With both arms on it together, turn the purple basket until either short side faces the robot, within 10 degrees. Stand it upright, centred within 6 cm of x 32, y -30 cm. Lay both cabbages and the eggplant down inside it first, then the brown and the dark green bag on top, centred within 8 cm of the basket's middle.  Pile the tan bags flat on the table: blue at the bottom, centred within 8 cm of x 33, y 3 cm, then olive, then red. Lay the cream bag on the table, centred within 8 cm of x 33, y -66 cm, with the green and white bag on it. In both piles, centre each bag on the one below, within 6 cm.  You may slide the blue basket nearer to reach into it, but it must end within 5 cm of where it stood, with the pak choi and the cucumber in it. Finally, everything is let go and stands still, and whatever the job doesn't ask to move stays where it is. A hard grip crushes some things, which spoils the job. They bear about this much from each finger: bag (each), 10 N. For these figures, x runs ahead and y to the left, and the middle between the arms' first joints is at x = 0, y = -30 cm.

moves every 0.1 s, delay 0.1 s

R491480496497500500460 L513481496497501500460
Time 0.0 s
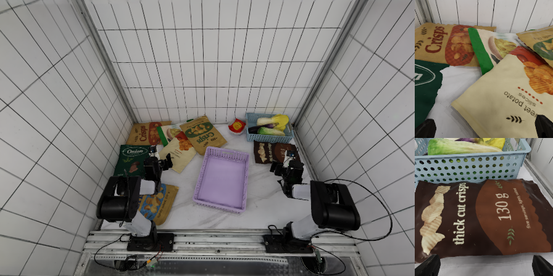C550 R606707382514546588599503483083 L434701388488538592599494515083

R482461491495500501460 L526463492494502500460
R475451488493500501479 L532458490490503501478
R472454487491501502500 L529466490485502501500
R479482483486503502500 L516497487480500502500
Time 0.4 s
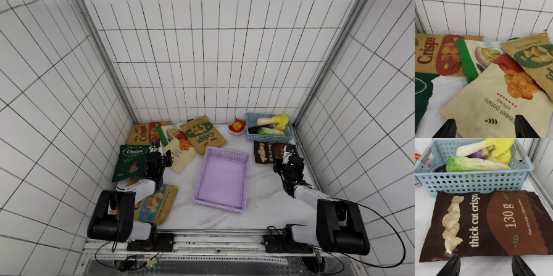C550 R599689382511544589599503487053 L444684388494537593599493510052

R482504478477504503500 L516518482472501503500
R483507477472505503500 L520519478469502504500
R478501477472505503500 L529510479469504504500
R475499476472504504500 L532507479470505504500
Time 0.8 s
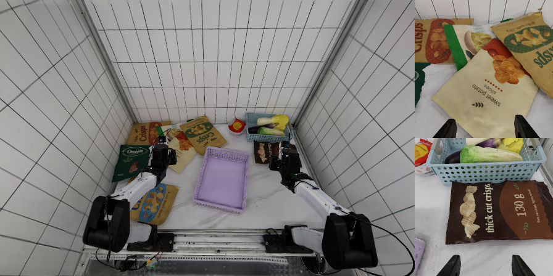C550 R591687378509561579599503486053 L453684386497557582600497506052

R474509472470504503500 L531516476467504504500
R475515468468505503500 L529522472465504505500
R474513467468505502500 L529520471465504506500
R474509468469505502500 L529515470467504505500
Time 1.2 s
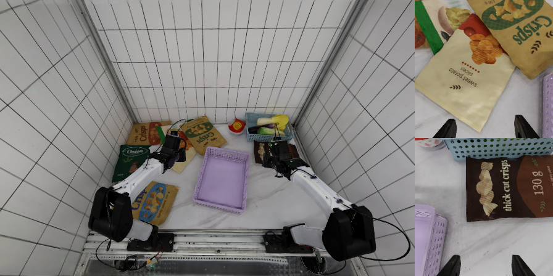C550 R578688372506582556599503486053 L467686382501580561600501497052

R474506468470505502500 L529513470467505505500
R473506467471504502500 L529512469467505505500
R473506466470504503500 L529512469467505505500
R473506466470503503500 L529512467467505505500
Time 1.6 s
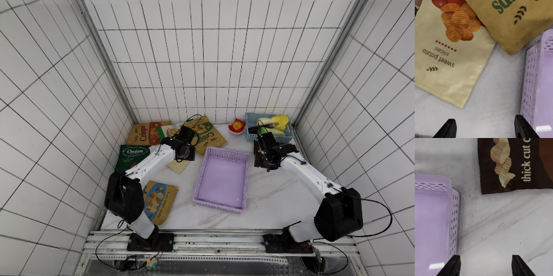C550 R568689367504594533599501484053 L480687379502593538599502489052

R475507468470503503500 L525513466466506505500
R476507468470503503500 L522513467466506505500
R485505473477503502500 L510511471474504504500
R488507475483502501500 L506513472480502504500
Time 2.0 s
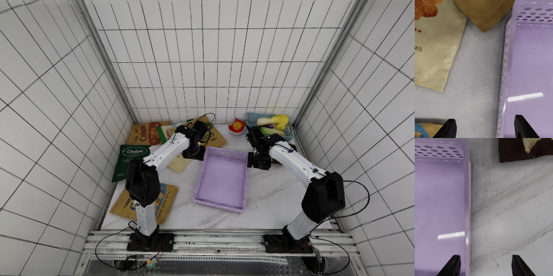C550 R561691363501599511598501482053 L488690375502599515599500483052

R490507477488502500500 L504513472484501504500
R489508480491501500500 L508512479488501503500
R489510484492501500500 L510513484490501503500
R492510486493502499500 L507512486491500503500
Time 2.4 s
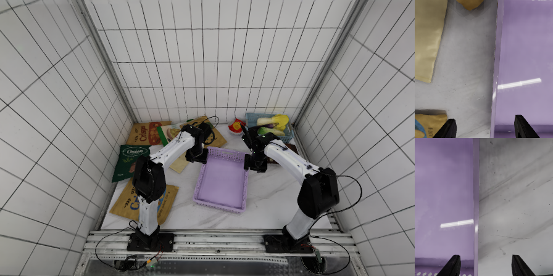C550 R557693359499600506598502482053 L492693371501600507598500481052

R494510487493502499500 L505509488493500503500
R495510487493501498500 L504507489493500503500
R495510488494501498500 L504507490493500502500
R495510488494501498500 L504508490493500502500
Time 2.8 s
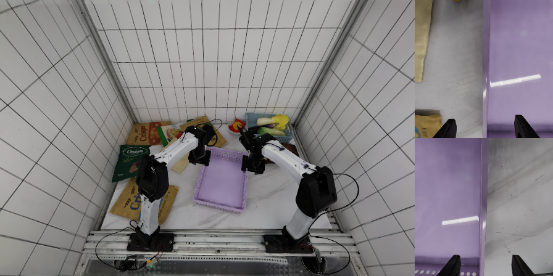C550 R555694358499600503598501481053 L494695370501600504598500481052

R496509488494501498500 L502508489493500503500
R498508490495501499500 L501506490494500503500
R500506491495501499500 L499503491495500503500
R501505492496501498500 L498502492495499503500
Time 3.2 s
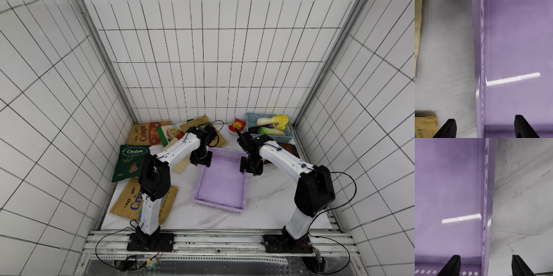C550 R554696357499600502598502481053 L495696370501600503598499480052

R502504492496501498500 L497502492495499503500
R502504492496501498500 L497503492495499503500
R502504492496500498500 L497503492496500503500
R502503493497500498500 L497502493497500502500
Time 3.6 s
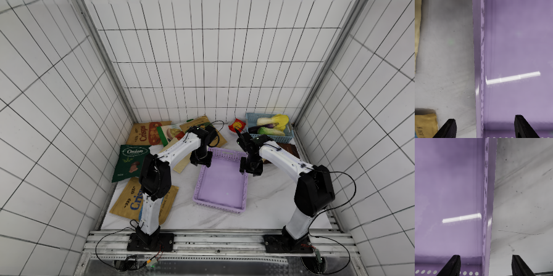C550 R554696357499600501598501480053 L495696369499600500598501481052

R502502494 L498501496
R502500496
R501500499
R501499500
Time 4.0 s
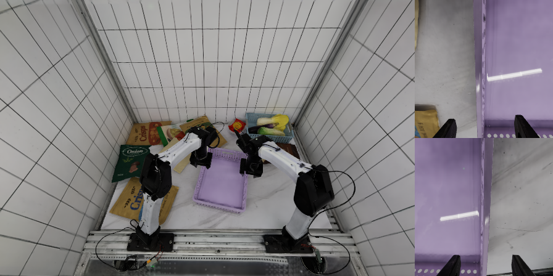C550 R554697355500600498598499481053 L494696368499600499598501481052

hold
hold
R500513502 L500514501
R500527504 L500528502
R500536505 L500537503
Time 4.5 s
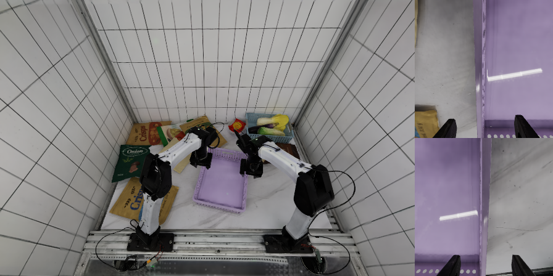C550 R555702354502600496598497481053 L494701367497600497598502481052

R498537508 L502537506
R496523511504499502460 L504525508503500498460
R495510513505499503460 L504514508503500498460
R495501513505500503467 L504505507503500498467
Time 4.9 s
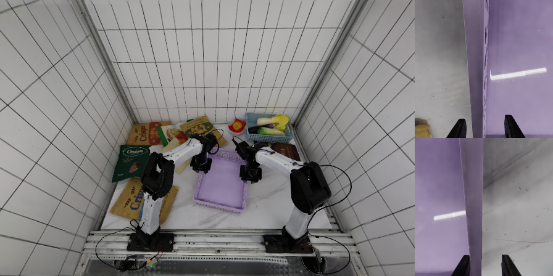C550 R555709354502600495598497481013 L494708367497600497598502481013

R498500509503500502486 L502503506502500499487
R499500507503500501493 L501503504501499499494
R499500506503499500493 L501503504502499500494
R499500506503499500493 L501503504502499500494
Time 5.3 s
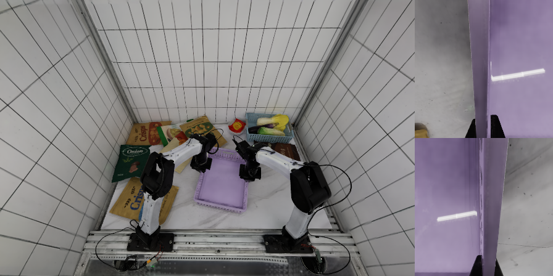C550 R555709355500600496598499480008 L494708367499600497598501480007

R499493505 L501496504
R499486505 L500489502
R496479505502497500493 L496482497501497500494
R492473506502495500493 L492475493502494500494
R487474504502492501493 L486474486502491501494
R482478503502490501493 L481476480502489503494
R479488499501489501494 L478485475501489503494
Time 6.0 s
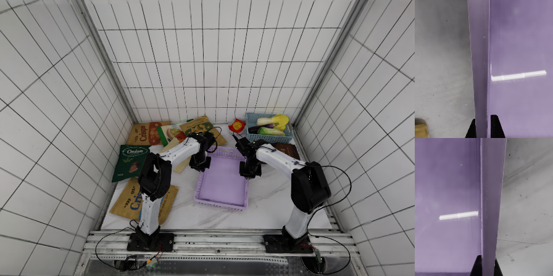C550 R553704356501600498599499486007 L492704366502600498599498486007

R479496499501489501494 L479493476500489503494
R483498500501492501494 L484495482501491503494
R486501502502493501494 L488498487501493503494
R488503503502494500494 L489500490502494502494
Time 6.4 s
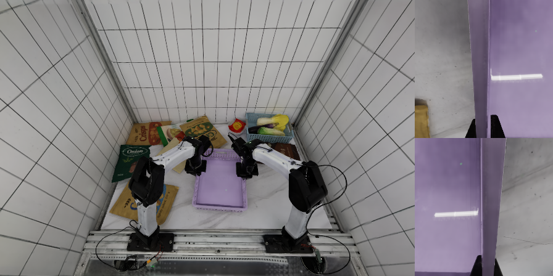C550 R550704355501600496600499494007 L488705360501600497600499494007

R487504503503494500494 L489501491502494502494
R488504503503495500494 L490501492502495503494
R490501503503496501494 L492498495502496503494
R492502501502497501494 L494499496502497503494
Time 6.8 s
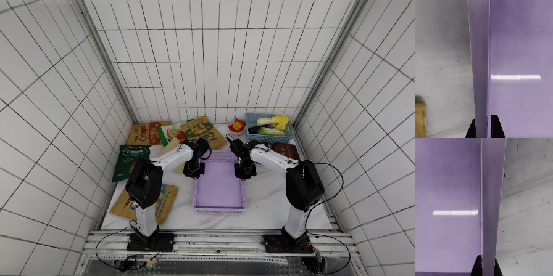C550 R548707356501600496600499498007 L486707357502600497600498499007

R492504500 L494500497502498503494
R493506500 L494501497502498503494
R493505500 L494501497502498503494
R493505499 L494502497502498503494
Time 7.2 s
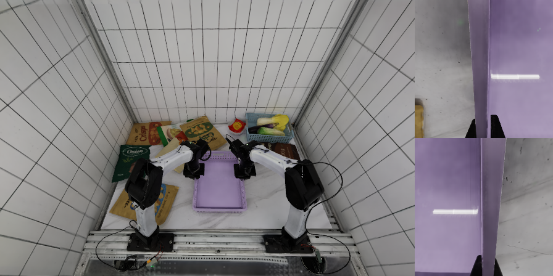C550 R548708356500600497600500499007 L486708357502600497600498500007

R494504499501499500534 L495502498502499503534
R495503499501500499534 L496502498501499503534
R495503498501500499523 L497500498501500502524
R500502498 L497498499
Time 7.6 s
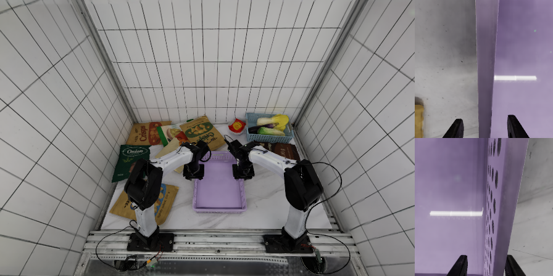C550 R546709357500600499600500501039 L486709357500600499600500502039

R501502498 L497498499
R501502497 L497498498
R501502497 L498497498
R501501497 L498497498
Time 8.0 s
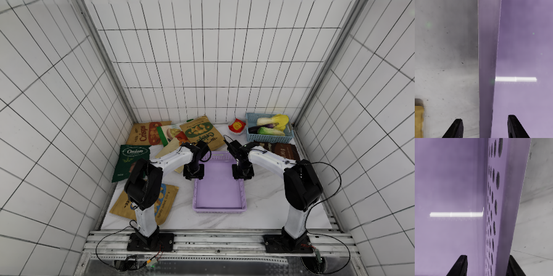C550 R546709357501600499600499500039 L485709357500600500600500502039

L498497498
L498497498
L499497498
L499498499
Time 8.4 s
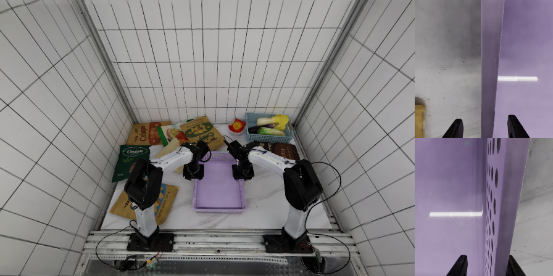C550 R546709356501600499600499500039 L485709357499600499600501501039

L500498500
L500498500
L500498500
L500498500
L500498500
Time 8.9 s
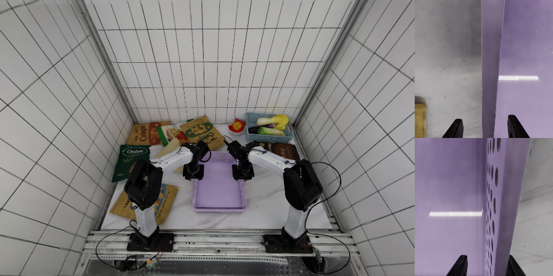C550 R546709356501600499600499500039 L485709357499600499600501501039

hold
hold
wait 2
R503478503 L495478502
R505455506 L489455504
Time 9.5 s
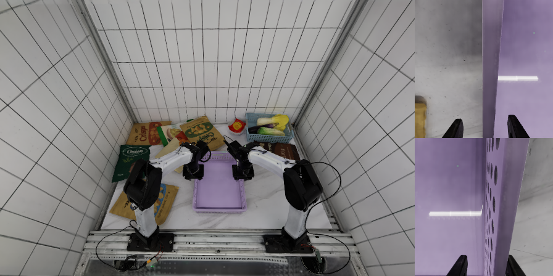C550 R546707356502600497600498500039 L484707356498600498600502500039

R513448517502494500484 L479450508501508499536
R520452524504487499484 L469455512502515499536
R532471525503482496491 L458476508500521500519
R535483525502479494500 L456491508498524501500
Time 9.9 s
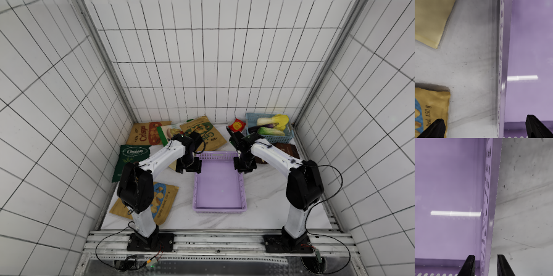C550 R550695362501600501600499507024 L476694360500600502600500492075

R528490523502479495500 L465497508499523500500
R527495527503478495500 L467499509499524499500
R528496530504478495500 L466499510500525499500
R526496531505479496500 L468500510500523498500
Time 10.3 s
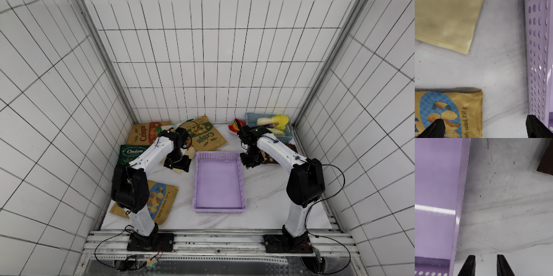C550 R559694368506600502597494525024 L463694363499600500596501473075

R527495535506479496500 L466500511501523498500
R527495538507478497500 L465500511501524498500
R525495538507479498500 L469500511501523498500
R526495539507479497500 L467500513501523497500
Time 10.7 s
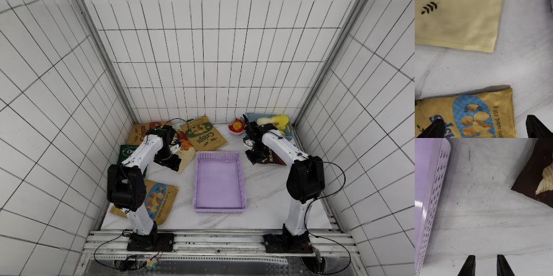C550 R568695376508600505591490541024 L449694366499600500590501456075

R527495540507478497500 L467500515501525497500
R524495538508479497500 L469500516501523496500
R526495539508479497500 L468502518501523496500
R527494540508478497500 L468505518500524496500
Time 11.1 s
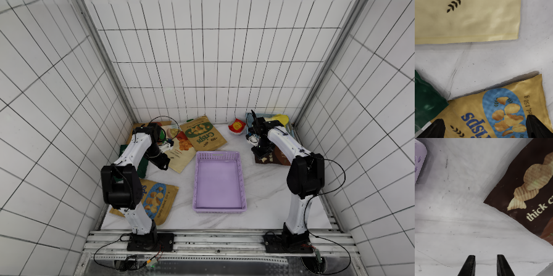C550 R576695384510599509581487556024 L437692369500600502580502440075

R524494539508479497500 L471506517500523496500
R526494540508479497500 L469505517500524496500
R527495540507478496500 L468505517500525496500
R525494539507479497500 L470505517500523496500
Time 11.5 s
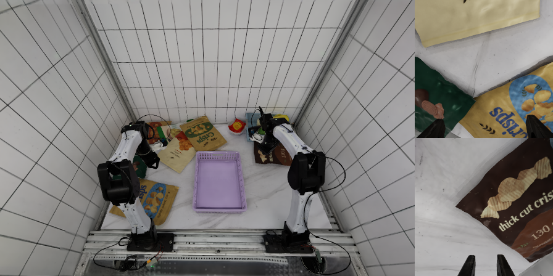C550 R585695395511598515568482571024 L423692373500600503564502423075

R527495539507479497500 L468506516499523496500
R528495538507478497500 L468507516499524495500
R525494537507479497500 L470507515499522495500
R526495538508478497500 L468509514499522495500
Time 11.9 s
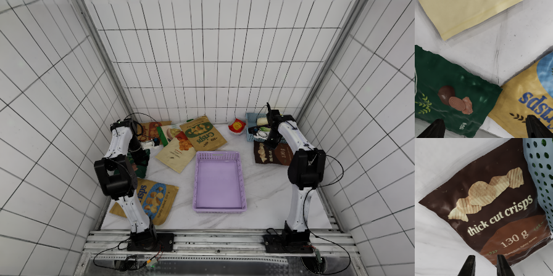C550 R594695403512597519555478580024 L412692377501600503550502414075

R526495539508477498500 L468510514499524494500
R523495536507479498500 L473510513499522494500
R525495538507479498500 L472517512499521494500
R525495537507478498500 L474522511498521494500
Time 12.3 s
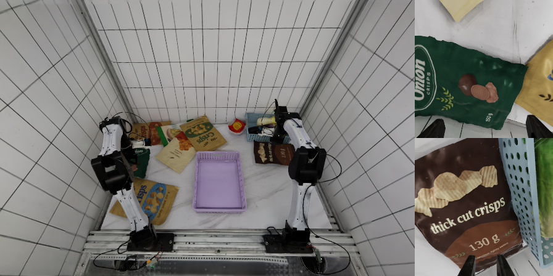C550 R602696412511596525539473588024 L400692380502600503533502406075

R522496533506479498500 L476523511499519494500
R519497526505482499500 L480527510499514494500
R515498519504485499500 L487527507499510494500
R510497516504487500500 L492526507499507495500
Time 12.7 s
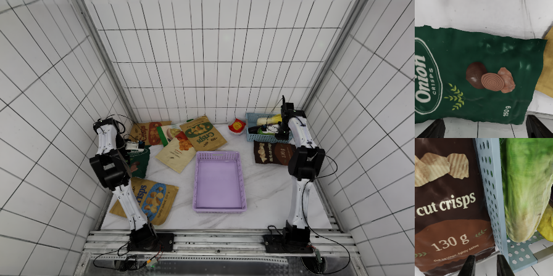C550 R609696421509595531524468592024 L391698382503600501519500402075

R508497514504489500500 L494524509500505495500
R507497513504491500500 L493522510501504496500
R507498511504493501500 L493520511502503496500
R507497510504494501500 L494519510502502496500
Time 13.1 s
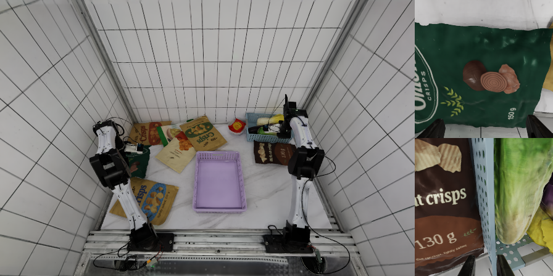C550 R611696423508594533515466593024 L389702382504600499514499401075

R507497511504494501500 L494519510501501496500
R507496512504495501500 L495519510501501496500
R507497512504495501500 L495519510501501496500
R505499508503496501500 L497518508501501496500
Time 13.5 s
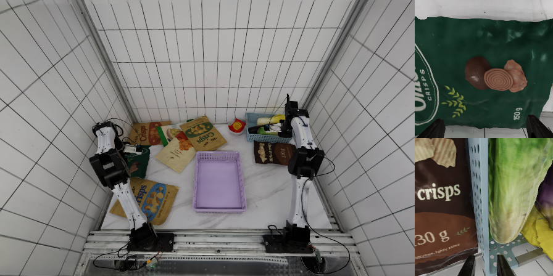C550 R612695425507593535512464593024 L387704383504600499513499401075

R503499505502497502500 L498515508501500496500
R502498505502497502500 L500513507501500496500
R502498505502498502500 L501513507501500496500
R503498505503498502500 L501513507501500496500
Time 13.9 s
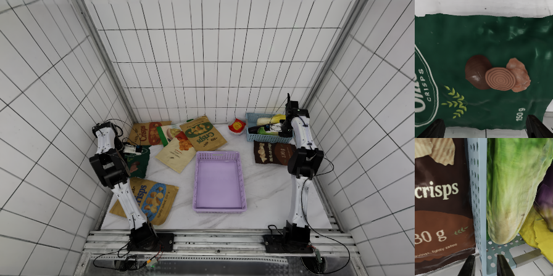C550 R613695425507594535510465593024 L387704383504600500512499401075

R503499505503499502500 L501513506501499495500
R503499504 L501511505501499496500
R502497504 L500506504
R500497503 L501501503
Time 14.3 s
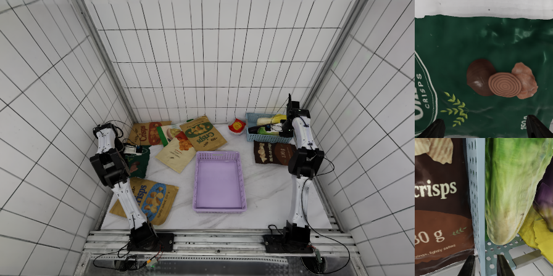C550 R614696426505593535510464593024 L387708385507600500513499401075

R499496502 L501499502
R499496501
R499496500
R499493500
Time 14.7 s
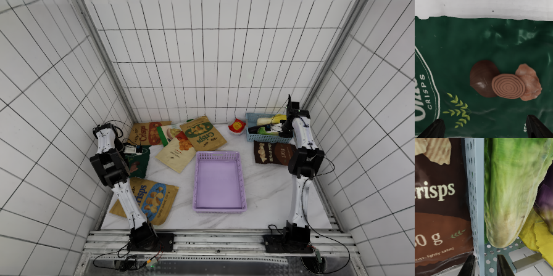C550 R614697426504593536510464593024 L387708385508600501513500401075

R500493500
R500493500
R500494499
R501503500499500500500
R502513500498500500500
R502520502
R501528504
R501526505
R501520506
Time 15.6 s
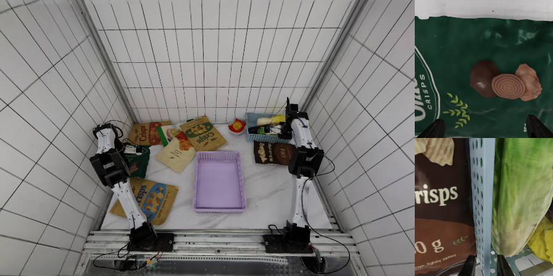C550 R613703426504594534510466594024 L387708385508600501513500401075

R501512506501500499476
R501507505500500500476
R501504502500500500493
R501504501499500500494
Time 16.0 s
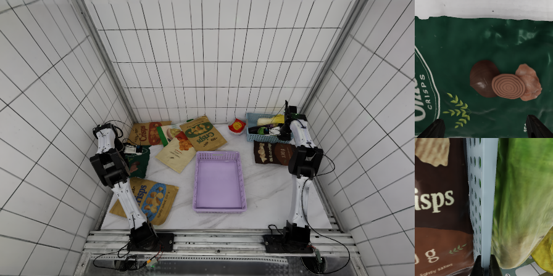C550 R614705427504594534510465593007 L387708385508600501513500401075

R501505502500500500494
R501505502500500500494
R506504499
R511503495
R513503488499500500494
R514502480497501500494
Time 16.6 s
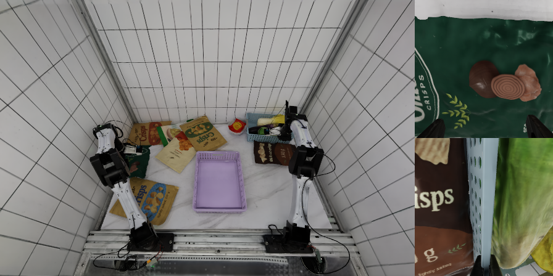C550 R615705426504594535509465593007 L387708385508600501513500401075

R512502474494501500494
R509502470492501501494
R506501463491501501494
R503502455490501501494
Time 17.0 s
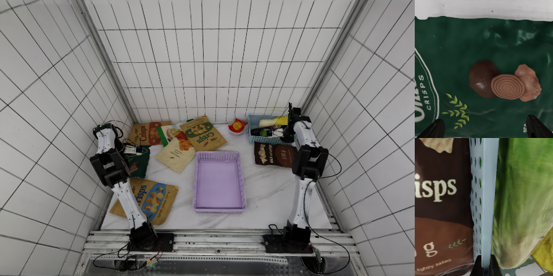C550 R617705422503594534509466594007 L387708385508600501513500401075

R501502446491501501494
R501502442493501500494
R500501454494501500494
R501501457496501500494
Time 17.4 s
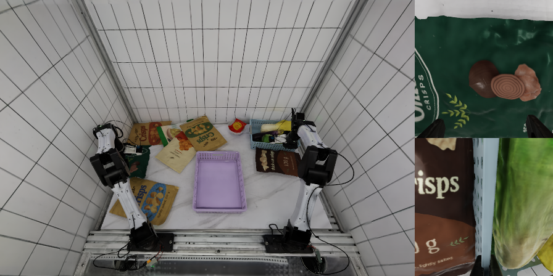C550 R617705407503596528510472595007 L387708385508600501513500401075

R501502458
R501501463
R501501461497500500494
R501501466
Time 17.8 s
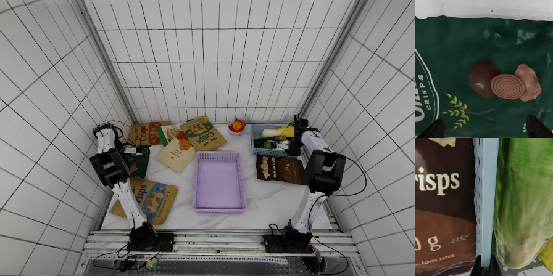C550 R618705396503596528511472595007 L387708385508600501513500401075

R500500464
R501500472
R501500477
R500500481
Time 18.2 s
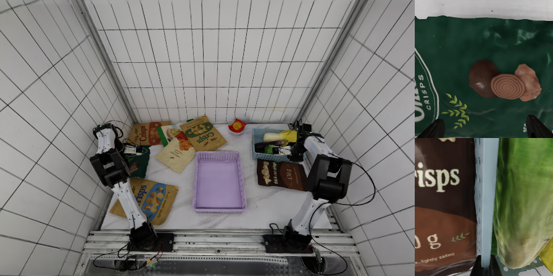C550 R618705389503596527511473596007 L387708385508600501513500401075

R499500478
R500500480
R500500482
R500500484
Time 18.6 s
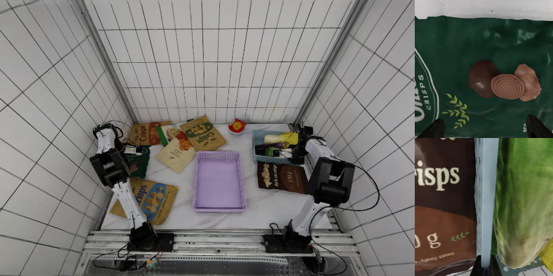C550 R618705385503596527511473596007 L387708385508600501513500401075

R500500484
R500500484
R500500486
R500500488
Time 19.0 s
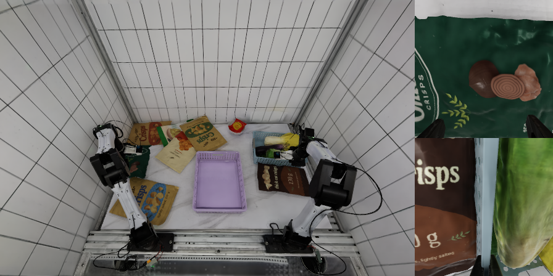C550 R618705382503596527511473596007 L387708385508600501513500401075

R500499491
R499500492
R499500492
R499500492
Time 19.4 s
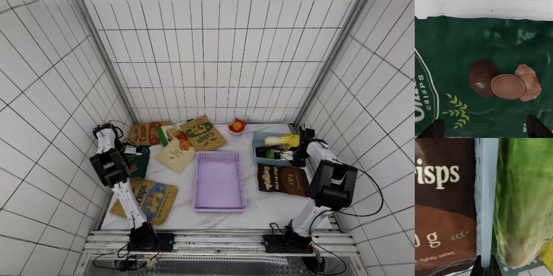C550 R618705382503596527511473596007 L387708385508600501513500401075

R500499493
R500499496
R500499497
R500499498
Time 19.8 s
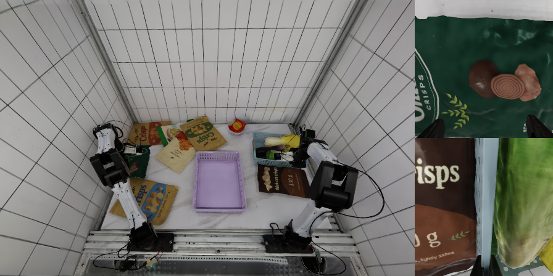C550 R618705381503596527510473596007 L387708385508600501513500401075

hold
hold
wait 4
R500500500500500500514
R500500500500500500514
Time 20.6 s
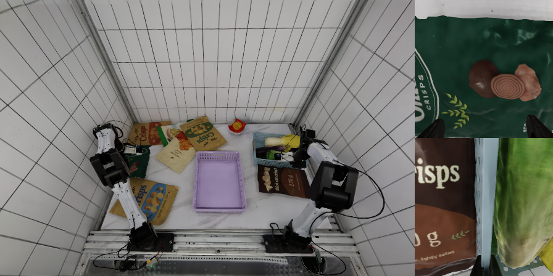C550 R618705380503596527511473596008 L387708385508600501513500401075

R500500501500500500511
hold
R500503501
R500503500
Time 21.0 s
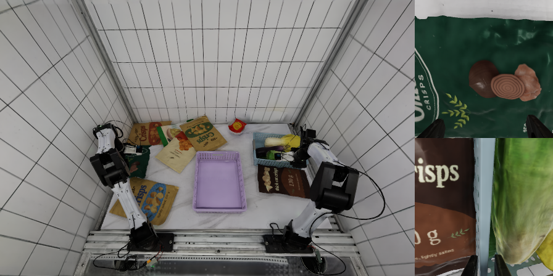C550 R618704380503596528510472596019 L387708385508600501513500401075

R499481502
R499458504
R493447521497497499527
R487449533494494499527
R481478535488491500514
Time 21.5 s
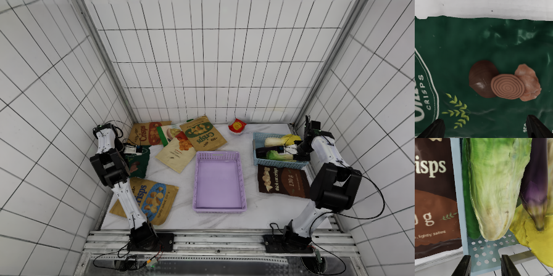C550 R618685388505595532508467594046 L387708385508600501513500401075

R476508529482490501500
R479522519480491500500
R485519510484494500500
R488517507488495499500
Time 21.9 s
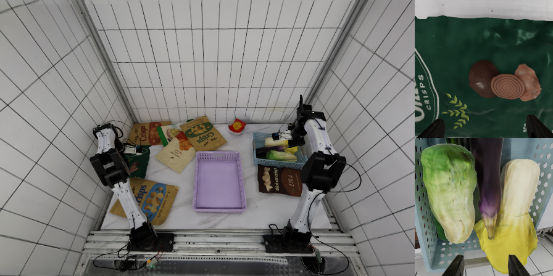C550 R612686401502598521499479598046 L387708385508600501513500401075

R490516505491496499500
R491518509493497499500
R491521509493497500500
R492520508494497500500
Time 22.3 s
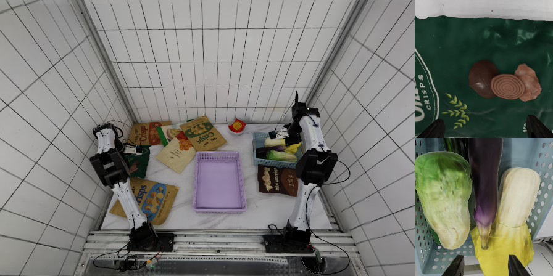C550 R611688404502598518497482598046 L387708385508600501513500401075

R493518507495498500500
R493516506495498499500
R493515507496498499500
R493516507496498499500
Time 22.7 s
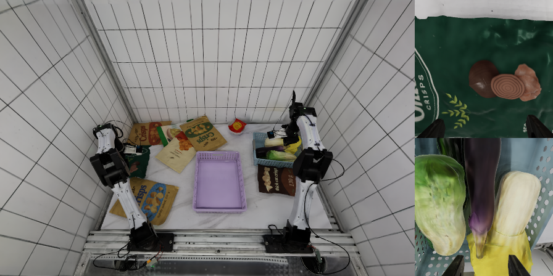C550 R610690407502599517496483599046 L387708385508600501513500401075

R493517505495498500500
R494515503495498500500
R495513501496499500500
R495512499496499500500
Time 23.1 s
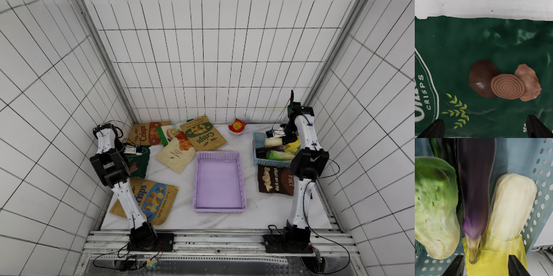C550 R609691408501599516495484599046 L387708385508600501513500401075

R495512499496499500500
R495512499496499500500
R495511500497499500500
R496510501497499499500
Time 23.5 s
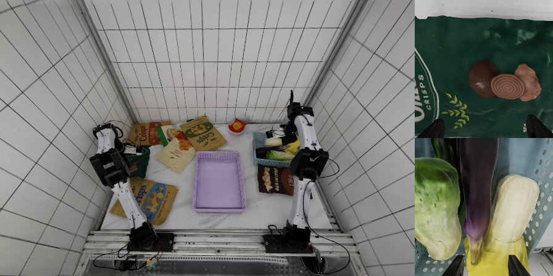C550 R609692408501599514495486599046 L387708385508600501513500401075

R498507501
R500504500
hold
R501499499
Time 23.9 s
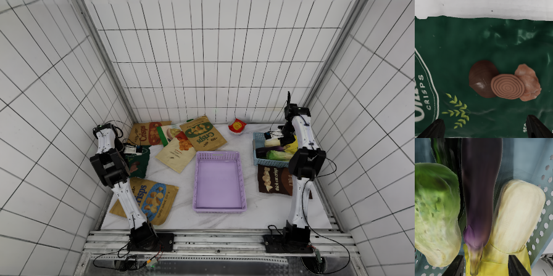C550 R608694408502599512494488599046 L387708385508600501513500401075

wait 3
R500511499498501501500
R499522500495502501500
R499519501496502501500
R499523503496502501500
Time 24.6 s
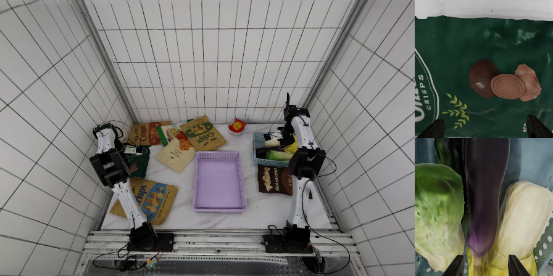C550 R608699407501600508494492600046 L387708385508600501513500401075

R499523503496502501500
R499523503496502501500
R499520503497502501500
R499517504
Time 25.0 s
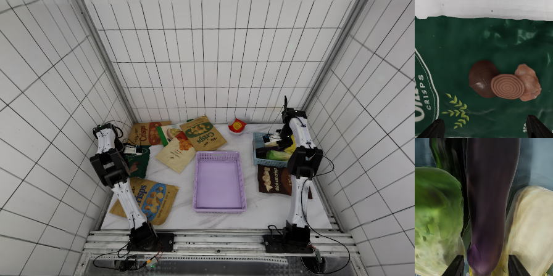C550 R608704407501600503495497600046 L387708385508600501513500401075

R499514504499501501500
R499515503
R499516502
R499519502
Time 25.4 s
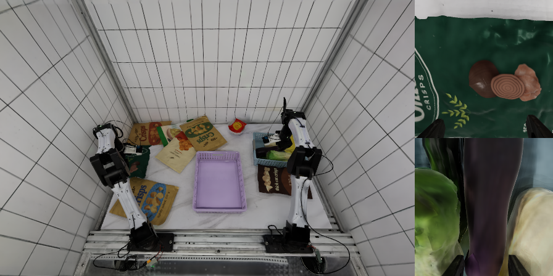C550 R608706407501600502496498600046 L387708385508600501513500401075

R499517504499501501500
R499512505
R499509505
R499509504
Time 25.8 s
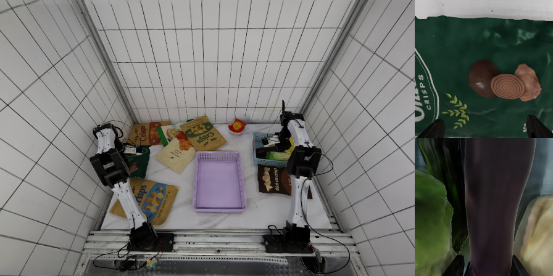C550 R608709406501600501496499600046 L387708385508600501513500401075

R499509504
R499509504
R499508504
R499508504
R499508503
R499506503
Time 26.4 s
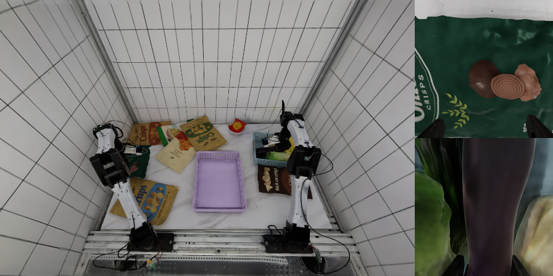C550 R608710407500600501496499600046 L387708385508600501513500401075

R499505503
R499504502
R499503501
hold
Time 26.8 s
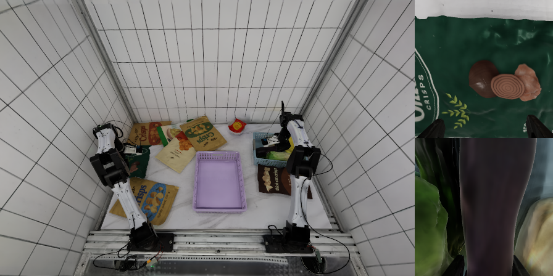C550 R608711407500600501497499600046 L387708385508600501513500401075

hold
hold
hold
R500500500499500500460
R500500500500500500460
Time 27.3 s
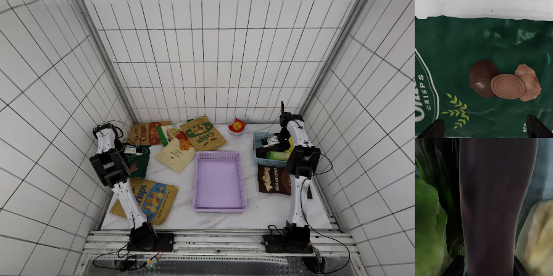C550 R607711408500600502497498600035 L387708385508600501513500401075

R500498498499500500466
R500496498500499500468
R500496498499499500468
R500496498499500500468
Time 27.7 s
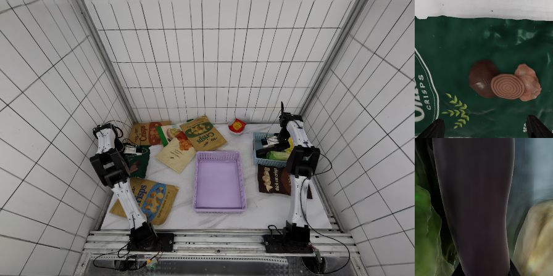C550 R607712408500600502497498600032 L387708385508600501513500401075

R500477499503500499490
R500459499506500499490
R500441501511500498490
R500426502515500498490
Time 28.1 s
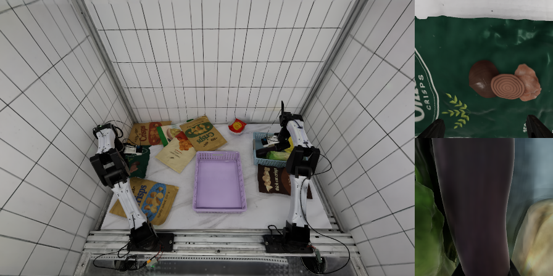C550 R607709408500600503497497600032 L387708385508600501513500401075

R500417501518499497490
R500411501521499497490
R500430500517500497490
R500452498511500498490
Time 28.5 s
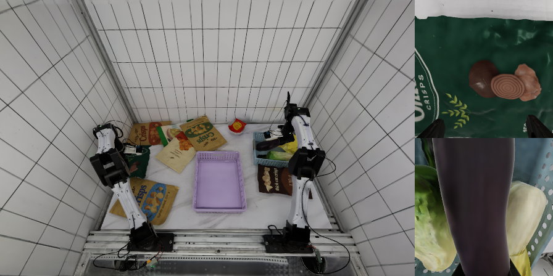C550 R608689409502598519497481598032 L387708385508600501513500401075

R500472499507500499490
R500482499504499499490
R500483499504499499490
R500483499504500499490
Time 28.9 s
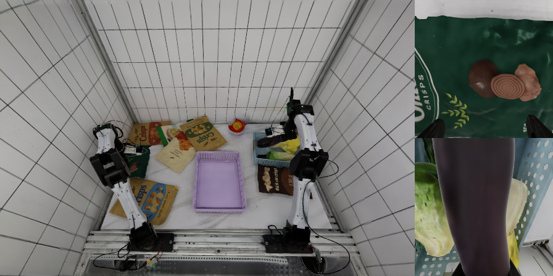C550 R608687409502598520497480598032 L387708385508600501513500401075

R500483500504500499490
R500484500504500499490
R500485500504500499490
R500490499
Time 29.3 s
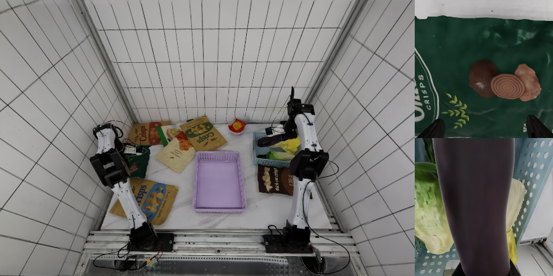C550 R607683409503597523496477597032 L387708385508600501513500401075

R500497500
R501504500
R501508500
R501508500
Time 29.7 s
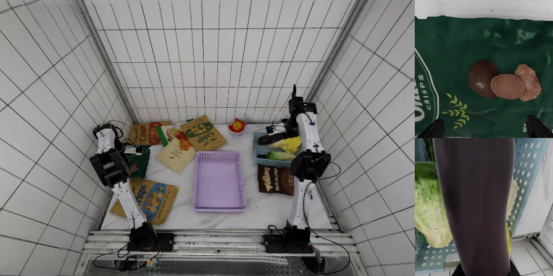C550 R607682409503597524496476597032 L387708385508600501513500401075

R501505501
R501505501
R500505501
R500505501
R500504501
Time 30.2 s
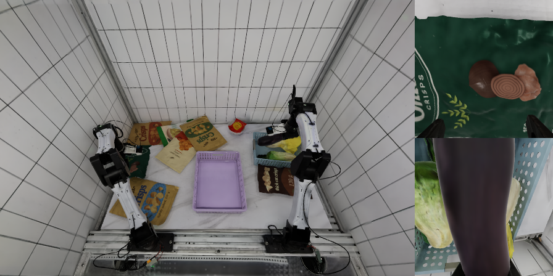C550 R608682409503597523496477597032 L387708385508600501513500401075

R500503502
R500503501
R500503501
R488503492499500500490
R475503483497500500490
R465497476
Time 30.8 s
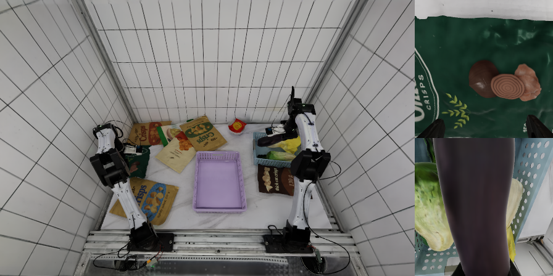C550 R605688406503598517496483598032 L387708385508600501513500401075

R472481485504501500490
R474474486506503500490
R475477484505504501490
R470486476502504501490
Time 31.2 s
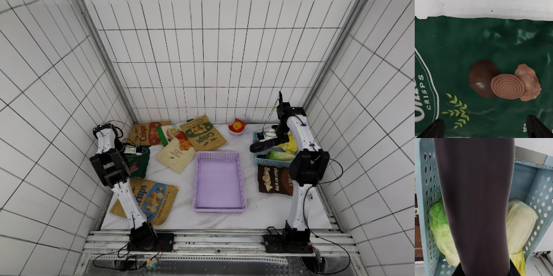C550 R594686401503598517494483598032 L387708385508600501513500401075

R475488480501503501490
R473487481502503501490
R474486481502504501490
R470488474500504500490
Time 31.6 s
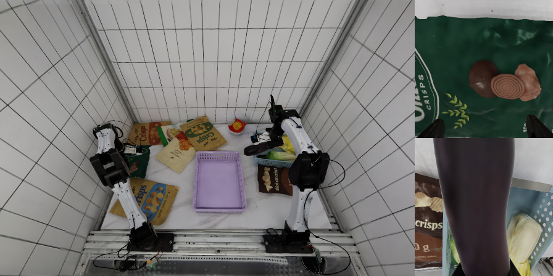C550 R583686393502599514494486599032 L387708385508600501513500401075

R475486480501504501490
R474486479501504501490
R475488476500505501490
R471489471499505501490
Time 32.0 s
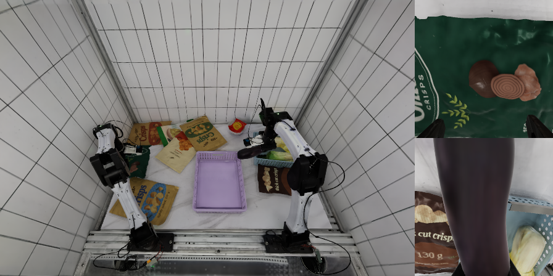C550 R575685388503599513494487599032 L387708385508600501513500401075

R476489476500504501490
R476488476499504501490
R476489474499505501490
R472490470498505500490
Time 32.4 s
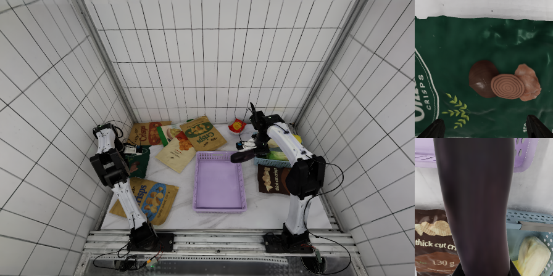C550 R563685381502599511494489599032 L387708385508600501513500401075

R477490473498504501490
R477489474498504501490
R477490473498505501490
R472491469497505501490
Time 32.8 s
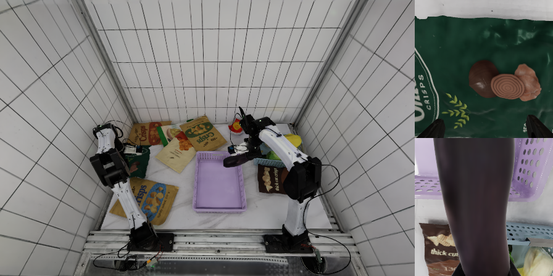C550 R555685376502600510495491599032 L387708385508600501513500401075

R478490473498504501490
R478490473498504501490
R477490473498505501490
R472490469497505501490
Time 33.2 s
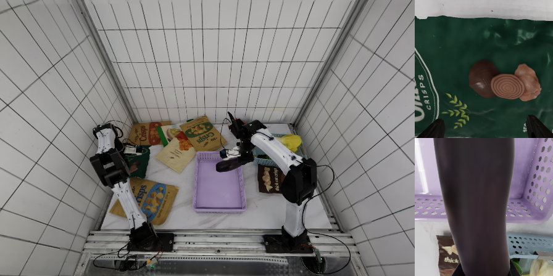C550 R545685369503600507495493600032 L387708385508600501513500401075

R477490474497504501490
R477494475497505502490
R476498477497506502490
R470503474496505502490
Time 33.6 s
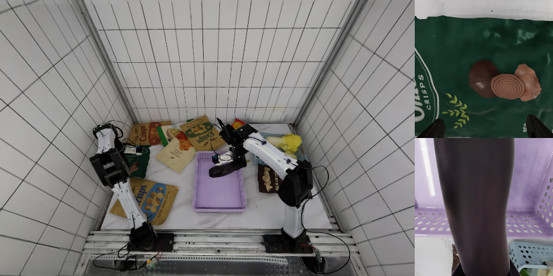C550 R536685361503600506496494600032 L387708385508600501513500401075

R476503479496504502490
R483517484496504501490
R491531491497505501490
R492540493497504500490
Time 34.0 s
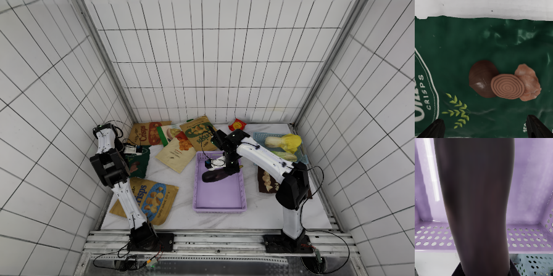C550 R530691354504600502497498600032 L387708385508600501513500401075

R492530496499503502490
R489522501501502504490
R491521502501502504490
R494521502501502503490
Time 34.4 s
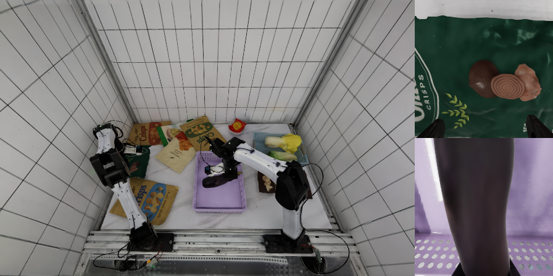C550 R529699354504600502498498600032 L387708385508600501513500401075

R495518501500502503490
R495514501500501503490
R495512501
R496511500
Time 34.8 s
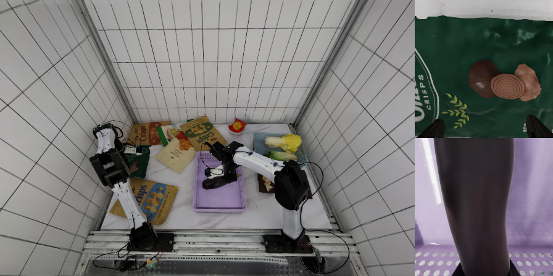C550 R529704354503600503498497600032 L387708385508600501513500401075

R497511499
R497511499
R498512498
R498509498
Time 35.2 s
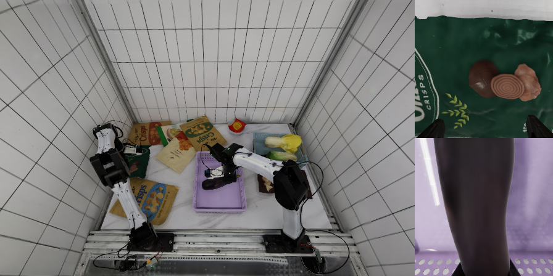C550 R528707354502600504498496600032 L387708385508600501513500401075

R498507498
R498505498
R498504497
R499504497
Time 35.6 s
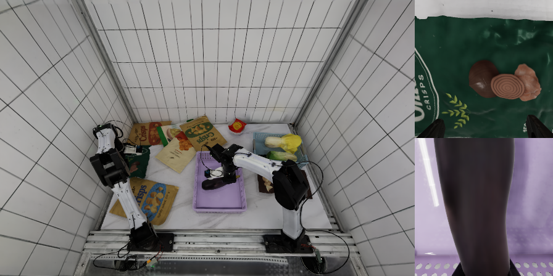C550 R528707355501600504498496600032 L387708385508600501513500401075

R500504497
R500503497
R500502498
hold
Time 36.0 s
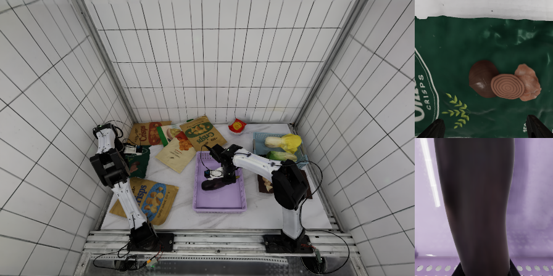C550 R528708354501600503498498600032 L387708385508600501513500401075

hold
hold
hold
R501500500500501499514
R501500500500501499512
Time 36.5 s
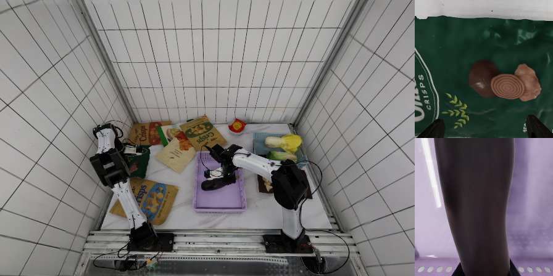C550 R528708354501600502499498600033 L387708385508600501513500401075

R501500500500500499511
hold
hold
hold
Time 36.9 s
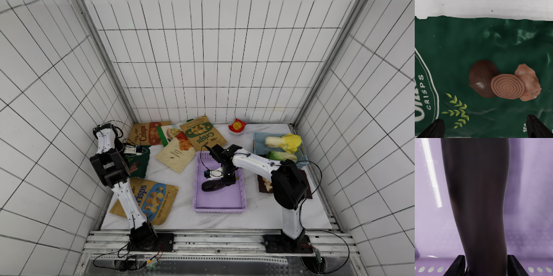C550 R528708354501600502499498600044 L387708385508600501513500401075

R501476501
R501453501
R512438508501500501530
R526436511501500500530
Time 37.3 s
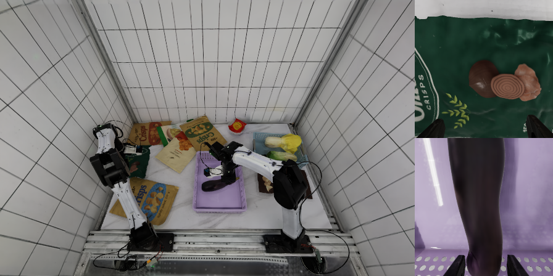C550 R527697356500600503499497600066 L387708385508600501513500401075

R543456510499500498515
R551470512
R550479512
R533483507501496500500
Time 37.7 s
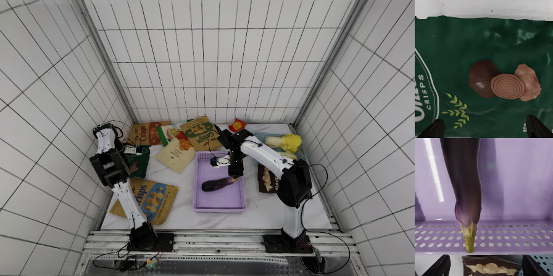C550 R539690361502600500503500600073 L387708385508600501513500401075

R531487508502496501500
R534489510502496501500
R540490514502497501500
R532489511503497502500
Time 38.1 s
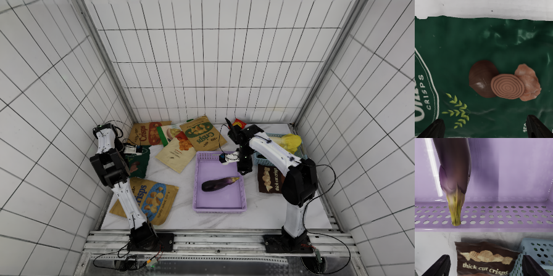C550 R551689366503600499504501600073 L387708385508600501513500401075

R532489510503497502500
R533489511503496502500
R538489515503496502500
R530489512503497502500
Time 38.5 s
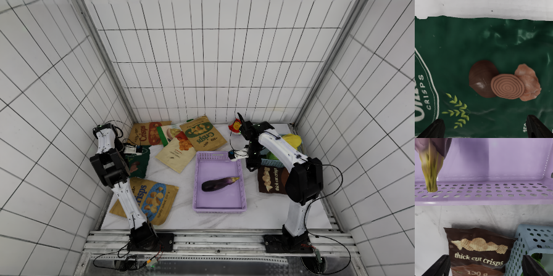C550 R560689369503600499504501600073 L387708385508600501513500401075

R529489512504496502500
R530489514504496502500
R535489518504496502500
R528489515504497502500
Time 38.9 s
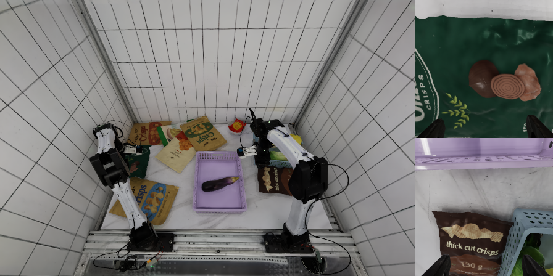C550 R573688374502600500505500600073 L387708385508600501513500401075

R529491516503497501500
R530496515501496501500
R535497518500496501500
R529498513
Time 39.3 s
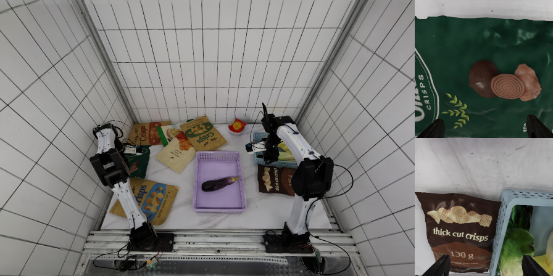C550 R583687379501600501505499600073 L387708385508600501513500401075

R529497513500497501500
R530496513500496501500
R535496517501496501500
R528497512
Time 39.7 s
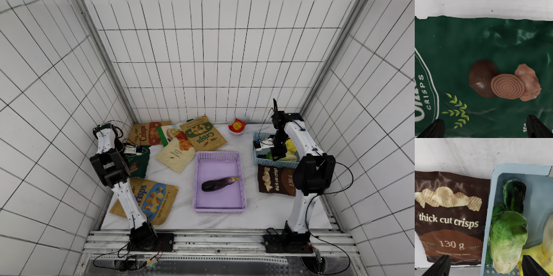C550 R592687384501600502504498600073 L387708385508600501513500401075

R530500511
R530501512500497501500
R533501515501497501500
R527502511
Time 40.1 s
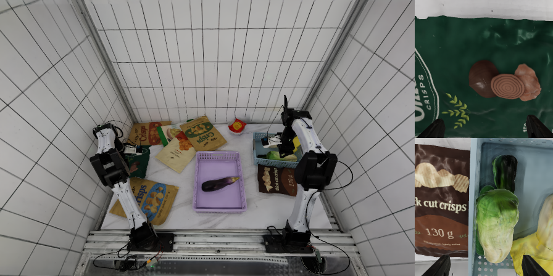C550 R602688389501600502505498600073 L387708385508600501513500401075

R523505507
R516507506500497501500
R513509507500497501500
R512509507
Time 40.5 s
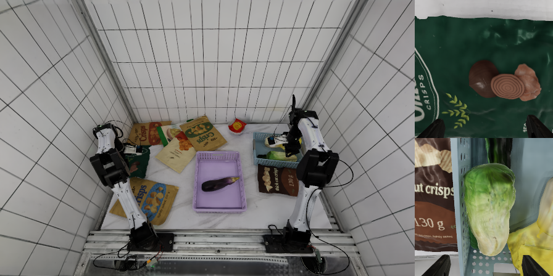C550 R609691390501600501505499600073 L387708385508600501513500401075

R511507508
R511504508
R510503509503498500500
R509503509502498500500
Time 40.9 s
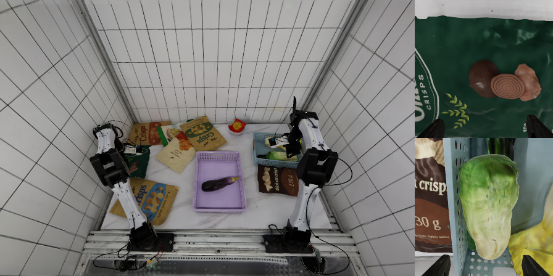C550 R611694391501600499504501600073 L387708385508600501513500401075

R509503509
R509503508
R507502505
R505499504
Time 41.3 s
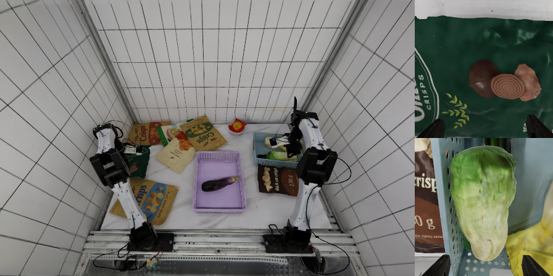C550 R613696392501600499504501600073 L387708385508600501513500401075

R504498505503499500500
R504498505503499500500
R504498504
R503498503
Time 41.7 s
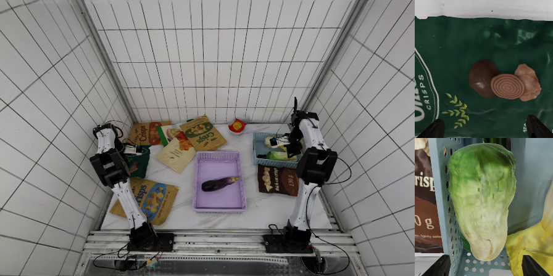C550 R613696393501600500504500600073 L387708385508600501513500401075

R503498503
R501498502
R500498501
R499498501
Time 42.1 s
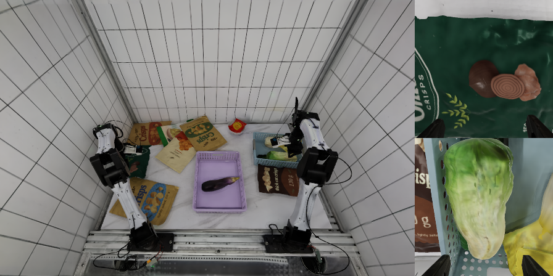C550 R614696393501600501503499600073 L387708385508600501513500401075

R500498500
R500498500
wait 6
R500509500
R501519500500499500500
R501528500
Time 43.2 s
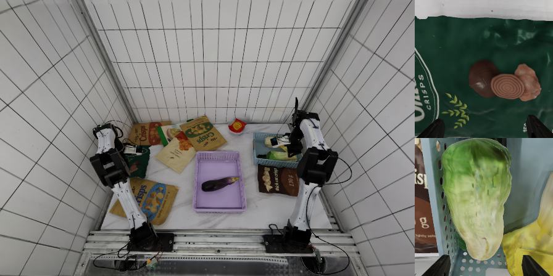C550 R614698393500600500503500600073 L387708385508600501513500401075

R501529501
R502526505
R501525507503499500500
R501520508503499500500
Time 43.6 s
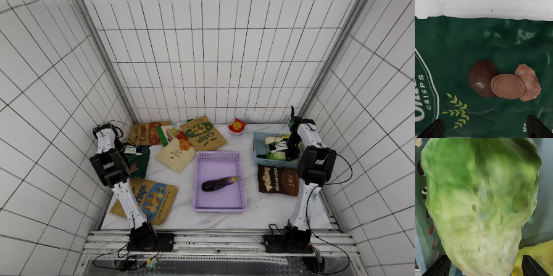C550 R614708393500600500502500600073 L387708385508600501513500401075

R501518506
R500513504
R500511501
R499510499499499500460
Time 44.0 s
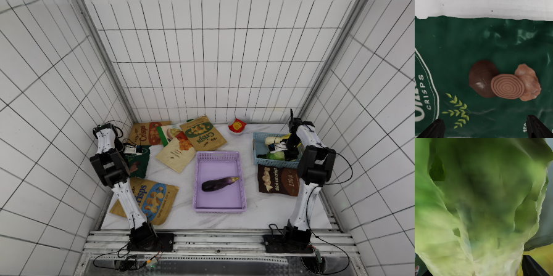C550 R615710395501600503502497600073 L387708385508600501513500401075

R499510498499499500460
R498510498498500501460
R498508497498500501460
R498507497498500500460
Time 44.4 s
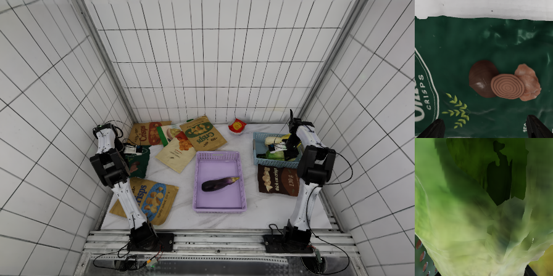C550 R615710395501600503502497600055 L387708385508600501513500401075

R498507497498500500460
R499490499
R500473500
R500456502
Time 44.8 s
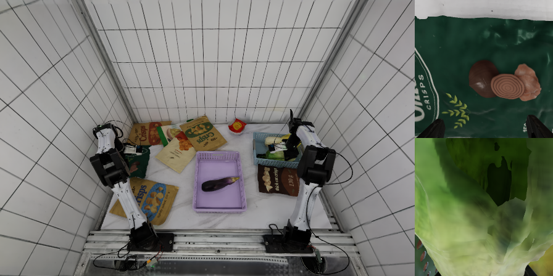C550 R615707396501600503502497600055 L387708385508600501513500401075

R500445502500500500490
R498442497503500499490
R497445492505500499490
R497464489
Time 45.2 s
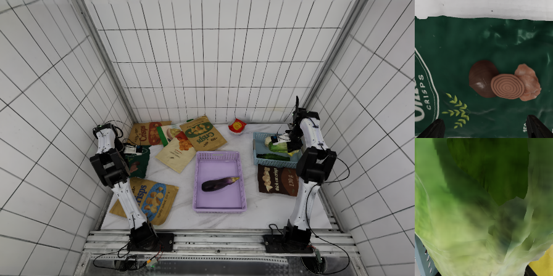C550 R616694399501600508502492600055 L387708385508600501513500401075

R498471492503500499490
R499473495504500499490
R499473497505500499490
R500473497505500499490
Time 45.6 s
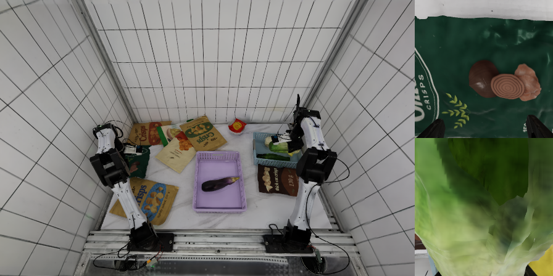C550 R615694398501600506502494600055 L387708385508600501513500401075

R499473498505500499490
R500476498505500499490
R500484499504500499490
R500495499
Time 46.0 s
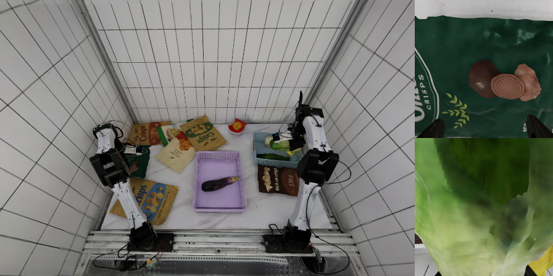C550 R615686397502599511502489599055 L387708385508600501513500401075

R500504500
R500508500
R500508500
R500507500
R500507501
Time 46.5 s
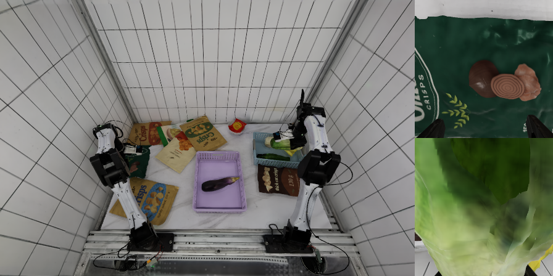C550 R615685397502599512502488599055 L387708385508600501513500401075

R500505501
R500505501
R500505502
R501504502
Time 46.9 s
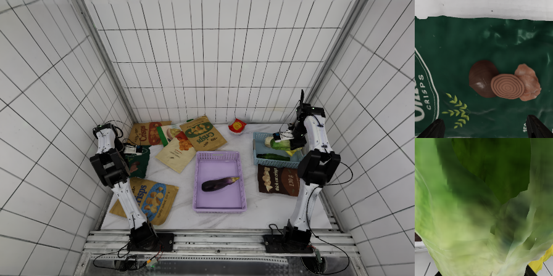C550 R615686397502599511502489599055 L387708385508600501513500401075

R501503502
R500504502
R500503501
R500503501
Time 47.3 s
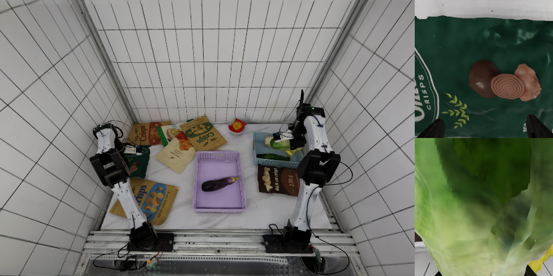C550 R615686397502599511502489599055 L387708385508600501513500401075

hold
hold
hold
R488499492
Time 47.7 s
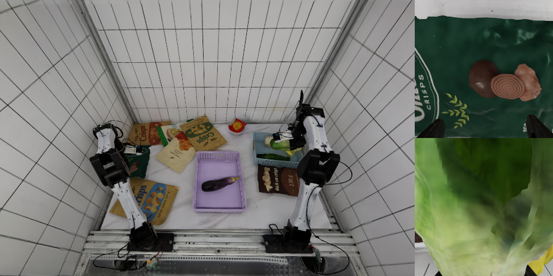C550 R615687397502599511502489599055 L387708385508600501513500401075

R475499484499500500490
R464496476
R471481486505500499490
R473473487508502498490
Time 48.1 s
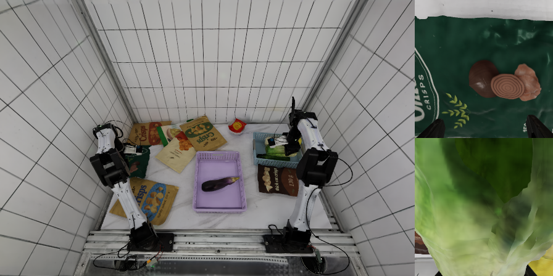C550 R606693390500600502499498600055 L387708385508600501513500401075

R474476486508503498490
R468484477504503499490
R475485484504502499490
R474484485504502499490
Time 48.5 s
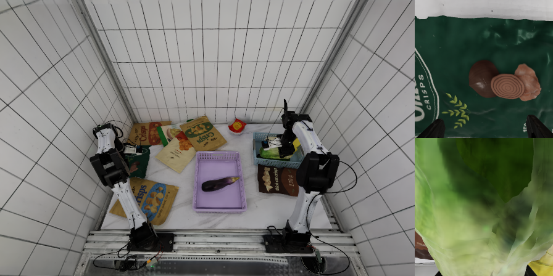C550 R596690385501600504498496600055 L387708385508600501513500401075

R474485483505503499490
R469486476504503499490
R475484482504502499490
R475483484505503500490
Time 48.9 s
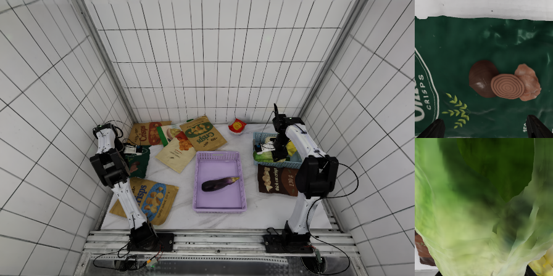C550 R586689379501600504497496600055 L387708385508600501513500401075

R474486482504504500490
R469488475503503500490
R475487482503502500490
R475486482504503500490
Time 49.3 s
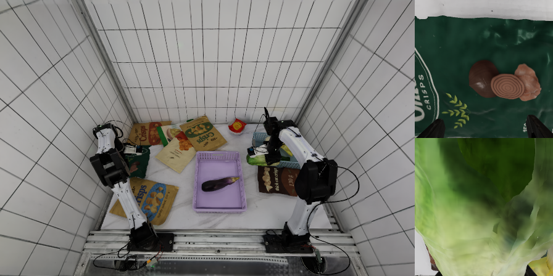C550 R577689373501600503497497600055 L387708385508600501513500401075

R474487481503504500490
R469489475503504500490
R475488480503503500490
R477488480503503500490
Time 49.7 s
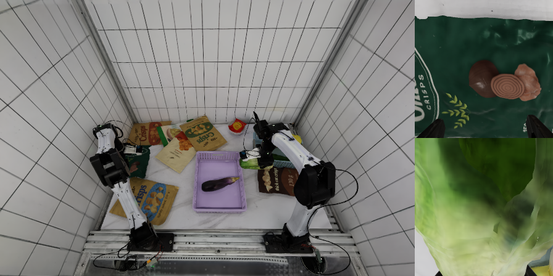C550 R567689367502600503496497600055 L387708385508600501513500401075

R476488480503504500490
R471489474502504500490
R477489479502503500490
R477488478502503501490
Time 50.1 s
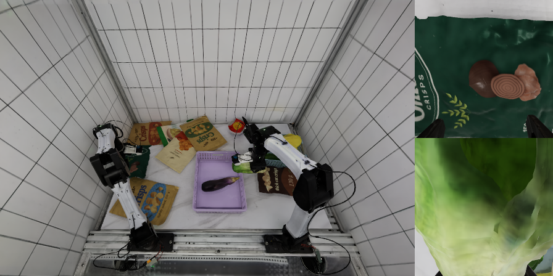C550 R556689362502600503496497600055 L387708385508600501513500401075

R477489477502504501490
R472489473501504500490
R478489477501503500490
R479489478501504501490
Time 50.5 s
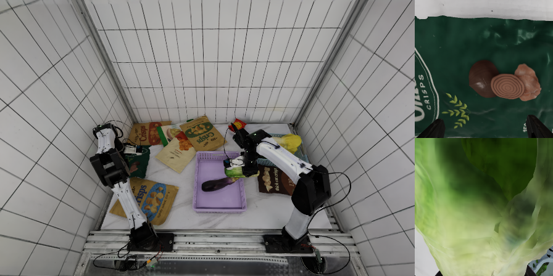C550 R547689356502600503495497600055 L387708385508600501513500401075

R477489478501505501490
R471489475501504501490
R477489479502503501490
R476490481501503501490
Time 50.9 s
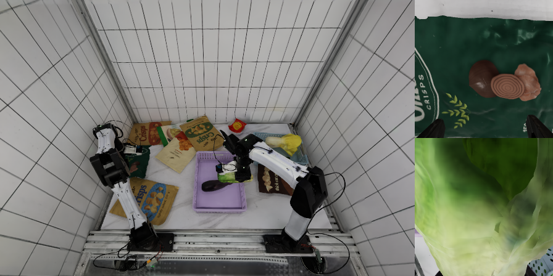C550 R539689348502600502495498600055 L387708385508600501513500401075

R474492482501504501490
R467493479501504501490
R474494483500503501490
R478505485500504501490
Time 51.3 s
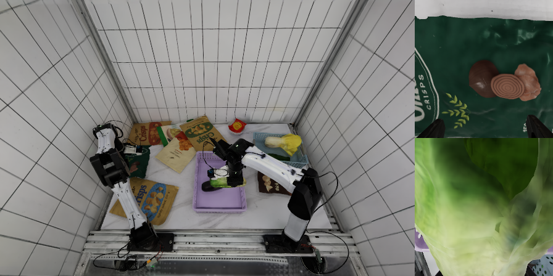C550 R529688342502600503495497600055 L387708385508600501513500401075

R480514487500504501490
R477521486500504501490
R481533488
R488539494
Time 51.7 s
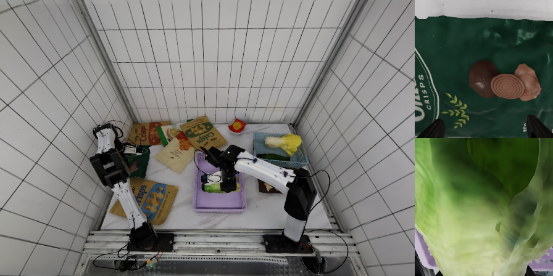C550 R524695338503600501496499600055 L387708385508600501513500401075

R494539500501503502490
R493527503502502503490
R491522505503502504490
R491519505503501504490
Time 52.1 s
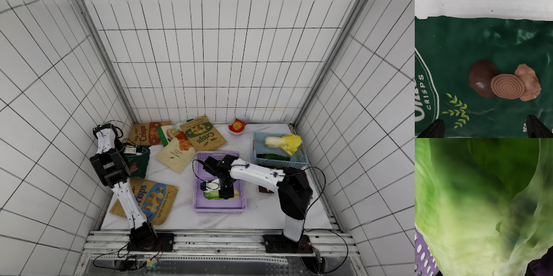C550 R524706337505600500498500600055 L387708385508600501513500401075

R493519503502501504490
R495517502502501503490
R495514502502501503490
R495510502502501502490
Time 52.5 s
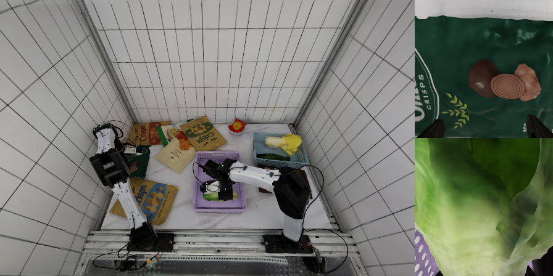C550 R524713337503600502498498600055 L387708385508600501513500401075

R495509502
R496509501
R498509500
R498509499
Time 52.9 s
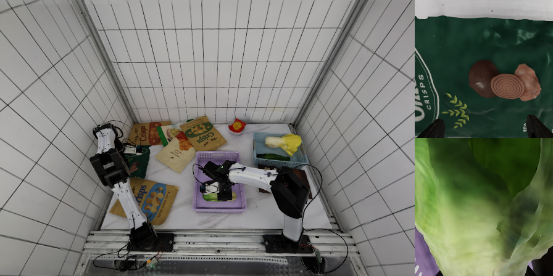C550 R523715338503600502499498600055 L387708385508600501513500401075

R498505499
R498502500
R498500500
hold
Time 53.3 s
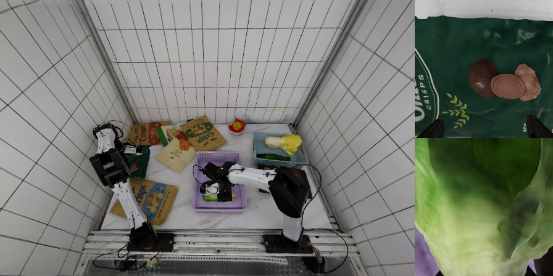C550 R523717338502600502499498600055 L387708385508600501513500401075

hold
hold
R499500499500500501514
R499500499500500501512
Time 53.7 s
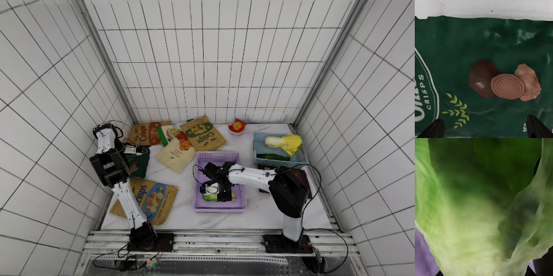C550 R523717338502600502499498600055 L387708385508600501513500401075

R500499499500500500510
hold
hold
hold
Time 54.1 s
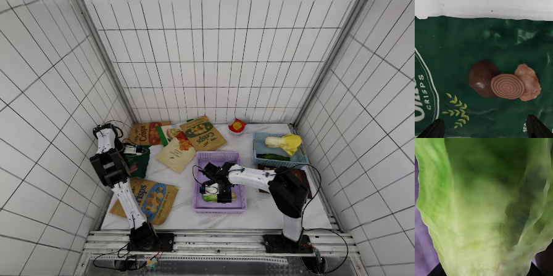C550 R522717337502600503499498600066 L387708385508600501513500401075

R500476500
R500453500
R501432502
R503420503
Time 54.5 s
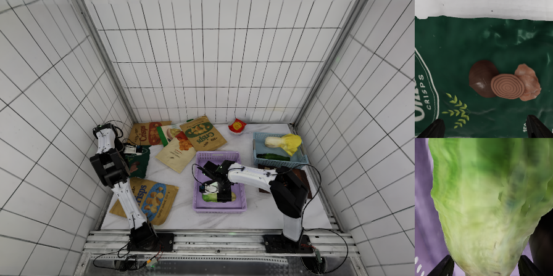C550 R521709339502600502499498600066 L387708385508600501513500401075

R521427510501501500500
R537439519501502498500
R548463525500503496500
R549478528501502496500
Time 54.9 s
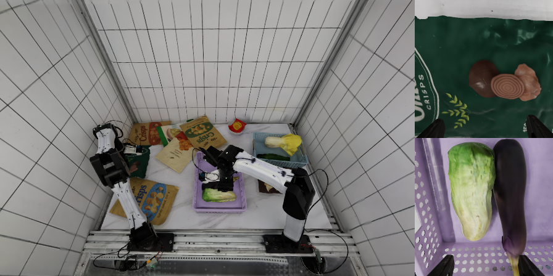C550 R526690345500600505503495600066 L387708385508600501513500401075

R544487527502500497500
R528489518503498499500
R527490519504498500500
R530492523504498500500
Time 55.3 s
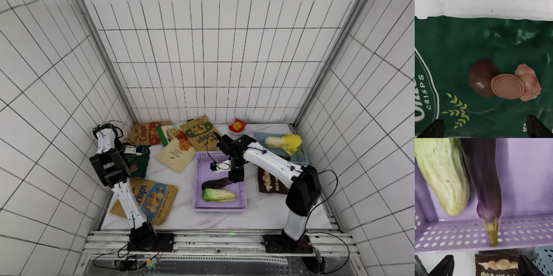C550 R536688352502600505507495600066 L387708385508600501513500401075

R535493528504499500500
R528493524504499500500
R526493524505499500500
R526493526505498500500
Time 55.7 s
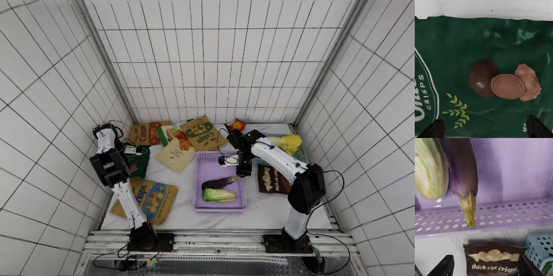C550 R546688360503600506509494599066 L387708385508600501513500401075

R531493531506499500500
R525493526505499500500
R525493528506499500500
R525493531506498501500
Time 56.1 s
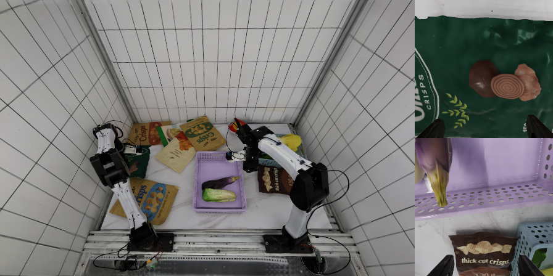C550 R555688366503600508512492599066 L387708385508600501513500401075

R529494536506499501500
R523496530505499500500
R523499529504499500500
R524499530504498500500
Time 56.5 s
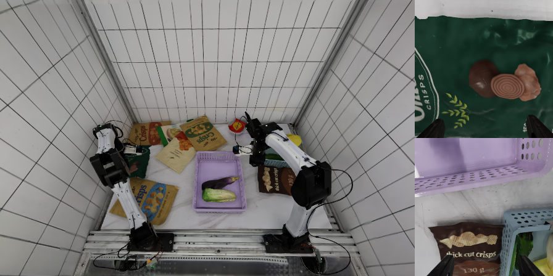C550 R564687374502599512514488598066 L387708385508600501513500401075

R529498536504499500500
R524498529504500500500
R523498529504499500500
R524498529504499500500
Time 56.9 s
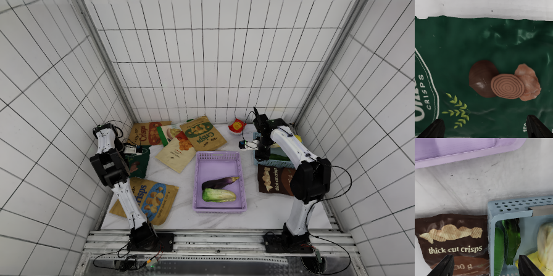C550 R572687382503599514517486598066 L387708385508600501513500401075

R529497535504499500500
R524499527
R526500526503500500500
R526499527
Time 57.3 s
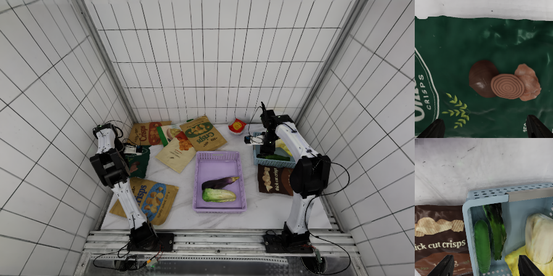C550 R580687390504599517519483597066 L387708385508600501513500401075

R529498533504499501500
R523499525
R526501522501500500500
R526500525502500500500
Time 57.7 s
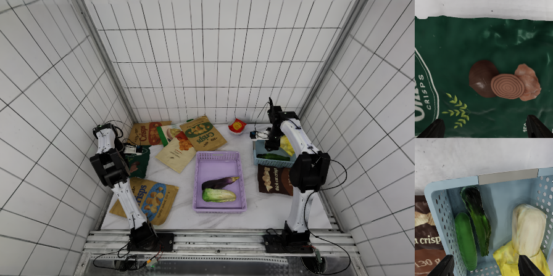C550 R589687399504598520521479596066 L387708385508600501513500401075

R529500532
R523502522
R526506520500500500500
R527508519500500501500
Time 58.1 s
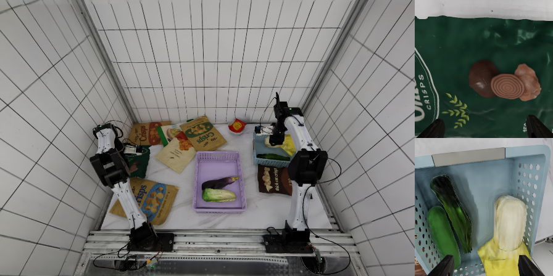C550 R596687407505597523523477594066 L387708385508600501513500401075

R529508525502501501500
R522509520
R519513514
R514515509
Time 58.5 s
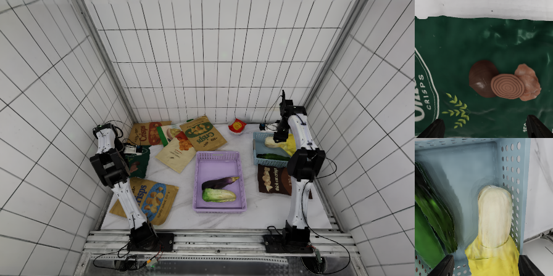C550 R604689414505597525525474593066 L387708385508600501513500401075

R513515510
R511515509
R510513509
R510510507
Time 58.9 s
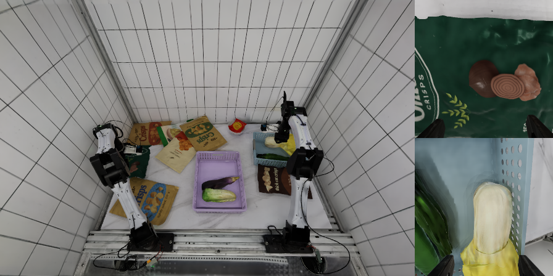C550 R605693416505597524524476594066 L387708385508600501513500401075

R510509507
R509508506
R509509507501499500500
R509510506
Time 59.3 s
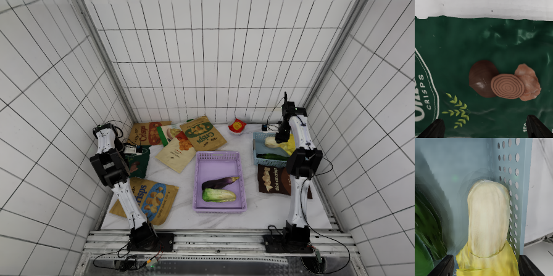C550 R607695418505597524524475594066 L387708385508600501513500401075

R507509505
R506508504
R505507503
R505507503
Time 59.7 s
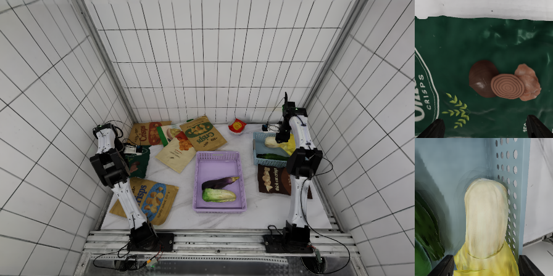C550 R608695418505597525524475594066 L387708385508600501513500401075

R505508503
R505507503
R504506503
R503503502
R501499502
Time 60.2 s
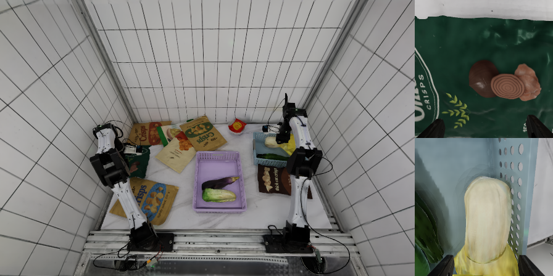C550 R609698418505597523524476594066 L387708385508600501513500401075

R500496502
R499496501
R499497500
R500497500
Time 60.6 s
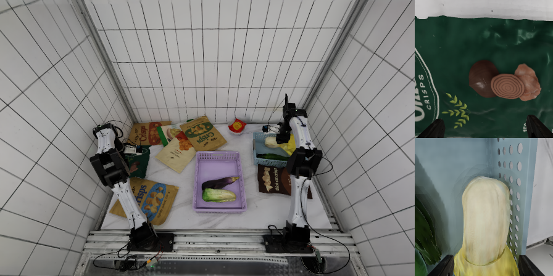C550 R609698419504597524524475594066 L387708385508600501513500401075

R500497500
R500497500
R500497500
R500497499
R500498499
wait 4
R501511503499501501500
R502524508498502501500
R503535510497502501500
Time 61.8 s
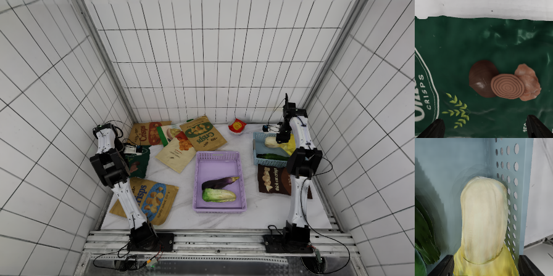C550 R609698420504597525524474594066 L387708385508600501513500401075

R503546510496502501500
R503544507495502501500
R503535506497502501500
R502524505
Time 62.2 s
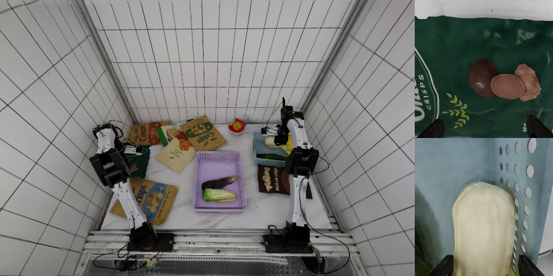C550 R610708422504598522524478595066 L387708385508600501513500401075

R502515504
R501513503499502501460
R501513503499502501460
R502513502499502500460
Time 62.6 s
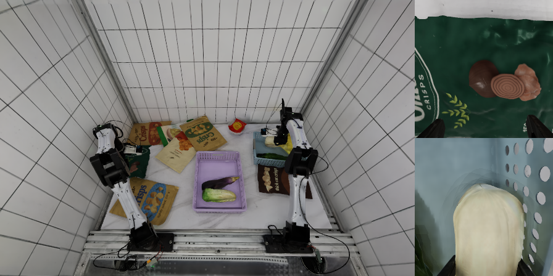C550 R610708422504597522524478594052 L387708385508600501513500401075

R501513502499502500460
R501512501499502500460
R501493499501501500490
R501473496504501500490
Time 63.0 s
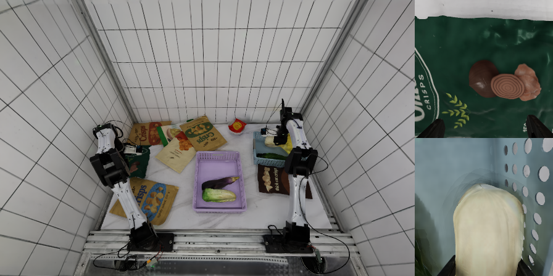C550 R610709423504597522525478594052 L387708385508600501513500401075

R501454494507501499490
R501437492509501499490
R501419490513500498490
R501426492513500498490
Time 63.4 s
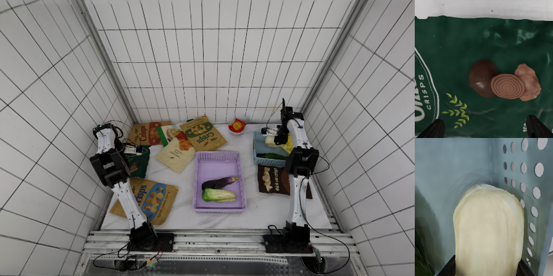C550 R610701422504596526526474593052 L387708385508600501513500401075

R500420491514500498490
R500440492510499498490
R499459493507499499490
R499471492504499499490
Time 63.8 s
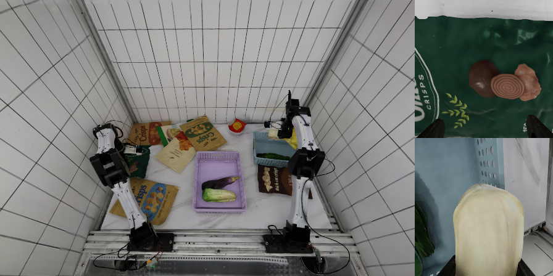C550 R610690422505594533526466591052 L387708385508600501513500401075

R499473492504499499490
R500471494505499499490
R500470494505499499490
R500471496505499499490
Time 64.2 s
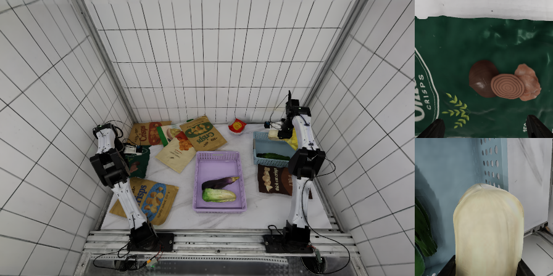C550 R610687421505594534526466590052 L387708385508600501513500401075

R500478496504499499490
R499488498
R500497500
R499505500
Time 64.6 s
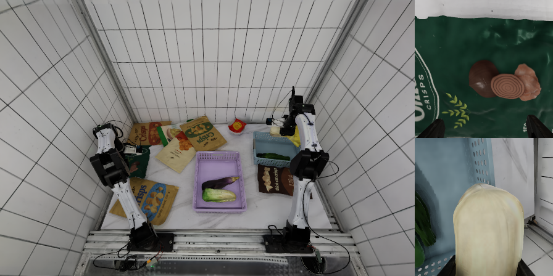C550 R610681420506592538525462589052 L387708385508600501513500401075

R500507501
R500507501
R500505501
R500505501
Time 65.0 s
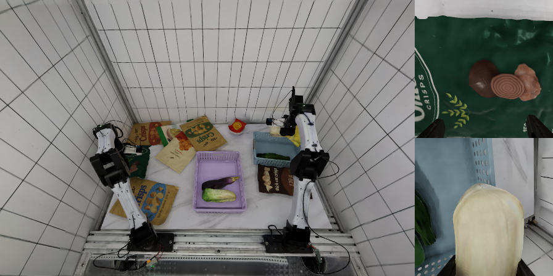C550 R610682420506593537525462589052 L387708385508600501513500401075

R500505501
R500505501
R500505501
R500505501
R486505495498500500490
R472504490
R462500485498499500490
R466482491504499499490
R466470494508500499490
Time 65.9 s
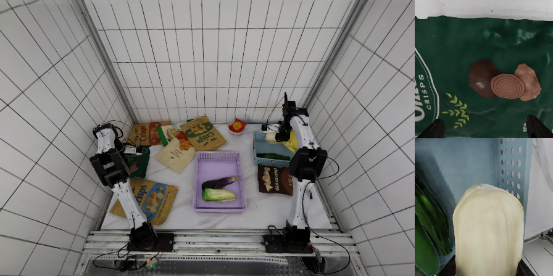C550 R599690415503596529521471593052 L387708385508600501513500401075

R468471492507502499490
R465478487504502499490
R472483490503502499490
R469486488503502499490
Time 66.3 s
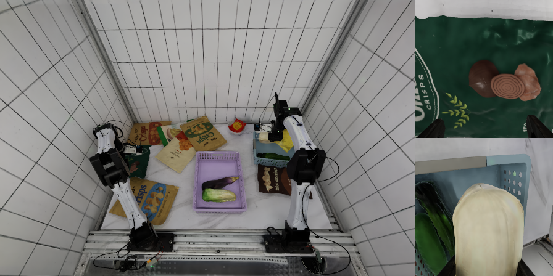C550 R590687412503595530520470593052 L387708385508600501513500401075

R469485487503502499490
R464483484503502499490
R471480489504502499490
R470482488503502500490
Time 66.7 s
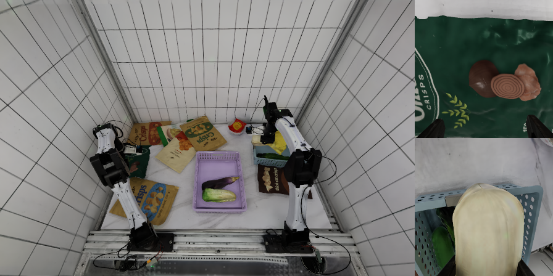C550 R579687408503596529518471594052 L387708385508600501513500401075

R470484486502503499490
R466486481501503499490
R472486483
R471486481501502500490
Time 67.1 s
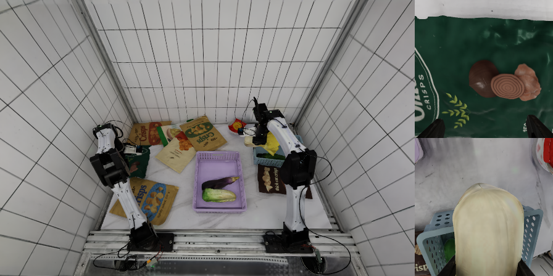C550 R567687405502596528516472595052 L387708385508600501513500401075

R472485482501502500490
R467485479
R473485482
R471485482501502499490
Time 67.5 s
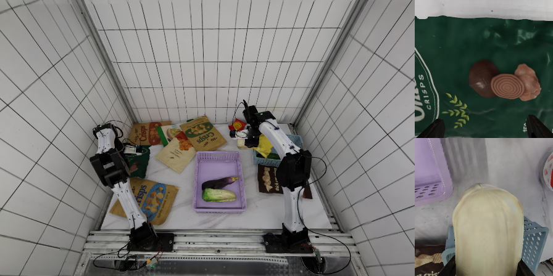C550 R555687400502596527514473595052 L387708385508600501513500401075

R471485482501502499490
R467485481501502499490
R473485486
R472489486500502500490
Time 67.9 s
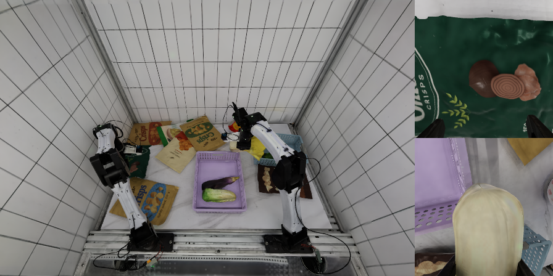C550 R545684395501596527513473596052 L387708385508600501513500401075

R472494486499503499490
R466497484498503498490
R472502486497502497490
R471504484497502498490
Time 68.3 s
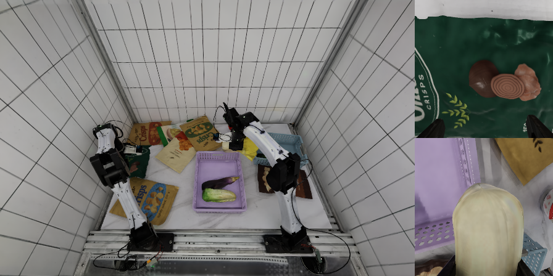C550 R534682392499596527512473596052 L387708385508600501513500401075

R472503483498502498490
R467501482
R473500486
R472507486499502499490
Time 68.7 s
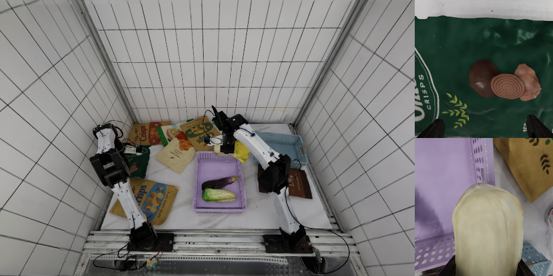C550 R523682387498596526510474596052 L387708385508600501513500401075

R474514486498502498490
R470518485498502498490
R477514489
R485522491499502498490
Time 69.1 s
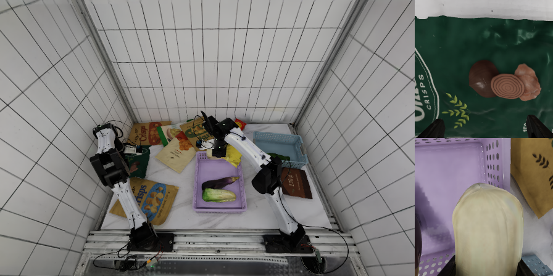C550 R513688382498597523509477597052 L387708385508600501513500401075

R494530496499503497490
R496538499499503497490
R496522502502503500490
R494514506505503502490
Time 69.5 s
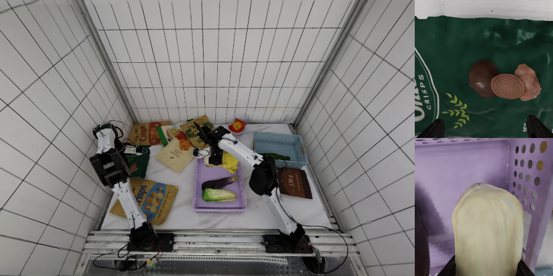C550 R514701380504598517509482598052 L387708385508600501513500401075

R494510505505502503490
R495507504505502502490
R496502504506502503490
R495496504506501503490
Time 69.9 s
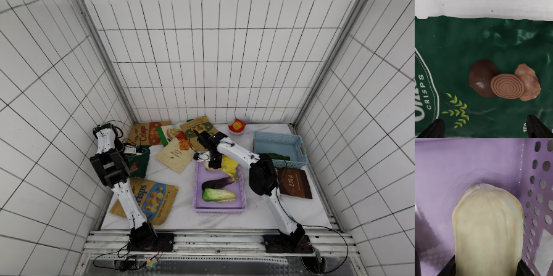C550 R513708380504598517509483598052 L387708385508600501513500401075

R495498504505501503490
R495500504505501502490
R496503503504501501490
R496505503504501501490
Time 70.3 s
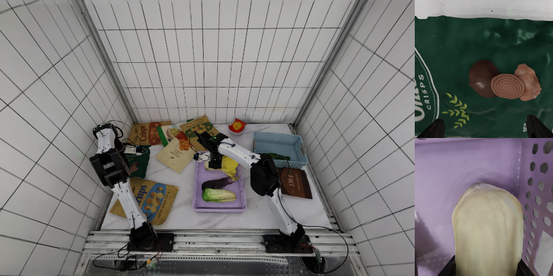C550 R513709380502598519510481598052 L387708385508600501513500401075

R496508503503501501490
R496508503503501501490
R496507503
R496507503
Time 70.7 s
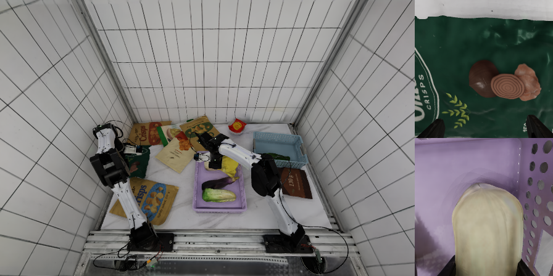C550 R513709380501598520510480597052 L387708385508600501513500401075

R496507503
R496507503
R496507503
R497507503
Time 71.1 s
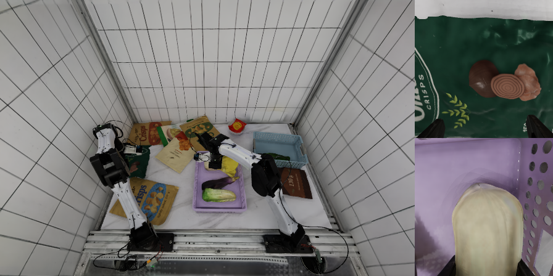C550 R513709381501598521510479597052 L387708385508600501513500401075

R497507503
R497507503
R497507502
R497507502
R497507502
R498507502
R498507502
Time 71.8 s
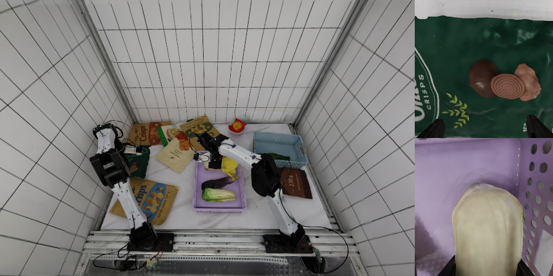C550 R513709381501598522510478597052 L387708385508600501513500401075

R498507502
R498507502
R498507502
R498507502501501500514
R498507502500501499512
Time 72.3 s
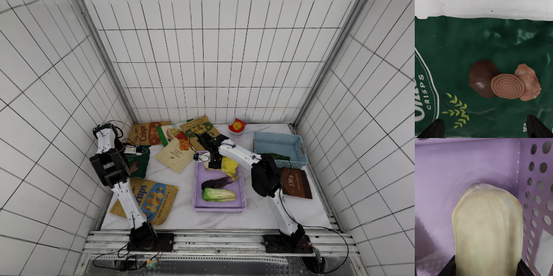C550 R513709381501598522510478597052 L387708385508600501513500401075

R498507502500501500511
R500503499
R501497498
R502496497
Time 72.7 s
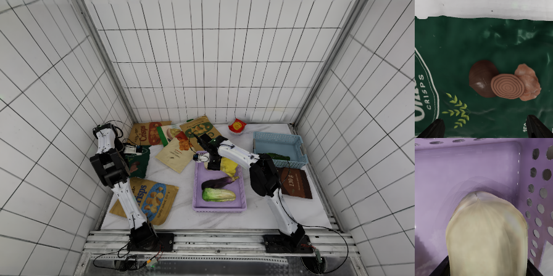C550 R512712382501597522511478597063 L387708385508600501513500401075

R502473497
R502449498
R510435497500502500516
R521436492499504499516
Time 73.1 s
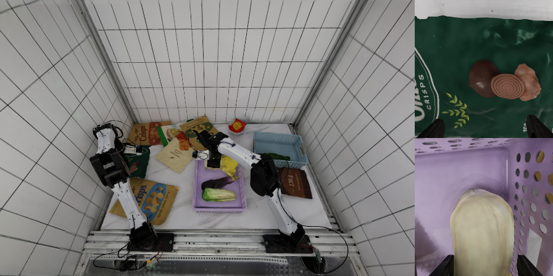C550 R510699384497597526512474596071 L387708385508600501513500401075

R537460484497511499509
R545471483497518501500
R551476485500523505500
R550474492504526508500
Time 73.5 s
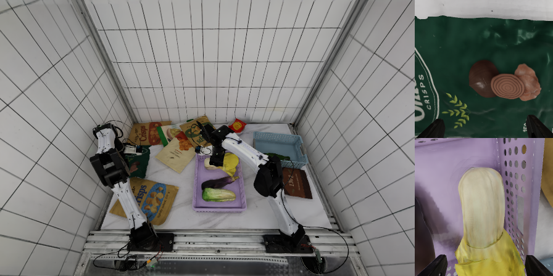C550 R523693377504598520527480594079 L387708385508600501513500401075

R533477498506519508500
R528480500507519509500
R531486500507520510500
R527489498505517508500
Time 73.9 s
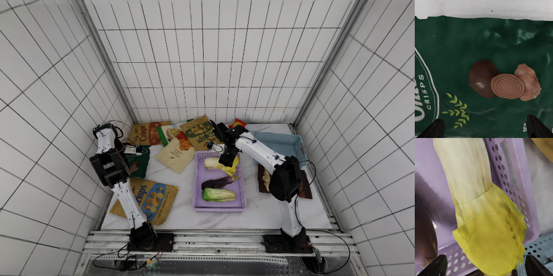C550 R534691375504598521545479587079 L387708385508600501513500401075

R531485499507519509500
R533483501508521510500
R527486498506517508500
R530484499507518509500
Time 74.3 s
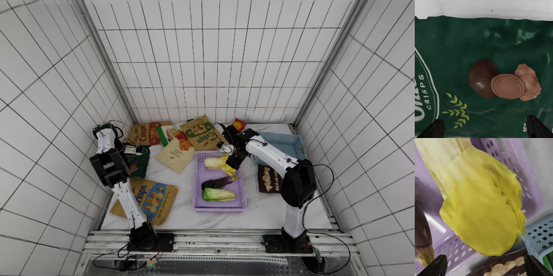C550 R544690373504597523560479577079 L387708385508600501513500401075

R533486498507520510500
R528489496505516508500
R531486497506518508500
R532487498507519509500
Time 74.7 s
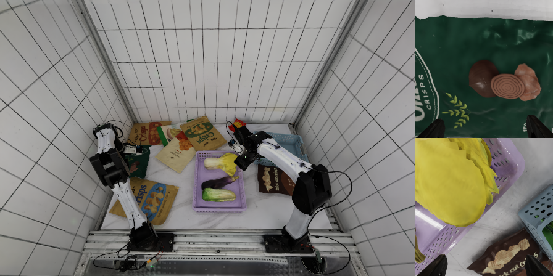C550 R553689372503597526574480564079 L387708385508600501513500401075

R527490496505516508500
R531489496506518508500
R533488497507519509500
R527491496506515508500
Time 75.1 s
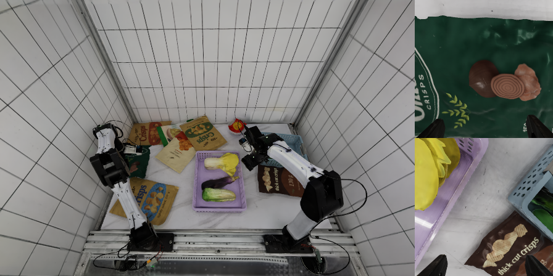C550 R563689370503596527586483549079 L387708385508600501513500401075

R531489496506517508500
R532489497507519508500
R526491496505515507500
R530491495506517507500
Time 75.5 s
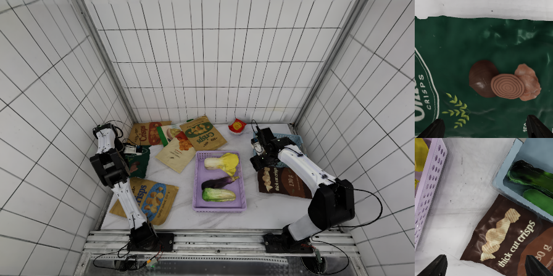C550 R574689368503596529594487531079 L387708385508600501513500401075

R533492495506519508500
R526494495505515507500
R528497496506517507500
R528501497507519507500
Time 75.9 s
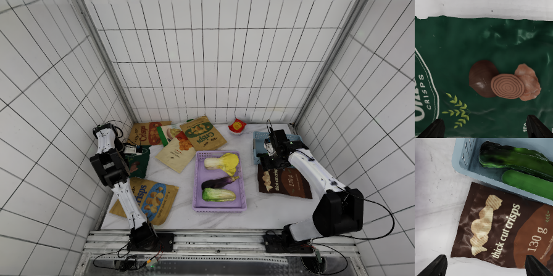C550 R584689366504595530599491513079 L387708385508600501513500401075

R531511495506517507500
R534516497506514506500
R530518499507509504500
R519510502507504503500
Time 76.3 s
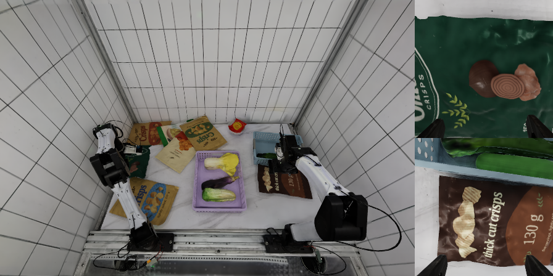C550 R595697362505596529600496495079 L387708385508600501513500401075

R513507505508501502500
R511505508508500502500
R510507506507500501500
R510507505507500501500
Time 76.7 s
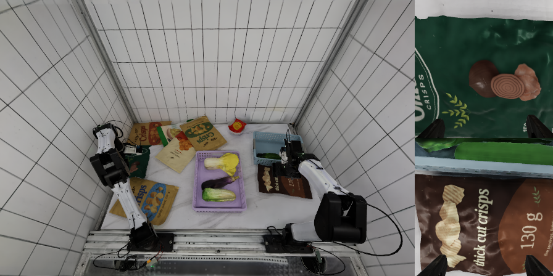C550 R599703361504595530600499491079 L387708385508600501513500401075

R508505505506499500500
R507503505506499500500
R506501505506499500500
R506502504505499500500
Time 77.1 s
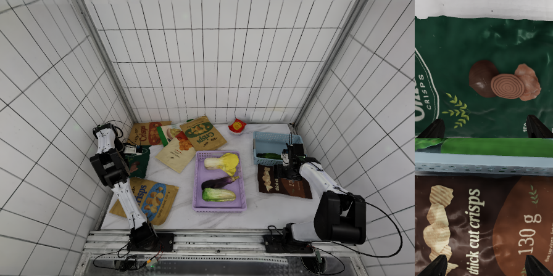C550 R601706361504595532599499489079 L387708385508600501513500401075

R506502503504499500500
R506502504504499500500
R504501504504499500500
R503500503503499500500
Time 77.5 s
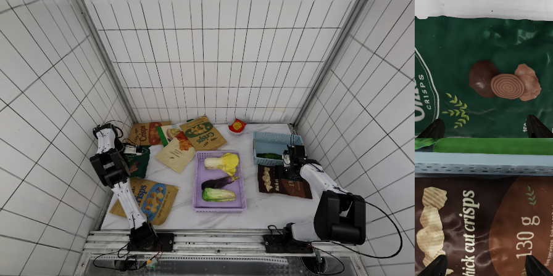C550 R602707361505594533599499488079 L387708385508600501513500401075

R502499503503498500500
R502498503503498500500
R502498502
R501499501
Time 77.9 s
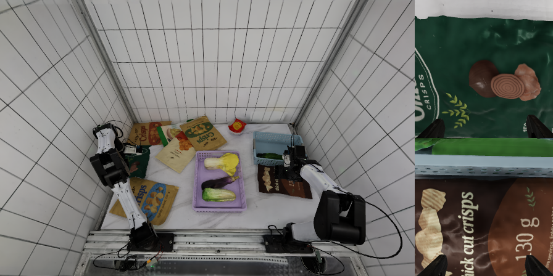C550 R603707362504594534599500489079 L387708385508600501513500401075

R501498501
R500497501
R500496502
R500496501
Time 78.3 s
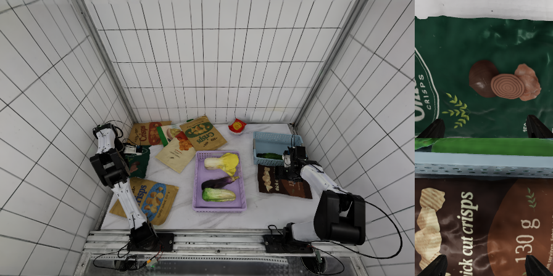C550 R603708362504594535600500490079 L387708385508600501513500401075

R500497501
hold
hold
hold
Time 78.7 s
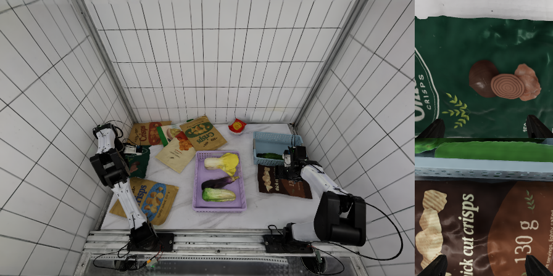C550 R603707362504593536600500490079 L387708385508600501513500401075

hold
R500511500500501500500
R500520500500502500500
R500525500
R501520503
R501518505
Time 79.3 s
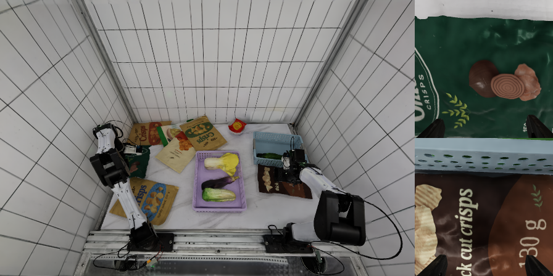C550 R603712361504593535600500490079 L387708385508600501513500401075

R501516505
R501516503
R501516502
R501514502
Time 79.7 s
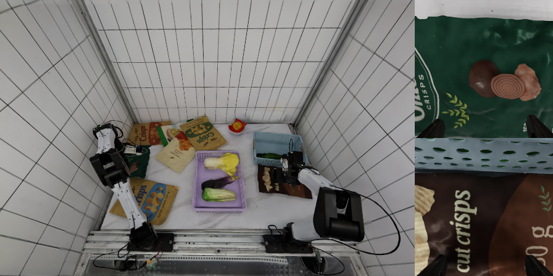C550 R603716361504593537600500490079 L387708385508600501513500401075

R501514502
R501514501
R501513501
R500511500498502501500
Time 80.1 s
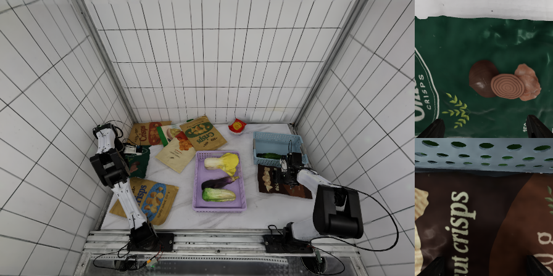C550 R603719362504593537600500490079 L387708385508600501513500401075

R501508500498502501500
R500507500498502501500
R500506499498502500500
R500506499
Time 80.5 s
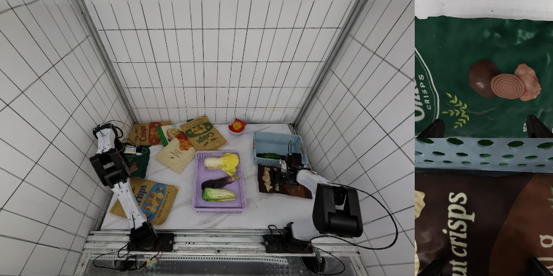C550 R603719362504593537600500490079 L387708385508600501513500401075

R500506499498502500500
R501505499
R501503499
hold
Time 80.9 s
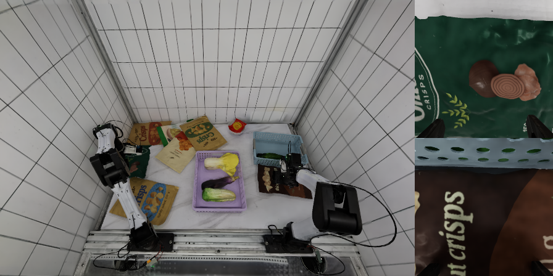C550 R603720362504593536599500489079 L387708385508600501513500401075

hold
hold
R500501500500500500485
R500501500500500500485
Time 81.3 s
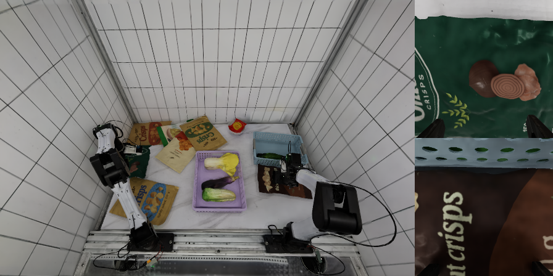C550 R603720362504593536599500488070 L387708385508600501513500401075

R500501500499500500492
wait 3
R500492495 L500507500
R500483490 L499513499
R496469488 L499518499500499500500
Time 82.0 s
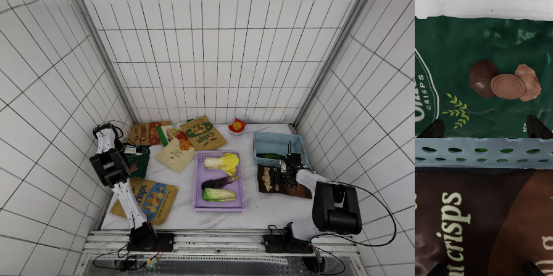C550 R603720361504594535599500488067 L387709385508600500513499401075

R492456489 L498518501
R490452495 L497514503
R487451495 L496513503
R486454491 L497513503
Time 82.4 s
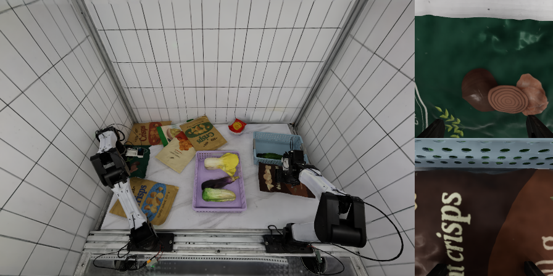C550 R600707359504593536599500488067 L387715384508600500513498401075

R488457489 L497512502
R491466491 L497509502
R493471491 L497508502
R493474491 L497508502
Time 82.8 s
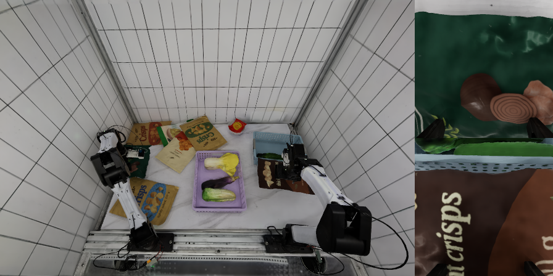C550 R598699358504594534599500488067 L387717385508600501513500401075

R493472494 L498508501
R494472496 L498509499
R495475496503500500500 L499509499
R496478496 L498508500
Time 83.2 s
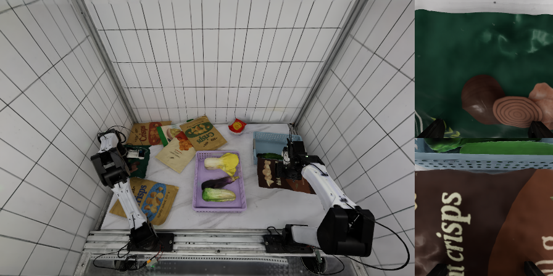C550 R596694357504594533599500488067 L387718385508600501513500401075

R495479497 L498507500
R495478499503500500500 L498507500
R495478499504499500500 L499508499
R496479499504500500500 L499509499
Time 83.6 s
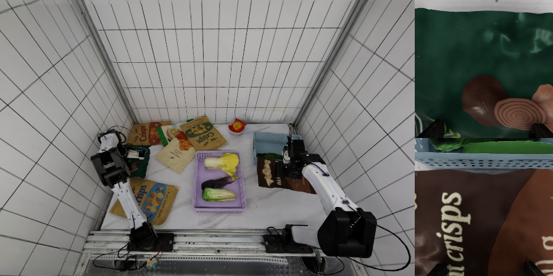C550 R595691356504595532599500487067 L387719385507600501513500401075

R497482498503500500500 L499508498
R498484499503500500500 L499507499
R498486500504499500500 L499506499
R499487500504499499500 L499506499
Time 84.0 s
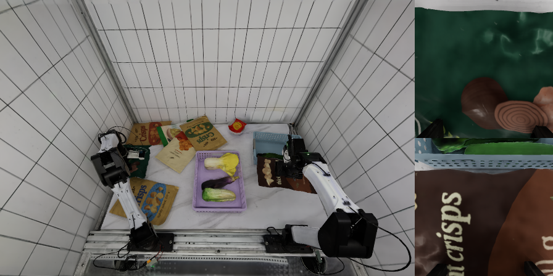C550 R595690356504595532599500487067 L387719385507600501513501401075

R499487501504499499500 L499506499
R498487501504499500500 L499506499
R498488501504499500500 L499505498
R499492501 L499504498
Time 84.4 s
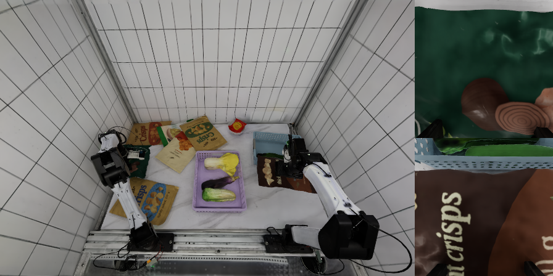C550 R595688356504594535599500487067 L387719385507600502513501401075

R499497500 L499504498
L500503499
L500503499
L501503499
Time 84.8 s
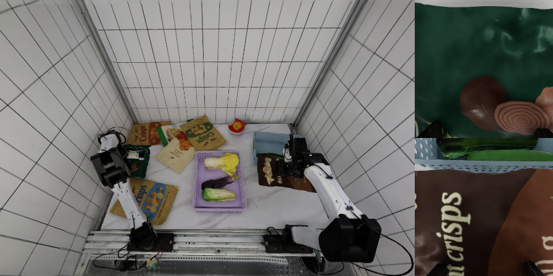C550 R595687356504593536599500488067 L386720385507600502513501401075

L501503499
L500502500
hold
hold
L500498501
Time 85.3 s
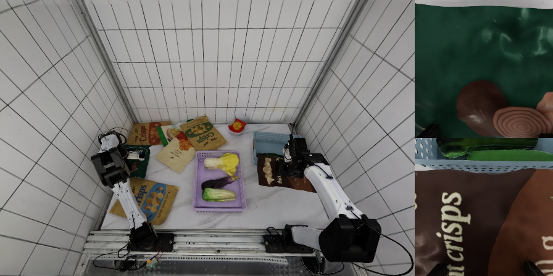C550 R595687356504593536599500488067 L387721384508600500514499401075

L500497501
L500497501
L500497501500500500486
L500497501500500500486
L500497501500500500492
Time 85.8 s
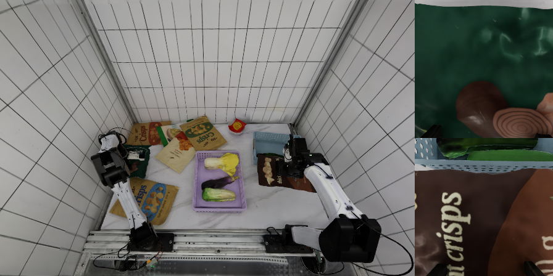C550 R595687356504593536599500488067 L386721385508600501514500401064

hold
hold
hold
R485500501 L500496500
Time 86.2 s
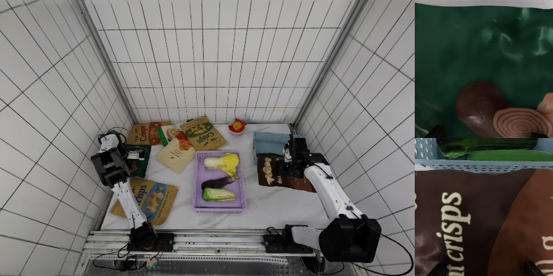C550 R595687356504593536599500488067 L387720385508600501514500401064

R470500501500499500500 L500493500
R462500501500499500500 L500491500
R463501500 L502489499
R465502500499504499500 L504486498
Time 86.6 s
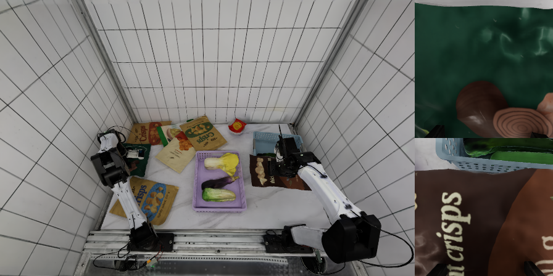C550 R582686356501593536600501495067 L386718385508600501514500401064

R467501499499504499500 L505485497
R467501499499505499500 L508480497
R467501499500505499500 L510475496
R467501500500505498500 L511470498
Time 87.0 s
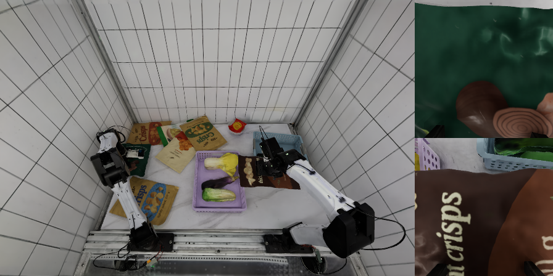C550 R568686357500593536600501498067 L388717383509600498514496401064

R467502500500505498500 L513464499503500502500
R467502501500505498500 L513458500504500503500
R469502500500505498500 L512457500505500503500
R468502500500505498500 L513458499504500502500
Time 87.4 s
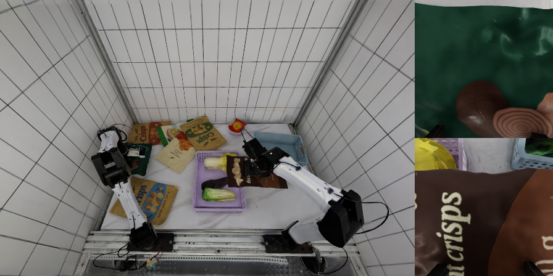C550 R552686357499593536600501500067 L392710383509600498514496401064

R467502500500504498500 L513460497504500502500
R468502501500504498500 L513462496503500502500
R468502501500504498500 L514461496503500502500
R468502501500504497500 L514460496504500502500
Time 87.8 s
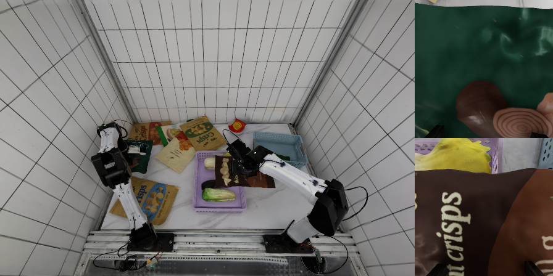C550 R539686357498593536600502502067 L395704382509600498515496401064

R469502501500503497500 L513461496504500502500
R468505500500503497500 L514461495505500502500
R470507500500503496500 L513461496506500502500
R472508500500503496500 L513463496506500502500
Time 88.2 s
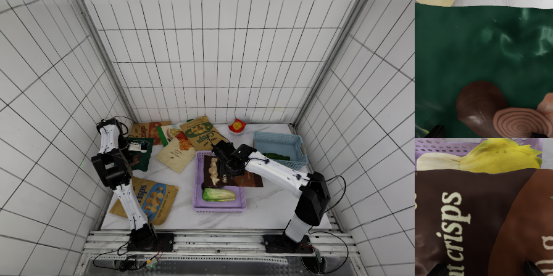C550 R525686357497593536600502503067 L398697381508600499515498401064

R484507501500503496500 L511469497506500502500
R492511500503504496500 L510472498506500502500
R497514501506504496500 L509474499506501502500
R496517501507504496500 L509475498506501502500
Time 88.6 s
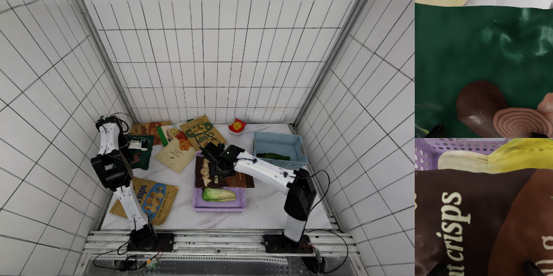C550 R518687357497593538600502503067 L400691381507600501515500401064

R496520502507503496500 L508476498506501502500
R498520504506504496500 L507478498505500502500
R500518505506504496500 L507480498505500501500
R500516505505504497500 L507482498505500501500
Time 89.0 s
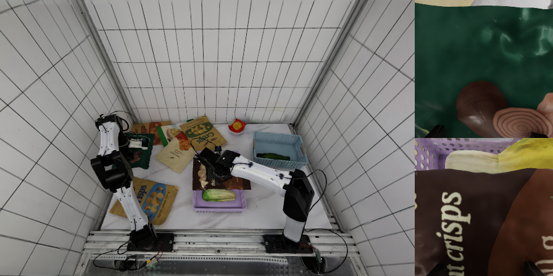C550 R515690356497591542600501503067 L401689380506600503515502401064

R501516504505503497500 L506481498505501502500
R501516503505503496500 L507480498505501502500
R502516503504503496500 L507482498505501501500
R504514503503503496500 L506484498504501501500
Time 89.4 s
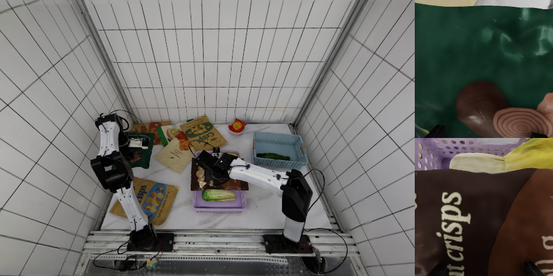C550 R512692356497589546600502503067 L402687380506600504515503401064

R507512503502503496500 L504486498504500501500
R509511503502503496500 L504486498504500501500
R509511502502503496500 L504486499504500501500
R509511502501503496500 L504486499504501501500
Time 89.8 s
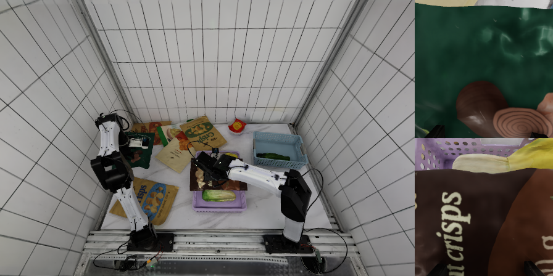C550 R513694357498588547600501502067 L403686380505600505515504401064

R507508502501502496500 L504488499504501501500
R504504502 L503493499
R503503501
R502502500 L500503502
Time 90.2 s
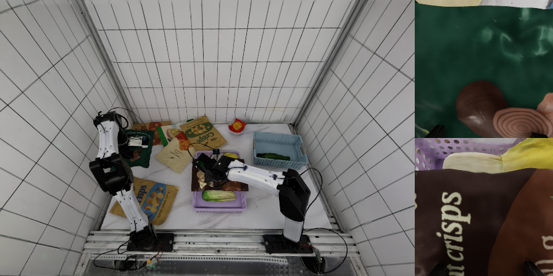C550 R514695357501588548600498501067 L403682379504600508514507401064

L500504502
L500504503
L500504502
L499503502
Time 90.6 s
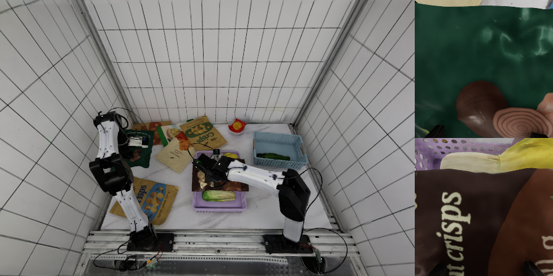C550 R514695357501588548600498501067 L403683380505600508514507401064

L500503502
L500502501
L499502501
L499502501
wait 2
R500500500500500500511
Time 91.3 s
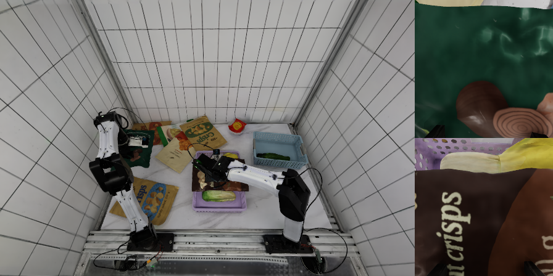C550 R514695357502588548600498501067 L403683380505600508514508401064

R500500500500500500511
R500500500500500500507
hold
hold
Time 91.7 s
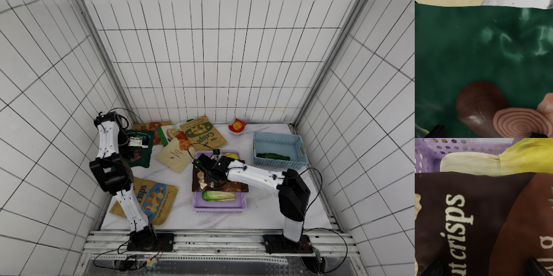C550 R514695357502588548600498501077 L403684380505600507514507401064

hold
R506486501500499500492 L514498496
R511472503499499500492 L529499492499501500500
R515463504499498500500 L538499489
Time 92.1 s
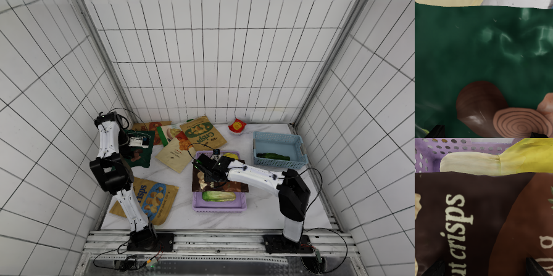C550 R515694357503588547600496501070 L408686379507600504512503401064

R520461506499492499500 L542491488501501501500
R526466505498487497500 L540486488504499502500
R527472503498484496500 L536486489504498502500
R530480503497482495500 L537489488503498501500
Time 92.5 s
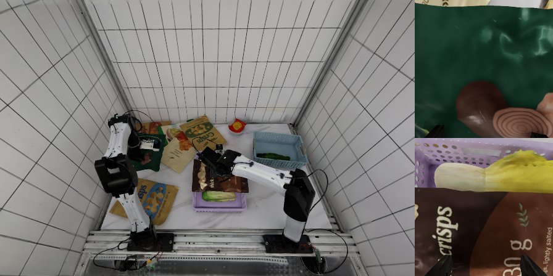C550 R521687360502588547600494507070 L421685376507600503508503400064

R533487502496480493500 L537492489503498501500
R533491502496480493500 L535493488502498501500
R533490503496479494500 L537492487502498501500
R533489504497478495500 L538491488503498501500
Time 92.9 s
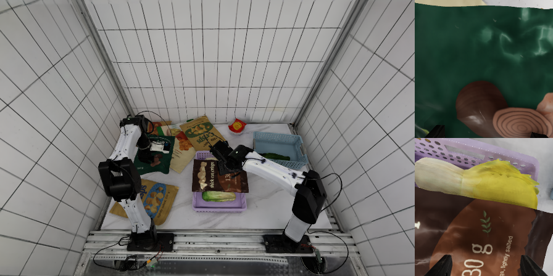C550 R534687363503591542596485525070 L436685373507600502505502400064

R530488504497478496500 L535492487503497501500
R530488505498478496500 L536493487502497501500
R530489506498477496500 L536493487502497501500
R528490505498478496500 L534494488502497501500
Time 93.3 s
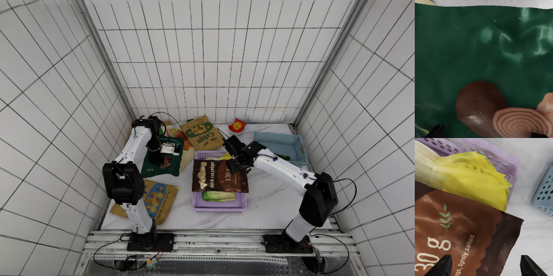C550 R546686366503592538589480540070 L449685370507600501503501400064

R529490506498477496500 L535494487502497501500
R529489506498476496500 L535493487502497501500
R528490504498477497500 L533493487503497501500
R529489504498477497500 L534493487503497501500
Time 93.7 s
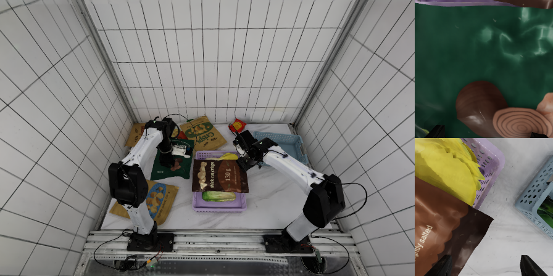C550 R555686369503593536581477554070 L461685367508600500500500400064

R529490503498476496500 L535493487503496501500
R528490502498477496500 L532493488503496501500
R529491502498477496500 L534493489503497501500
R529490502498476496500 L534493491503497501500
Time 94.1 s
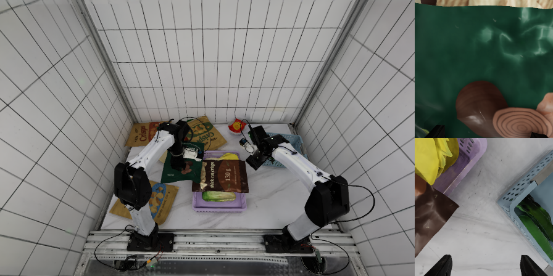C550 R567686372503594533569474567070 L474685362507600499499499400064

R527489502498477496500 L533493493503497501500
R527489503498477496500 L535495493502497501500
R527488505498476496500 L535499493501496501500
R526487507499477497500 L532501492500496502500
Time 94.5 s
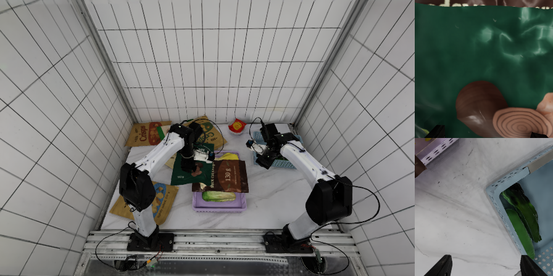C550 R580686374504595530553472580070 L489684359509600501496501400064

R526490508498477496500 L533500491500497502500
R526495507497476496500 L535499492500497502500
R523496507497477496500 L533499492500497502500
R524499507497477496500 L534503491501497502500
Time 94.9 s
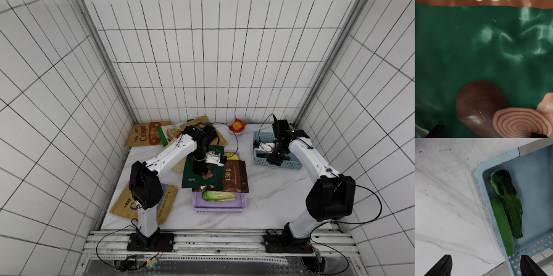C550 R589686377506596528539472588070 L501684356509600500495500400064

R522501507497477496500 L532505491501497502500
R521502507497479497500 L530506492501497502500
R517506506498483499500 L523509496504497501500
R512507506500487501500 L515512498507496501500
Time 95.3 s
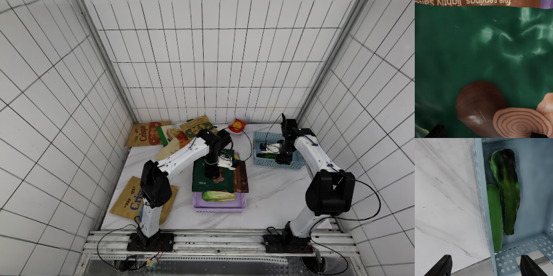C550 R599689379508597524523475594070 L512686352508600499493499400064

R508508506501490502500 L509513501508496501500
R505509505501492502500 L507511502509496501500
R503510503500493503500 L507505505509497499500
R502509503500494503500 L506502505509497499500
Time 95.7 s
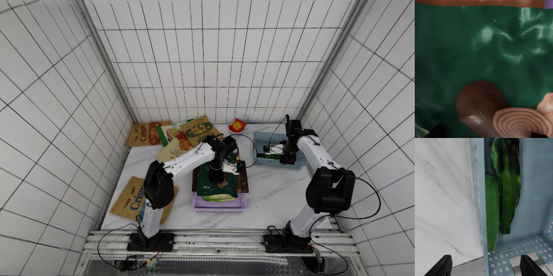C550 R603692380508597525516474595070 L516692351506600503494503400064

R501507502501495504500 L504500505509497499500
R501506502500496504500 L503499504508497499500
R501506501500496504500 L503499503508497499500
R501506502500496503500 L503498503508498498500
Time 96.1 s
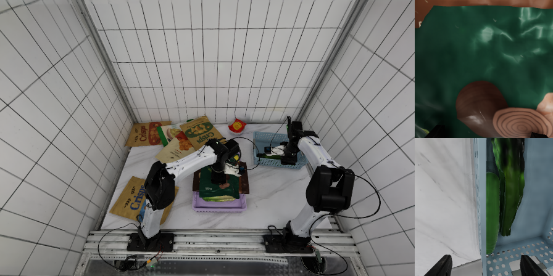C550 R604694381507597525514474596070 L517694351506600506495506400064

R499504501500496503500 L501496502507498498500
R497503500500497504500 L500495503505498499500
R496501499500497504500 L498494503505498499500
R496501498500498504500 L498494503504498499500
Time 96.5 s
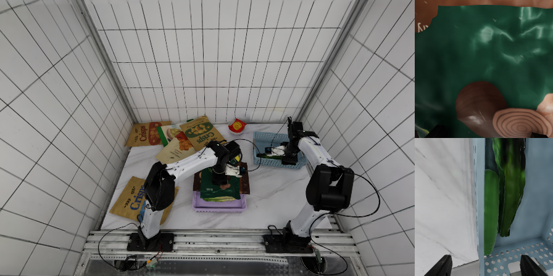C550 R605695382508596525513474596070 L518695351506599508495508400064

R495501498500498504500 L498494503504498499500
R495501498500498504500 L498494502504498499500
R496499499500498503500 L498494502504498499500
R497498499 L499494502503499499500
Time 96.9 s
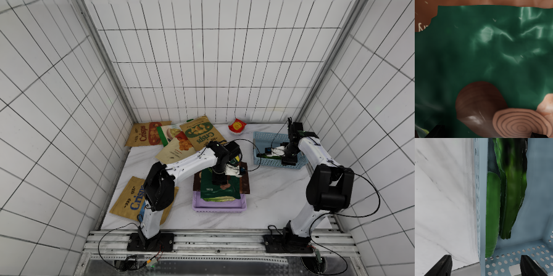C550 R605696381505597525512475596070 L518695351507599510496510401064

R498498499 L499495502
R499498499 L500496501
L500498500
hold
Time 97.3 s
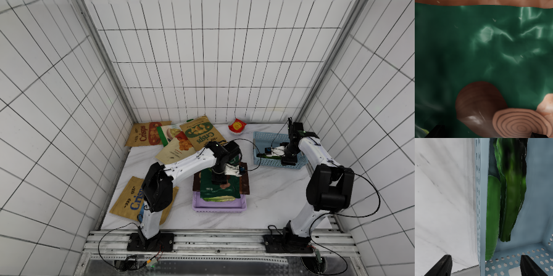C550 R604696382504597525512475596070 L517693351507599512497512401064

hold
hold
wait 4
R501508502500501500465
R502517504500502500465
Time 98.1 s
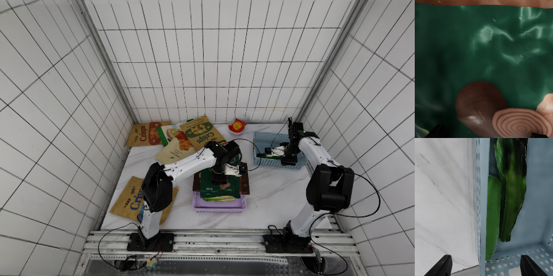C550 R604696381504597525512475596044 L517694351507599512497512401064

R502525505500502500483
R502530506
R502529508
R502526508
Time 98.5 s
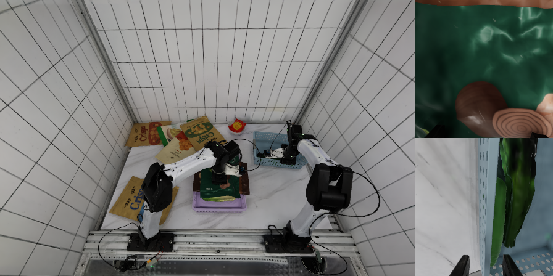C550 R604702381504597525512475596035 L517694351507599512497512401064

R501518507501502500464 L500500500500500500511
R501513506501502500464 L500499500500500500511
R501510505500502500487 L500500500500500500507
R501510503499502500494
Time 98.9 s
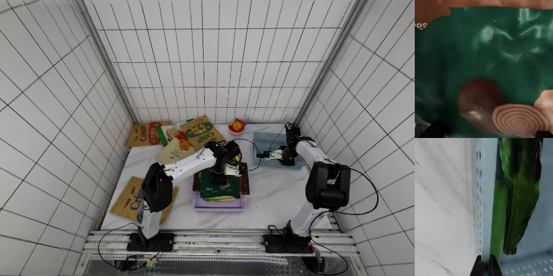C550 R604704382504597526512474596007 L517694351507599512497512401074

R501510503499502500494
R501510503499501500494
R501507503 L495485500500500500508
R501505503 L490471499500500500508
R501503503 L487459498500500500505
R501500503 L478460496500492499500
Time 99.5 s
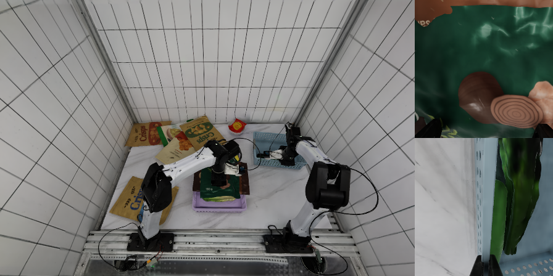C550 R604704382504597526512474596007 L517688351508599512497512401081

R501497503 L466470494498484500500
R501495503 L455485492496478502500
R501494502 L450496491494476503500
R501493502 L460503492494480503500
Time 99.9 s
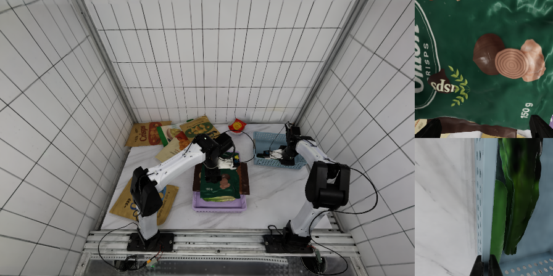C550 R604704383504597525512475596007 L506679349508599514513512402082

R500492507 L461504493495480502500
R499492513 L461503494496480501500
R499492514 L465502494496482501500
R498493518501500500493 L464500495497481500500
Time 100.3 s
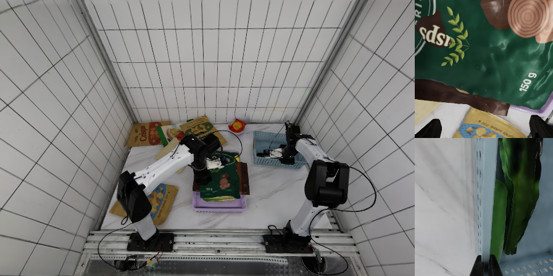C550 R605703385504597524513476596007 L492679347504599511533510406082

R498493520501499500493 L462501493496480500500
R498493519 L464504493496482501500
R497492521 L463502493496481500500
R495492522501498500493 L462503492495480500500
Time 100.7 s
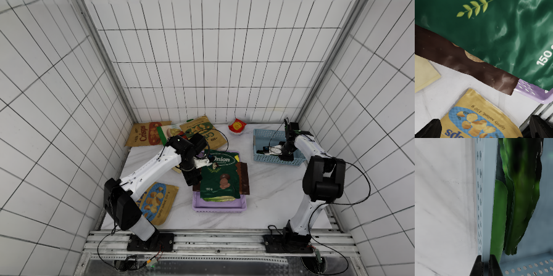C550 R605704390504597524513476596007 L482679346502599511548509413082

R495491521 L466503492495482500500
R494492524502497500493 L464503491495482500500
R494491525502497500493 L463503490495481500500
R494491523 L466504490494483500500
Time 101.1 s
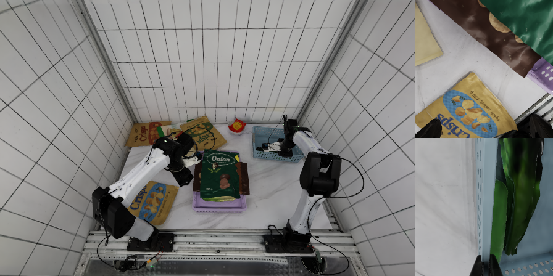C550 R605704396504597523512476596007 L470679344501599510564507423082

R494491526 L464503490494482500500
R494491528 L463503489494482500500
R494491527 L466504489494484500500
R494491527 L465503488494483500500
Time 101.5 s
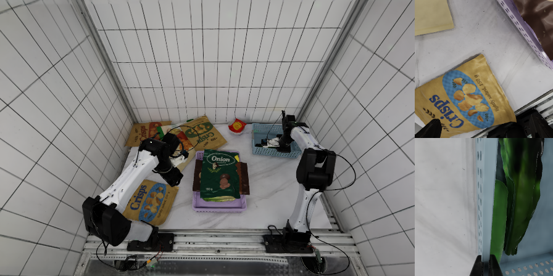C550 R605704404503597524512476596007 L457679342499600508578506437082

R494491527 L463503488494482499500
R495491525 L467504489494484499500
R494491527 L467508489494483499500
R494492528 L466511488494483499500
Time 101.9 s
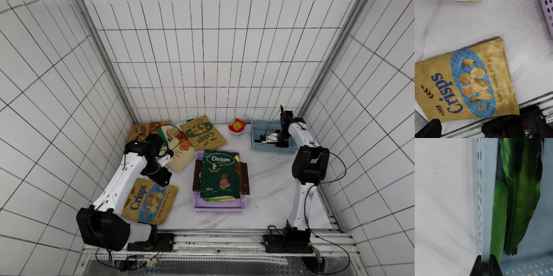C550 R605704412503597524511476597007 L445679340498600506588505453082

R494491524 L473511490494486499500
R494492522503499500493 L474516492495490499500
R494492519504499499493 L475522494496494499500
R494492523505499499493 L471527494497494499500
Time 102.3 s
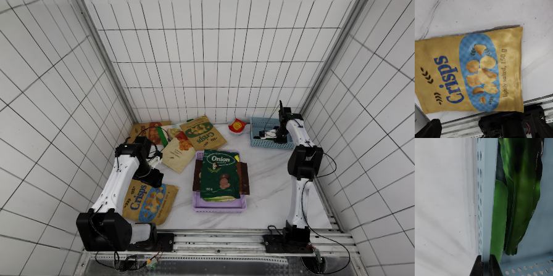C550 R605704420503597525511475596007 L434685336498600501595502469082

R494493522505499499493 L472532497498495499500
R494495519504500499493 L475535500500497499500
R495496514503500500493 L478536501
R495497510 L484526504501500499500
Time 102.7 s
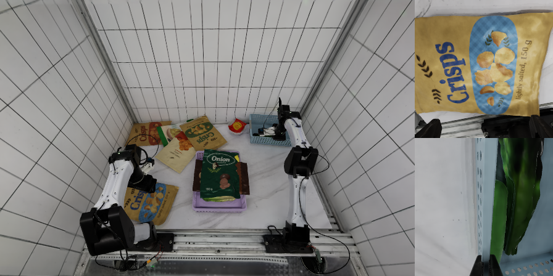C550 R605704425504596528511472595007 L426695333498600498597501476082

R495498507 L487522506
R495500505 L488520506501500499500
R495500505 L489523502
R495501505 L490521501498499498500
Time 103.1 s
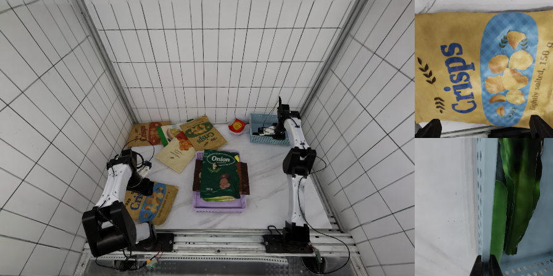C550 R605704425504596528511472595007 L423700334497600501597503477082

R495502506 L492518501
R495502506 L493516501
R495503506 L495514500498500498500
R495503506 L496514500
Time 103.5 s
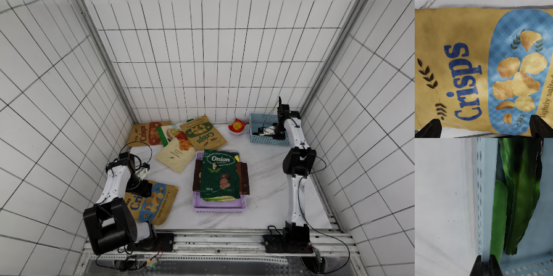C550 R605704425504596528511472595007 L420704334497600501597503478082

R495504507 L496514499498499498500
R495504507 L496514499497499498500
R495504507 L497512498497499498500
R495504507 L498509499497500498500
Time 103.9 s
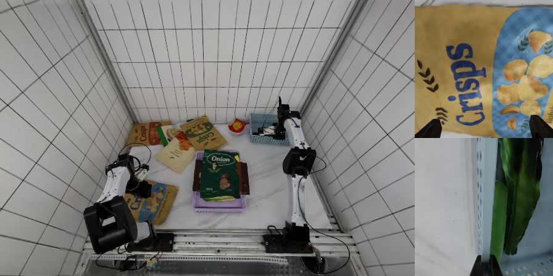C550 R605704426504596528511472595007 L419706335497600502598503479082

R495504506 L499508498497500498500
R495504505 L500507498497500498500
R496504503 L500507497496500498500
R496504503 L500507497496500498500
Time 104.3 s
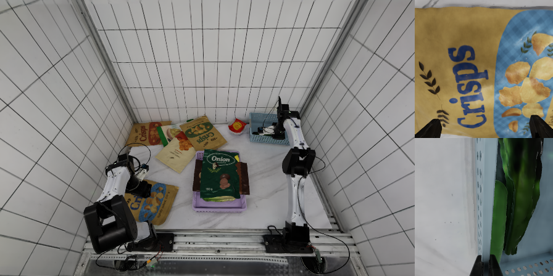C550 R605704427504596529511470595007 L419706335497600502598503479082

R497504502 L500506497497500498500
R498504501 L501503498
R499504499
R499504499
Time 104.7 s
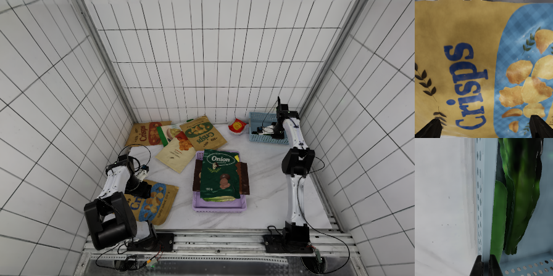C550 R604704428504595530511469595007 L419708334499600499598501479082

R499504499
R500504498
R500503498
R500503498
R500503498
R500503498
R500503498
R500503498500499500527
R499503498500499500527
R500501497499500500520
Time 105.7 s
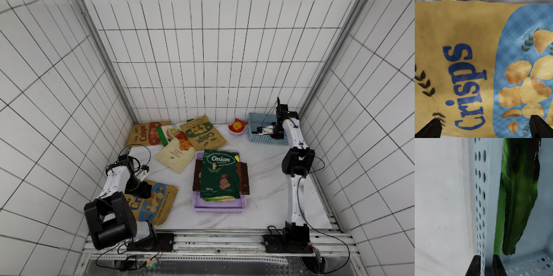C550 R604710427503596527511473596033 L419708334499600499598501479082

R501480502504500499500
R502476504505500499500
R502484500
R502471499505500499500 L500502500
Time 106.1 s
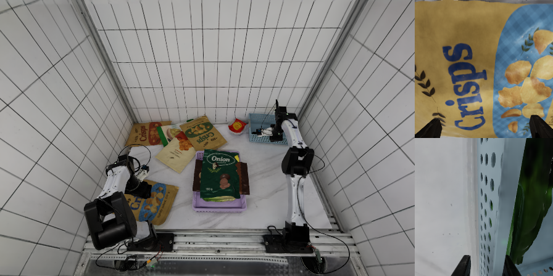C550 R603708427503596529511471595033 L419708334499600499598501479082

R502458499507500499500 L500503499
R502445499510500498500 L499505500
R504437494511501499540 L499505501
R505436489510501499540 L498505503
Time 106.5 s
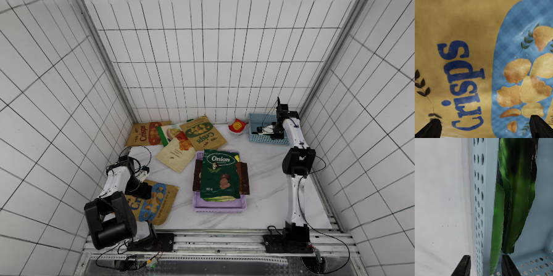C550 R603699428504594534510466593053 L419709333499600498598500479082

R506443485507502500540 L498504503
R509457476502506504520 L498505504
R512468467497510508510 L498505504
R511476466495511510500 L497505504
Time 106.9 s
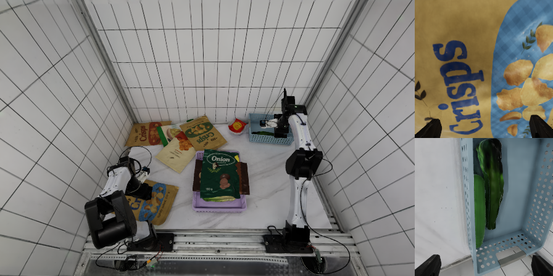C550 R603684423502592539512461591092 L419711333499600497598500479082

R515477461497514511500 L497504504
R514481457499515511500 L497504504
R512481456501515511500 L497505504
R513474463508515510500 L497505503
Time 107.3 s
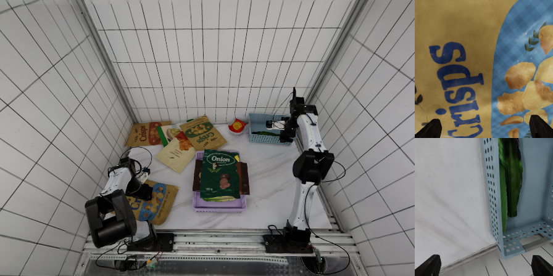C550 R608679406497595533529470591092 L419713333499600497598500478082

R514474468511516510500 L497505504
R514478468511516511500 L497505504
R515479469511516511500 L497505504
R514480469510515511500 L497505503502501501500
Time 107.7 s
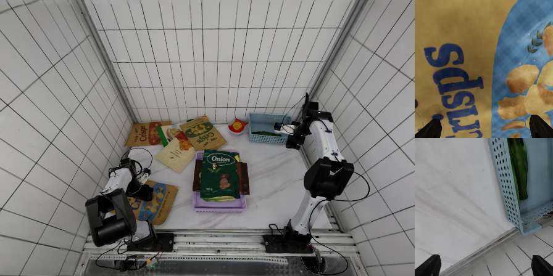C550 R611673395495592539543467584092 L419714333500600497598500478082

R513481468510515510500 L497504503
R512482467509515511500 L497504504
R512482465509515511500 L496504504
R512483465509515511500 L496505504
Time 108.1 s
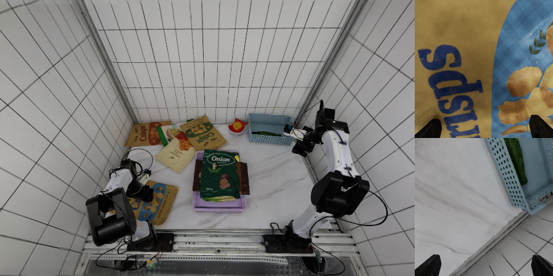C550 R616668383492589546558466574092 L419716333499600498597500477082

R512484464508515511500 L497505504
R511484463508514511500 L497504504
R511485464508514512500 L497504504
R510487462507513512500 L497504504
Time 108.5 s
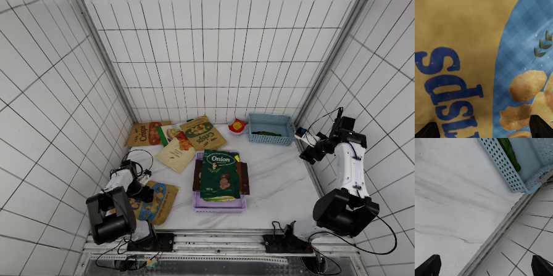C550 R621663370493584554571466562092 L419717333499600498597500477082

R508488460506513513500 L497505504
R506490460505512513500 L497505504
R505490459505512513500 L497504504
R504491459505512514500 L497504504
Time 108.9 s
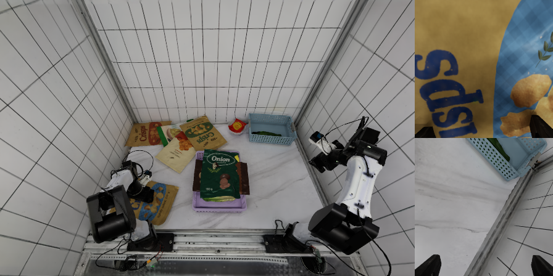C550 R626657356494578562583470546092 L419719333500600498597500477082

R503492461505511513500 L497504504
R499496473504507511500 L497503503
R497497478503504510500 L497502503
R497499481503503509500 L497502504
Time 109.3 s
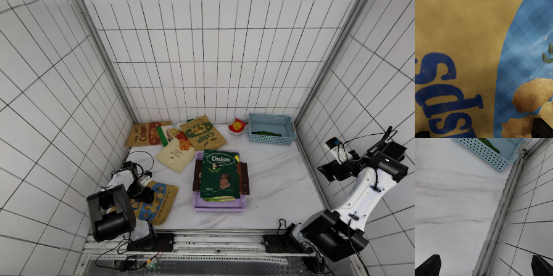C550 R628654346494575565590476536092 L419720333499600498597500477082

R498498481503503508500 L497502504
R499496483503503506500 L497502503
R497496486503502505500 L497502503
R497495489503502504500 L497501503
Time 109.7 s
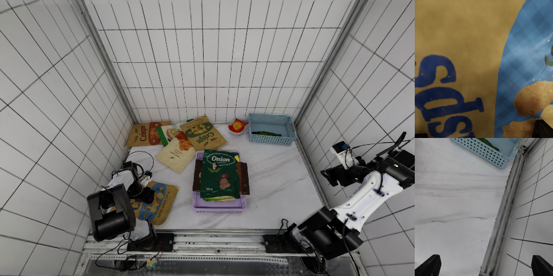C550 R630654341493574567593481531092 L419721333499600498597500477082

R497494490503502503500 L497501503
R497493491503502503500 L497501503
R498493491504502502500 L497501502
R498493492504501502500 L498501502
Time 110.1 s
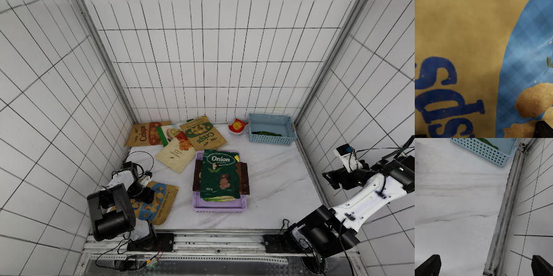C550 R630653338493574567594483528092 L419721333499600499597500478082

R498494495503501501500 L499500501
R497495497 L499500501
R497496499
R497496499
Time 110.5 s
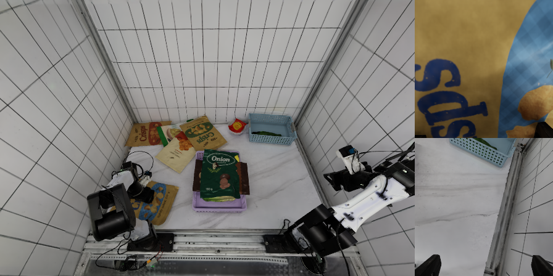C550 R630653337493573568595483528092 L419721334499600499597501478082

R498496499
R498496499
R498497500
R499498500
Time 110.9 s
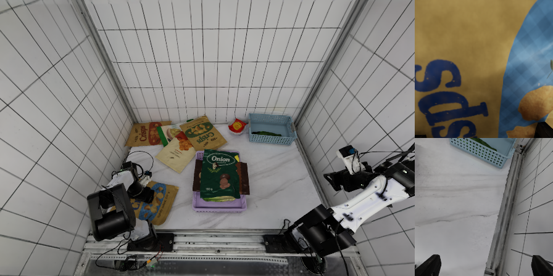C550 R630652337493572569595483527092 L419721334499600499597501478082

hold
hold
hold
hold
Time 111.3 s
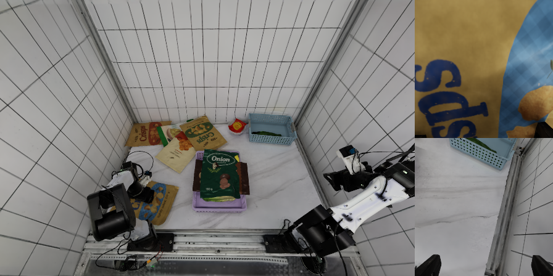C550 R629652337493571570595483527092 L419721334499600499597501478082

L500500500500500500486
L500500500500500500486
L500500500500500500492
hold
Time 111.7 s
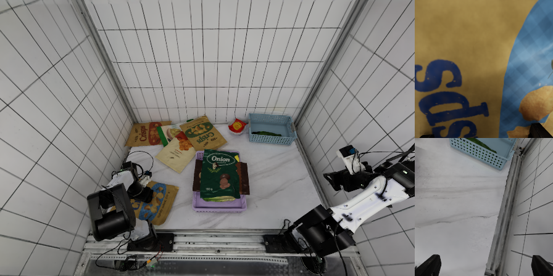C550 R629652337493571570595483527092 L419721334499600499597501478070

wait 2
L500491500
L500482500
L503470515
L505460532
L505467530
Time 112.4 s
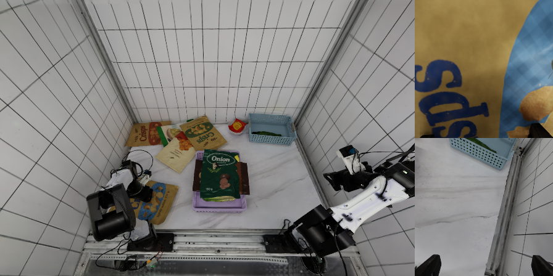C550 R629652337493571570595483527092 L418715338498600500597501477070

L505484514
L505497495496497498500
L504499493496498498500
L503498497498498499500
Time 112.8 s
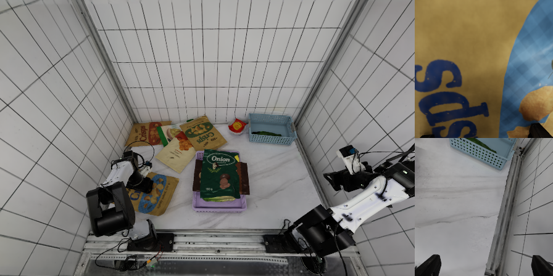C550 R629652337493571570595483527092 L419711341498600500597502476070

L502498499
L502498500
L501498502
L500498502
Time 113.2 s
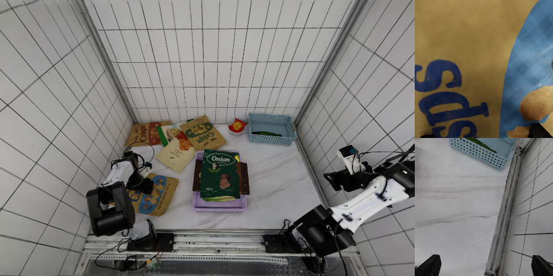C550 R629652337493571570595483527092 L420711340499600498598501478070

L500498503
L500498503
L500499502
hold
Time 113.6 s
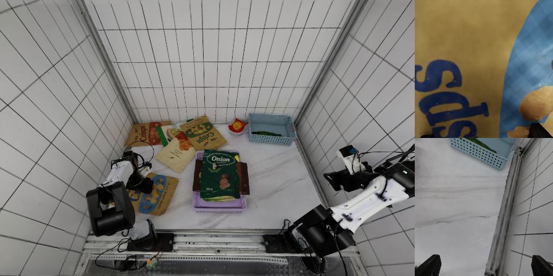C550 R629652337493571570595483527092 L420711341499600499598501478070

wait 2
L502506511500506500500
L504512522500512500500
L504516529501515500500
L502515530502516500500
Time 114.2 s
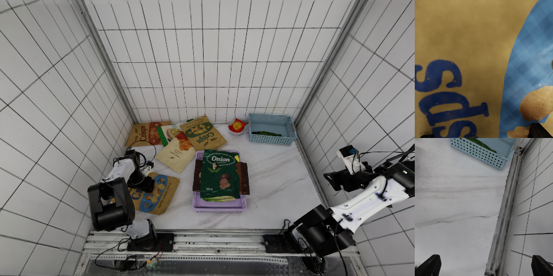C550 R630652337493571570595483527092 L421714346500600496595499469070

L500511527503514501500
L500506520504510501500
L500505516503509501500
L500505513502508501500
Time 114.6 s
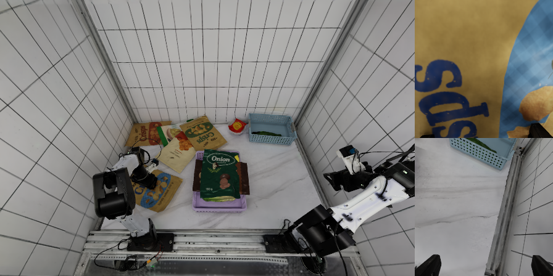C550 R630652337493571570595483527092 L422717351499600498592500461070

L500506514502508500500
L500507513502507500500
L500506512502507500500
L501505512502507500500
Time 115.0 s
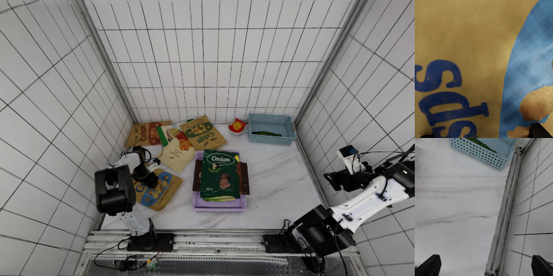C550 R630652337493571570595483527092 L422718354499600498590500456070

L501505512502507500500
L501504510502505500500
L500503507501504500500
L500502505501503500500
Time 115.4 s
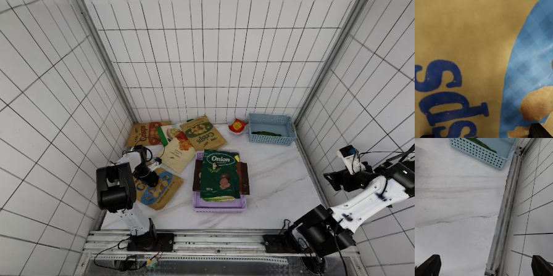C550 R630652337493571570595483527092 L422719356499600499588500452070

L500501504
L500501503
L500501502
L500501502
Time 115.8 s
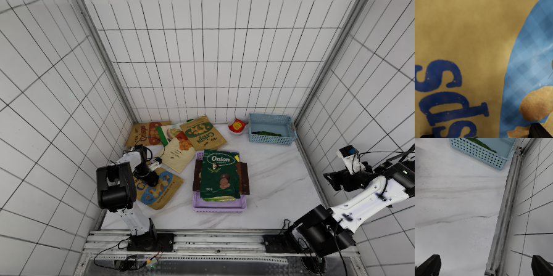C550 R630652337493571570595483527092 L422719357499600499587500451070

L500501502
hold
hold
hold
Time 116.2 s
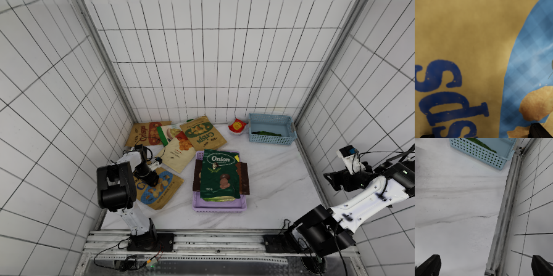C550 R630652337493571570595483527092 L422720357499600499587501450070

hold
L500500500500500500511
L500500500500500500511
L500500500500500500507
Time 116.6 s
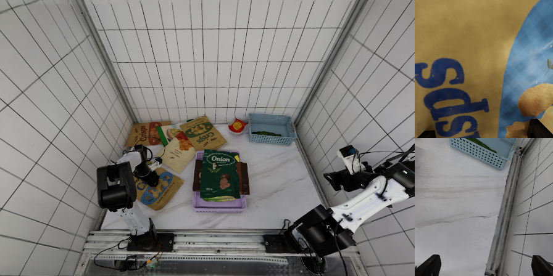C550 R630652337493571570595483527092 L422720357499600499587501450080

hold
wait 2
L501478501
L503455502
L513444512503502498500
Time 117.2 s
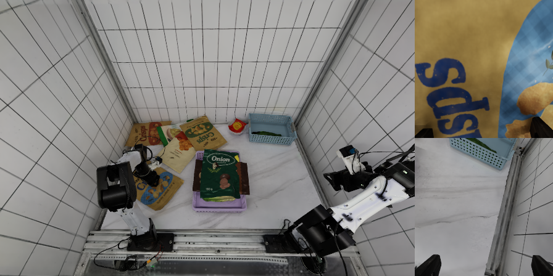C550 R630652337493571570595483527092 L422716359499600500587501450080

L524443518505503496500
L533461519504505493500
L536479519503504492500
L534493519503504491500
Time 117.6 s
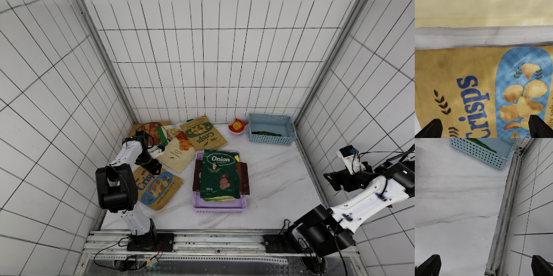C550 R630652337493571570595483527092 L430701369503599510582503443080

L533501522503503491500
L532502527504503491500
L532500532507503492500
L532499536508504492500
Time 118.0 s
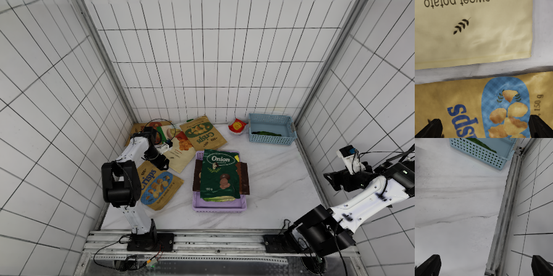C550 R630652337493571570595483527092 L441701377511599512579499438080

L532499536509504492500
L532499537509504491500
L532499537509504491500
L532498538509504491500
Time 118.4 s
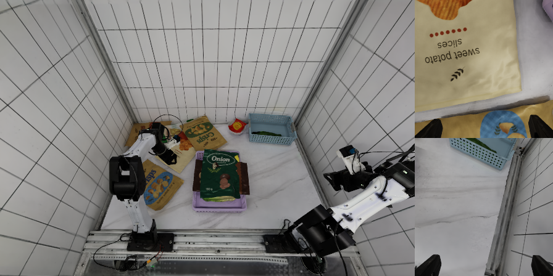C550 R630652337493571570595483527092 L451702387519596518574498433080

L533498538509504491500
L533498538509504491500
L533498538509504491500
L533498538509504491500
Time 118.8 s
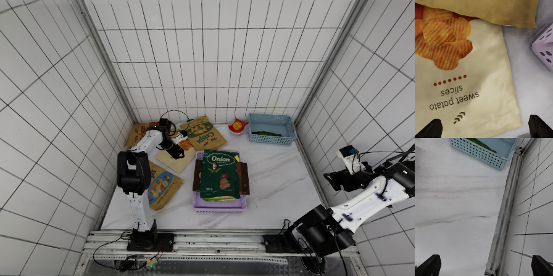C550 R630652337493571570595483527092 L461702398528593524569498428080

L533498538509504491500
L533498538509505491500
L533497538509505491500
L534497538509505491500
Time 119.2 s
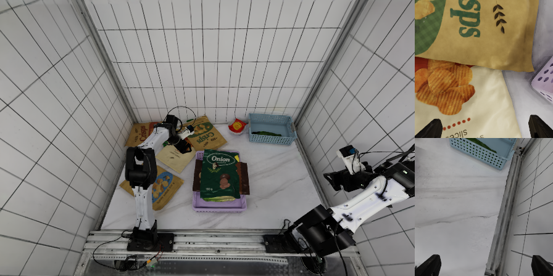C550 R630652337493571570595483527092 L472702411537588530564499423080

L534497537509505491500
L534498537509505491500
L534499536509506491500
L533499536509506490500
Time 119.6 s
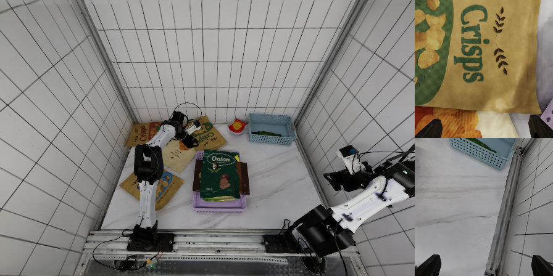C550 R630652337493571570595483527092 L482702420544583534559502419080

L531499534508506491500
L523499525506504492500
L519502520505503494500
L516505516503502495500
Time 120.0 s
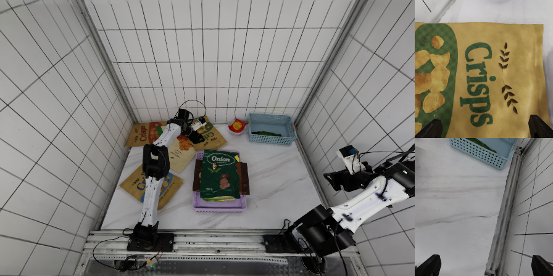C550 R630652337493572570595483527092 L489703429551578537555503416080

L515506517504502496500
L514507515503502496500
L511507511502501497500
L509504511502501497500
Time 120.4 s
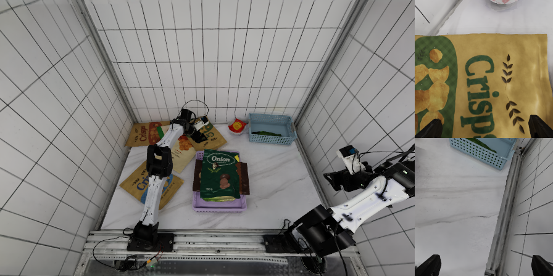C550 R630652337493572570595483527092 L494705433554575538553505415080

L508504509501501497500
L508504508501501497500
L507506506
L507507505
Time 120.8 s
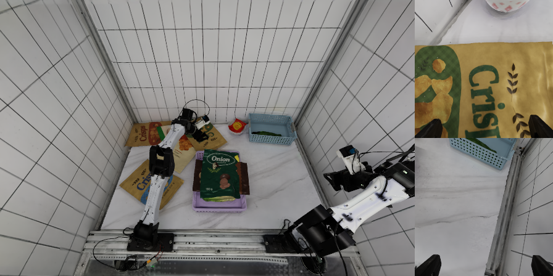C550 R630652337493572570595483527092 L496705436556573539552506415080

L505506503
L503505501
L501505499
L501504500
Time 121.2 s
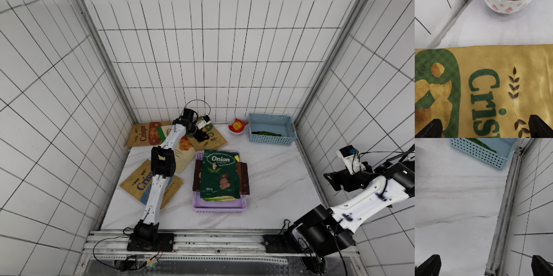C550 R630652337493572570595483527092 L496706436556573539552506415080

L501504500
L501504500
L501504501
L501504501
L500504501
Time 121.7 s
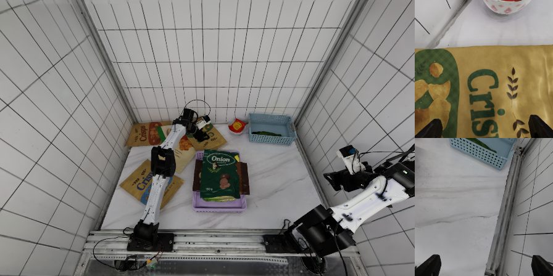C550 R630652337493572570595483527092 L497706436556573538552504415080

L500501501
L500498502
L500498502
L500498501
L500498501
hold
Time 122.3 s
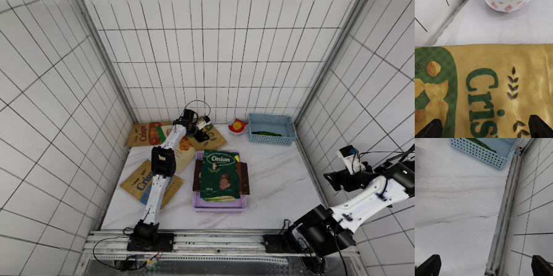C550 R630652337493572570595483527092 L497707436557573538552504415080

hold
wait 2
L500510499
L500518499
L500522498
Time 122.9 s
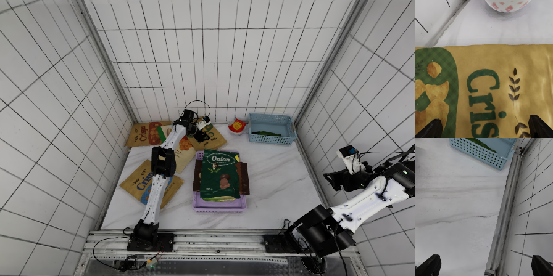C550 R630652337493572570595483527092 L497713435556574536552502415080

L500509500
L501501504505500499500
L501497505505500499500
L501495504505500499500
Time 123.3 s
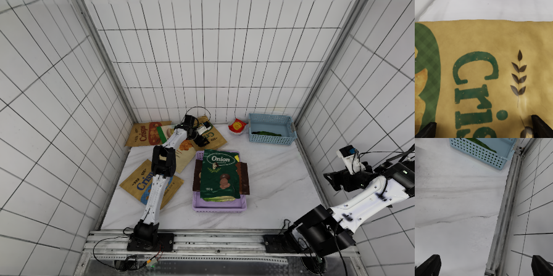C550 R630652337493572570595483527092 L497719435556575535552501415080

L500492504504500499500
L500496503503500499500
L498498502
L498501501
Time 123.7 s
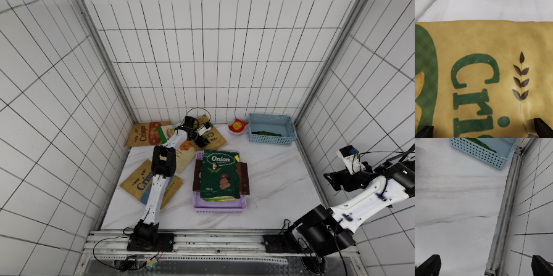C550 R630652337493572570595483527092 L498720436558572537551503414080

L497501501
L497500500
L496500499
L496500499
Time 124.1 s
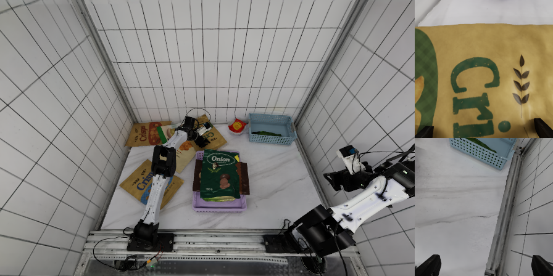C550 R630652337493572570595483527092 L498720436559571538551503414080

L495500499500498503500
L495500499500498503500
L495500499500498503500
L495500499499498502500
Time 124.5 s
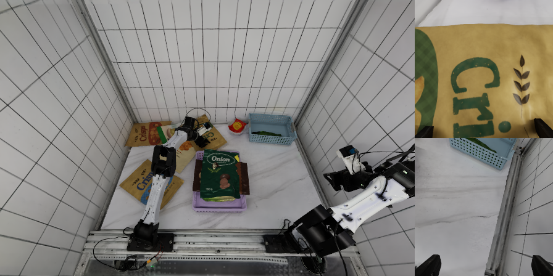C550 R630652337493572570595483527092 L498720436559571538551504414080

L496499499
L497500498
L498500498
L498500498
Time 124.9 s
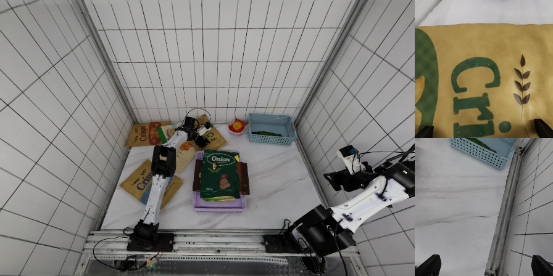C550 R630652337493572570595483527092 L498720436558572539551504414080

L499500498
L499500498
hold
hold
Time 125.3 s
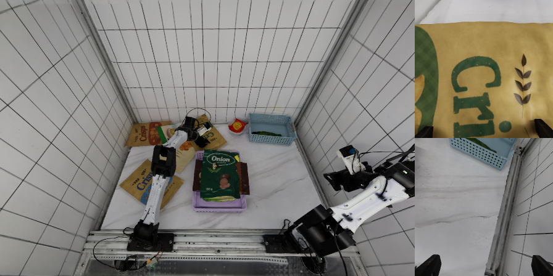C550 R630652337493572570595483527092 L498720436557572539552504415080

hold
hold
L500500499500501500488
L500500499500501500488
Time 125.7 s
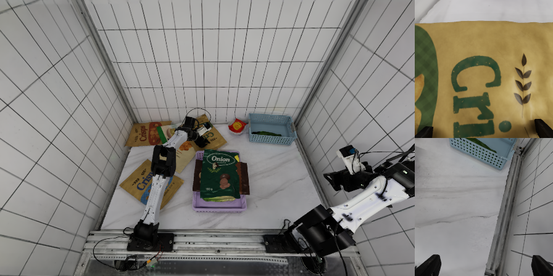C550 R630652337493572570595483527092 L498720435557573538552503415075

L500499501501501500493
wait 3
L499492500
L498484500
L490472498
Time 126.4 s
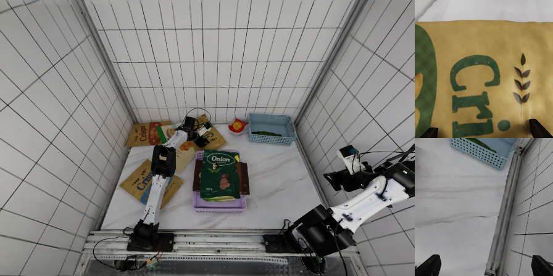C550 R630652337493572570595483527092 L497720435557573537552503415071

L483460498
L477447499
L475436502505500498500
L487441505507501497500
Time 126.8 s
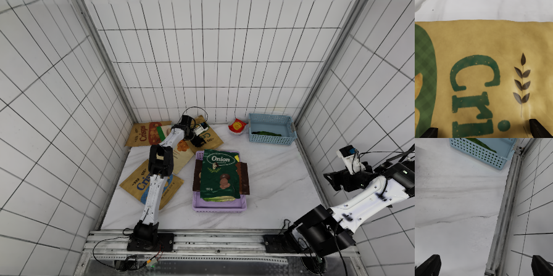C550 R630652337493572570595483527092 L488713433554577535554501416071

L499453505507502496500
L508467504506503496500
L511478503505503496500
L511479504506503496500
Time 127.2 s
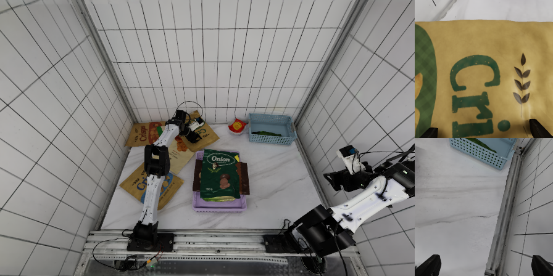C550 R630652337493572570595483527092 L485708433553577535554501416071

L511478506507503496500
L511479506507503496500
L509480506506502497500
L506483505505501498500
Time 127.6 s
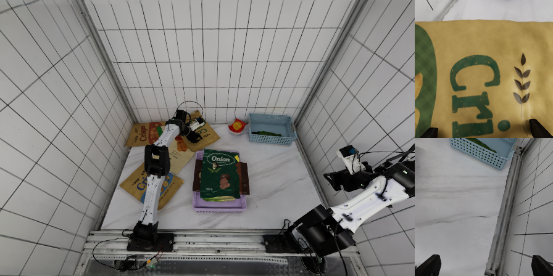C550 R630652337493572570595483527092 L487706433556575536553502415071

L502488504504501499500
L499495502
L498501501
L498505500
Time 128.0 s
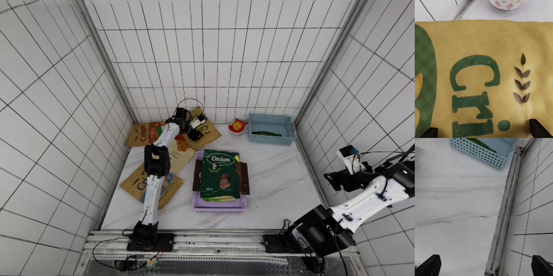C550 R630652337493572570595483527092 L488702434557572539552505414071

L498505500
L498505500
L498505500
L499505500
L499504499
L500505499
L499505499
L499505499
L484505499498497500500
L470505498498495500500
L456505497498493500500
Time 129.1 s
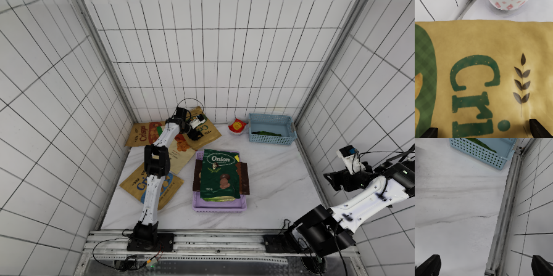C550 R630652337493572570595483527092 L487704434557573538552504415071

L463498499500494500500
L464488502504495499500
L466484502505496499500
L463486499504496499500
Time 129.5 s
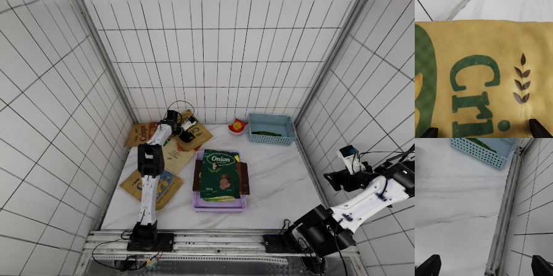C550 R630652337493572570595483527092 L473706434553574541559502419071

L473489499504497499500
L468491496503495499500
L466493492502495499500
L462492489502494499500
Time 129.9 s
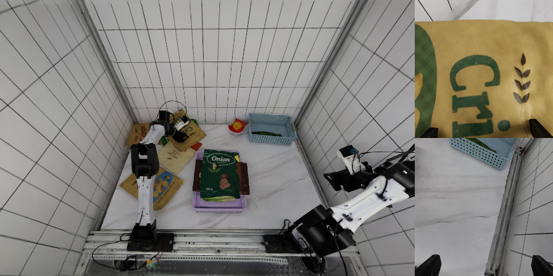C550 R630652337493572570595483527092 L462706432551574544563502423071

L471490493503496499500
L471490488504495500500
L473491482504495500500
L469493475503494499500
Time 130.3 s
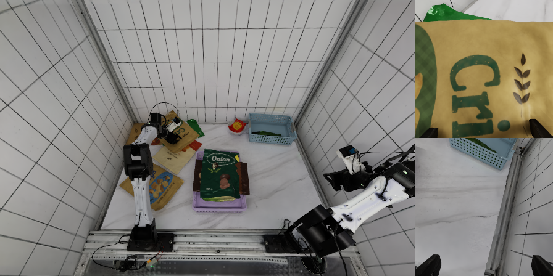C550 R630652337493572570595483527092 L450706426547575547569502428071

L478491485504495499500
L478490482505495500500
L482493475504496500500
L482496464502496500500
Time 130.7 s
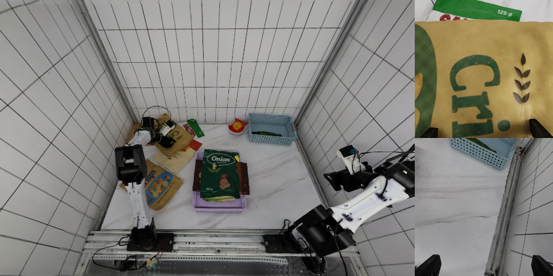C550 R630652337493572570595483527092 L443705418544574550573502432071

L487493476503497500500
L488493475504497500500
L491495470504497500500
L493499458502496499500
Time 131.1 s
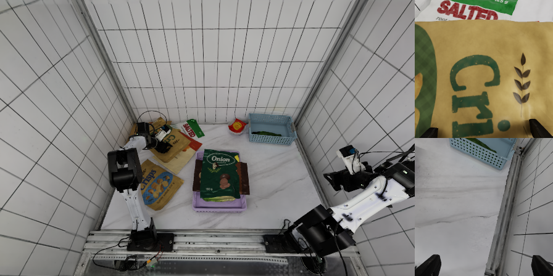C550 R630652337493572570595483527092 L439705408542574552576503435071

L494496471503497499500
L495495473504497500500
L497496471504497500500
L498501458502496499500
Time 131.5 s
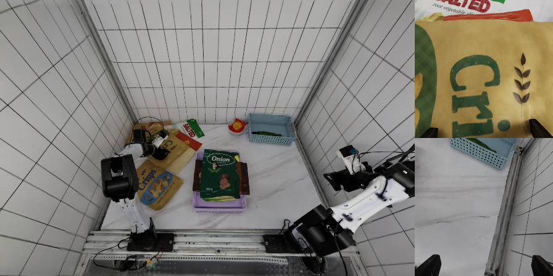C550 R630652337493572570595483527092 L438704397540573555578504437071

L497499470501497499500
L496498471502496499500
L496499468502496499500
L498504455500496499500
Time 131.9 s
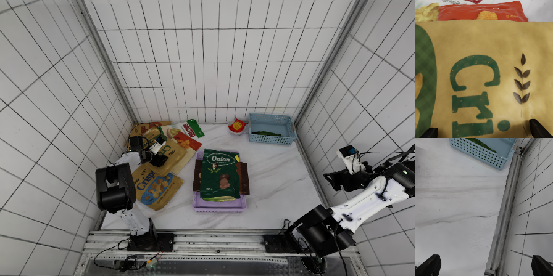C550 R630652337493572570595483527092 L437704388538573557580505440071

L498502468500497499500
L498501470501497499500
L498503466500497499500
L499507454499496499500
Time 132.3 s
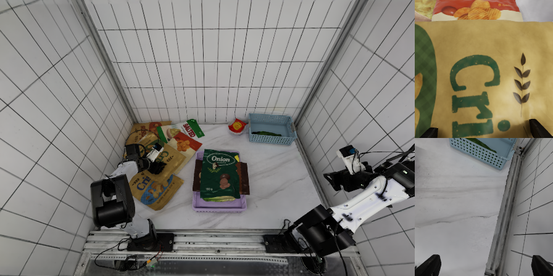C550 R630652337493572570595483527092 L436703377536573559582506443071

L500504466
L501506465499498498500
L500510462498498498500
L501514454497497498500
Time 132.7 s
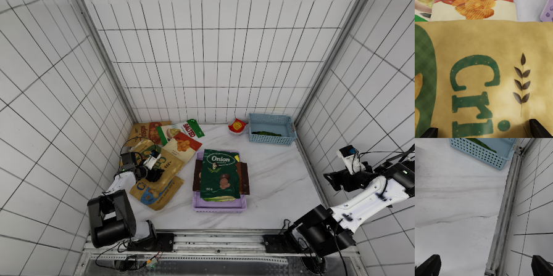C550 R630652337493572570595483527092 L434703366533572562584507447071

L503511463498498498500
L504516473498500498500
L504522479497501497500
L504525480497501497500
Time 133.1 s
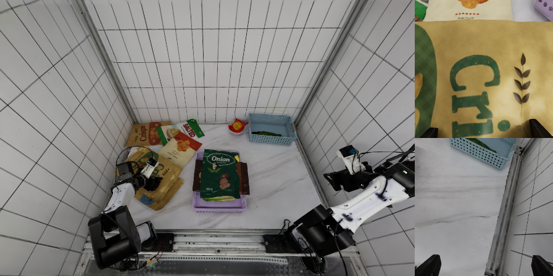C550 R630652337493572570595483527092 L434707356531572562586506449071

L504521484
L503516489
L503512491
L502511492
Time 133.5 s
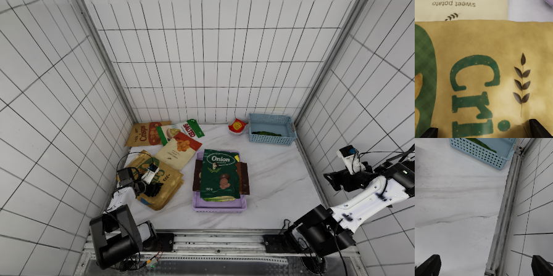C550 R630652337493572570595483527092 L434711353532573561585506448071

L503511492
L503511491
L503511491
L503509493
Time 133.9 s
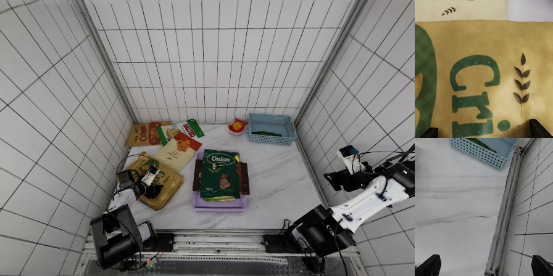C550 R630652337493572570595483527092 L434713352532573561585506448071

L503507495
L503505496
L504505495
L504506495
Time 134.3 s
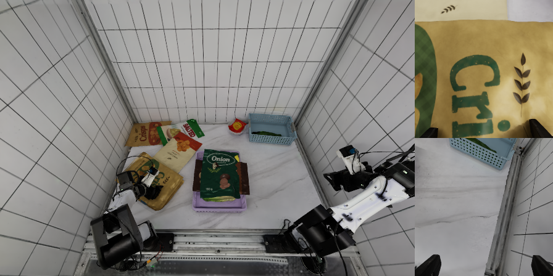C550 R630652337493572570595483527092 L434713352532572562585507448071

L504506495
L503505496
L502502497
hold
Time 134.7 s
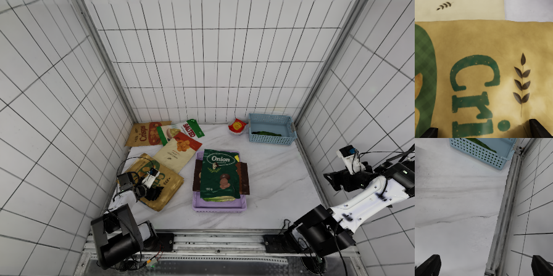C550 R630652337493572570595483527092 L435714351533572561585505448071

hold
hold
hold
L500501500500499500511
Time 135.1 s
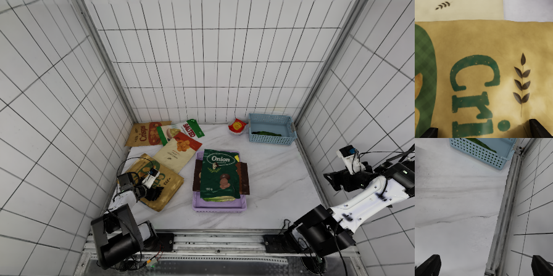C550 R630652337493572570595483527092 L435714351533572561585505448071

L500500500500499500511
L500500500500499500507
hold
hold
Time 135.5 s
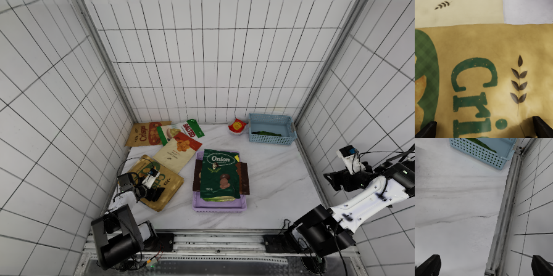C550 R630652337493572570595483527092 L435714350533572561585505448081

hold
L501478503
L501457506
L502450515499494500494
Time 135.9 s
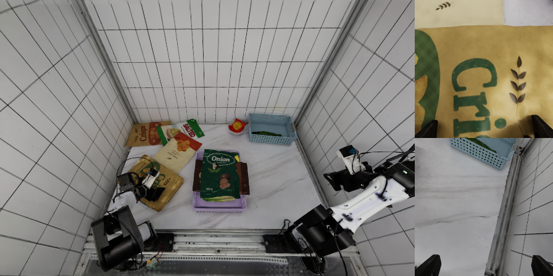C550 R630652337493572570595483527092 L435710351533571562585506448081

L505458520498488500494
L508482518494481497500
L504494519492474496500
L498495528495470498500
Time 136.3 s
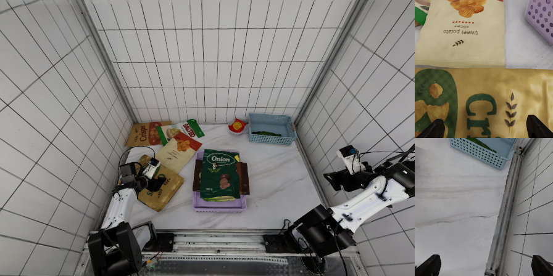C550 R630652337493572570595483527092 L440700357528572564590504456076

L495491537498467500500
L494490544501466501500
L493490547502465501500
L492489547503464501500
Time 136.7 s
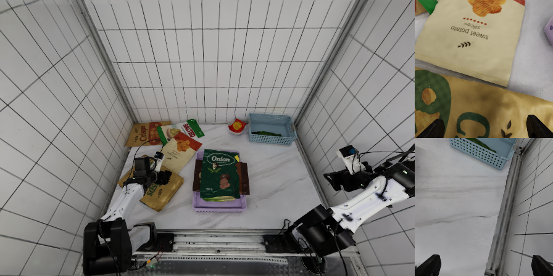C550 R630652337493572570595483527092 L444701366513575564598501478076

L492488547504464501500
L493488547505464501500
L494489546505464502500
L494490544504465502500
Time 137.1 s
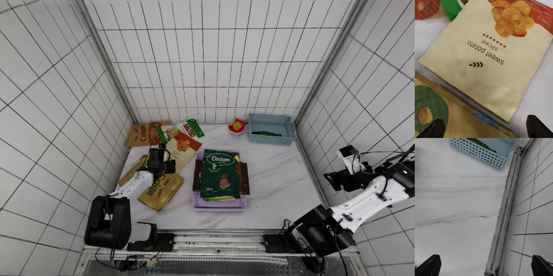C550 R630652337493572570595483527092 L447700379495576565600501506076

L495491542504465502500
L495493538503466502500
L495496534501466502500
L495499532500467503500
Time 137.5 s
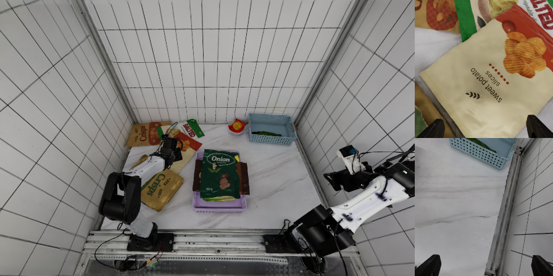C550 R630652337493572570595483527092 L450698393478575563594499534076

L495500530499467503500
L496502526498467504500
L496505523497468504500
L495508518496468505500
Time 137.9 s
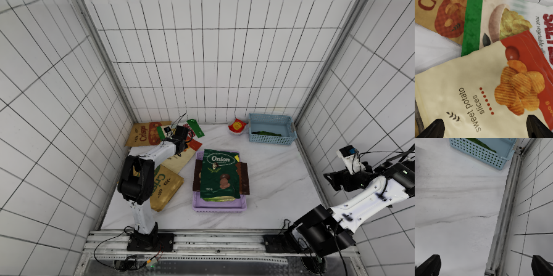C550 R630652337493572570595483527092 L453697407462576554578495562076

L493511514496468505500
L492515508495475506500
L491518503495482507500
L490518498495488508500
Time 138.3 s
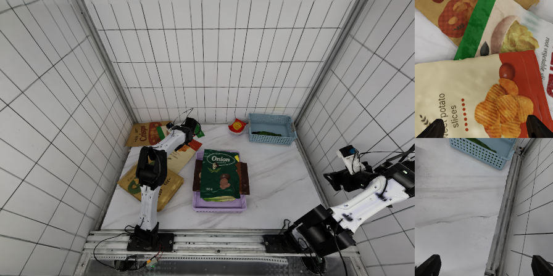C550 R630652337493572570595483527092 L455700414454577545564494577076

L492515500496491508500
L494511502497493508500
L495509503497495508500
L495509502497496508500
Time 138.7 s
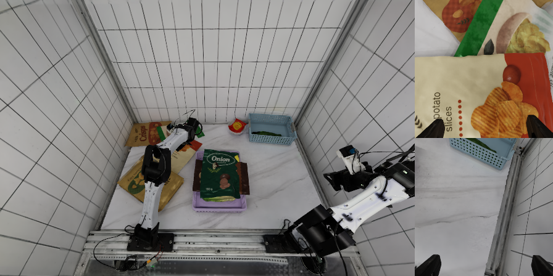C550 R630652337493572570595483527092 L455703416451577541559495581076

L494510502497496508500
L494511502497496508500
L494510501497497508500
L494508499497498508500
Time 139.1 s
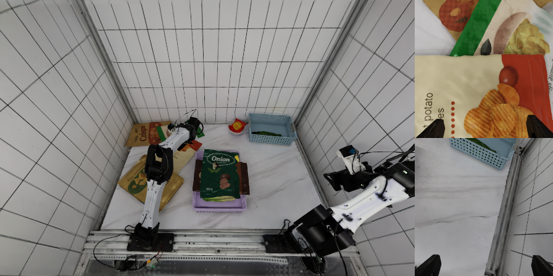C550 R630652337493572570595483527092 L455705418450577539557495582076

L493506497497499508500
L493504497497499508500
L493504497497499508500
L494504498497499508500
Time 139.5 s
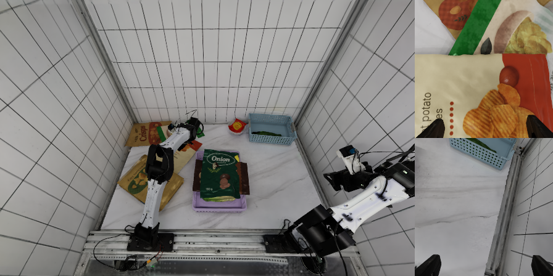C550 R630652337493572570595483527092 L455706418449577538556497583076

L494504498497499507500
L495503497498499505500
L497501498499499503500
L498499499
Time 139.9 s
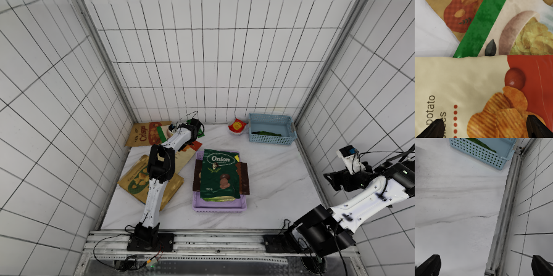C550 R630652337493572570595483527092 L454707417445575536556501583076

hold
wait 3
L501511500
L501519499
L501526498
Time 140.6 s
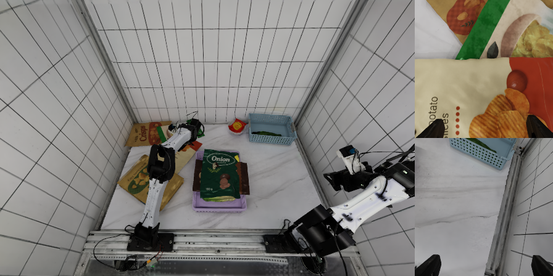C550 R630652337493572570595483527092 L453709417444575536555501583076

L501523498
L501520501
L501517502
L501517501
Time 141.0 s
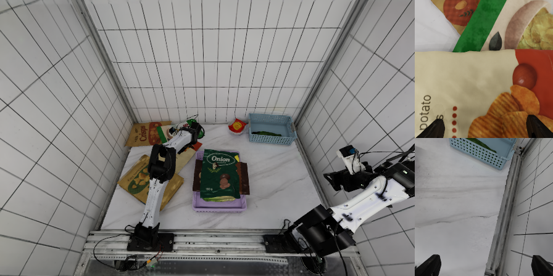C550 R630652337493572570595483527092 L453713417444575536555501583076

L500517500
L500517499
L500517499
L500516499
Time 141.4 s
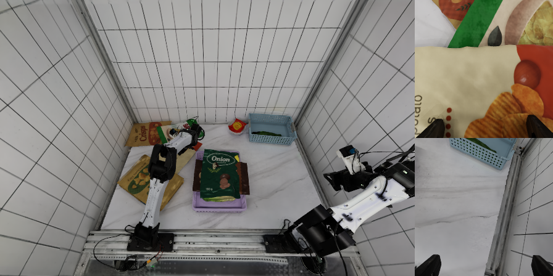C550 R630652337493572570595483527092 L453716417444575536555501583076

L500514499
L500511498
L500508498
L500507498
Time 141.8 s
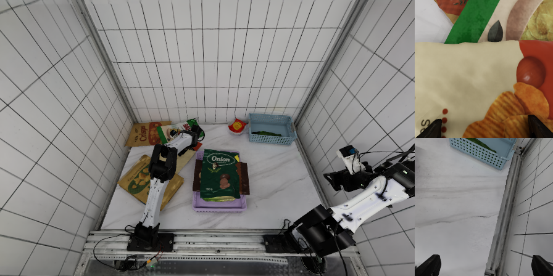C550 R630652337493572570595483527092 L454718417444575537555501583076

L500507498
L500507498
L500506498
L500504499
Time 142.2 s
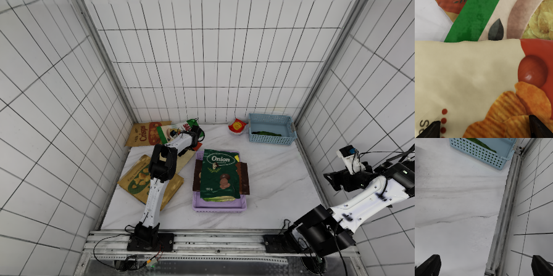C550 R630652337493572570595483527092 L453719417444575536555501583076

L500503499
hold
hold
hold
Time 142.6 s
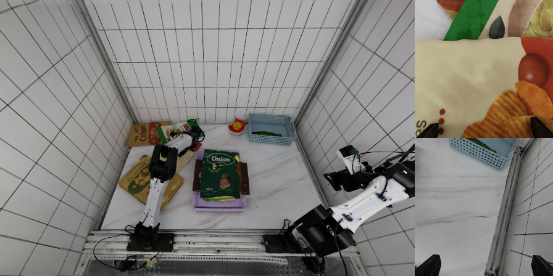C550 R630652337493572570595483527092 L453720417444575536555501583076

hold
L500500500500500500484
L500500500500500500484
L500500499500500500491
hold
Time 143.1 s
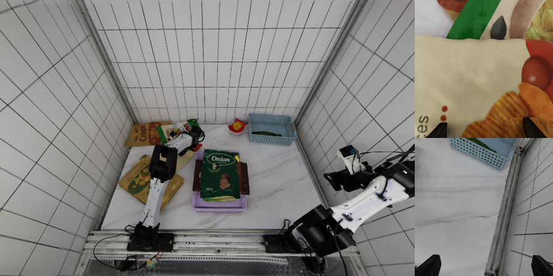C550 R630652337493572570595483527092 L453720417444574537555500584060

hold
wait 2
L500491500
L500481502
L500461503
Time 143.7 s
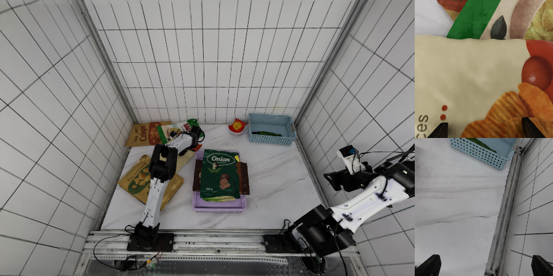C550 R630652337493572570595483527092 L453720416444574536555501584060

L499442504
L499429505
L497424502
L496422499
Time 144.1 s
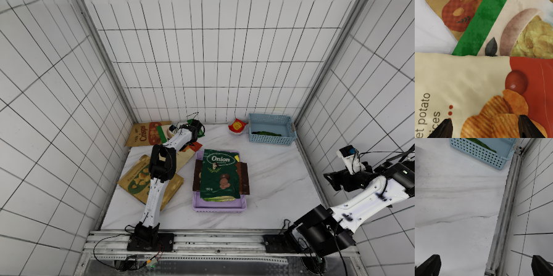C550 R630652337493572570595483527092 L454704419444574537555500583060

L494423496
L493430494503500500500
L492442490505500500500
L492468487
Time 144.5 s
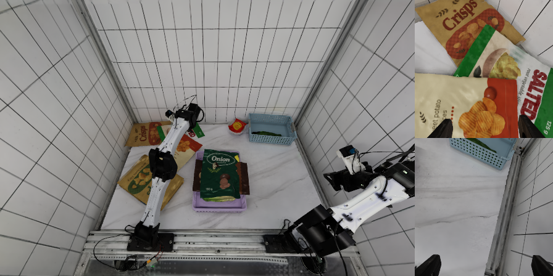C550 R630652337493572570595483527092 L454681421446573542555493583060

L493473492503500501500
L494472496505499500500
L494471498506499500500
L495470499507499499500
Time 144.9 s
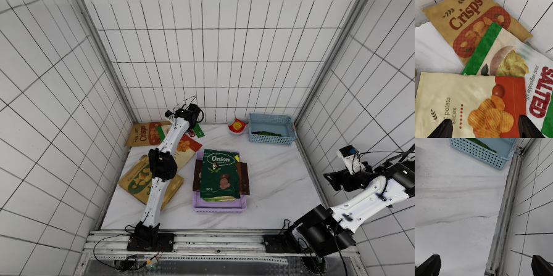C550 R630652337493572570595483527092 L454681419445573540556496583060

L495472500507499499500
L496476499506499500500
L497479500506500500500
L498485500504500500500
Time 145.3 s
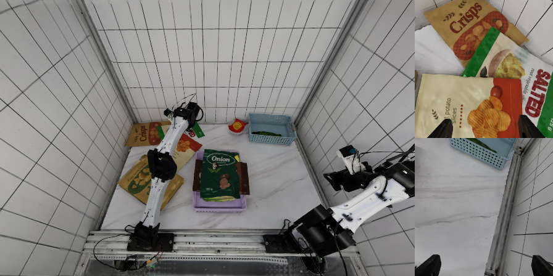C550 R630652337493572570595483527092 L453676419446572543556493583060

L498494501
L500503502
L500508502
L500508502
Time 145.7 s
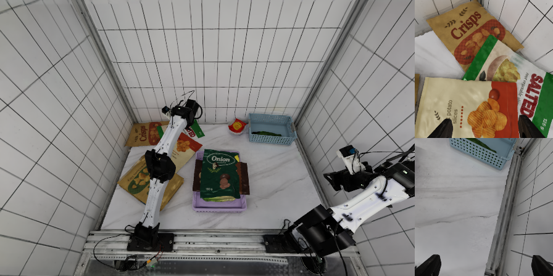C550 R630652337493572570595483527092 L453672418446571545556491583060

L500508502
L500508501
L500508501
L500508501
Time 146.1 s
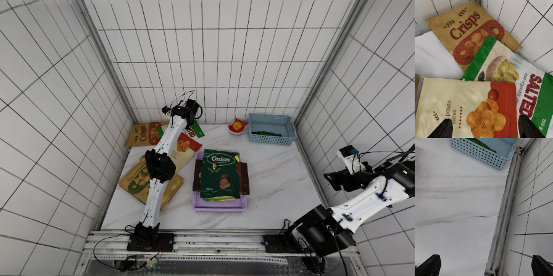C550 R630652337493572570595483527092 L453673419446571545556490582060

L500507501
L500507500
L500506500
L500505500
L500504500
L500502500
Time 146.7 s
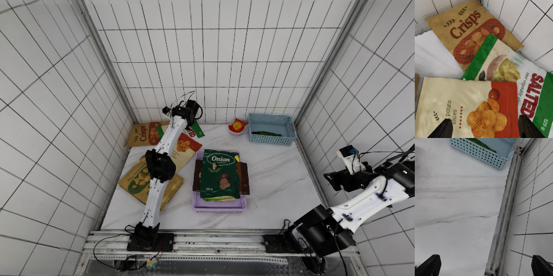C550 R630652337493572570595483527092 L453674419446571544556491582060

hold
hold
hold
L500498500
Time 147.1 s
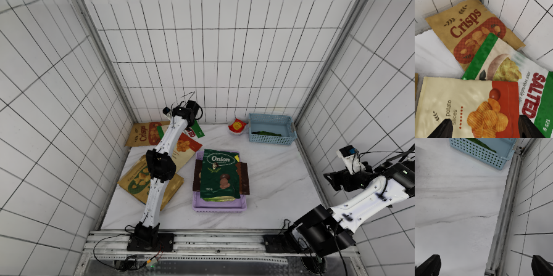C550 R630652337493572570595483527092 L453675419445571544556492583060

L500497500
L500498500
L500498500
L500498500
L500498500
L500513499499500500515
L501528498498501500515
L501539497497502500509
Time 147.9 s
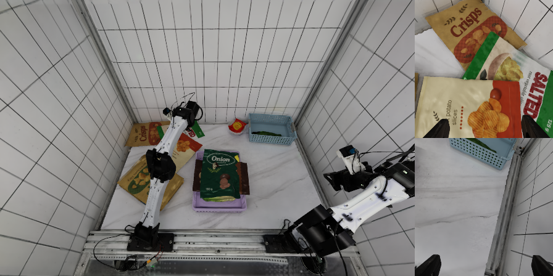C550 R630652337493572570595483527092 L452685417443573538556500583074

L502531501501503499500
L504520505505503497500
L505513507507503496500
L505503507507503496500
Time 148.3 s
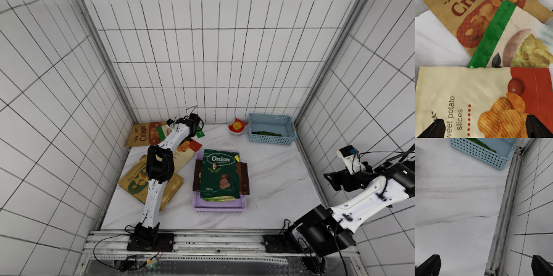C550 R630652337493572570595483527092 L452698416443574536557505582074

L505502506506503496500
L505501505505502496500
L504501503504502496500
L504500503504502497500
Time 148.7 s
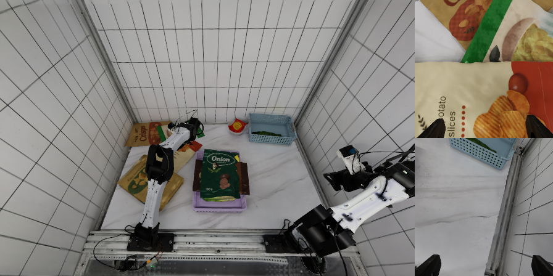C550 R630652337493572570595483527092 L453705416444574537559504581074

L503500502503502497500
L503498502503502497500
L503496502503501497500
L503497501502501497500
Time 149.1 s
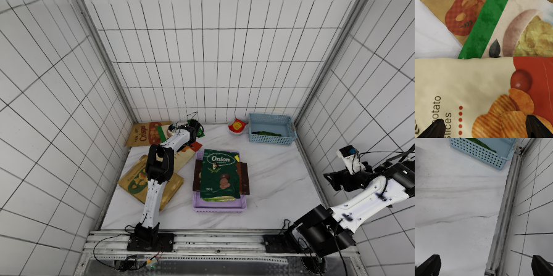C550 R630652337493572570595483527092 L452708416445574537560504580074

L503497501502501497500
L503500500
L503499499
L503497500
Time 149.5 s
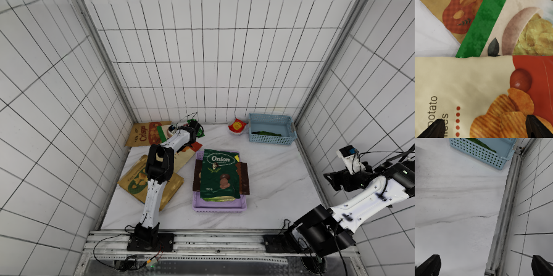C550 R630652337493572570595483527092 L453709416445575538560503580074

L503495500
L502494500
L502494500
L502494499
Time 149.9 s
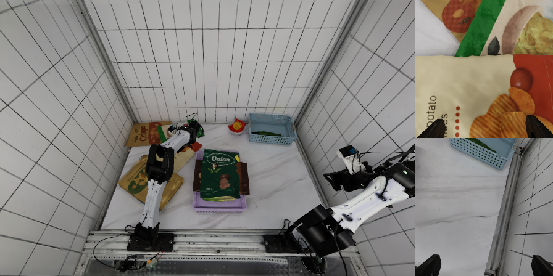C550 R630652337493572570595483527092 L453710416446575538560503580074

L502494499
L501493500
L501491501
L501492501
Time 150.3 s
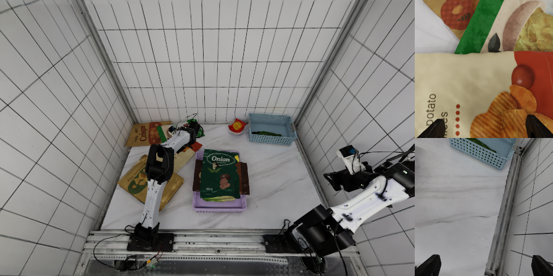C550 R630652337493572570595483527092 L453709416447575539560502580074

L500495501
hold
L500502500
L500503499
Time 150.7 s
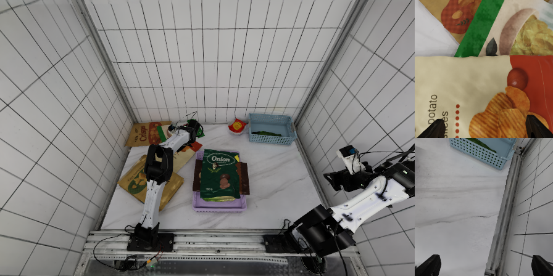C550 R630652337493572570595483527092 L453707416447575540560501580074

L500503500
L500503500
L500502500
L500502500
L500502500
L500502500
L500502500
L500512500
L500520500
L500526499
L500524499
L500523500
L500524500
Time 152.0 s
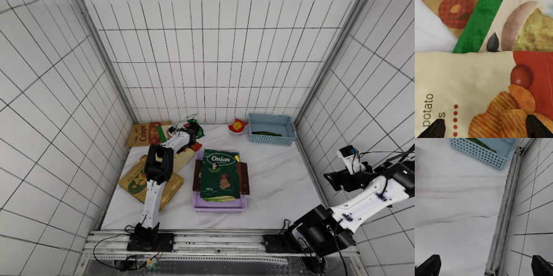C550 R630652337493572570595483527092 L453711416447575540560500580074

L500525499
L499526499497500501500
L499526499497500502500
L499525498497500502500
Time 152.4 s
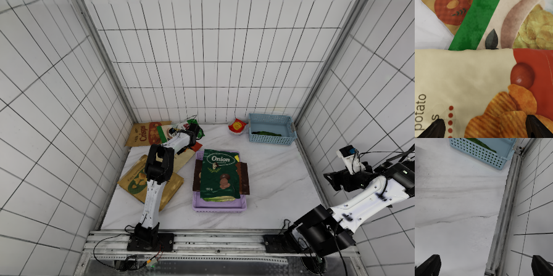C550 R630652337493572570595483527092 L454715417448575541560499580074

L499525497497500501500
L499522497497500501500
L499519497
L499517497497500501500
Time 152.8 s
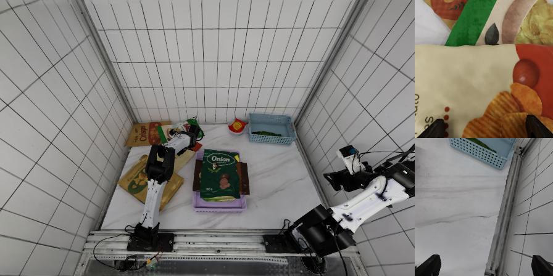C550 R630652337493572570595483527092 L454716417448575541560499580074

L499516497497500502500
L499516497497500502500
L498517496497500502500
L499514496497500501500
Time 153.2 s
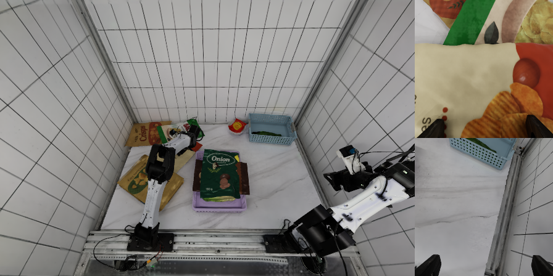C550 R630652337493572570595483527092 L453718417447575540560500580074

L499508497
hold
hold
hold
L500501500500500501484
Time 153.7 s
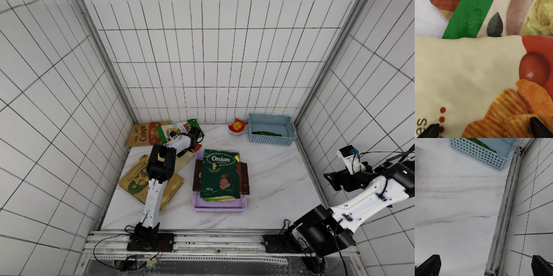C550 R630652337493572570595483527092 L453720416447575539560501580074

L500501500500500501484
L499501499500500501490
hold
hold
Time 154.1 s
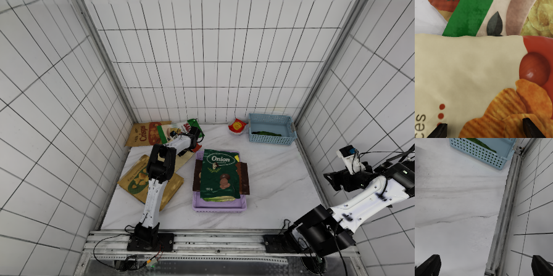C550 R630652337493572570595483527092 L453720417447575540560500580060

hold
L500491501
L500482502
L499461503
L499442504
L499428505
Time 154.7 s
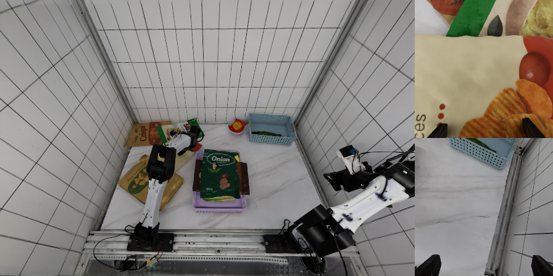C550 R630652337493572570595483527092 L453715417446575539561502580060

L497421503
L496418499
L494417496
L493419494502500500500
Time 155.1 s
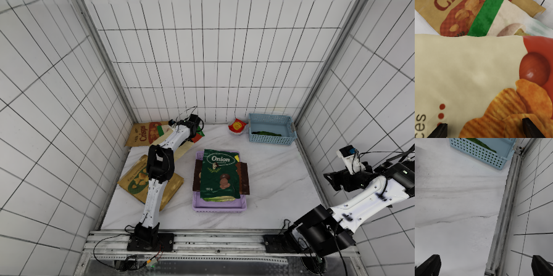C550 R630652337493572570595483527092 L454693421447574542561498579060

L492428492503500500500
L492459489
L492483489496500502500
L493498490495499502500
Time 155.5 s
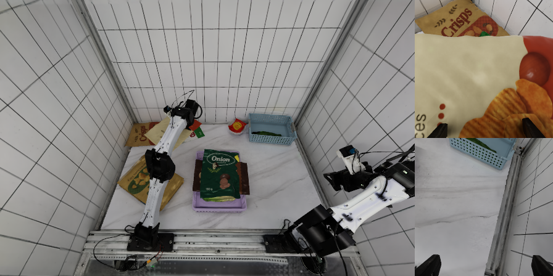C550 R630652337493572570595483527092 L454675420448572546561493579060

L494500494497499501500
L496494497
L496489499
L497489500503499499500
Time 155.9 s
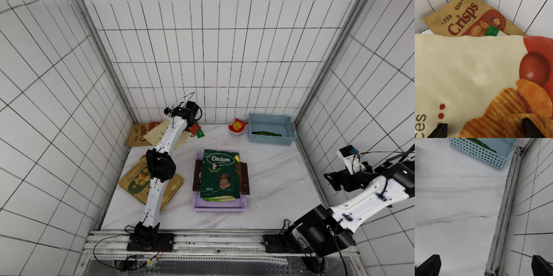C550 R630652337493572570595483527092 L453677419447574542561499579060

L498490500503499499500
L499492500
L500492500
L500492500
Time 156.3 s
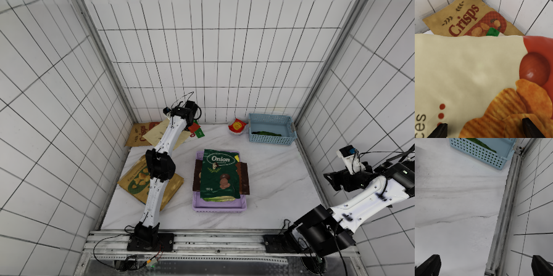C550 R630652337493572570595483527092 L452676419447574542561498579060

L500494500
L500497499
hold
hold
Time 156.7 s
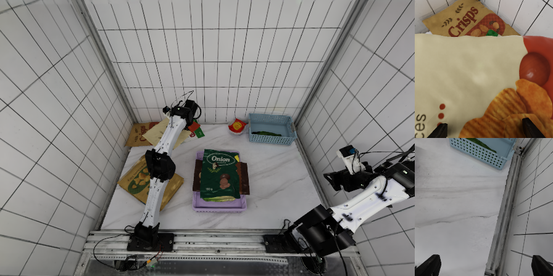C550 R630652337493572570595483527092 L452675419447573543561497579060

L514498494500507500500
L528498489500514501500
L533495488501516500500
L545487493505520498500
L550488495505522497500
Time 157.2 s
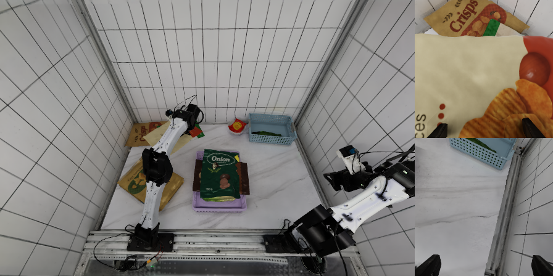C550 R630652337493572570595483527092 L458676413450573546569502572060

L543495495502520497500
L545498494501521497500
L547499493500522497500
L543499491500520498500
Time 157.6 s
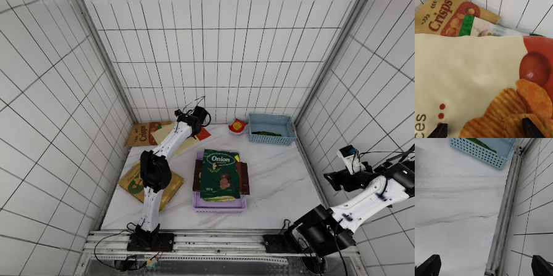C550 R630652337493572570595483527092 L470675410460573554581502558060

L547496490501522497500
L548496489501523497500
L543496490500521497500
L546495490500522497500
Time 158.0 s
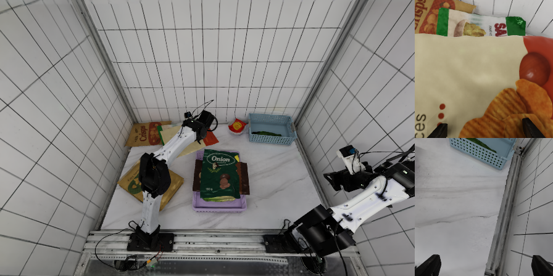C550 R630652337493572570595483527092 L482675405471574561591502541060

L548496488500523498500
L544498488500521498500
L547498486500522498500
L549497486500523497500
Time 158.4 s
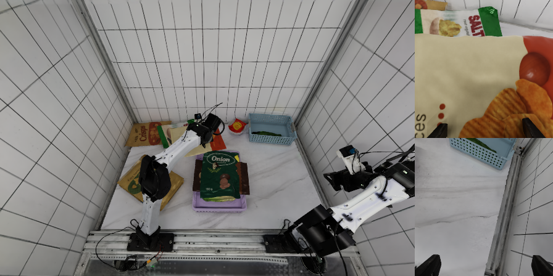C550 R630652337493572570595483527092 L494675401482575564597503524060

L544497487500521497500
L547496486500522497500
L548496485500523497500
L545496486500522497500
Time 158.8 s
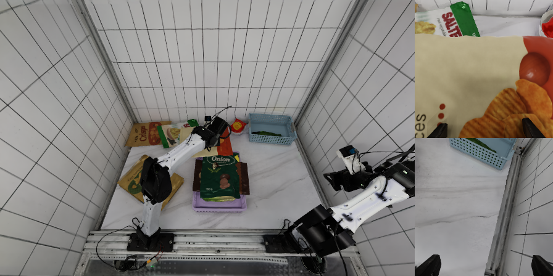C550 R630652337493572570595483527092 L505675397494576565600503505060

L547496484500523497500
L549496483501523497500
L547496484501522497500
L550496484503522496500
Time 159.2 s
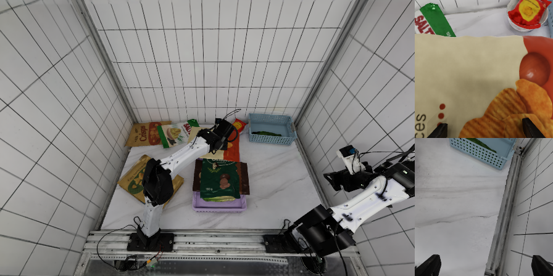C550 R630652337493572570595483527092 L517675392506576564599504486060

L551496484503523495500
L551497484504522494500
L553499483504522494500
L555500482504523494500
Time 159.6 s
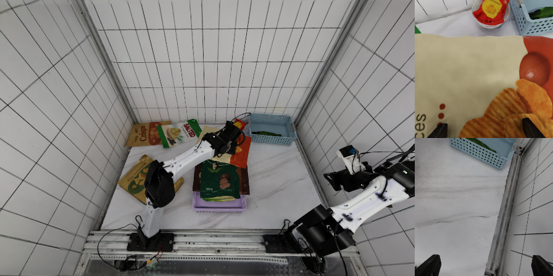C550 R630652337493572570595483527092 L531674386521574564594502466060

L554498483504522494500
L555501482504523494500
L556503482504523494500
L556506483504523495500
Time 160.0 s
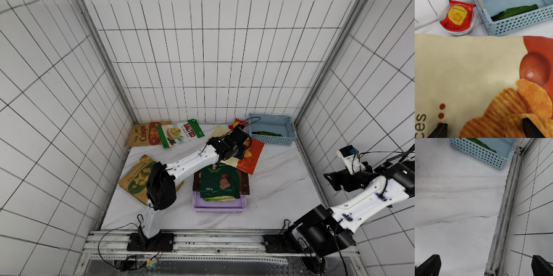C550 R630652337493572570595483527092 L541672381534571562588500452060

L558509483504523495500
L559510483504524495500
L558506484504523495500
L559502483505524494500
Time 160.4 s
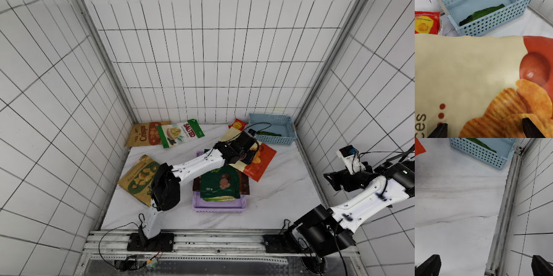C550 R630652337493572570595483527092 L555674375547569555576501435060

L561499481505524493500
L558501481504523493500
L559503479504524494500
L559504478504524494500
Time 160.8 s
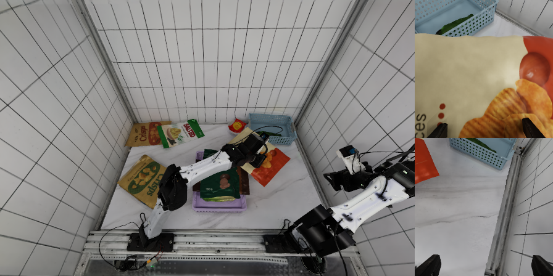C550 R630652337493572570595483527092 L567674371557566549564501423060

L556505478504524494500
L556506477504525494500
L557507475504525494500
L554506477504524495500
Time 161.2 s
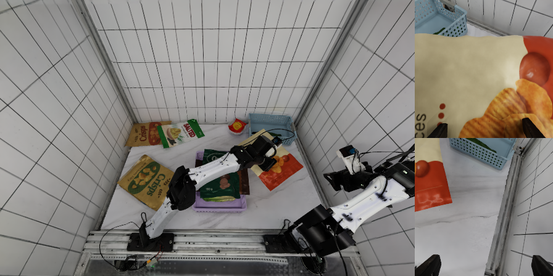C550 R630652337493572570595483527092 L581673367568561540549502413060

L547521476502522498500
L540535476500520501500
L532541479499517503500
L524549483497513505500
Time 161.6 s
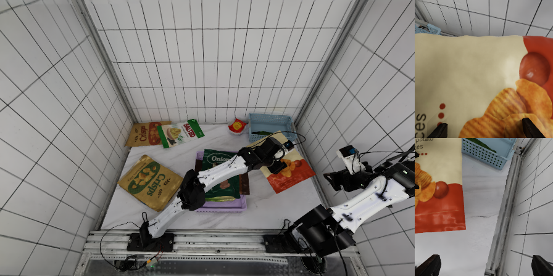C550 R630652337493572570595483527092 L593679363574560530535504406060

L516553485496510506500
L512555487496508506500
L511544489497507503500
L511550489496506504500
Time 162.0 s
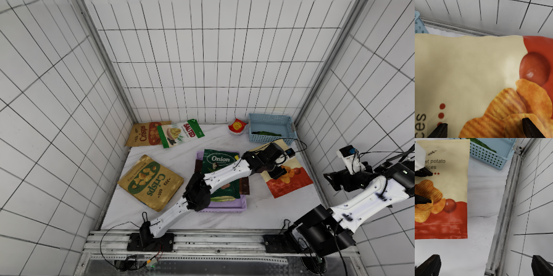C550 R630652337493572570595483527092 L593690362570566527533504406060

L512556489495506504500
L513559490495506504500
L513552489496506503500
L513544489497506502500
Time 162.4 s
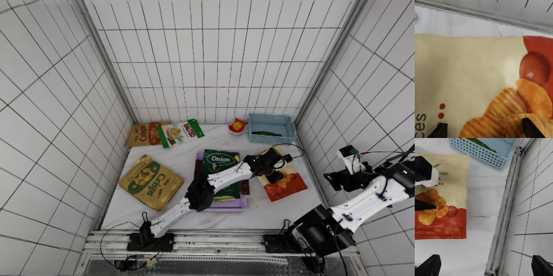C550 R630652337493572570595483527092 L593703361565572524532503405060

L513534489498506500500
L514528490498506499500
L514527491498506498500
L513526492498505498500
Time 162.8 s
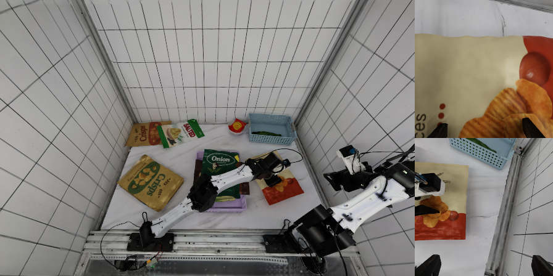C550 R630652337493572570595483527092 L593710361563574523532502405060

L512525491498505499500
L512523491498505498500
L512522491498505498500
L511522490498505499500
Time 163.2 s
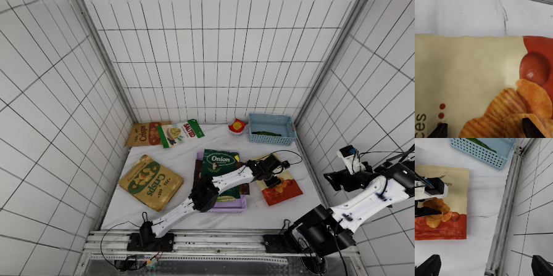C550 R630652337493572570595483527092 L593713361562575523532502405060

L511523490498505499500
L511522490498505499500
L509520489498505499500
L509516490498505498500
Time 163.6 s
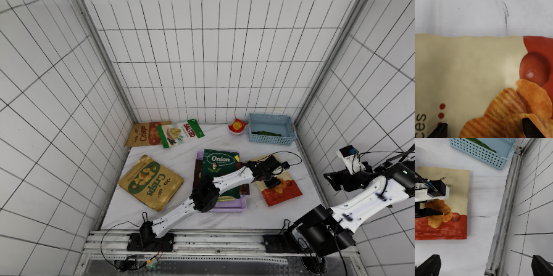C550 R630652337493572570595483527092 L594715361562575522532502405060

L509515490498505498500
L509514490498505498500
L509514490498505498500
L508514491498505499500
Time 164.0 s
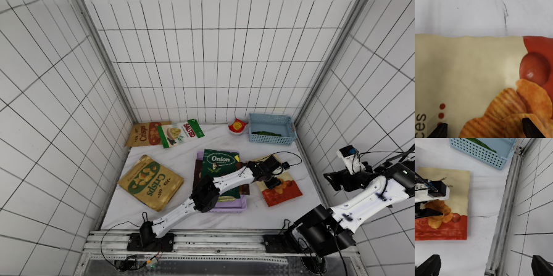C550 R630652337493572570595483527092 L594716360563575521531501405060

L506513492499504499500
L504507496
L502498500
L502493501
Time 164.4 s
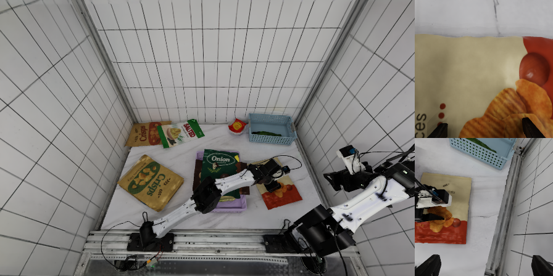C550 R630652337493572570595483527092 L596720358564575518527500404060

L500495502
L499496501
L498496501
L498496501
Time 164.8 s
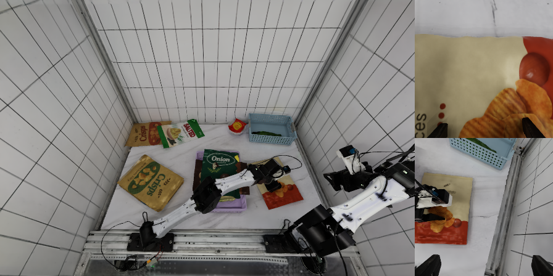C550 R630652337493572570595483527092 L596720358564575518527500404060

L499495501
L499493501
L499493501
L499494501
L499494501500499500511
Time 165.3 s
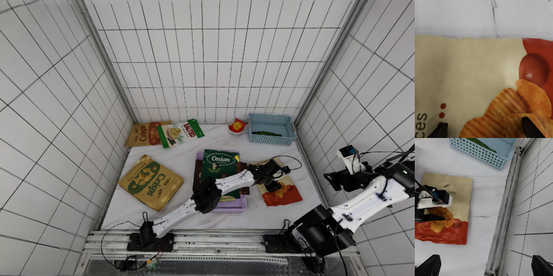C550 R630652337493572570595483527092 L596721358564575518527500404062

L499494501500499500511
L499494501500499500507
L500493501
L500493501
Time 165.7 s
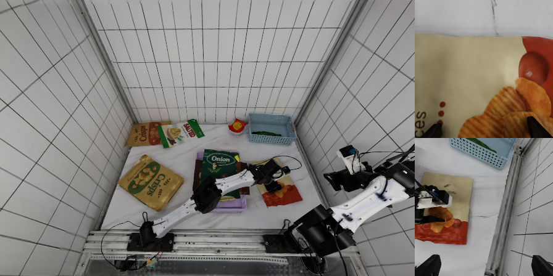C550 R630652337493572570595483527092 L596721358563576517527500404070

L501494502
L502471502502500496500
L503448502503500493500
L503427501505500490500
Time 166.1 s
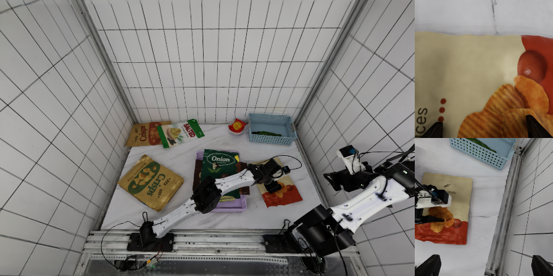C550 R630652337493572570595483527092 L595714358565574518527500404070

L504417502506500488500
L501421502506500488500
L497433503504500490500
L484453509501495497493
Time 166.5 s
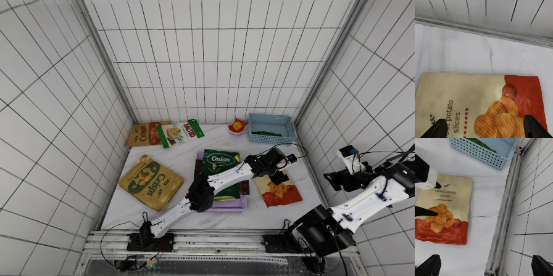C550 R630652337493572570595483527092 L596687358574563523527503404070

L473466515499491502493
L462482522497486507495
L456493527496483509500
L461501524495484509500
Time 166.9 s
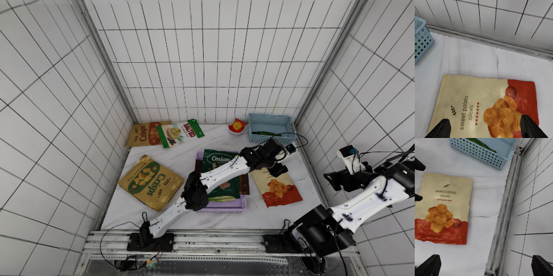C550 R630652337493572570595483527092 L586674364569565531539503408063

L461511522495485511500
L461517521494485512500
L461518520494485511500
L458513522496484508500
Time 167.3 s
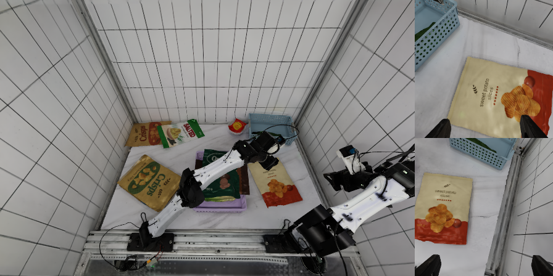C550 R630652337493572570595483527092 L576676369559572536550502413063

L456509524498483506500
L456505525500483504500
L473501522502487500500
L475503523503487500500
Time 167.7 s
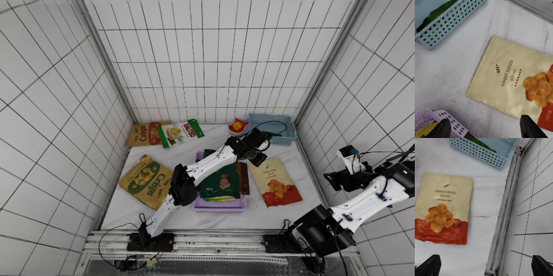C550 R630652337493572570595483527092 L562676375548577543563504422063

L473505524503487500500
L466508525502485501500
L473506523502488500500
L472503524503487499500
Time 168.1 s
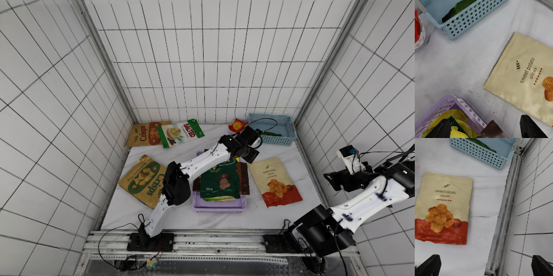C550 R630652337493572570595483527092 L551676382541577550573506432063

L471504524503486499500
L465506525502485501500
L473505522502488501500
L471505523502487501500
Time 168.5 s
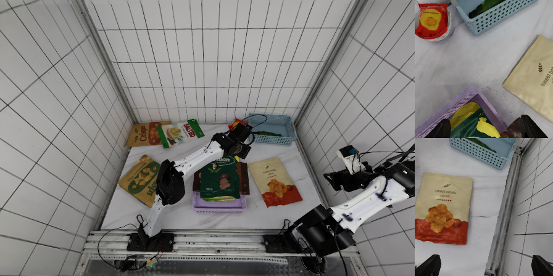C550 R630652337493572570595483527092 L542676387534576555581506441063

L468507522502486501500
L462509523502485501500
L470508520502488501500
L469506521502487501500
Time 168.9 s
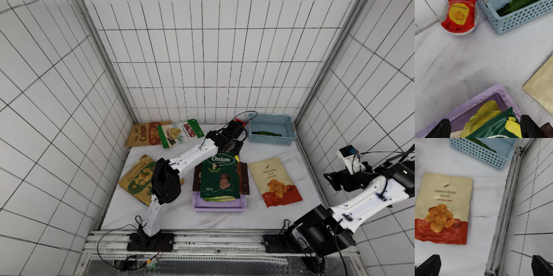C550 R630652337493572570595483527092 L532676392526576560587508452063

L468505522503486501500
L462507523502484502500
L470508519502488502500
L468507521502487502500
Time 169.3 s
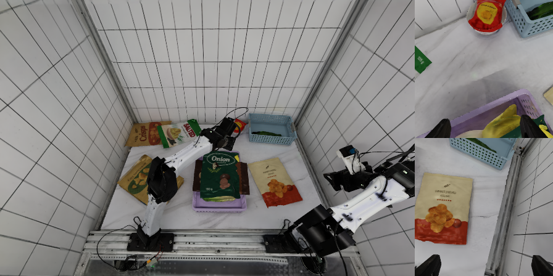C550 R630652337493572570595483527092 L521675399517575564593509465063

L466509520501486502500
L460509523501484502500
L467509518501488502500
L465510518500487503500
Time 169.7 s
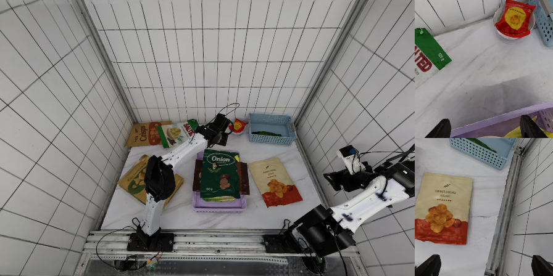C550 R630652337493572570595483527092 L512675405509574567597509477063

L465510518500487503500
L460510521500485503500
L468510517500488503500
L466510518500487503500
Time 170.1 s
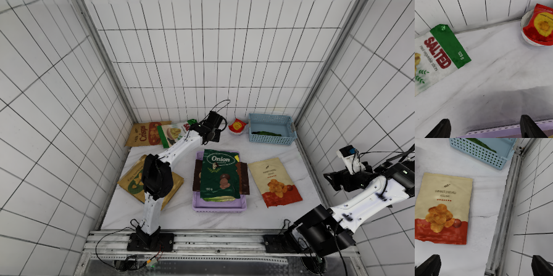C550 R630652337493572570595483527092 L500675410499573568599510490063

L466510520500486504500
L461511523500484504500
L469515520499487504500
L467527520497486505500
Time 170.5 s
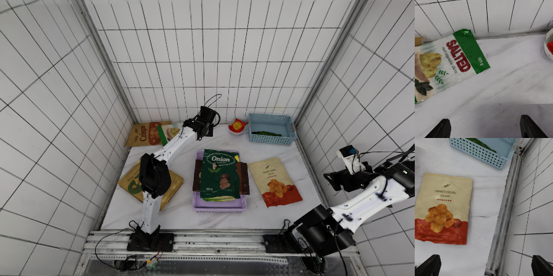C550 R630652337493572570595483527092 L490669415491570571600509504063

L466536520495486505500
L461538523495484505500
L469534519496487505500
L468534519496490505500
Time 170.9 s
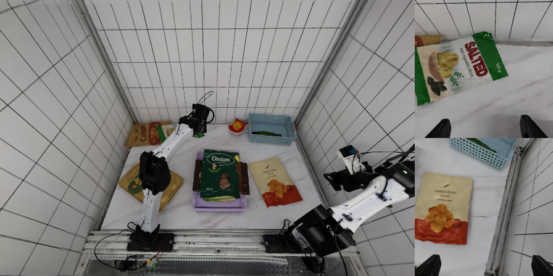C550 R630652337493572570595483527092 L479672421481570569598510517063

L468537519496492505500
L465540523496493504500
L472539521497495504500
L472543521497495504500
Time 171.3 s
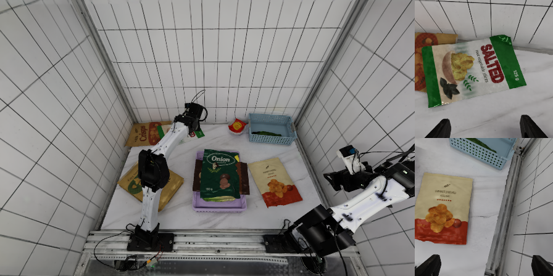C550 R630652337493572570595483527092 L470675425476570567596510524063

L474547521496496504500
L470553523495496504500
L477552518494497504500
L474552518495497504500
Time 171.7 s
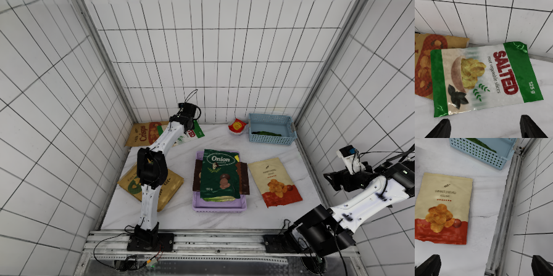C550 R630652337493572570595483527092 L461680430471569566595511530063

L474551518495498503500
L470553521496497503500
L477551517495498503500
L474553517494498503500
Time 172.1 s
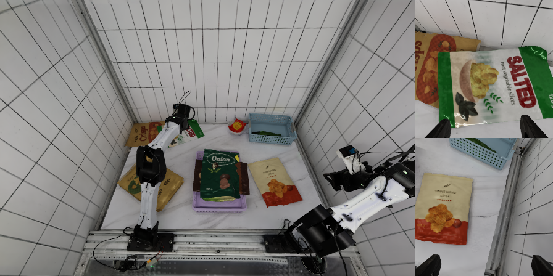C550 R630652337493572570595483527092 L452685435468569565593511535063

L474552518495498503500
L472552521496497502500
L477546518496498502500
L479541517497498502500
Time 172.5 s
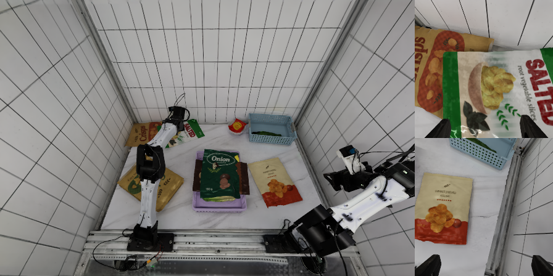C550 R630652337493572570595483527092 L444694439464570562591513539063

L484536515497499502500
L486534515
L486536513497500501500
L487537510496499501500
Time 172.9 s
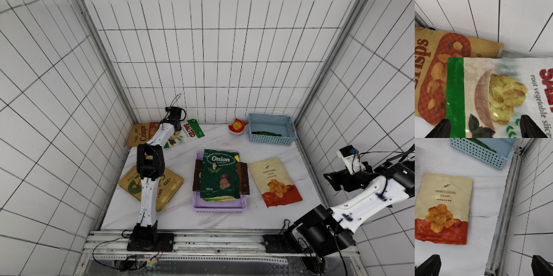C550 R630652337493572570595483527092 L439695442462569562590513541063

L489537509496500501500
L491536508496500501500
L493536507496500501500
L492535508496500502500
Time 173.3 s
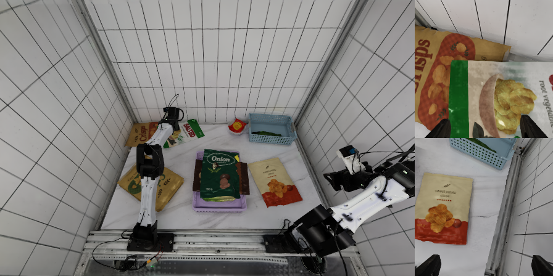C550 R630652337493572570595483527092 L436698444462569562590512542063

L491535508496500502500
L493534506496500502500
L495533504496500501500
L496531503496501501500
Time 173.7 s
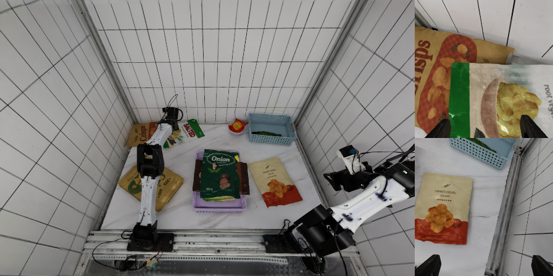C550 R630652337493572570595483527092 L435699444461569561589512543063

L498531503496501501500
L497531503496501501500
L497532503495501501500
L498530501495501501500
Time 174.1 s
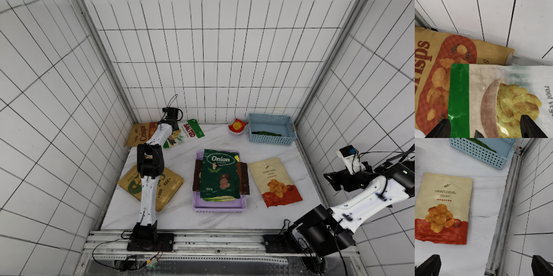C550 R630652337493572570595483527092 L434703445461569561590513542063

L499522500496500501500
L500507500
L500497501
L500495501
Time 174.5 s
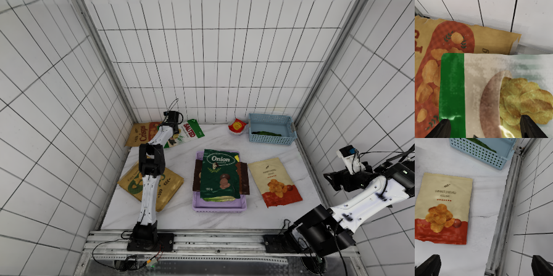C550 R630652337493572570595483527092 L434707445461571559590515542063

L500495501
L501496500
L500496500
L500497500
L500497500
L500497500
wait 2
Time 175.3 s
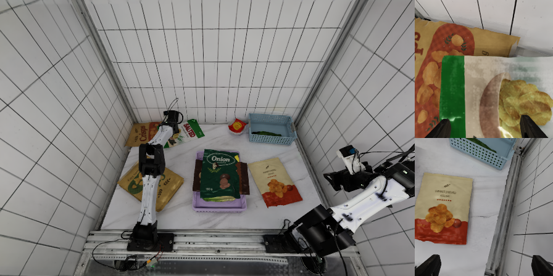C550 R630652337493572570595483527092 L434707445461571559590515542063

hold
L500510500500500500481
L500518501500500500481
L500524501500500500490
L500527500
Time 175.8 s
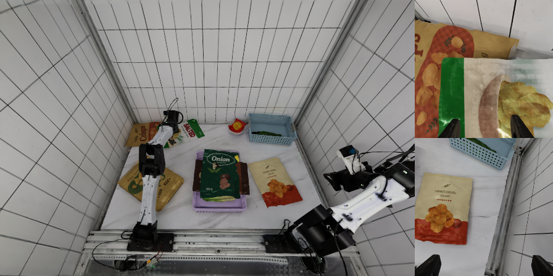C550 R630652337493572570595483527092 L434707446461569560590514542045

L500530499
L500530498
L500531497
L500531496497500501500
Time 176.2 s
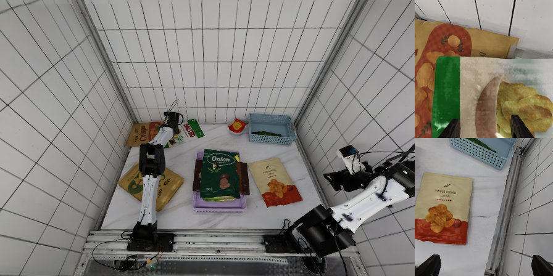C550 R630652337493572570595483527092 L434710447461569561590513542045

L499530497497500501500
L499529497497500501500
L499529497497500500500
L500527496497500500500
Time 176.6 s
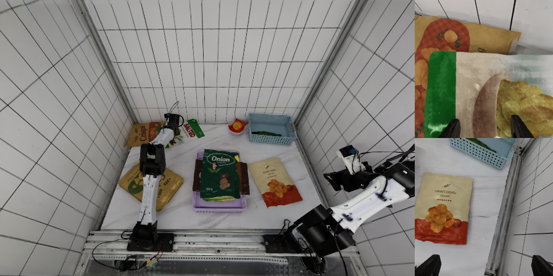C550 R630652337493572570595483527092 L434713447461569561590513542045

L500524495497500500500
L500522495497500500500
L500520495497500500500
L500519495497500500500
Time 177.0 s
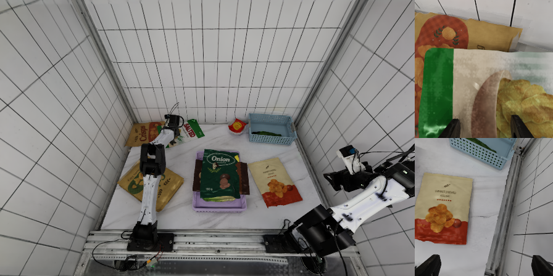C550 R630652337493572570595483527092 L434714447461569561590513542045

L500519495496500500500
L500518496496500500500
L500513497
L500506498
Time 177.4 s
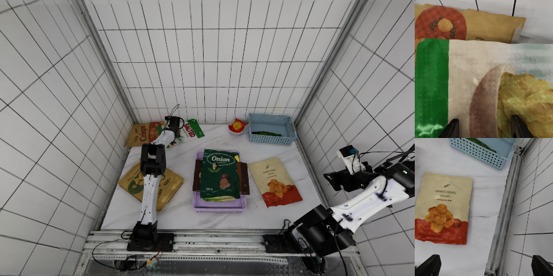C550 R630652337493572570595483527092 L434719446461570559589515542045

hold
hold
L500500499500500500486
L500500499500500500486
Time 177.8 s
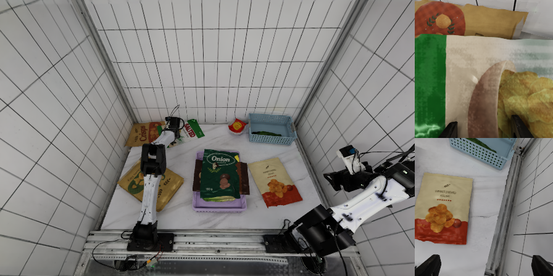C550 R630652337493572570595483527092 L434719446460570559589515542039

L500500499500500500492
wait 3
L501489499
L501479498
L504460492
L507441486
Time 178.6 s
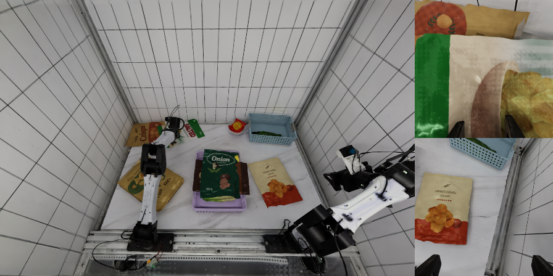C550 R630652337493572570595483527092 L434719445460570559589516542033

L509423482
L508429489504500500500
L510423490505500499500
L510422489505499500500
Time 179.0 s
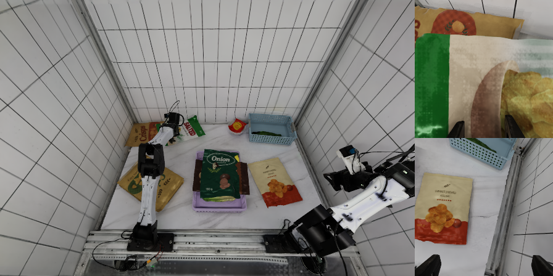C550 R630652337493572570595483527092 L436704440461573556590517540033

L509417485505499500500
L506428488506498500500
L506422486507498500500
L505419484506498500500
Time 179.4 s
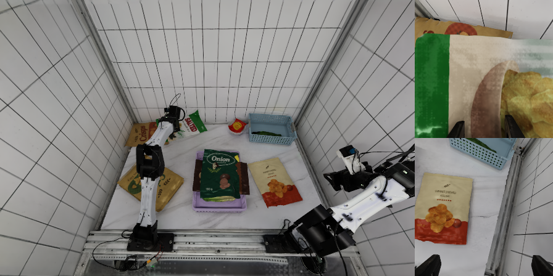C550 R630652337493572570595483527092 L439692437461573556590517540033

L503433487505498500500
L501447490505498501500
L499465491504498501500
L498474493504498501500
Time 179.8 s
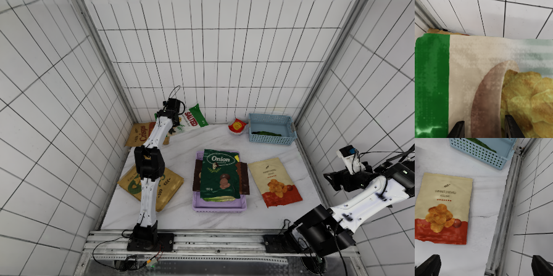C550 R630652337493572570595483527092 L440682435461573556590517540033

L498473496505498500500
L498472498506498500500
L499473499506498500500
L500475500506499500500
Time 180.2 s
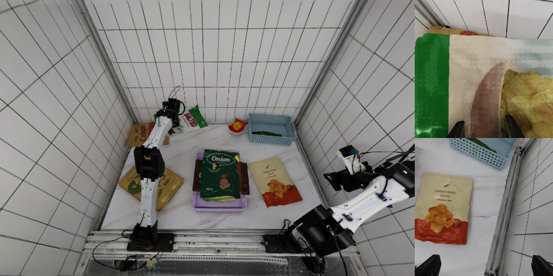C550 R630652337493572570595483527092 L440679434460573556589517541033

L500481501505499500500
L500492501
L500501502
L500506502
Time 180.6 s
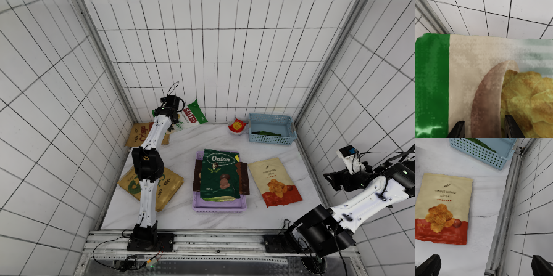C550 R630652337493572570595483527092 L440673434460570559589515543033

L500506502
L500506502
L500506502
L500506502
L501506502
L501506502
L501506502
L500506501
L500506501
L500506501
L515506496499506500500
L529505491499512500500
L541502485499516500500
L548483483503519499500
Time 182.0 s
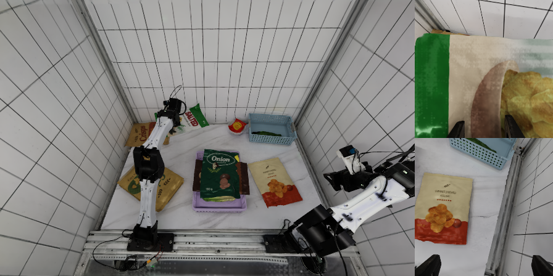C550 R630652337493572570595483527092 L445683431463574556591519536033

L548465485507520498500
L545461486508519497500
L543467486507519497500
L544477484505520498500
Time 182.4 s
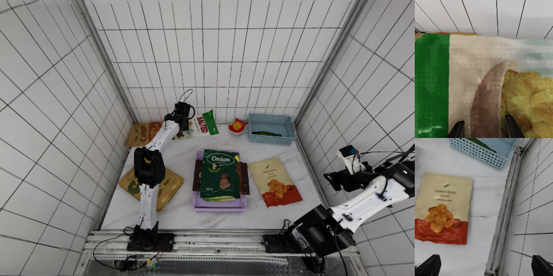C550 R630652337493572570595483527092 L462678427477572565597516517033

L544483483503520498500
L546482482503520498500
L546479482503520498500
L544477481504520498500
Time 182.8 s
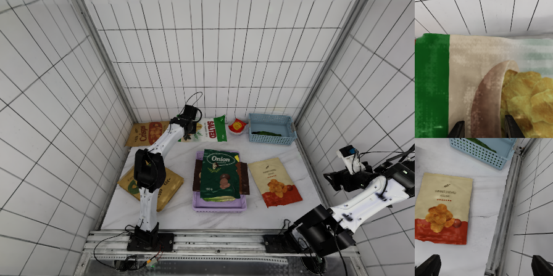C550 R630652337493572570595483527092 L474679423488573567599516501033

L544477480504520498500
L544478480504520498500
L544479480503520498500
L544480479503520497500
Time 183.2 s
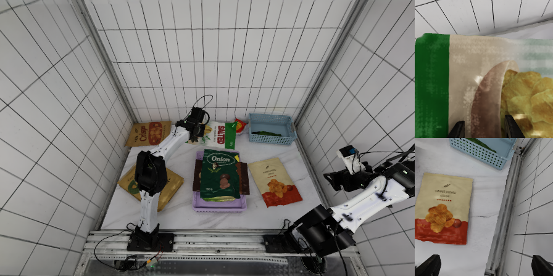C550 R630652337493572570595483527092 L489678418501572569597516482033

L544481478503520497500
L543481478503520497500
L544480478504519497500
L544479478505517496500
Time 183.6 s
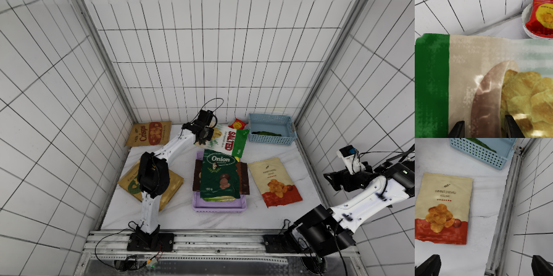C550 R630652337493572570595483527092 L502678413513573567593515465033

L544480477506516496500
L531481482505512496500
L530480483505512496500
L532479483505512495500
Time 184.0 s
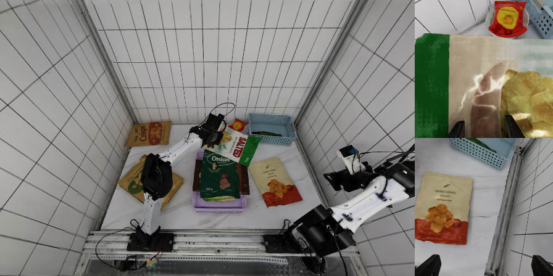C550 R630652337493572570595483527092 L515678407523571566587515454033

L538479480506513495500
L531481483505511496500
L534483482505512496500
L534485483504512496500
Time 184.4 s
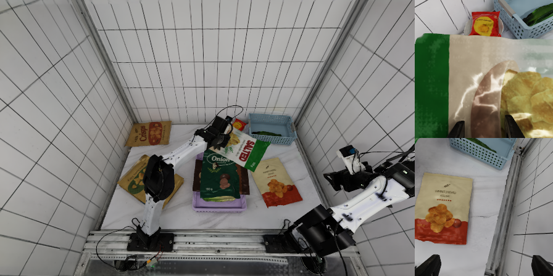C550 R630652337493572570595483527092 L526676402531569565583514445033

L539487482504514496500
L531488486504511496500
L536489486504512496500
L538492486503512496500
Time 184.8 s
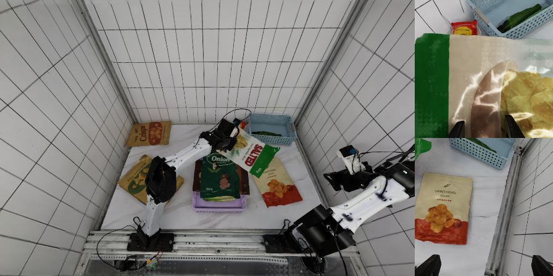C550 R630652337493572570595483527092 L536674397540566564577514437033

L544494484503514497500
L535495487503512497500
L535495486503512497500
L537494486503512497500
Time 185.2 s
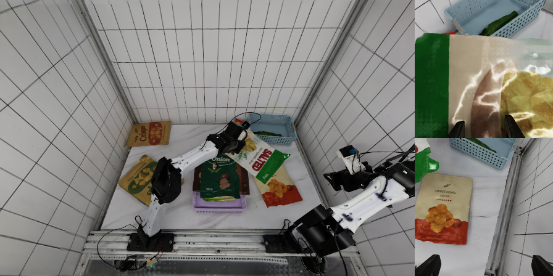C550 R630652337493572570595483527092 L547675393547565560570514430033

L544493484504514496500
L535493486503512497500
L535495483503513497500
L537494484503513497500
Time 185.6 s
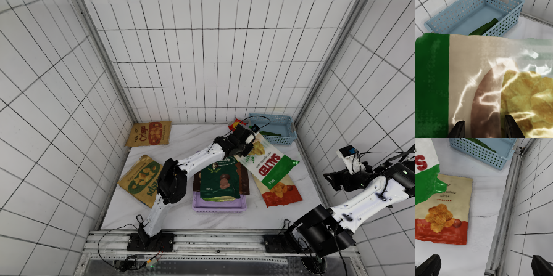C550 R630652337493572570595483527092 L557675389553563556563515424033

L543493483503514496500
L534494486503512497500
L534497482502512498500
L535497482502513498500
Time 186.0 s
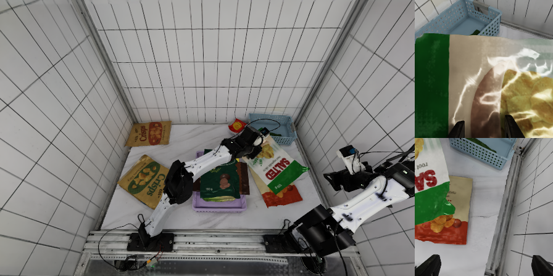C550 R630652337493572570595483527092 L568675385560560552556515418033

L542496481503514497500
L532499482501512499500
L530508480500513501500
L529516481499513502500
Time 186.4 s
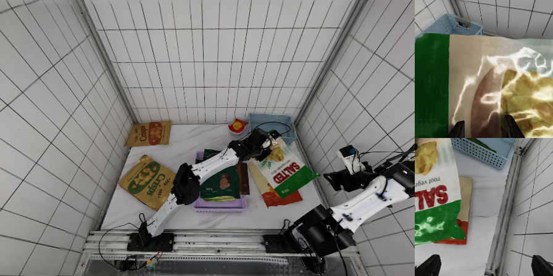C550 R630652337493572570595483527092 L580674381567557548547516414033

L532520482500513501500
L523533484498511504500
L514542485496508506500
L506546489495505507500
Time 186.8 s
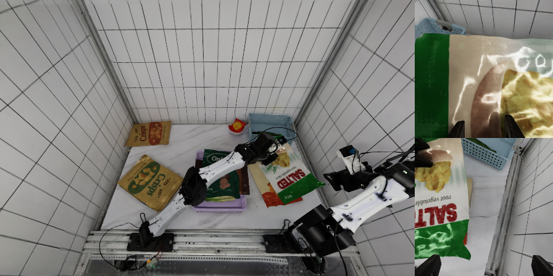C550 R630652337493572570595483527092 L587683377569559542540517410033

L502531494497504504500
L501535494497503504500
L503540495497503504500
L504543496497503504500
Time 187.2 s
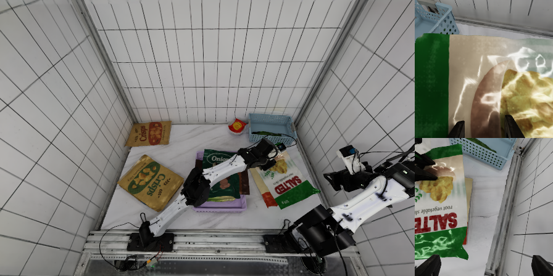C550 R630652337493572570595483527092 L587693377566564539539516409033

L504536496497503503500
L503534495497503503500
L503528495497503503500
L503524495498503502500
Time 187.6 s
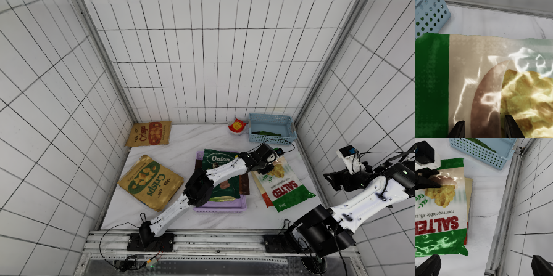C550 R630652337493572570595483527092 L587704377563568538538515409033

L503522495498503502500
L504517495499503501500
L504513495499503500500
L504511495499503500500
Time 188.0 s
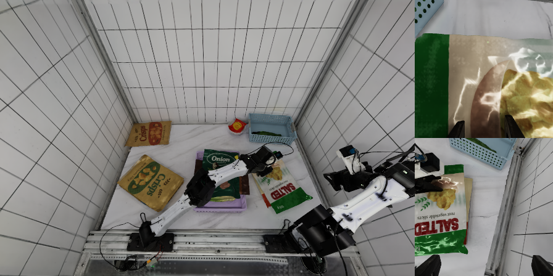C550 R630652337493572570595483527092 L587710376562570536537515408033

L504512495499503500500
L503514495499503501500
L503515495498503501500
L503512495499503501500
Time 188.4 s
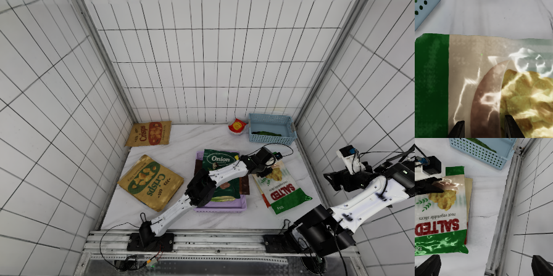C550 R630652337493572570595483527092 L587712376561571536537514408033

L503507495499503500500
L504501496500503499500
L504498496500503499500
L504498496500503499500
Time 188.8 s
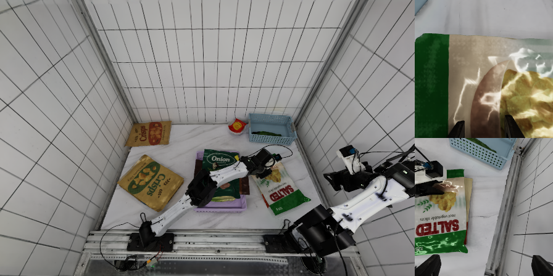C550 R630652337493572570595483527092 L587715376560571535537514408033

L504498496500503499500
L504498496
L503498497
L502498498
hold
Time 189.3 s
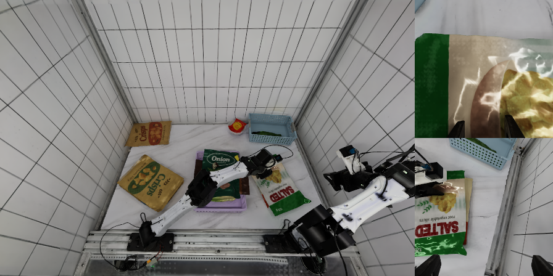C550 R630652337493572570595483527092 L588714375562571534535514407033

hold
hold
hold
L499500501500500500511
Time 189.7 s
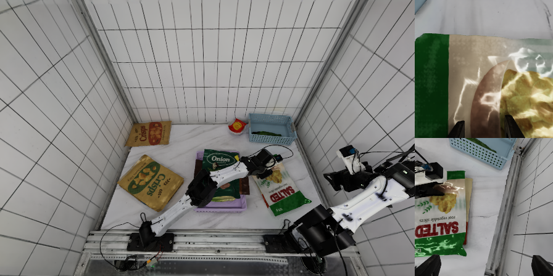C550 R630652337493572570595483527092 L588714375562571534535514407033

L499500501500500500511
L499500501500500500507
hold
hold
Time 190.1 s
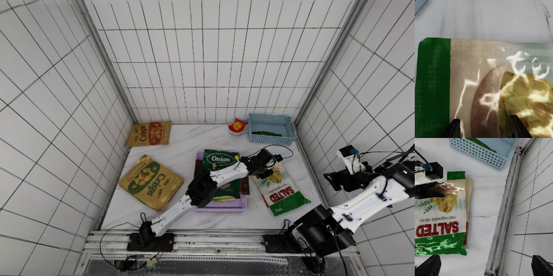C550 R630652337493572570595483527092 L588714375562571534534514407043

hold
L499477500
L499453500501499499500
L499431501503499495500
L498425500504499492500
L483432501502498496535
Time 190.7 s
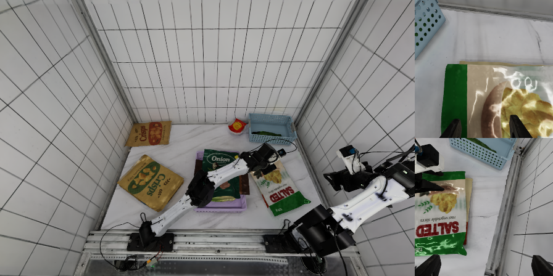C550 R630652337493572570595483527092 L590700376566566536535515408043

L474423505502497496535
L478431504502497496518
L469442510500494498500
L461459514497491501500
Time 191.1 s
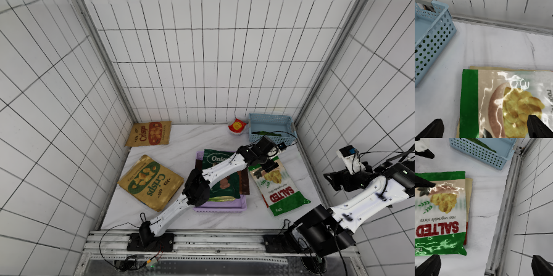C550 R630652337493572570595483527092 L584684378566564538538515409077

L453472515495489505500
L460480511495490505500
L459483511496490503500
L456485510497490502500
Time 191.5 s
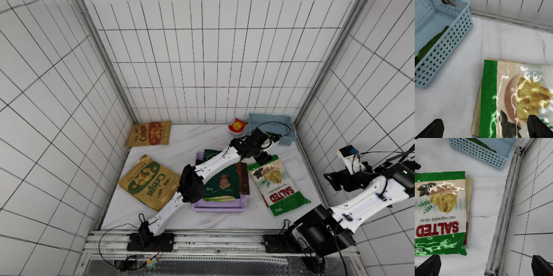C550 R630652337493572570595483527092 L574682382560569540543513411077

L451484513498489500500
L464473516502490496500
L466468520504489494500
L465470519505489494500
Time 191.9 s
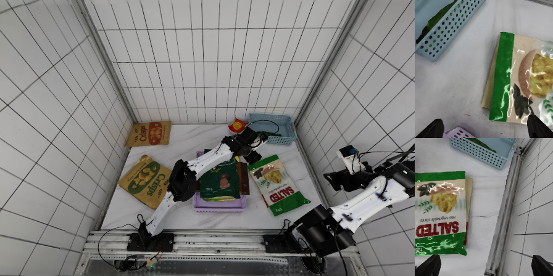C550 R630652337493572570595483527092 L561684385554573541550511414077

L458475518503489495500
L466476515503490495500
L466473518504489494500
L464475517504489494500
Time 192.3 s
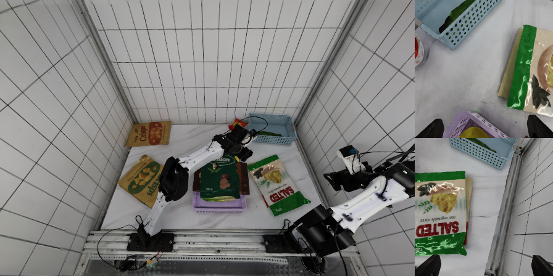C550 R630652337493572570595483527092 L549683390551573546558510419077

L458477517503489495500
L465476515504490496500
L464476517504490495500
L463478516504490496500
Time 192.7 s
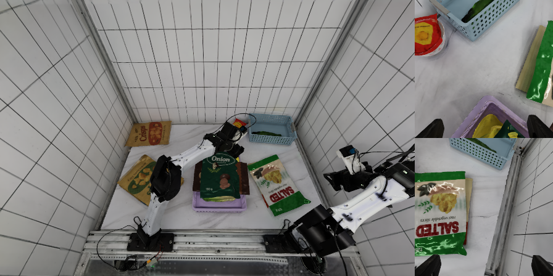C550 R630652337493572570595483527092 L539682394548572550564510424077

L458480516503489496500
L466479514503491496500
L464479514503490496500
L463479513503490496500
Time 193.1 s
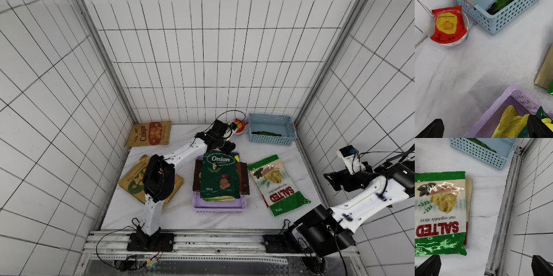C550 R630652337493572570595483527092 L528682399544571554571510430077

L457481514503489496500
L464481512503491496500
L464481513503491496500
L464481513503491496500
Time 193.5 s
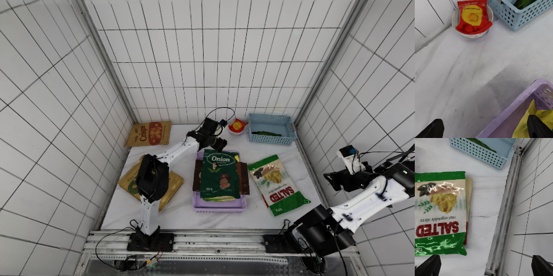C550 R630652337493572570595483527092 L516682403539571558577509437077

L459483513502490496500
L466482510502491497500
L465482511503491497500
L464482510503491497500
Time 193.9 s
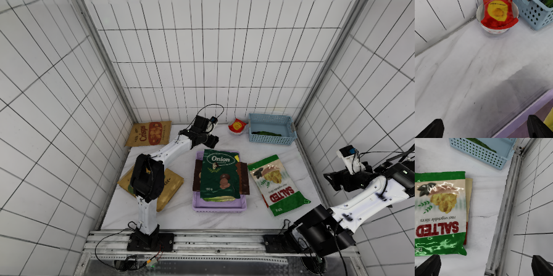C550 R630652337493572570595483527092 L504681408535571562582509444077

L458484511502490496500
L465483510502492497500
L464483511503491497500
L465483510503492497500
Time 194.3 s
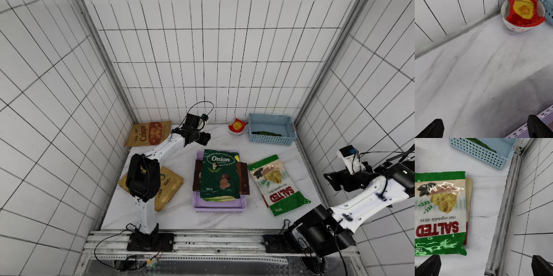C550 R630652337493572570595483527092 L491681413529571565587508452077

L460483511503491496500
L467483508502492497500
L464483509502492497500
L465483509502492497500
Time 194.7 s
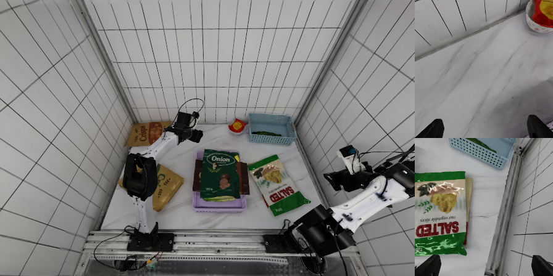C550 R630652337493572570595483527092 L481681417525570567591507459077

L461483511502491497500
L467483509503492497500
L466483511503492497500
L466483513503492497500
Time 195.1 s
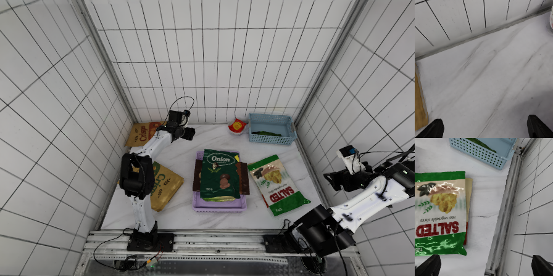C550 R630652337493572570595483527092 L470681420520570568594506466077

L462483516503491497500
L468485514502492498500
L467493513500492498500
L466500513498491498500
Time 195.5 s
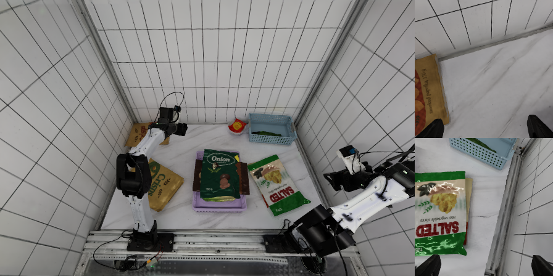C550 R630652337493572570595483527092 L458676425515567573596506474077

L461504514497490498500
L467504510497492498500
L465504510498492498500
L465504511498491497500
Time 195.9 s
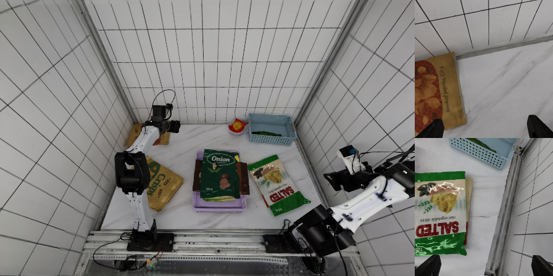C550 R630652337493572570595483527092 L447677429510567573598505482077

L461504515498490497500
L467504512498492498500
L468509510498493498500
L468513510498495498500
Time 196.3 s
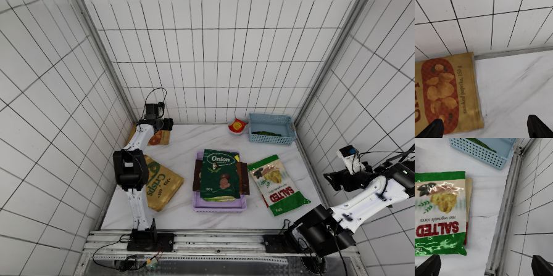C550 R630652337493572570595483527092 L435679433504568574600503491077

L463515513498495498500
L469513511499496498500
L469515510499496499500
L471516511500497499500
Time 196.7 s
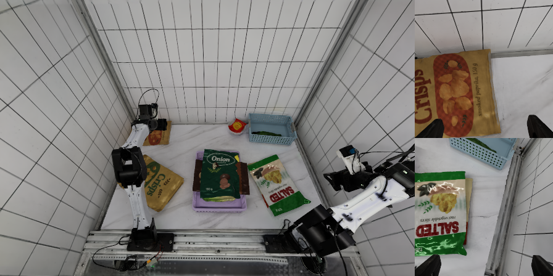C550 R630652337493572570595483527092 L425684436502569572600502496077

L467517516501497499500
L473514514
L470515513501498500500
L469514514501498500500
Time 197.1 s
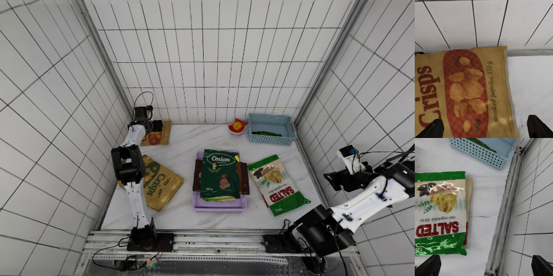C550 R630652337493572570595483527092 L416691439500570571600500499077

L466515517502498500500
L471513513
L471517511501498500500
L470517513501498500500
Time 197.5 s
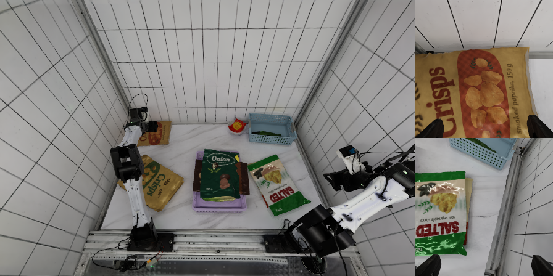C550 R630652337493572570595483527092 L407697443498570572600500502077

L468517516501498500500
L472515513
L475516508499498500500
L480515505498498499500
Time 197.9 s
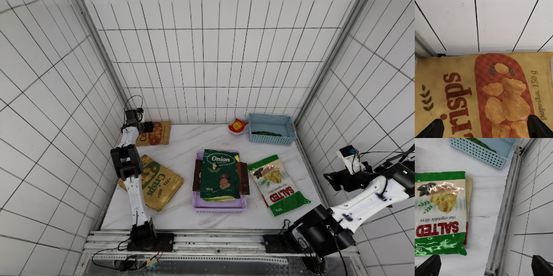C550 R630652337493572570595483527092 L397701448496568573600501505077

L483514505
L484514503
L486515501498499499500
L488514499497499499500
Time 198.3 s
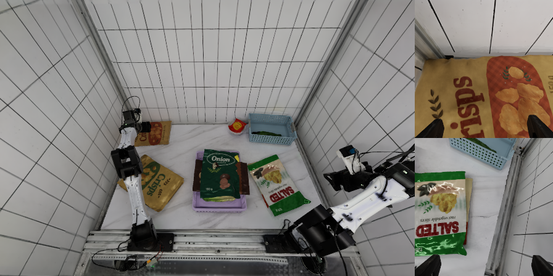C550 R630652337493572570595483527092 L392704450495567574600501506077

L490511500
L491509501
L491509500498499499500
L491512499498499498500
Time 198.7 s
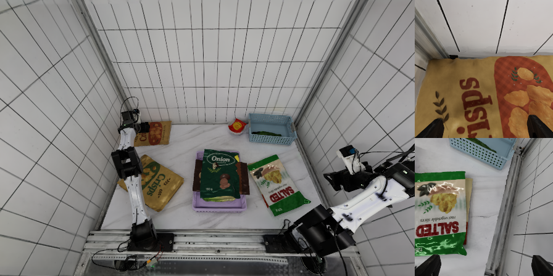C550 R630652337493572570595483527092 L390705451495567574600501507077

L493512498497499498500
L495510498498499499500
L497508497
L498506497
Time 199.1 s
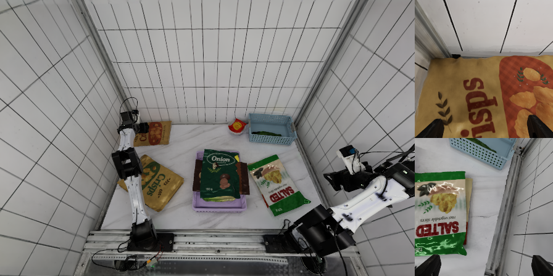C550 R630652337493572570595483527092 L388706451494568573600501507077

L498506497
L498506497
L498505497
L498505497
L498503498
L499501499
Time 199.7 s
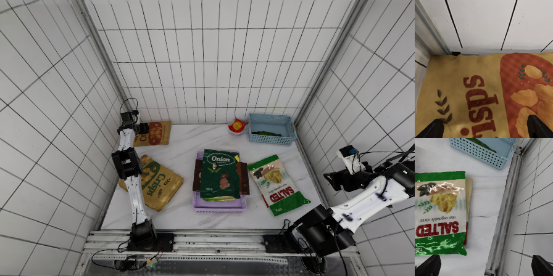C550 R630652337493572570595483527092 L388708451494568573600500507077

hold
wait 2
L499511499
L499519499499499499500
L498523499
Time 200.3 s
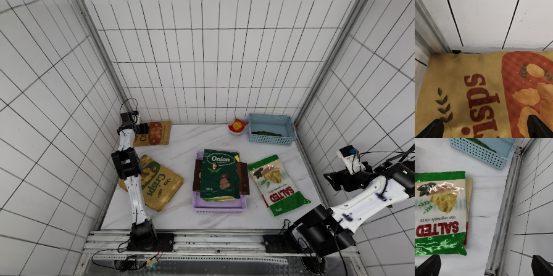C550 R630652337493572570595483527092 L388712450495570571600500507077

L497514502
L496512504503498501500
L497512504503498501500
L497513503
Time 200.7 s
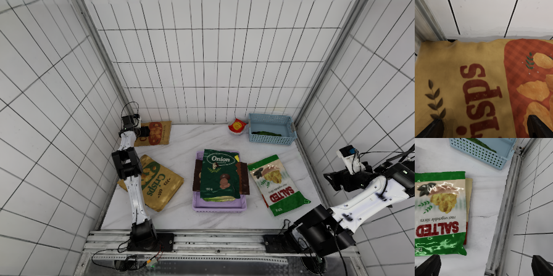C550 R630652337493572570595483527092 L388716449495570571600499508077

L497508504
L497506505503499501500
L497508504
L497511503
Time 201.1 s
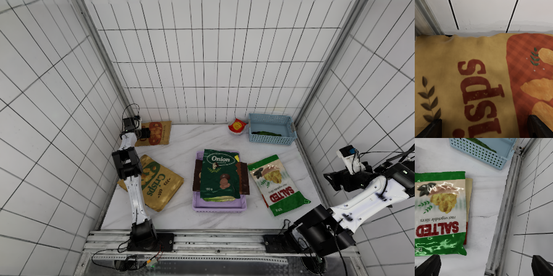C550 R630652337493572570595483527092 L388718450494569572600500508077

L498512502
L498511502
L498508501
L498508501
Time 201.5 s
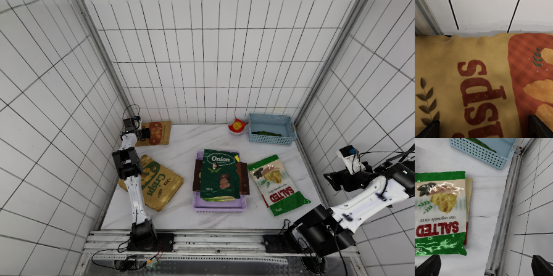C550 R630652337493572570595483527092 L388719450494569572600500508077

L499507500
L499507500
L499507500
L499506500
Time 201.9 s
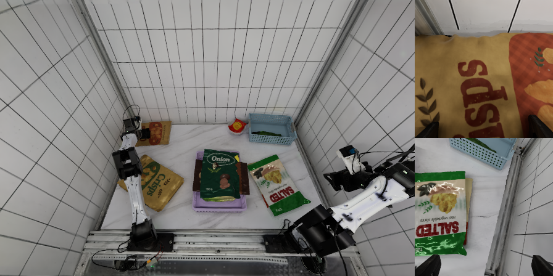C550 R630652337493572570595483527092 L388720450494569572600500508077

L499502500
hold
hold
L499501500499500500487
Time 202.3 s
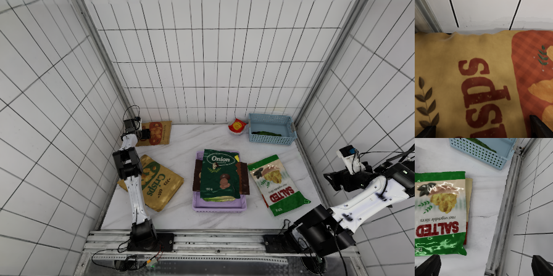C550 R630652337493572570595483527092 L388720450494569573600500509077

L500501500499500500487
L501501500499500500492
L502501499
L502500499
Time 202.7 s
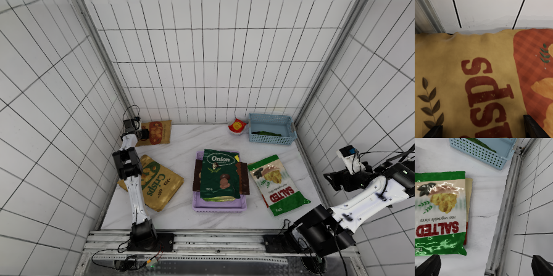C550 R630652337493572570595483527092 L387721450493568573600500509066

L502501499
L502492499
L502483499
L505468491
L508453484
L510439476
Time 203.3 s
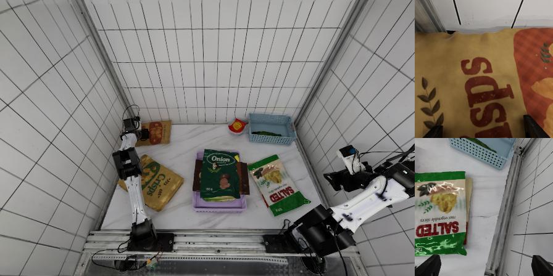C550 R630652337493572570595483527092 L388720446494573568600499509066

L512422474504500501500
L507426486507500502500
L502437497509500503500
L500456502508500503500
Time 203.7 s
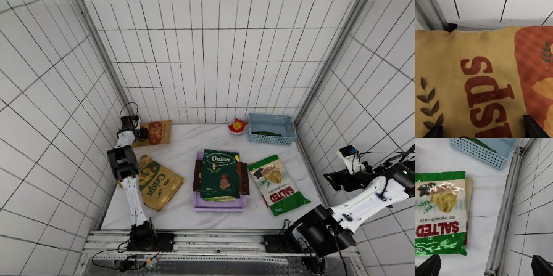C550 R630652337493572570595483527092 L390708441494573569600499510066

L501471501506500502500
L501473501505500502500
L500472502506500502500
L500469503506500502500
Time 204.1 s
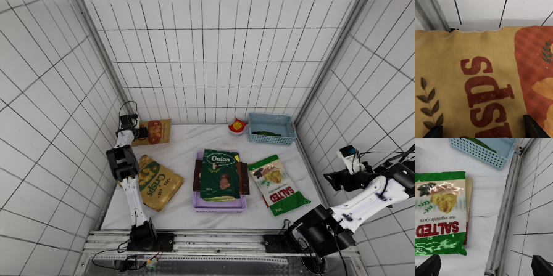C550 R630652337493572570595483527092 L390707440494573568600499510066

L500471503506500502500
L500478504505500502500
L500490503503500501500
L500503502
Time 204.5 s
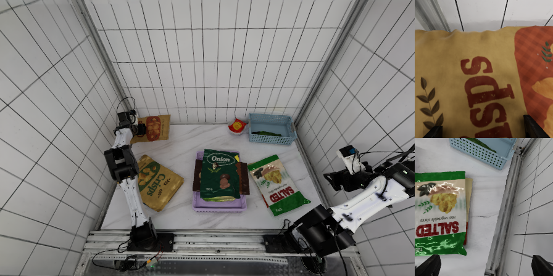C550 R630652337493572570595483527092 L390698441493568573600500510066

L501509500
L501509500
L501509500
L501508500
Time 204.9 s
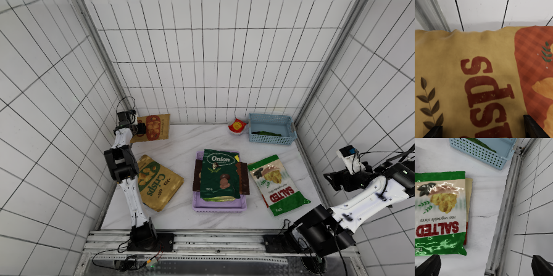C550 R630652337493572570595483527092 L390698441493568573600500510066

L500507500
L500507500
L500506500
L500506500
L500506500
L504506486499504500500
L509506471499507500500
L513502459499510500500
L513476461505511501500
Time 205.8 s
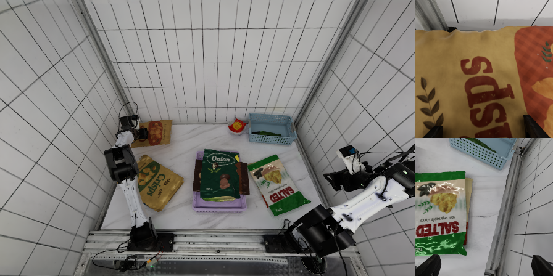C550 R630652337493572570595483527092 L395712432498576565600497506066

L508455468512512503500
L507451470513512504500
L509460468511513503500
L512471465509514503500
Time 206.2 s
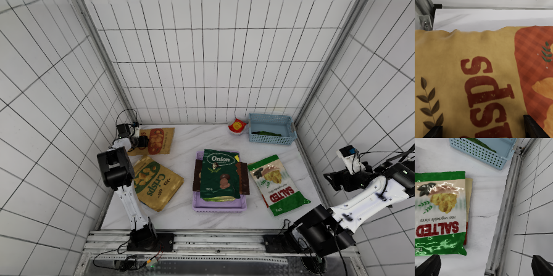C550 R630652337493572570595483527092 L398706419504573568600497497066

L513478463507514502500
L514479461507514502500
L514477462507514502500
L515476462507514502500
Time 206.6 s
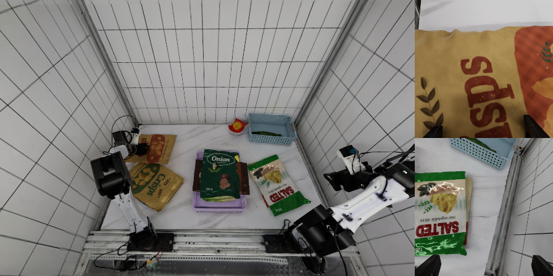C550 R630652337493572570595483527092 L402706405512573568599497487066

L515476462507515502500
L516479461507515501500
L517483459506515501500
L518486457504515500500
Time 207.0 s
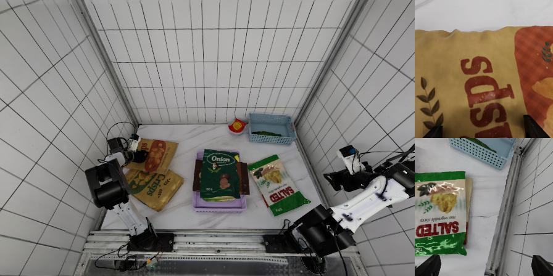C550 R630652337493572570595483527092 L405703393518570569597498476066

L519487455503515500500
L520487455503515499500
L521491453503515499500
L522494454503515499500
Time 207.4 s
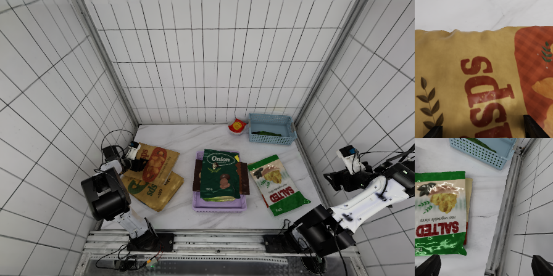C550 R630652337493572570595483527092 L409702380525570567594500466066

L522496456502515498500
L519495468502513498500
L516500476503510498500
L515504480503507498500
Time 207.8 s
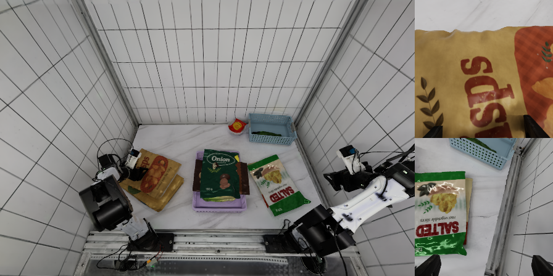C550 R630652337493572570595483527092 L413705369531570564590499456066

L513507481502505497500
L509503487504504498500
L506498492505503499500
L505496494505503499500
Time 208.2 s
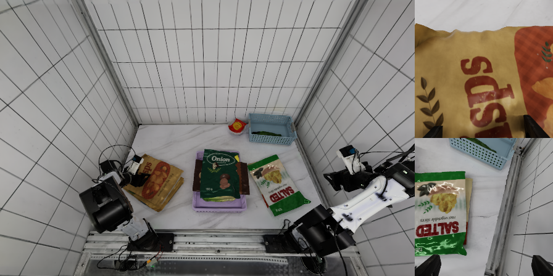C550 R630652337493572570595483527092 L415709364533571562589497455066

L505496494505502499500
L505496494505502499500
L506497493504502499500
L506496493503502499500
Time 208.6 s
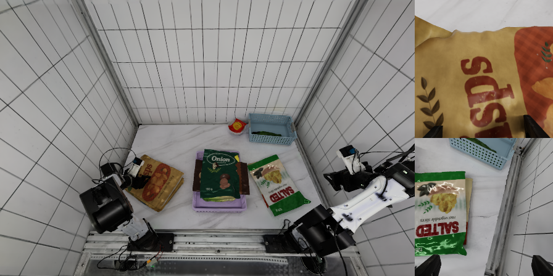C550 R630652337493572570595483527092 L415711363533570564589500454066

L506496494502502498500
L506495494502502497500
L506495494502502497500
L506495495502502497500
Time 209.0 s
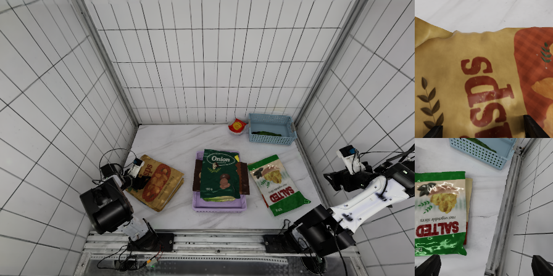C550 R630652337493572570595483527092 L415711363533569564589500454066

L506495495501502497500
L506495495501502498500
L505496495
L505496496
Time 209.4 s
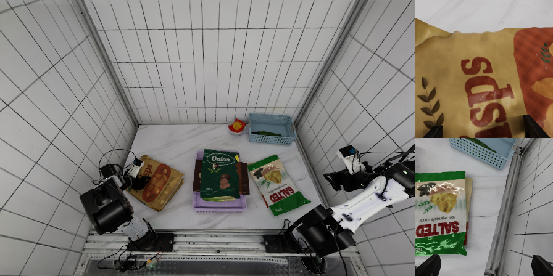C550 R630652337493572570595483527092 L416711362534569564588500453066

L503497498
L502498500
hold
hold
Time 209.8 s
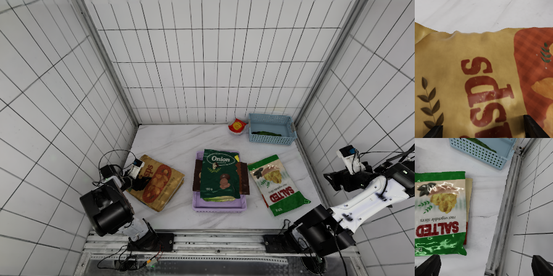C550 R630652337493572570595483527092 L417710361535568564588499453066

hold
L499499501500500500511
L499500501500499500511
L499500501500499500507
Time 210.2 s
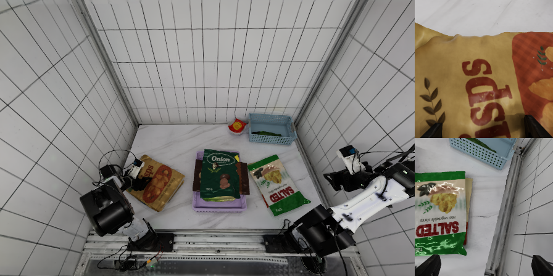C550 R630652337493572570595483527092 L417710361535568564588499453076

hold
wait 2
L499479501
L499459500
L499441498
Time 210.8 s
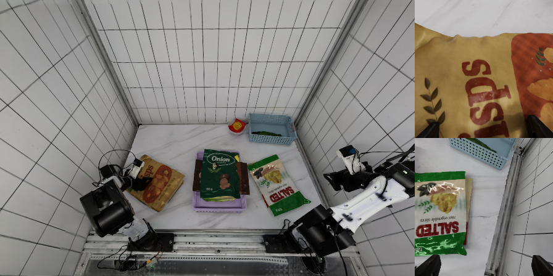C550 R630652337493572570595483527092 L417706361535568564588499453076

L500434496
L504443486495495498516
L507452478490489497516
L507458472487483497509
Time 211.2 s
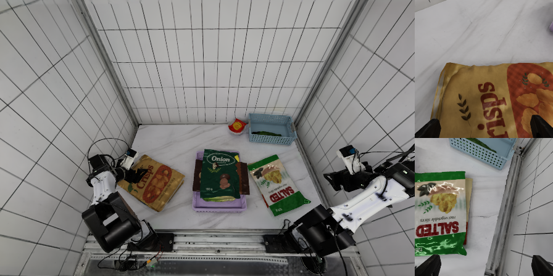C550 R630652337493572570595483527092 L416684361531566568590504456091

L504459469485479499500
L502461468485477500500
L502463467484476500500
L500479474486482499500
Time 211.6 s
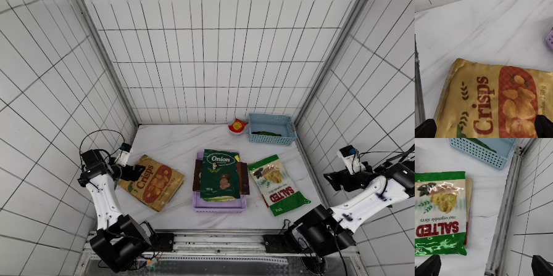C550 R630652337493572570595483527092 L418668353516572568596503473092

L498494483489488498500
L496506490491493498500
L496507495493495499500
L495504498495497500500
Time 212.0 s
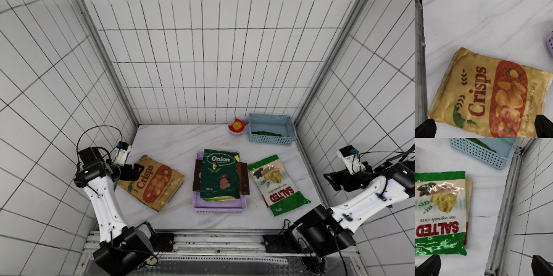C550 R630652337493572570595483527092 L419665349512576564598499482092

L495503499496498501500
L496501500
L497499501
L498498501
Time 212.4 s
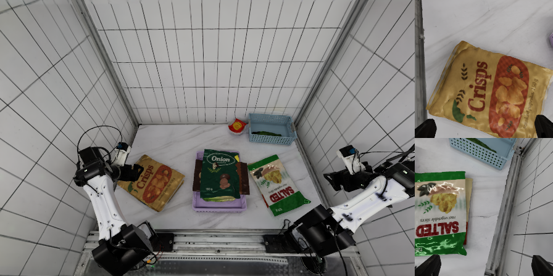C550 R630652337493572570595483527092 L417667349511578561599499484092

L499498501
hold
hold
hold
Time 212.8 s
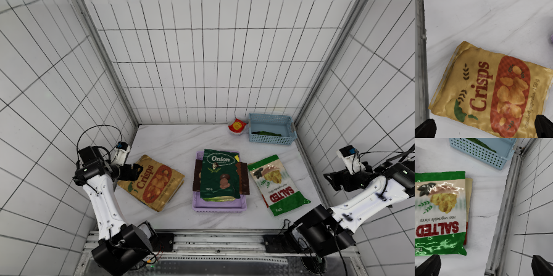C550 R630652337493572570595483527092 L417666349510578561599500484092

hold
hold
hold
hold
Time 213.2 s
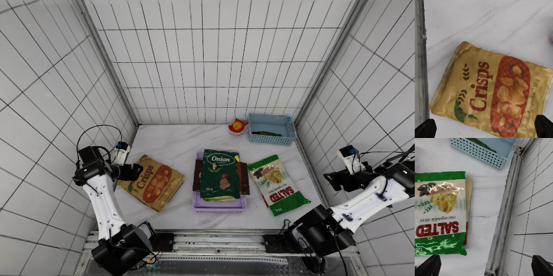C550 R630652337493572570595483527092 L417666349510578561599500484092

hold
hold
hold
hold
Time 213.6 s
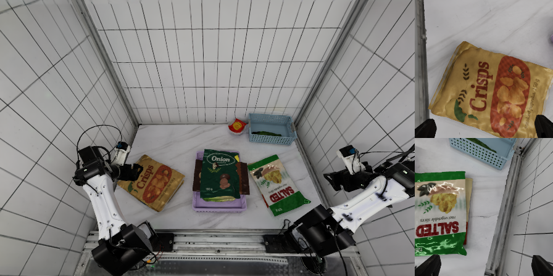C550 R630652337493572570595483527092 L417666349510578561599500484092

hold
hold
hold
hold
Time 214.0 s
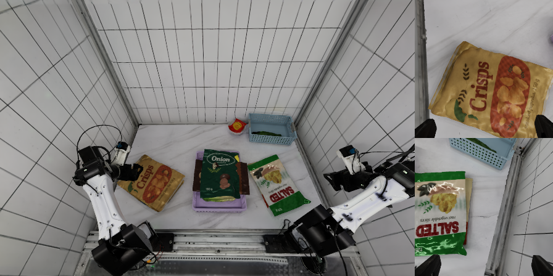C550 R630652337493572570595483527092 L417666349510578561599500484092

done
